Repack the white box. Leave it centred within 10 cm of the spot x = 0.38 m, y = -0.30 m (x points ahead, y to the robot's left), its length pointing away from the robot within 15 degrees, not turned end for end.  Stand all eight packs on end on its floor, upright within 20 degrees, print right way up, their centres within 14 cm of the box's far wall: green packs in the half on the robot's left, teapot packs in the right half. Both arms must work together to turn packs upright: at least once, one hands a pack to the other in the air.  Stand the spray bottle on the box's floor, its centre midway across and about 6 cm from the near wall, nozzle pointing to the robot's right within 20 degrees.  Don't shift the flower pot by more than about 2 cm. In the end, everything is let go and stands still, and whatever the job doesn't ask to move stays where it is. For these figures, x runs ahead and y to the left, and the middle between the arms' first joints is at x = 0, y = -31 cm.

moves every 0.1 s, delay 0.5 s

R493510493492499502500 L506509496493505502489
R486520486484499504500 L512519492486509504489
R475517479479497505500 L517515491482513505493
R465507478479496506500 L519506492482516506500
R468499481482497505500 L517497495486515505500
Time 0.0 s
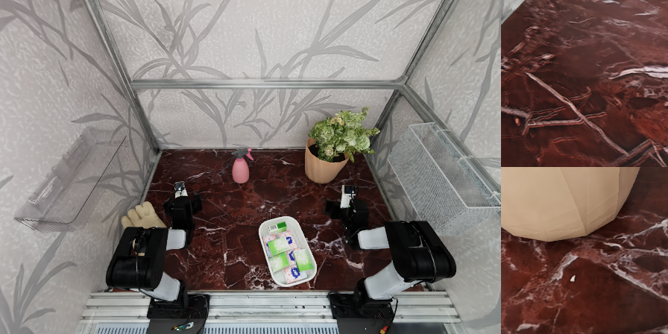C550 R593709379504542590600501494094 L427702380468537587595509531093

R471496478483498504500 L517495494487515505500
R472495474482498503500 L517499489485516504500
R470491471483497502500 L518499487485516504500
R470485471485497501500 L518495486486517504500
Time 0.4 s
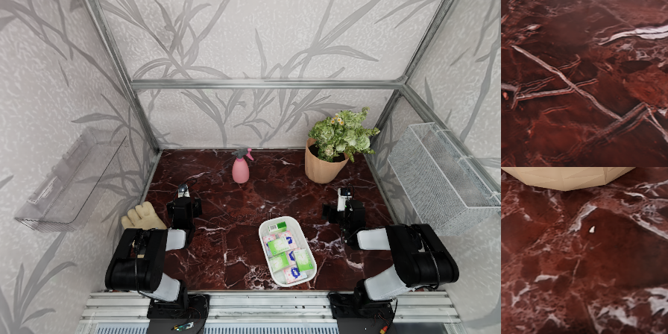C550 R588714375500555583600504497094 L429707378473546584596515523083

R472485469485497500500 L518495485486518504500
R475485466484498499500 L518494483486518503500
R477484465484498498500 L518494482487519503500
R478482464485498497500 L519493481487519502500
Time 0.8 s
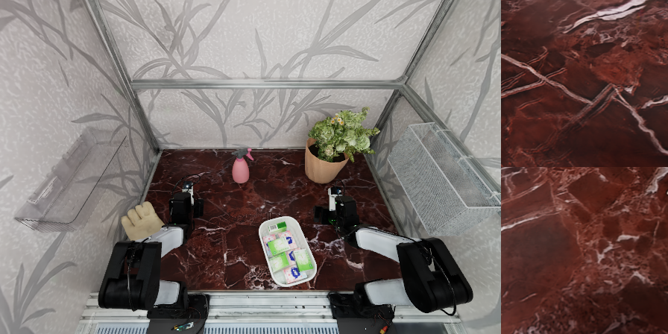C550 R576712369492567574600508503094 L434704376483555582598520507082

R479482464486499497500 L519494481488519502500
R479481466487499495500 L519493481488519501500
R479480468488499494500 L519492480489519501500
R479480470489499494500 L519492480490518500500
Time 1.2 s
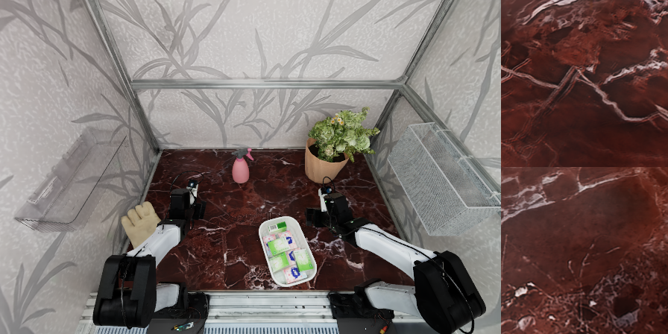C550 R565706361486575564599511509094 L439701373493564577597523489082

R478483471490499492500 L519491480490518500500
R478487471490499490500 L519490480491518499500
R477488472490499489500 L519489480491518499500
R488491480493501491500 L515491483493514499500
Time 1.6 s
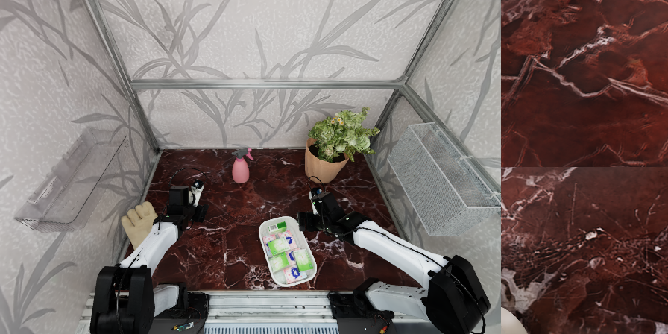C550 R555700352483583553598510515094 L444699369505571570593523470082

R485496489497500494500 L515490483493514498500
R479501495499498496500 L516489482493515497500
R467502498501495497500 L518486481493517496500
R473498501502496499500 L515489484495514497500
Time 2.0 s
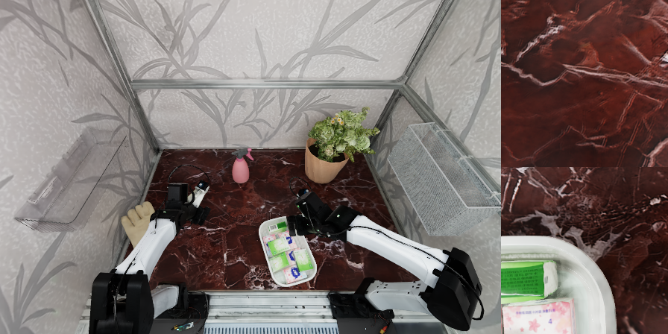C550 R543694343484588545598507521094 L448697364515577562587520454082

R484499502502498499500 L517488481494515496500
R493501503501500498500 L519487479493516496500
R495503502501500497500 L519484480493517495500
R496502502501500497500 L518485483494516495500
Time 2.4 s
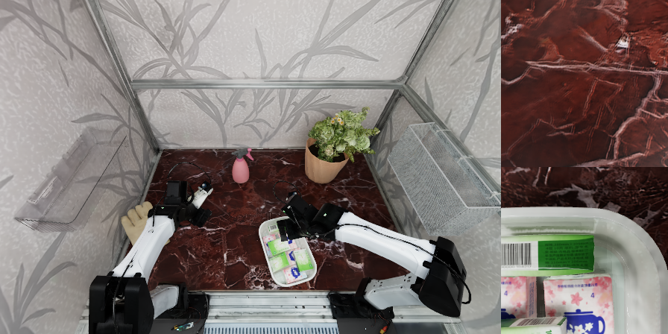C550 R536694339487591539597504525094 L452694361524581554580515442082

R497498502 L516489483493514495500
R498495503 L514492485494512495500
R498495503 L512492487495510495500
R498495503 L511492488496509496500
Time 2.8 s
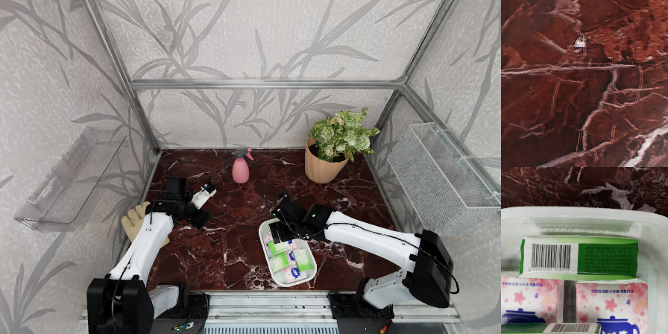C550 R531696338487592538596502528094 L456690357532582547572511432082

R498495503 L511492489496508496500
R499496502 L511491490496508496500
R501498501 L510492491496507496500
L509494492497506496500
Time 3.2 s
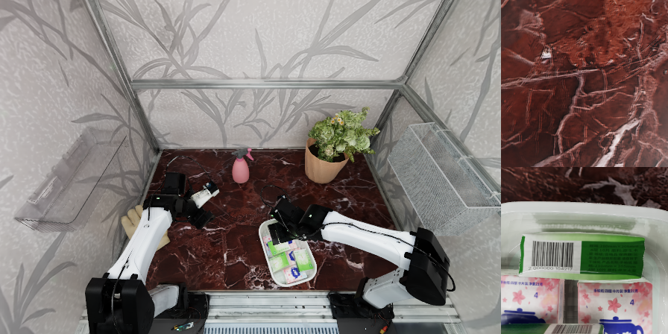C550 R530697338488592537596501529094 L459686354540583540564507424082

L507496493497505497500
L506497494497504497500
L505497495498503498500
L505497495498502498500
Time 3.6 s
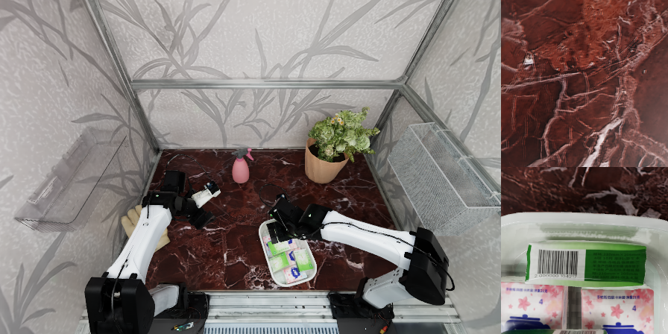C550 R529696339487591539596501528094 L461684353543582536560504420082

L505497495498502498500
L504497496499502498500
L503498498
L502500498
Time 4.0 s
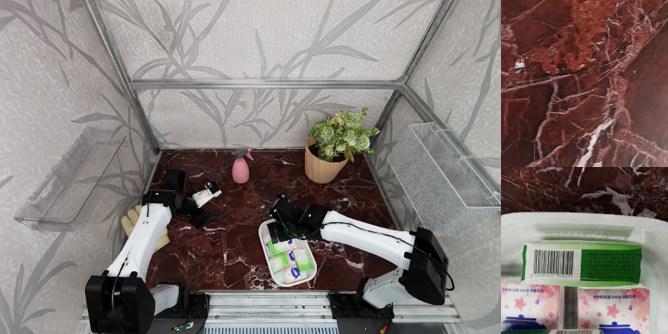C550 R530696339489591539596500528094 L462684352545582534558502418082

L501500499
hold
hold
hold
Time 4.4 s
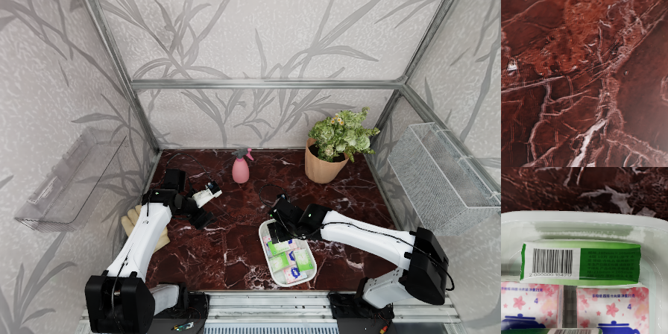C550 R530696339489591539596500528094 L463683351547582533556501417082

R493504507502499503500
R486509514503499505500
R484521521504499505500
R486533524503499504500
R493529518502499503500
R497531516501499501500
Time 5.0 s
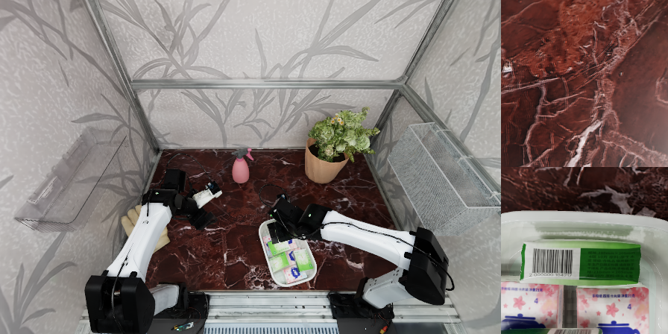C550 R530696339489591539596500528094 L463683351547582532556500417082

R498531515500499501500
R499533514
R501534511498500500500
R502526506498499500500
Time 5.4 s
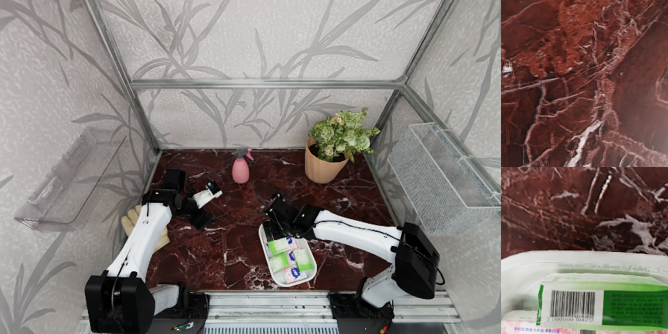C550 R525701344486590542596502528094 L463683351547582532556500417082

R503520503498499500500
R504514500498499500462
R505511499498499499462
R504509498498499499479
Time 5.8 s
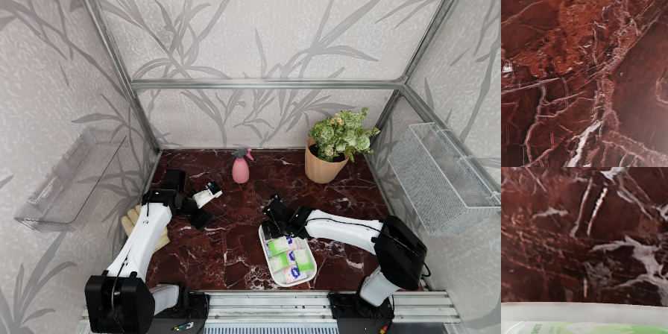C550 R525710348487590542596501527094 L463683351547582532556500417082

R505509498498499499494
R505509498498499500494 L503502498494493500500
R505508498498499500494 L507504495488487499500
R506506496497500498504 L516504493482482500500
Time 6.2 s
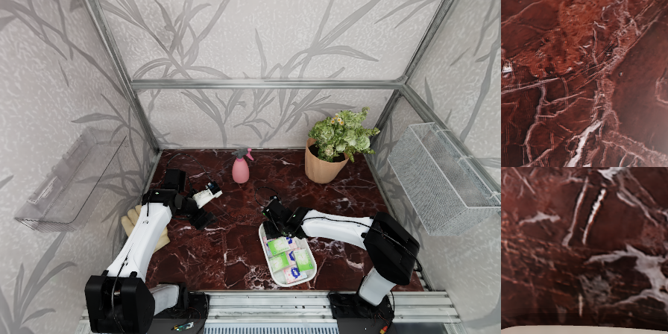C550 R525714350488590542596501527070 L463683351547582532556500417082

R508502493497500497500 L521504492478479501500
R509494490496500496500 L525504491477476503500
R511486488496500495500 L524505489476474505500
R512472484495501495500 L523505486477472507500
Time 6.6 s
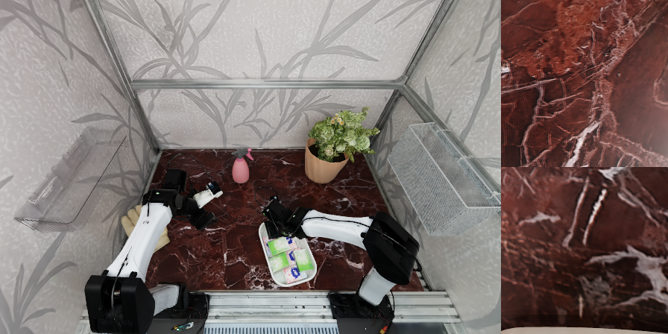C550 R525715350487590541596501527062 L464683350548582531557498418082

R513459481496501495500 L522505486477470508500
R510462486498501497500 L511505491483476508500
R508456490500502499500 L509505492486476509500
R510454492 L510505491487477510500
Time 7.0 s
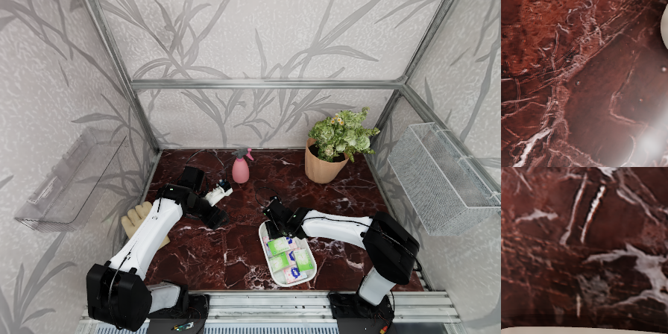C550 R526715350488591540596501528062 L474683347545587522566484427082

R510454494500503500500 L512504491489479509500
R515452503503506503500 L514504490490478510500
R523454510504509504500 L514504491490476511500
R524462512504509504500 L513503492492478511500
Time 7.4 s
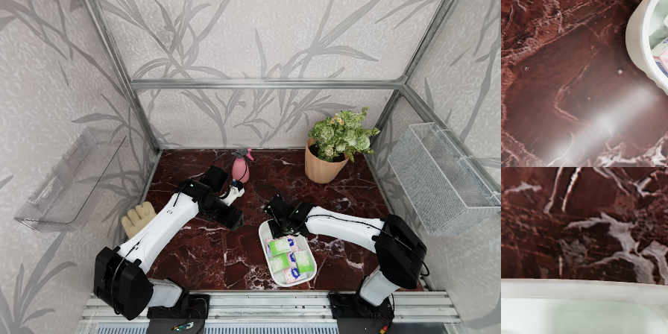C550 R529708346493593536596497527062 L484684342538592513579475444082

R528469518504511504500 L513503494493477512500
R531475520504511504500 L512504493494476513500
R532479522505512504500 L512503494496478512500
R532484522505511504500 L513505493497477513500
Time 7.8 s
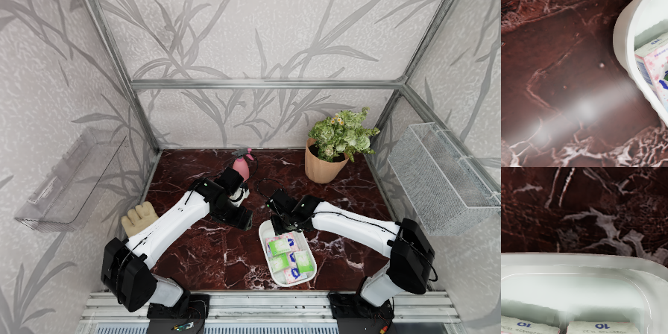C550 R531697346493593536597497526062 L491684338531595508588475460082

R531490522506511504500 L513505494498476513500
R530496522506510504500 L514505495499477513500
R531504520505510504500 L514506495500477513500
R530507520505509503500 L513506495502477513500
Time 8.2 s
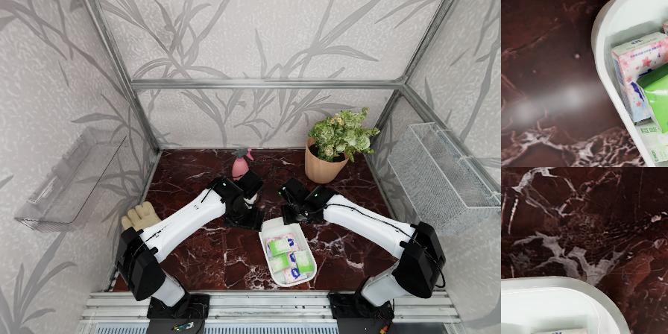C550 R541692352497592538599498513062 L499683335523597506595479476082

R531508520505509503500 L515507494503477513500
R519502515506506503500 L505507498503482512500
R518505513505506503500 L507508497504483511500
R521510511504507502500 L509509495505483511500
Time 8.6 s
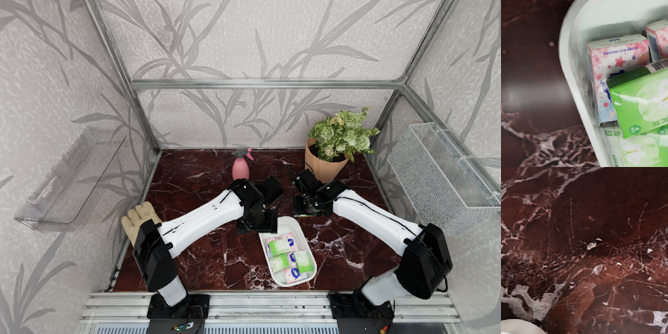C550 R552692359501591540600499499062 L508683331516599507599485493082

R527514510503508502500 L516509494506483511500
R526513510503508501500 L514510493505485511500
R515507507503504501500 L507515497505486510500
R506503505502502501500 L501517500505488510500
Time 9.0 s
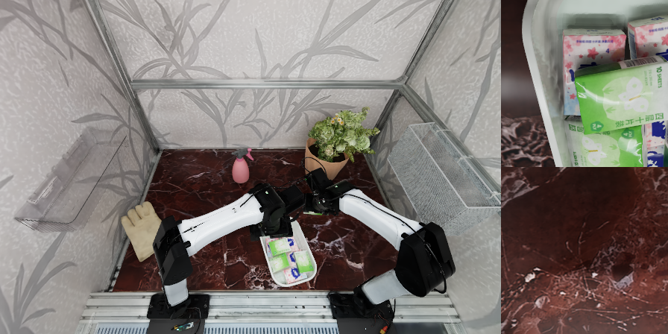C550 R563698364505591541599500488062 L517684328509599509599491508082

R503502503 L499518501506490509500
R504502502 L500518502505492508500
R504503501 L500516503505493507500
R503502500500501500500 L499514505505494506500
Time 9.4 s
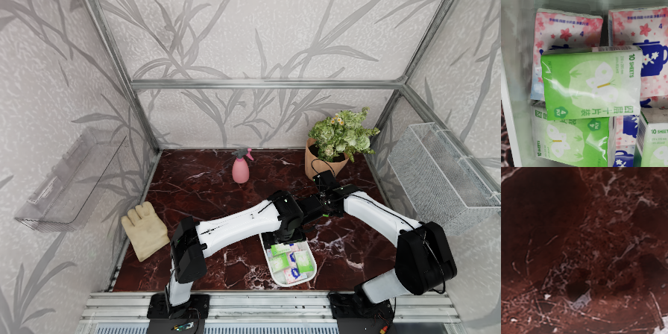C550 R571703366509591540598500479062 L526686324504599512598494518082

R502502500 L499513506505495506500
R502501500 L499513505505496506500
R503501500 L499514505505496507500
R503501500 L499514505505496507500
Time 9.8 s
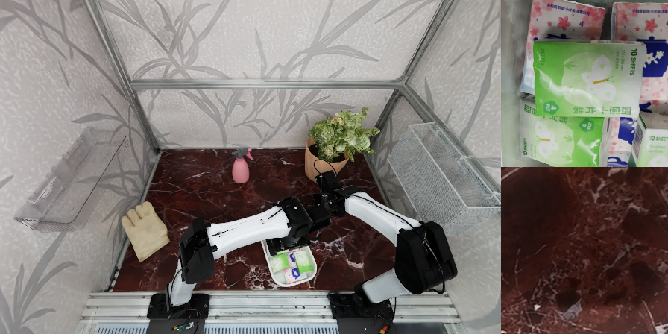C550 R573704367509591541597500478062 L528690321500599514597497525082

L497511506505496506500
L496507507504497505500
L494505507504497505500
L493505507504498506500
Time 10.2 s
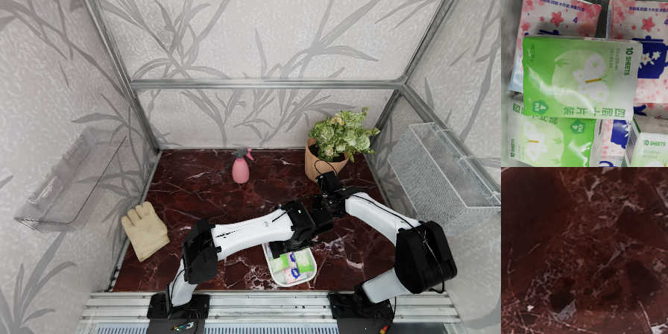C550 R574705366509591540597500477062 L530692321499599515596497528082

L493505507504498506500
L493505507504498506500
L493505506503499505500
L494504503502499504500
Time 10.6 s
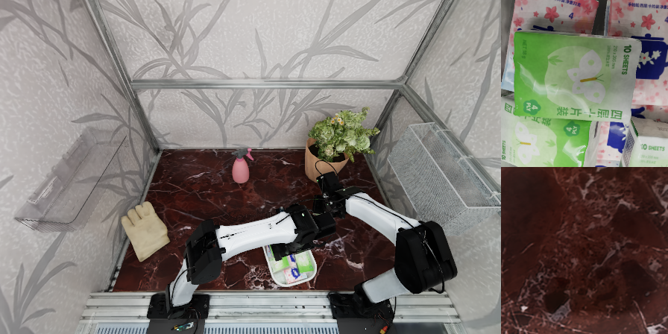C550 R574706366510591540597500477062 L531694320498599516596497529082

L495501502501499503500
L496501500
L498501499
hold
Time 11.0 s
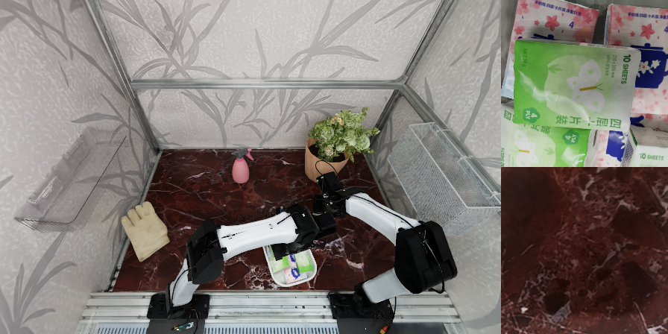C550 R574706366510591540597500477062 L531694322496598518595498530082

hold
hold
hold
R499503505502500501500 L504503503499507498500
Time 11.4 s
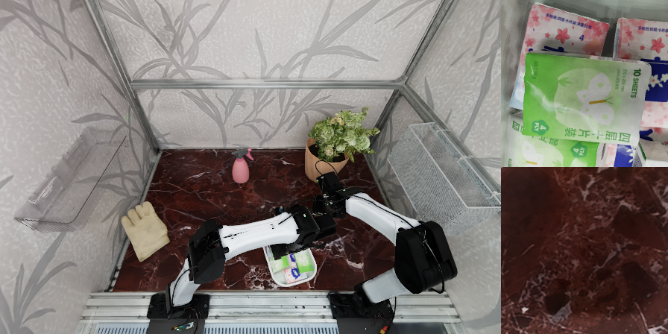C550 R574706366509591540597500477062 L529695322493598519595500531082

R497507509504500502500 L508507507499513497500
R498516507503500501500 L506516511499511496500
R498523503500500500500 L503523511499508496500
R499524501 L501528512499504496500
R499524500 L503527512500503495500
R499519499498500499500 L505526509500502495500
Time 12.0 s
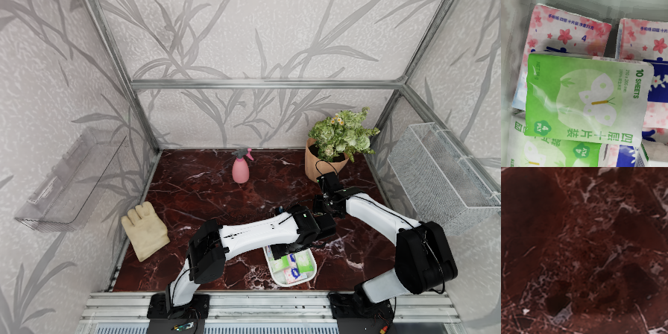C550 R574706367509591541597501477062 L530695322493598520596501530082

R500515499497500499500 L504526508500502495500
R499511500497500499529 L502523507499501496500
R499509500498500499528 L500522507499501498500
R499508500498500499518 L499517505
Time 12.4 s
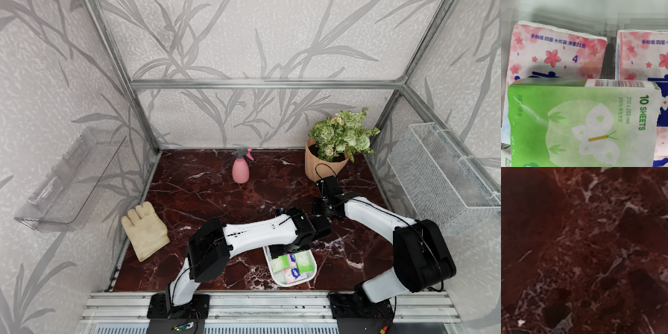C550 R574711367508590543597502477062 L529703325493598519597502523082

R499508500 L498514503498501500500
R500508499 L497511502498501500474
R500508499 L499507503498501499474
R501505496496500499500 L499506503498501499486
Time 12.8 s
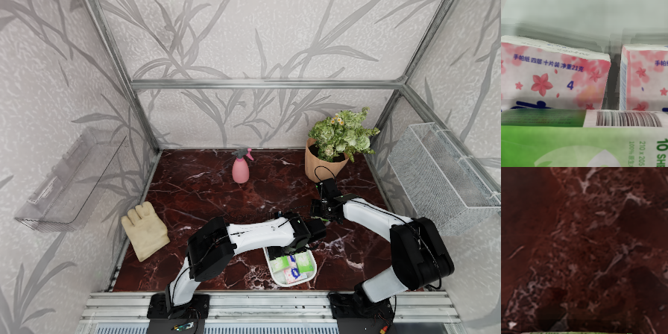C550 R575713366509590542597502477080 L528711326494598520597501523082

R501500494496500499500 L499506502498501499495
R502489492495500499500 L499506501498501499495
R502479491495500499500 L499506501498501499495
R498467491495495498500 L497502501498501500505
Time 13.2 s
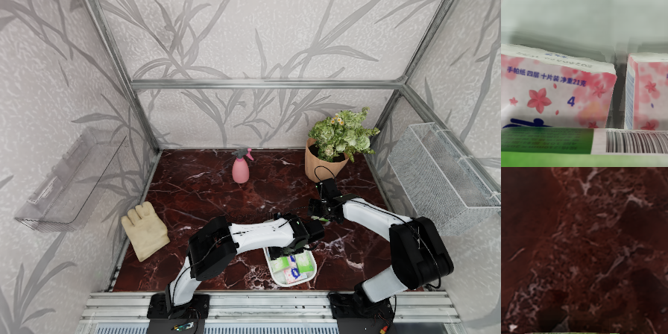C550 R574714367509590542597501477089 L528713327494598520597501523066

R493458490496489497500 L495497500498501502500
R486458489497483497500 L493487501498501503500
R481463487497478497500 L491479502498501504500
R478473482495475496500 L488466505498500504500
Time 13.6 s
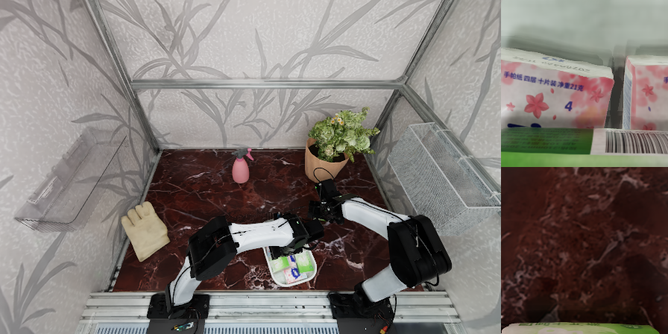C550 R575715364510592537597499477089 L528714327495598520597501522062

R479480478493474496500 L485458507498499504500
R484484482494480497500 L486464505498499503500
R486484483495481497489 L481462506499497502500
R486483484496481498489 L477459506500495500500
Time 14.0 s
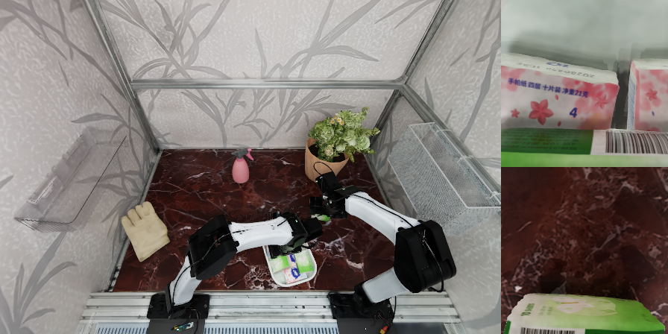C550 R573705364509593536599496486089 L527713328494598518598502521062

R486483484497482498493 L478454508501495498500
R485482483497481499500 L474453514503493495500
R485481482497480498500 L470457517504492493500
R486482484497481499500 L470466515503493494500
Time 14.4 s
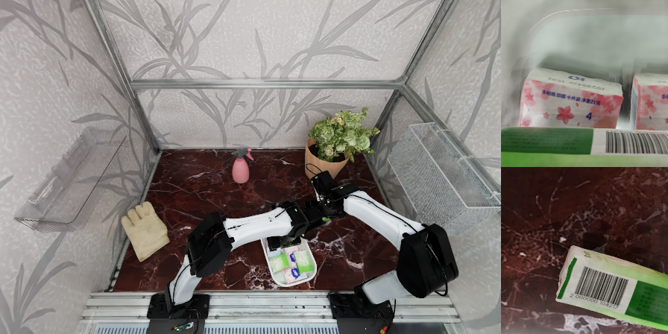C550 R568702359506595531599491508088 L525706331490598517597506523062

R486482483497481499500 L469481518503492495500
R486482482497480499500 L471494521504493495500
R487482483497481499500 L476500521504493495500
R487482483497481499500 L479505522505494494500
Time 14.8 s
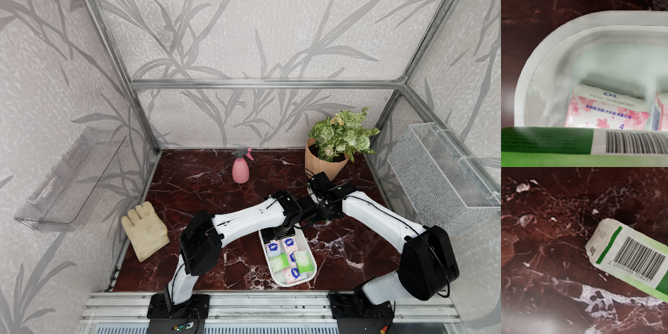C550 R564700354504596527596489526080 L518697335490598516595505529062

R488482483497482499500 L482508522506495493500
R487483482497481499500 L480513522506495494500
R487483481497481499500 L480515522506494494500
R487482481497481500500 L481517521506495494500
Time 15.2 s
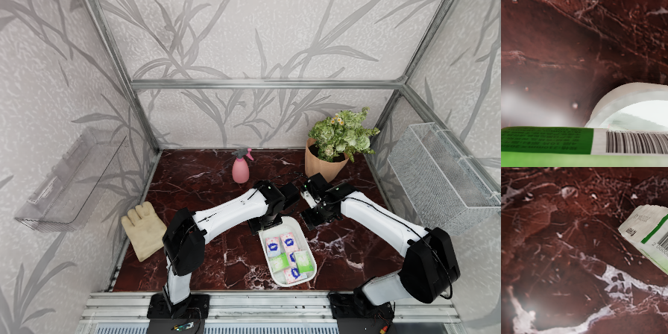C550 R561698350502597523589488543080 L507694342491598517592502539062

R487482481496481500500 L481518519507495494500
R491484486497486500500 L491507515507497494500
R489484483497483500500 L489504508504497496500
R487484480496480499500 L484504501501497499500
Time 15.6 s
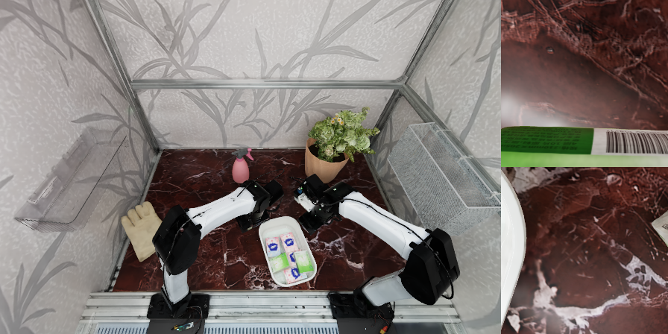C550 R557696346501598520580487559080 L498701347490598517589501546062

R489485482496483500500 L484502498
R487484481495481499500 L491497499
R486485479494479499500 L501490502503500497500
R482485475493475498500 L504489503504500497500
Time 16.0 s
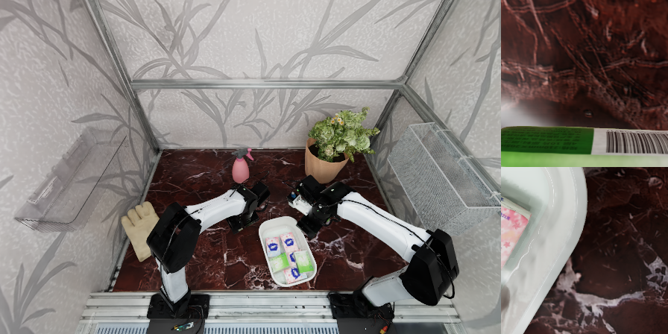C550 R554694342499599517569488571080 L490711351489598516585501552062

R481487473492473497500 L504489502504500497500
R482489472492473496500 L503489502504500497500
R483488472491472496500 L503490502503500498500
R484488471491472496500 L502495501
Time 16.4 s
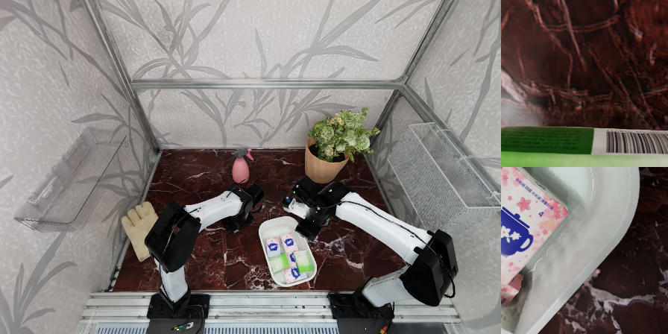C550 R550691339498599515556489582080 L485714350487598514584504554062

R486487470491472496500
R487488468491472497500
R488488468491472497500
R493491476492480497500
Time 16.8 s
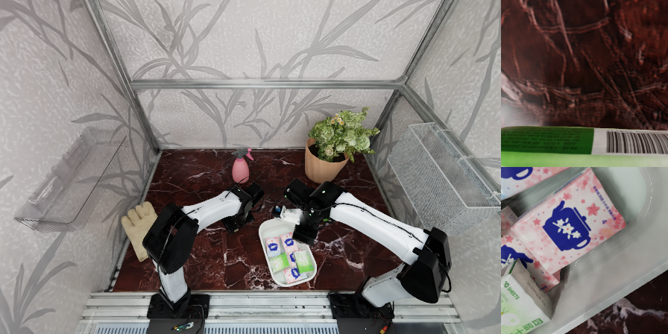C550 R543688333497600510532492594080 L485712351489598516584501554062

R495500481493486497500
R497507484494491498500
R496510485495493498500
R496512485495494499500
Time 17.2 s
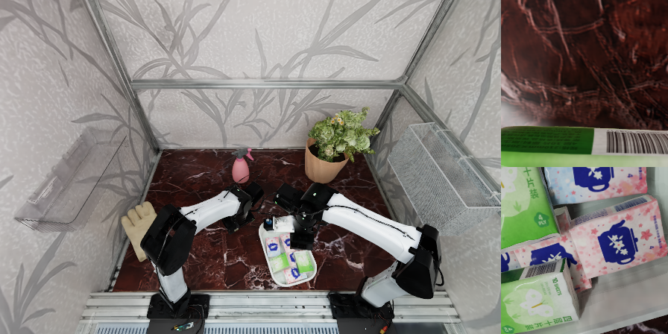C550 R537685326498600504505496600080 L485711351489598517584500554062

R496512488496495499500
R497510489496495499500
R497509490496495499500
R497509489496495499500
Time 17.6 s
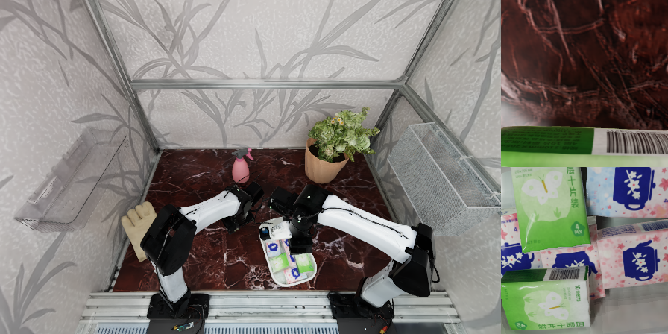C550 R535685322500600501491499600080 L485711351489598517584500554062

R497510489496496499500
R498507489496497499500
R499504491496498499500
R500502492496498499500
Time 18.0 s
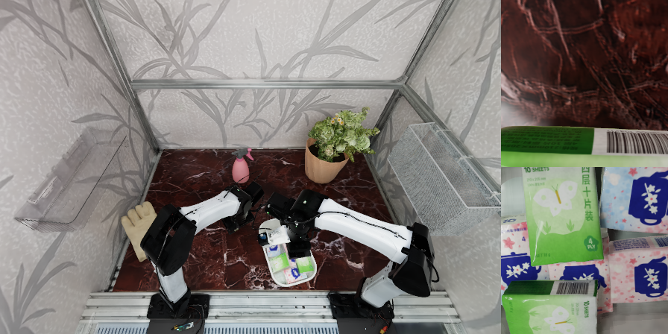C550 R533688321500600500487500599080 L486711351489598517584500554062

R501502492496498499500
R502502491496498499500
R502501491496499499500
R502501492497499499500
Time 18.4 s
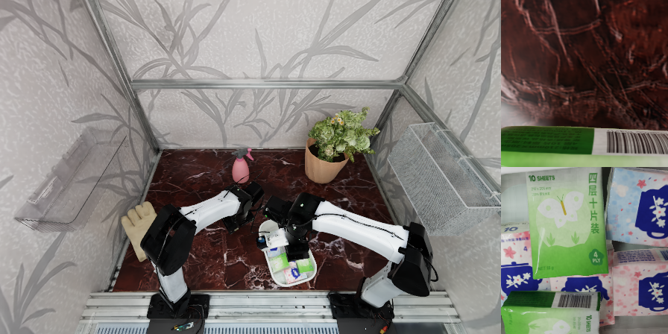C550 R532690320500600500484500599080 L486711351490598517584499554062

R503501494498499498500
R503501496
R503501497
R502500499
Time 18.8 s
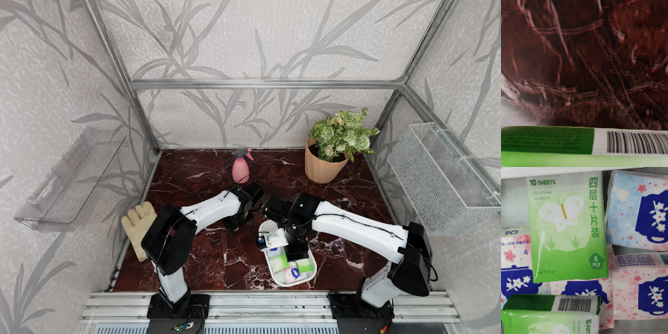C550 R532690320499600499483501599080 L486711351489598517584500554062

hold
hold
hold
hold
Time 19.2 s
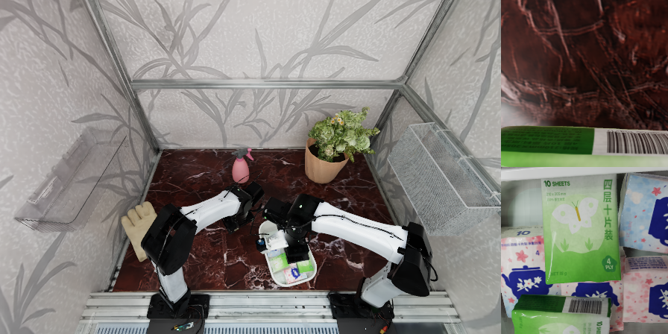C550 R532691318500600497482503598080 L485711351489598517584500554062

R495502500496500505489 L503505503502500498500
R490504499492500509489 L506511507504500497500
R490508500489501512494 L504519505503500497500
R490511504487502513500 L500527500500500499500
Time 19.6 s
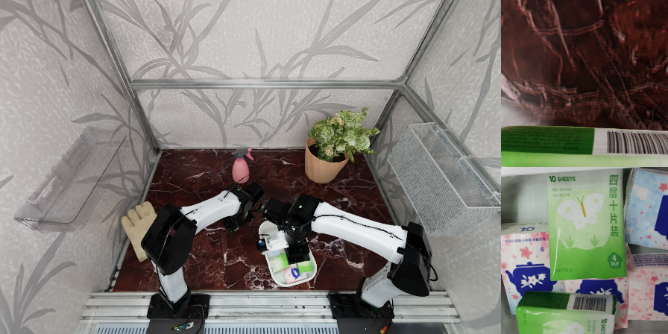C550 R533691318501600497482504598080 L485711351489598517584500554062

R491513505487503514500 L498526498
R490512506486503514500 L499521498499501500500
R488517508491504513500 L500514498
R487521511496505511500 L500511497500501500500
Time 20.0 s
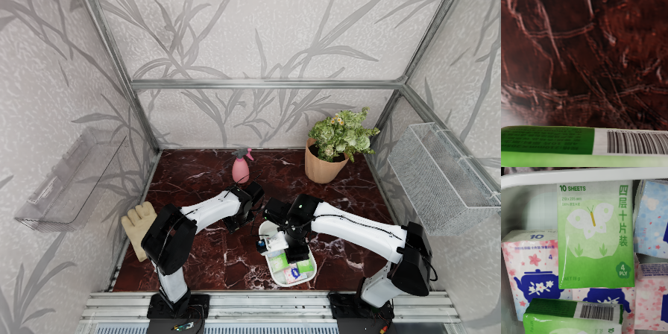C550 R532692317498600492481508598070 L486712352490598519584498554062

R487528504499503508500 L500508497499501500530
R487529500500502505500 L499506497499501500530
R488523500501502504500 L499505498500500500518
R488520500501502504500 L499504498
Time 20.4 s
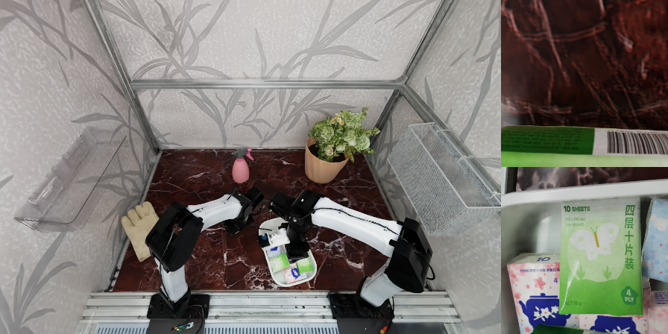C550 R531696318488597479485519597070 L486719351489598517584500554062

R489516499501501504500 L499504498
R491515498500501503500 L498504498
R492513498500501503500 L499503498
R492509499500502503500
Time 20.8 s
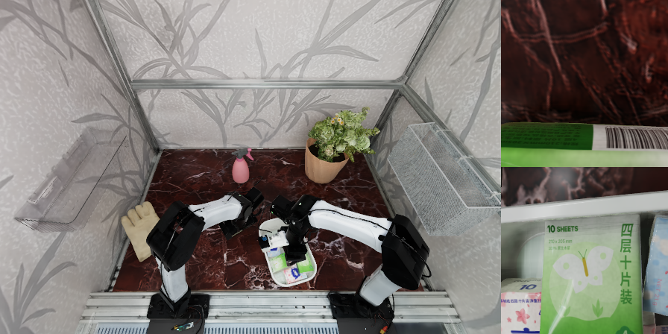C550 R531705318485596475487523596070 L486720351489598517584500554090

R493507499500502503500
R493507500500502502500
R494508499
R494508498
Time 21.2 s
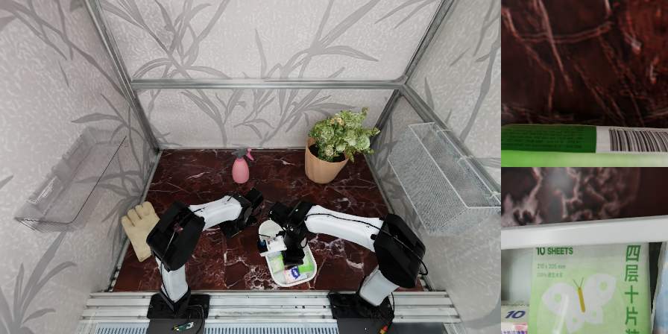C550 R529711316484596475486523596070 L485721351489598517584500555091

R496507498
R496505498
R496503499
R496502500
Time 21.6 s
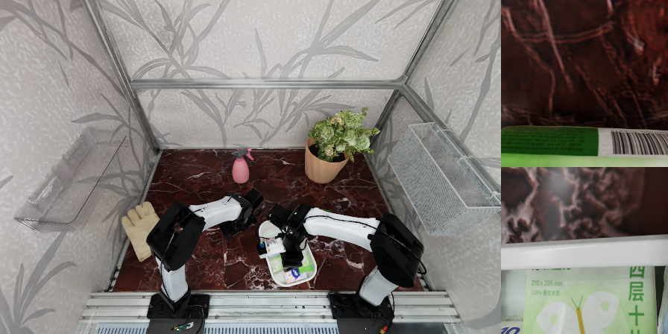C550 R529714316484595475486523596070 L485721351489598517584500555091

R496501500
R496501500
R497500500
R497500500
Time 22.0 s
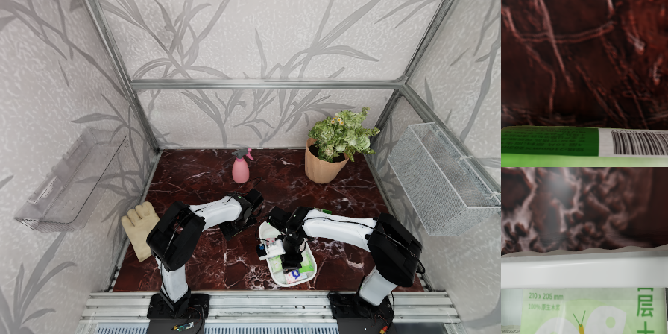C550 R529716315484595475487523596070 L485721351489598517584500555091

R498500500
hold
R499500500500499500464
R499499500500499500464
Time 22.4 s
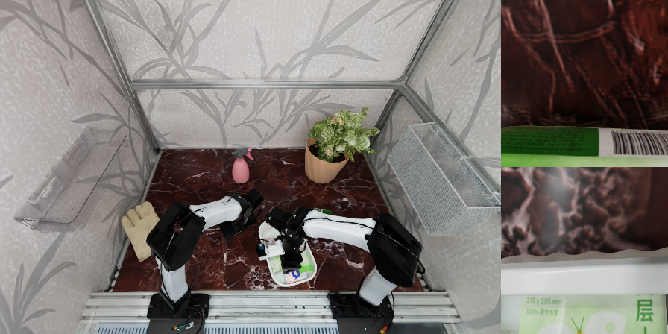C550 R528716315483595475487523597070 L485721351489598517584500555091

R500499499499499499480
R501499500499500499492
R501499500499500499492
R501499501500500499492
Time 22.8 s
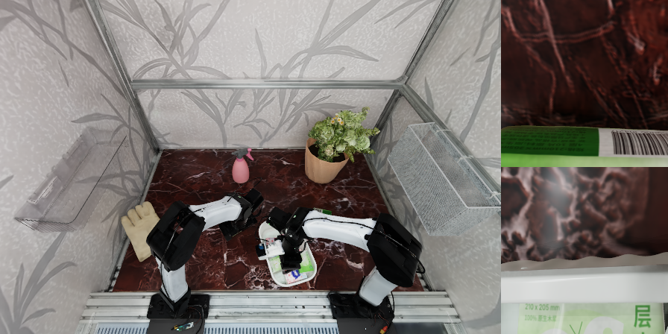C550 R528716315482595475488523597062 L485721351489598517584500555091

R504495499499500499490 L498497498499500501500
R506492498499500498490 L496494496498500501500
R509483497498499497490 L495485494497500502500
R511475497498499497490 L495476494497500502500
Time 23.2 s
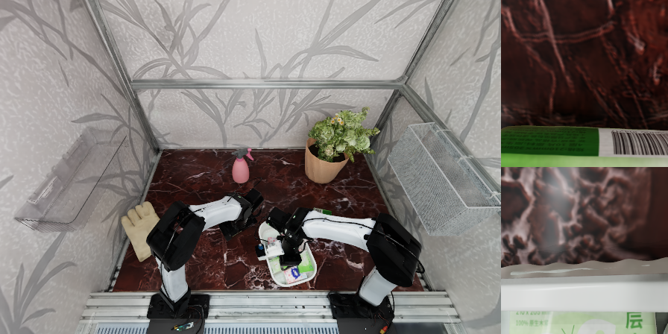C550 R528716315482595475487523596042 L485721351489598517584500555091

R514461496498499497490 L502465495497506501500
R518450494498499497490 L507459495498511500500
R517445503500501503490 L514463495498516499500
R517448513502503508490 L520471492498521499500
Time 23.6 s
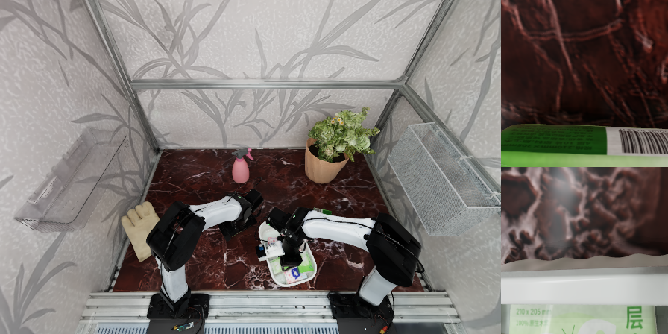C550 R529716314484595473488525596042 L485721350488598516584501555091

R515461515502503508490 L519480493498519498500
R518471520502505510490 L519486491497520498500
R521478525503507511490 L519488490497520498500
R523480529504509512490 L521488490498520498500
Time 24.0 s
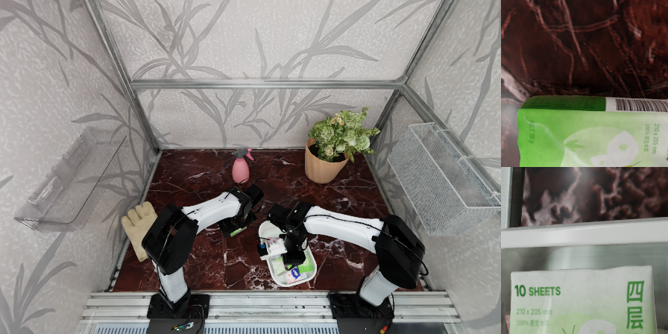C550 R531707313487595471487528595042 L485712350488598516586502552091

R526484529506510512490 L522487489498521497500
R528490526506510512490 L522487489498521497500
R529494525506510512490 L521486489498520497500
R531499525508510511490 L522486489498520497500
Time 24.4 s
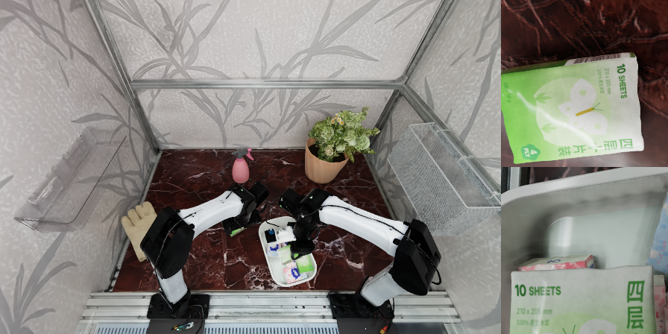C550 R535696319478594473491526596042 L489707348490598517593503536091

R530501525510510511490 L522486488498521497500
R530502523511510511490 L521487488498521497500
R531504522513510510490 L521487488498521497500
R532506522514510510490 L521486487498521497500
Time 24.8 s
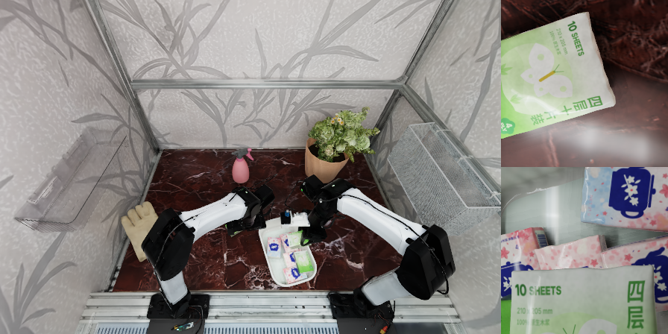C550 R545693329465592480503523597042 L494705344493598517598504519091

R531507520514510509490 L521486488499521496500
R532509518515510508490 L521486487499521496500
R533511516516510507490 L521486487498521496500
R533511514516510506490 L522486488498521497500
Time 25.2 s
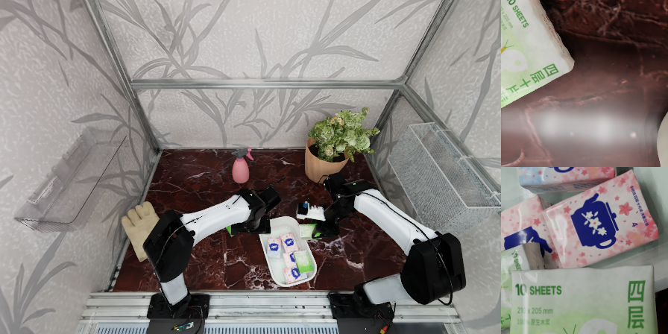C550 R556695336455589490516519597042 L499703341496599516600504501091

R534512511517510504490 L523486488499521496500
R534513509518510503490 L522488487498522497500
R533513507517510502490 L521490487498521497500
R527512501511510502490 L524488486498523497500
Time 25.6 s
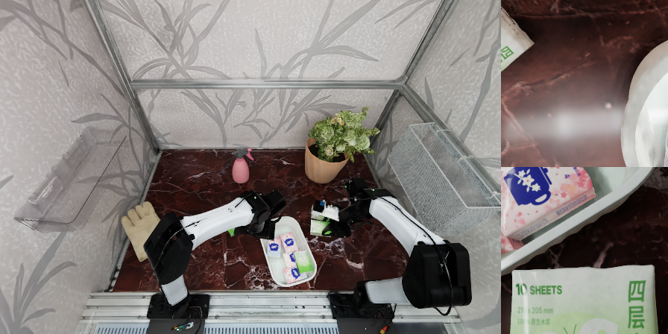C550 R568700340448586504529513595042 L503701337499599516598504482091

R522512494506511502490 L526488484498526497500
R513507495504507501490 L529488483498529498500
R506501498504503500490 L529490483498530498500
R502496503505500500490 L529492483498530499500
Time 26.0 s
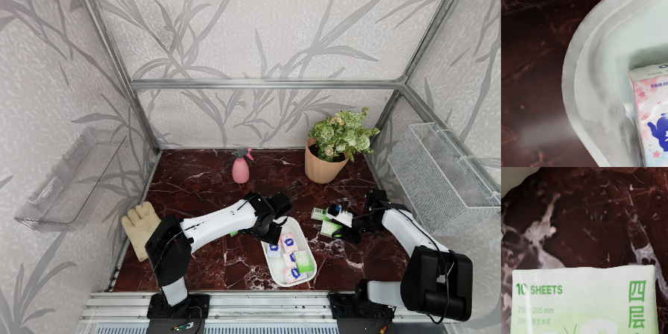C550 R579706341447582521543505590042 L508698334503599515593503464091

R501496503505500500490 L529494482498530499500
R501496502504500500490 L529493482498530499500
R501497502504500500490 L530493481498530499500
R501497501503500500490 L529493481498530499500
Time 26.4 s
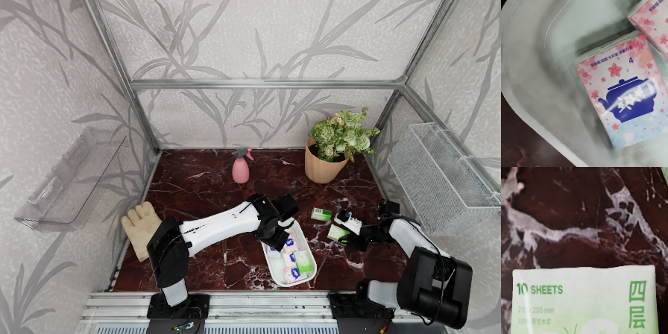C550 R586711339448580528553504585042 L514694330508599515583502444091

L529494480498531498500
L528495479498531498500
L529494478498531498500
L527503482498525498500
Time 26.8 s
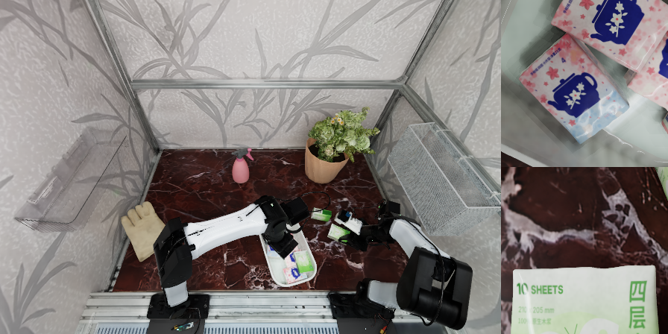C550 R586711339448580530552503585041 L522691325512598513565502424091

L524510487498518498500
L520516491498512498500
L520516494498509497500
L519515493498508497500
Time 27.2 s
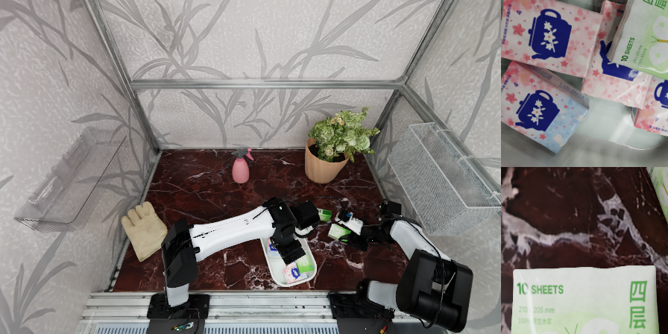C550 R586710340448579531552501585041 L528688320515598510542503409091

L518515493498507497500
L518515493497507497500
L517515494497506497500
L517514494497506497500
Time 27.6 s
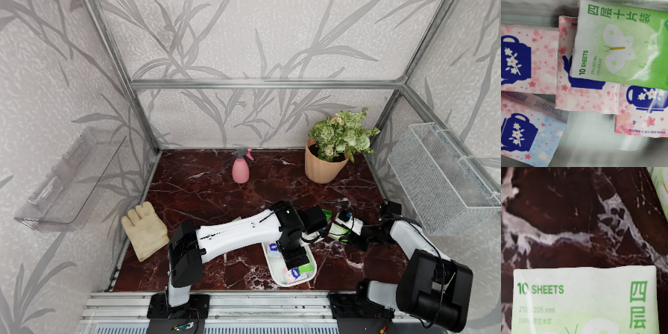C550 R586710340448579531552501585041 L532689317516598508527503404091

L515513494497505498500
L514510494497505498500
L512509494497504498500
L511507495497504498500
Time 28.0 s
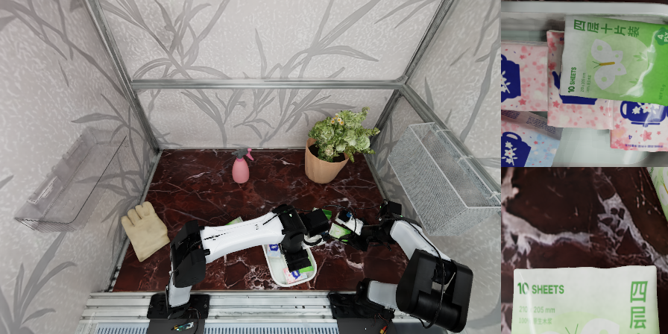C550 R586710340448579531552501585041 L535691317517598508524504403091

L511506495497504498500
L511506495497504498500
L510505495498503498500
L508501497499502498500
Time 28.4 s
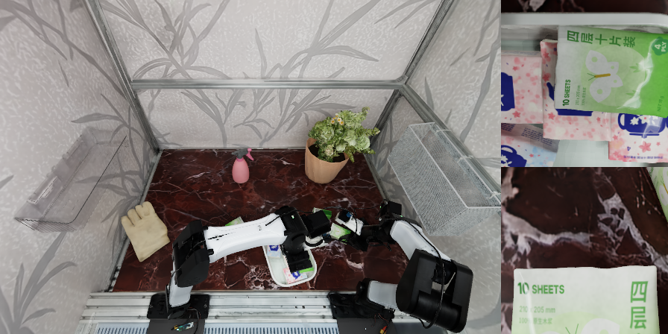C550 R586710340448579531552501585041 L536693316518598507522503403091

L505498499
L503498500
L502498501
L501498501
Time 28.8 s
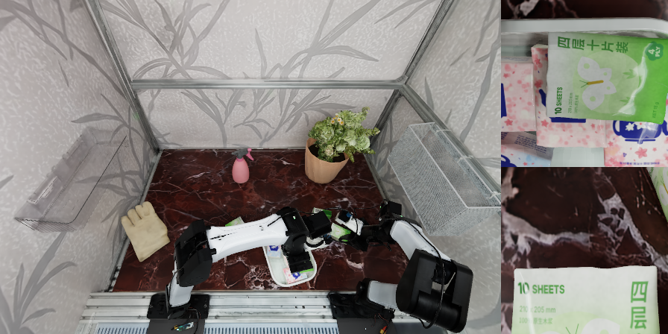C550 R586710340448579531552501585041 L537695316518598505520502402091

hold
hold
hold
hold
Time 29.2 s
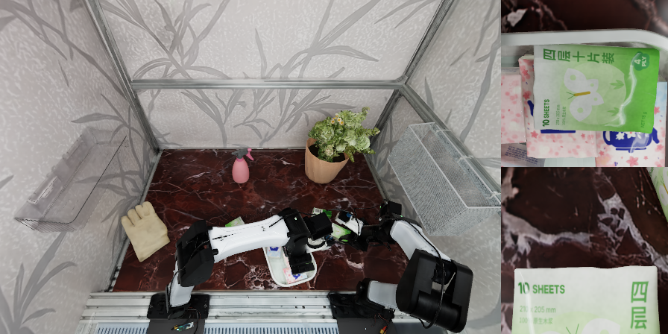C550 R586710340448579531552501585041 L539695315519598504519501402091

R502506505503500498490 L506505502501500498500
R504511511505501497490 L513511504501501495500
R503519508504501498490 L516524504501502495500
R502524504501500499490 L515537503500502497500
R501524501 L511543501499502500500
R500520501499500500490 L508542501498502501500
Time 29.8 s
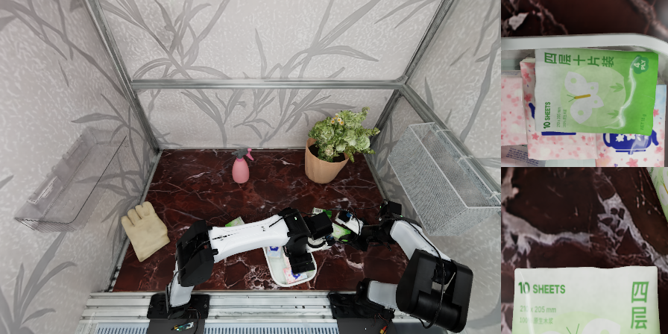C550 R586710340448579532552500585041 L539695315520598504519501402091

R500513501499500500504 L506533500
R500510500 L503526500499502500500
R500507500499500500528 L500519499499501501500
R500506499499500500528 L498515499
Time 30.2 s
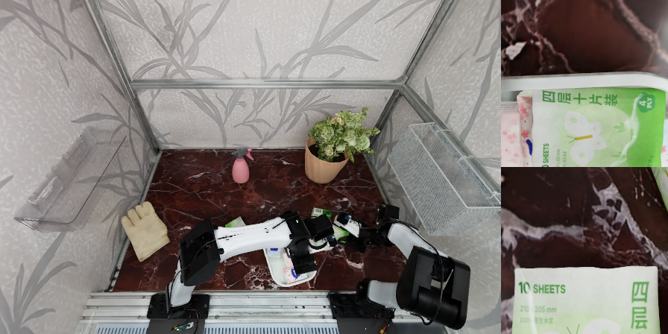C550 R586715340448579533552498585041 L543701316523597505518501402091

R500505500499500500518 L496512498499501502465
R500504500 L496509498499501502465
R500504500 L495508498499501502481
R500504500 L495507498499500502495
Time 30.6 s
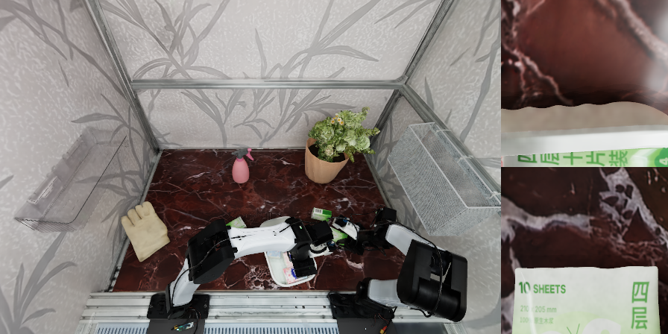C550 R586719339448579533552499585046 L545711316522597504516500401091

R500504500 L495507498499500502495
R500502500 L495507498499500502495
R499498497498500500500 L493504498499500502505
R497495493496500501500 L490500497498500503500
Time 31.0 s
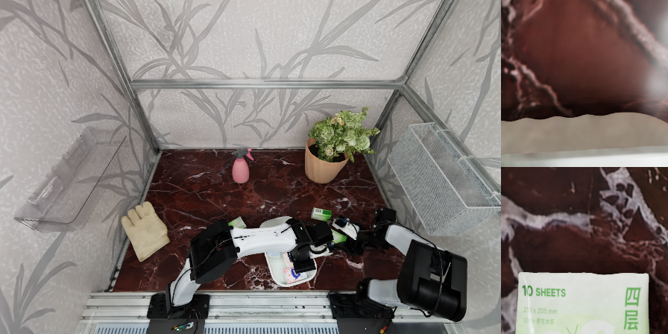C550 R586719339448579533552499585067 L546713316522597504516500401062

R496486491494500502500 L486491496498500504500
R496476490494500502500 L482482496498501505500
R493465494492501498516 L474468497498504505500
R489461496489501495516 L468455498499508505500
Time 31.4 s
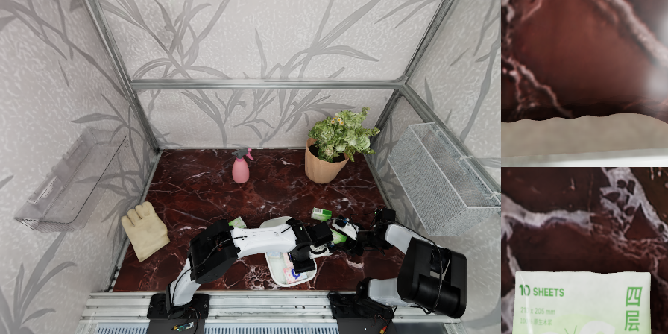C550 R586720340448579532552500585067 L546713316522597504516500401062

R477465497487498491509 L463449500500513502500
R470472496487496489500 L462448505501516498500
R473481495488496489500 L466457507502516497500
R474484494490497488500 L460471504501516499500
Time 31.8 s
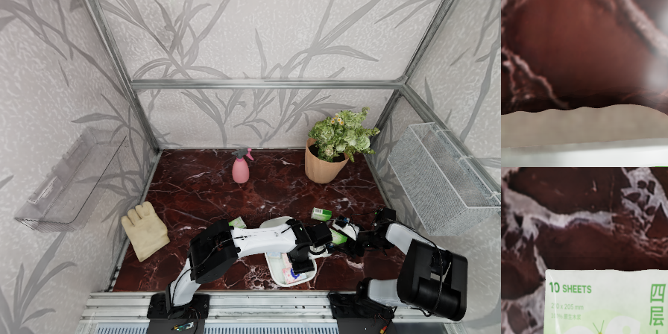C550 R585717337446580528553505585071 L544713315520598502515499401062

R473484495492496486500 L455482501500518501500
R468484495493493486500 L451487501500518501500
R468484496495493485500 L451487504500518500500
R469485497497494485500 L455488504501518498500
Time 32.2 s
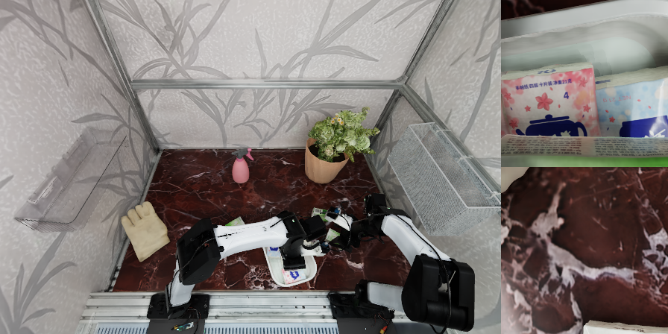C550 R576706338450585518545509589082 L535702316517598500503499400062

R468484497499494485500 L456491504501518498500
R479488500500497489500 L468492502501515498500
R478488501502498490500 L469494502500514497500
R475489499503496490500 L467497502500515497500
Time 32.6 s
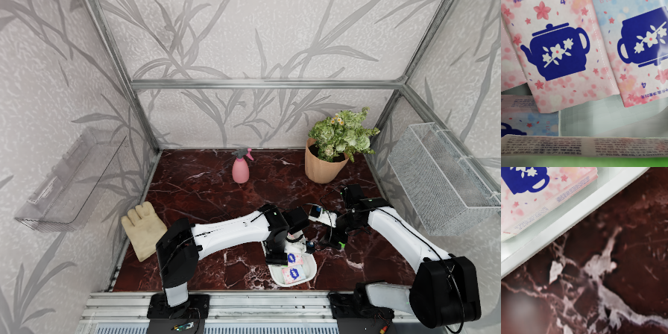C550 R564702336458590506536511593082 L522699317515599497488499401062

R465486499505493489500 L460501503500515497500
R471487501505495491500 L469498503500513496500
R472494503506496494500 L470500501500513496500
R471502503507496496500 L467503500500513495500
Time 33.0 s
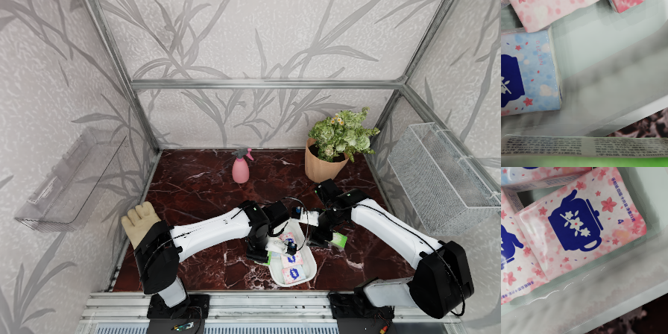C550 R552698334467594500526510596082 L509698319515599496473500404062

R463506502508494497500 L460507499499513496500
R466504506508495499500 L468504500500511495500
R475500509507498500500 L473504497500511495500
R485498509506500501500 L476505495500511494500
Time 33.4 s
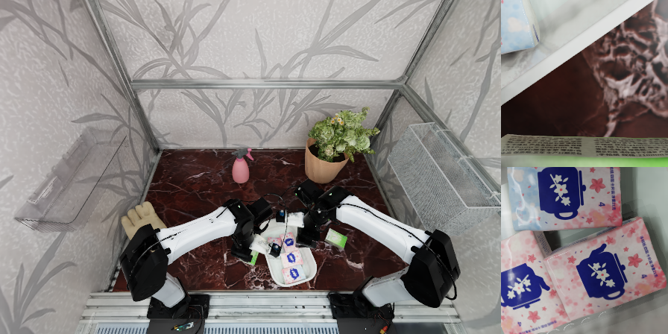C550 R541696333474597499518506598082 L498701321514599493462499407062

R489498506505500500500 L476505493500509495500
R490498504504499500500 L480503494500508495500
R491499504503499499500 L485502495500507495500
R493499504503499499500 L488501496500505495500
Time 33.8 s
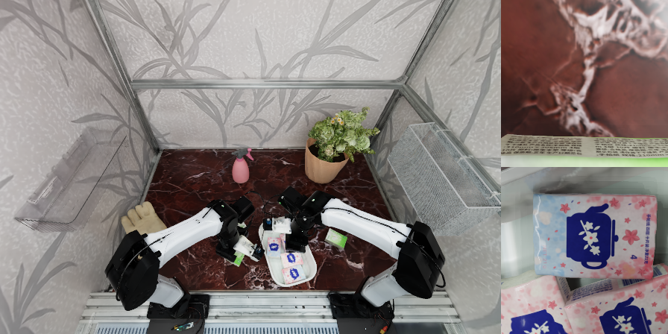C550 R532700330479598498510504599082 L486705321514599490454498411062

R493497505504499500500 L490500496500504496500
R493495506504500500500 L494497496500503496500
R494495506504500500500 L495497496500502497500
R495495506504500500500 L494498496500501497500
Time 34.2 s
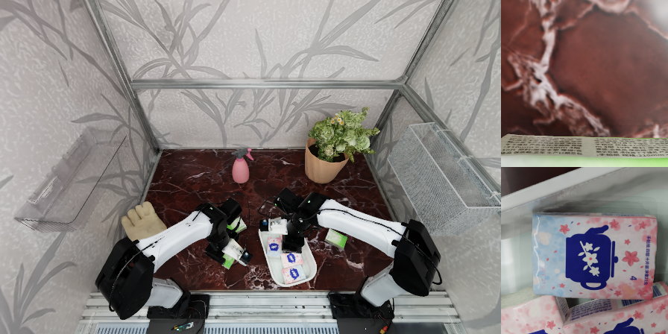C550 R530701330479598499509503600082 L478708320515598489447498415062

R495494507504500500500 L492499496
R495494507504500500500 L491499495
R496495506504500500500 L494497496
R498498503 L497496496
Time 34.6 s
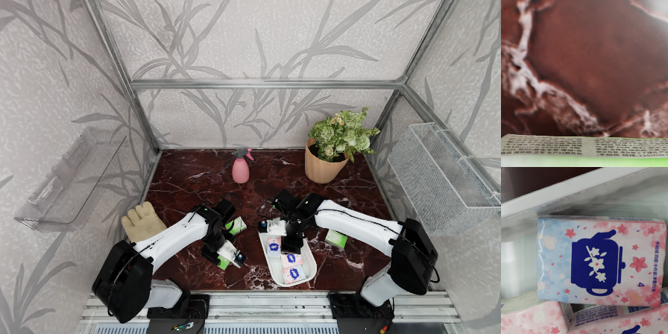C550 R529702329480598498509504600082 L475710320516598488444499417062

L499495497
L499495497
L499495496
L499495496
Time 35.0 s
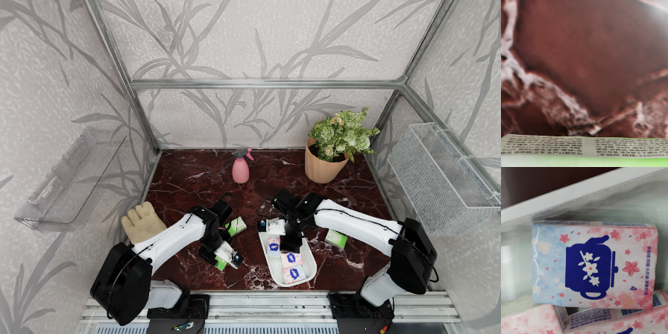C550 R528701330480598500508502600082 L473711319516598488443499418062

L499496496
L498498496
L498500496
L498500497
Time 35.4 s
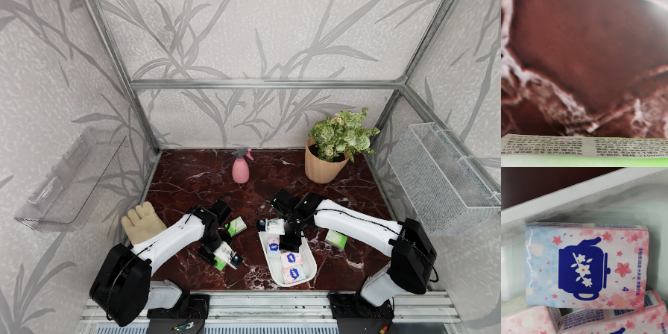C550 R528700331480598501509500600082 L472711319517598488443500418062

L499500498
hold
hold
hold
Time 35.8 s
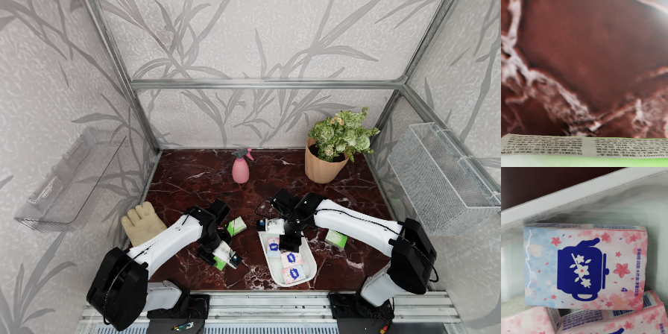C550 R528700331480598502509500600082 L472710319519598489443501418062

hold
R491500503501500508500 L503506506502500499500
R483500507503499515500 L506512511505500497500
R483504505504499520500 L505520508503500498500
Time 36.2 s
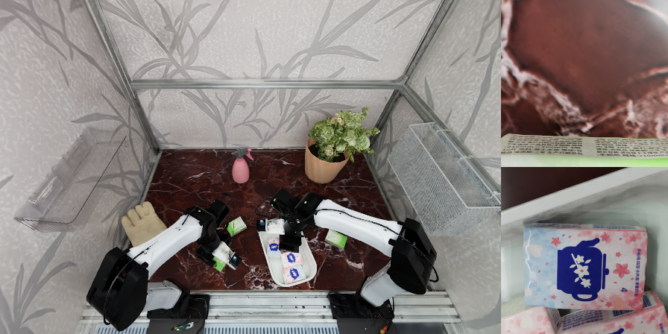C550 R528700331480598502509500600082 L472710318518597488443500418062

R487505503504500522500 L503524506
R488511505504502520500 L503522504501500500500
R486517510505503516500 L502518504
R482526509503502511500 L503512505501500500500
R482532506501501506500 L502509503
R484533503499500503500 L502506503500500500530
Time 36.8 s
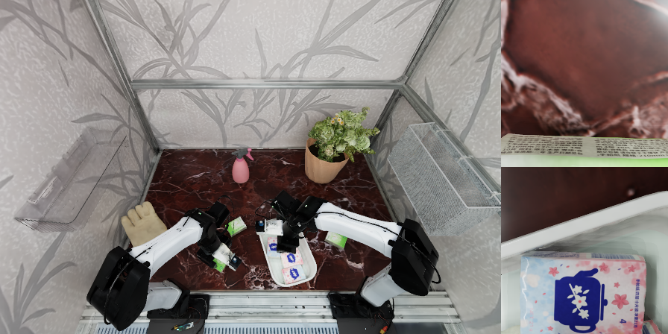C550 R525703331471596503508499600082 L472714318519597488443501418062

R488531499 L502504503500500500530
R493521496498499501500 L502503504500500500518
R496515496 L502503504
R499510497498500500473 L502502504
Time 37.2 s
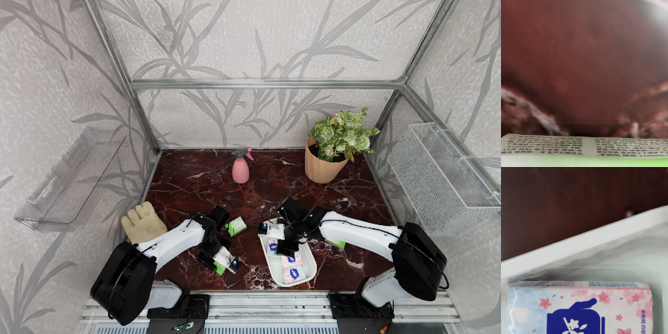C550 R523710332460591507510497599082 L472719318518597487443500418062

R500508496498500500473 L502502504
R501507496498500500484 L502501504
R501506496498500500493 L502501503
R501506496498500500493 L501500502
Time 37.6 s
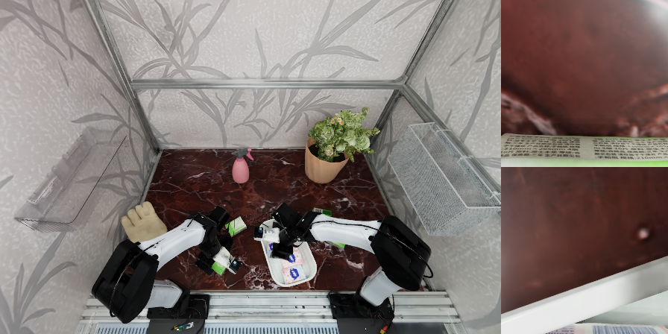C550 R520718332460592506510498599082 L472719317518597487443499418091

R501506496498500500493 L501499502
R504504494498499499490
R507500493497499498490
R510492491496499497490 L499496498499500501500
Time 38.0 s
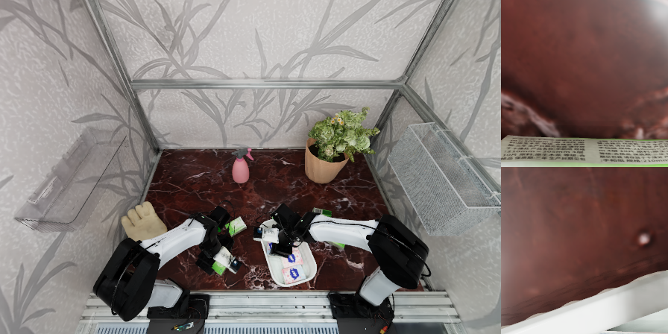C550 R519719332460591506511498599063 L472720318518597487443499418091

R513484490495499496490 L497493495498500501500
R517468489495499495490 L496483492497500502500
R520454490495498495490 L494475489496500503500
R513443507499496499490 L503464492496502501500
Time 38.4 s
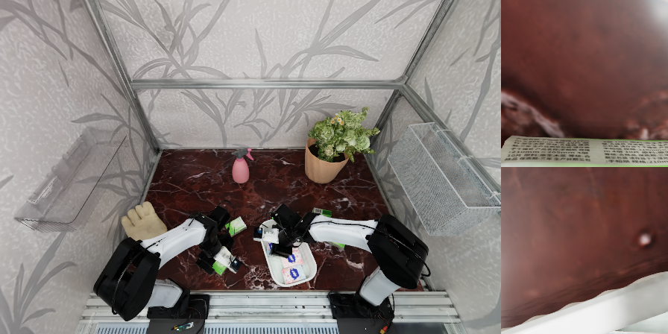C550 R519720332460591506511498599063 L472720318518597487443499418091

R507438521501494502490 L511458494496505500500
R506452533502495502490 L523463495496508499493
R506466535501495501490 L530471494495511498493
R506482534499495499490 L533479493494512499500
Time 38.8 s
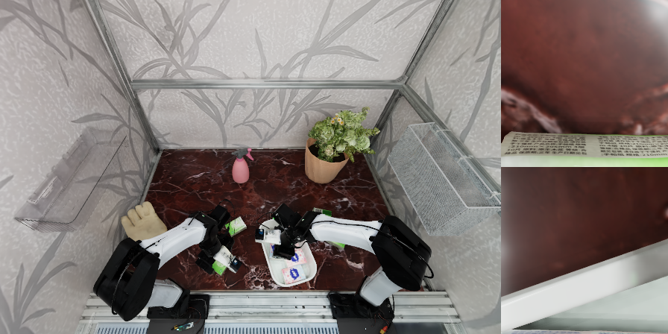C550 R522717329464593501510503599063 L472718318518597486443498418091

R506491523498496498490 L523486493495508499500
R507491525499496499490 L526487492495509499500
R508489530499497500490 L529488490495511500500
R509488540 L539488491494515500500
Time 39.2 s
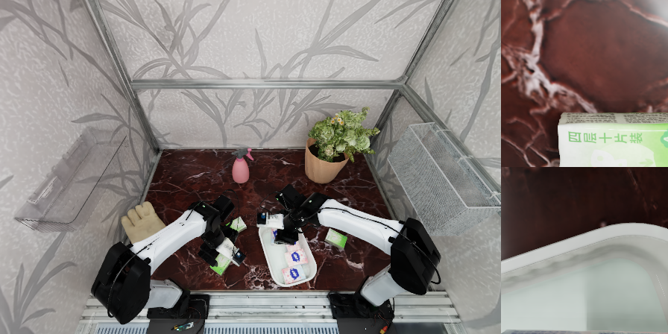C550 R523700337461592503508500600063 L478705321520597486439501421087

R507490530 L527492492495511500500
R510492526500497501490 L526493491495511500500
R512492527499496501490 L528493489495512500500
R514492536499496501490 L539492490495516499500
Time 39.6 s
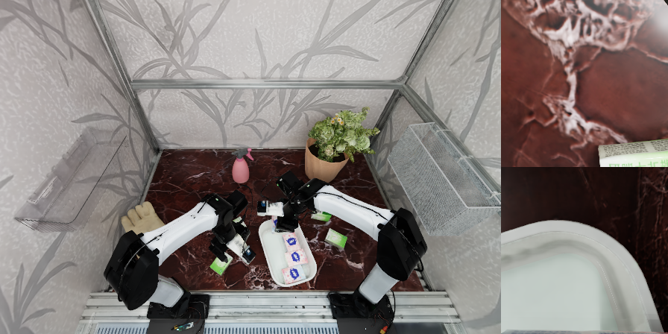C550 R524698347462593501506502600063 L487701321520596481431501428085

R512493529 L528495490496512500500
R515495526500498501490 L526498490495512500500
R517496525 L527499490495513501500
R519495534500499502490 L538500491495515500500
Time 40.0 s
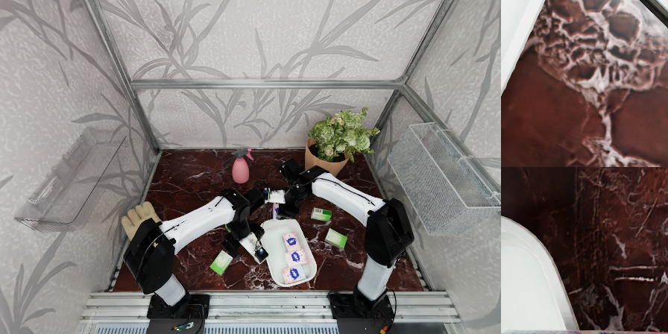C550 R526697358462593501507502600063 L499698321519595476422500437085

R518496531 L532501489495513500500
R521498528 L527503488495513500500
R519498522499499502490 L523504487495512500500
R518498522 L524505488496512500500
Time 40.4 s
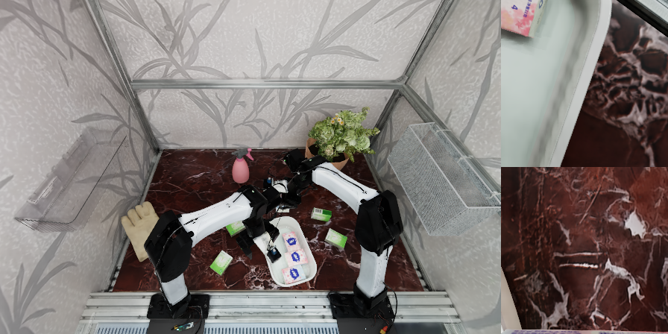C550 R529697369462592501507501600063 L510697320518594472415500448085

R517498518500499502490 L521506487496511501500
R515497515 L516505488496510501500
R512496511 L512504489496508501500
R508495508500499502490 L507503490496506502500
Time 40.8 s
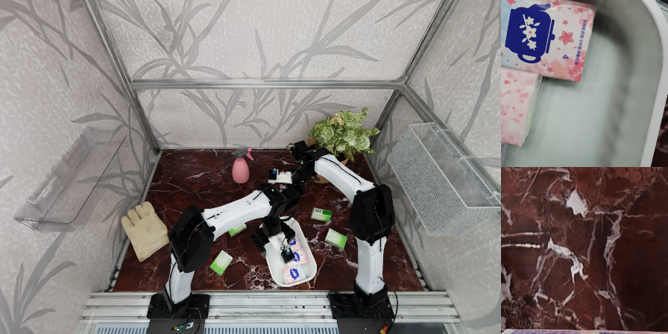C550 R535697380461592503508500600063 L522698320516593467409501459085

R508496506 L505502490497504502500
R508497505 L505502490497503503500
R509497507 L505502489497502503500
R509497508 L506503490497502503500
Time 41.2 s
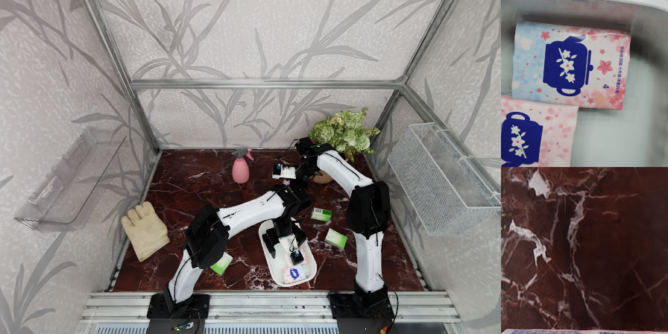C550 R539698387460592504509499600063 L530699319514592465405503469085

R509496508 L505504490497501503500
R508496505 L503503490498501503500
R506496502 L501502490498501503500
R505496499 L499502491498501503500
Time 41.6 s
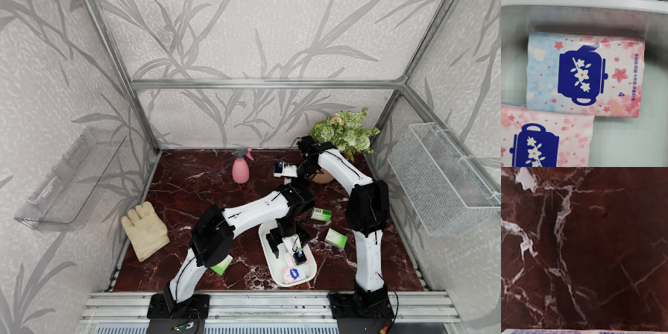C550 R540699389459591504509499600063 L533700319514592463404503472085

R504496499 L499502492498500503500
R504496500 L498502493498500503500
R503496500 L498502492498500503500
R502498500 L498502493498500503500
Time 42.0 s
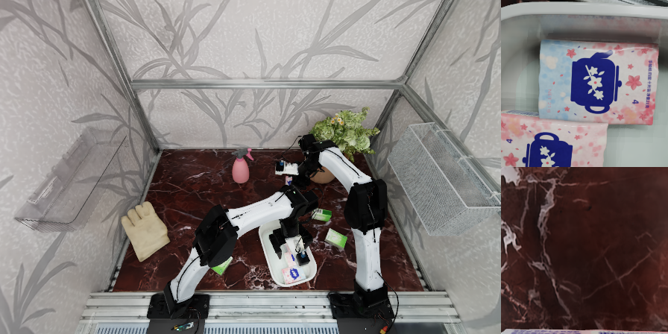C550 R542699392459591505509499600063 L535701318514592463404503473085

L499501495
L499500498
hold
hold
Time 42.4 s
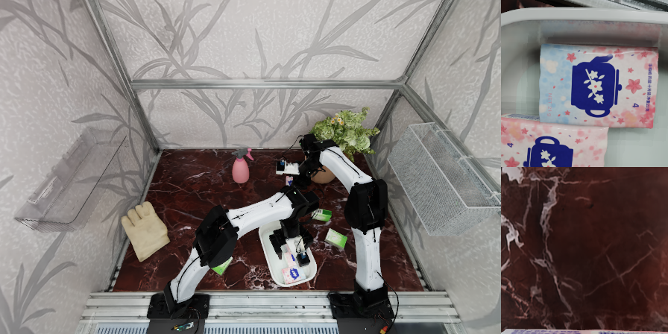C550 R542698392459591504508499600063 L535701318513592463404503473085

hold
hold
R497509510504500501490 L498496506500494499500
R495519519508500502490 L495493511501488499500
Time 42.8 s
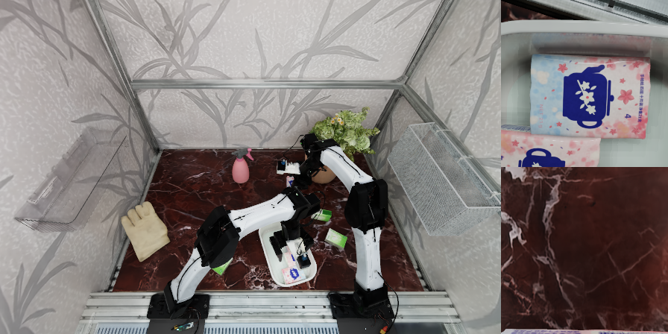C550 R543698391458591503508500600063 L535701316511592461404500474085

R496534514506500502490 L488488515501483499500
R499546505502500501490 L482482520502480498500
R500542500500500500490 L484477520504482495500
R501535499500500500490 L482474521504480494500
R501530500500500500490 L479476520504478495500
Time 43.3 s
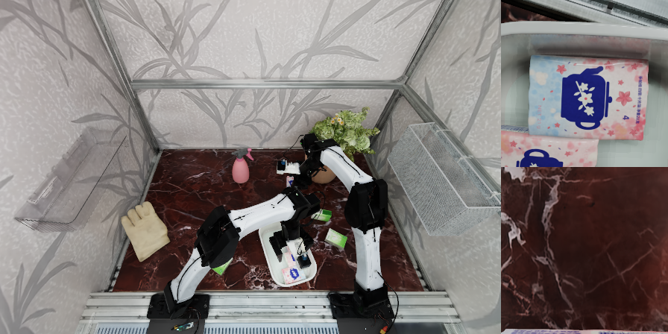C550 R543698392458591505508499600063 L535701316511591461404499472085

R501525499 L474478521503475495500
R501524498499500500490 L472478522503474495500
R502519496 L472479520504473494500
R502514496499500499490 L472481518504473494500
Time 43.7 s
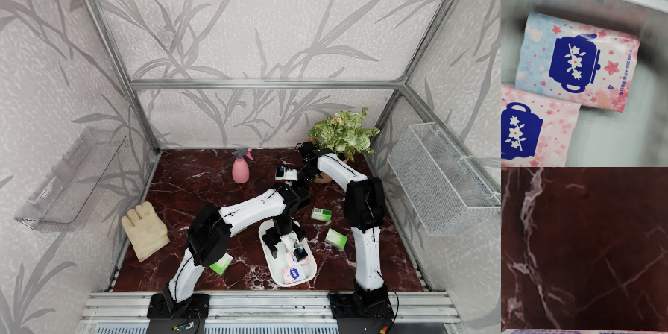C550 R542710393458591504508499600063 L529699320516592463411497455085

R502509496499500499528 L472484517503474494500
R502507497499500499528 L473485519503474494500
R502506497499500499519 L474487520503474494500
R502506497 L473489520503474494500
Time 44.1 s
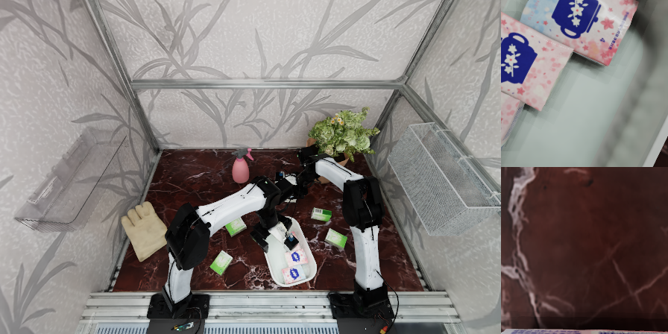C550 R542717392458591504508499600063 L520693326525592469424498435085

R502504495498500499500 L473489520503474494500
R503501493497500499500 L473490521503474494500
R503492491496500499500 L473491522503474494500
R503484490496500498500 L473492522503474494500
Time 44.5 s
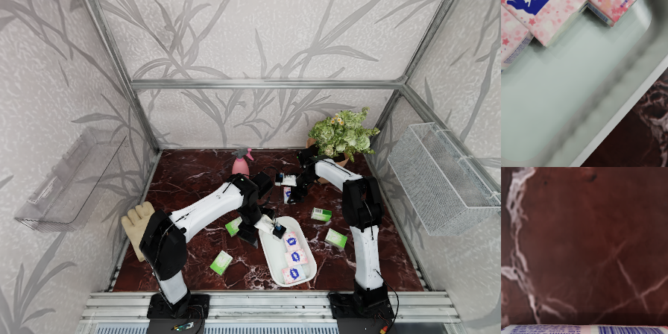C550 R542718392458591504508500600089 L509689330534591477445500417085

R503472488494506497500 L472492522504474494500
R502462486494511495500 L473492523504474493500
R499459481494517493500 L472492522505475493500
R498455477496521490500 L471492523505475493500
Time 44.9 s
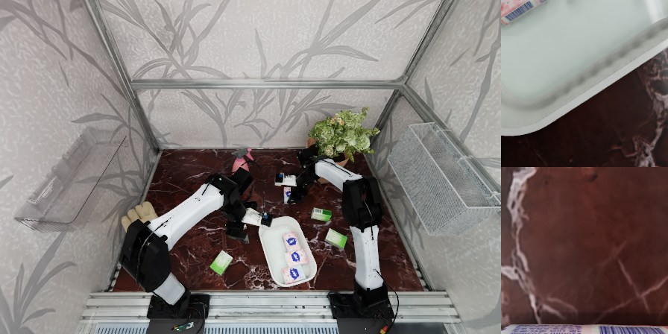C550 R543718392458591503508500600089 L499687335541590486469500405085

R494457469496523489468 L471492522505475494500
R495464462496524488468 L470492522505475494500
R500475456494526487482 L469492520505475494500
R504483456493528486500 L468493520505475494500
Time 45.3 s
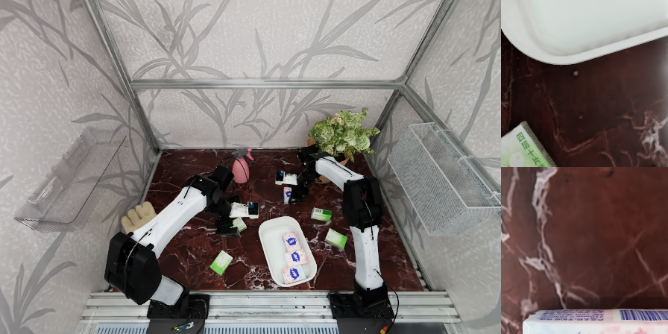C550 R543715389460592498513508599089 L489686340546589497496499400085

R505484457495529485500 L467493519506475494500
R504482458497530486500 L467493518506475494500
R504481457500530486500 L472494514506480496500
R504481457502530486500 L478494511507486497500
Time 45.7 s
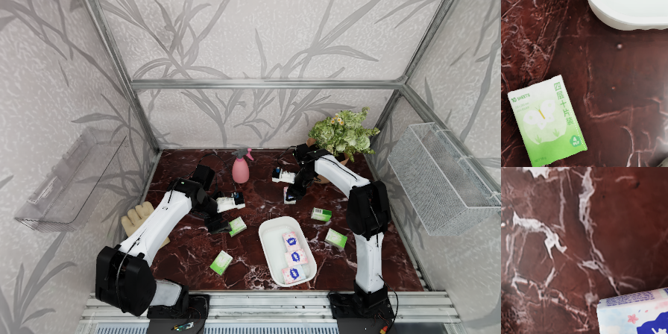C550 R540704380468595500532511594059 L478685345549587510523498403085

R504482458504531487500 L488495509507492498500
R504483459505531487500 L493496508507496499500
R505484459507532488500 L497495508507498500500
R505484460509532489500 L497496507507499500500
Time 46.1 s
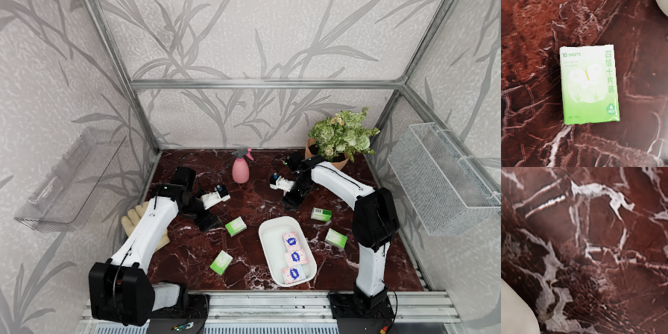C550 R538702366480598498554513583059 L467685348548585522547496412085

R506484460511532491500 L497496507507499500500
R507484462512532492500 L497496507507499500500
R509485464514530494500 L498496507506499500500
R510486469515527496500 L499497505504499500500
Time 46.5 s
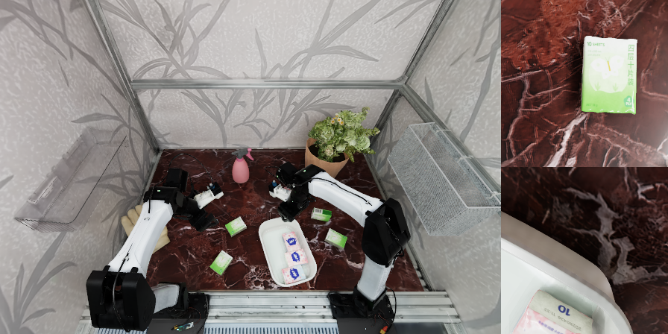C550 R536698352491600502574506567059 L464684349548584526555495416085

R511488476514523497500 L499499503
R511496488512518498500
R511503497511513498500
R510508501509509498500
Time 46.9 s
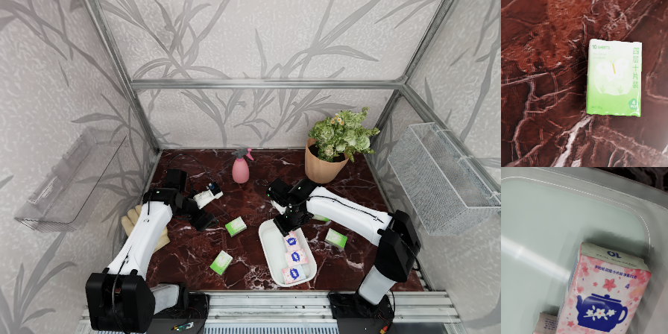C550 R533695338500600508588496547059 L464684350548583529555498417085

R507506502510506500500
R504502504510504501500
R503501504510503501500
R503500505509502501500
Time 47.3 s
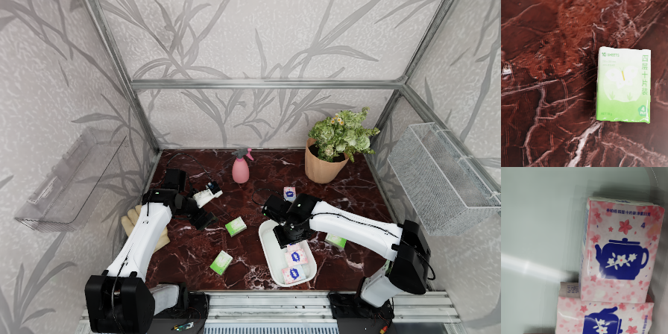C550 R534695328505599514595491530059 L463683351548582532555500417085

R503500504509502501500
R504499504509502501500
R503496504509501501500
R503494505508501501500
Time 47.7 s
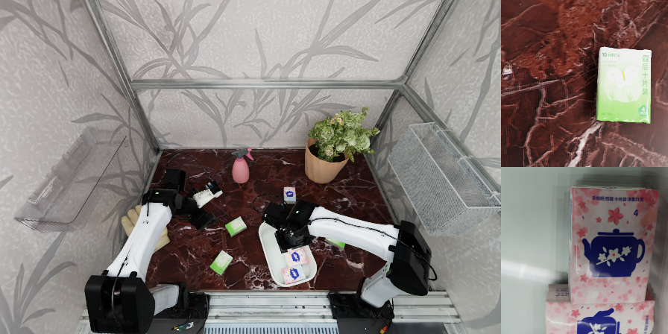C550 R535699327508599515596488525059 L463683351548582532556500417085

R504492506508501501500
R505492505508501501500
R505492505507501500500
R505492505507501500500
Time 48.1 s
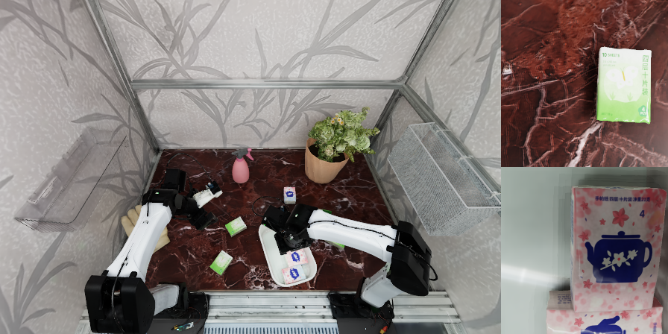C550 R535702326508598516596488524059 L463683351548582532556500417085

R504493505506501500500
R503496503504501499500
R502499502
hold
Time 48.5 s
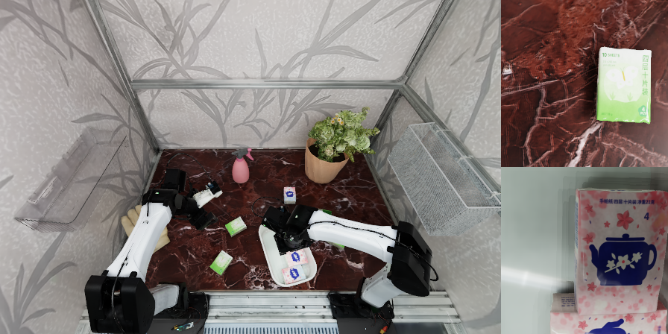C550 R535702327507598518596489524059 L463683351548582532556500417085

hold
hold
hold
hold
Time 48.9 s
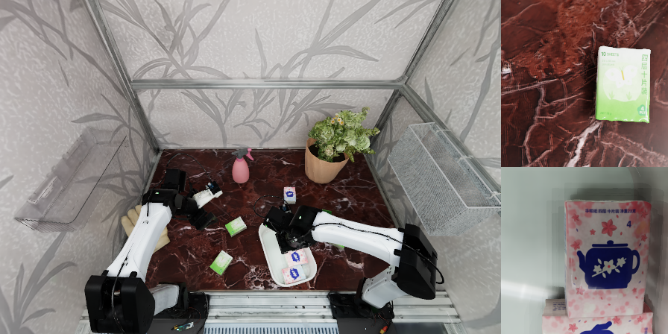C550 R536700328507597523597488522059 L463683351548582532556500417085

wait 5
R503500500496492502523 L505501497494494499500
R506498501492484503523 L511502494488489497500
R514493508490478508513 L522502491482485496500
R520485516491476513500 L532500489479484496500
R522480519494473517500 L536499488477483497500
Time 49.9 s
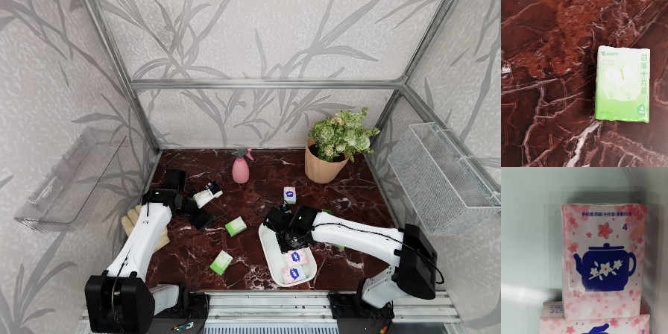C550 R536700328507597524597487522059 L463683351548582532556500417085

R520478519497470520500 L537498488477482498500
R519480517502469520500 L536499485477481500500
R517481517506468520500 L536499483477480501500
R515480517511469519500 L535499481478480503500
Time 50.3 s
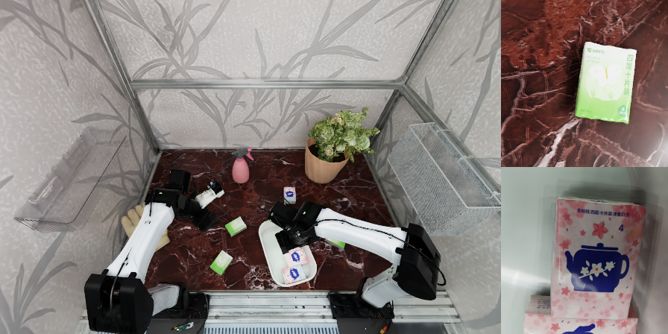C550 R540700330504598517594491533080 L467684348547584527563489423084

R514478518515470519500 L534499480478479505500
R514478518519472517500 L534499480479478507500
R514477518521473516500 L534500480480478508500
R514476517524474513500 L534501481481477509500
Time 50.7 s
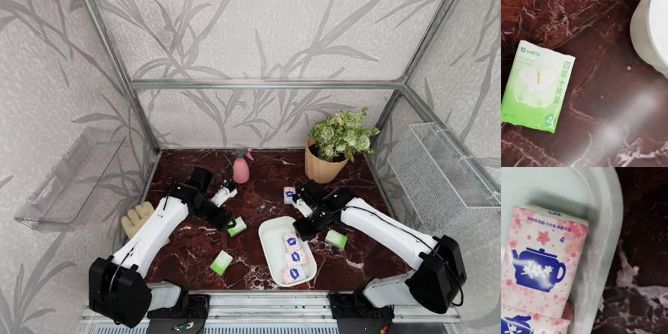C550 R551694338486598513587506549080 L480684343546588513572472436084

R514475517526475512500 L534501482482477511500
R512480513521483509500 L535502482484477512500
R511484510515491507500 L536502482485477514500
R503489506510494505500 L536505481486477515500
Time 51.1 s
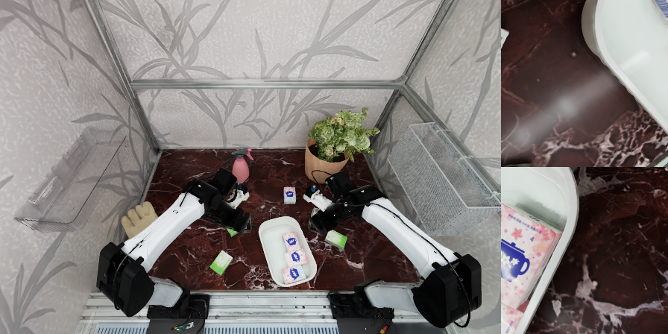C550 R560690343469593518574511567080 L492683335541591501582464455084

R498492504507495505500 L536507482487476516500
R495492502506496505500 L522507488491482513500
R495492502505497505500 L522509487493482514500
R495492502505497504500 L524509484493482515500
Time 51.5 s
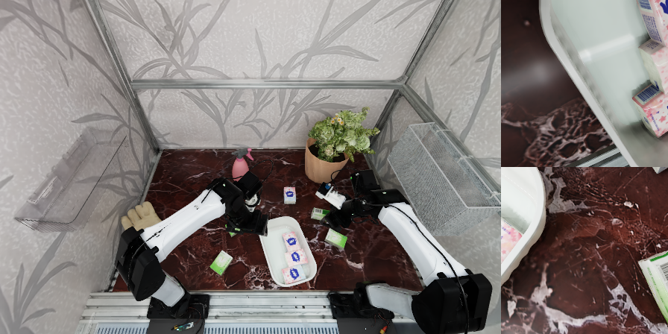C550 R568685348459586529563503578080 L504683329534594492591466477084

R495492503504497504500 L522508488495485513500
R496493502504498504500 L524513482495486513500
R497495502502499503500 L523515481496486514500
R498497501 L527515481497486514500
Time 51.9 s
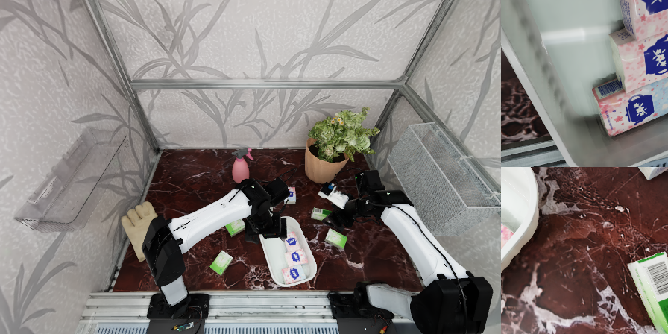C550 R570685348458585531561501579080 L516684323525596486597474497084

L524521480498489512500
L515524483499491511500
L508523488500493509500
L508520492501495507500
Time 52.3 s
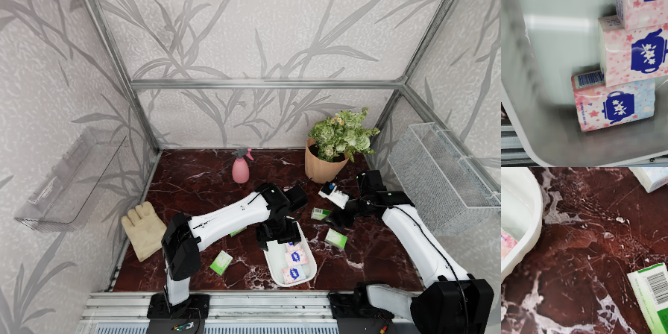C550 R569683349455583533559501581080 L525686319518597483598484511084

L509519494501497506500
L508518494501498505500
L507516495501499505500
L507514495501499504500
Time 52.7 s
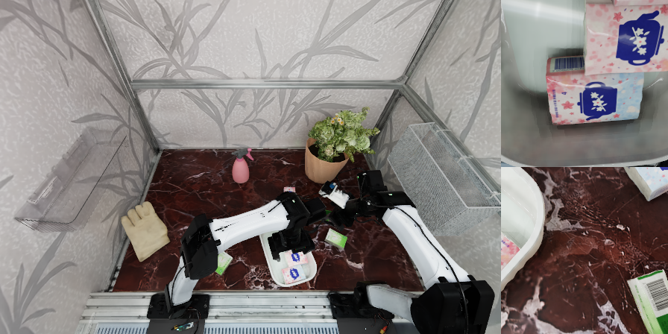C550 R568683349453582533559501581080 L533691313511598482598493521084

L507514495501500504500
L507514496501500504500
L506512497501500503500
L505510498501500503500
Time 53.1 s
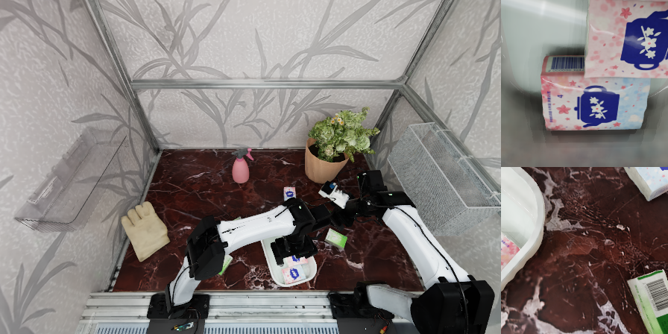C550 R568683349453582533559501581080 L535695311508598482597497525084

L504508498
L503507498501501503500
L503507498501501503500
L503507498501501503500
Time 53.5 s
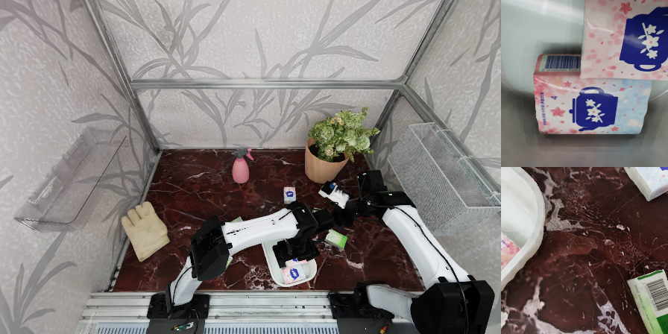C550 R568683349453582533559501581080 L536697309507598481597498526084

L502507498501501503500
L500507498501501503500
L499504499
hold
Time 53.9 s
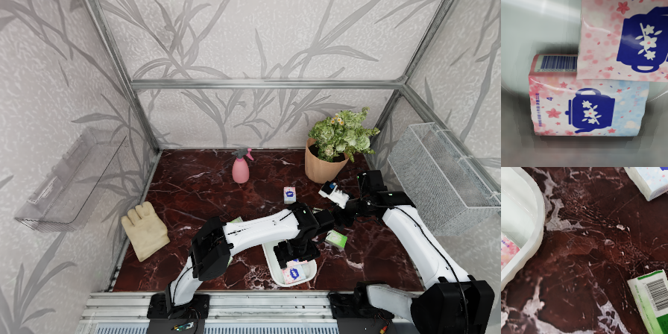C550 R568683349453582533559501581080 L537698309507598481596498526084

hold
L498500500
L498500499
hold
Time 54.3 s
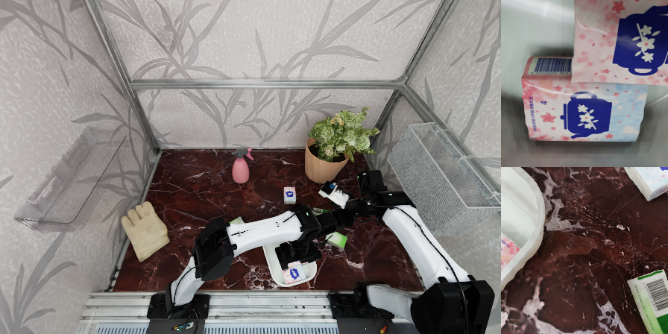C550 R568683349453582533559501581080 L537700309505598482597500526084

hold
hold
hold
hold
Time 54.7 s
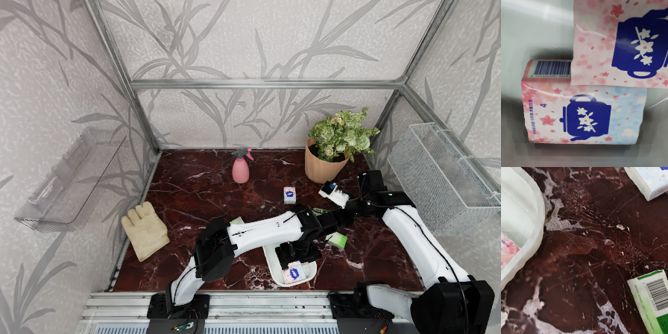C550 R568683349453582533559501581080 L537700309505598483597500526084

L504506501500500498500
L509511502500500496500
L509521500500500496500
L506530499
L504535497
L506535497499500497500
L507533497498500497500
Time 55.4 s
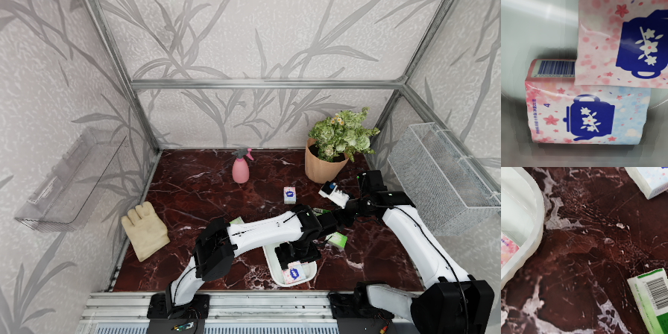C550 R568683349454582533559501581080 L537700309505598483597500526084

L506531497498500498500
L504527497
L502523496498500499500
L501516495
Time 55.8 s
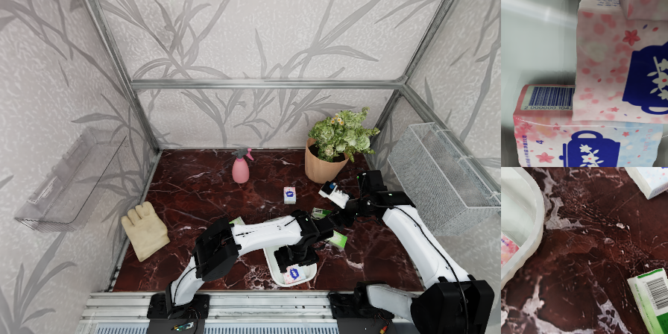C550 R568683349454582533559501581080 L537708308504598483597500526084

L500512496498500499500
L500508496498500499472
L501505496498500499472
L500505496498500499485
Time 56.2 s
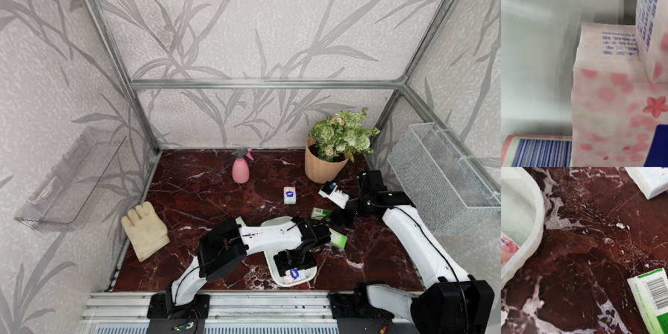C550 R568683349454582533559501581080 L537717308503598482597502525084

L500505496498500499493
L500505496498500499493
L500504496498500499493
L498500496498501500490
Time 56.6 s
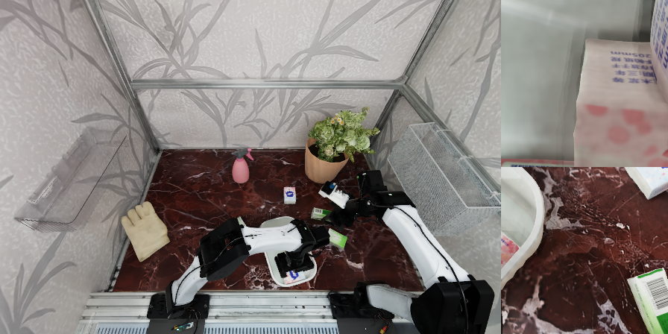C550 R568683349454582533559501581080 L537720308503598482597502525067

L495495497497501502490
L493486498497501503490
L490476499497501504490
L487461503497502505490
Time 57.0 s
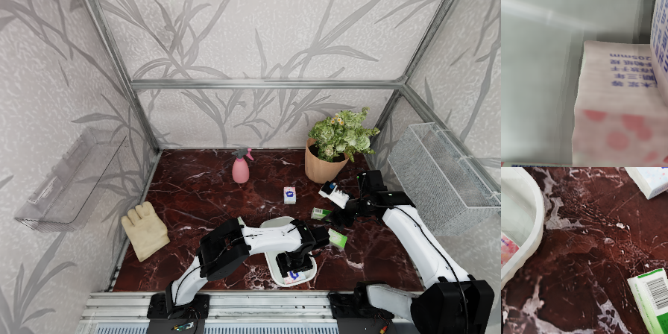C550 R568683349454582533559501581080 L537720308503598482597502525064

L484449505497503505490
L483445517501510500490
L479446529504517496490
L468456534505520494490
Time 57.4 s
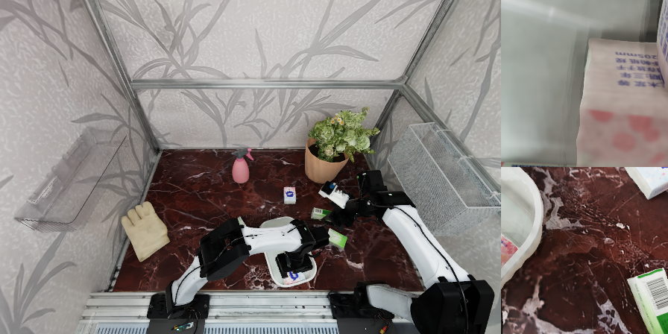C550 R568683349454582533559501581080 L536719307502598481597503525063

L462463535507522494490
L458470531507522494490
L455479527507523497490
L454485525507523498490
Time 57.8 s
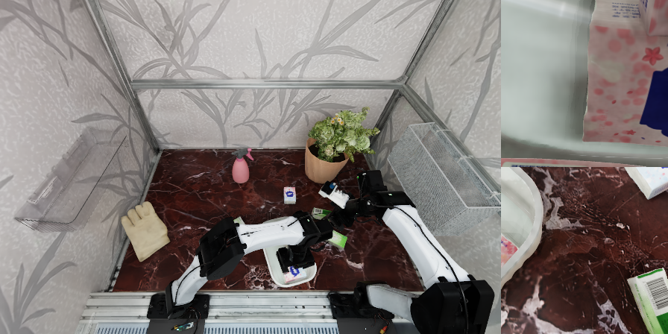C550 R568683349454582533559501581080 L535709309499598479598505521063

L454488525507523498490
L467488519506518498490
L468489521507518497490
L467491522507520497490
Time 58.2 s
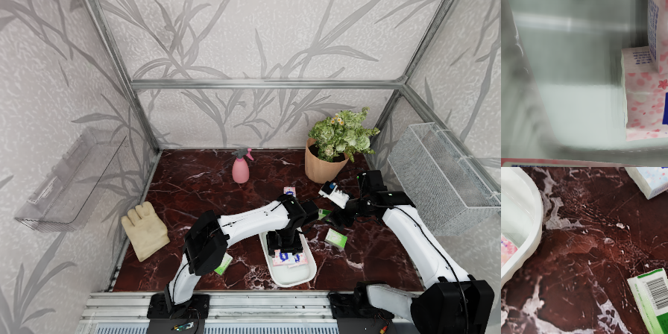C550 R568683349454582533559501581080 L525701318502598482600499505063

L458493525507521498490
L469491523507516497490
L470493523507517497490
L469495524506519498490
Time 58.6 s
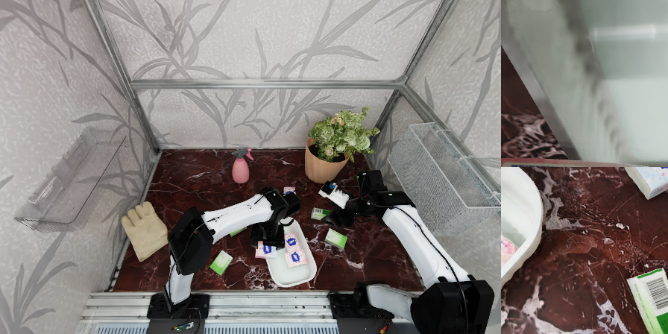C550 R568683349454582533559501581080 L513700324499599484599499488063

L461498527506520499490
L470495523506516499490
L470496522506518499490
L468497523506519498490
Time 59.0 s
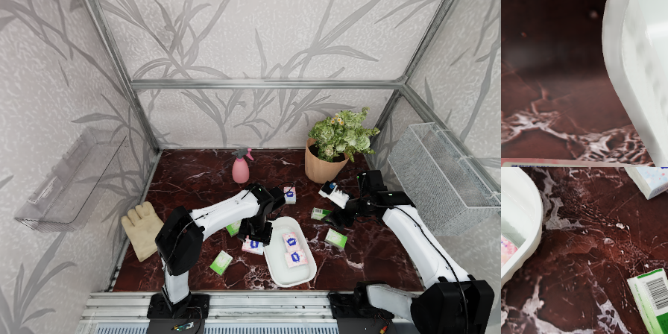C550 R568683349454582533559501581080 L502701328497599485597499474063

L460500525505520499490
L468497522505516499490
L470497520505516499490
L468499520504516500490
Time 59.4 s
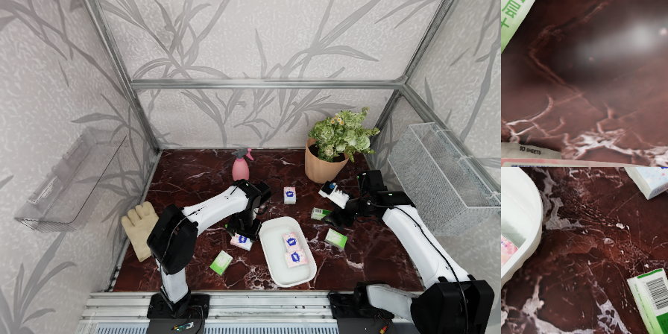C550 R568683349454582533559501581080 L492703334494599486592500461063

L459502521503516501490
L464500520504514501490
L466500516503514500490
L470499513502514500490
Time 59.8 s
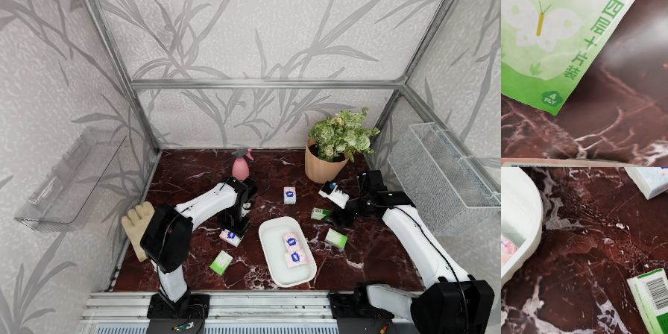C550 R568683349454582533559501581080 L482706339493599487586500449063

L470499512502512500490
L473498511502511500490
L477498509503510500490
L481497508503508501490
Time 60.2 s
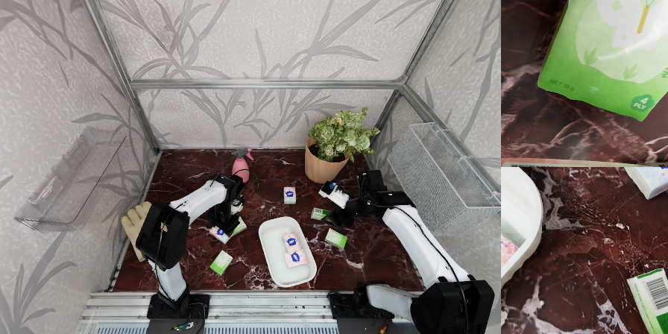C550 R568683349454582533559501581080 L471709343490599486580499441063

L484496507503507501490
L487494507503506500490
L487495507503504500490
L486496506503503500490
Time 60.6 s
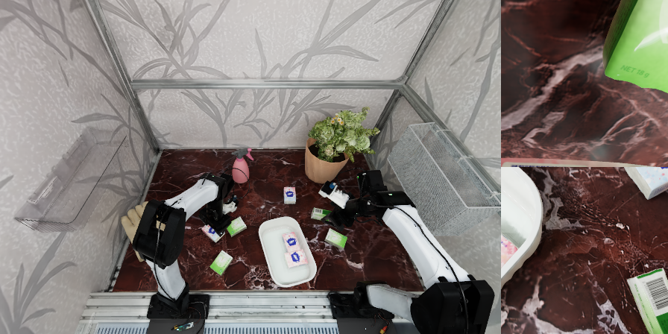C550 R568683349454582533559501581080 L463711345489598485575498434063

L486496506503503501490
L487496506503502501490
L490495506504502501490
L492494505504502500490
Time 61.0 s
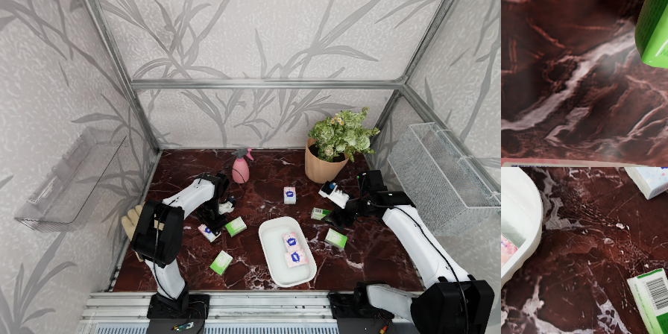C550 R568683349454582533559501581080 L460711346488598485572498431063

L494494504503502500490
L494493504503502500490
L495493505503501500490
L495493505504501500490
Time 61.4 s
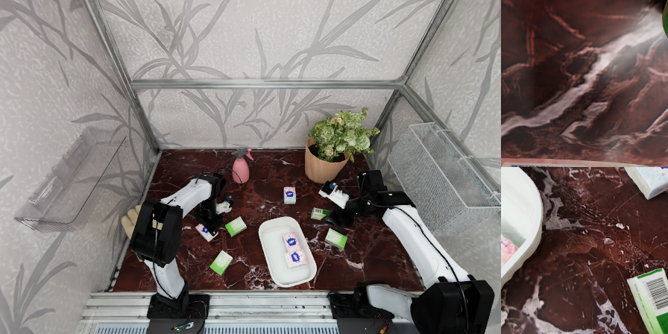C550 R568683349454582533559501581080 L457712347488598485571498430063

L496493504504501500490
L497494503503501500490
L498497502
hold
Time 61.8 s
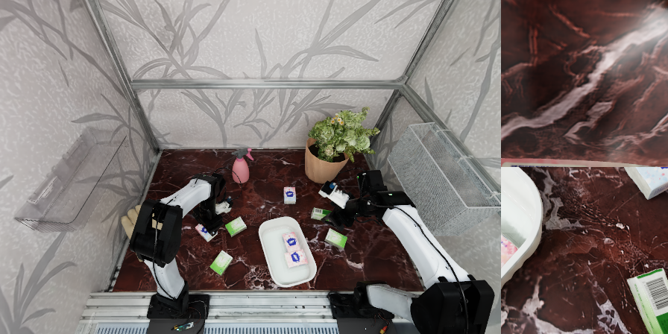C550 R568683349454582533559501581080 L457712347488598485571497429063

hold
hold
hold
R499504496494506499482 L502507505502500500490
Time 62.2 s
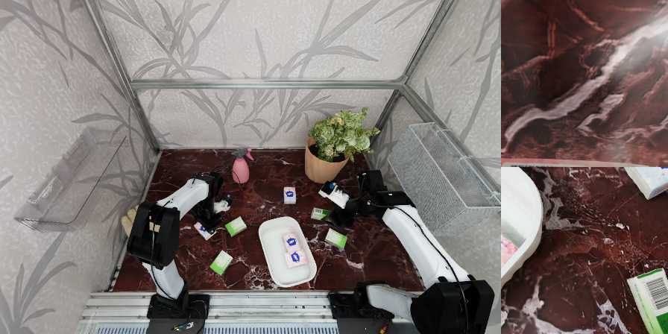C550 R568683349454582533559501581080 L455711348488599488570500429063

R497508491488512498482 L504514510504500499490
R491510486483516496489 L503522506502499499490
R484511482479518494500 L501527500
R482510481479521492500 L500527497498499501490
R484510480479523489500 L500523497
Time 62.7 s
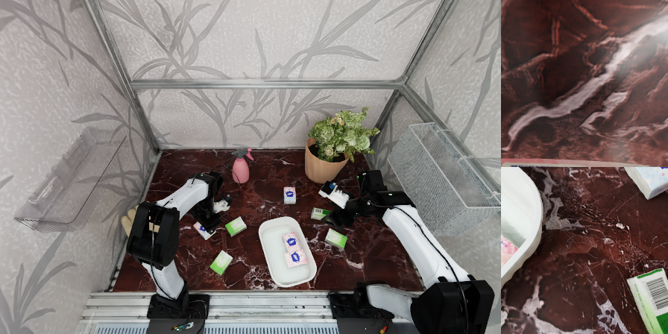C550 R568683349454582533559501580077 L455711348488599488570500429063

R486510479481525487500 L501516499498500500490
R487510479484526485500 L500512498498500500490
R487510479488528484500 L500509498498500501528
R488509480491528482500 L500508497497499501528
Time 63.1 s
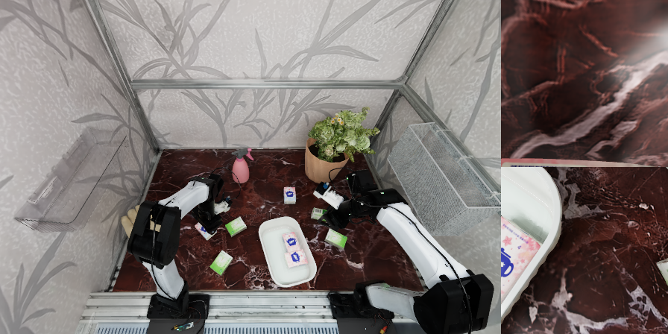C550 R563685345460588525568510573064 L455715349488599490570501428063

R487508481496529482500 L500507497497499501519
R486507483500530482500 L500507497
R484508483505529482500 L500502494497500501500
R483507484509529483500 L499498492496500501500
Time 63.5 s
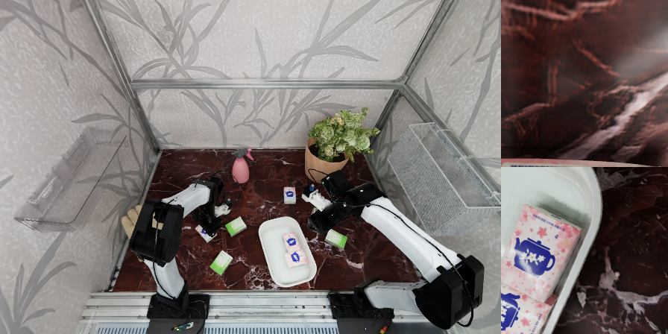C550 R555687339474595514580513558064 L455719349488599490570501428067

R480513492512522489500 L498490490495500501500
R478519500513516494500 L498482489494500501500
R482519506513511498500 L499479491495499501500
R494524503508506495500 L505470497499500495500
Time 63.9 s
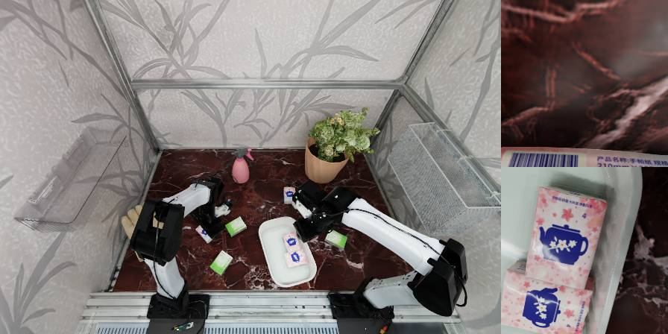C550 R546689331492599512592503540064 L455719349488599489570501428090

R508528497503503491500 L511463500503501489500
R512523497501502491500 L515458506509502482500
R511515498502501493500 L519458510512503478500
R508508501503500495500 L519463508514504476500
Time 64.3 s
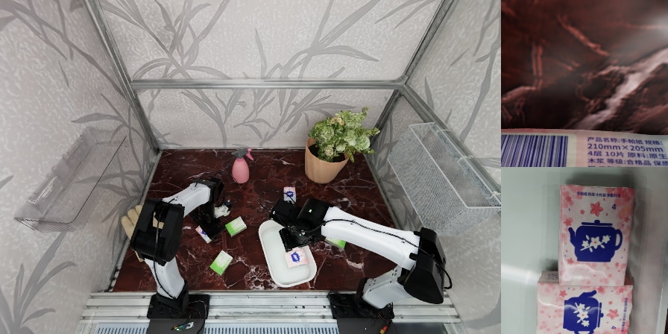C550 R537693327504598520596492525064 L455718347487598486570499428090

R507506501503500496500 L519468507514506475500
R508505501502500496500 L519470506516507474500
R508505500502500495500 L519471505517508474500
R507504500502500496500 L518471504518508476492
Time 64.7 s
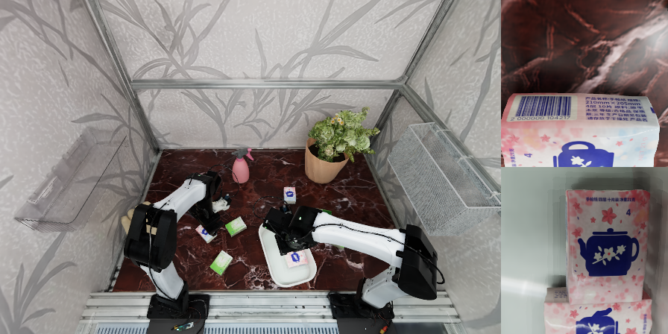C550 R536699326508597522597488521064 L456708349495600491569497428090

R505503500501500497500 L517471504518508479492
R504502500 L515474505517508482495
L514477504514507485500
L512481504512506487500
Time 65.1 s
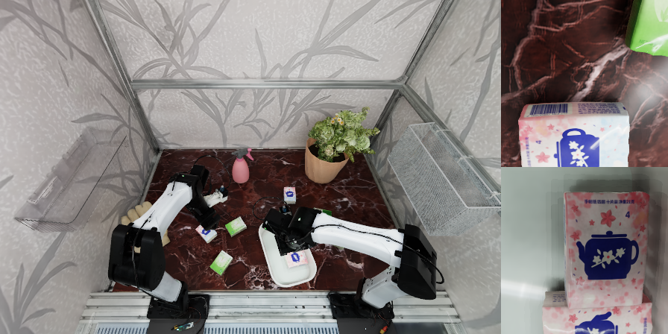C550 R536699326508597523597487521063 L458698350516599506566494425090

L511483503511506489500
L509484502510505490500
L509484503510505491500
L509484503510504491500
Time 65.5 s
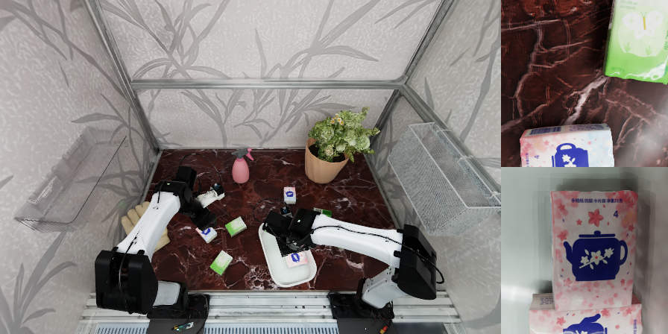C550 R537700326511596524596484521063 L460691350532593519562495422083

L509486503510504492500
L508488503508504493500
L508491503506503494500
L507493504504503495500
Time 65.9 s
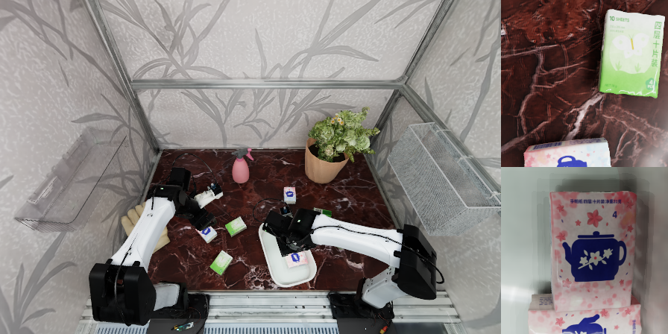C550 R537700326511596524596484521063 L461687350539588526559497419083

L507493503504502495500
L507494503504502496500
L507494503504502496500
L505494503503502496500
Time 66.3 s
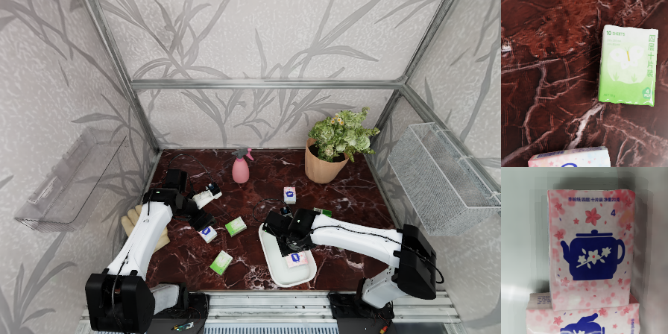C550 R538700326512596524596483521063 L461685350543585530558500418083

L504496502502502497500
L502497501
L501499501
hold
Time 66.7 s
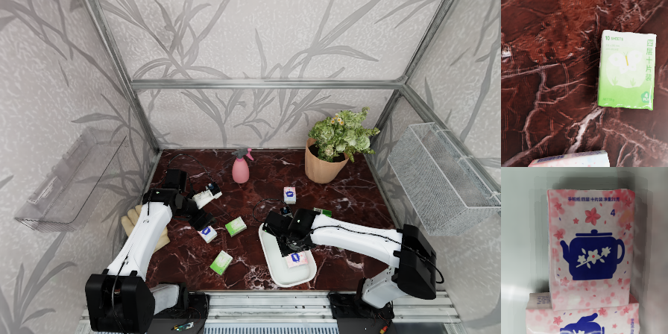C550 R538700326512596524596483521063 L462684350544584531557500418083

hold
hold
hold
R495505504501499502500
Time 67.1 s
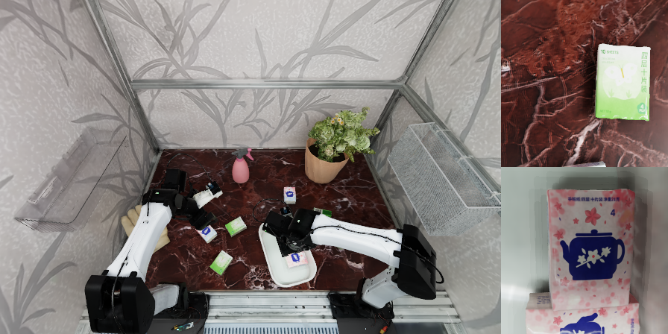C550 R538700326512596524596483521063 L463683350548582531556500417083

R491510508502499504500
R493519511502499504500
R495527512502499503500
R498530514502499503500
R497530515502499503500
R497528514502499503500
R497526513502499503500
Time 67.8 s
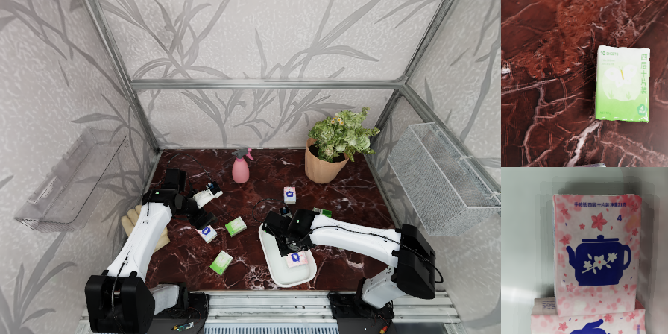C550 R537702327510596525596484521063 L463683351548582532555500417083

R498522510502499502500
R499519509
R500513507501499501500
R501509505
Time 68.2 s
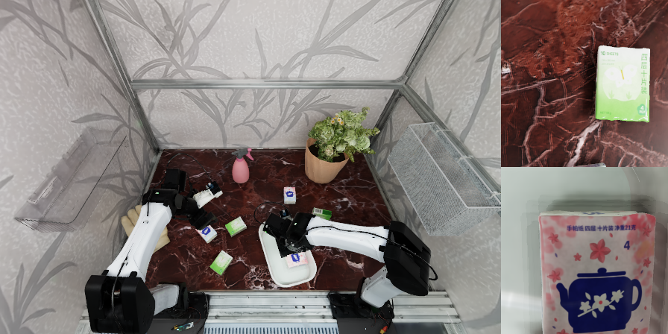C550 R538711329511596524596484521063 L463683351548582532555500417083

R500505504500500501470 L507496500499504498500
R500504502501500501470 L515492499499508496500
R500503502500500501484 L528485502498514494500
R500502501500500500491 L539479504498519491500
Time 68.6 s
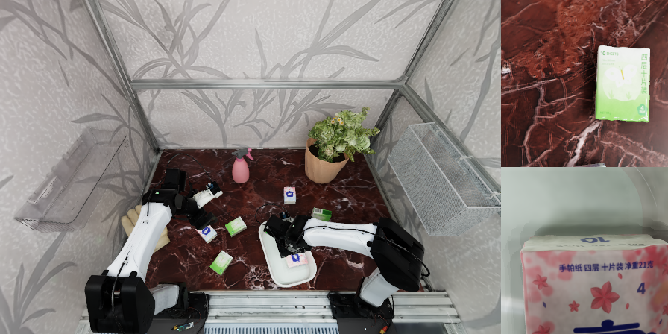C550 R539718331511596524596483521063 L463683351548582532555500417083

R500502501500500500491 L533484502498516492500
R500502501500500500491 L534484500498516492500
L536483498497517492500
L534484499498516492500
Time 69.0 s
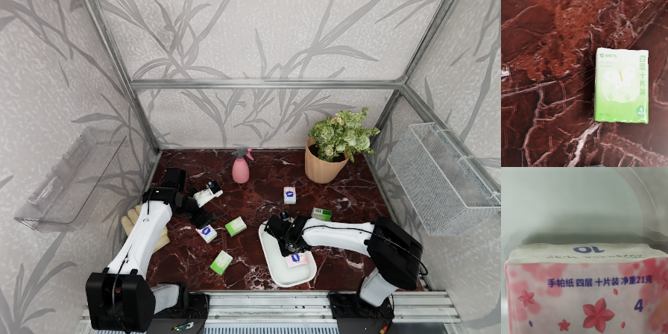C550 R539720332511596524596483521044 L464682351549582530553499415083

R502498500 L536484500497517491500
R503494498499499498490 L538484499496518491500
R504494498 L535485499497516492500
R505485497498499497490 L537485498497517491500
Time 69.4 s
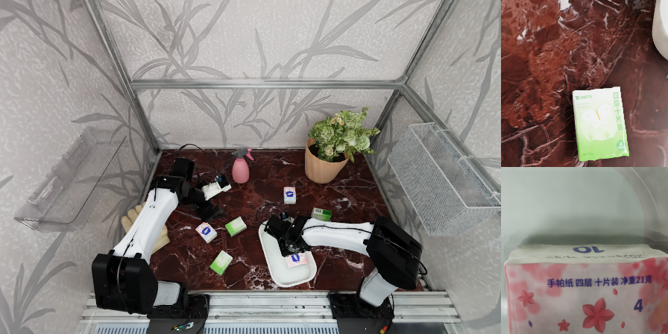C550 R539720332511596524596483521044 L473677354558579521540496408083

R504476498498500497490 L539486497496518490500
R503475499 L534487498496516491500
R501465500498499498490 L536489497496516490500
R502456499497499498490 L537489496495517490500
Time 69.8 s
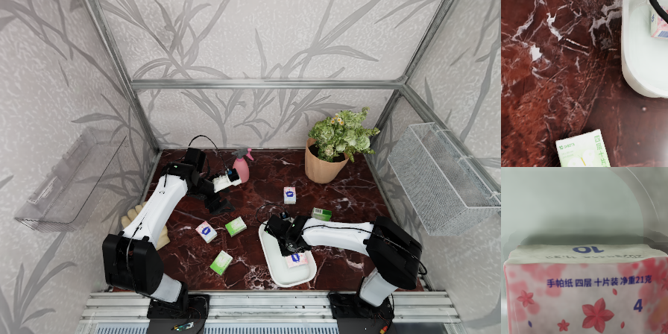C550 R540720332512596524596483521044 L484673357565575511524493403083

R502455499497498499490 L536489495496516490500
R492456503497495506490 L538491496495516489500
R485460505496491511490 L538492494495517489500
R481465506496490512490 L536492494495515490500
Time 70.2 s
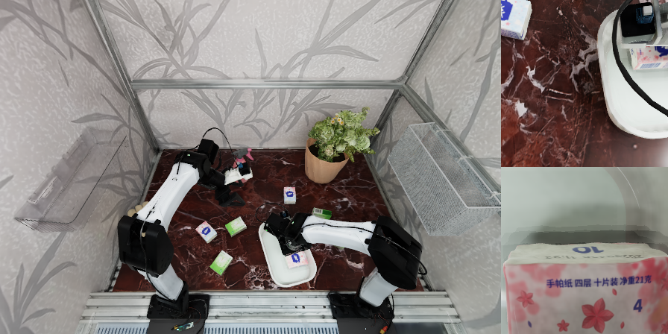C550 R541717332515596522596480522044 L494669360571570501509492401083

R483469509496487516490 L540494493494517488500
R488473510496485519490 L543496491493518487500
R492477508497487517490 L536496492494515489500
R490477509499485520490 L530501493494511492500
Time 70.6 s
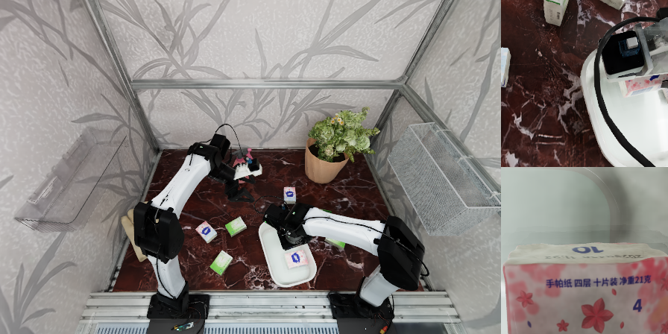C550 R539707333514597519595482524044 L504667362576564489494491401083

R488478510500482522490 L523503495495508495500
R488477512502480525490 L517500497497505496500
R489476515505479526490 L512502494496504497500
R487475514509477526490 L507501491495503498500
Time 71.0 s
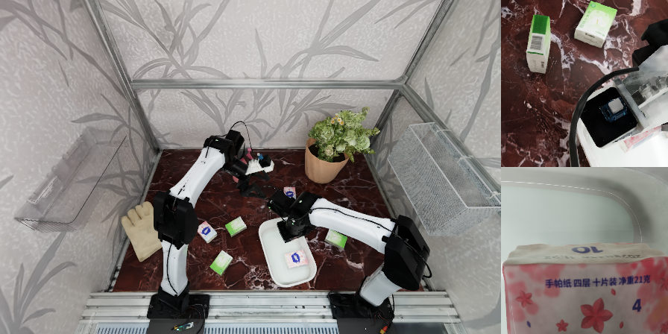C550 R537701337500599514594495533044 L516665364579556477477492403083

R484474514511476527490 L506500492495502498500
R484473515514477526490 L506501492495502499500
R484472516516477526490 L506501492495502499500
R484472516519477525490 L505502493496502499500
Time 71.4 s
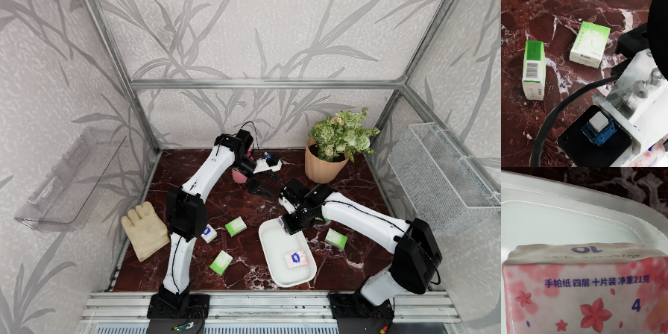C550 R537698342482598511589512544044 L522666365580553471470493405083

R484471516521478525490 L503501496497501500500
R485471514523478524490 L501500498
R486469513525478524490
R486471509521483519490
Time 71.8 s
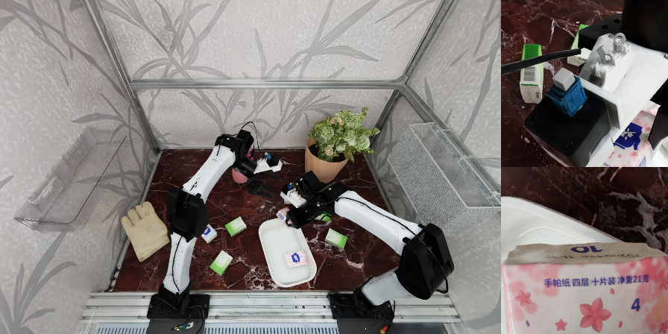C550 R537695347460591511576526559043 L522666364580552470470492405083

R488472508521484517490
R491473507520486516490
R494475506519487515490
R496475506518488514490
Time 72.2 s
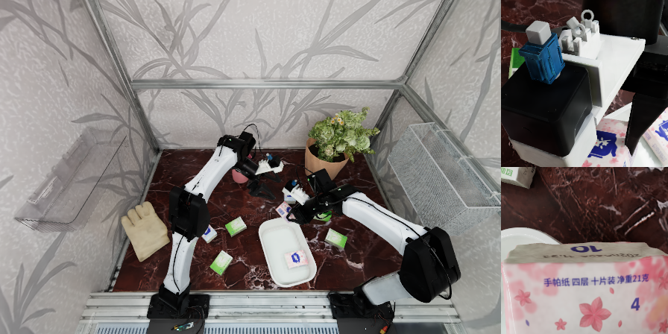C550 R536693351442580515560530574043 L523667363580551467468489406083

R496474504519488513490
R497474503519489513490
R497476502517490512490
R495477501513492510490
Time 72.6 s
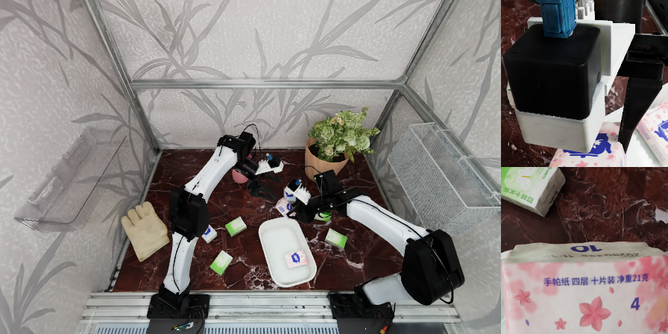C550 R536691354431570518547525584043 L523667363580551467468489406083

R493478500510493508490
R493480498508495506490
R493482498506496505490
R494482498506496505490
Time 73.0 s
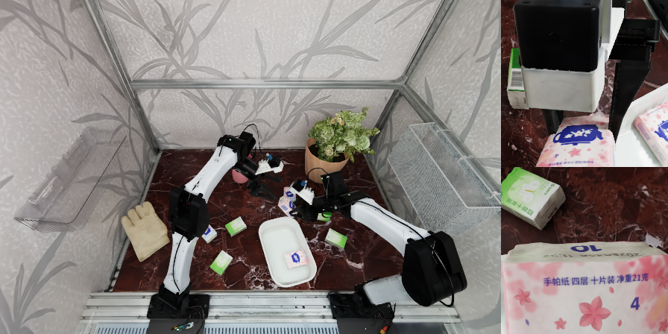C550 R537690356424562521540518590043 L523666363580551467468489406083

R494483497506496505490
R495484498505497505490
R496489498503498503490
R498495499
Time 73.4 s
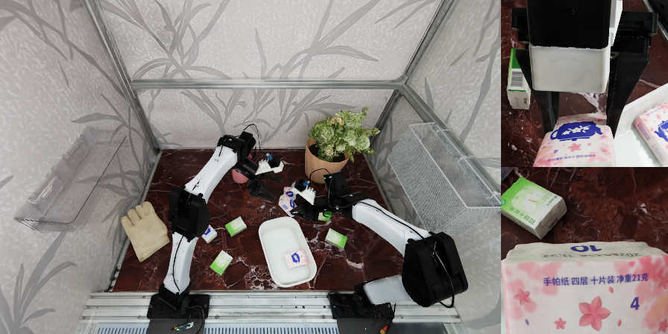C550 R537689357422559521536515592043 L523666363580551467468489406083

hold
hold
hold
L509503507501495499500
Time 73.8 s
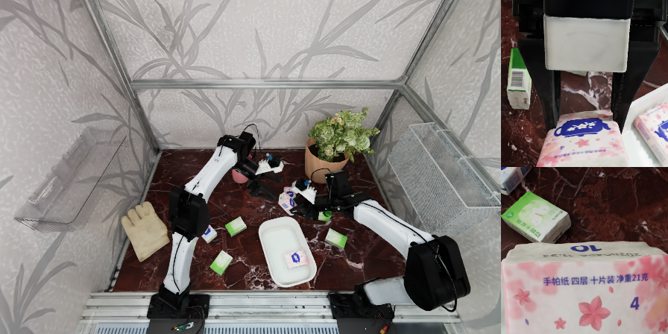C550 R536685356419555522533512594043 L523666363580551467468489406083

L518507514501491498500
L521515505499491499500
L520517495499493500500
L516514490501496500500
L513511491502497500500
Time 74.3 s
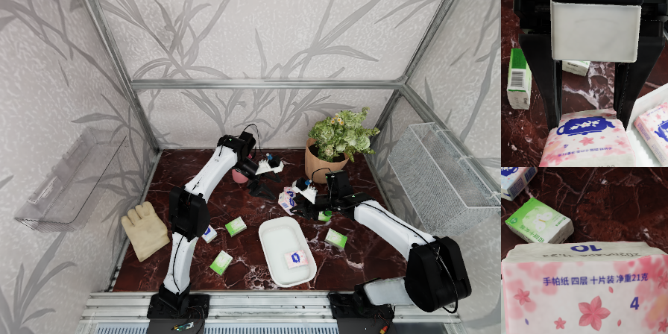C550 R536684356419554522533511594043 L524667363580551468469489406083

L510507496503498499500
L506506498503498500500
L503502499503498500500
L501500499
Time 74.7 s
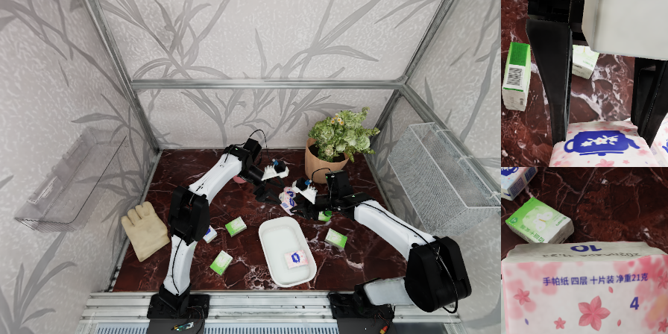C550 R536684356419554522533512594043 L529675361581550468474482405083

L500497499503499500460
L499495500503499500460
L498495500503499500471
L498495501503499500489
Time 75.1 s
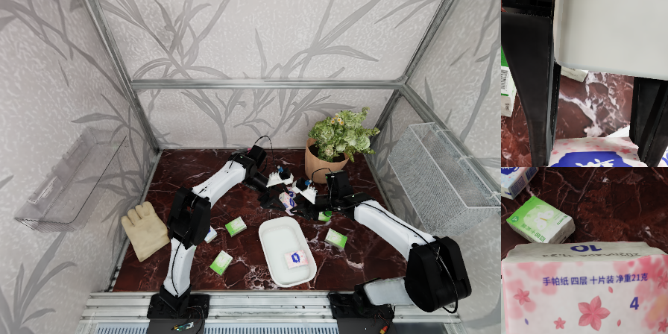C550 R536684356419554521533512594043 L533679358581550468474481405083

L498495501503499500492
L498495501503499500493
R500501500500500500526 L498495501503499500493
R500501500500500500526 L498496501
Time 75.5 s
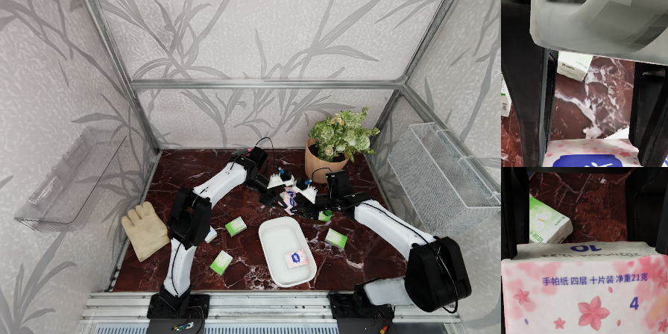C550 R536684356419554522533512594043 L533680358580550468474481405044

R500502500500500500518 L499497500
R500502500
R503502496499499500500 L499503500
R506501493498498500500 L500503500
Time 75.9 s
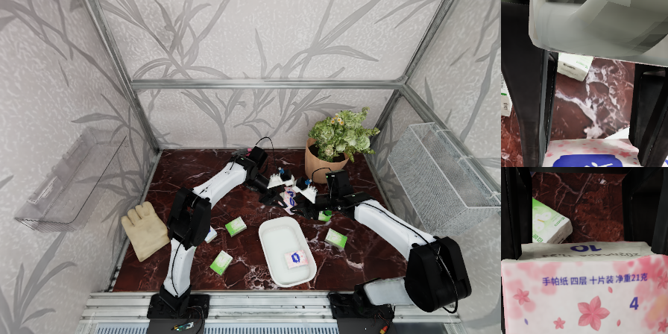C550 R536684356419554522533511594047 L533680358580551469475481405042

R513497487497497499500 L500502501
R520493483496496499500 L500502501
R530488481497498497514 L499506499498497506490
R536484479499500495514 L498511497496495512490
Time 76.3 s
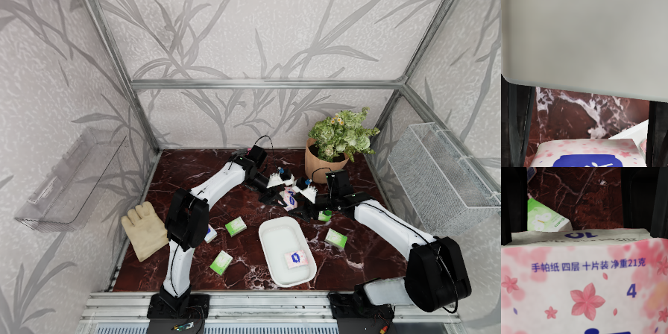C550 R536683356419554522533511594067 L533678358581551470475484404042

R534486479499500494508 L497513496495494514490
R535490478499502492500 L500509493496494517490
R538495480499504489500 L502505492497494518490
R544497481499506487500 L504502492498494519490
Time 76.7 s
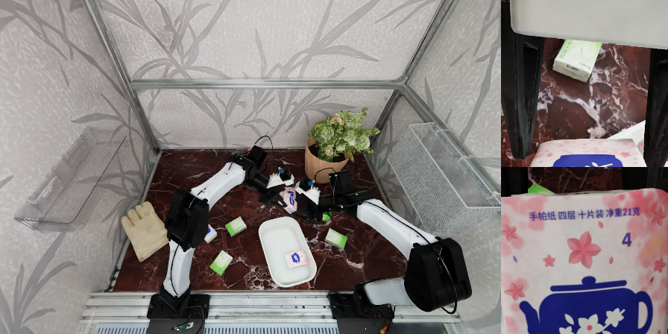C550 R541684355420557520533514593070 L533679358581551471475484404042

R532498485500504489500 L502503494498495514490
R532499483499503488500 L500507494498494516490
R535501480497503487500 L499510494498493518490
R543499478497505485500 L501507493499493519490
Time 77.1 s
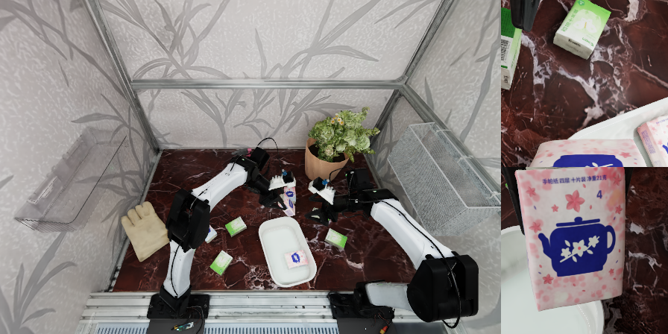C550 R552680352424561523538512592080 L533682357575560473483478404042

R532499481498503488500 L501508495499495515490
R530499478497502488500 L500511495499494516490
R533499477495502488500 L500514495499493517490
R542496477494504487500 L502513494501492519490
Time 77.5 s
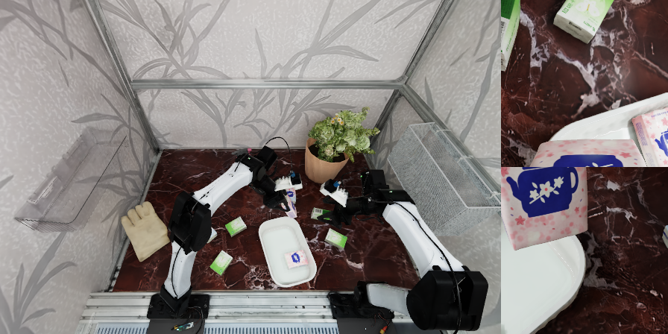C550 R563679349432568528545508589080 L534681354567570476490476403042

R535496479495503489500 L503511494501494516490
R525497483496503493500 L500512494502491519490
R519497489497503496500 L496514496504487522490
R512497492498503497500 L498514495507484524490
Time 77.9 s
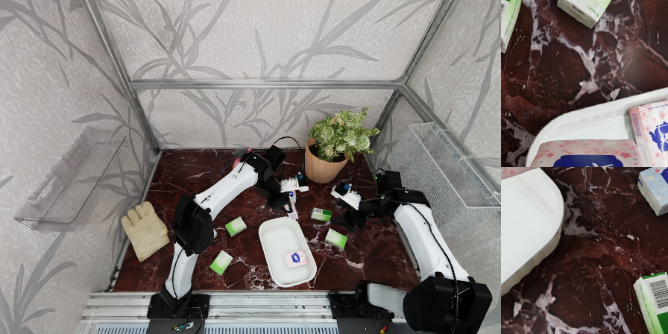C550 R575678346442575531551504586080 L535679352559578481498478402042

R506498494 L501513492510484525490
R501501493 L502519494509487520490
R500502493 L501525498506490515490
R499501493 L498528501504493511490
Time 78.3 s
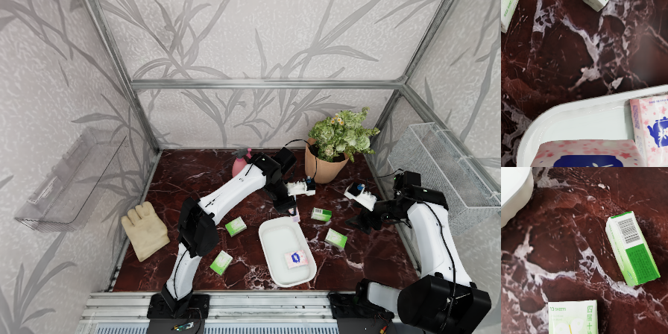C550 R586676343452581534558500582080 L537679349549586487506482402042

R499501493 L500527503503495508490
R499501494 L503522503503497505490
R499500495 L506517503503498503490
R499500497 L507516501503499502490
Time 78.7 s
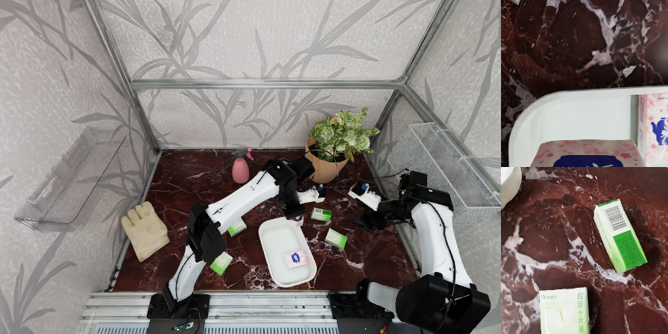C550 R588675343454581536560499580080 L540679344534594500518493402042

L507515500503499502490
L506515500503499502490
L505511501503499502490
L504507502503499501490
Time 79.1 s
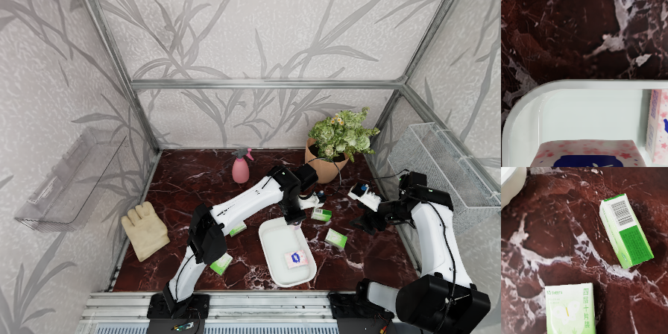C550 R588675342454582534559500580080 L539685344527596503523496403042

L503505503
L502505503
L501503502
L501503502
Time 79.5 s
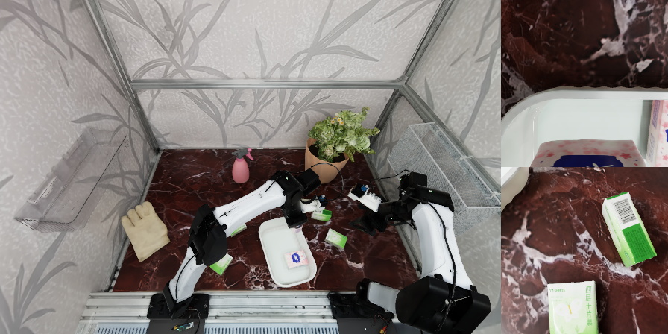C550 R588675341454582534559500581080 L540689343526597504524498403042

L501503501
L500503501
L500503500
L500503501
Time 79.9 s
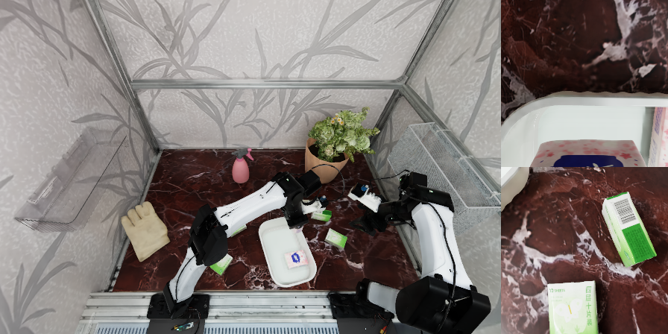C550 R588675341454582534559500581080 L541689343526596506524499403042

L500503500
L500503500
L500503500
L500503500
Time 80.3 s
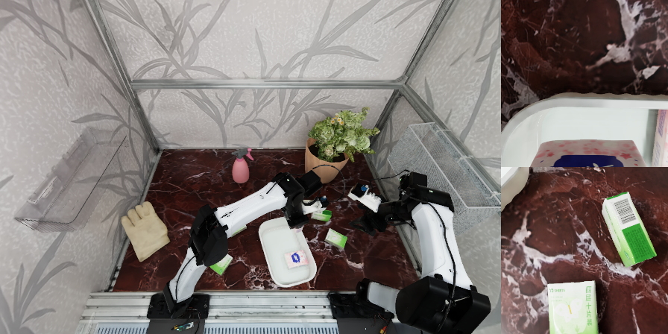C550 R588675341454582534559500581080 L541689343526596507525501403042

L500503500
L500502500
L501504501
L503505502501501499490
L503509503
L503513503502502497504
L504517504502502497490
L505518504503502496493
L506517505504502495493
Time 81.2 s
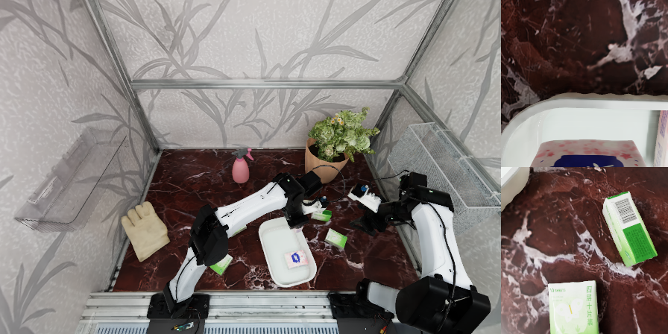C550 R588675341454582533559500581080 L541690343525597507525501403042

L506519505504502495493
L505516504503502495490
L504513504503501496490
L504508504503501496490
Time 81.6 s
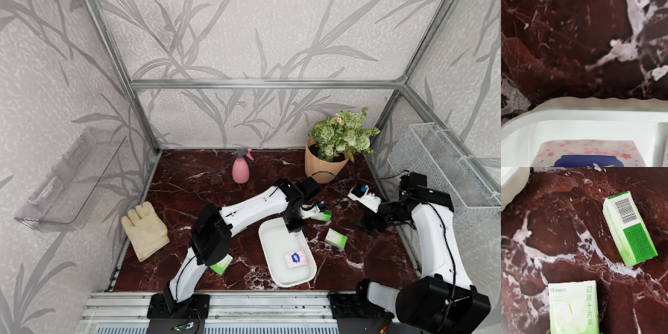C550 R588675341454582533559500581080 L541698343523597506525500403042

L503507503502501497504
L502503502502501498500
L500500502501501498490
L500498502501501499516
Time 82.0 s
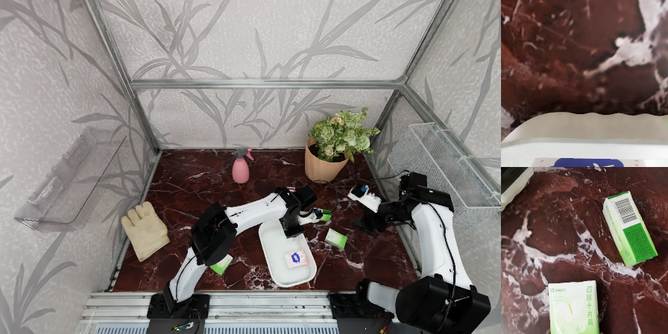C550 R588675341454582533559500581080 L540709343523597506524500403042

L500496502501501499516
L500495501501501499512
L500495501
L498493500500501500500
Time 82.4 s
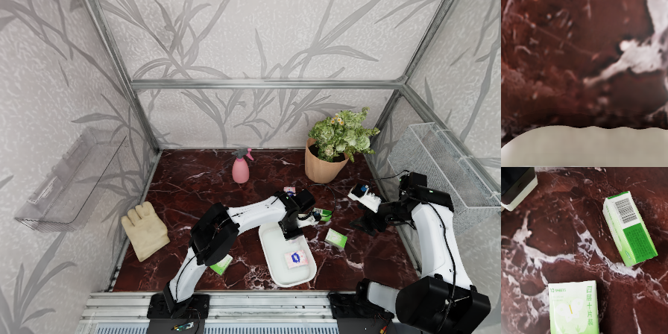C550 R588675341454582533559500581080 L540713343524597506524500403042

L496491499
L494484498499501502500
L493476497499501502500
L496462496500501498523
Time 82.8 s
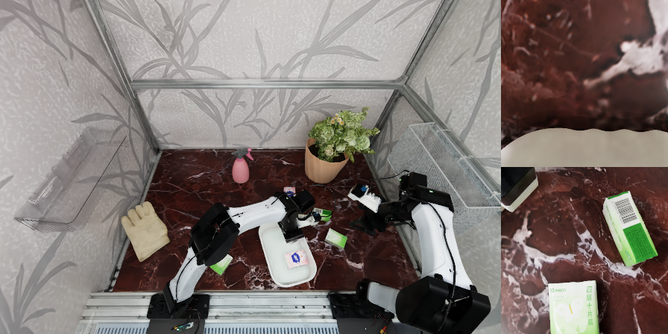C550 R588675341454582533559500581080 L540713343524597506524500403056

L499451495502501494523
L497442487505501487512
L497433481508500480500
L489443471507501479500
L486457468505501480500
L485470469503501482500
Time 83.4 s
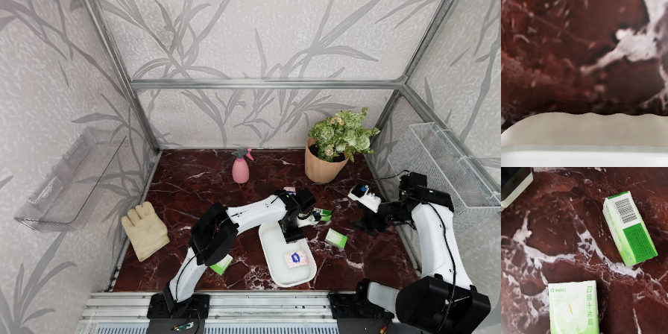C550 R588675341454582533559500581080 L539710342522598505524499403073

L483482470502501483500
L483487470502501483500
L483488472503501483500
L489486478503501485500
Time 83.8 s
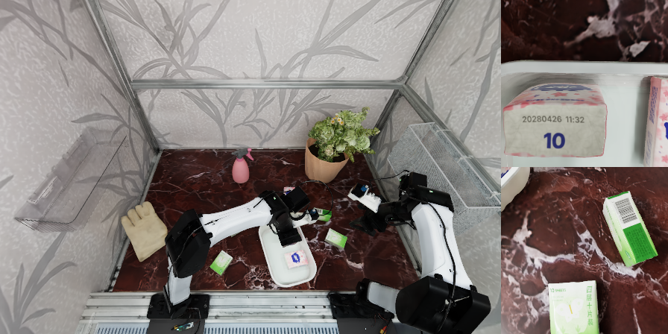C550 R588675341454582533559500581080 L534696335534593511524503403079

L499492485502501487500
L505499490501501489500
L506506491500501491500
L506504492501501492500
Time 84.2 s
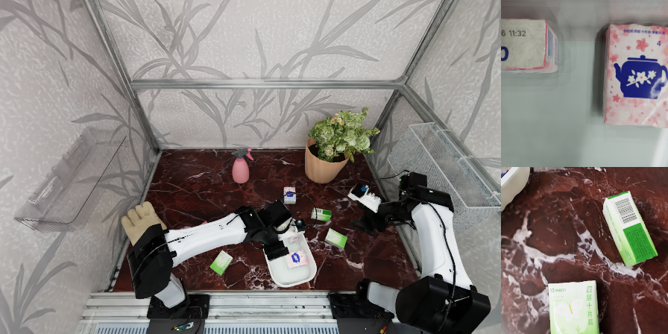C550 R588675341454582533559500581080 L524695324544589512523502403079

L508497494501501491500
L509492496502501491500
L508493497502500492500
L507494497501500493500
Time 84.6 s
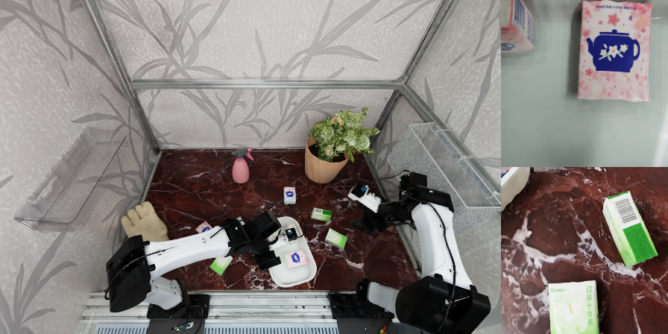C550 R588675341454582533559500581080 L520697319550586513523501403079

L506495497501500493500
L505495497501500493500
L506493498501501494500
L506489499501501494500
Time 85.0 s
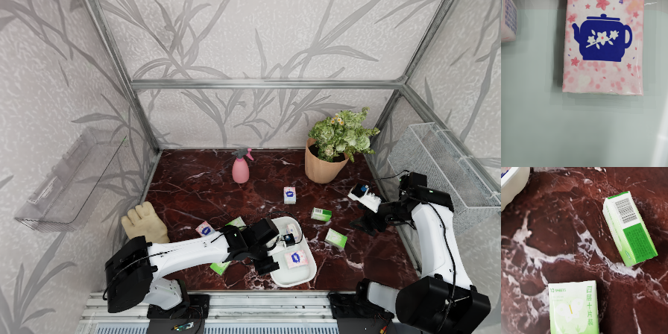C550 R588675341454582533559500581080 L520702317551585512522501402079

L507487500501501494500
L507487500501501494500
L506488499501501494500
L506488499501501495500
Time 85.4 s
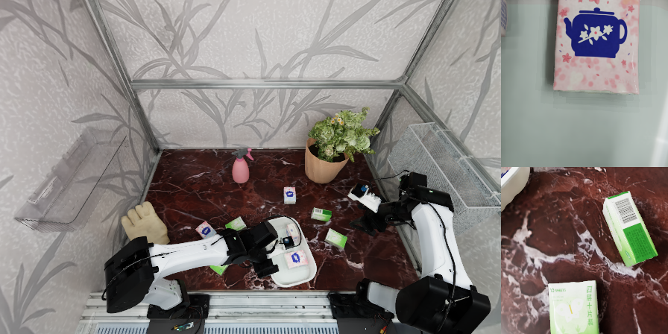C550 R588675341454582533559500581080 L519704316552585512522500402079

L505490499501501495500
L503494499
L502497499
hold
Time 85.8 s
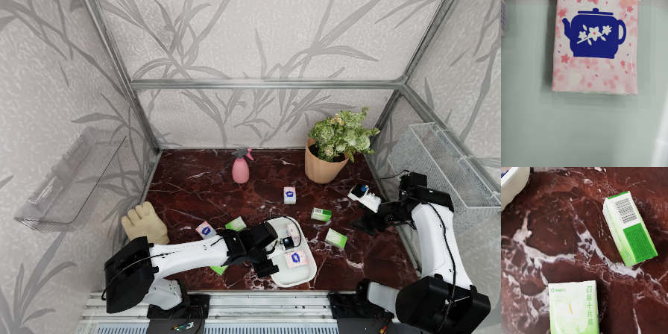C550 R588675341454582533559500581080 L520704316553584512522501402079

hold
hold
hold
hold
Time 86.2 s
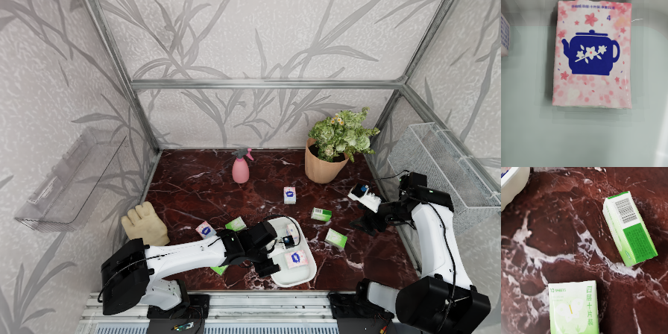C550 R588675341454582533559500581080 L521701316557581513521501402079

hold
R492497501502494503500 L509502504501499498500
R483494501503489506500 L518504507502499496500
R472491502505483509500 L525514508502499496500
R464489503505479511500 L528525509
R460487502505477513500 L529531510
R460484502506477514500 L530531511502499500500
R460481500506477514500 L522527509502499501500
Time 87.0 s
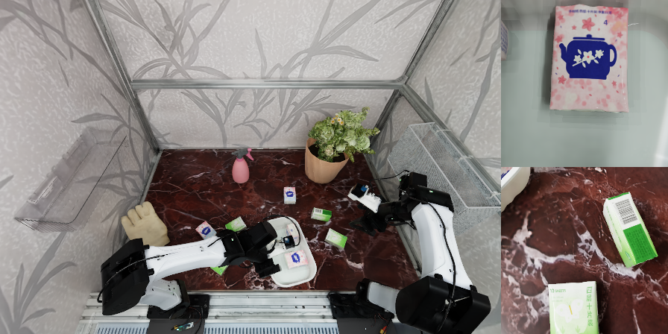C550 R588675341453582534558500581080 L522701316558580513521501402079

R460480499506477515500 L516521507501499502500
R459479497506478515500 L512508507
R460480495506478516500 L509503507
R459479493506478517500 L505502506
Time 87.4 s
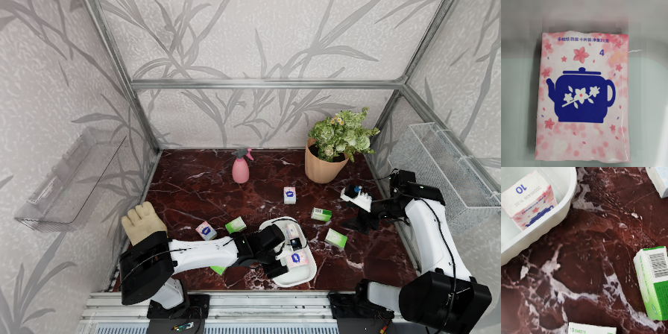C550 R578674342440576526541501591080 L529709316559580512520499402079

R460478493505479517500 L505502506
R468482495503484513500 L505502506
R477487496501488509500 L504502506
R487491498500494506500 L509503507502499499500
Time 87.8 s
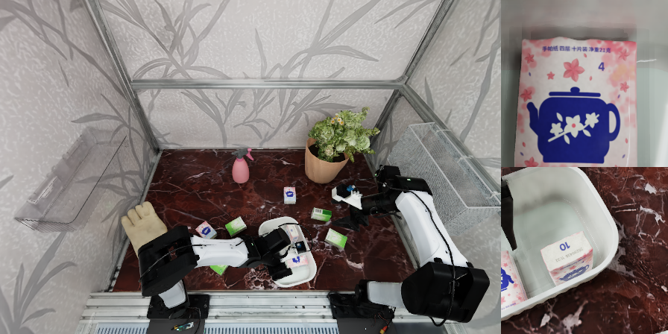C550 R566670341427567514519499598080 L533716317558581511520499402079

R493493499499496504500 L513504508503499498500
R496494499499498503500 L514509506
R496494500498498503500 L513514504501500499500
R496495500498499503500 L508513502500500500500
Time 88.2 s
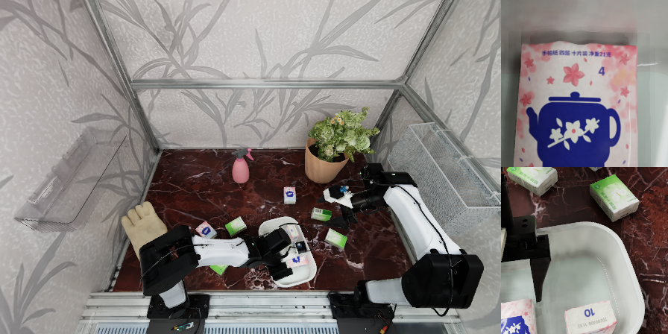C550 R556667340417556502499496600080 L534716317558581511520499402079

R496495500498499502500 L505509502500500501500
R497496499 L504503501500500500460
R498497499 L504500501500500500460
L502500501500500500474
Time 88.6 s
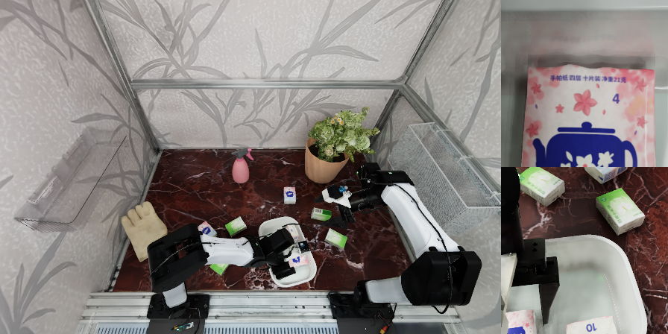C550 R554666339416554499496495600080 L537719318558581513520501402079

L501501500500500500492
L500501500500500500493
L500501500500500500493
L497500499499500501490
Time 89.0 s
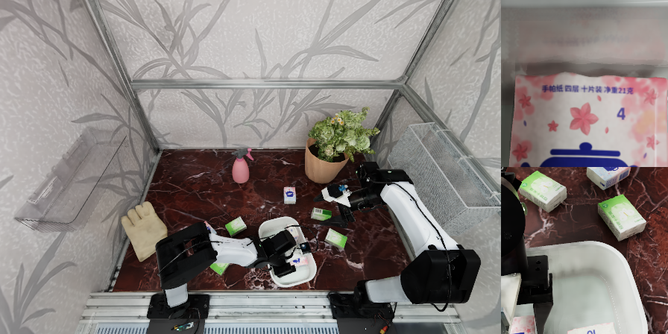C550 R553665339415553498495495600080 L538722319557581512520501402052

L495498498499500502490
L492491498499500503490
L489484497498500504490
L484471496498500505490
L480459496498500506490
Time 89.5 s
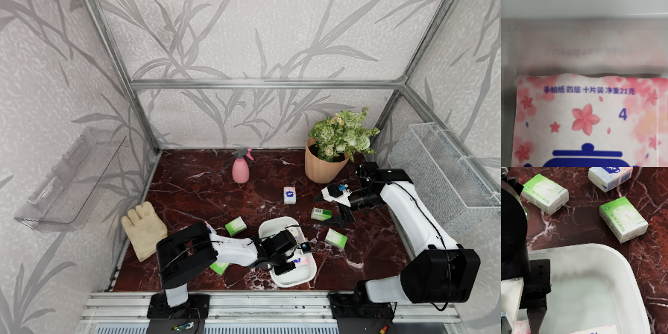C550 R553665339415553498495496600080 L538721319557581512520501402042

L488452499499501499490
L496452501499502493490
L501456502499503490490
L501467502498503491490
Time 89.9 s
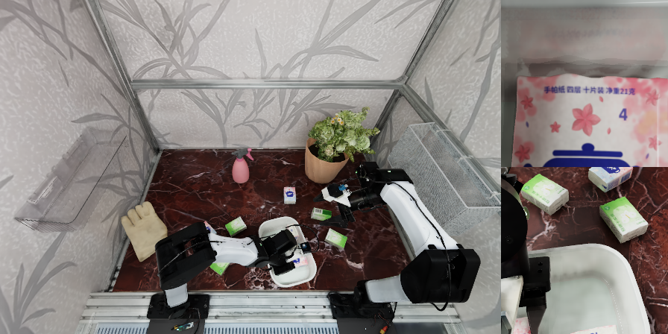C550 R553665339415553498495496600080 L537720318555583511520500402042

L505464508499504486490
L508459513501505481490
L509461513502505482490
L508463515503506477490
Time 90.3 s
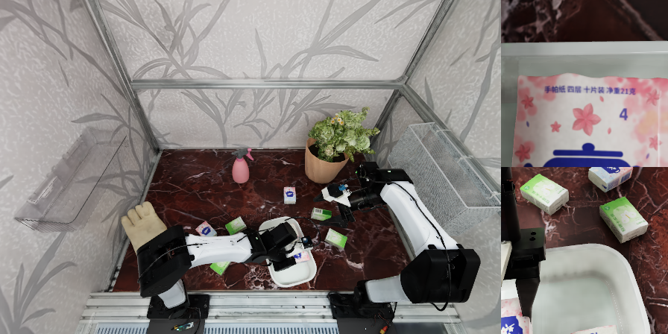C550 R553665339415553498495496600080 L537706318558581512520500402042

L506467514504507474490
L503469519505508472490
L504466519508509470490
L506467512508508476490
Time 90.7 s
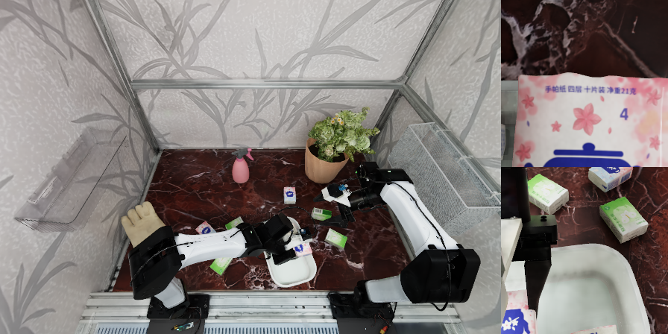C550 R553664339415553498495496600080 L538698322567574510520496402042

L505470510509508478490
L502474509509508480490
L498480512508507482490
L498486508507506487490
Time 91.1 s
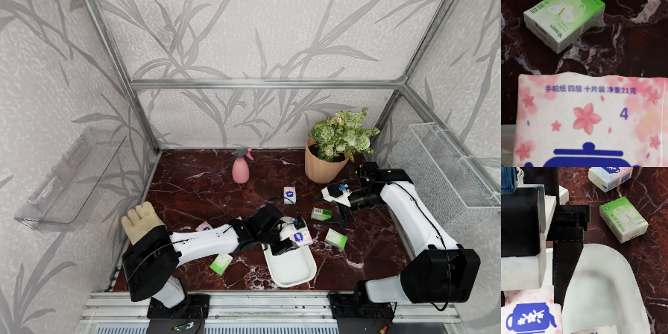C550 R553664339415553498495496600080 L539693328580559510517493402042

L498490505506506489490
L497492503506506491490
L494495505506505491490
L494496506506504492490
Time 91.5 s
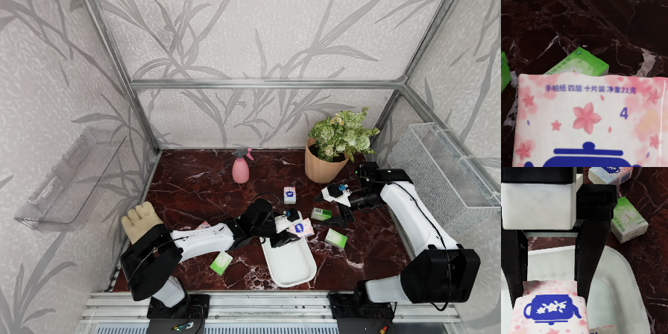C550 R553664339415553498495496600080 L540686333591541510512496401042

L493496505506504492490
L494495505506504492490
L495496503505504494490
L496497500504504496490
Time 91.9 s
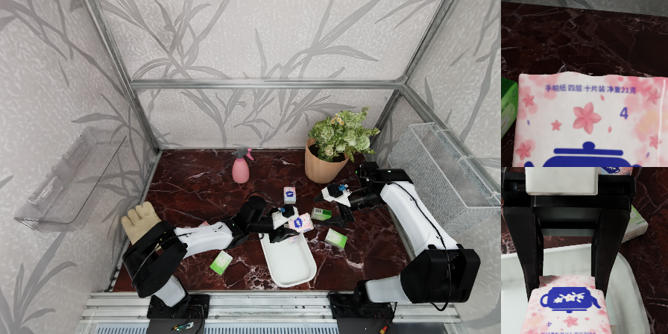C550 R553664339415553498495496600080 L540684336595531509509499400042

L496498498503503498490
L496499497503503498490
L496500498503502499490
L495500498502502499490
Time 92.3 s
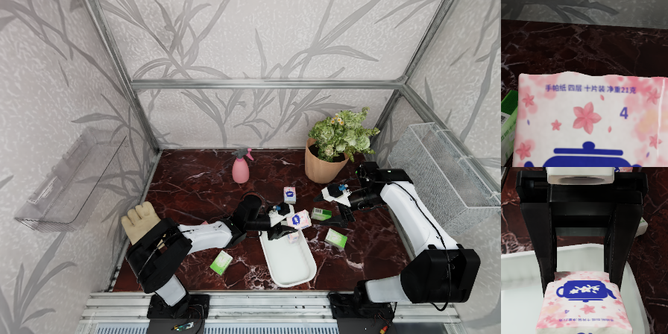C550 R553664339415553498495496600080 L539683339596525508508502400042

L496501499
L497500499
L499498499
hold
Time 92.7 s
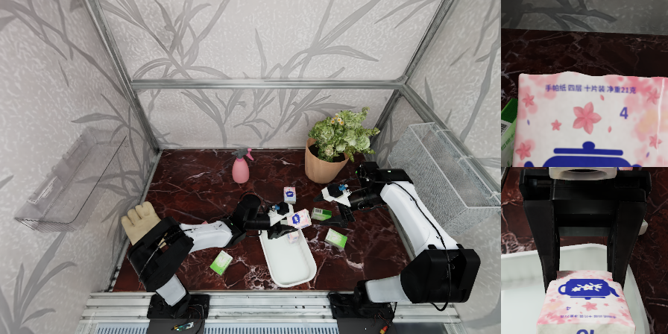C550 R553664339415553498495496600080 L539682339597523507507503400042

hold
hold
hold
hold
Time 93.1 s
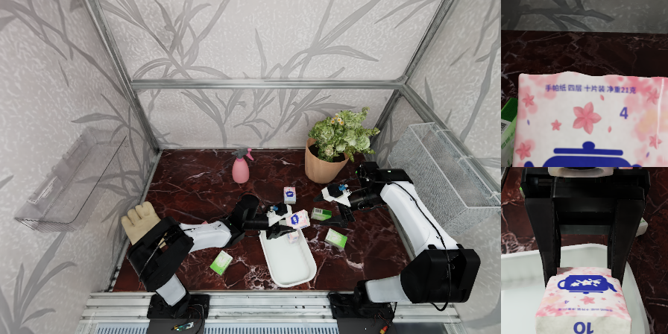C550 R553664339415553498495496600080 L538683339597523506505504400042

R495504508502502501500
R489509516503505502500
R482517512502505502500
R478523505500504502500
R478520499
R481518498501502501500
R487513499501502501500
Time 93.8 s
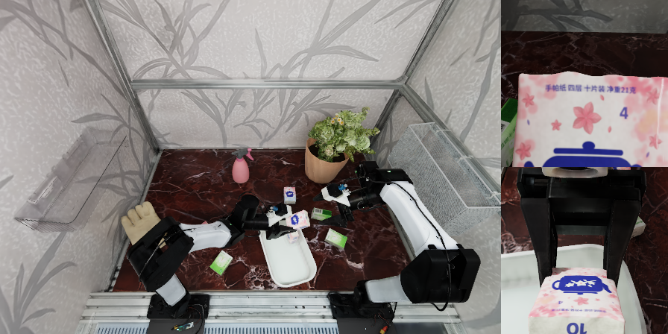C550 R552665340415553499495495600080 L538683338597522506505504400042

R491511500501501500500
R495508500
R497507498500501500500
R499505497500501500460
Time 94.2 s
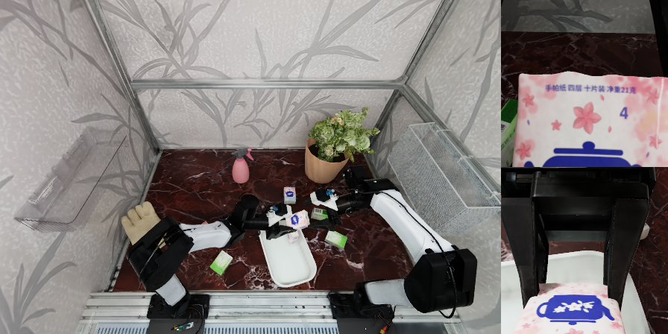C550 R545672340414552498496496600080 L538683338597522506505504400042

R500503498500501500460
R500502498500501500471
R501501499501501500490
R501501499501501500492 L501501498
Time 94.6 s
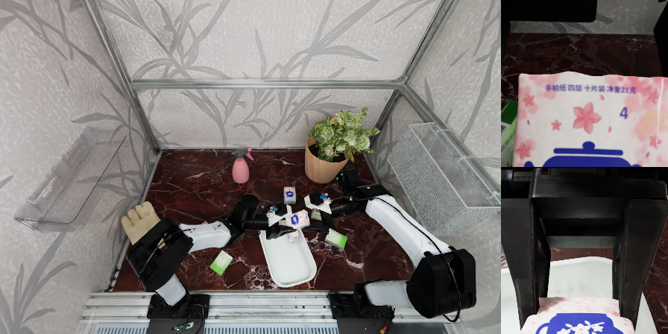C550 R542676339414551498495497600080 L538682338597522506505504400042

R501501499501501500492 L501500498
R501501499501501500492 L500501498500501500528
L500501499500500500528
L500500499500500500519
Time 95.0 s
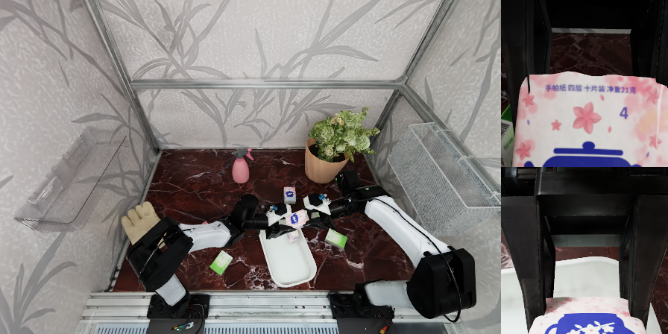C550 R541676339414551497495498600042 L538682339597522507506504400042

hold
L497501499
L494501498500501501500
L486500496499502501500
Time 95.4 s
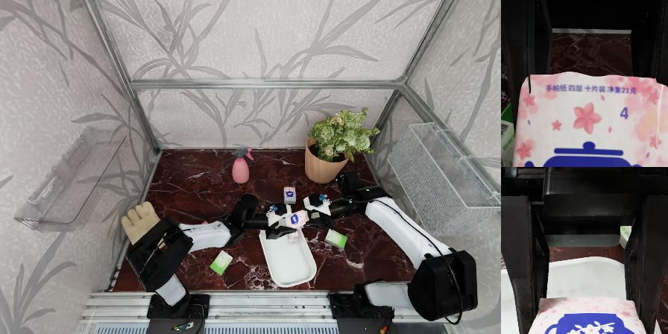C550 R542676339414551498496497600042 L538682339597522506506505400059

L479498495499503501500
R501506500497500493490 L467505498497500506510
R503511501495501486490 L461512500494497510510
R502511502495501485490 L468516499494497511506
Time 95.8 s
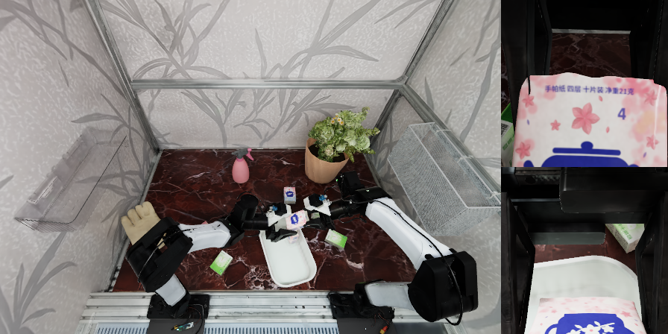C550 R542676339414551498496497600042 L538682338597522506505505400069

R499509506496499482490 L466520502493493514500
R496508508496498480490 L462522505492489516500
R495506508496497483490 L466521506493489515500
R496507508497497480490 L463520506493488517500
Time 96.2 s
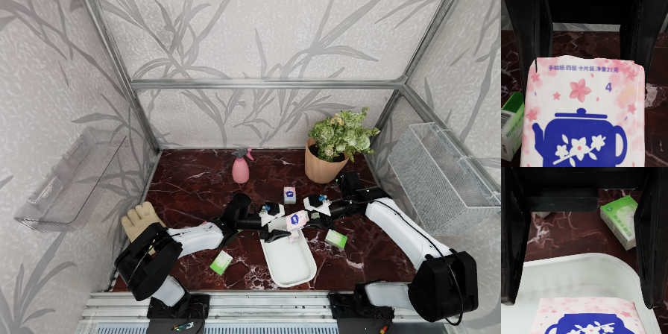C550 R542677338416554498496497600042 L531681338597523507506504400076

R497508507497497477490 L460524504492487520500
R495507507499496474490 L453525504492485523500
R495507508500496473490 L450521503493485524500
R498507507501496472490 L450521503492486525500
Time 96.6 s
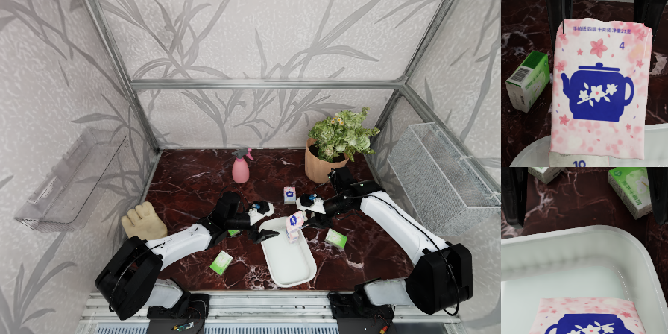C550 R541679340425567495494500600042 L520681339594532513513501401078

R499507507501496471490 L449520503492487525500
R500506507503496471490 L448521501491488526500
R501505506504495471490 L447521499490489526500
R494514511507495478490 L448518498489491525500
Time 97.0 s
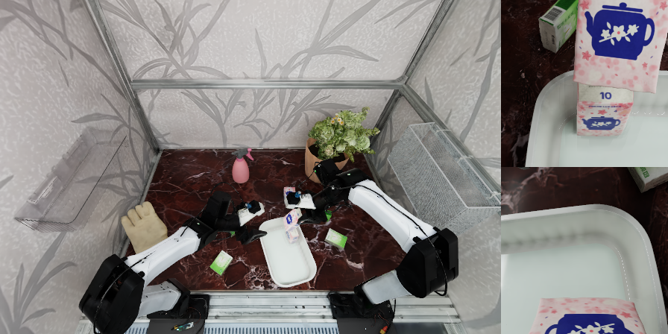C550 R537680342441580492489502599042 L508685340585547522526499403078

R487522517509496484490 L449516497488492525500
R488522516508498490490 L461513496490495520500
R493521509504498492490 L462514495489496519500
R499520502500499494490 L463514494488496518500
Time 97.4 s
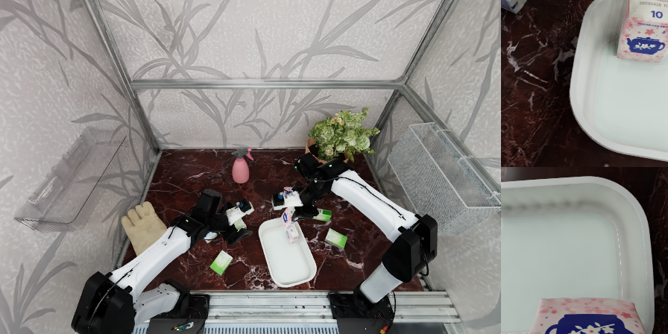C550 R534680344463593493483501598042 L494689342570565530539501408078

R502521496497499494490 L463511496488496517500
R502518496497499495490 L474513499490497513500
R500512498498499496490 L484517500492498510500
R498509500499499497490 L490519501493499508500
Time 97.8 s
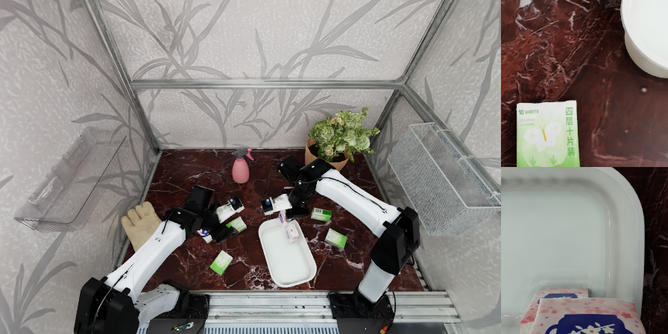C550 R530684347477597498477497597042 L482691343554579530546502411078

R498508501499499497490 L493517502495499506500
R499508501498499497490 L494515503496499505500
R499508501498499497490 L495514503496499505500
R499507501 L495515503496498505500
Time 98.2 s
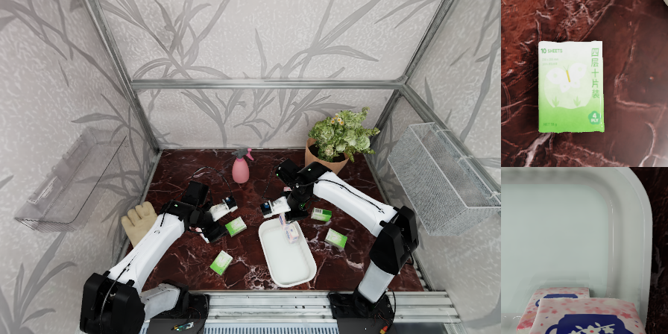C550 R531687346480598497477498597042 L473694343542587526550501413078

R499502500 L495516503496498505500
L496514502496498504500
R500497500 L496512500496499503500
R500497501 L496510499496499503500
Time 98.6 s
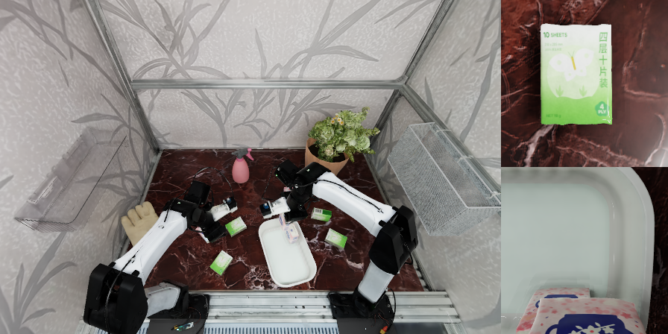C550 R531688346482598497477499597042 L472697344539589524551501414079

R500498501 L497509498496499503500
L497509497496499503500
L497509497496499503500
L497507498497499502500
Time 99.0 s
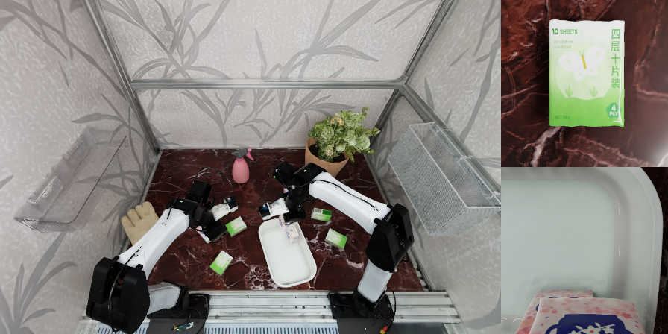C550 R530690346484599495476500597042 L472699345537590523551501414079

L497505498
L498503497
L499501498
L500501498
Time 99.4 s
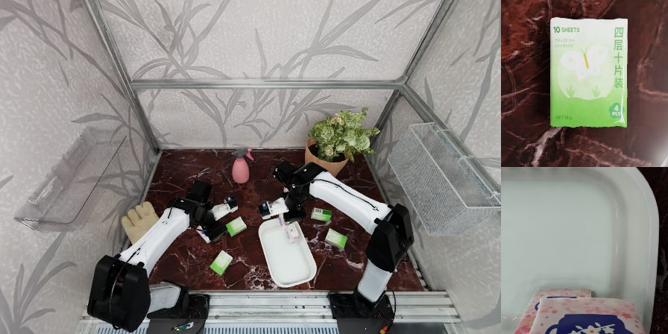C550 R530689346483599496476500597042 L471700346536591523551501414079

hold
R497502501500500502490 L503504505501499500500
R495504501500500503490 L507507513504498499500
R494510502501499503490 L511517516504498499500
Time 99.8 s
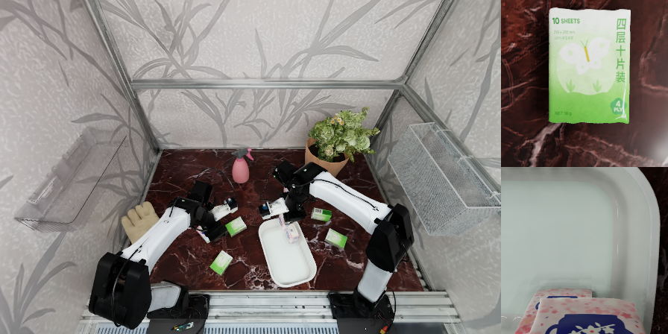C550 R530689346483599496476500597042 L471701345534591521552501414079

R493515503501499504490 L516522517505499499500
R494525502501499503490 L518525517504500499500
R493529502501500503490 L519524519505500499500
R494533502501500503490 L518523519505500499500
R494535502501500503490 L517522517505500499500
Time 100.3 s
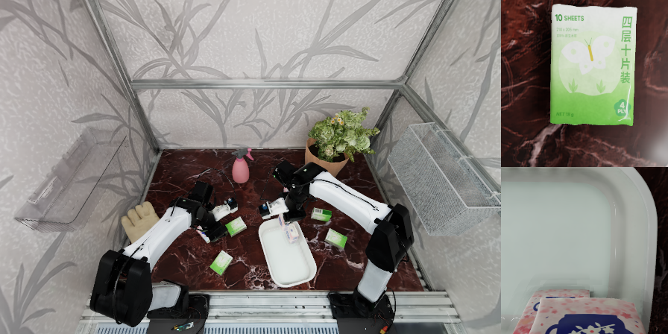C550 R530690346483598497476499597042 L471704346534592521553500415079

R495534500500500502490 L515519514504500499500
R496532498499500502490 L513516511503500499500
R497525498 L510511508
R498521497499500502490 L507507505502500500500
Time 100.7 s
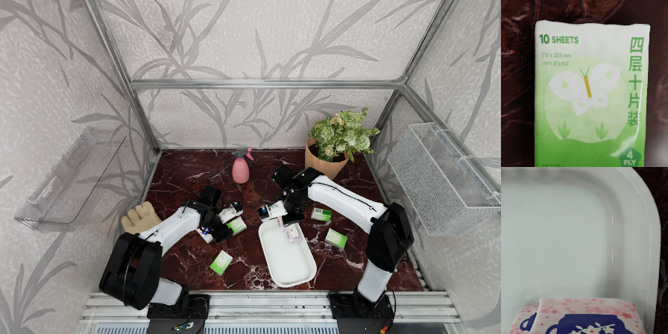C550 R529696347482598497475498597042 L475714348533592520553499415079

R498515496498500501490 L505503504502500500460
R499512495 L504500505502501499460
R500509495498500501516 L503499505502501499474
R500507494498500501516 L503499505502501499493
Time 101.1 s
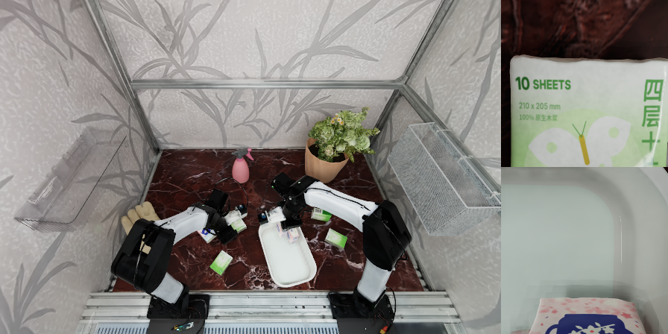C550 R530706347482598497475499597042 L479721350532593519553499415079

R500506495498500501511 L504499505502501499494
R500505495 L504498505502501499494
R501502493497500500500 L502496502501501500504
R503500491496500499500 L500493499500501500500
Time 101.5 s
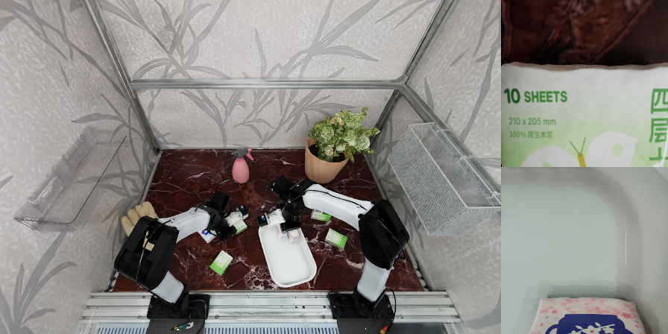C550 R530709347483598497475499597044 L479723350531593519553500415041

R504491489495500499500 L500485497499501500500
R505482488495500498500 L501478496498500499500
R499467488492499503525 L510465502504500492500
R494455487490497508525 L519455509509500484500
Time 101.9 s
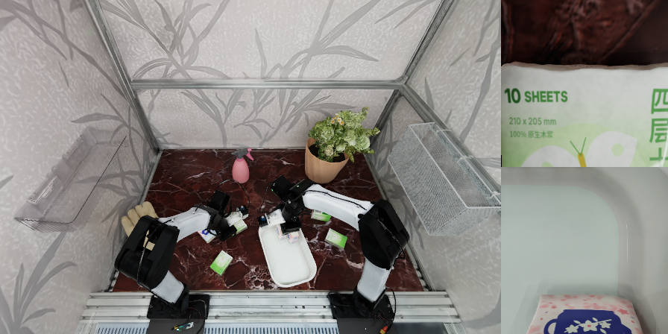C550 R530710347482598497475499597056 L480723350531593519553500415041

R488449490489496514514 L523455507511500479500
R486450492489496518500 L523459505512500477500
R490460494490497516500 L520470501509500480500
R488462496489498518500 L518474498509501479500
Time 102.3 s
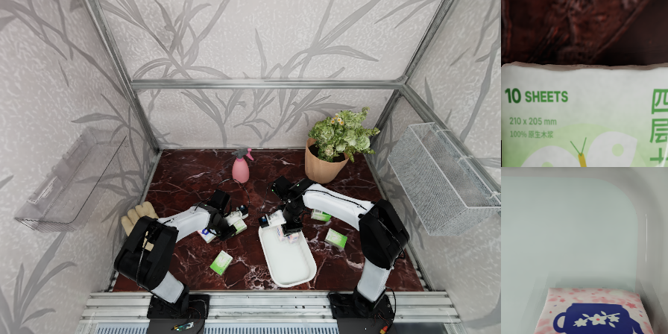C550 R531708345485599493475503597061 L479721350531593518553499415041

R486461497488497521500 L519472499510502476500
R483457500488497524500 L521468499512503474500
R483455501488497526500 L523463502514504472500
R482454501489497526500 L524460502516505472500
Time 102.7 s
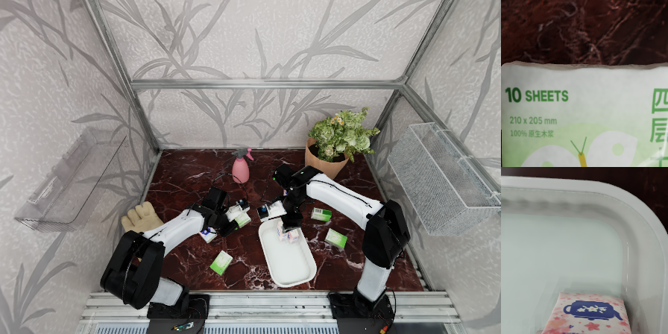C550 R526694345472595487471505596080 L485710351545585527552500415041

R482455500490497526500 L522461501515506473500
R485466498492498520500 L518465502513505479500
R482478497494499516500 L515467501512506481500
R479488498496500513500 L513471499511505483500
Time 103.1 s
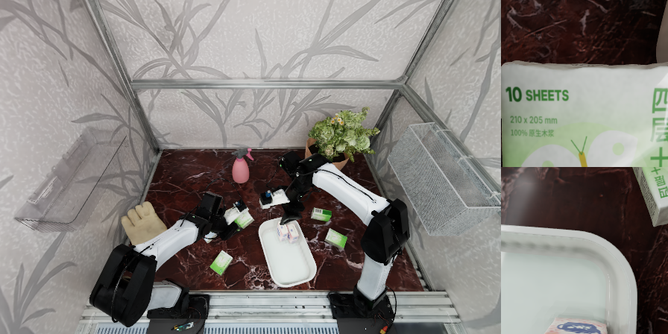C550 R523682348455587480469506595080 L489706349560573532551496414041

R476492501497501512500 L510474496510506484500
R477495503498502510500 L509476496509505486500
R481498500497501508500 L507476499508504489500
R486500497497500505500 L507477498508504489500
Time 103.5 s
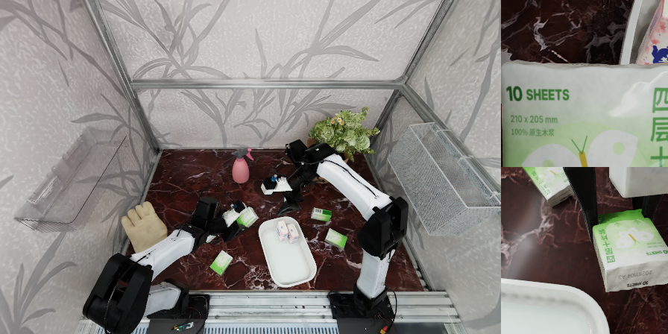C550 R518671350438574474466504594080 L494700348575556536547494412041

R491501496496500504500 L506478496508505489500
R493502494496500503500 L506480493508505489500
R494503493495499502500 L505479493508506489500
R494502492496499502500 L505478494509505489500
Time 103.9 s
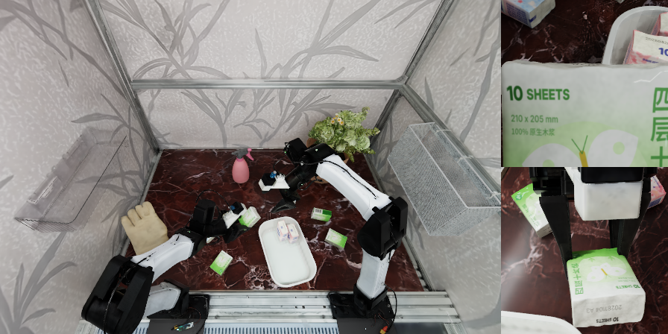C550 R513668351431568475467501594080 L496697346582546535543493410041

R495501493496499502500 L505479495508505490500
R495501494496499502500 L504482497507504492500
R496500495496500502500 L503483499506503494500
R496500495496500502500 L502486500505502496500
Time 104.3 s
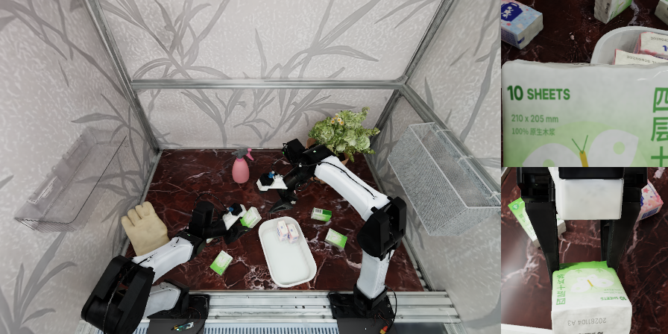C550 R512669351430567475467501594080 L497696345586539534539493408041

R496500495496500502500 L501489500504501497500
R496500495497500502500 L500490499504501497500
R497500496497500501500 L500490499504501497500
R498500497 L500491499503501497500
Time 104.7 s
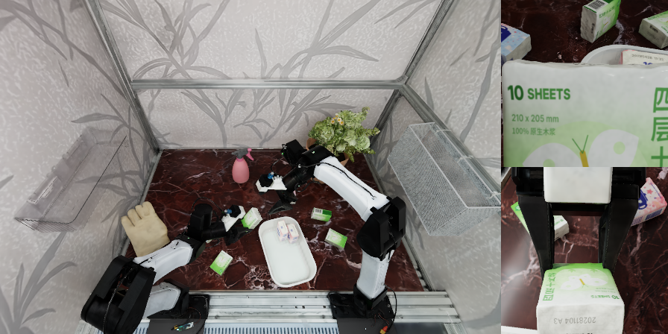C550 R511669350430567474466501594080 L499693343589532532536494407041

R499498499 L500493500
L500497501
L500499500
hold
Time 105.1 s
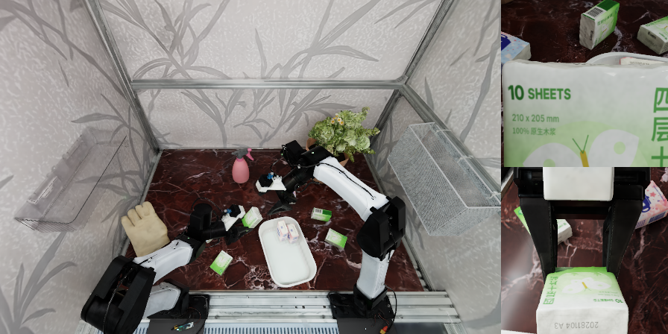C550 R511670349430566473466503594080 L499692343590530532535495407041

hold
hold
R493505503503501500500
R487509506506501500500
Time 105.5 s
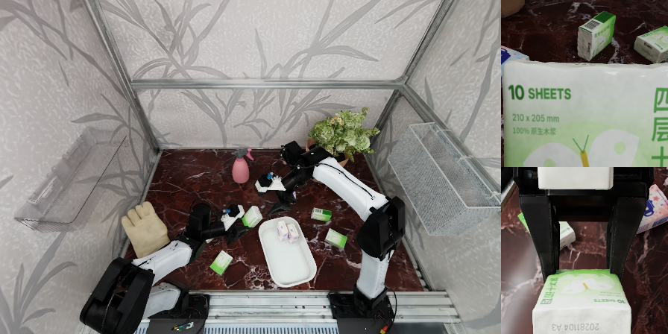C550 R510669349429565472466504594080 L499690343591527532534497406041

R482518501505501500500
R481523497505501499500
R486525496503501498500
R489519497504501498500
R493512501504502499500
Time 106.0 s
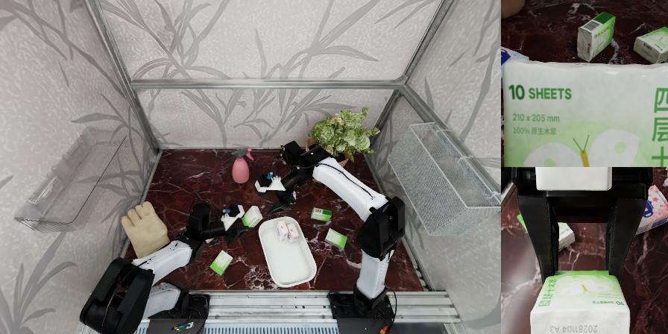C550 R509670349429564472466504594080 L499690343591527532534497406041

R495510502504502499500
R498507502504501499500
R500505502504501499500
R502503502504501498460
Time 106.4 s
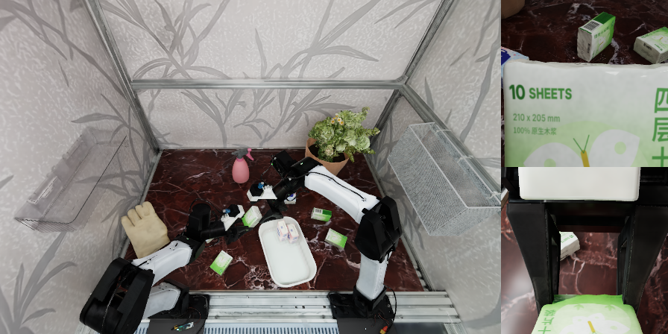C550 R503678345430565470464505593080 L499690343591527532534497406041

R502502502503501498460
R502500503503501498471
R503500503503501498491
R503500503503501498493
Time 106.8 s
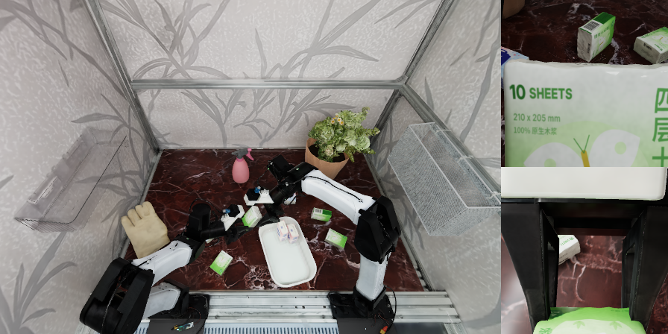C550 R501681344430565470464505593080 L499690343591527532534497406041

R502500503503501498493
R502500502503501499493 L499501500500500501529
R502500502503501499490 L499500500500500501529
R502499502 L499500500500500501518
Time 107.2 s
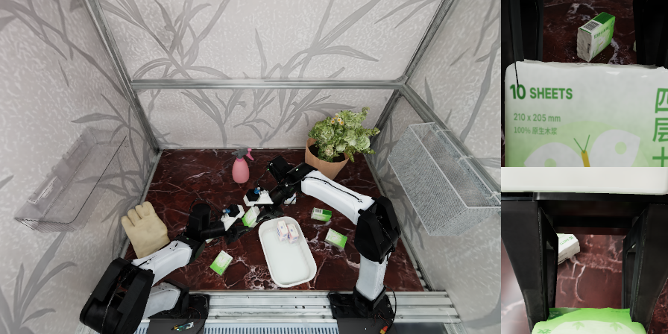C550 R501682344430565470464505593041 L499690343591527532534496406041

R501497500502500500504
R501495500 L497501498499501501500
R500495499 L495502494499502501500
R500495499500500502490 L487501487497504501500
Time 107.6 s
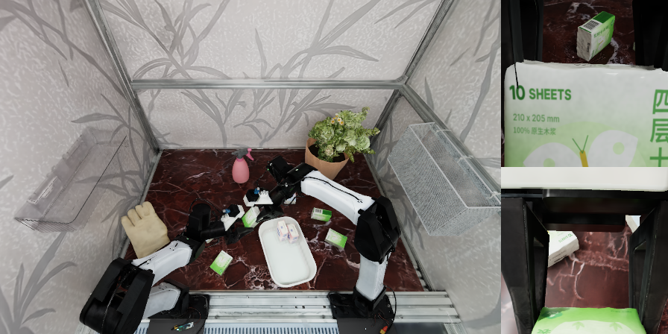C550 R501682344431566471465505593041 L499690343591527532534496406060

R500496499 L482501480496507501500
R500497499500500501504 L477507477489502503510
L476514475482498505510
R499500499499500501490 L485515476476494508506
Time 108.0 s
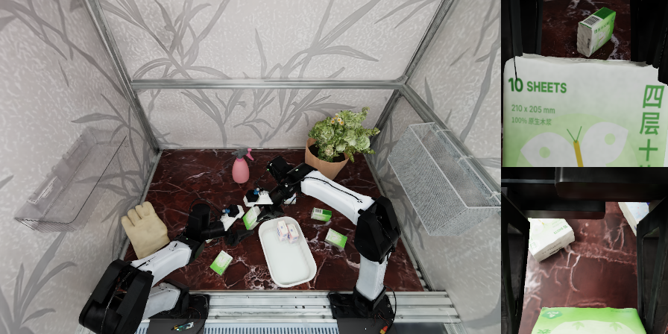C550 R502683345432568472465504594041 L498690343590529532535495406069

L492514479474491509500
R499500499499500501504 L499514478473490512500
L502515476473489514500
R507503497499502493490 L499518472473488516500
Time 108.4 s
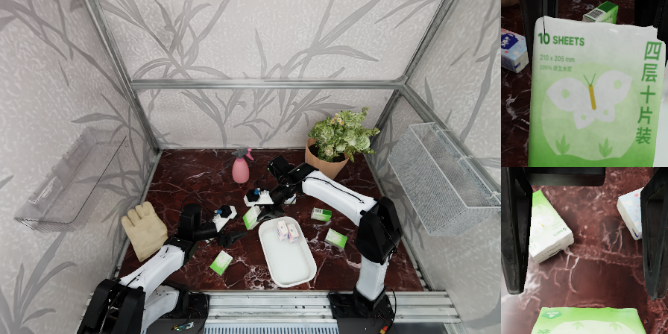C550 R502682345431567473465503594041 L491689340589531533537493407076

R514508495499504484490 L494519471473487518500
R519507493501505478504 L486518469476485521500
R520503493504505475500 L481517468478485522500
R521499494507505474490 L473515466481484524500
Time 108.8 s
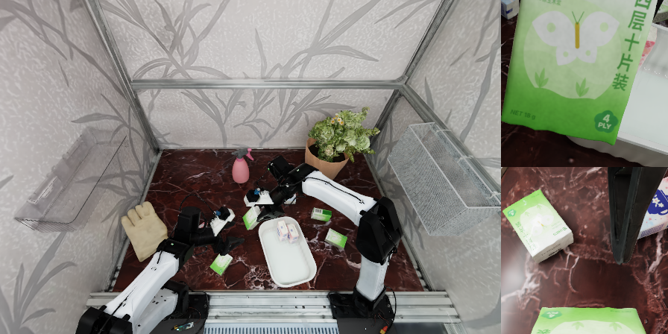C550 R502682345431567473465502594041 L489691334584544531544479413079

R524498494509505473490 L467515465483483526500
R525498495509505473504 L460511466487483527500
R526498496510505474500 L454509469491483528500
R523499499508505479490 L458507479494485523500
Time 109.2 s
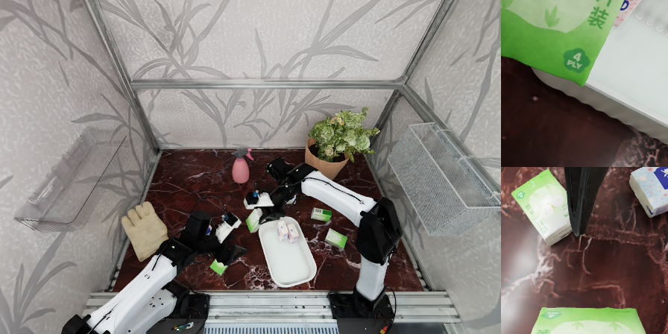C550 R504684343439574473468508594041 L489695324573564525555468422079

R521499499509504481490 L456502482498486521500
R518497500509503482504 L458497485501489519500
R515495500510502484500 L460494486503491518500
R512495501509502487490 L467494490503492514500
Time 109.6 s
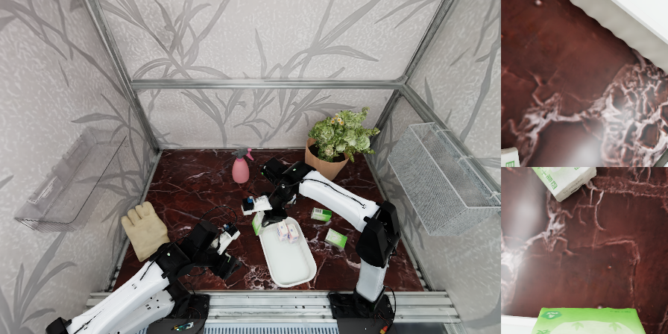C550 R508683340456587480472508596041 L483697313555581522569472433079

R511504502507502489490 L475503498503493511500
R510509503506502492504 L482507503503494508500
R508512503505501493500 L487509506503496507500
R507514502504501494490 L490511505502498506500
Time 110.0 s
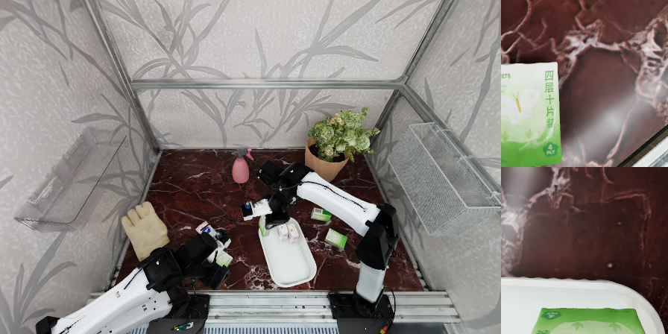C550 R512683338470594487475506597041 L473697306539589525577484439079

R504512504505500495490 L492511504502499505500
R503511504505500496504 L494509505503499504500
R503510504505500496500 L496508505504500503500
R503509504505500496500 L496507506504500503500
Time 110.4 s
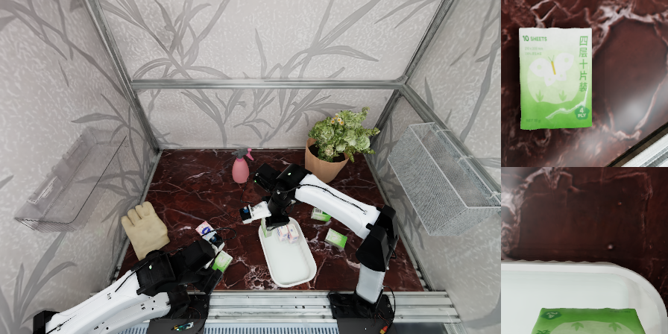C550 R514683337477597491476503597041 L467696304530591529581492441079

R503507504504500497490 L497506506504501503500
R503505504504500497490 L498504505503501503500
R503502504504500497490 L498502505503500502500
R503501504504500497490 L498501504502500502500
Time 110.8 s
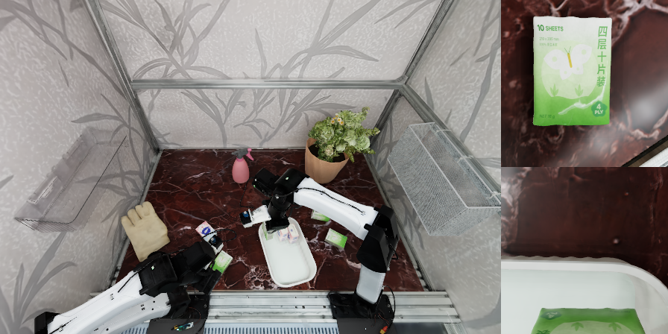C550 R514687336480598492476503597041 L465699305527592529582494443079

R504501503503500497490 L498502504
R504501503503500497490 L498502503
R504500503502500498504 L498502502
R503500502 L498501502
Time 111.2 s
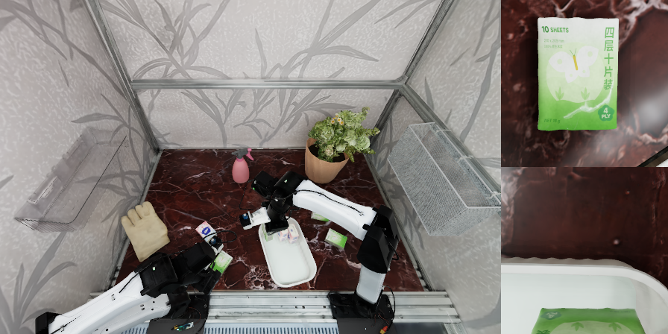C550 R514689336481598493476502597041 L465701305526591531582496442079

R502500500501500499490
hold
hold
hold
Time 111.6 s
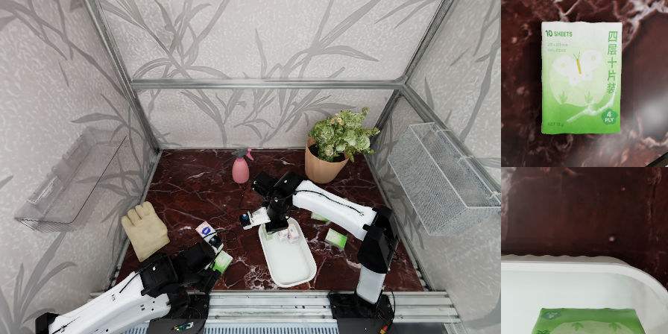C550 R514690337482598495476500597041 L465701306526591532582497442079

hold
R500501500499500500504
R496502501500500503500 L508503504502501498500
R492504503501500506490 L515506509503503495500
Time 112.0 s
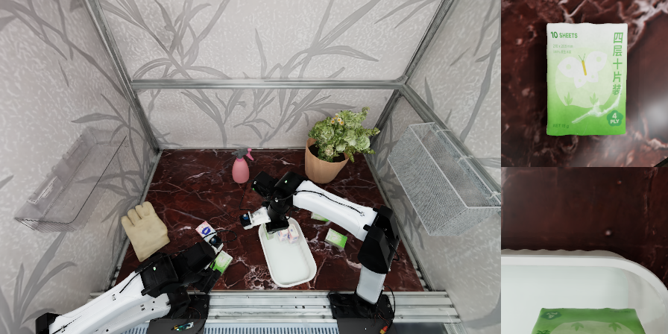C550 R515689337483598497476499597041 L465701306525591533581498442079

R492509503502500507490 L518515514503502496500
R493512504502501508490 L518520517502502496500
R493518504501501508504 L519524517502502496500
R492523506501501507500 L521524518502502495500
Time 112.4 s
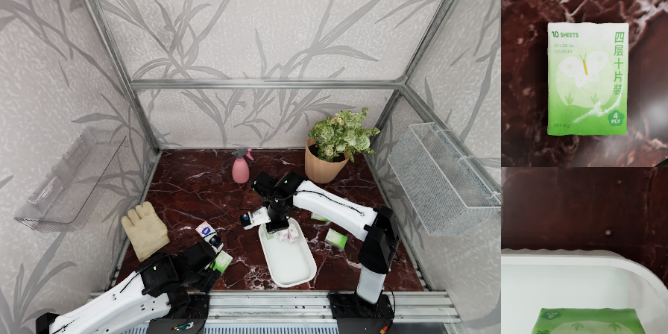C550 R515690337483598497476499597041 L465701307525591533582499442079

R490527506501500506490 L521522516502502494500
R490529506501500506490 L520521516502502495500
R491529505500500505490 L517519513501502495500
R493528504499500503504 L514517510500502496500
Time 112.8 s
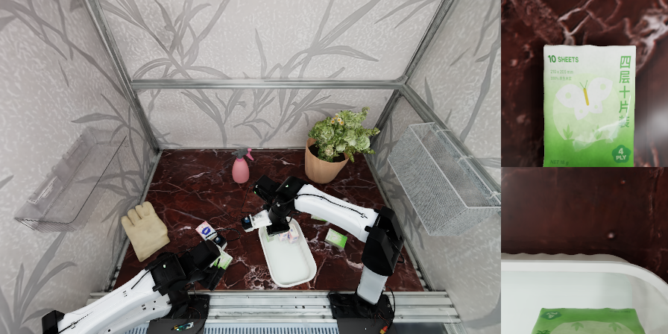C550 R516694336481598497476498597041 L467708310524591534582500443079

R494524504 L509511505499501497500
R495523503498500502490 L506507501499501498500
R497521501 L505503499499501498460
R498518500497500500490 L505501499499501497460
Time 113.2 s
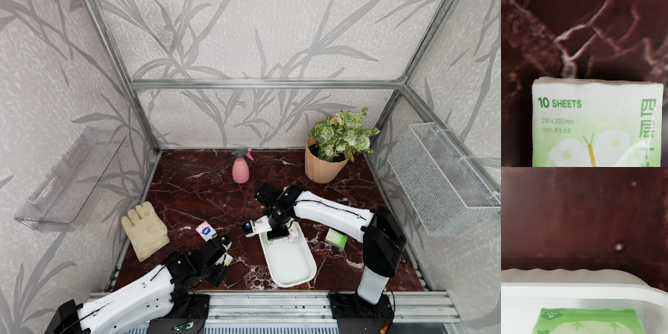C550 R516703336479598498476497597041 L469718314522592533582501443079

R498514501497500500516 L505500499499501497474
R498512501497500500516 L504499498499501498493
R498511501497500499512 L504499498499501498494
R498512500496500499500 L504499497499501498494
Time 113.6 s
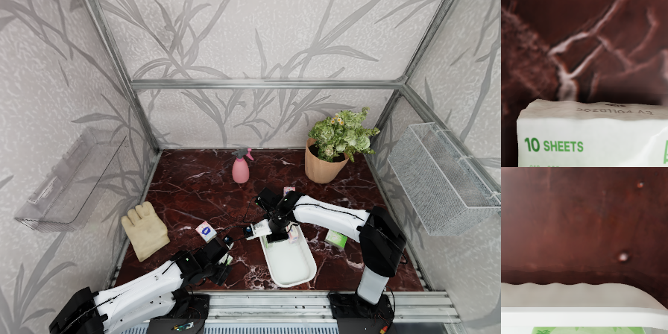C550 R516708336478598499476496597041 L470723316520593532582502443070

R500509499496500498500 L501498495498501499504
R502506498495501497500 L498496494497501501500
R503495496495500497500 L497488494497501501500
R504483496495500498500 L497481494497501501500
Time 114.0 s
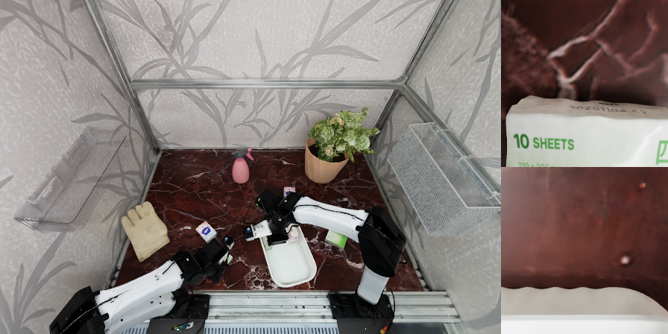C550 R516709336478597499476495597055 L470723316521592532582501443041

R498469493492497502526 L510469499499505493500
R494460489488494506526 L521462504501508486500
R488454491485491512514 L526460508504509481500
R483453494484489516500 L528460511507510478500
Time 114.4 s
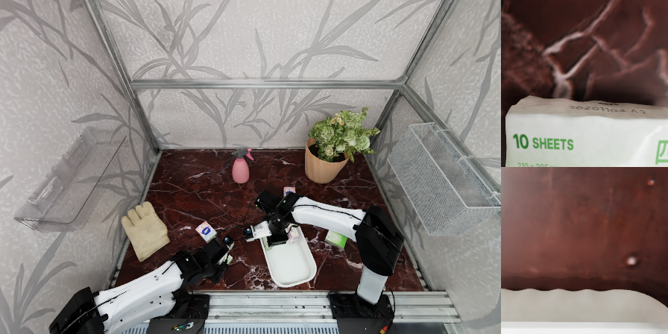C550 R516710335479598497476497597055 L470723315521593531582500443041

R482457495483489519500 L527462514510510477500
R482464495482488520500 L527460518513510476500
R483468494481489520500 L528459520516511477500
R482468495482489521500 L528459520519512477500
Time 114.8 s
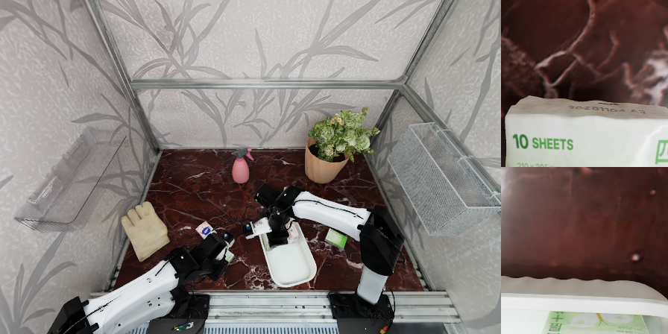C550 R515701334477597491473502596080 L473715316529591530580494440041

R481465496484490523500 L527461519520512479500
R480462497485490525500 L525463518521512480500
R481461500486491526500 L523463517522512481500
R482460503486492527500 L522462516523512481500
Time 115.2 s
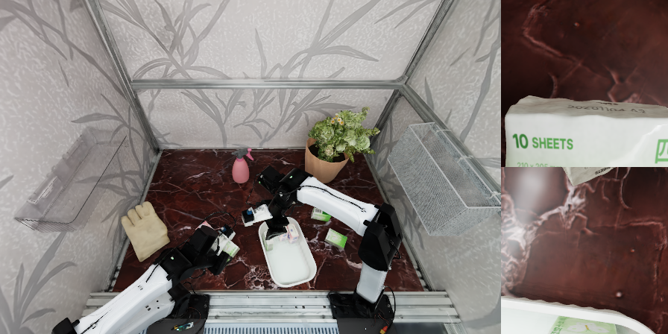C550 R510687336461589478464507593080 L479706321549580535574484435041

R487472502489494520500 L519467512520510484500
R492483500492496513500 L516470508518509487500
R495491499494498508500 L513473506516508489500
R496495501496499505500 L510475506515507491500
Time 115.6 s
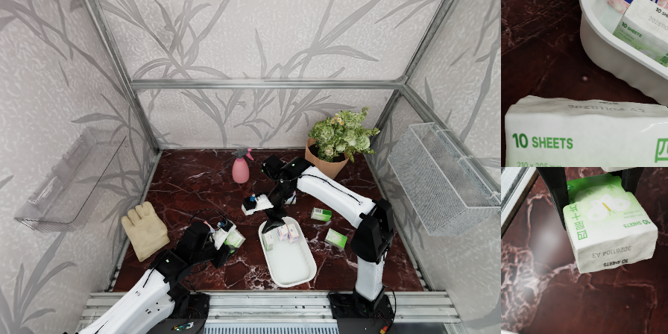C550 R504677337445576464455510589080 L484697326566562543565482426041

R497497503497499504500 L509478505513506492500
R497498503497499503500 L507481503510505494500
R497498504497500503500 L506485501508504495500
R498499503497500502500 L504488501506503496500
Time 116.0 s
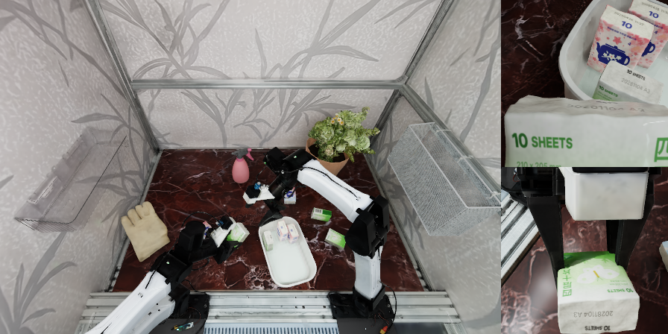C550 R501669338435563456449507586080 L488692329576547546557486419041

R498499503497500502500 L503490501504502497500
R498499503497500502500 L503491501504502498500
R499499501 L502491501504501498500
L502492501503501498500
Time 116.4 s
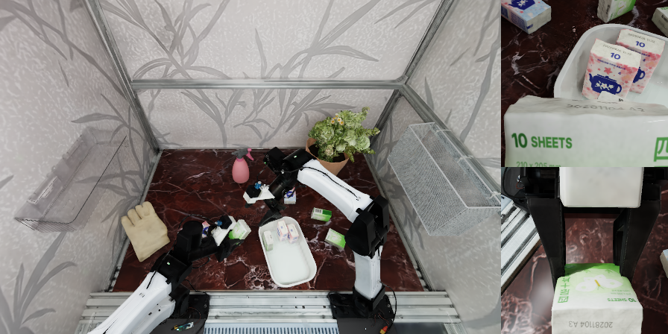C550 R501668338435561456448507585080 L490688331580539546553490416041

L502493500
L501496500
L500497500
hold
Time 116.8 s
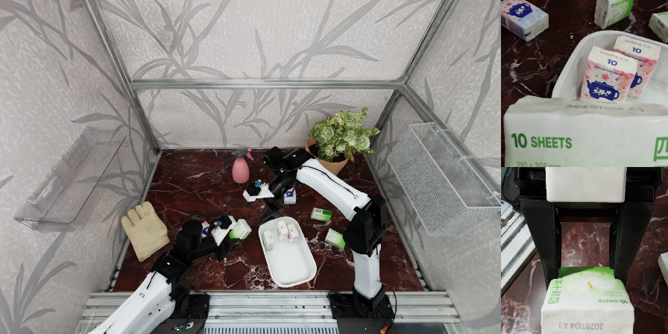C550 R500668339434559454449508585080 L490687331581537546552491415041

hold
R492506501503501501500
R484512502506502501500
R481519496505502501500
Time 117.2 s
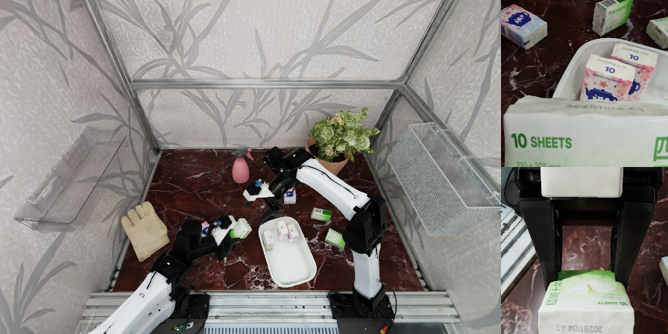C550 R500668338433558454448509585080 L491686331581535546552492415041

R483518490505501500500
R486513487505501500500
R490503492506501501500
R492499495506501501500
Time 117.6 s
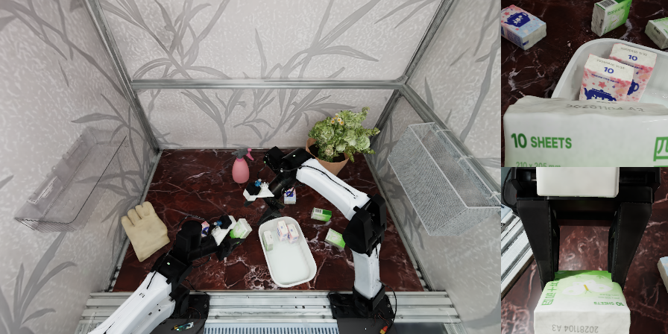C550 R500669339433558454449508585080 L491686331582535546551492415041

R494499496506501501500
R495503494505501500500
R496503493504501499500
R496501494505501500500
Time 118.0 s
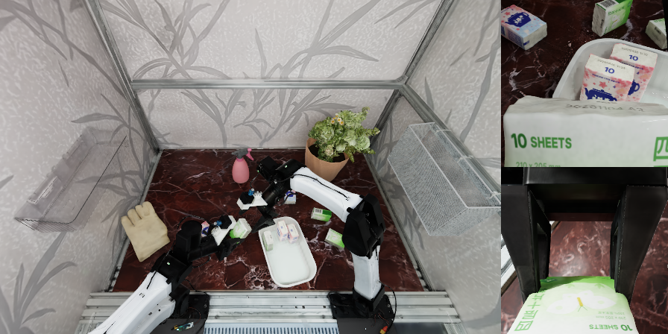C550 R495677336433558453449510585080 L491686331582535546552492415041

R495500495505501500500
R497500495505501500500
R498499495505501499500
R500497496505501499500
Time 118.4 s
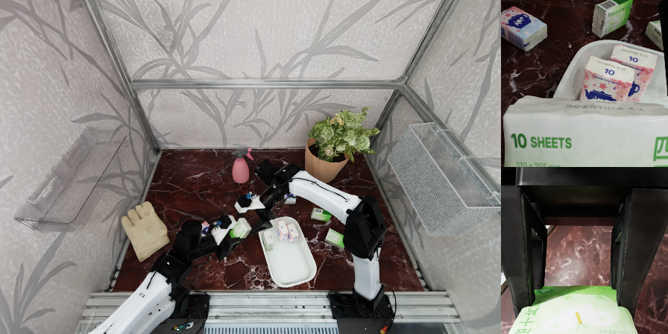C550 R493679334433558453449509585080 L491686331582535546552492415041

R500495497505501500500
R500494498505501500500
R501494498504501500500
R501494497504500500500
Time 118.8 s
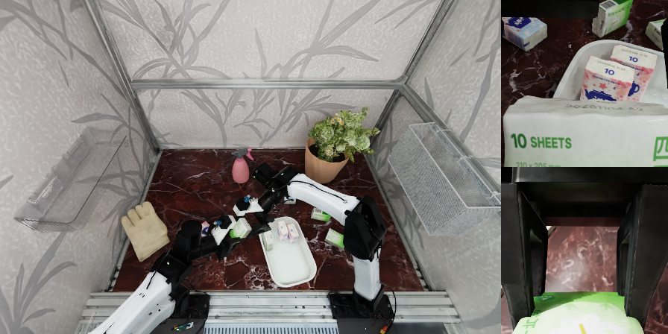C550 R492682333433558453449510585080 L491686331582535546552492415041

R501494497504500500500
R500495498504500500500
R500497499
hold
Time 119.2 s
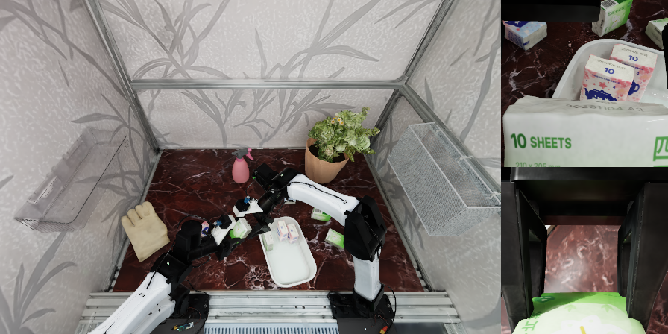C550 R492682333433558453449510585080 L491686331582535546552492415041

R500503501
R500502500
hold
R500501500499500500460
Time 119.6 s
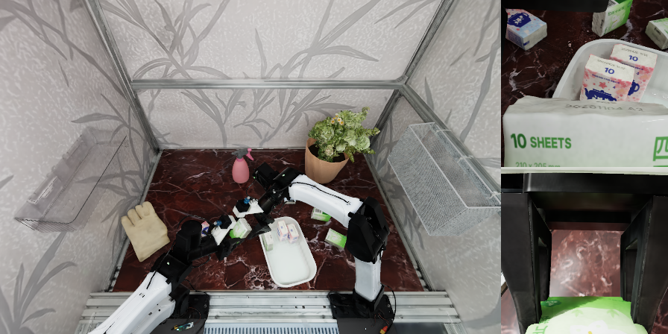C550 R492680332433559455449507586080 L491686331582535546552492415041

R500500500499500500460
R500500500499500500471
R500500500500500500490
R500500500500500500493
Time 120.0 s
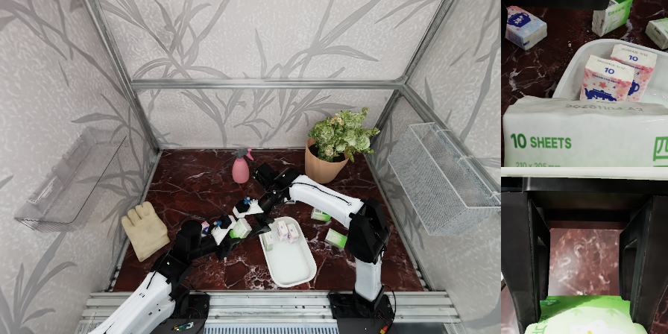C550 R492680332433560456449506586080 L491686331582535546552492415041

R500500500500500500493
R500500500500500500493
L501500500500500500529
L501500500500500500529
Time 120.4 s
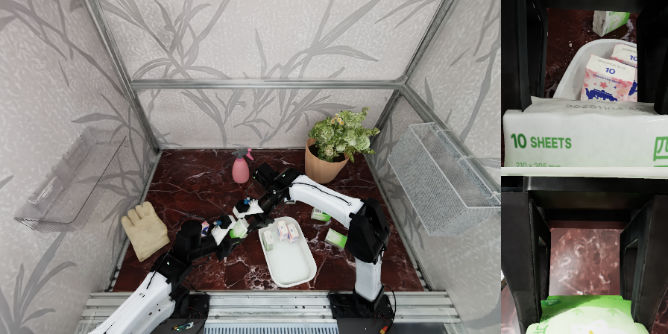C550 R492680332433560456449506586041 L491686331581535546552492415041

L501500500500500500518
hold
hold
hold
L497502496499501501500
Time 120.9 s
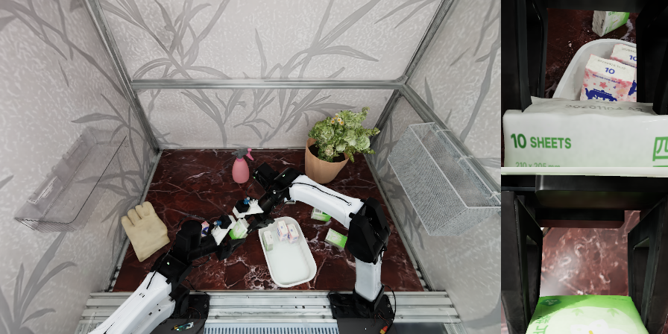C550 R492680332434560456449506586041 L491686331581535546552492415060

L494505492497502502500
L489506483495505502500
L484506476493507502500
R508505502502502493490 L478504475489504502510
R516510505503505486490 L476503475484501501510
R524509509506507481504 L478501486481494500506
R529504511508508479500 L480503495478488499500
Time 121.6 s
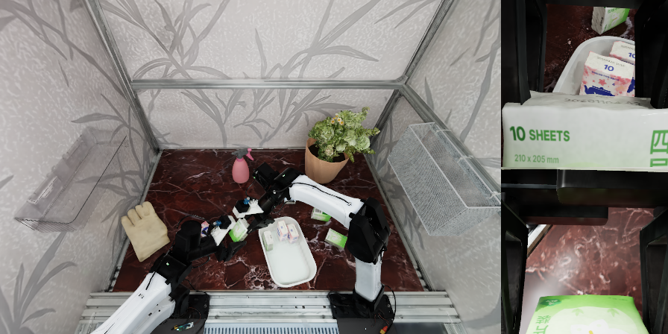C550 R492680332434560456449506586041 L490686330581536546552491415069

R533498514511509478500 L487507497476488499500
R535493515512509479500 L491511499473487499500
R537492515513509478500 L492516501471486500500
R539493515512509477500 L492517501470484501500
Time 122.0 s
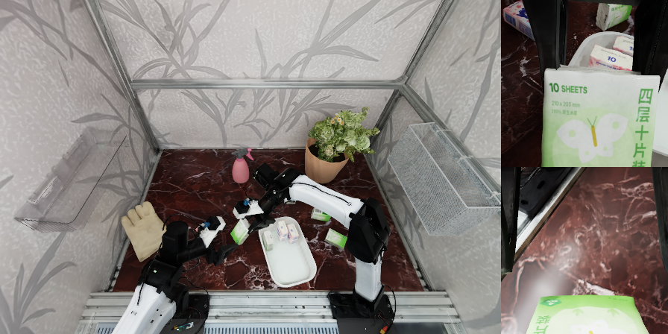C550 R494683333437565458451508587041 L482682327580537547555488417078

R540495516512510477500 L492516501471483502500
R540495517512510477500 L492515500472483502500
R541494517513510477500 L490515500473482503500
R540493519514510478500 L489516500473482503500
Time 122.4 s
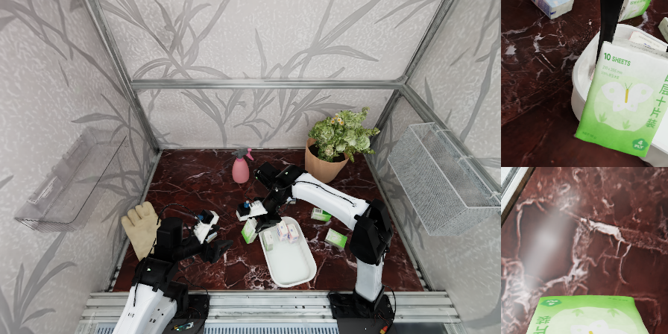C550 R502684335449580468458510590041 L478680328575545549563474427079

R528501522515508484500 L489516499474481504500
R516508525516507491500 L489516498474481505500
R514516514510505493500 L489516497475481506500
R516522503503503492500 L488515498476480506500
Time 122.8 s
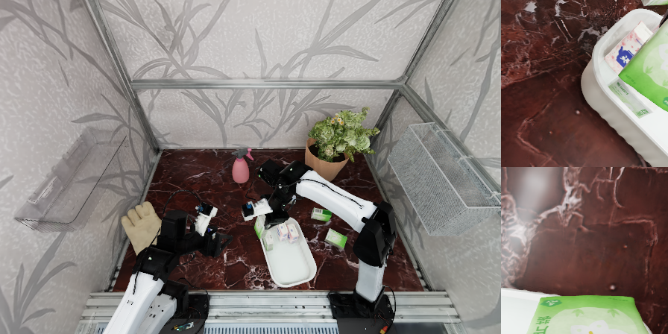C550 R511684338465592480467508594041 L476682329568557547573458446079

R513514501501502494500 L487515497477479507500
R508505503502502497500 L486515497477478508500
R504499505503502499490 L485515497478478509500
R504498504503502499490 L484515497478477510500
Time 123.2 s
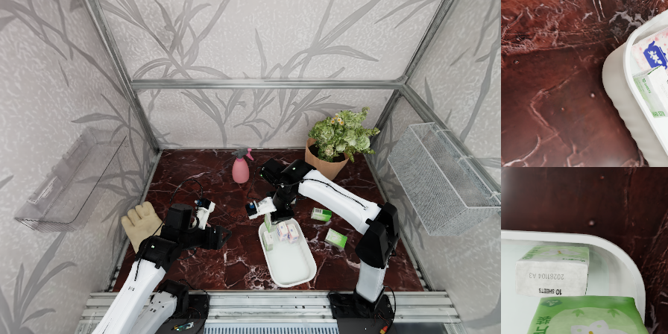C550 R518685343478597493473501596041 L474683331559569543581451468079

R504498504502502499504 L484515496479477511500
R505498504 L484514495480477511500
R504498503 L483514495482476512500
R502498501501500499490 L482514495482476513500
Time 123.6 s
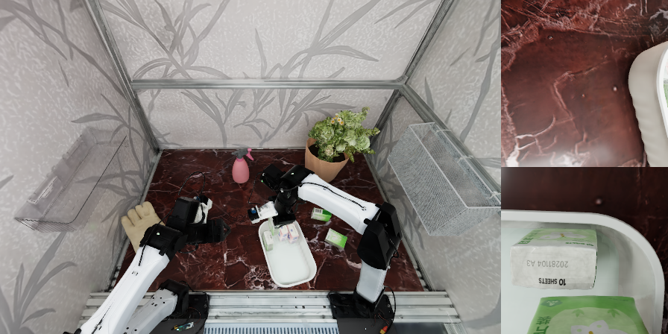C550 R521690342483598493474502597041 L473685333547579538587451494079

L482514495483475515500
R501499500500500500504 L481513495484475516500
L481512495486475518500
L479511495487475519500
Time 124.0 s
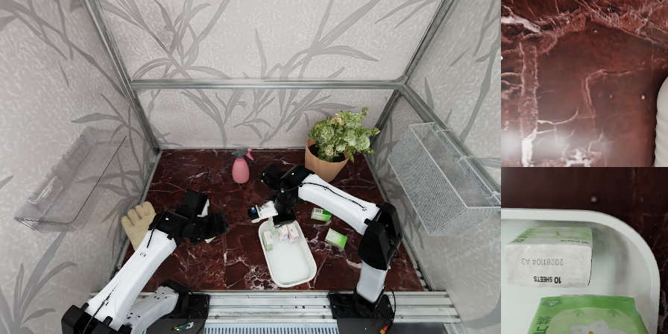C550 R521690343483598495475501597041 L471687334534589531589459519079

R500500500500500500490 L479510496489475520500
L477509496491474521500
R500500500500500500504 L479515496492480518500
L480520495494486514500
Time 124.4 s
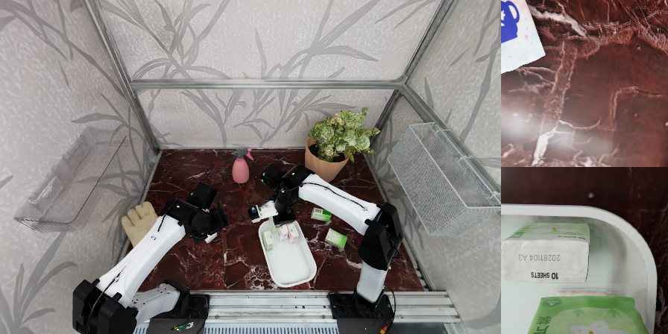C550 R522690343484599496475500597041 L469689336519595525586472542079

L482522495494491512500
R500500500500500500490 L484522494495494510500
L486522494494496509500
R500500500500500500504 L486521493494497508500
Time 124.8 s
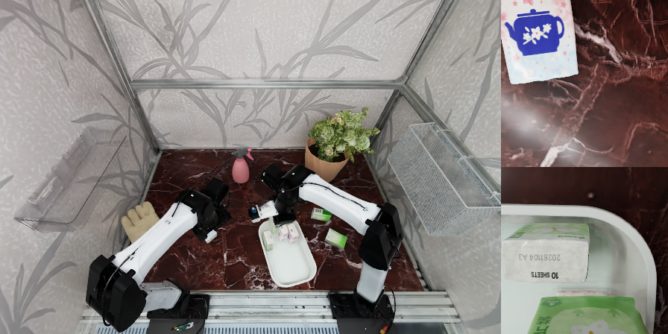C550 R522690343484599496475500597041 L467691339501598521578486562079

L487519493495497508500
L487519492495497508500
L486519492494497508500
R500500500500500500490 L487517492494498508500
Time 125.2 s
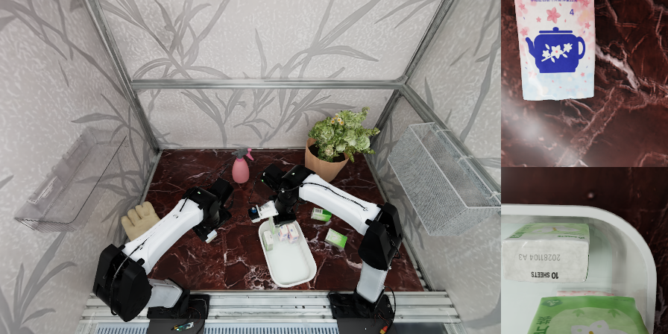C550 R522690343484599496475500597041 L466694341494598519573491568079

L487515491494498508500
L486512489494498507500
L486511488494498507500
R500500500500500500504 L486511487494498507500
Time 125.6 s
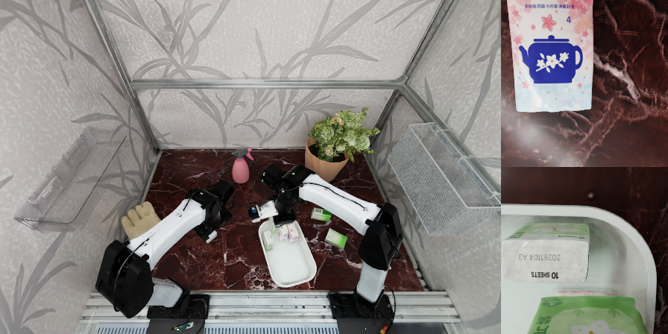C550 R522690343484599496475500597041 L466697342493598519572492569079

L486511487494498507500
R500500500500500500490 L487509489494498506500
L490506492496499505500
L494503494497499503500
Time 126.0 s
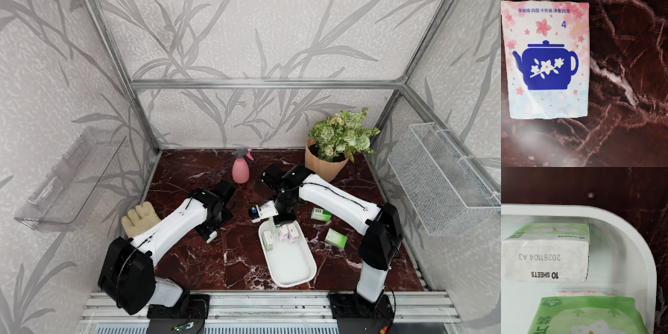C550 R522690343484599496475500597041 L466698343492598519572492569079

R500500500500500500504 L497501496
L499500498
R500500500500500500490
hold
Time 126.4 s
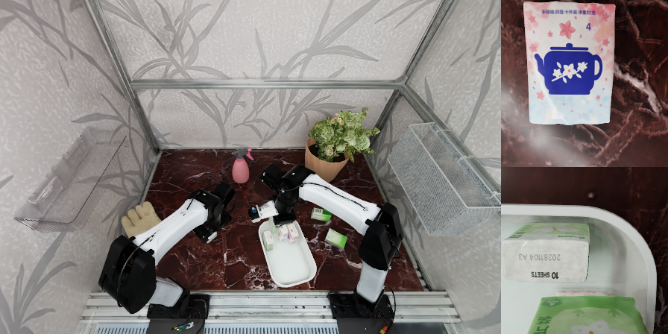C550 R522690343484599496475500597041 L464701341488598516572498570079

hold
R500500500500500500504
R499502501500500501500 L503506509504501498500
R498503503501500503490 L504513517507502497500
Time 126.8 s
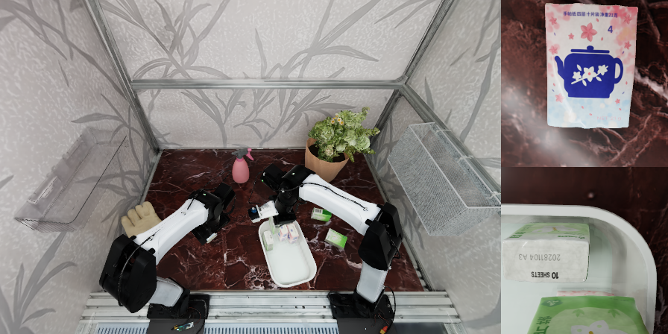C550 R522690343484599496475500597041 L462701339485598514571501570079

R498509504501501503490 L501526521507502497500
R497514505501501504490 L499535523507502498500
R496512505501500504490 L501526520506503498500
R494517506502500504490 L500525517506503499500
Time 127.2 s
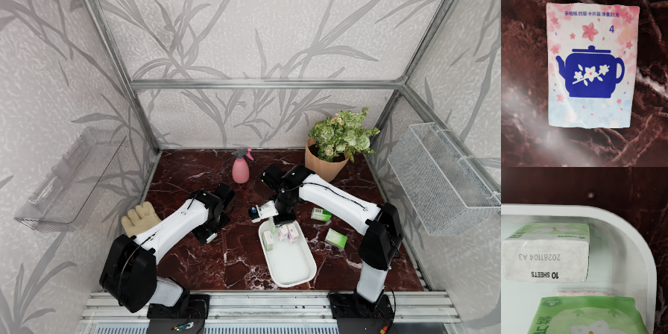C550 R522690343484599496475500597041 L462701339485598513571501570079

R492521506502500504490 L498524515505503499500
R492528505501500504490 L495527510503502500500
R493531505501500503490 L494525507502502501500
R494531503501500503504 L497516507502502500500
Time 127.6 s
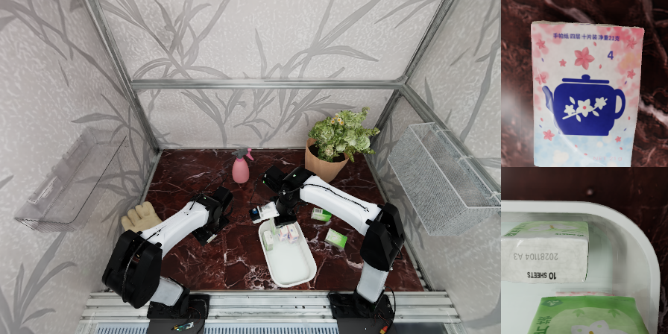C550 R523692344483599496476499597041 L461710342485598515570500571079

R495531502500500502500 L498510506502502500500
R495526502499500502490 L500505506502502500460
R495522502 L501503504502502500460
R496519501498500501490 L501501504502502500474
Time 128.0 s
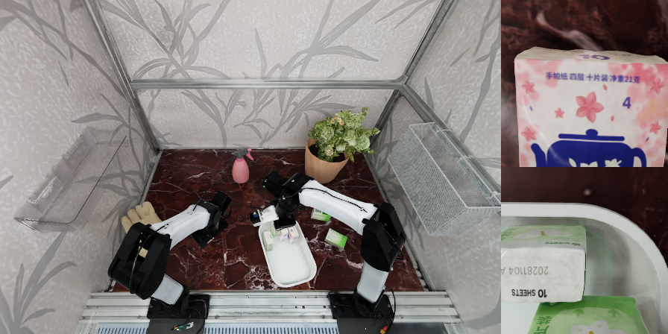C550 R523699344482598497476499597041 L458719343484598515570501571079

R498518499497500500504 L501501503501502500492
R498514499497500499517 L501501503501502500492
R498513499497500499516 L501501503501502500493
R498513499497500499511 L500497500500502500490
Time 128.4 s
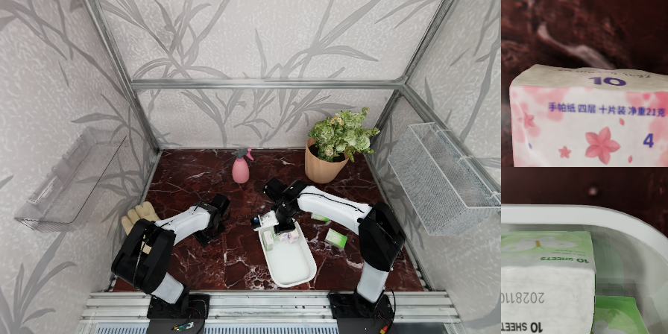C550 R523706343482598498476498597041 L457722343484598514570501572051

R498513499497500499500 L498494496498502501490
R500510497496500498500 L499484494498503501490
R502506495495500498500 L500475493498504500490
R504494493495500498500 L510466499504510496490
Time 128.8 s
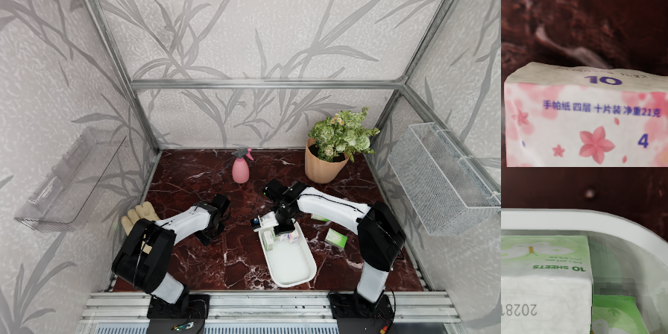C550 R523708344481598498476497597050 L457722344484598515570501571042

R504483493496500498500 L520462505509516492490
R499469489493497502526 L525468502511521491490
R494459485490495506526 L529474497510524490490
R495465485491495506514 L523483496507519492490
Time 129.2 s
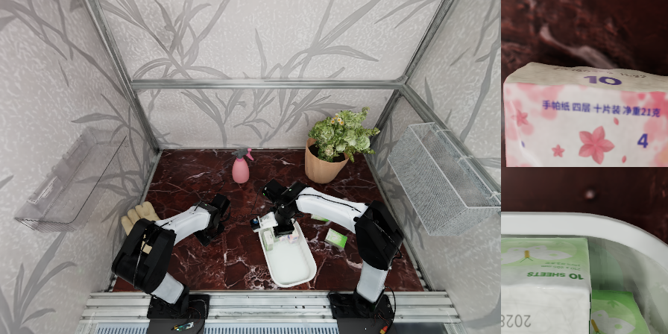C550 R523709344482598497476499597055 L457722343483598513571503570042

R491463483489494510500 L522488493507519492490
R488461482488493514500 L524488492508520492490
R487464486490493514500 L522489493507518492490
R485463485490493517500 L524485494509520491490
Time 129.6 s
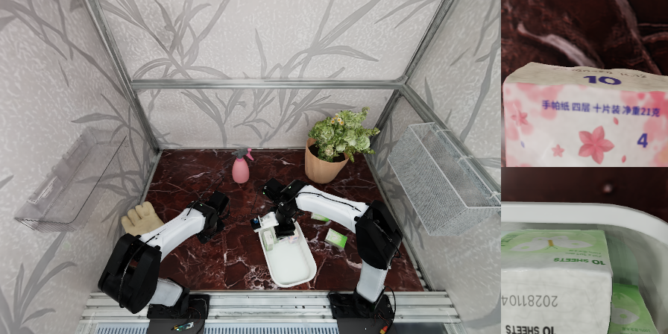C550 R523705342484598493476503597074 L460712343489597524580494560042

R485462481488492518500 L526485494510522491490
R483457479486491521500 L530484491512525490490
R481453478486491524500 L531482491514526489490
R481453477486491525500 L532482492515527489490
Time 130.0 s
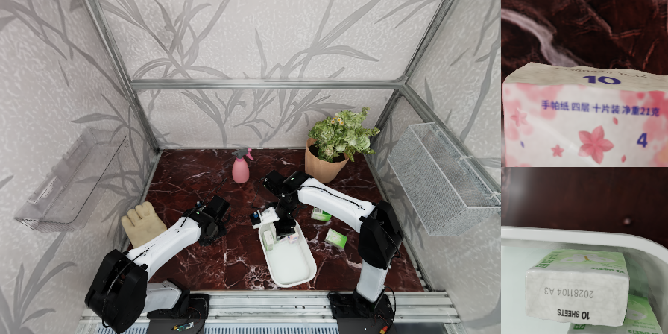C550 R520696339475595483472510595080 L464709340499595531589487544042

R482454476485491525500 L532482493515527489490
R482452477486492526500 L534481494516527490490
R482450478486492527500 L535480494517527489490
R487460484490494520500 L535478493518527489490
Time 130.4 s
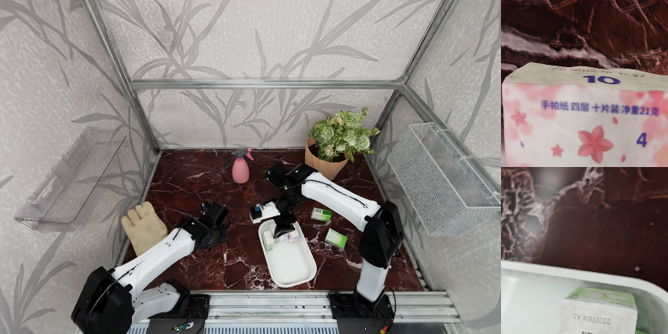C550 R516686336462588472464514592080 L469706337510592538595479524042

R491469490494496514500 L535477494518527489490
R495480494497498509500 L536475494519527489490
R497487496498499506500 L537475494520527489490
R499490497498499504500 L537474493521527488490
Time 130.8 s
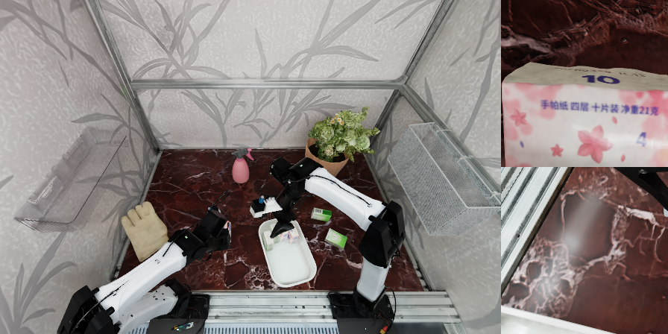C550 R511676331446573459455517588080 L475704333526586544596472498042

R499491497499499504500 L536472492522527488490
R499492497499499503500 L536470491522526487490
R499492497499499503500 L536468490523526487490
R499492498499499503500 L533468488522525487490
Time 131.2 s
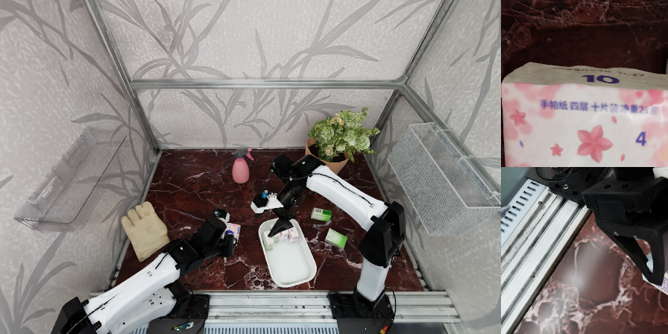C550 R509669329439564453451516586080 L482701331541577548591470471042

R500493498 L530469488521523488490
R500495499 L527470488519520488490
R500498499 L522473491514515490490
L519475492512513490490
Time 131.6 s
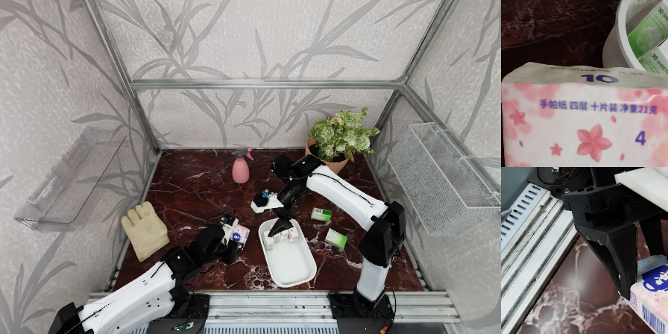C550 R508669329439563453450516585080 L489699328556567549580472447042

L517475492511512490490
L517476490512512490490
L518476488512513490490
L518476489511513490490
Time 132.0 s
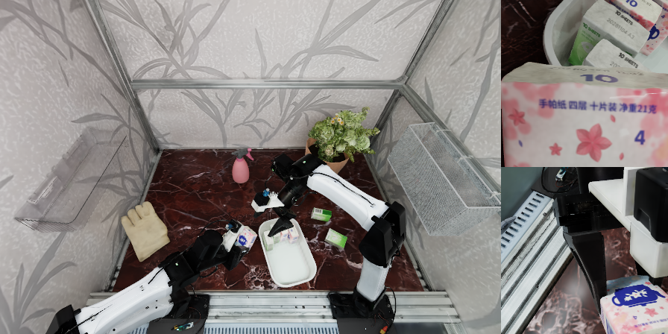C550 R508667328438561452449515585080 L494696324568557547567478429042

L516477490510512490490
L514478492509509491490
L513479493507508491490
L512479495506507492490
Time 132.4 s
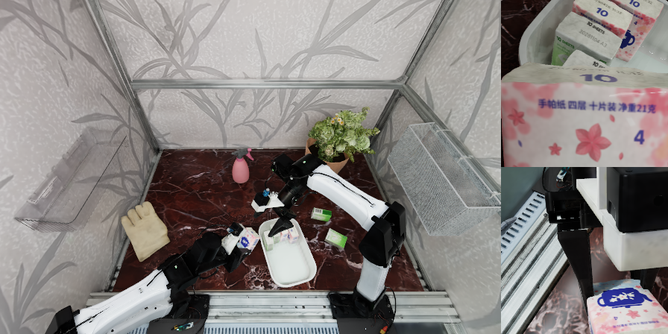C550 R508667328438561451449515585080 L496694323572552546562482423042

L510480497505505492490
L510480496505505492504
L510480496504505492490
L508483496504505493493
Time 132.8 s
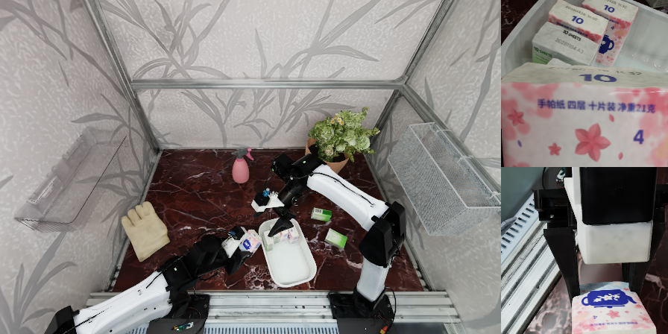C550 R508667328438561451449515585080 L498694321576548544556485419042

L506487498503503495493
L504492499502502497493
L502497499
hold
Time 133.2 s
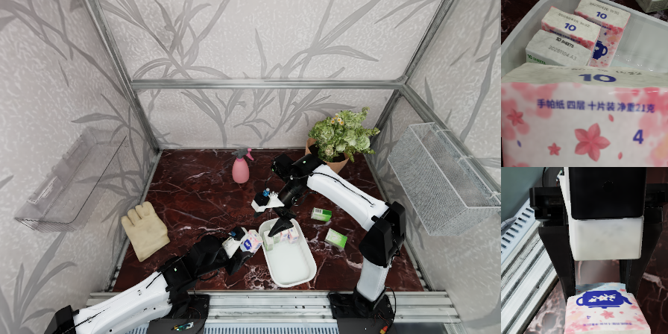C550 R508667328438561451449515585080 L498692321577546543555486417042

hold
hold
hold
R493505503503501501500
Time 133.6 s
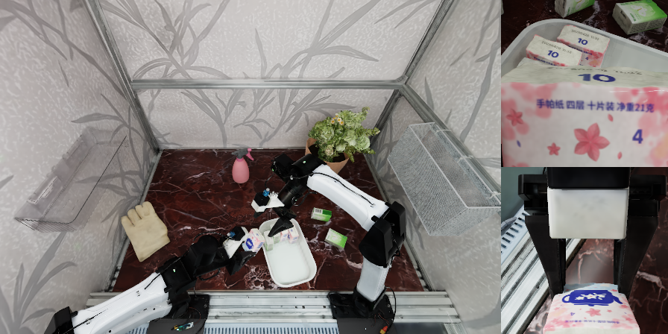C550 R508667328438561451449515585080 L500688320581540542551486415042

R486511505505502503500
R484520500504502502500
R484530491
R486533487500500498500
R489531488
R492524493500500498500
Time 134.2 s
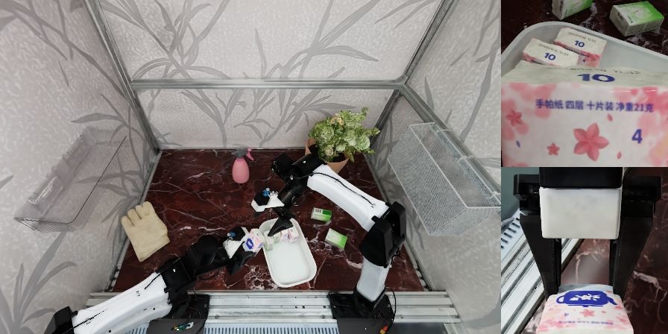C550 R508667329436561453450513585080 L501688320582540542551486415042

R495520495
R497515497
R499515495500500497500
R500512496500500497460
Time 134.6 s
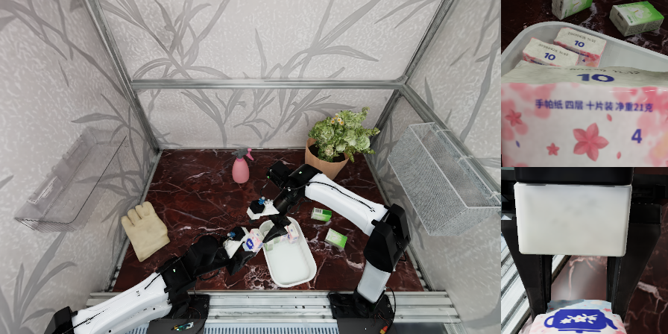C550 R504673325436561453449512585080 L501688320582540542551486415042

R500510496500500497460
R501510497500500497471
R501509498500500498490
R501509498500500498493
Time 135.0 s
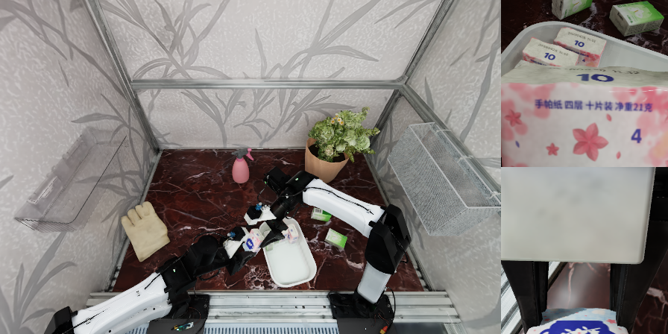C550 R502677324436561453449512585080 L501688320582540542551486415042

R501509498500500498493
R501508498500500498493 L501499500499500499528
R500507499 L501497500499500499528
R500505500 L501496500500500499518
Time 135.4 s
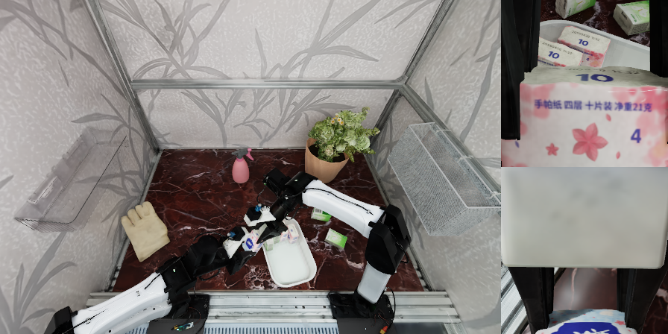C550 R502678323436561453449513585041 L500688320581541543551486415042

L501496500
L501496501
L501497501
L501497501
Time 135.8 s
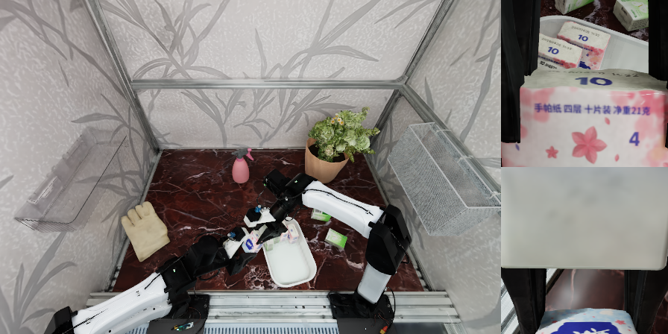C550 R502679323437561453449513585041 L500689320581541542551486415060

L500496501
R510505503502502494490 L496500497499500501500
R520509506506504488490 L492505494497501503500
R533509508509507483490 L483508488495502506500
R543505508512508481490 L476511483494502508500
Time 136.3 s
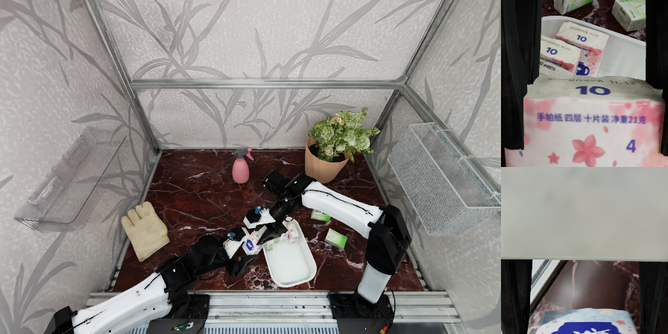C550 R502680323437562453450513585041 L500689320581541542551486415069

R551501508513509480490 L475500480491505509513
R555499509514510479490 L477491477488509510514
R542502507509507484490 L485496482489508510508
R537504504507506485490 L495495488489508510500
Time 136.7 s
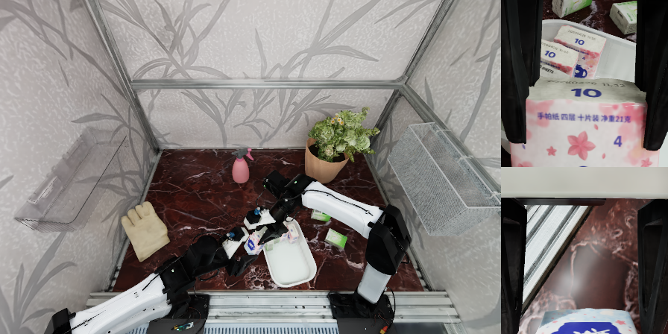C550 R504682323440567456451514586041 L500688319581541541550485415069

R534505504506506486490 L502496495488508510500
R537504503507506485490 L506483503488506508500
R533500503506505488490 L505483504492505505500
R534498503507505488490 L509484507491506505500
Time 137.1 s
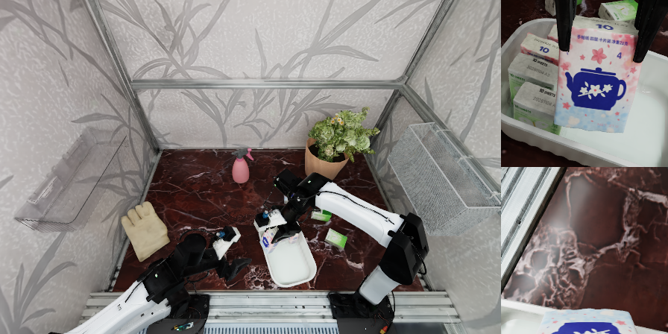C550 R517681325450581470460509591041 L494679315582542538548483414082

R536499503507506488490 L512488511488506506500
R540500502507506486490 L518485518485506507500
R534499501506505488490 L514492513487505506500
R525505505507505492490 L514494513486505505500
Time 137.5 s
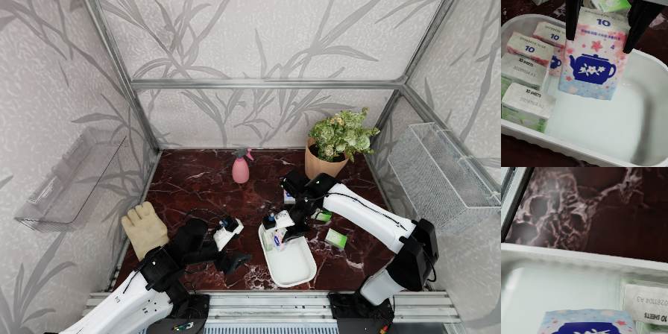C550 R525682326459589478465507593041 L495672316582550529545477414082

R519511509508504495490 L514495515485505504500
R515515513510505497490 L519492523483505504500
R509509514509504499490 L512500515486505504500
R509508507505503499490 L512504514485505503500
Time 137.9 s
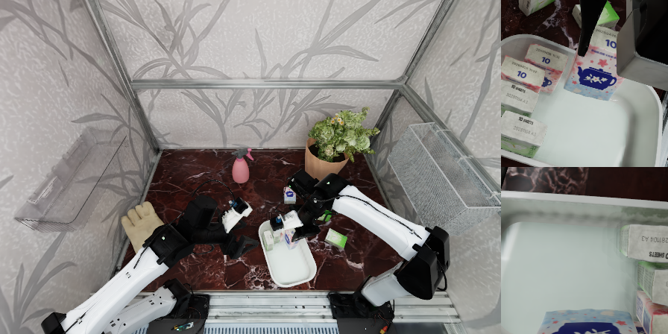C550 R534681327467593486470504595041 L501664322581555521543470415082

R511510501502502498490 L513505515483505503500
R514514494499502497490 L519504525481504503500
R512511495499502497490 L513508517484503503500
R508504499 L512512515484503502500
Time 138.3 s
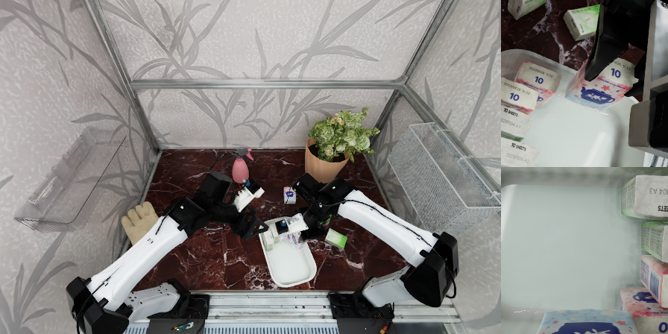C550 R539685328472596492473500596042 L508659331580560511542460418082

R505500503 L513512516482503502500
R504499503 L519512526481503501500
R504499503 L514516521482502502500
R505499502 L510520515481502502500
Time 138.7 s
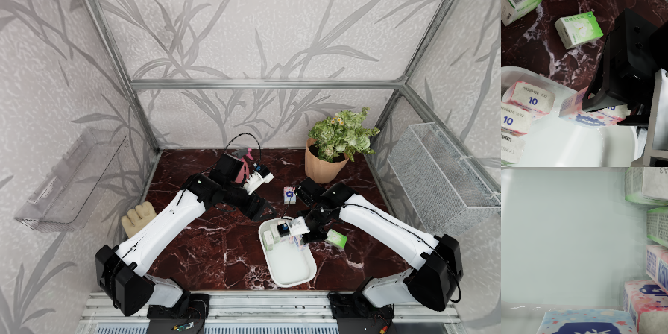C550 R541689327474596493474500597042 L515657340579561502540451423082

R505499502 L507518509482501502500
R504499502 L507516510484501501500
R502499501 L505518508485501502500
L503517506486501502500
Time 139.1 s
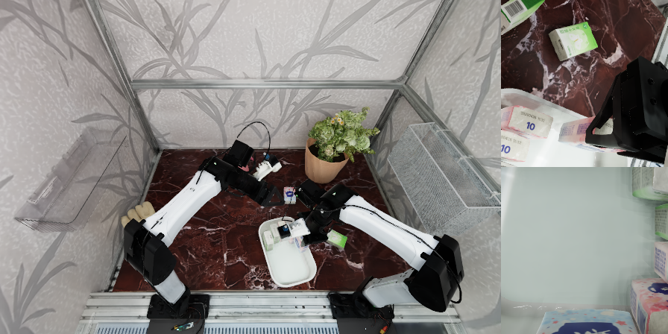C550 R542690326475596493474501597042 L522658349579561493538442428082

L502515505487500502500
L500513503488500502500
L499513502489500502500
L499513502489500502500
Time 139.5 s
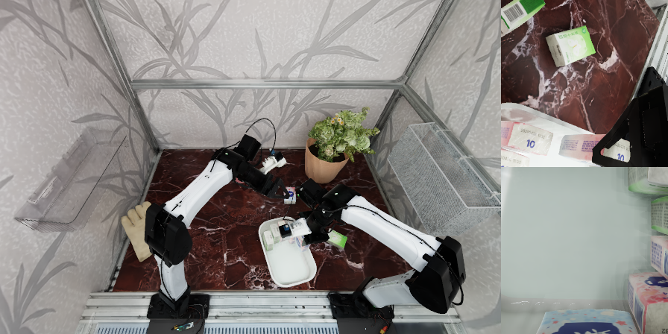C550 R543689327475597494475500597042 L526662355579560486537435434082

L498513500489500502500
L498514500490500502500
L497514500491500502500
L497512500492500502500
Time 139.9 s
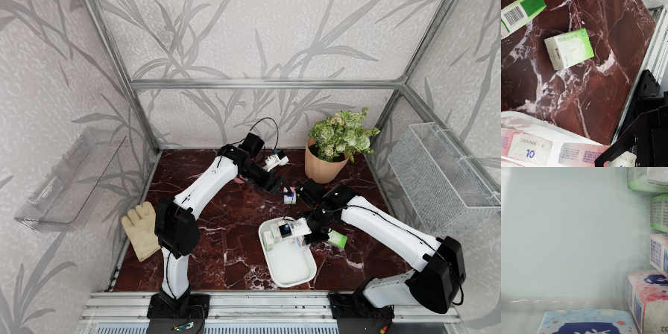C550 R543689327475597494476499597042 L529663358579559482537431438082

L496512499493500502500
L495511498493500502500
L495511497493500502500
L495511497493500502500
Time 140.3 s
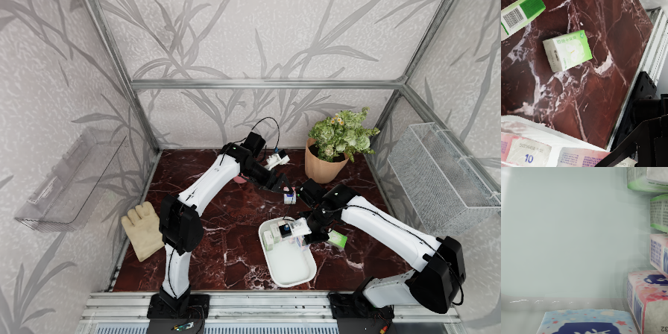C550 R543689327475597494476499597042 L530664359579558481537430440082

L495511497493500502500
L496511498493500502500
L497509498495500502500
L498506497497501501500
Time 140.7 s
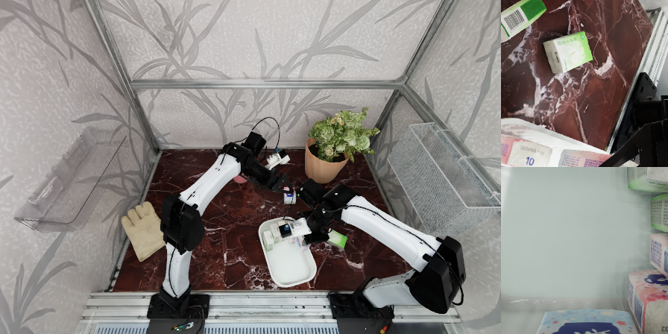C550 R543689327475597494476499597042 L530665360579558480537429440082

L499501498
hold
hold
hold
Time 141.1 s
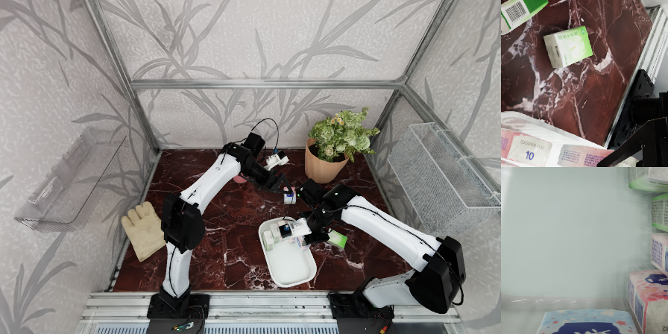C550 R543689327475597494476500597042 L529666360578558478538427443082

hold
R497501502500501501490
R495503503501502503490
R494508503501502503490
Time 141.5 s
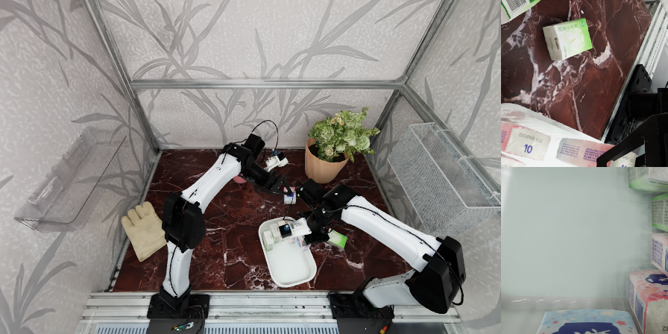C550 R543689327475597494476500597042 L529667359578558476539426445082

R493514503502501503490
R494521503502500503490
R493525504502500504490
R494528505502500504490
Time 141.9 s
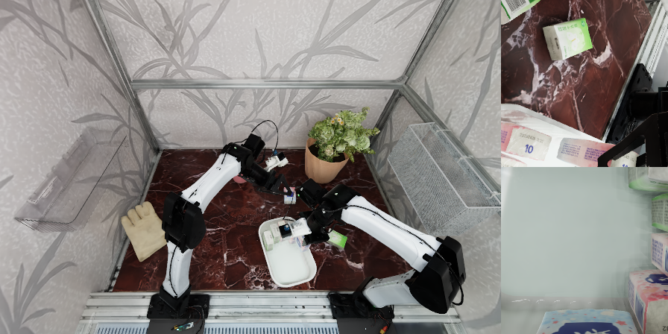C550 R543689327475597494476500597042 L529667359578558476538426444082

R493529504502500504490
R494528502501500503490
R495527501
R496523501500499501490
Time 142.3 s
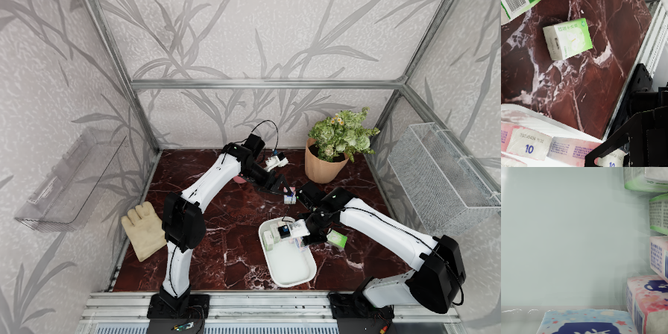C550 R543694327474597495478499597042 L529667359578558476538426444082

R496521500
R497517499498499500490
R499515497
R499511497498500500516
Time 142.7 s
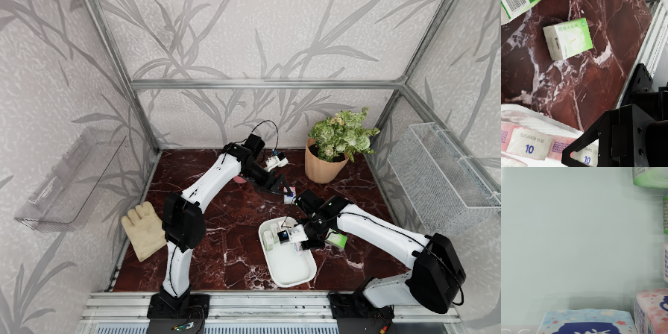C550 R543703327474596496478498598042 L529667359578558476538426444082

R499509497498500500516
R499507498498500500512
R499507498
R501504495497499499500
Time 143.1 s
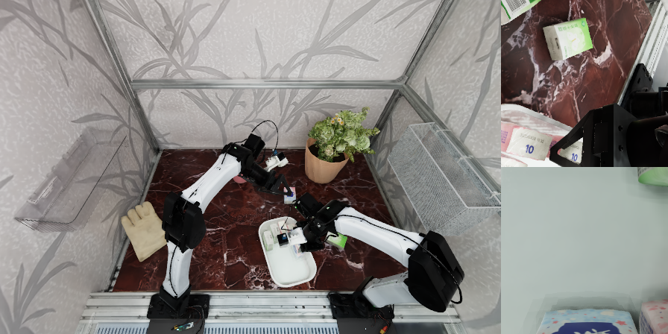C550 R543707327473596496478498598042 L529667359578558476538426444082

R503501493496499498500
R505491491495499497500
R506482490494499497500
R510470499495499499500
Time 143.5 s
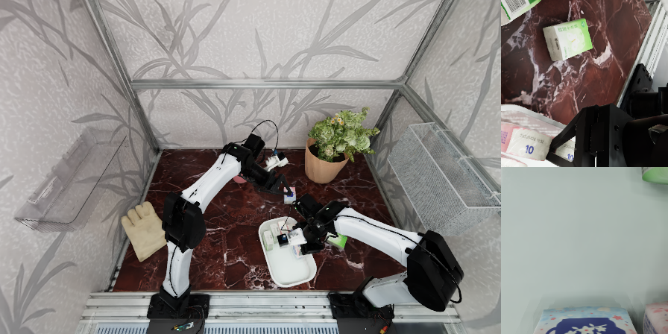C550 R543708327474596496478498598056 L529667359578558476538426444082

R515464507496498501500
R524469515497501503500
R529476518498502504500
R530483518498502504500
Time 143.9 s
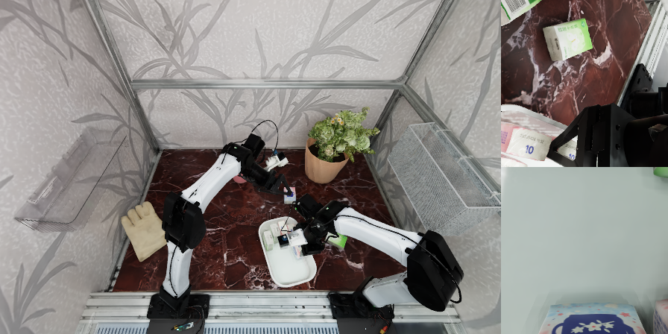C550 R544707326475597494478501598056 L529667359578558476538426444082

R530485519498502504500
R530486520498503505500
R531489520497504505500
R520494512497502504500
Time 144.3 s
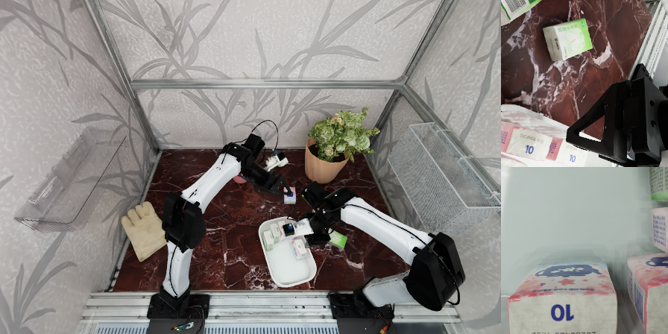C550 R549698331474596494483502598056 L529667359578558476538426444082

R519493512497502504500
R522493515498503505500
R529491521498506506500
R524493518498505505500
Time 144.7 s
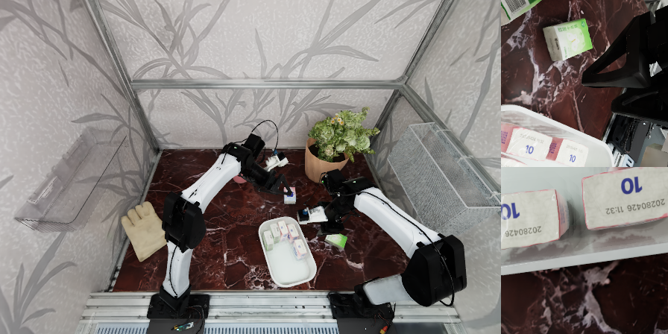C550 R561693340471596497492501600056 L529667359578558476538426444082

R523494516499505505500
R525494516499506505500
R528494518499507506500
R525495517500507505500
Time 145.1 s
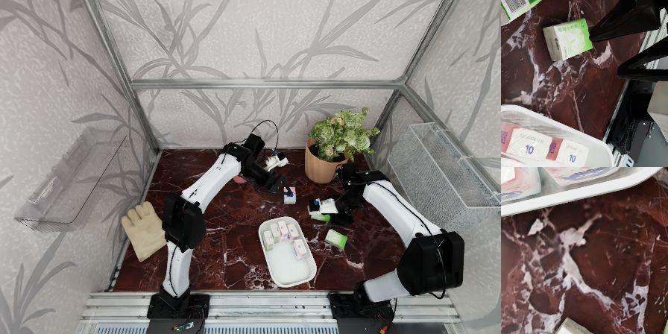C550 R570691346468595498500502600056 L529667359578558476538426444082

R516503514499504505500
R509509510499502504500
R506512511499501504500
R506511512501501503500
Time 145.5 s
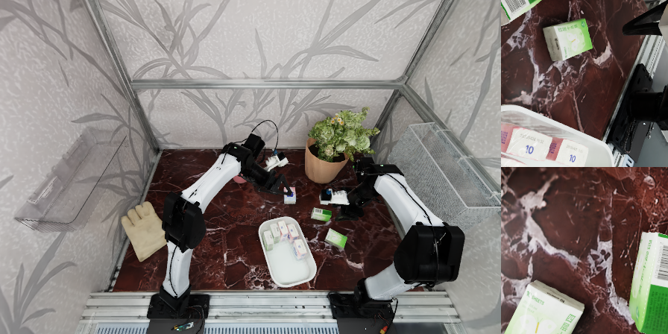C550 R580689352465594502511502599056 L529667359578558476538426444082

R505510511501501503500
R503509509501501503500
R503509508500501503500
R502510506500501503500
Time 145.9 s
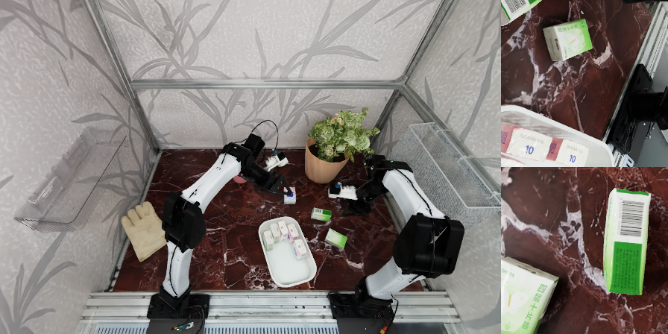C550 R586690357463593504518503598056 L529667359578558476538426444082

R502510506499501503500
R502510505499501503500
R500509503499500503500
R499507501499500503500
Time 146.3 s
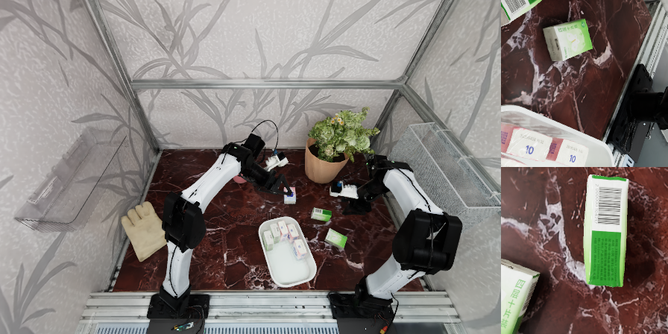C550 R589692360463593507521501598056 L529667359578558476538426444082

R498506500499500503500
R497506498498499503500
R497506498498499503500
R498505498498499503500
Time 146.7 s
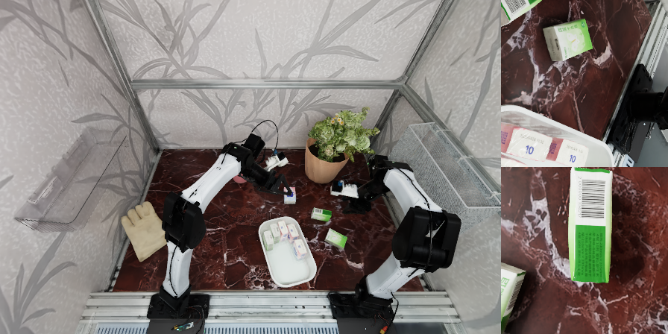C550 R590694362463592508522500598056 L529667359578558476538426444082

R498505498498499502500
R499503498
R499502499
R499500499
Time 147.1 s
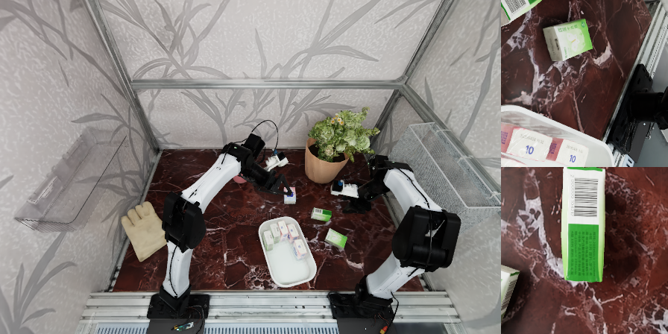C550 R590694362462592509522500597056 L529667359578558476538426444082

hold
hold
hold
R497507507502502500500 L509503503501498499500
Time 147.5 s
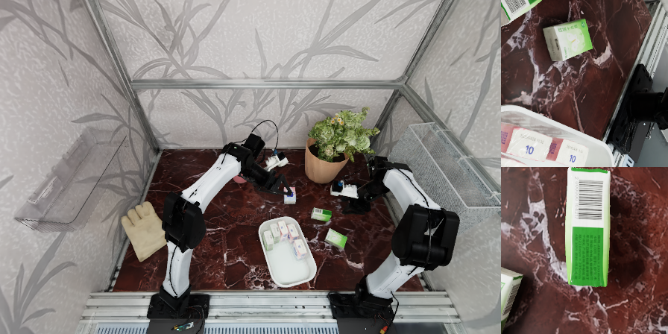C550 R590695362461592508522501598056 L529667359578558476538426444082

R494514515505503499500 L519506507503497498500
R488525518506503499500 L520512499501499499500
R482532519506502499500 L516518490499501502500
R484526517505502499500 L511518486497502503500
R485526514504501500500 L506513490498501503500
R484527512504501500500 L503508495
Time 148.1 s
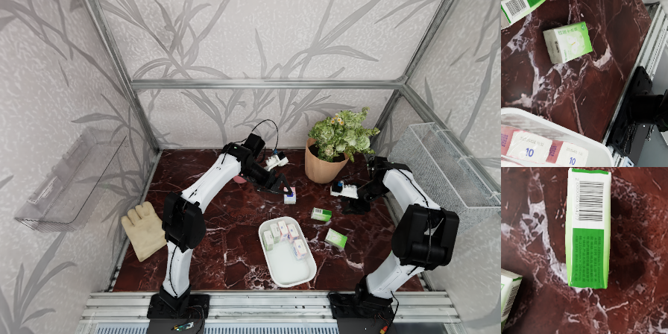C550 R590697362460591508522501598056 L530667360579558478538427444082

R483527507502501500500 L502507496
R483525505501500500500 L502507496
R488515506501501500500 L502506495
R492509505501501500500 L501507495
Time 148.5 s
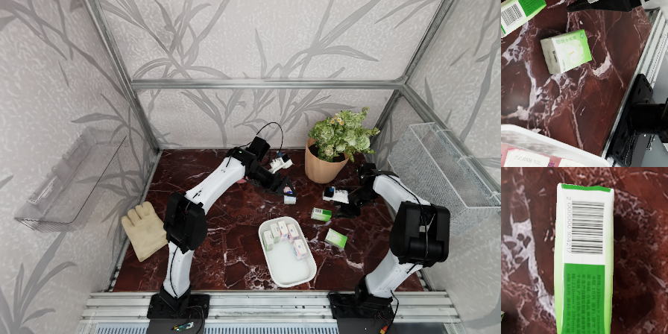C550 R585706364460591509522500597056 L534670359579557477538426444082

R495504504502501500460 L501506495
R497502503501501500460 L501503497
R497501503501500500474
R497500504501500500493
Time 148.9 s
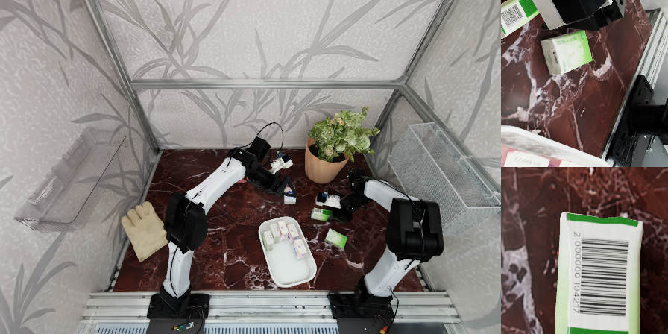C550 R580715363460591507521502598056 L534670359579557478538426444082

R497500504501500500495
R497499504 L500498500
R498496501 L500498500
R498492498499501500506 L500498500
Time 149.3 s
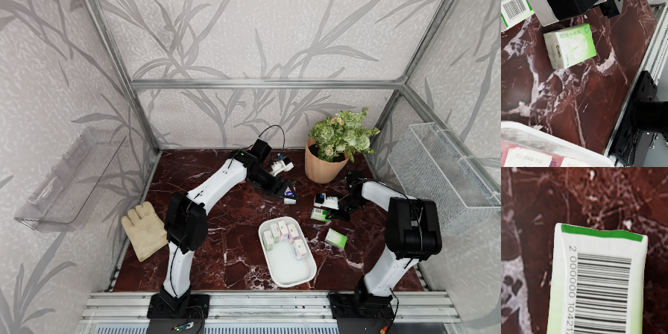C550 R579717363460591507522502598018 L534672358578559477539426445082

R498483498499502500500 L500498500
R497473497500503500500 L500498500
R492461505507508500500 L500498500
R487451513515512501500
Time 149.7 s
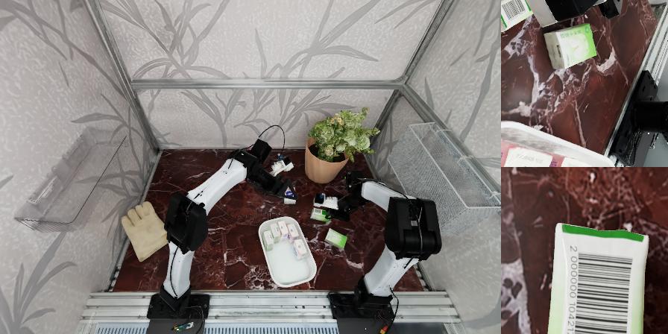C550 R579717363460591507521502598017 L534672358578559477539426445082

R489457514516511501500
R485463506517512503500
R480470496517514505500
R483476495515511505500
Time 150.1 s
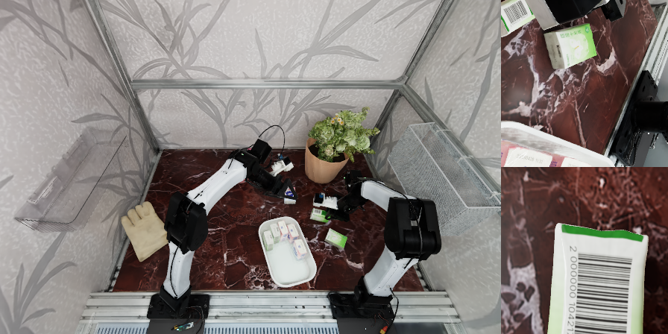C550 R578715362460591505523505597017 L534672358578559477539426445082

R481470497519512507500
R480467502522514510500
R474468495523514514500
R473464495524514517500
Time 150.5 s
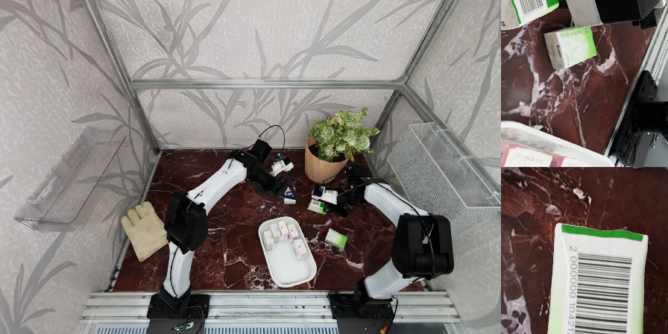C550 R573704364459589522532492594016 L534672358578559477539426445082

R477464498523514519500
R480466499521512519500
R483469501518511517500
R490473507515509512500
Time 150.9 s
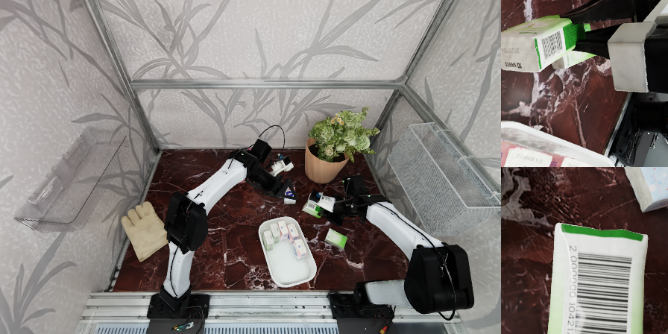C550 R565699357455582536541483590016 L534672358578559477539426445082

R494474508513508511500
R496477507512507510500
R495478503512505510500
R495478502511504509500
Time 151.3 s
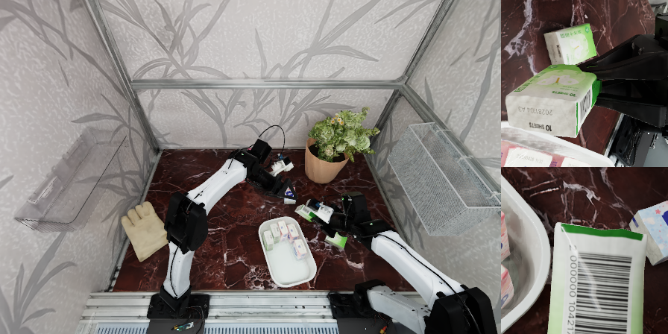C550 R556694350446566552551477583016 L534672358578559477539426445082

R496478504511504508500
R496479504511504508500
R497480503511504507500
R497480503511504507500
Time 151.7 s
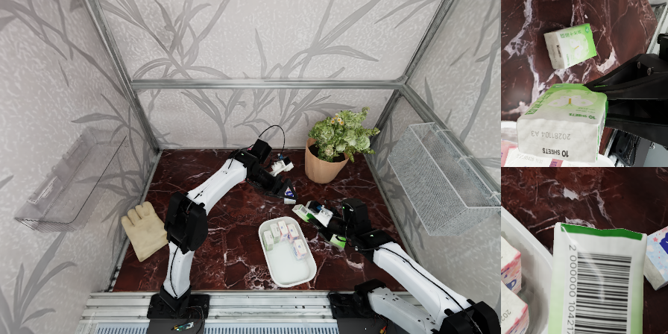C550 R553692348442558557556478580016 L534672358578559477539426445082

R499479506510504506500
R501480508510505505500
R502482510509505504500
R503483509509504503500
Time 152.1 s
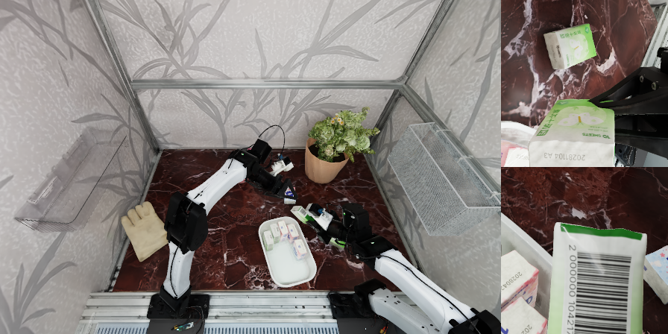C550 R551691346438552559558480579016 L534672358578559477539426445082

R503483509509504503500
R503484509508504503500
R503486508507504502500
R502490506505503501500
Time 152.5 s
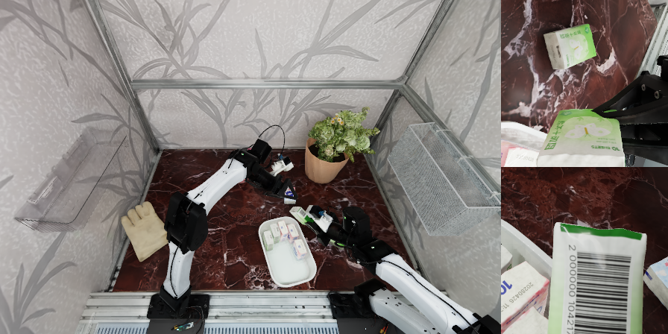C550 R549690345436549560559481578016 L534672358578559477539426445082

R502495504503502500500
R501498502
hold
hold
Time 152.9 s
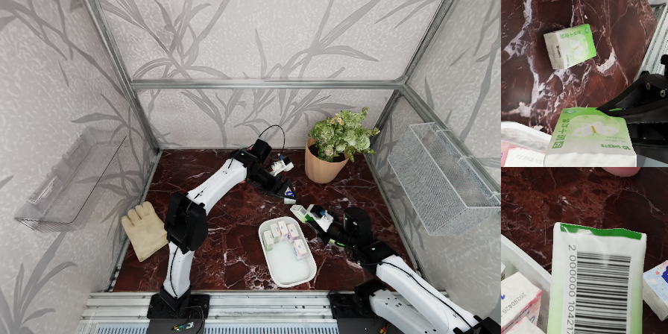C550 R550687346437545563561478576016 L534672358578559477539426445082

hold
hold
hold
hold
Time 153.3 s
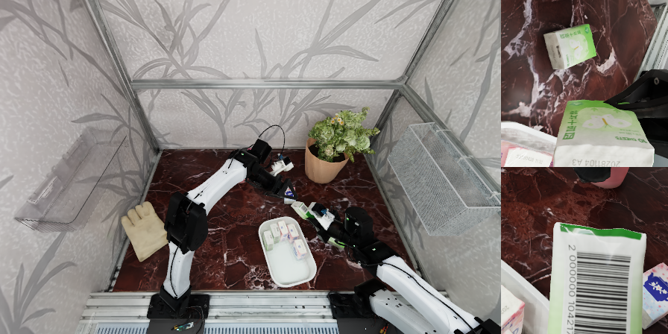C550 R550685347438542566563476574016 L534672358578559477539426445082

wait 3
L507501500501500498500
L515503499502499497500
L523510493501500497500
L526519487
L522524485
L517526487498499502500
L511520492
L509515496500498501500
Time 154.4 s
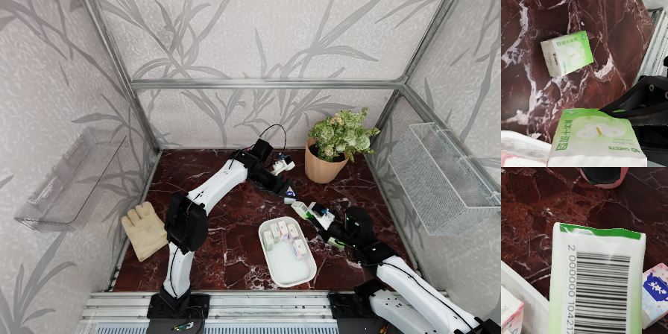C550 R550685347438542566563476574016 L537671358579557478537427443082

L505514497499499502500
L502513498
L500512499499499503460
L500512500499499503460
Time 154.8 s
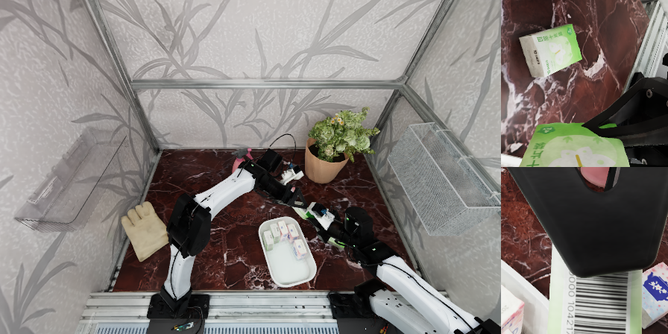C550 R550685347438542566563476574016 L544677352579556475535425444082

L500512499499499503471
L502509496498500501490
L502509495497501500493
L502508496498501500493
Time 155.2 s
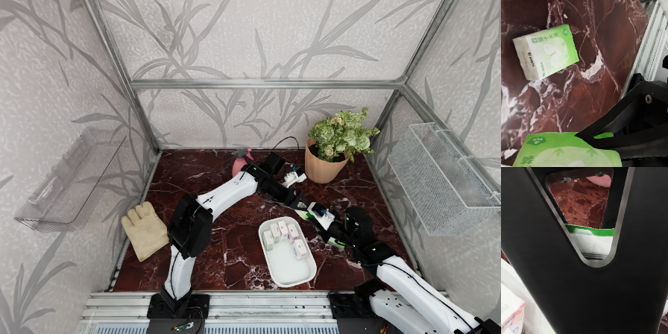C550 R550686347438542566563476574016 L545678350579556475535425443073

R499498500501499501531 L502506496498501500493
R499497501501499501531 L501505497
R499497501501500501519 L500505499
L498504503
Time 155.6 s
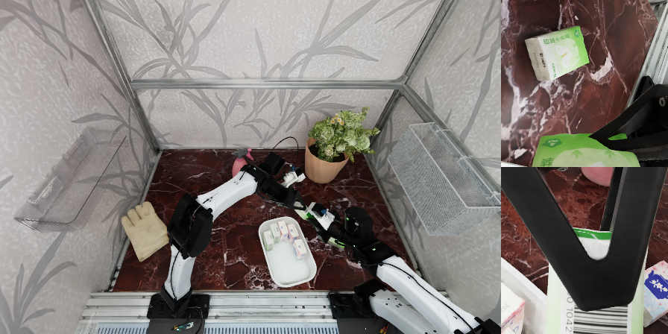C550 R550686347438543566563476574016 L545679351578558477537427443042

R502501496499499500500 L498503504
R505504491497499499500 L498503503
R510504480494497498500 L499503502
R515505472492496497500 L499503502
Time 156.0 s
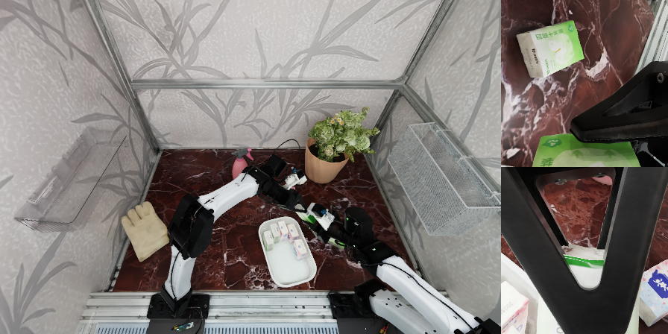C550 R550686347438543565562477575045 L546680349578557474536426444042

R522504471488497494533 L499503502
R525503472485498491533 L499503502
R525497485482500488518 L491508497504500507490
R523496495480501487500 L484514492508501514490
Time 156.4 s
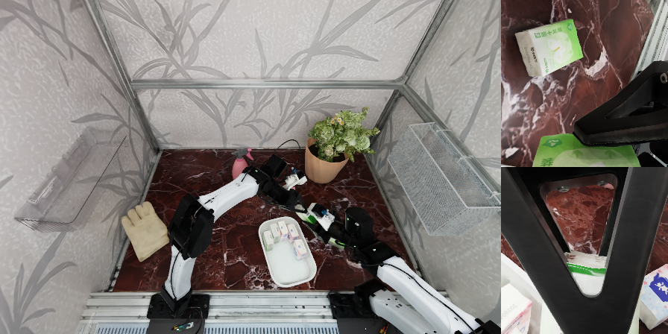C550 R550685346436542565561477575046 L546680349578557474536426444041

R520503501476500487500 L478513484513504519504
R518510502473499487500 L474507477517507521500
R517513500471497488500 L472498471519510521500
R517512499471496488500 L470490469521512520500
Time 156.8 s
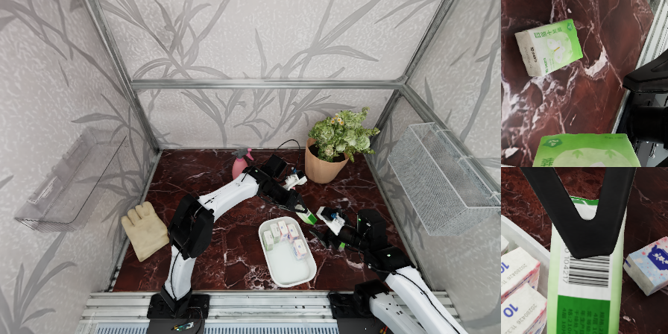C550 R557683340439549563561478576077 L546680349578557474536426444041

R514506504478498492500 L468489471521513520500
R511501507485499495500 L466491473521513520500
R508501501491500497500 L466493475520514521500
R506501496494500497500 L465493476520514521500
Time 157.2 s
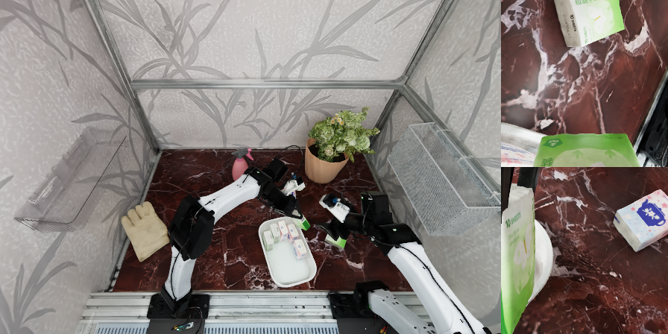C550 R564682345447568551560487579078 L541686346567570476545436438041

R504501492495500498500 L465492478520514521500
R503500493496501498500 L466490479521515520490
R503500494497501498500 L466489481521515519490
R503500494497501498500 L466489482521516518504
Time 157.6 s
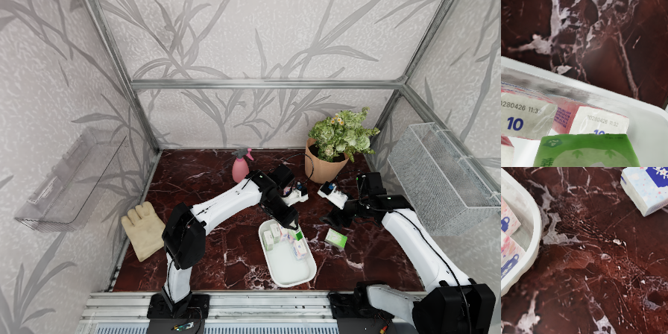C550 R567683350452580536558498581078 L535685336551584482546455423041

R503499495497501499500 L471497487517513515500
R502499497 L476504491513509511500
R501500498 L482507496510506508490
L487505498508505505504
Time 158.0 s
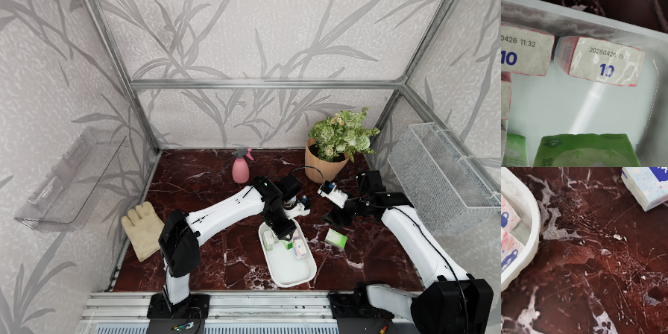C550 R567683350452581535558499581078 L529685328533594489540476411041

L493500499508505502500
L495497499508505501500
L495497498508504500500
L495497498507504500490
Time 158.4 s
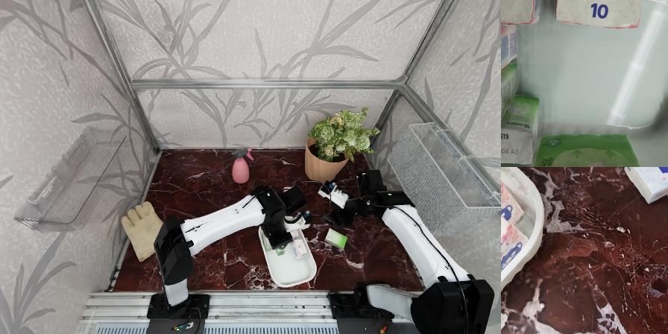C550 R568683349453582533558501581078 L523687323520598497531491405041

L495497499507504500490
L496494501507503500504
L496492501506503500500
L496490501506502500500
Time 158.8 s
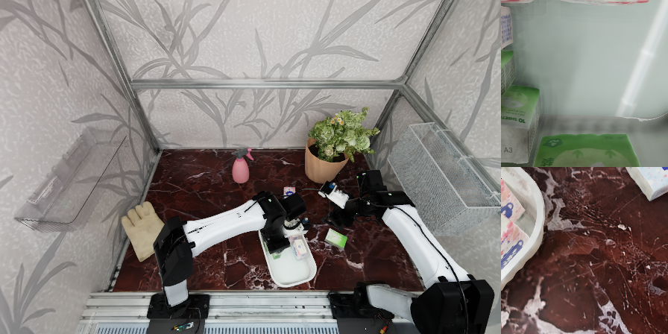C550 R568683349453582533559501581078 L522691322517599498528494404041

L495489501506502500500
L495489501506502500500
L495489501505502500500
L495491501504502500500
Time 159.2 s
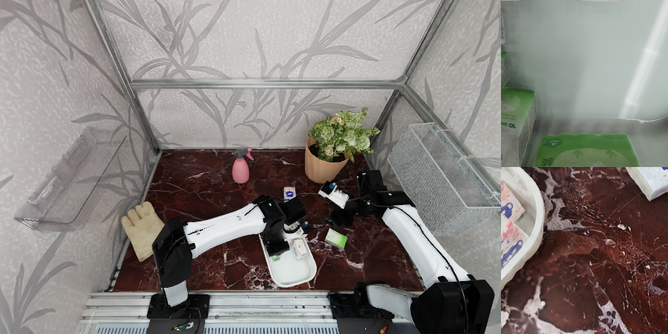C550 R568683349453582533559501581078 L521693321516599499526495404041

L495495501
L496499500
L497501499
hold
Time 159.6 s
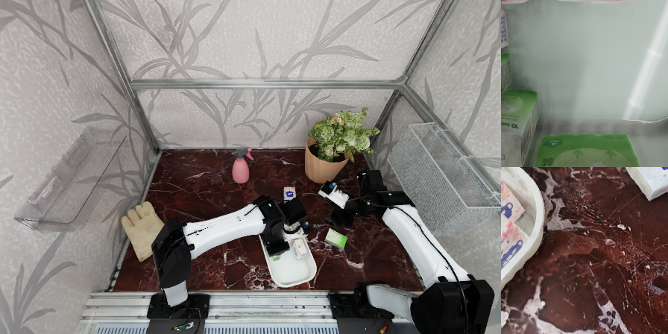C550 R568683349453582533559501581078 L521692321517599501526497403041

hold
hold
hold
hold
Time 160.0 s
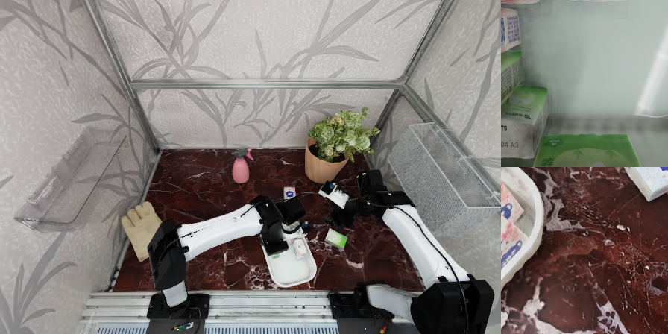C550 R568683349453582533559501581078 L520690321517598504524500403041

R501503504496507499500 L503502500501500500500
R502505509492515498500 L505502501501501500500
R496507515489521496500 L509507501502501498500
R490504519489525496500 L513511503502501497500
R485499524491527495500 L513520504502501497500
R485497526493530495500 L513526505502501497500
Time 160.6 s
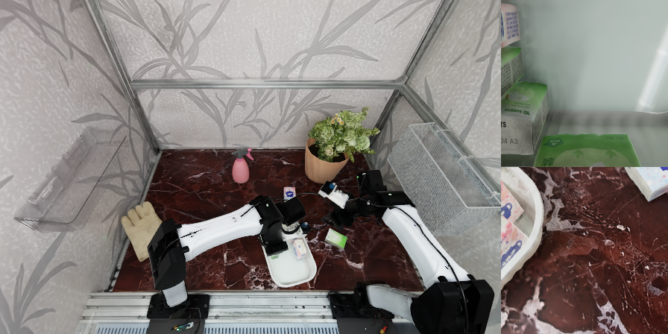C550 R568683349454582533559501581078 L520690321516599504524500403041

R484497527495532494500 L510532505502500497500
R483498527496533494500 L509535505
R483498527498533495500 L508534505501500499500
R483498528500533495500 L508530504
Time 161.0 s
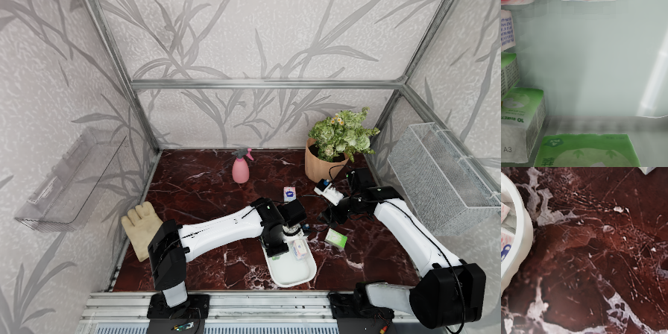C550 R566687351462588528572509569078 L521691320517598505523501403041

R483498528503533496500 L507526504501500499500
R481497528505533496500 L504524503500500500500
R481497528507533497500 L504518503
R481496529509533497500 L503515502500500501500
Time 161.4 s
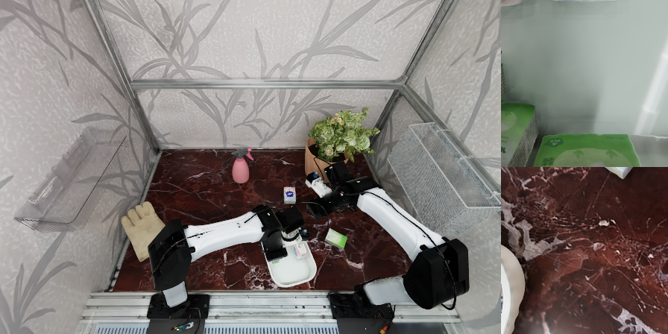C550 R559690358475593528587509548078 L521700320518598505522501403041

R480501533511526499500 L503512502500500501517
R478506537512520501500 L503510502500500501517
R481506535512513502500 L503509502500500501511
R487510526508509500500 L502509502
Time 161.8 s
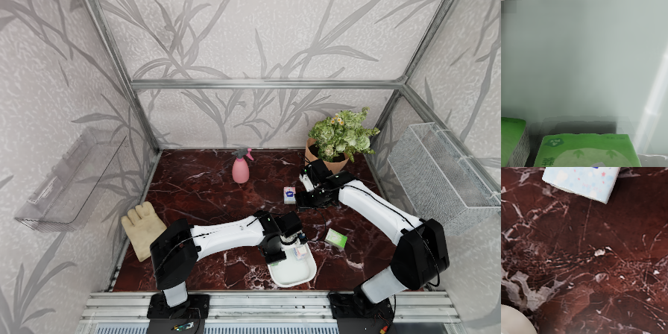C550 R552692364488594531597505522078 L521707320518598505522501402041

R493512517504505498500 L502509502
R496506511503503498500 L499505500499500502500
R497501509503502498500 L496499499499500503500
R497495508504501498500 L493487498498500504500
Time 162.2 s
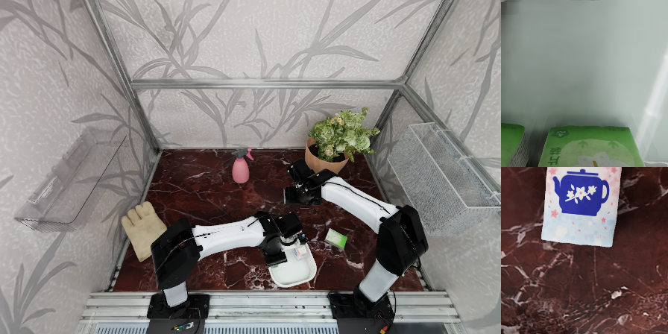C550 R546697371498593537600503500078 L521708320518598505522501402057

R497493507504501498500 L492478497498500504500
R497493507504501498500 L490466503497500500525
R497493507504501498500 L486459509497499495525
R497494505503501499500 L477459515498498491514
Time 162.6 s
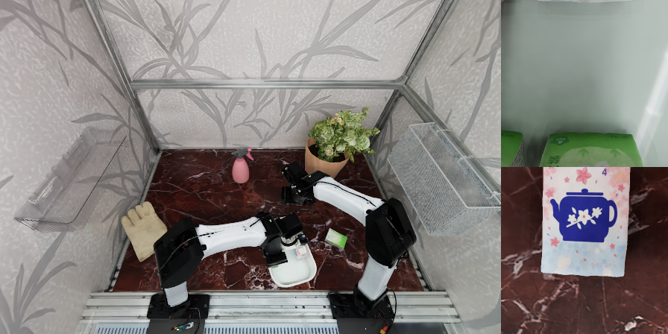C550 R544702374500593537600502495078 L522709320517598505522501402057

R499496503 L470458521498496488500
R500499501 L470464520498496487500
L466476516498496488500
L464484513497497489500
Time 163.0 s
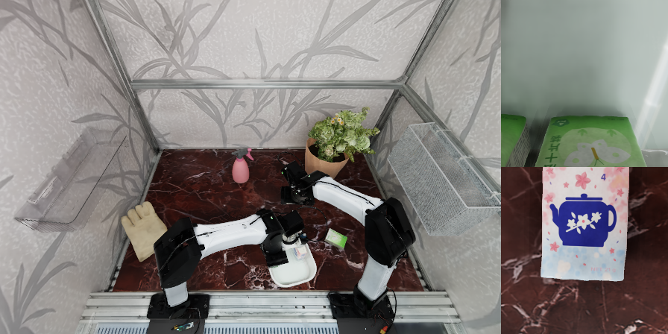C550 R544702375501592538600502494078 L520705320514599503521500402075

L463485514498496489500
L478484510499498490500
L479484510501499489500
L476485511502498488500
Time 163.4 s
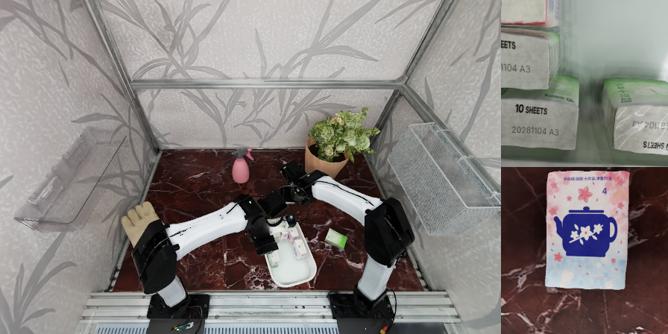C550 R544701376502592540600501494078 L511694329524597505527498404082

L467485516502496487500
L477485513503497489500
L480485512505498489500
L477486513506497489500
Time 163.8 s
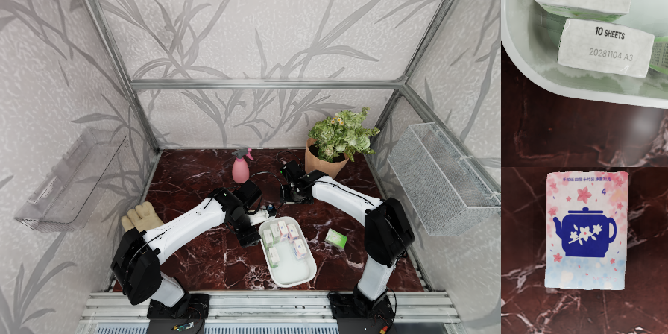C550 R544701376502591540600501493078 L499692334530595506534495406082

L468485516507493488500
L474484515507494489500
L476485512508495489500
L478486511508495490500
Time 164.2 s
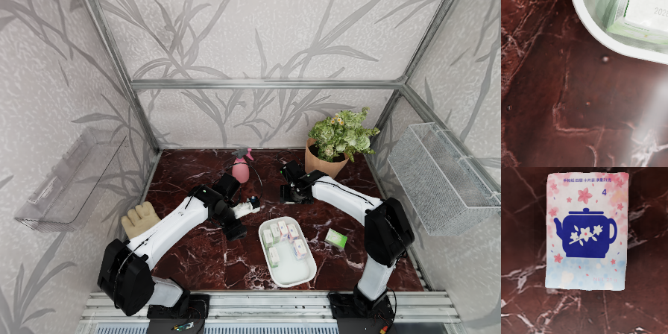C550 R544701376502591541600501493078 L489690339536593510540494408082

L476487511508494491500
L481485510509495492500
L486486508508497492500
L491488506506499493500
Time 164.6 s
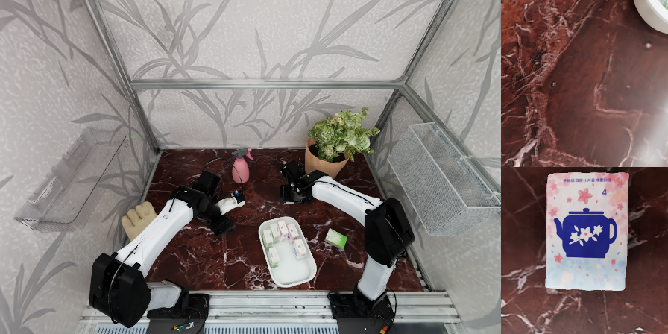C550 R544701376502591541600501493078 L478688344541590518547496412082

L494489505505500494500
L495489504504501495500
L495489504504501495500
L495489503503501495500
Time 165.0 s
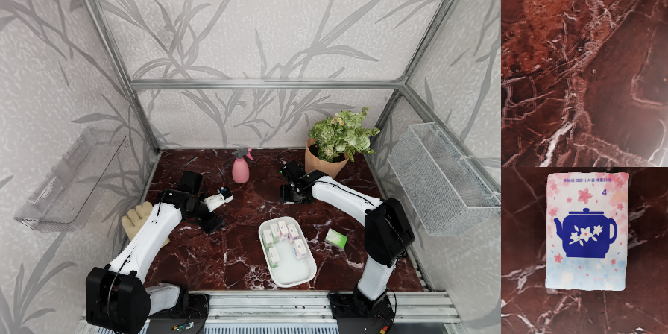C550 R544701376502591541600501493078 L469687348543587526555499416082

L496489503503501496500
L496489503503501496500
L497489503502501496500
L499489502502501496500
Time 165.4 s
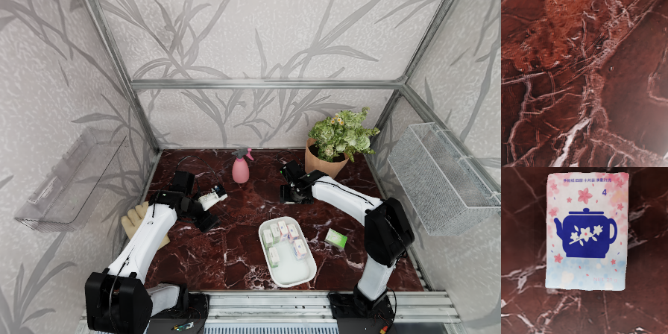C550 R544701376502591541600501493078 L466686349544585530556500417082

L501489501502501496500
L503489501502501495500
L503489501502501495500
L503489501502501496500
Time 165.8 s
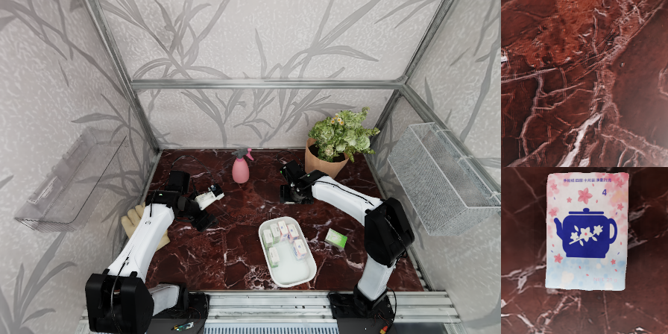C550 R544701376502591541600501493078 L463686350544584531557501418082

L503489501502501496500
L502490501501500497500
L502493501
L501496500
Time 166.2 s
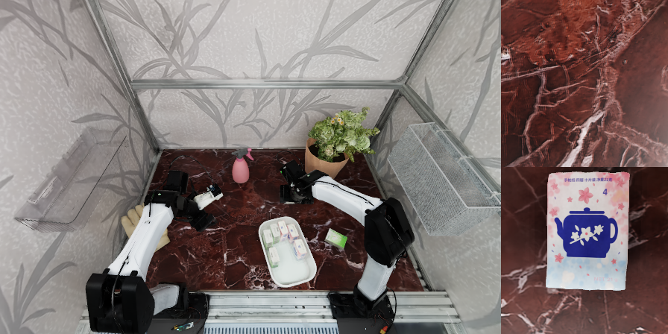C550 R544701376502591540600501493078 L462686350544584531556501417082

hold
hold
hold
hold
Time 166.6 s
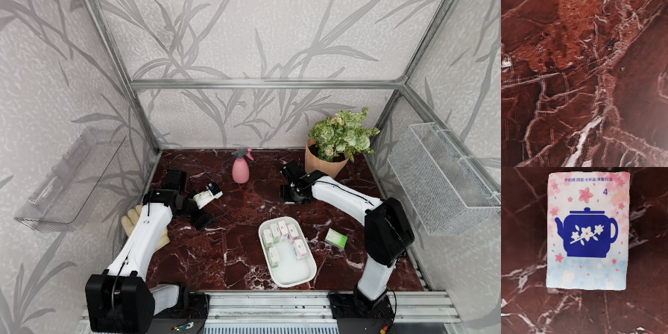C550 R543701376502591540600501494078 L463684351546583531556500417082

R498504507502499501500
R496507513504499502500
R497517518504499501500
R499525520
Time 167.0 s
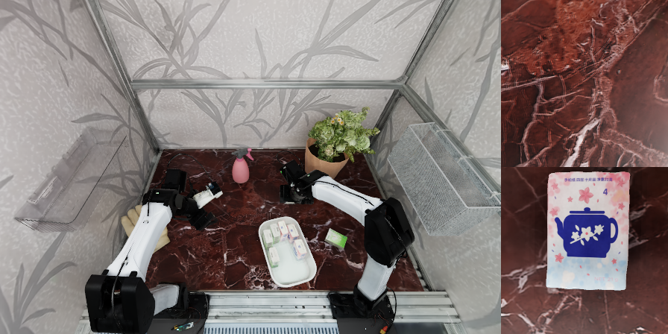C550 R543701376502591540600501494078 L463684350547583531556500417082

R501530521
R503530522
R505527522
R505525521
R504521517502500500500 L508497499500504498500
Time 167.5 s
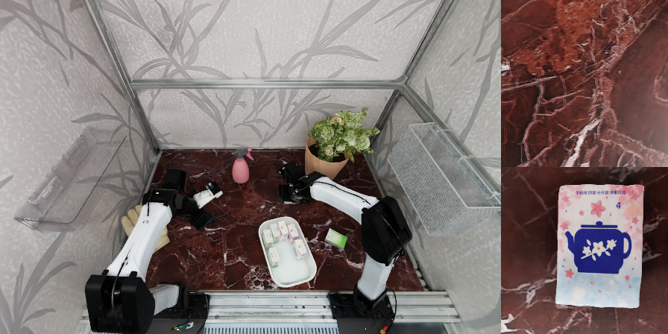C550 R542704379500591542600502495078 L463683350547582531556500417082

R505520514 L516494498498508496500
R505514510501501499500 L529489498497514494500
R506510507 L540488498495519492500
R506505505 L534494495495516494500
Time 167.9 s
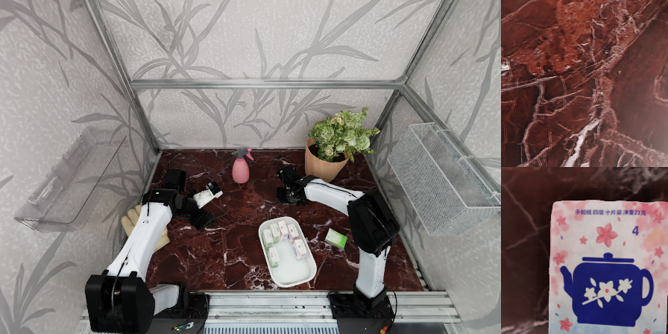C550 R542715384501591542600502495078 L463683350547582531556500417082

R506502505500501499460 L535494494495516494500
R507502504500501499460 L538493493494518494500
R507502504500501499473 L535493495495516494500
R507501504500501499491 L537494495494518493500
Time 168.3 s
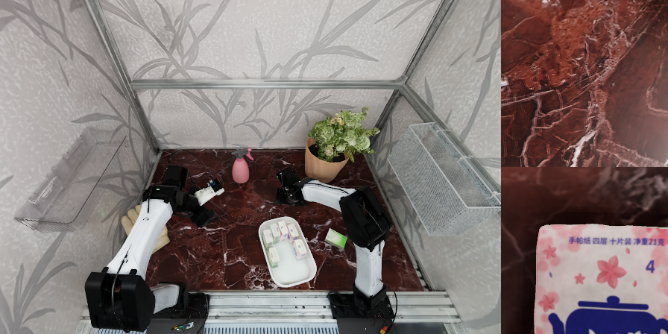C550 R542721386501591542600501495078 L467680352551581529551498414082

R506501504500501499491 L539493492493519493500
R505501503500501499491 L536494493494517494500
R503500502 L538494492494518493500
R502500501 L539495491493519493500
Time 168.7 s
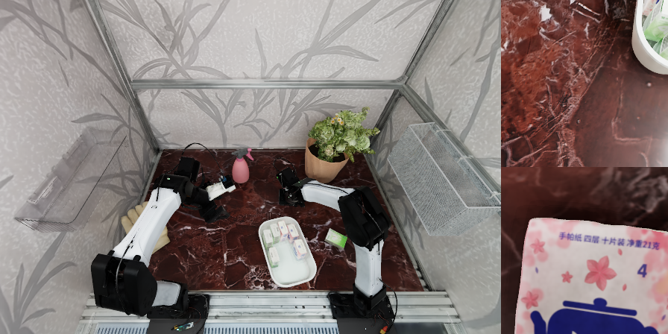C550 R542722387501591542600501495043 L478676352559579518537494407082

L535496492494517494500
R502497499499500499490 L538498491493517493500
R503495497 L540498489492518493500
R503494497 L536497491493516494500
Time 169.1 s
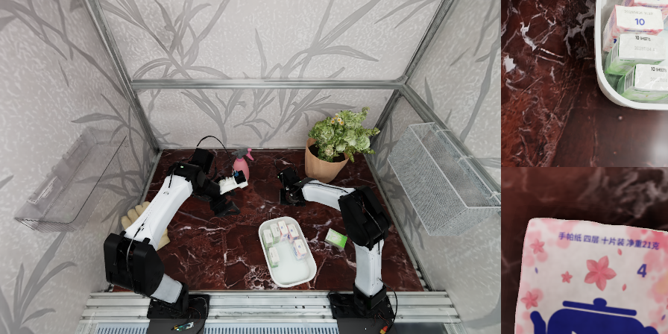C550 R543722387501591542600501494043 L488672353565575506522489403082

R501487495498499500490 L539500490492517493500
R500479493497497501490 L540501488491518493500
R499477493498497502490 L537502488492517493500
R492468493501493507490 L539504486491517493500
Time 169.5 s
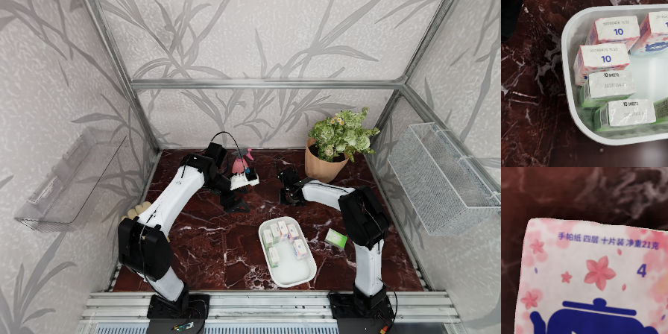C550 R543722387502591542600501494043 L499669353569572493506485401082

R485459493504488513490 L539505484490517493500
R483457494505488514490 L536504485491516493500
R486459486506485517490 L533509488492513495500
R487464479507482519490 L527513491494510497500
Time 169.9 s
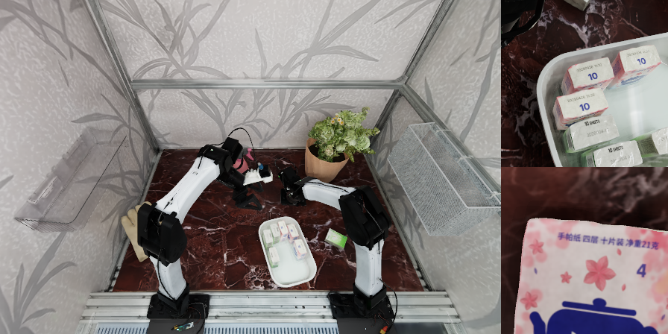C550 R544722386503592540600499495043 L511667353572567480489483402082

R490467471507478521490 L519511493495507498500
R487464471510476522490 L512510493495505499500
R484461474513475523490 L506508492495504500500
R482462473514475522490 L504507493496503500500
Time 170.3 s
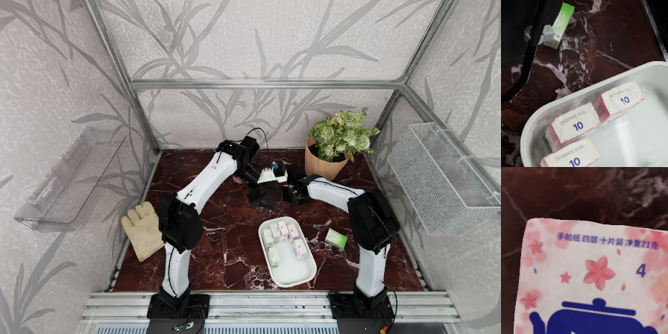C550 R542715385492591540600507503043 L523667352572561467474480405082

R482463472515475521490 L504508493495503500500
R482464472516475521490 L504509493495503500500
R483464471518475520490 L504509494496503500500
R483464471519475520490 L503506495497502500500
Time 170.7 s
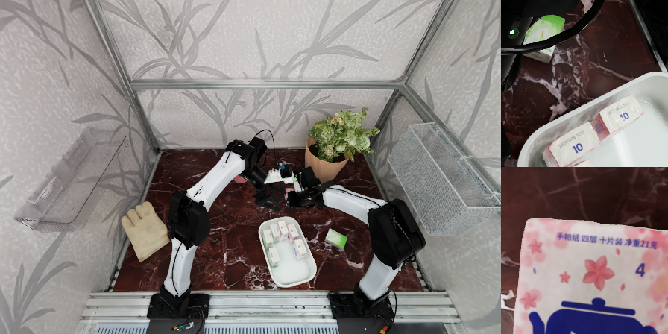C550 R544710375472588539596522519043 L527668352571560463469480407082

R484463471520475519490 L501502497
R484463472521475519490
R486464471522475519490
R487465470523475518490
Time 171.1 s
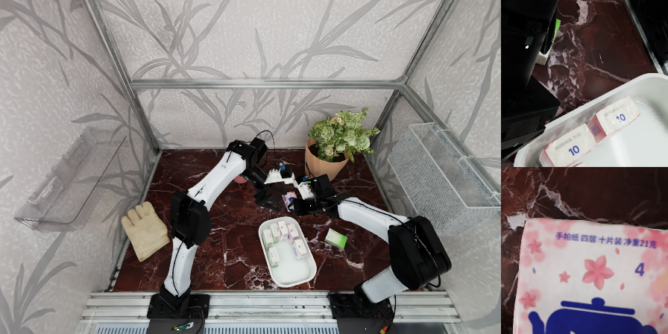C550 R542704366450578539585534540043 L528669351571559461468478408082

R489468468522477517490
R490469470521479515490
R491472473519481514490
R493475477517484512490
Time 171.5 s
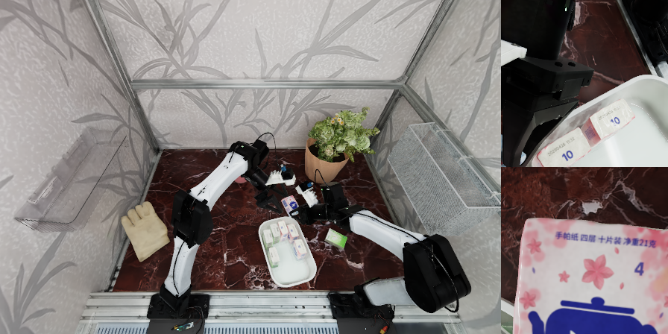C550 R541699358433564537570539560043 L528669350571558459466477409082

R494479479515486510490
R495481481513488509490
R495482482512490508490
R496483483511491507490
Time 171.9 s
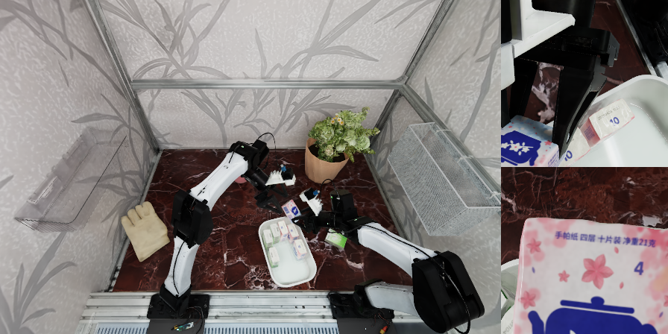C550 R540695350420550533553536576043 L528669350571558459466477409082

R496484483510491507490
R497485484510491507490
R497487486508492506490
R496488488507493505490
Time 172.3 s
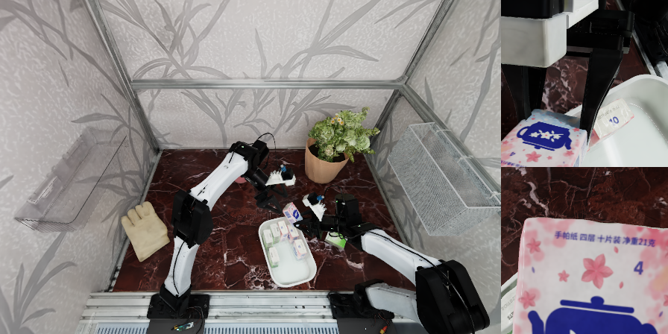C550 R540693346414542530544532584043 L528670350571558459466476409082

R496487491506494505490
R496488491505495504490
R496489492505496504490
R497489492504496504490
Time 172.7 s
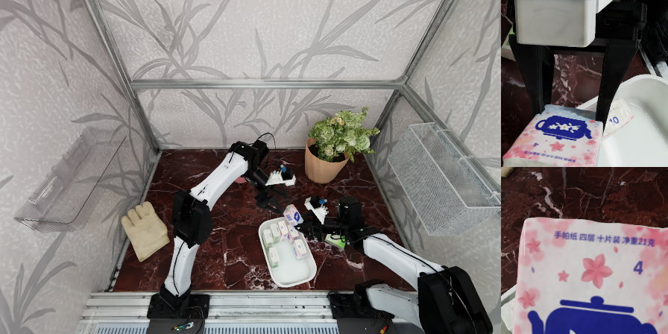C550 R540692343412537528540528587043 L528670350571558459466476409082

R497491493504496503490
R497494495502497502490
R498498497
hold
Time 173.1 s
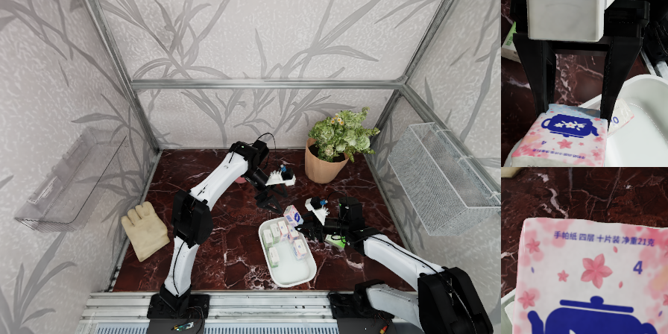C550 R540691342411536527538527589043 L528670350571558459466476409082

hold
hold
hold
L505505499502502500500
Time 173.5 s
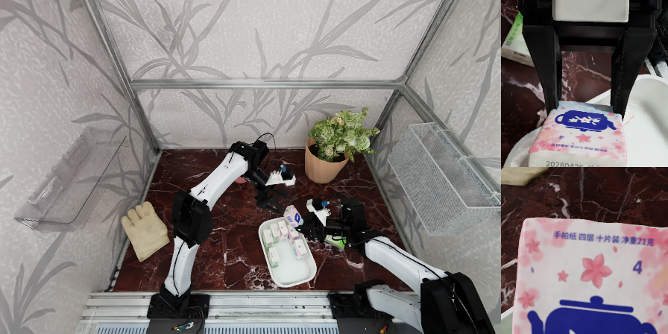C550 R540688341409532526534524591043 L528670350571558459466476409082

L510511499503503499500
L517518498504504499500
L523524497504504499500
L522525495503503499500
L517525494501501500500
L512520496
L509512498502499500500
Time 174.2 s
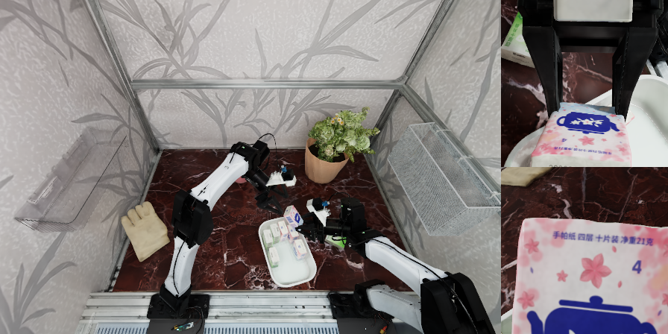C550 R540688341409532525534524591043 L529671349570558458465477409082

L507503499503500499500
L505499499503500499500
L503497500503500500460
L502497500503500500460
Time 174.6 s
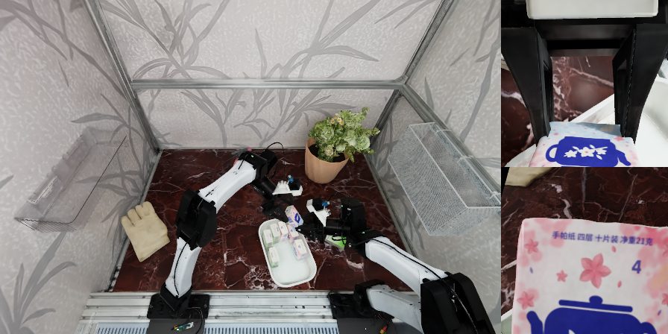C550 R540688341409532525534524591042 L534679345568558455461476411082

L502496500503500500471
L502496500503500500490
L502496500503500500493
L502496500503500500493
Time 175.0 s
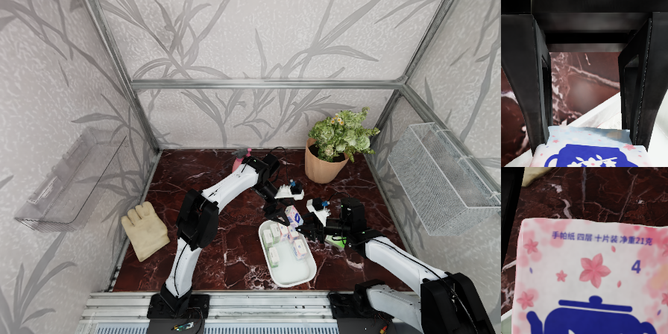C550 R540688341409532525534524591042 L536682344568557454461475411073

R501500500500500500527 L502495501503500499493
R501500500500500500527 L501495500
R500499500500500500519 L501495500
L499495501
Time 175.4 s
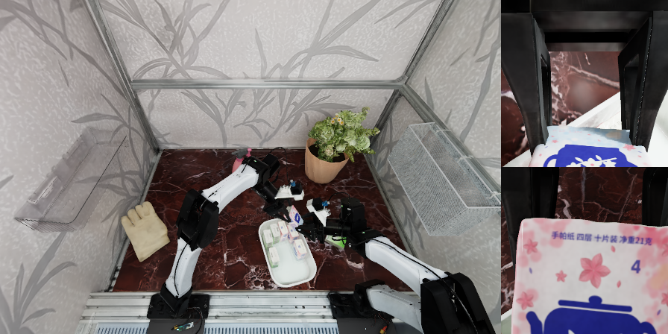C550 R540688341409532525534524591042 L536682344568558454462475411042

R503501496499499500500 L499495501
R506502492497498500500 L499497501
R513501485496495500500
R519500480495494500500
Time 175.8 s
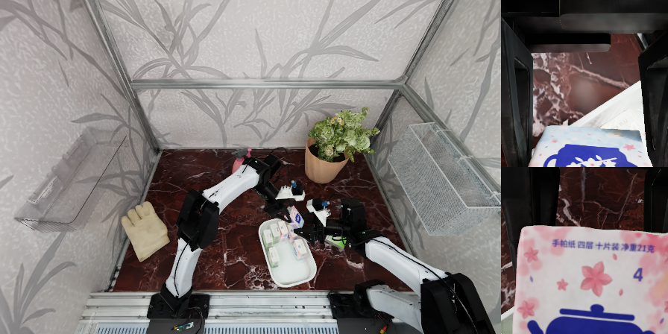C550 R540688340409532525534524591067 L537683344567558455461476411042

R528500480497496496511 L496504499499497508490
R534499481500498493511 L494508496498494515490
R526498485501498494506 L494508497498494515490
R527501489501501491500 L496504493499494518490
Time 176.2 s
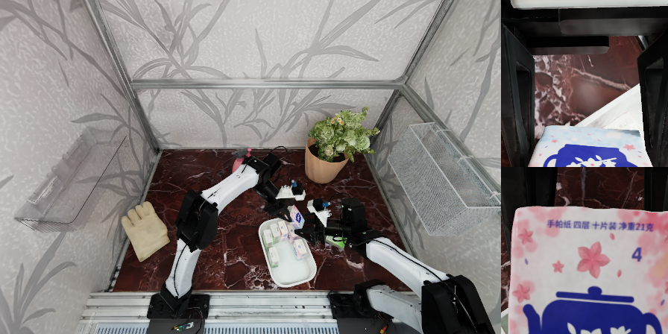C550 R541689340409533525534525591068 L537681344568559456461478411042

R530503495502504488500 L497500492501493520490
R527500499502505489500 L498498493502494517490
R529505497502506484500 L497500492502492519490
R531511492500506480500 L494501492503490522490
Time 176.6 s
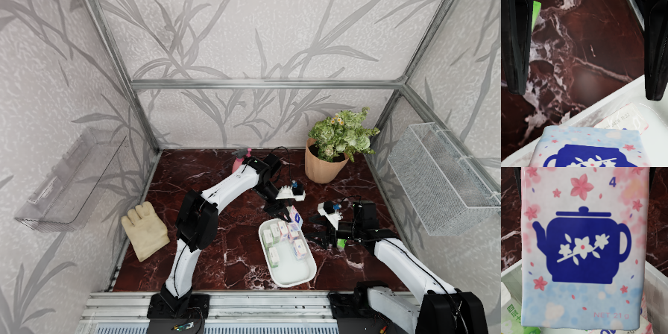C550 R551689337412538528538523589077 L536683344565563457466474410042

R538514490499506475500 L494499492505488523490
R542515490498505473500 L494499491507487524490
R543516488495503473500 L493500492509485524490
R543518486493501473500 L492499494510484523490
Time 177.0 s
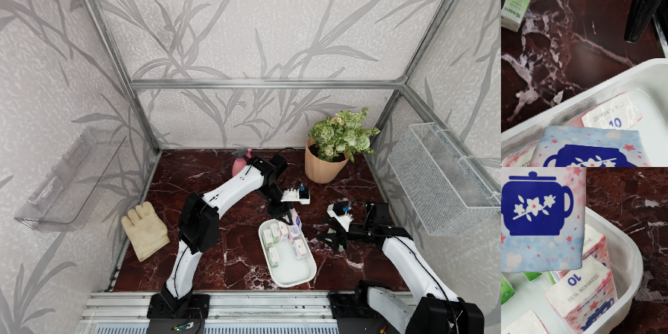C550 R561690337418546534545517588077 L536683342556573461475470408042

R544518484490499473500 L492497495512483521490
R545518483488497473500 L493496496514481519490
R545516483486496476500 L494495496515482517490
R541514483486495479500 L496495496515483514490
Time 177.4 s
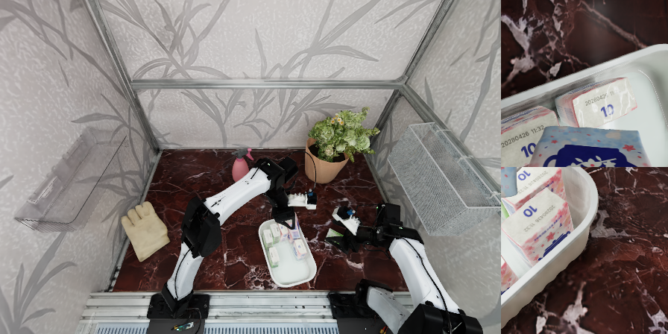C550 R572693336434563541555503584077 L536683338543585469489471405042

R534511484487495483500 L497495499514485511490
R521507488490496489500 L497503501511488508490
R512503491493498494500 L497508503509491505490
R506500494495499498500 L496513503507494504490
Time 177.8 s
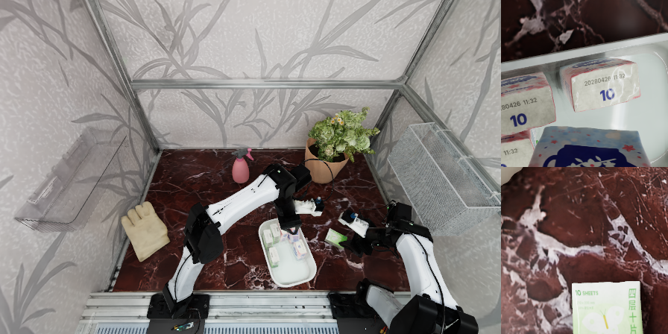C550 R586698333454580538556493582077 L536683334529594483507481402042

R503499495496500500500 L500513503506496502490
R502498497496500501500 L503511503506497501490
R501498497497500501500 L505509503505498500490
R501498497497501501500 L504508503505498500490
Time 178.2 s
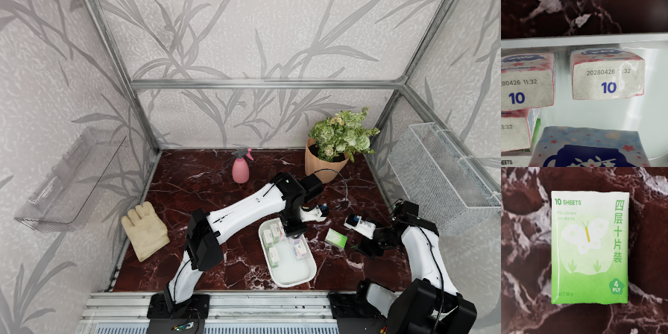C550 R595701331467590529553492585077 L535683330520598496519492402042

R501498497497501501500 L504507503505498500504
R501498497497501501500 L503507502504499500500
R501498498497501501500 L503504502504499500490
R500499498 L503502503504499500490
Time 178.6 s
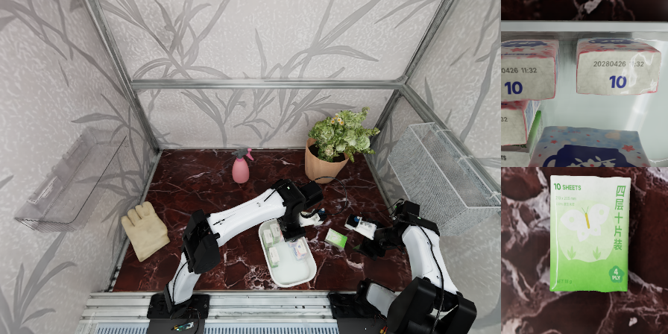C550 R597702330469591528552492585077 L534687330516599500523496403042

L502500504503499500490
L501500504503499500504
L501500503
L501500503503500500490
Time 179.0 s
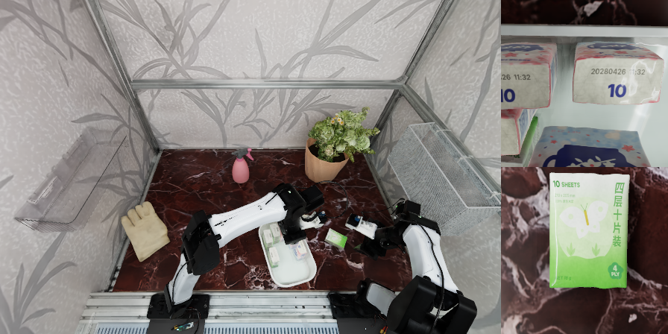C550 R597701330469591527553493585078 L535690329516599501524497403042

L501500503
L500500502501500500504
hold
L500500500500500500490
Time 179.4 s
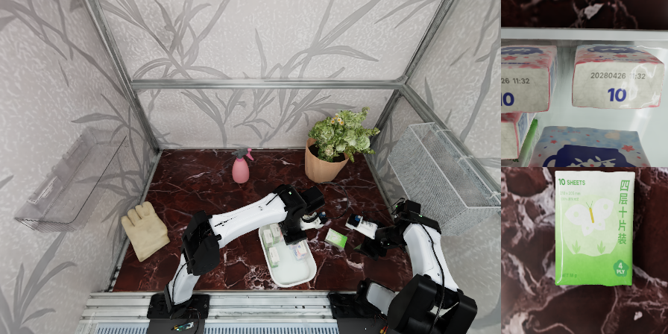C550 R597701330468591526553494585078 L535690329516599502524498403041

hold
R497502508498504502500 L503501502502498498490
R494503515496508504500 L506502504503497495490
R490511525498506503500 L506508503503496494490
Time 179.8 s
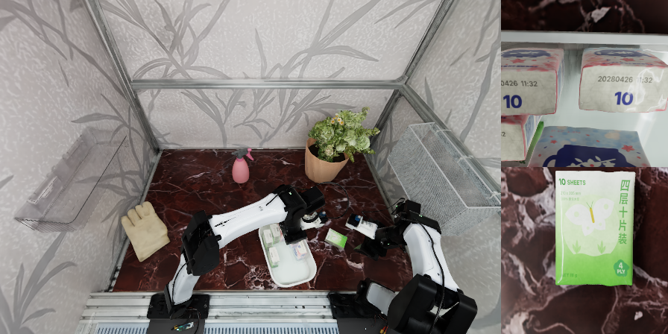C550 R597701330468591526553495585078 L535690330516599504524500403041

R488517532502503501500 L506512502503496494490
R486528530504502500500 L506519501503497495490
R485537524504502500500 L507524502503498496490
R485537506499501501500 L507528502502499496490
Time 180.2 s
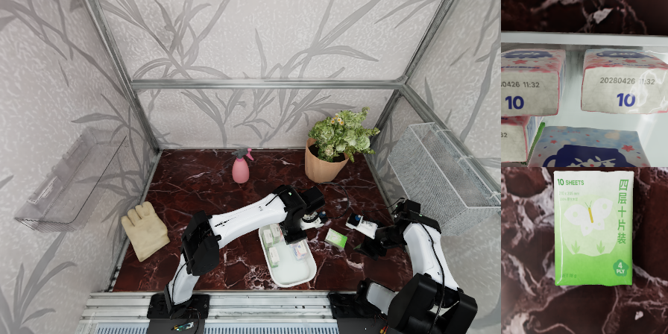C550 R597701330468591525554497584078 L535690330517598505525500403042

R486531496497499501500 L508530503502500496490
R491518496 L506529503501500497490
R494511497 L505526502501500498490
R497507498 L505521502
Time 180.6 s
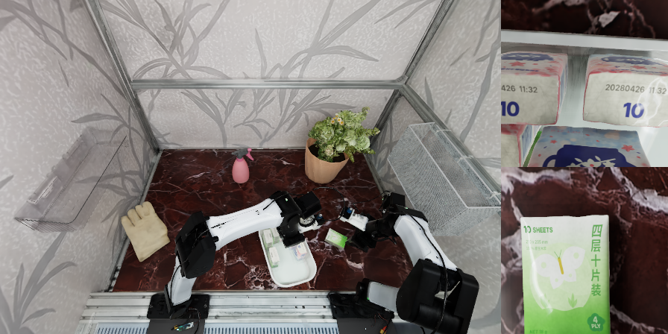C550 R593707338466591524555499583078 L535696329519598507528501404042

R498506498 L503520501500500500490
R497506496 L502517501
R497505496 L500515500499500502490
R498507504501501500500 L500513500499500502516
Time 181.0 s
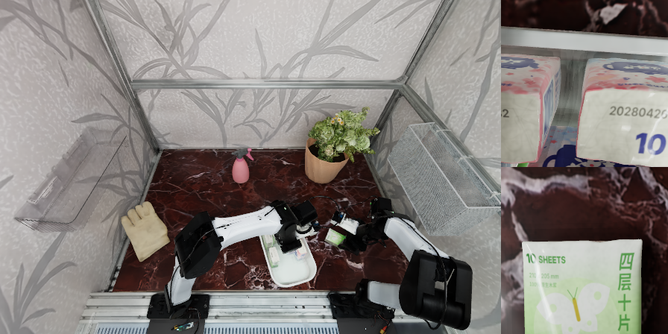C550 R589715338465591521555502584078 L534706329520598508528502404042

R499509513504502499500 L500511500498500502516
R497514511503501499500 L500511500498500502512
R494517507501500500500 L499511499
R494514502 L497509498498500504500
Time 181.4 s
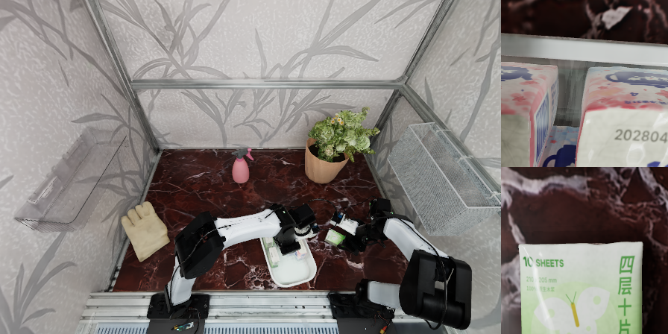C550 R589716338465591521555501584078 L534709329521597508528502404042

R496510499499500500500 L495506497497500505500
R498504500500500500460 L492495496497500505500
R500501502500500500460 L491483495497500505500
R500501501500500500474 L498468495494504499525
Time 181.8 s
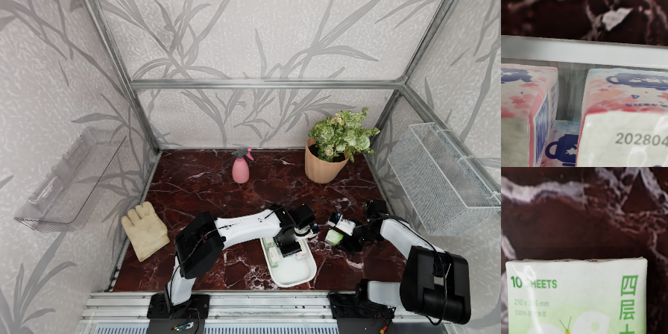C550 R587719339465591522555501583078 L535709329521597509528502404057

R500500501500500500492 L502458495492507494525
R500500501500500500493 L503461494491508492514
R500500500500500500493 L501456498491509488500
R500500500500500500493 L500452501492510484500
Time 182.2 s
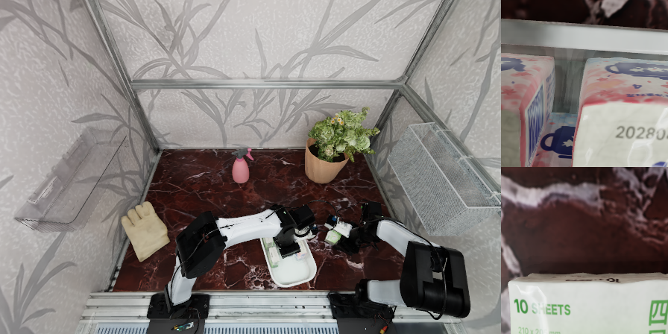C550 R586722338465591521555502584051 L533710329518598507528502404057

L501452502493509484500
R499497497498500500490 L502448504494511479500
R499494494497500501490 L503447505494512476500
R499494494497500501504 L502458502495511481500
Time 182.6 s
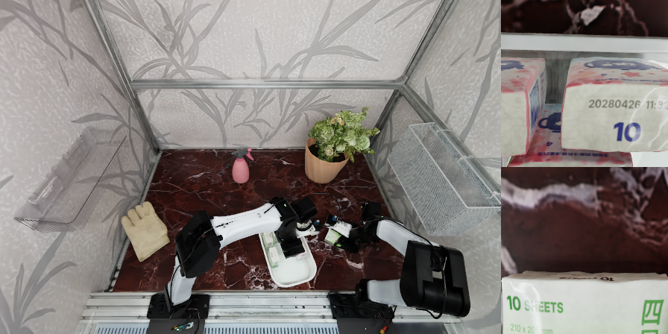C550 R586723339465591521555502584041 L535701328522598501524496403082

R497485493497500502500 L503458503497512478500
R496476493497499503500 L504456503499513475500
R485463498502497509500 L502454506500514471500
R475454504507495516500 L501454509502515469500
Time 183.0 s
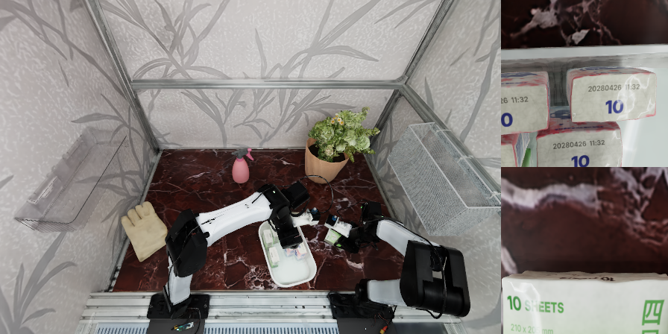C550 R586723338465591520555502584041 L535690331536593494517487402082

R465453503511492522500 L502458507504516468500
R460455501512490525500 L502462505506517468500
R457457500512489527500 L511470506508513470500
R456457501512489528500 L521473510510509471500
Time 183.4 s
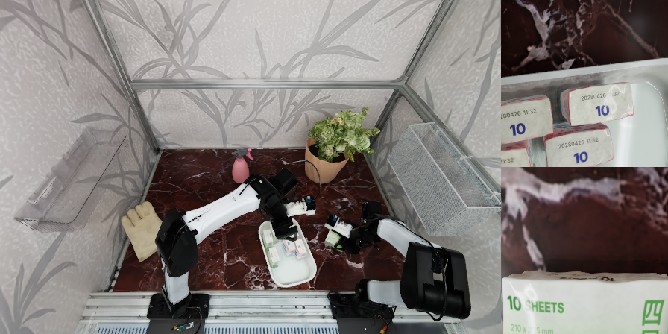C550 R585720336464592517555506583041 L534680334552585488507481402082

R456457501513489528490 L523486501507508479500
R457456501513489528490 L518495493503507487500
R459457499512489527504 L512494491501506492500
R464462497510490525500 L508492492500505494500
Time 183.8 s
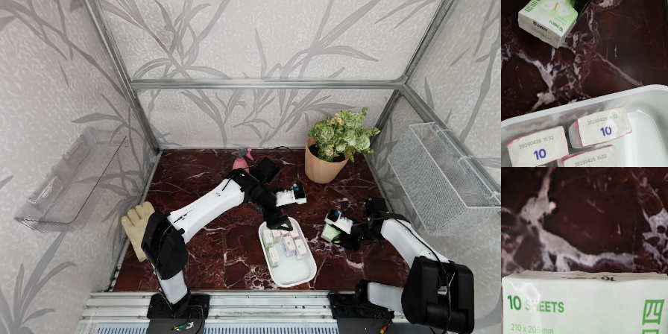C550 R577709337449583522549508587041 L532672338570570484494483402082

R469467496508491523500 L506490494500504494500
R479475497506494517490 L504491495500503495500
R482478496504494515490 L504492495499503495500
R484480495504494513504 L503493495499503496500
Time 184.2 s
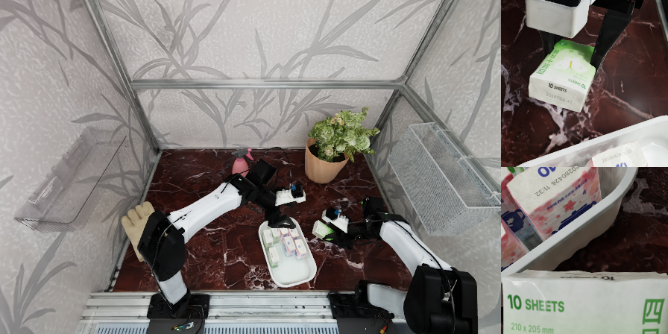C550 R566700337429567522538510592041 L536672340578560484487490401082

R484481494503494512500 L503493495499503496500
R486483494503495511500 L502495497500502497500
R488484494503495511490 L501496498
R489485494503496510490 L500498499
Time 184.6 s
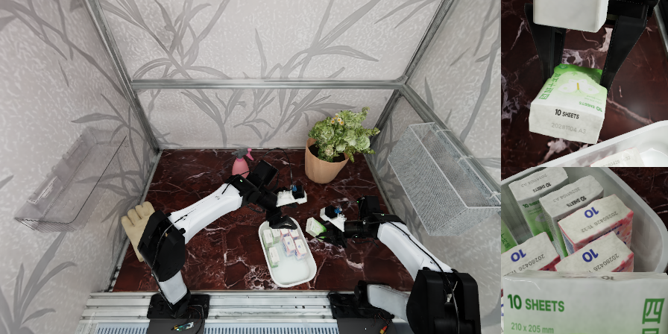C550 R558694336417553519529510595041 L537672339579558483486491401082

R489485494503496510504
R489485494503496510500
R492486496503496508500
R494487497503497507500
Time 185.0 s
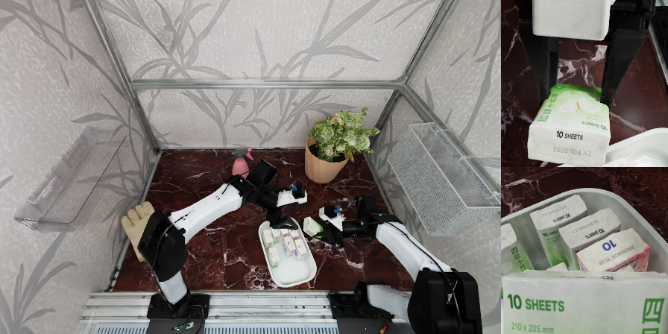C550 R554691335413547516524511597041 L538671338581556481483490402082

R496488498502498506500
R496489498502498505490
R497490498502498505504
R497490498502498504500
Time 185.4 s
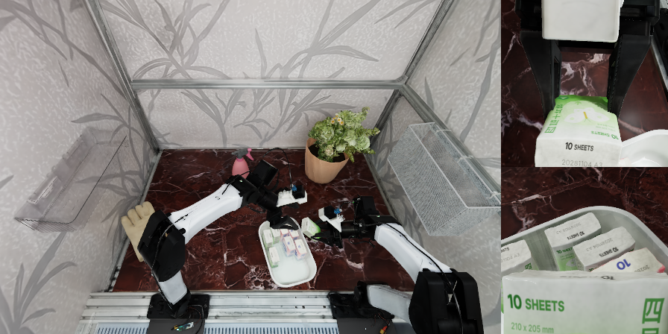C550 R552690334410542514520512597041 L538671338581555480483490402082

R498491499502499504500
R498493499502499503490
R499495500
R500497501501500500504
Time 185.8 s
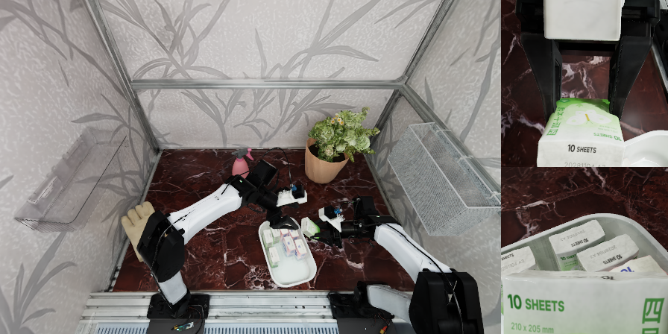C550 R551689334409540513519512597041 L538670338581555480483490402082

hold
hold
R500500501501500499490
R500500501 L507504501
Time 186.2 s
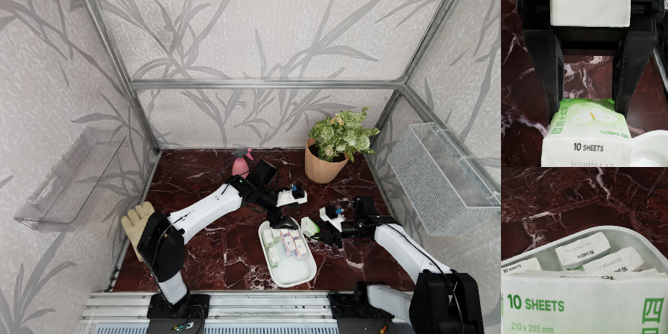C550 R551688333408537512518512598041 L538670338581555480483490402082

R500500501501500499504 L515507503501499498500
L522516500
L526527499500499500500
R501500501500501499490 L525534499498499502500
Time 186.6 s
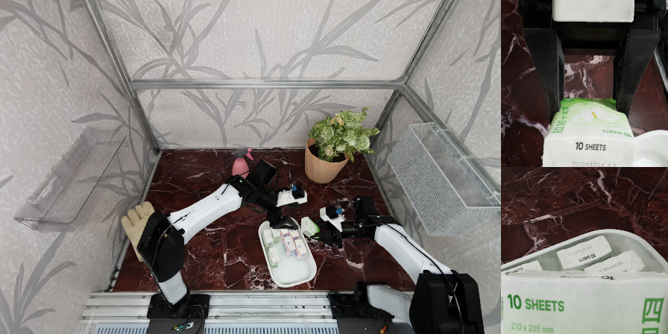C550 R551687333408536512517512598041 L538670338581555480483490402082

L522535500497498503500
R501501501500501499504 L516530502498498503500
R501502501 L512524503499498503500
R501502501 L509519504499498502500
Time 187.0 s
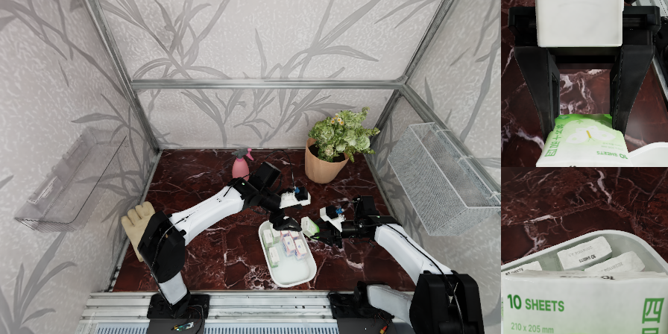C550 R551687333408536512517511598041 L542671336582553480481493402082

R501502501500500500490 L506518503498498503500
L504517503498498503460
R500501500500500500504 L504515504498498503460
L503514504498498503471
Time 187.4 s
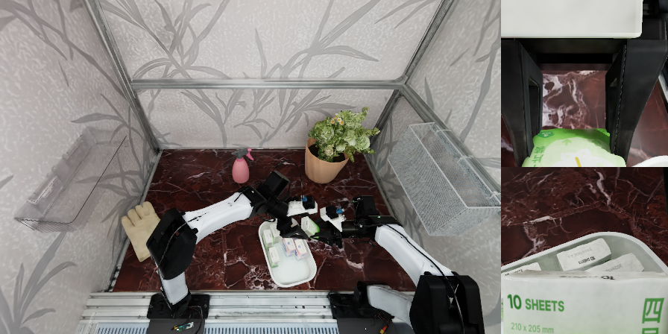C550 R551687333408536513517510598041 L547678333581554478480491403082

R501502501500501500490 L503514499497500503490
R501502502 L503514499497500503493
R501501501 L503514499496500503494
R500501501500500500528 L502513499496500502494
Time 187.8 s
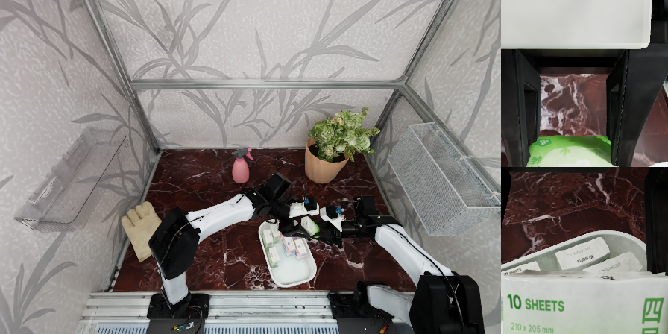C550 R550687333408536512517510598041 L548679333582554479481492402054

R500499500500500501528 L502511498497500502504
R499497500500499502519 L501507498
R499498498 L500498500
R501498492498497502500 L499493503
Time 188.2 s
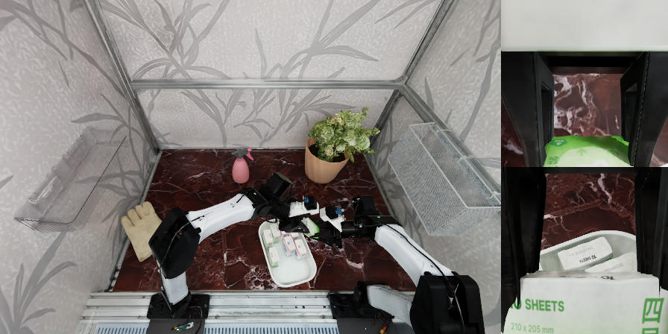C550 R550687333408537512517510598041 L549680334582554481482492402041

R504498487498496501500 L499493503
R512495482498495501500 L499493502
R518491478499494500500 L499493501
R526489482494496495514 L492500500499497506500
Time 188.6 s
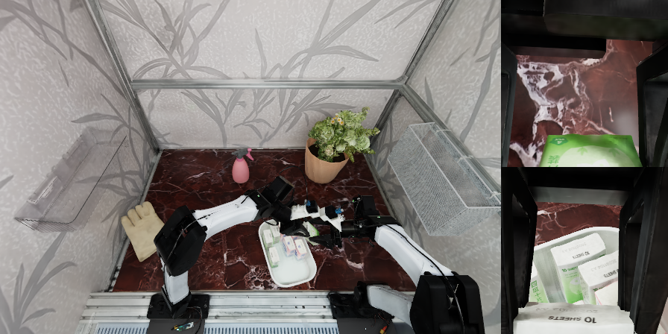C550 R551687334408537513518509598067 L550685333579557478482488402041

R530488483490496490514 L484507499497494513500
R531489494487500484508 L478506497497490521500
R530493502484503480500 L476500498498487525500
R524495503484505476500 L474493499500486527500
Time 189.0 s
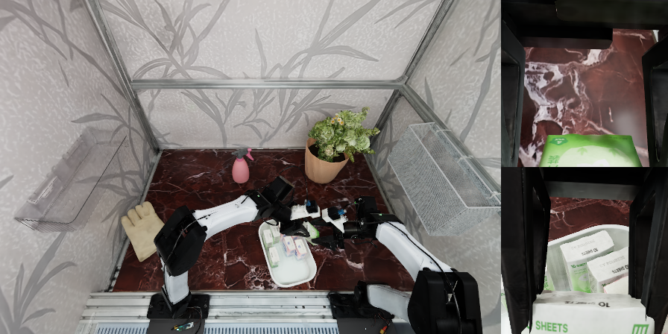C550 R553687332408537512516510598067 L550685333579557478482488402041

R521497504484508474500 L471493495501486528500
R520498503486512474500 L466496494502486530500
R519497504488514474500 L462499494502486532500
R519494505492517476500 L461498495504487532500
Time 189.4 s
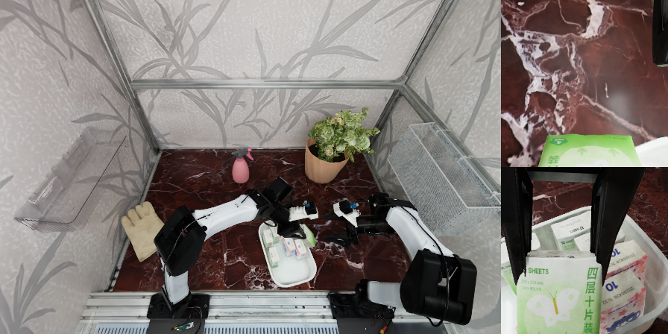C550 R563682335411545513520511597080 L546688333573565479488482402041

R520492509495519477500 L461499496505487532500
R519492516499523479500 L460503496506488532500
R518492522502525481500 L459507497507488533500
R508502520503519486500 L467516499506491528500
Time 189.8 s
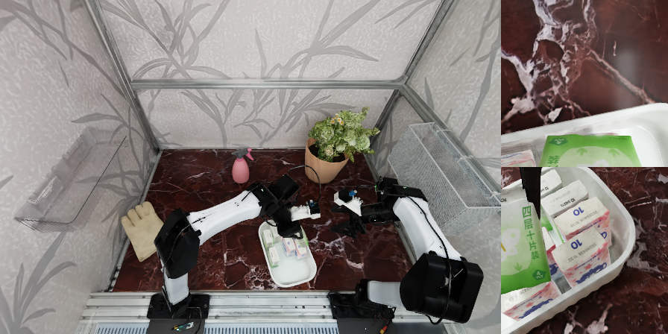C550 R569678340424564515531514594080 L541685331558580486503481402041

R502510516502513490500 L476521500505493521500
R497516512501507493500 L483523502504495515500
R497519507500505495500 L488521503503497512500
R497516506501503495500 L490520503503498510500
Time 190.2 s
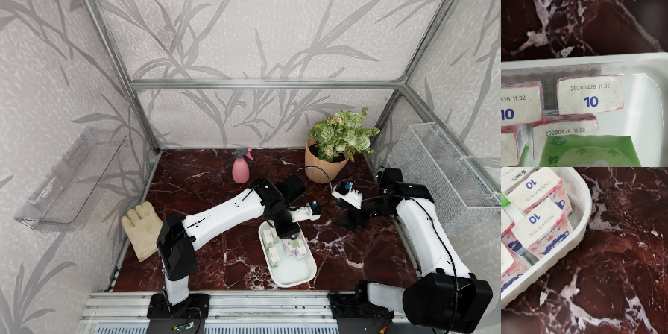C550 R573675343441577525548509587080 L534680329539592496516489402041

R498513505501502495500 L493518502503498508500
R498510504502501496500 L493518502502498508500
R499510504502501496500 L495515502502499507500
R499511503501501496500 L496514503503499506500
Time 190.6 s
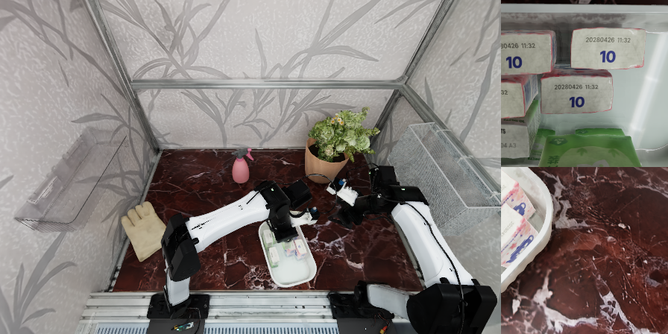C550 R571677347450581532558504581080 L529683328525597501523495403041

R498511502501501496500 L496516503503499506500
R500509502501501496500 L495515502502499506500
R502507501500501496500 L495512503502499506500
R503505500501501496500 L495510503502499506500
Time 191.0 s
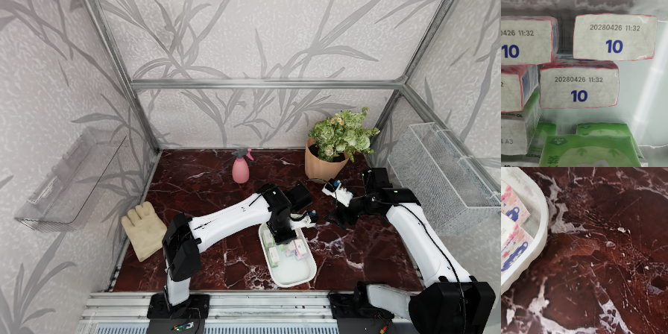C550 R569680349451581532558503581080 L528686327522598502524497403041

R503505500500501496500 L495510503502499506500
R503505499500501496500 L495510503502499506500
R504505499500501496500 L495509503502499506500
R503505499500500497500 L496508502501499505500
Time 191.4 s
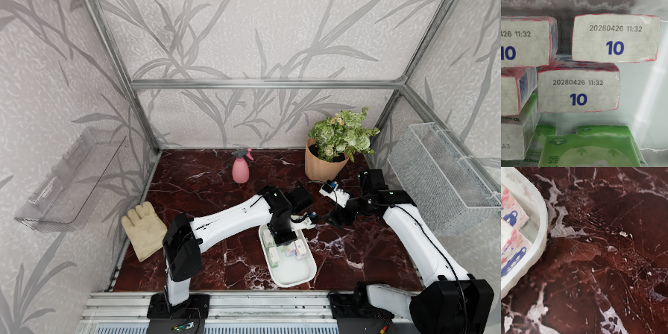C550 R568682349451581533558503581080 L528688327521598502523497403041

R502503499 L496504501501499503500
L496501500
L497500499
L497500499
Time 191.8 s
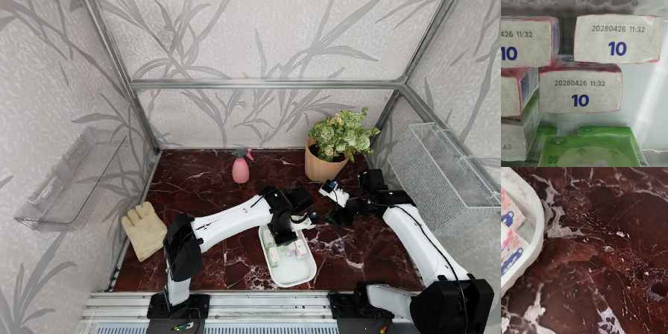C550 R568682350452581533559502581080 L528688327520598503524498403041

L498500499
hold
hold
hold
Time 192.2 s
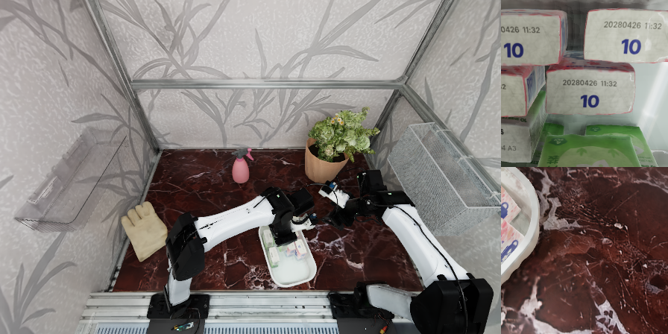C550 R569683349454582533559501581080 L528690328517598505525500403041

L500498500
L500498500
L500498500
L500498500
L502499501
L504500501
L507505502501500498490
L510509503502500497490
L511518504502500496504
L512523504502500496500
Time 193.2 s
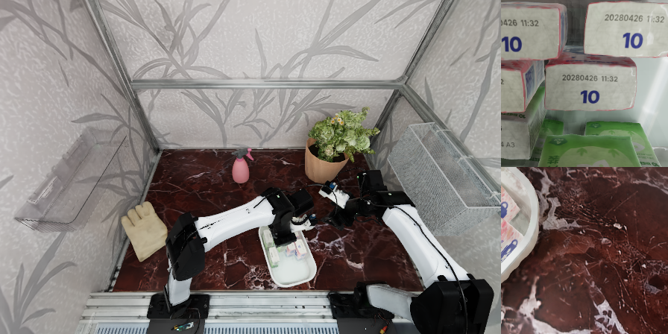C550 R569683349454582533559500581080 L527691328516599504525500403041

L511527504502500496500
L511528504502500496490
L509527503501500497490
L508526503501500498504
L507522503
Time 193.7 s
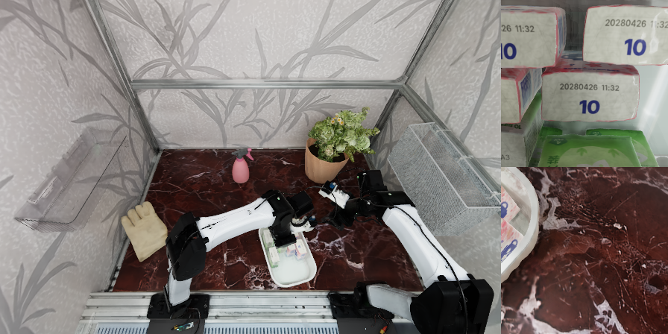C550 R569683349454582533559500581080 L527694328516599504525500403041

L506521502
L505517501500500500490
L504514501
L505510501500500500517
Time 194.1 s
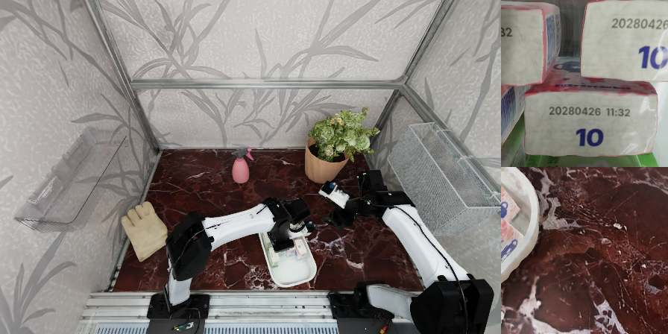C550 R569683349454582533559500581080 L527703328517599505525500403041

L504509501500500501517
L504507501500500501512
L504507501
L502504500499500501500
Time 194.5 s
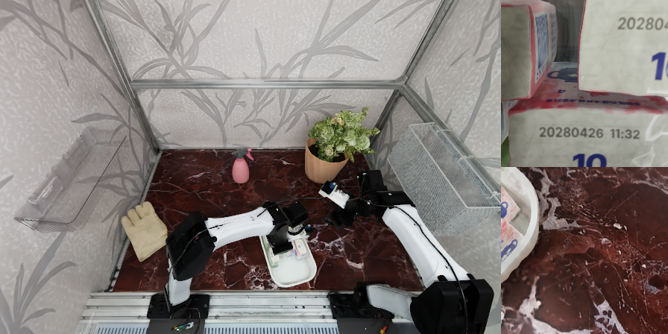C550 R569683349454582533559500581080 L527707328517598505525501403041

L500501498498500502500
L497490497498500503500
L496480497498500504500
L501471508497500496513
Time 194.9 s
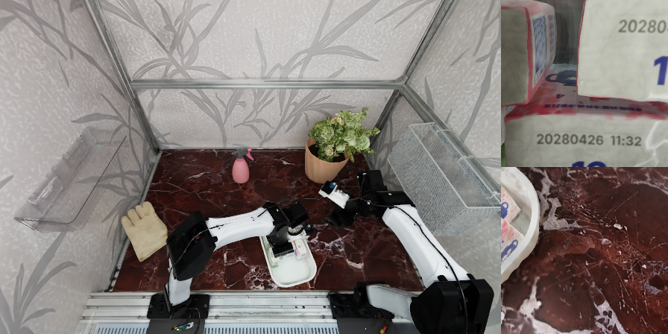C550 R568683349454582533559500581080 L527708328517598505524501403057

L504467518496499489513
L504474516496500488507
R499501494499499498460 L498475526498498485500
R497503488497497497460 L496474530499498483500
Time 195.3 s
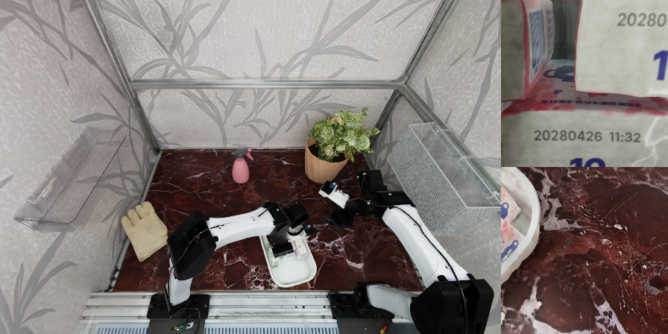C550 R568683349454582533559500581080 L527707327515599504524500403057

R496505483496495495469 L493473537500497480500
R498506485496496495490 L495479530500498484500
R497507481495494493494 L493484528501499484500
R496506478495493492500 L490485528502499483500
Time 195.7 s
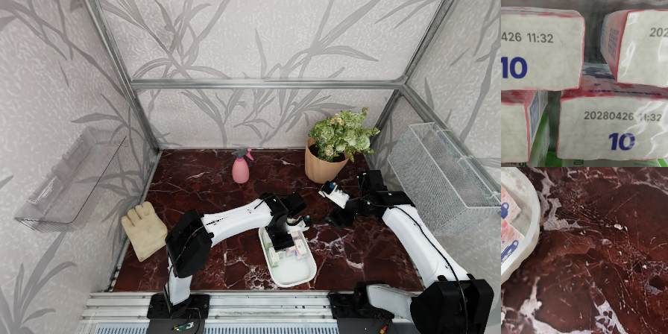C550 R568683349454582533559500581072 L527701332520598501527496404069

R493506473495490491500 L485484532503498481500
R497505478496492491500 L488482531504498483500
R497505477496492491500 L491480532506499483500
R497505476497492490500 L491480532507499482500
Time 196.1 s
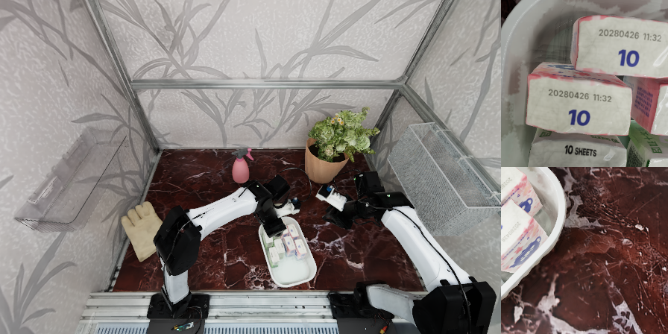C550 R566683346453583529554501584033 L522696343533594503534491406069

R495504473497490490500 L486481534508498481500
R498504478497492491500 L487481531508498484500
R500505479497493491500 L489479532510499484500
R500505478497492490500 L490477534511499483500
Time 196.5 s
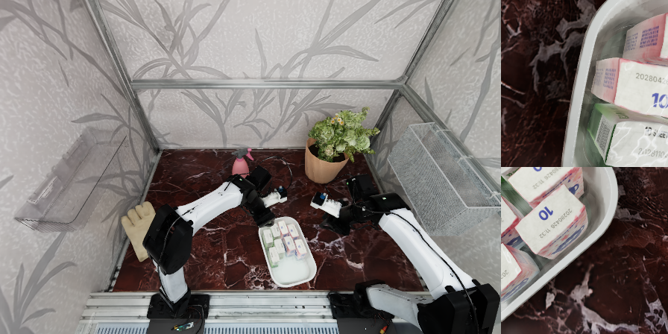C550 R562684339454586521545502589033 L515695352543590505539487409069

R497504475498490489500 L485478538512498482500
R500503480498493490500 L487479533511498485500
R501503481499494490500 L488477533512499485500
R501503481499494490500 L488476534514500485500
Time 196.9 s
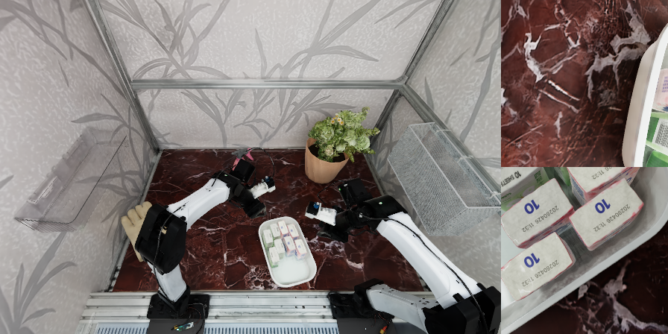C550 R558684331457589514534501594033 L509694362553584512543485411069

R498502478500492490500 L483476539515499485500
R500502483500495491500 L486480533513499487500
R500502484501495491500 L486481533513500488500
R498502483502495490500 L485484534513500488500
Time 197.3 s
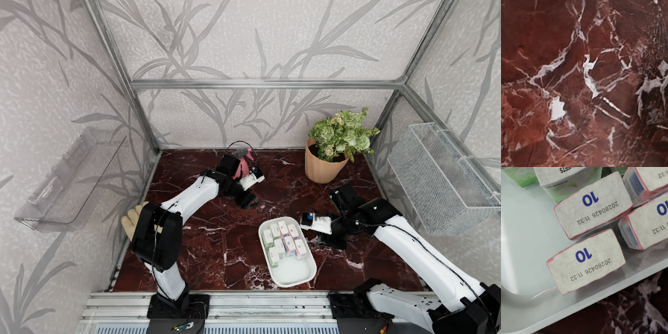C550 R555685324462592508522501598033 L502692372560577520548485413069

R496501480502493490500 L480487538514499488500
R498501485502495491500 L483490533512499490500
R498500485503495492500 L482491532513499491500
R495500482505493492500 L480491532514499491500
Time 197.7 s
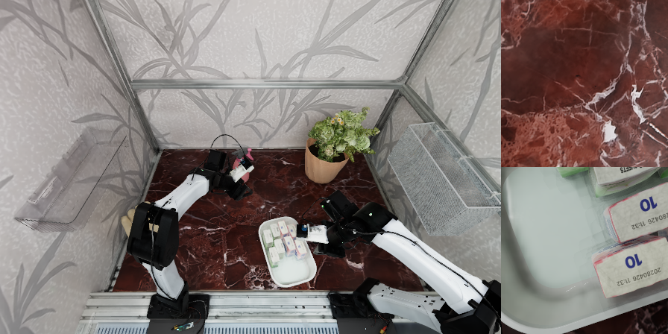C550 R552686317467594503511500599033 L496688382567568531551488415069

R492500477505491492500 L475492534514498491500
R495499483505494493500 L477493530512499492500
R496506490505497494500 L487496529511500493500
R497511496505498495500 L496497527509501494500
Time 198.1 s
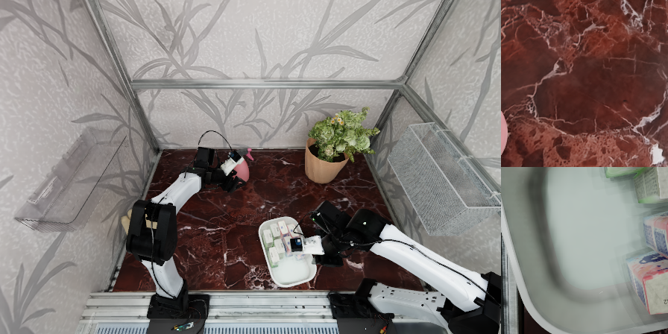C550 R549686310472596500499500600033 L489685392570559540555492417069

R496515497504498496500 L500497526508501495500
R496516499504499496500 L499494525508501496500
R495513501504499497500 L498489524509500496500
R495511502504500497500 L498488521508500496500
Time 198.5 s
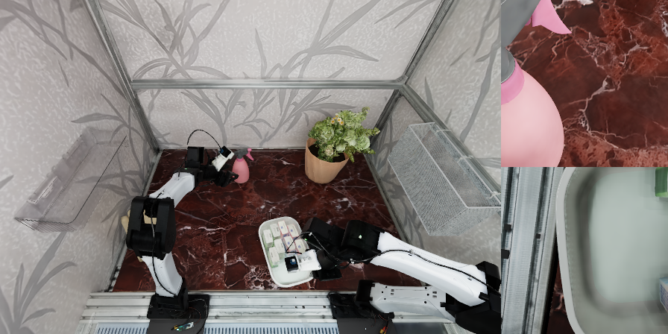C550 R545687301477597499484497599033 L480685400571551549559495419069

R496510503504500497500 L498489519507500496500
R497510503504500497500 L498491518507501497500
R498510502503500497500 L497492518506501497500
R498510502503500497500 L497492518506500497500
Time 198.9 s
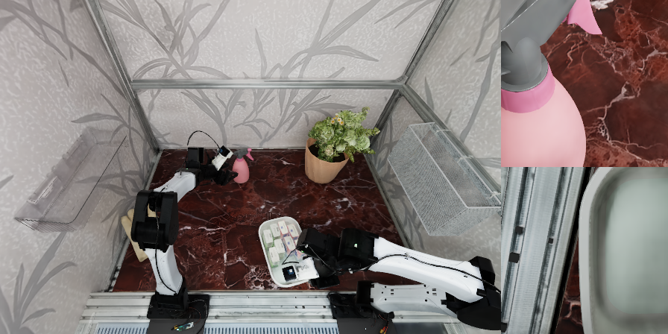C550 R544691297479598499479496598033 L480689406571549550559496420069

R499508503503501497500 L497491515506501497500
R499505505503501497500 L498490512506501497500
R500503506503502498500 L498490510505501497500
R501503506503502497500 L498489509505501498500
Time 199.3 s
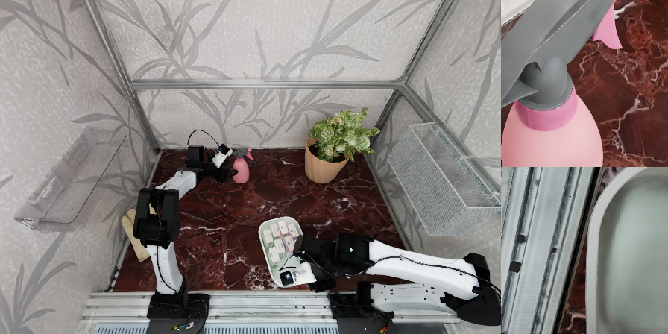C550 R542693296479598500476495597033 L480689409571547552560497420069

R501503506503502497500 L498490509505501498500
R502503506503502497500 L498490508505501498500
R501502505502502498500 L498492507504501498500
R501501503 L499495504503501499500
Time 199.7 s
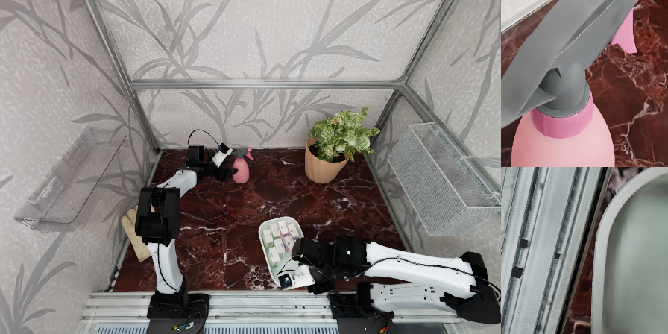C550 R542695295480598500475495597033 L480689411571546553561498421069

R501500502 L501498502
hold
hold
hold
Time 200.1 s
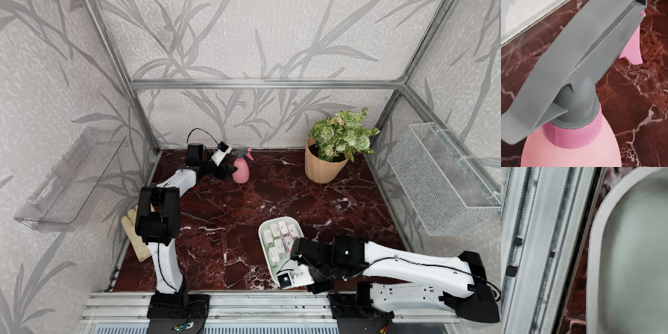C550 R542695296481598501475494597033 L479688413572544554561499420069

hold
hold
R493505502501500502500 L504502505500499499500
R487510503502500505500 L507503511501497499500
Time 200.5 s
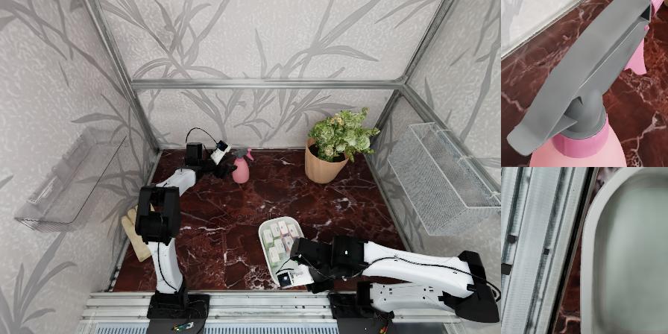C550 R542695297482598502476493597033 L479686413573542555560500420069

R487522503501500504500 L515507516
R490527502 L518509518501497499500
R491527501500500501500 L521509517
R492516501 L514505513
R492512500 L509503512501497500500
R493511500501499502500 L507501511501497500500
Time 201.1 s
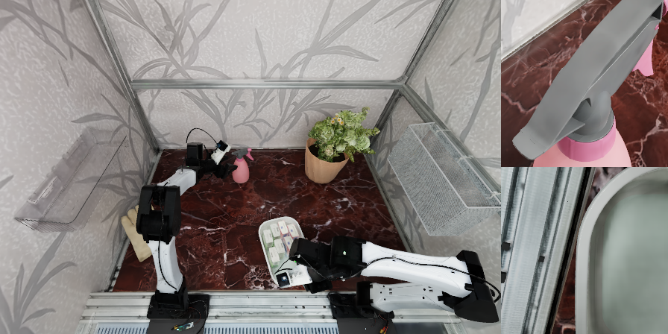C550 R541697297480598503477492597033 L479688415573541555561500421069

R496513499 L509502511
R497512499 L510504508
R497508499 L507503506
R497507499 L506502506
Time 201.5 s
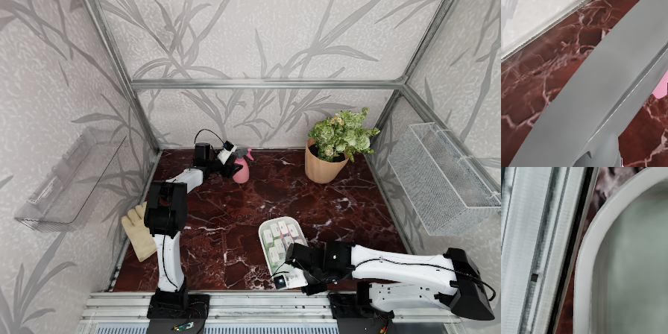C550 R540705298481598503477493597033 L485692419573540555560499420069

R496508499 L505501507
R497509499 L507502508
R499508499500499499500 L507503506
R500506499 L506503505
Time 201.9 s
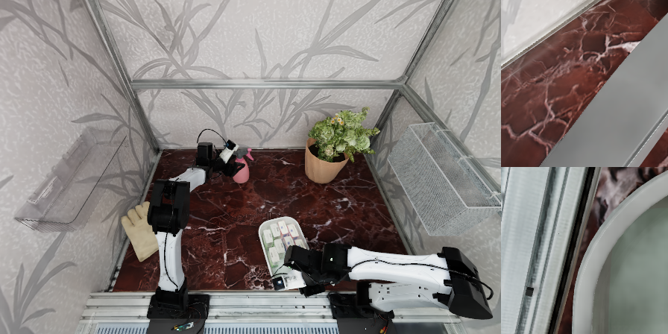C550 R539709297481598503477493597033 L487693421573540555561499421069

R500504499 L503501503
R500503499 L502499503
R500502499 L502499503
R500502499 L502499503
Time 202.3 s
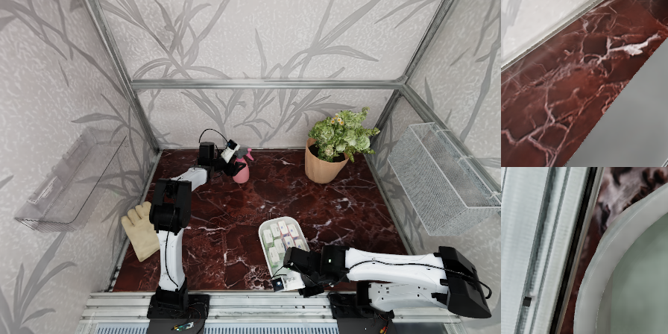C550 R539711297481598503477493597033 L489693423573539556561499421069

R501502498 L502499503
R500501499 L501499502
hold
hold
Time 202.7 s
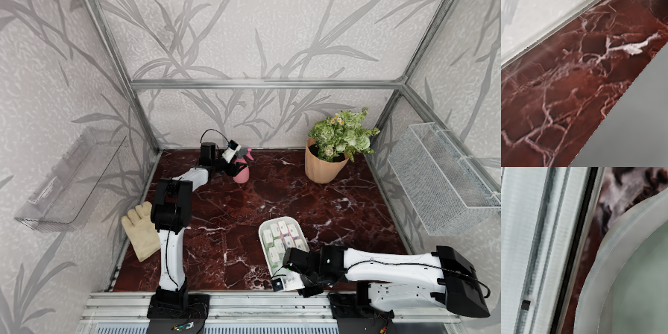C550 R539712297481598503477493597033 L489694423573540556561499421069

L500501500500500500464
L500501500500500500464
R500500500500500500467 L500501500500500500480
R500500500499500500467 L500501499500500500489
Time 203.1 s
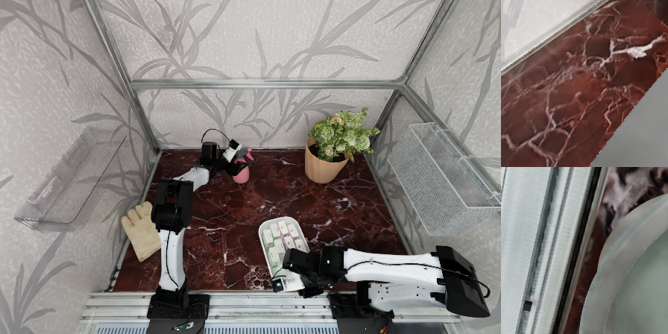C550 R539712297481598503476493597033 L490694424572540557562500422069

R500500500499500500487 L500501499500500500489
R501500499499500499494 L500501499500500500489
R501500498499500499494
R501500498499500499494
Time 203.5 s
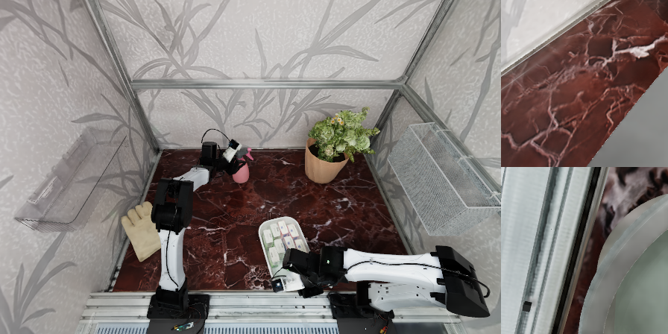C550 R539713297481598503476493597023 L490694424572540557563500422045

R504497497498500498494
R507494497498500497493
R501490501499499499494
R495487504499499501494
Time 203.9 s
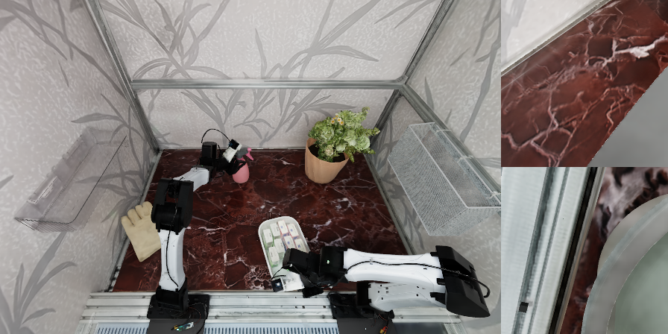C550 R539712297481598504476492597007 L490694424572540557563500422045

R491489512
R487491520
R484493529
R483494533501500502494
R482494535501501502494
R482494536501502502494
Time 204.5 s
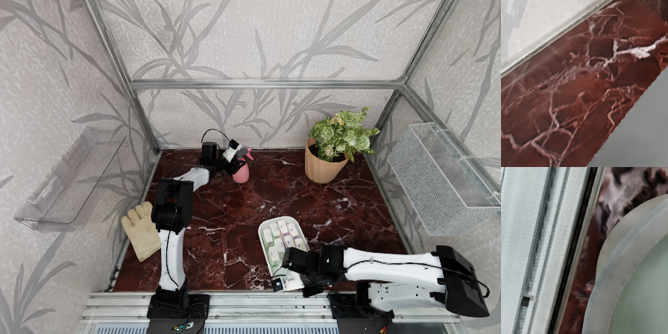C550 R538711298482598503476493597007 L490694424571540558563500422045

R482494536
R483495537501502502494
R483495537501502502494
R483495537501502502494
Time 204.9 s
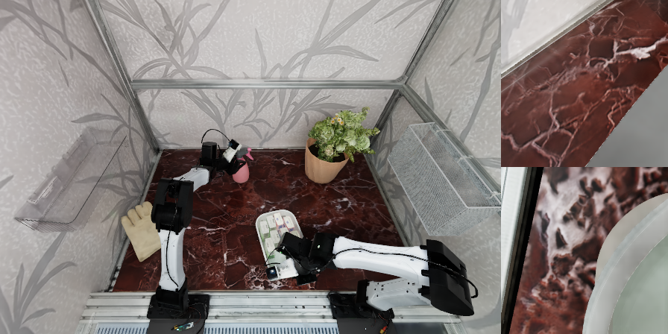C550 R535710306483599502477494597007 L490694424571539558563500422045

R482494537501502502494
R483494536501502502494
R483495535501502502494
R484496534501502502494
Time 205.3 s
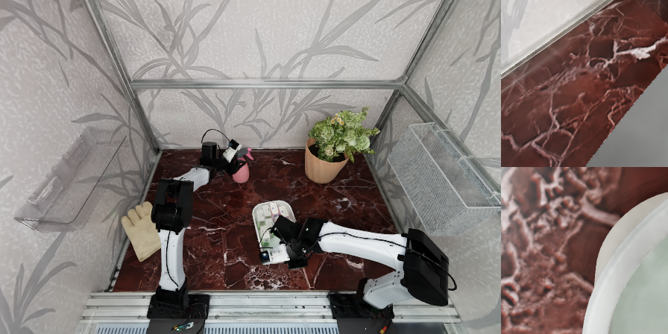C550 R530710318484599503481494598007 L490694424571539558563500422045

R485498530501502503494
R487501525502502503494
R492503515
R496504507500500501494
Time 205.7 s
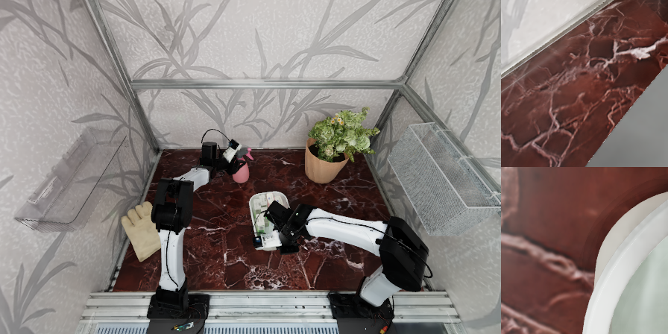C550 R525710329483599504485494599007 L490694424571539558563500422045

R498503504499500501526 L500499498498501500490
R498502503499500501526 L499497497497501500490
R499501503499500501519 L500490496496500501490
R498498503 L500483495495500501490
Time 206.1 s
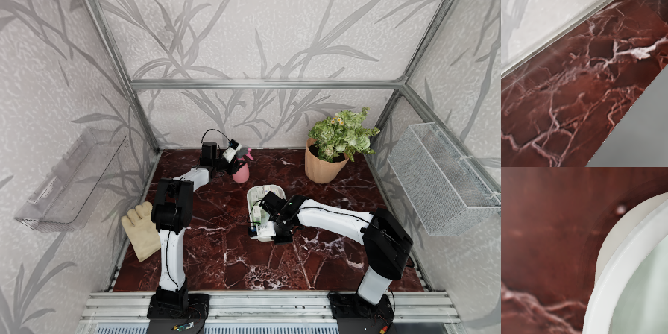C550 R522711337483598505487493599007 L490694424571539558563500422045

R501495502500500500500 L503470490496499501490
R503492500499500499500 L507458487
R506483498498500499500 L514448478502498501490
R508474497 L519439472506497500490
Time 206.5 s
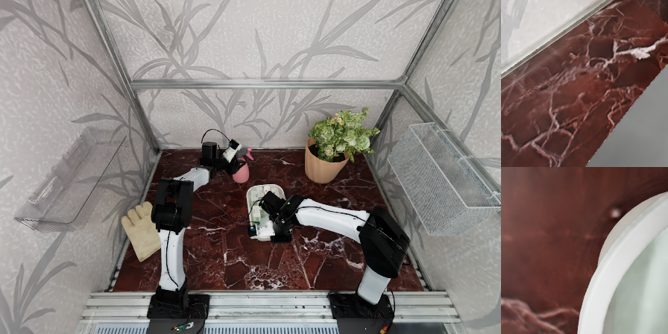C550 R521712338483599504487494599030 L490694424572540558563500422045

R506465499497502506539 L519442468507497500490
R504457501497504512539 L517449468507497500490
R501456503497504515521 L511461476506496499490
R501455506498506518500 L509468476505495500490
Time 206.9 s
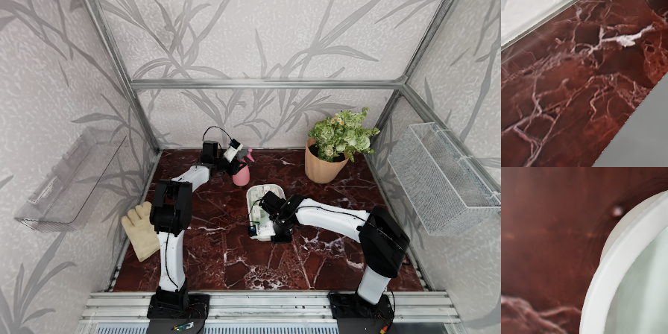C550 R522712337484599503487495599030 L491692420571546554562495422045

R503457507498507519500 L511469473504495499490
R505461506499507518500 L512468474504496498490
R508461506499507519500 L515465471505497498490
R509461504499507520500 L515466471506496497490
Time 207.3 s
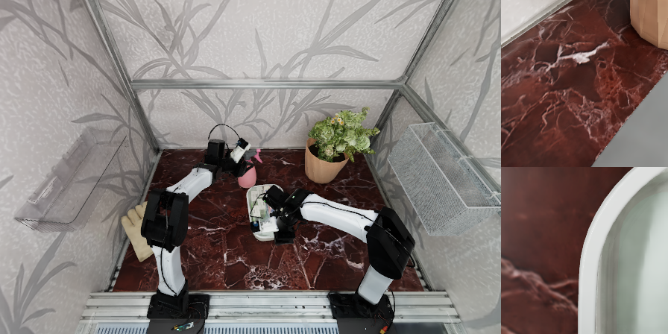C550 R524705338481598500491498600068 L499680407571546554562497421045

R509467502498506518500 L512470475506496498490
R510467500499506519500 L512470475506495497490
R511465500499506520500 L513468475506495497490
R510467500500506519500 L511470477506495497490
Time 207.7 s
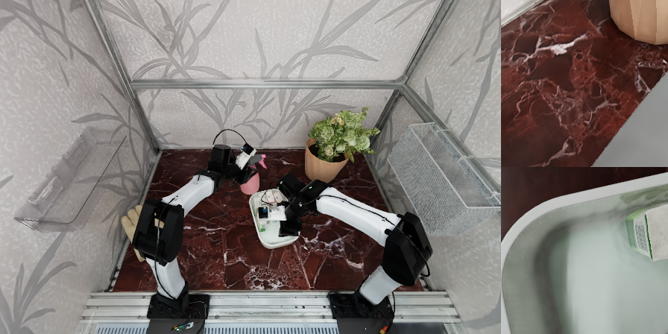C550 R526695342465594501500499600068 L503677397569548554563498422045

R511462500502506520500 L512468476507495496490
R511461498502505521500 L511469475507494496490
R511463498502505520500 L510471476507494496490
R513462498504505520500 L511470474507495495490
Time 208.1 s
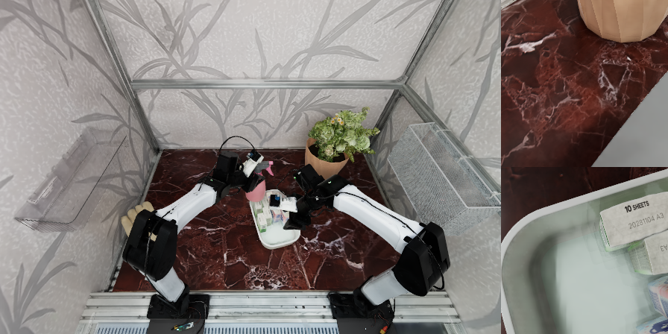C550 R531686344450587503508501600068 L509675385568549554563498422045

R514463496505505519500 L509471474507495494490
R515464495505505518500 L509472474507495494490
R511468496505503515500 L507473481507495494490
R505477496504502511500 L504480489506495493490
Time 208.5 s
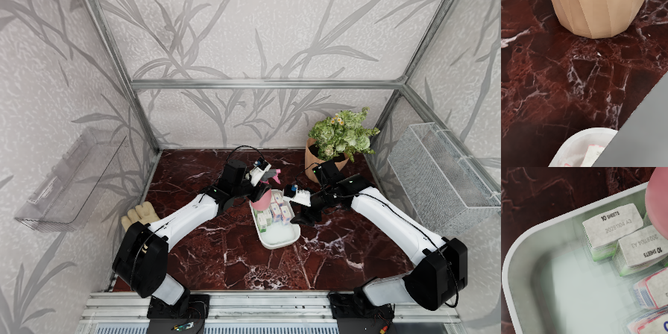C550 R536676345437577509517503599068 L515672373568549554563499422045

R502486496503501508500 L501487496506495494490
R501491497502501505500 L501491499506496494490
R501491498502501504500 L504485501507497492490
R501491499503501504500 L505479503509498491490
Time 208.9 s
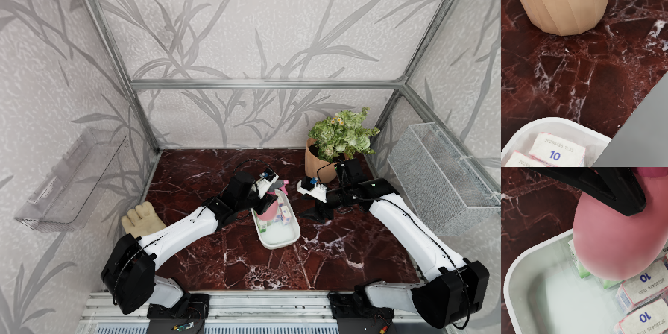C550 R542667346426565517524502597068 L520670361569549554562500421045

R501491498503501504500 L504478503508498491490
R501491498503501503500 L504479502507498492490
R501492498503501503500 L504481502506498492490
R501492499503501503500 L504483501506498493490
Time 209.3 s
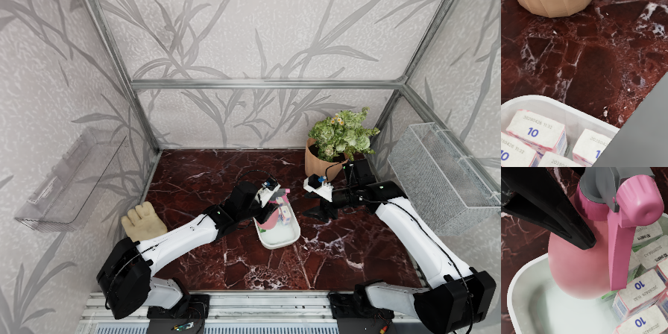C550 R544664346423561519525502597068 L520675356568551553562499422045

R502492499503501503500 L503484501506498493490
R501492498503501503500 L503483503505498494490
R500493498503500503500 L502483504504498494490
R499493497503500503500 L502482505504498495490
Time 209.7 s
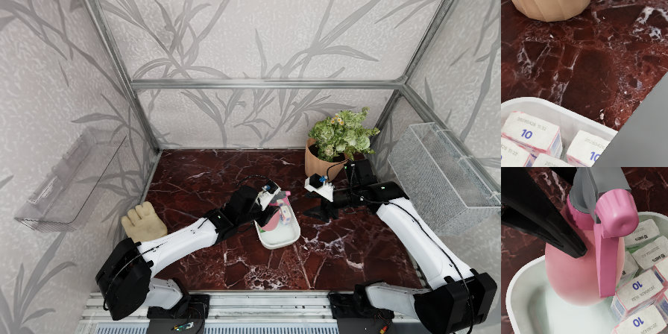C550 R544664346423560520526502596068 L521676354569548554562500422045

R499493498502500503500 L502482505504498495490
R500494498502500502500 L502482505504498495490
R500496500 L502482505504498495490
L502483505504498495490
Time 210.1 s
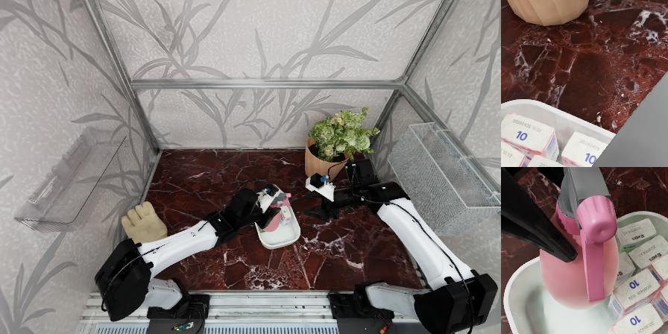C550 R545664346423560521527502596068 L521677353569546555562501421045

L502484504504498495490
L501485504503499496490
L501488503503499497490
L501491503502500498490
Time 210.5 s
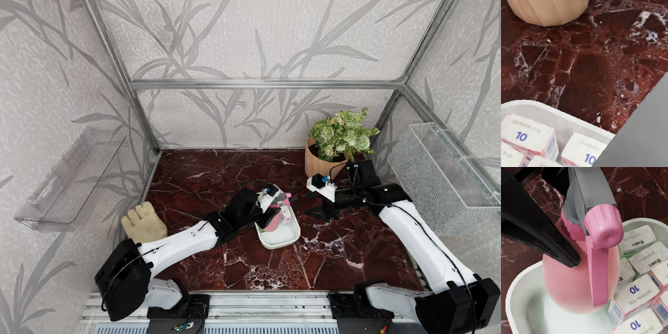C550 R545662345422558521527501596068 L521676353570546555562500422045

L501493503
L501495502
L501496501
L501497501
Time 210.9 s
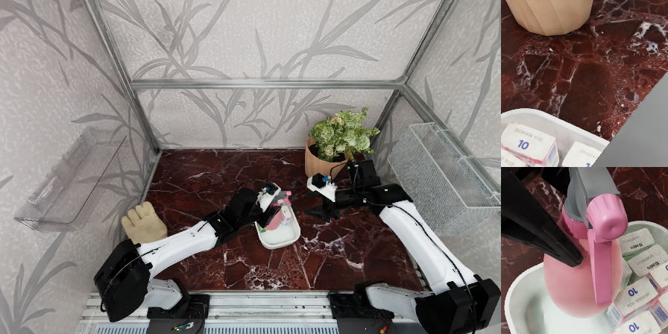C550 R545662345421558522527500596068 L522674354570543557563500422045

hold
hold
hold
L500502499
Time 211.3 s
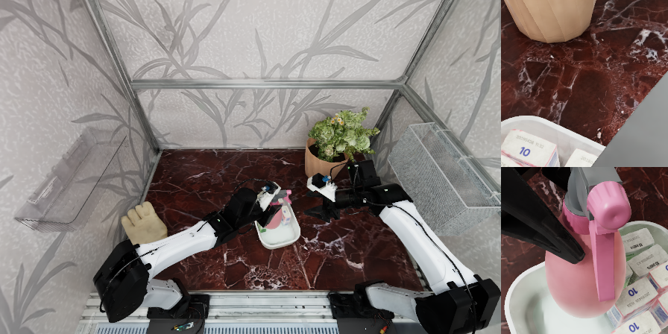C550 R545662345421558522527500596068 L522673354571542557563500422045

L500502499
L500502499
L499502500
L499502500
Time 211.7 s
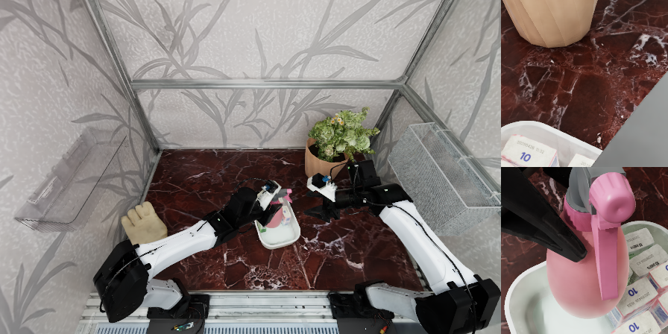C550 R545662345421558522527500596068 L522672354571541558563500422044

L499502500
L500502499
R502510501504493499500 L500502499
R503520503507485498500 L500502499
R507533507506482497500
R508541510503481496500 L500502500
R510543509502482496500
R510541509502483497500
R510539509502483497500
R510537509502484498500
R509535511502485498500
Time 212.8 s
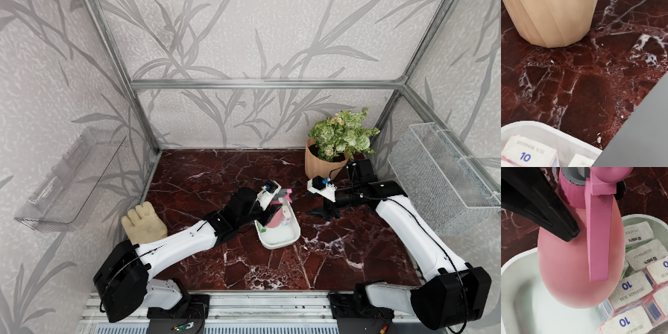C550 R547668348421559517518496598068 L522672354571541558563500422044

R508533514503487499500
R507533516503488499500
R505537515503491499500
R503539515503494499500
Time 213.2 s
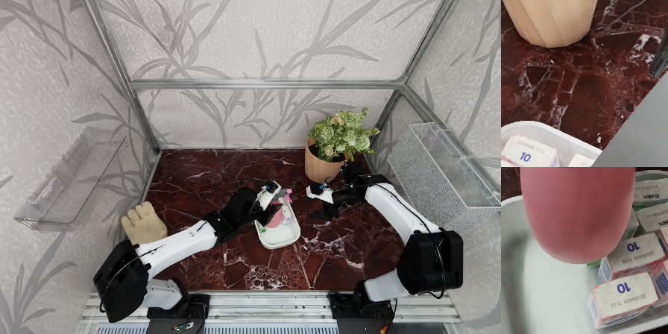C550 R551683353423563505504497600068 L522672354571541558563500422044

R501541515503496499500
R501531510
R497534503499500499500
R492535498497501499500
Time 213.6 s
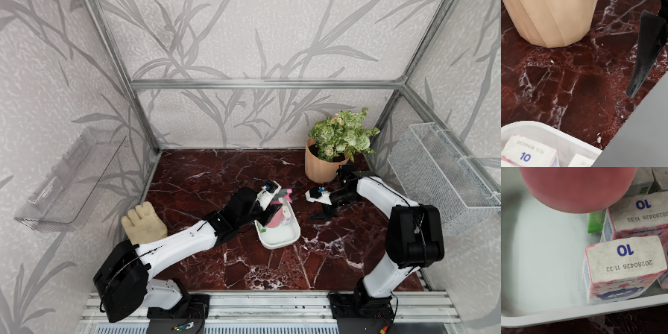C550 R554695357423564496493497600068 L522672354571541558563500422044

R486532492495501499500
R482527489493501499500
R479516489494499499500
R479509491495500499500
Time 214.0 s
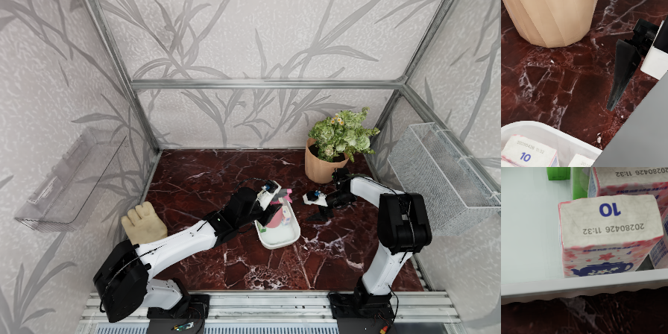C550 R554706362423564496489494599068 L522672354571541558563500422044

R481506492496500499500
R483506490496500499500
R486504491497500499500
R488502493
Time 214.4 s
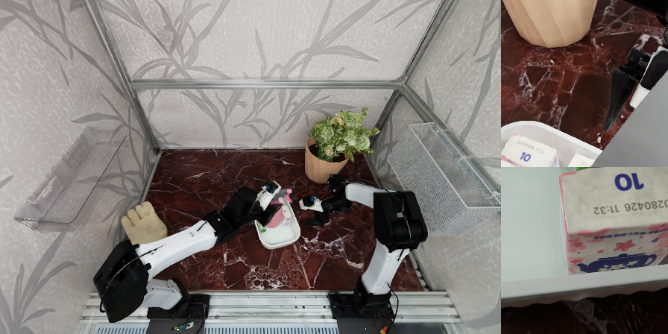C550 R551713360424564495490496599068 L522672354571541558563500422044

R489500493
R489499493
R489498493499499499500
R490497494
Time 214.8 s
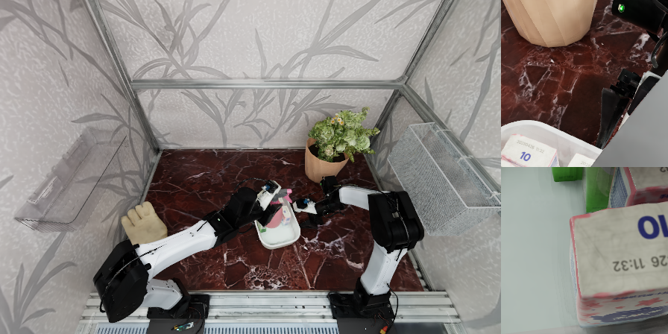C550 R545715358424564493490498599068 L522672354571541558563500422044

R492497495
R495497495
R497497496
R497498496
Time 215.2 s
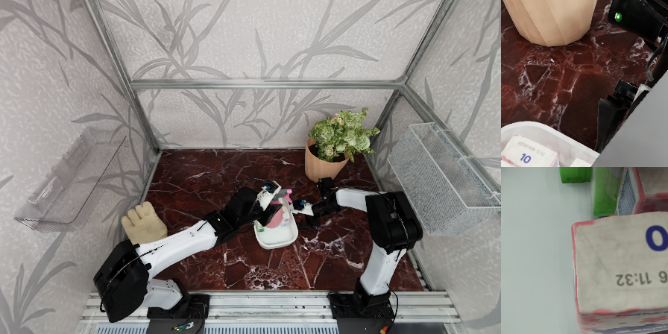C550 R543716357423564492490500599068 L522672354571541558563500422044

R497498496
R497498496
R498498496
R499499497
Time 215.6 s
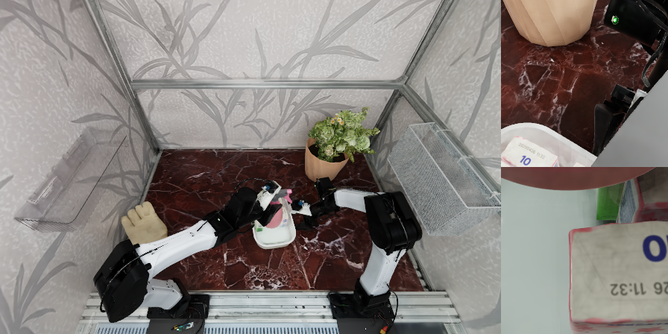C550 R541716357423564492490500599068 L522672354571541558563500422044

R500500497
R501501498
R501501498
hold
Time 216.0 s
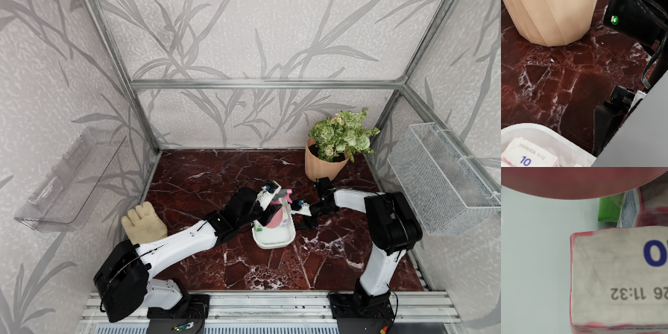C550 R540716356424564492489500599068 L522672354571541558563500422044

hold
hold
hold
hold
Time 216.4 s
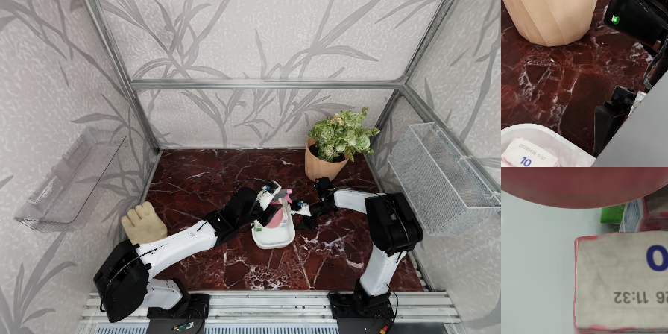C550 R540715356424564492489500599068 L522672354571541558563500422044

R503498498500499500500 L499500498500498499490
R505496496499498500500 L498500497500496499490
R510490495498498500500 L498500491499494498490
R514484496498498500500 L498499485499492496490
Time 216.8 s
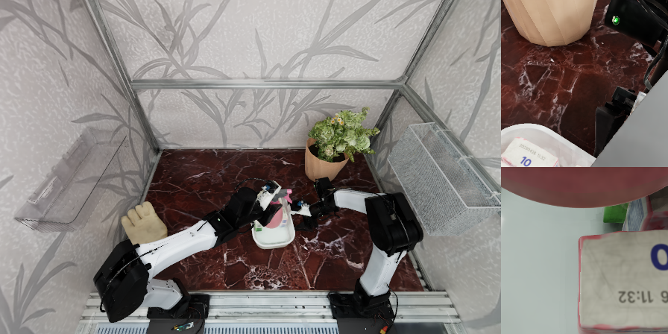C550 R540715356424564492489500599068 L522672354571541557563500422044

R520473497498498500500 L502497481501493493490
R526464498499497501500 L504494483504495490490
R520471497 L502491492504495491490
R520471496498497501500 L501496499504496492490
R522470494497498501500 L500500503504496492490
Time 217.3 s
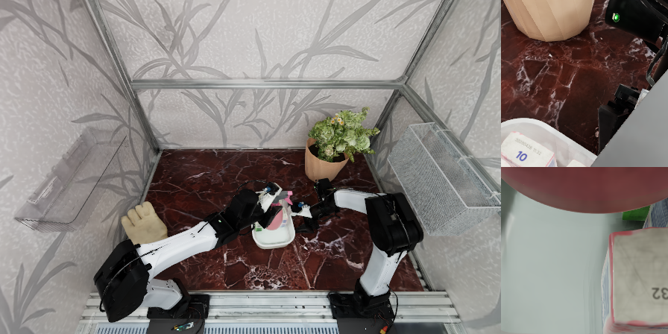C550 R541715353425565488487504599068 L523674352570543557564500423044

R523467497498498501500 L500505502503497493490
R523468508502501501500 L500516502502497495490
R520472516506503501500 L501521503502497495490
R513481514505502501500 L500524502501497496490
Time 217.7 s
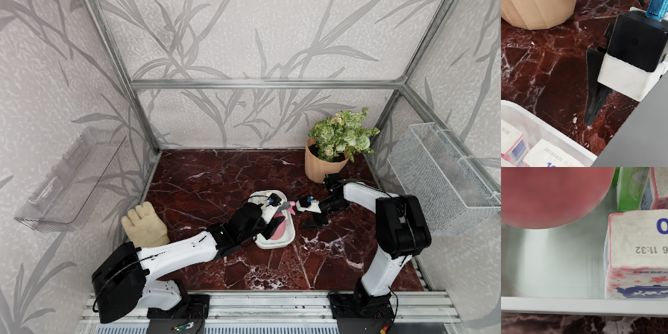C550 R548707353425565487487504599068 L524677346570541558564499423044

R508489508503501500500 L499523502500497497490
R503494503 L500513503501497496490
R502495502 L500507503502497496490
R502495503 L500503503501497496490
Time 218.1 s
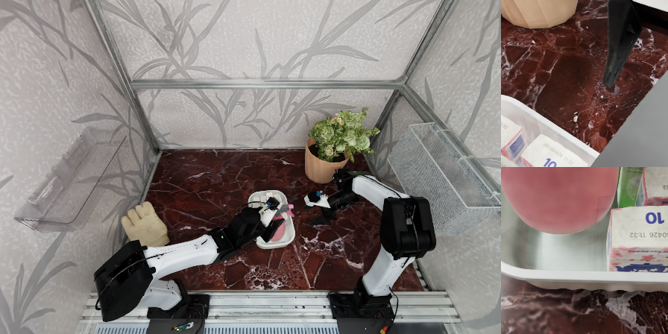C550 R555698354425564487487504599068 L524683346571539559564498423044

R502495504 L498506502500497498490
R502496504 L497506501499497499527
R502498502 L496506500499498500527
L496506500499498500518
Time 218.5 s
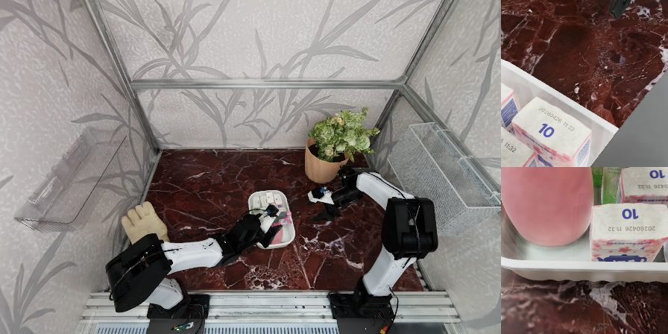C550 R557696356424565490488502599068 L524693345570541558565498424044

L496505500
L494505498498497501500
L492506497498497501500
L487503492498497502500
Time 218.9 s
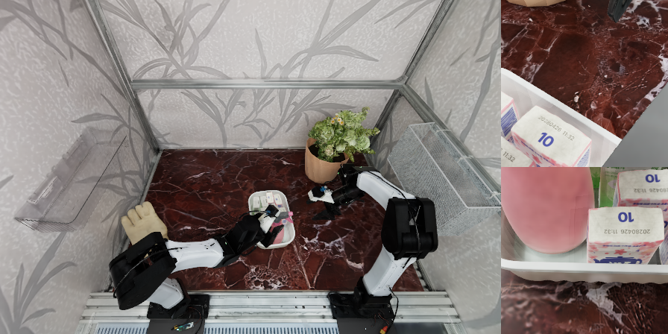C550 R557695357424565490488501599068 L524693346571539559565498424060

L482501488497498503500
L473496482497498504500
L466496478496499505500
L460497477496499505500
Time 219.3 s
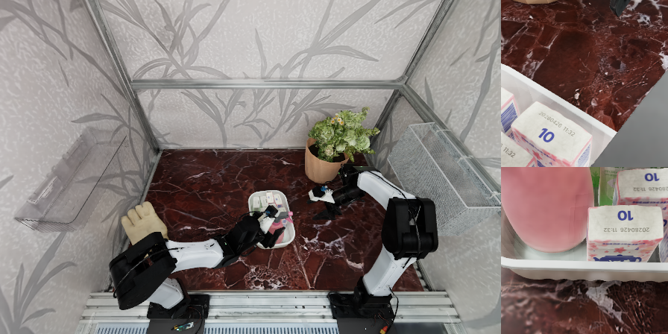C550 R557694357424565490488501599068 L524693345571539559565498424069

L457498479496500504500
L458499481496501504500
L461502486496501504500
L467506488497501504500
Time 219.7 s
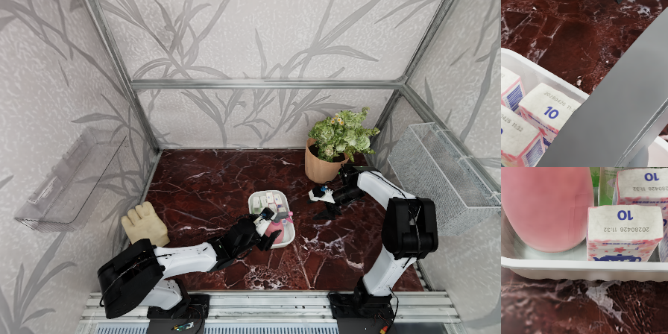C550 R557694357424565490488501599068 L519692342570540559565498424069

L473511490497501504500
L477513491497501504500
L481510492498500503500
L485507493498500503500
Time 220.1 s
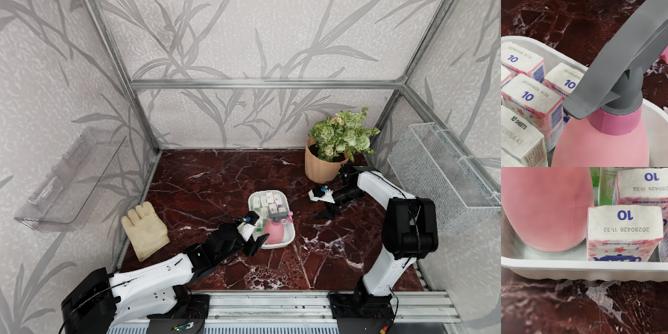C550 R557694357424565490488501599068 L507685336570538560566497425069

L487506494498501503500
L487507496498500503500
L488507496
L489506495499500502500
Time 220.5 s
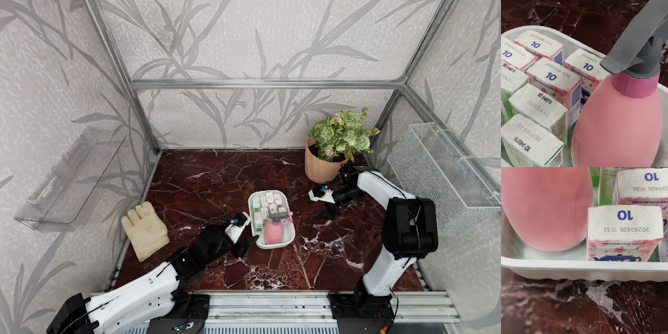C550 R557694357424565490488501599068 L499685334570538560566497425069

L490507496
L492507497
L495507498
L497507498
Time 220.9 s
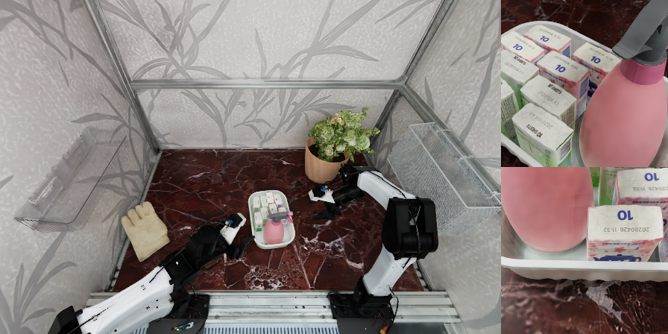C550 R557694357424565490488501599068 L496684333570538561566497425069

L497507498
L497505499
L497505499
L497505499
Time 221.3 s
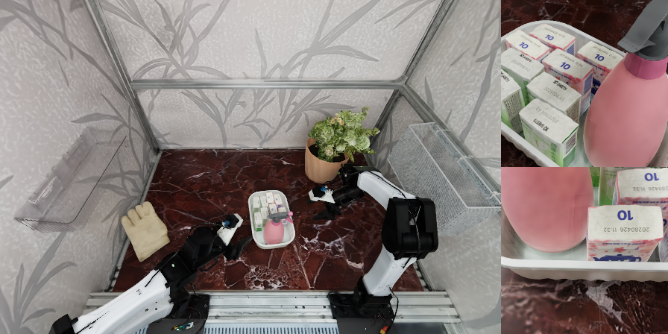C550 R557694357424565490488501599068 L494684333570538561567497425069

L498504499
L499502499
hold
hold
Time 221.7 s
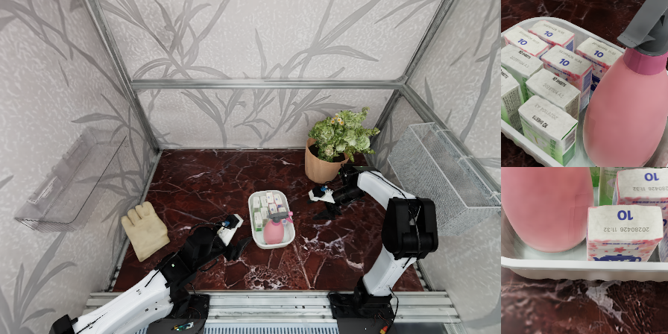C550 R557694357424565490488501599068 L493684332570539561566497425069

hold
hold
hold
hold
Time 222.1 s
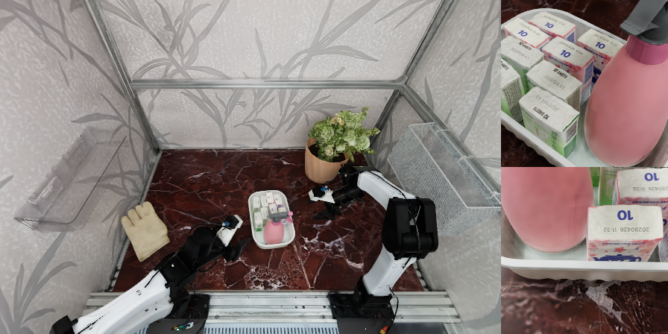C550 R557694357424565490488501599068 L493685332569540560566497425069

hold
hold
hold
hold
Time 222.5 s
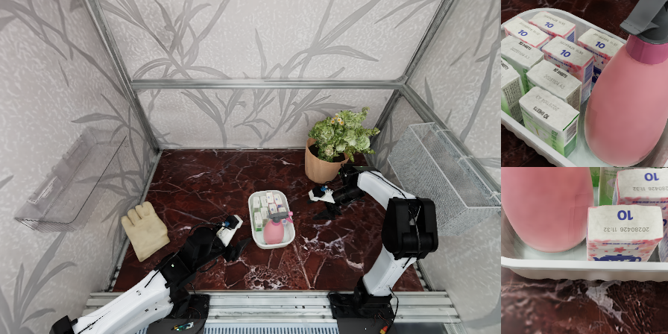C550 R557694357424565490488501599068 L493685332569540560566497425069

hold
hold
hold
hold
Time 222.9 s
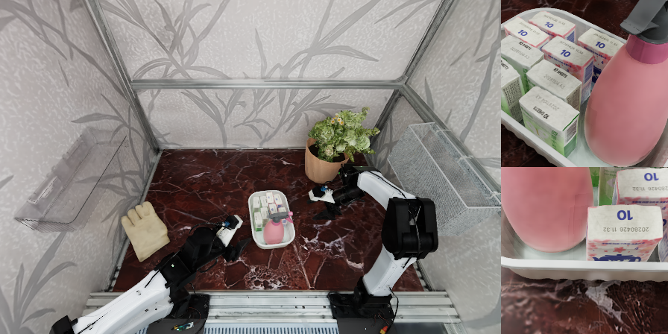C550 R557694357424565490488501599068 L493685332569540560566497425069

done
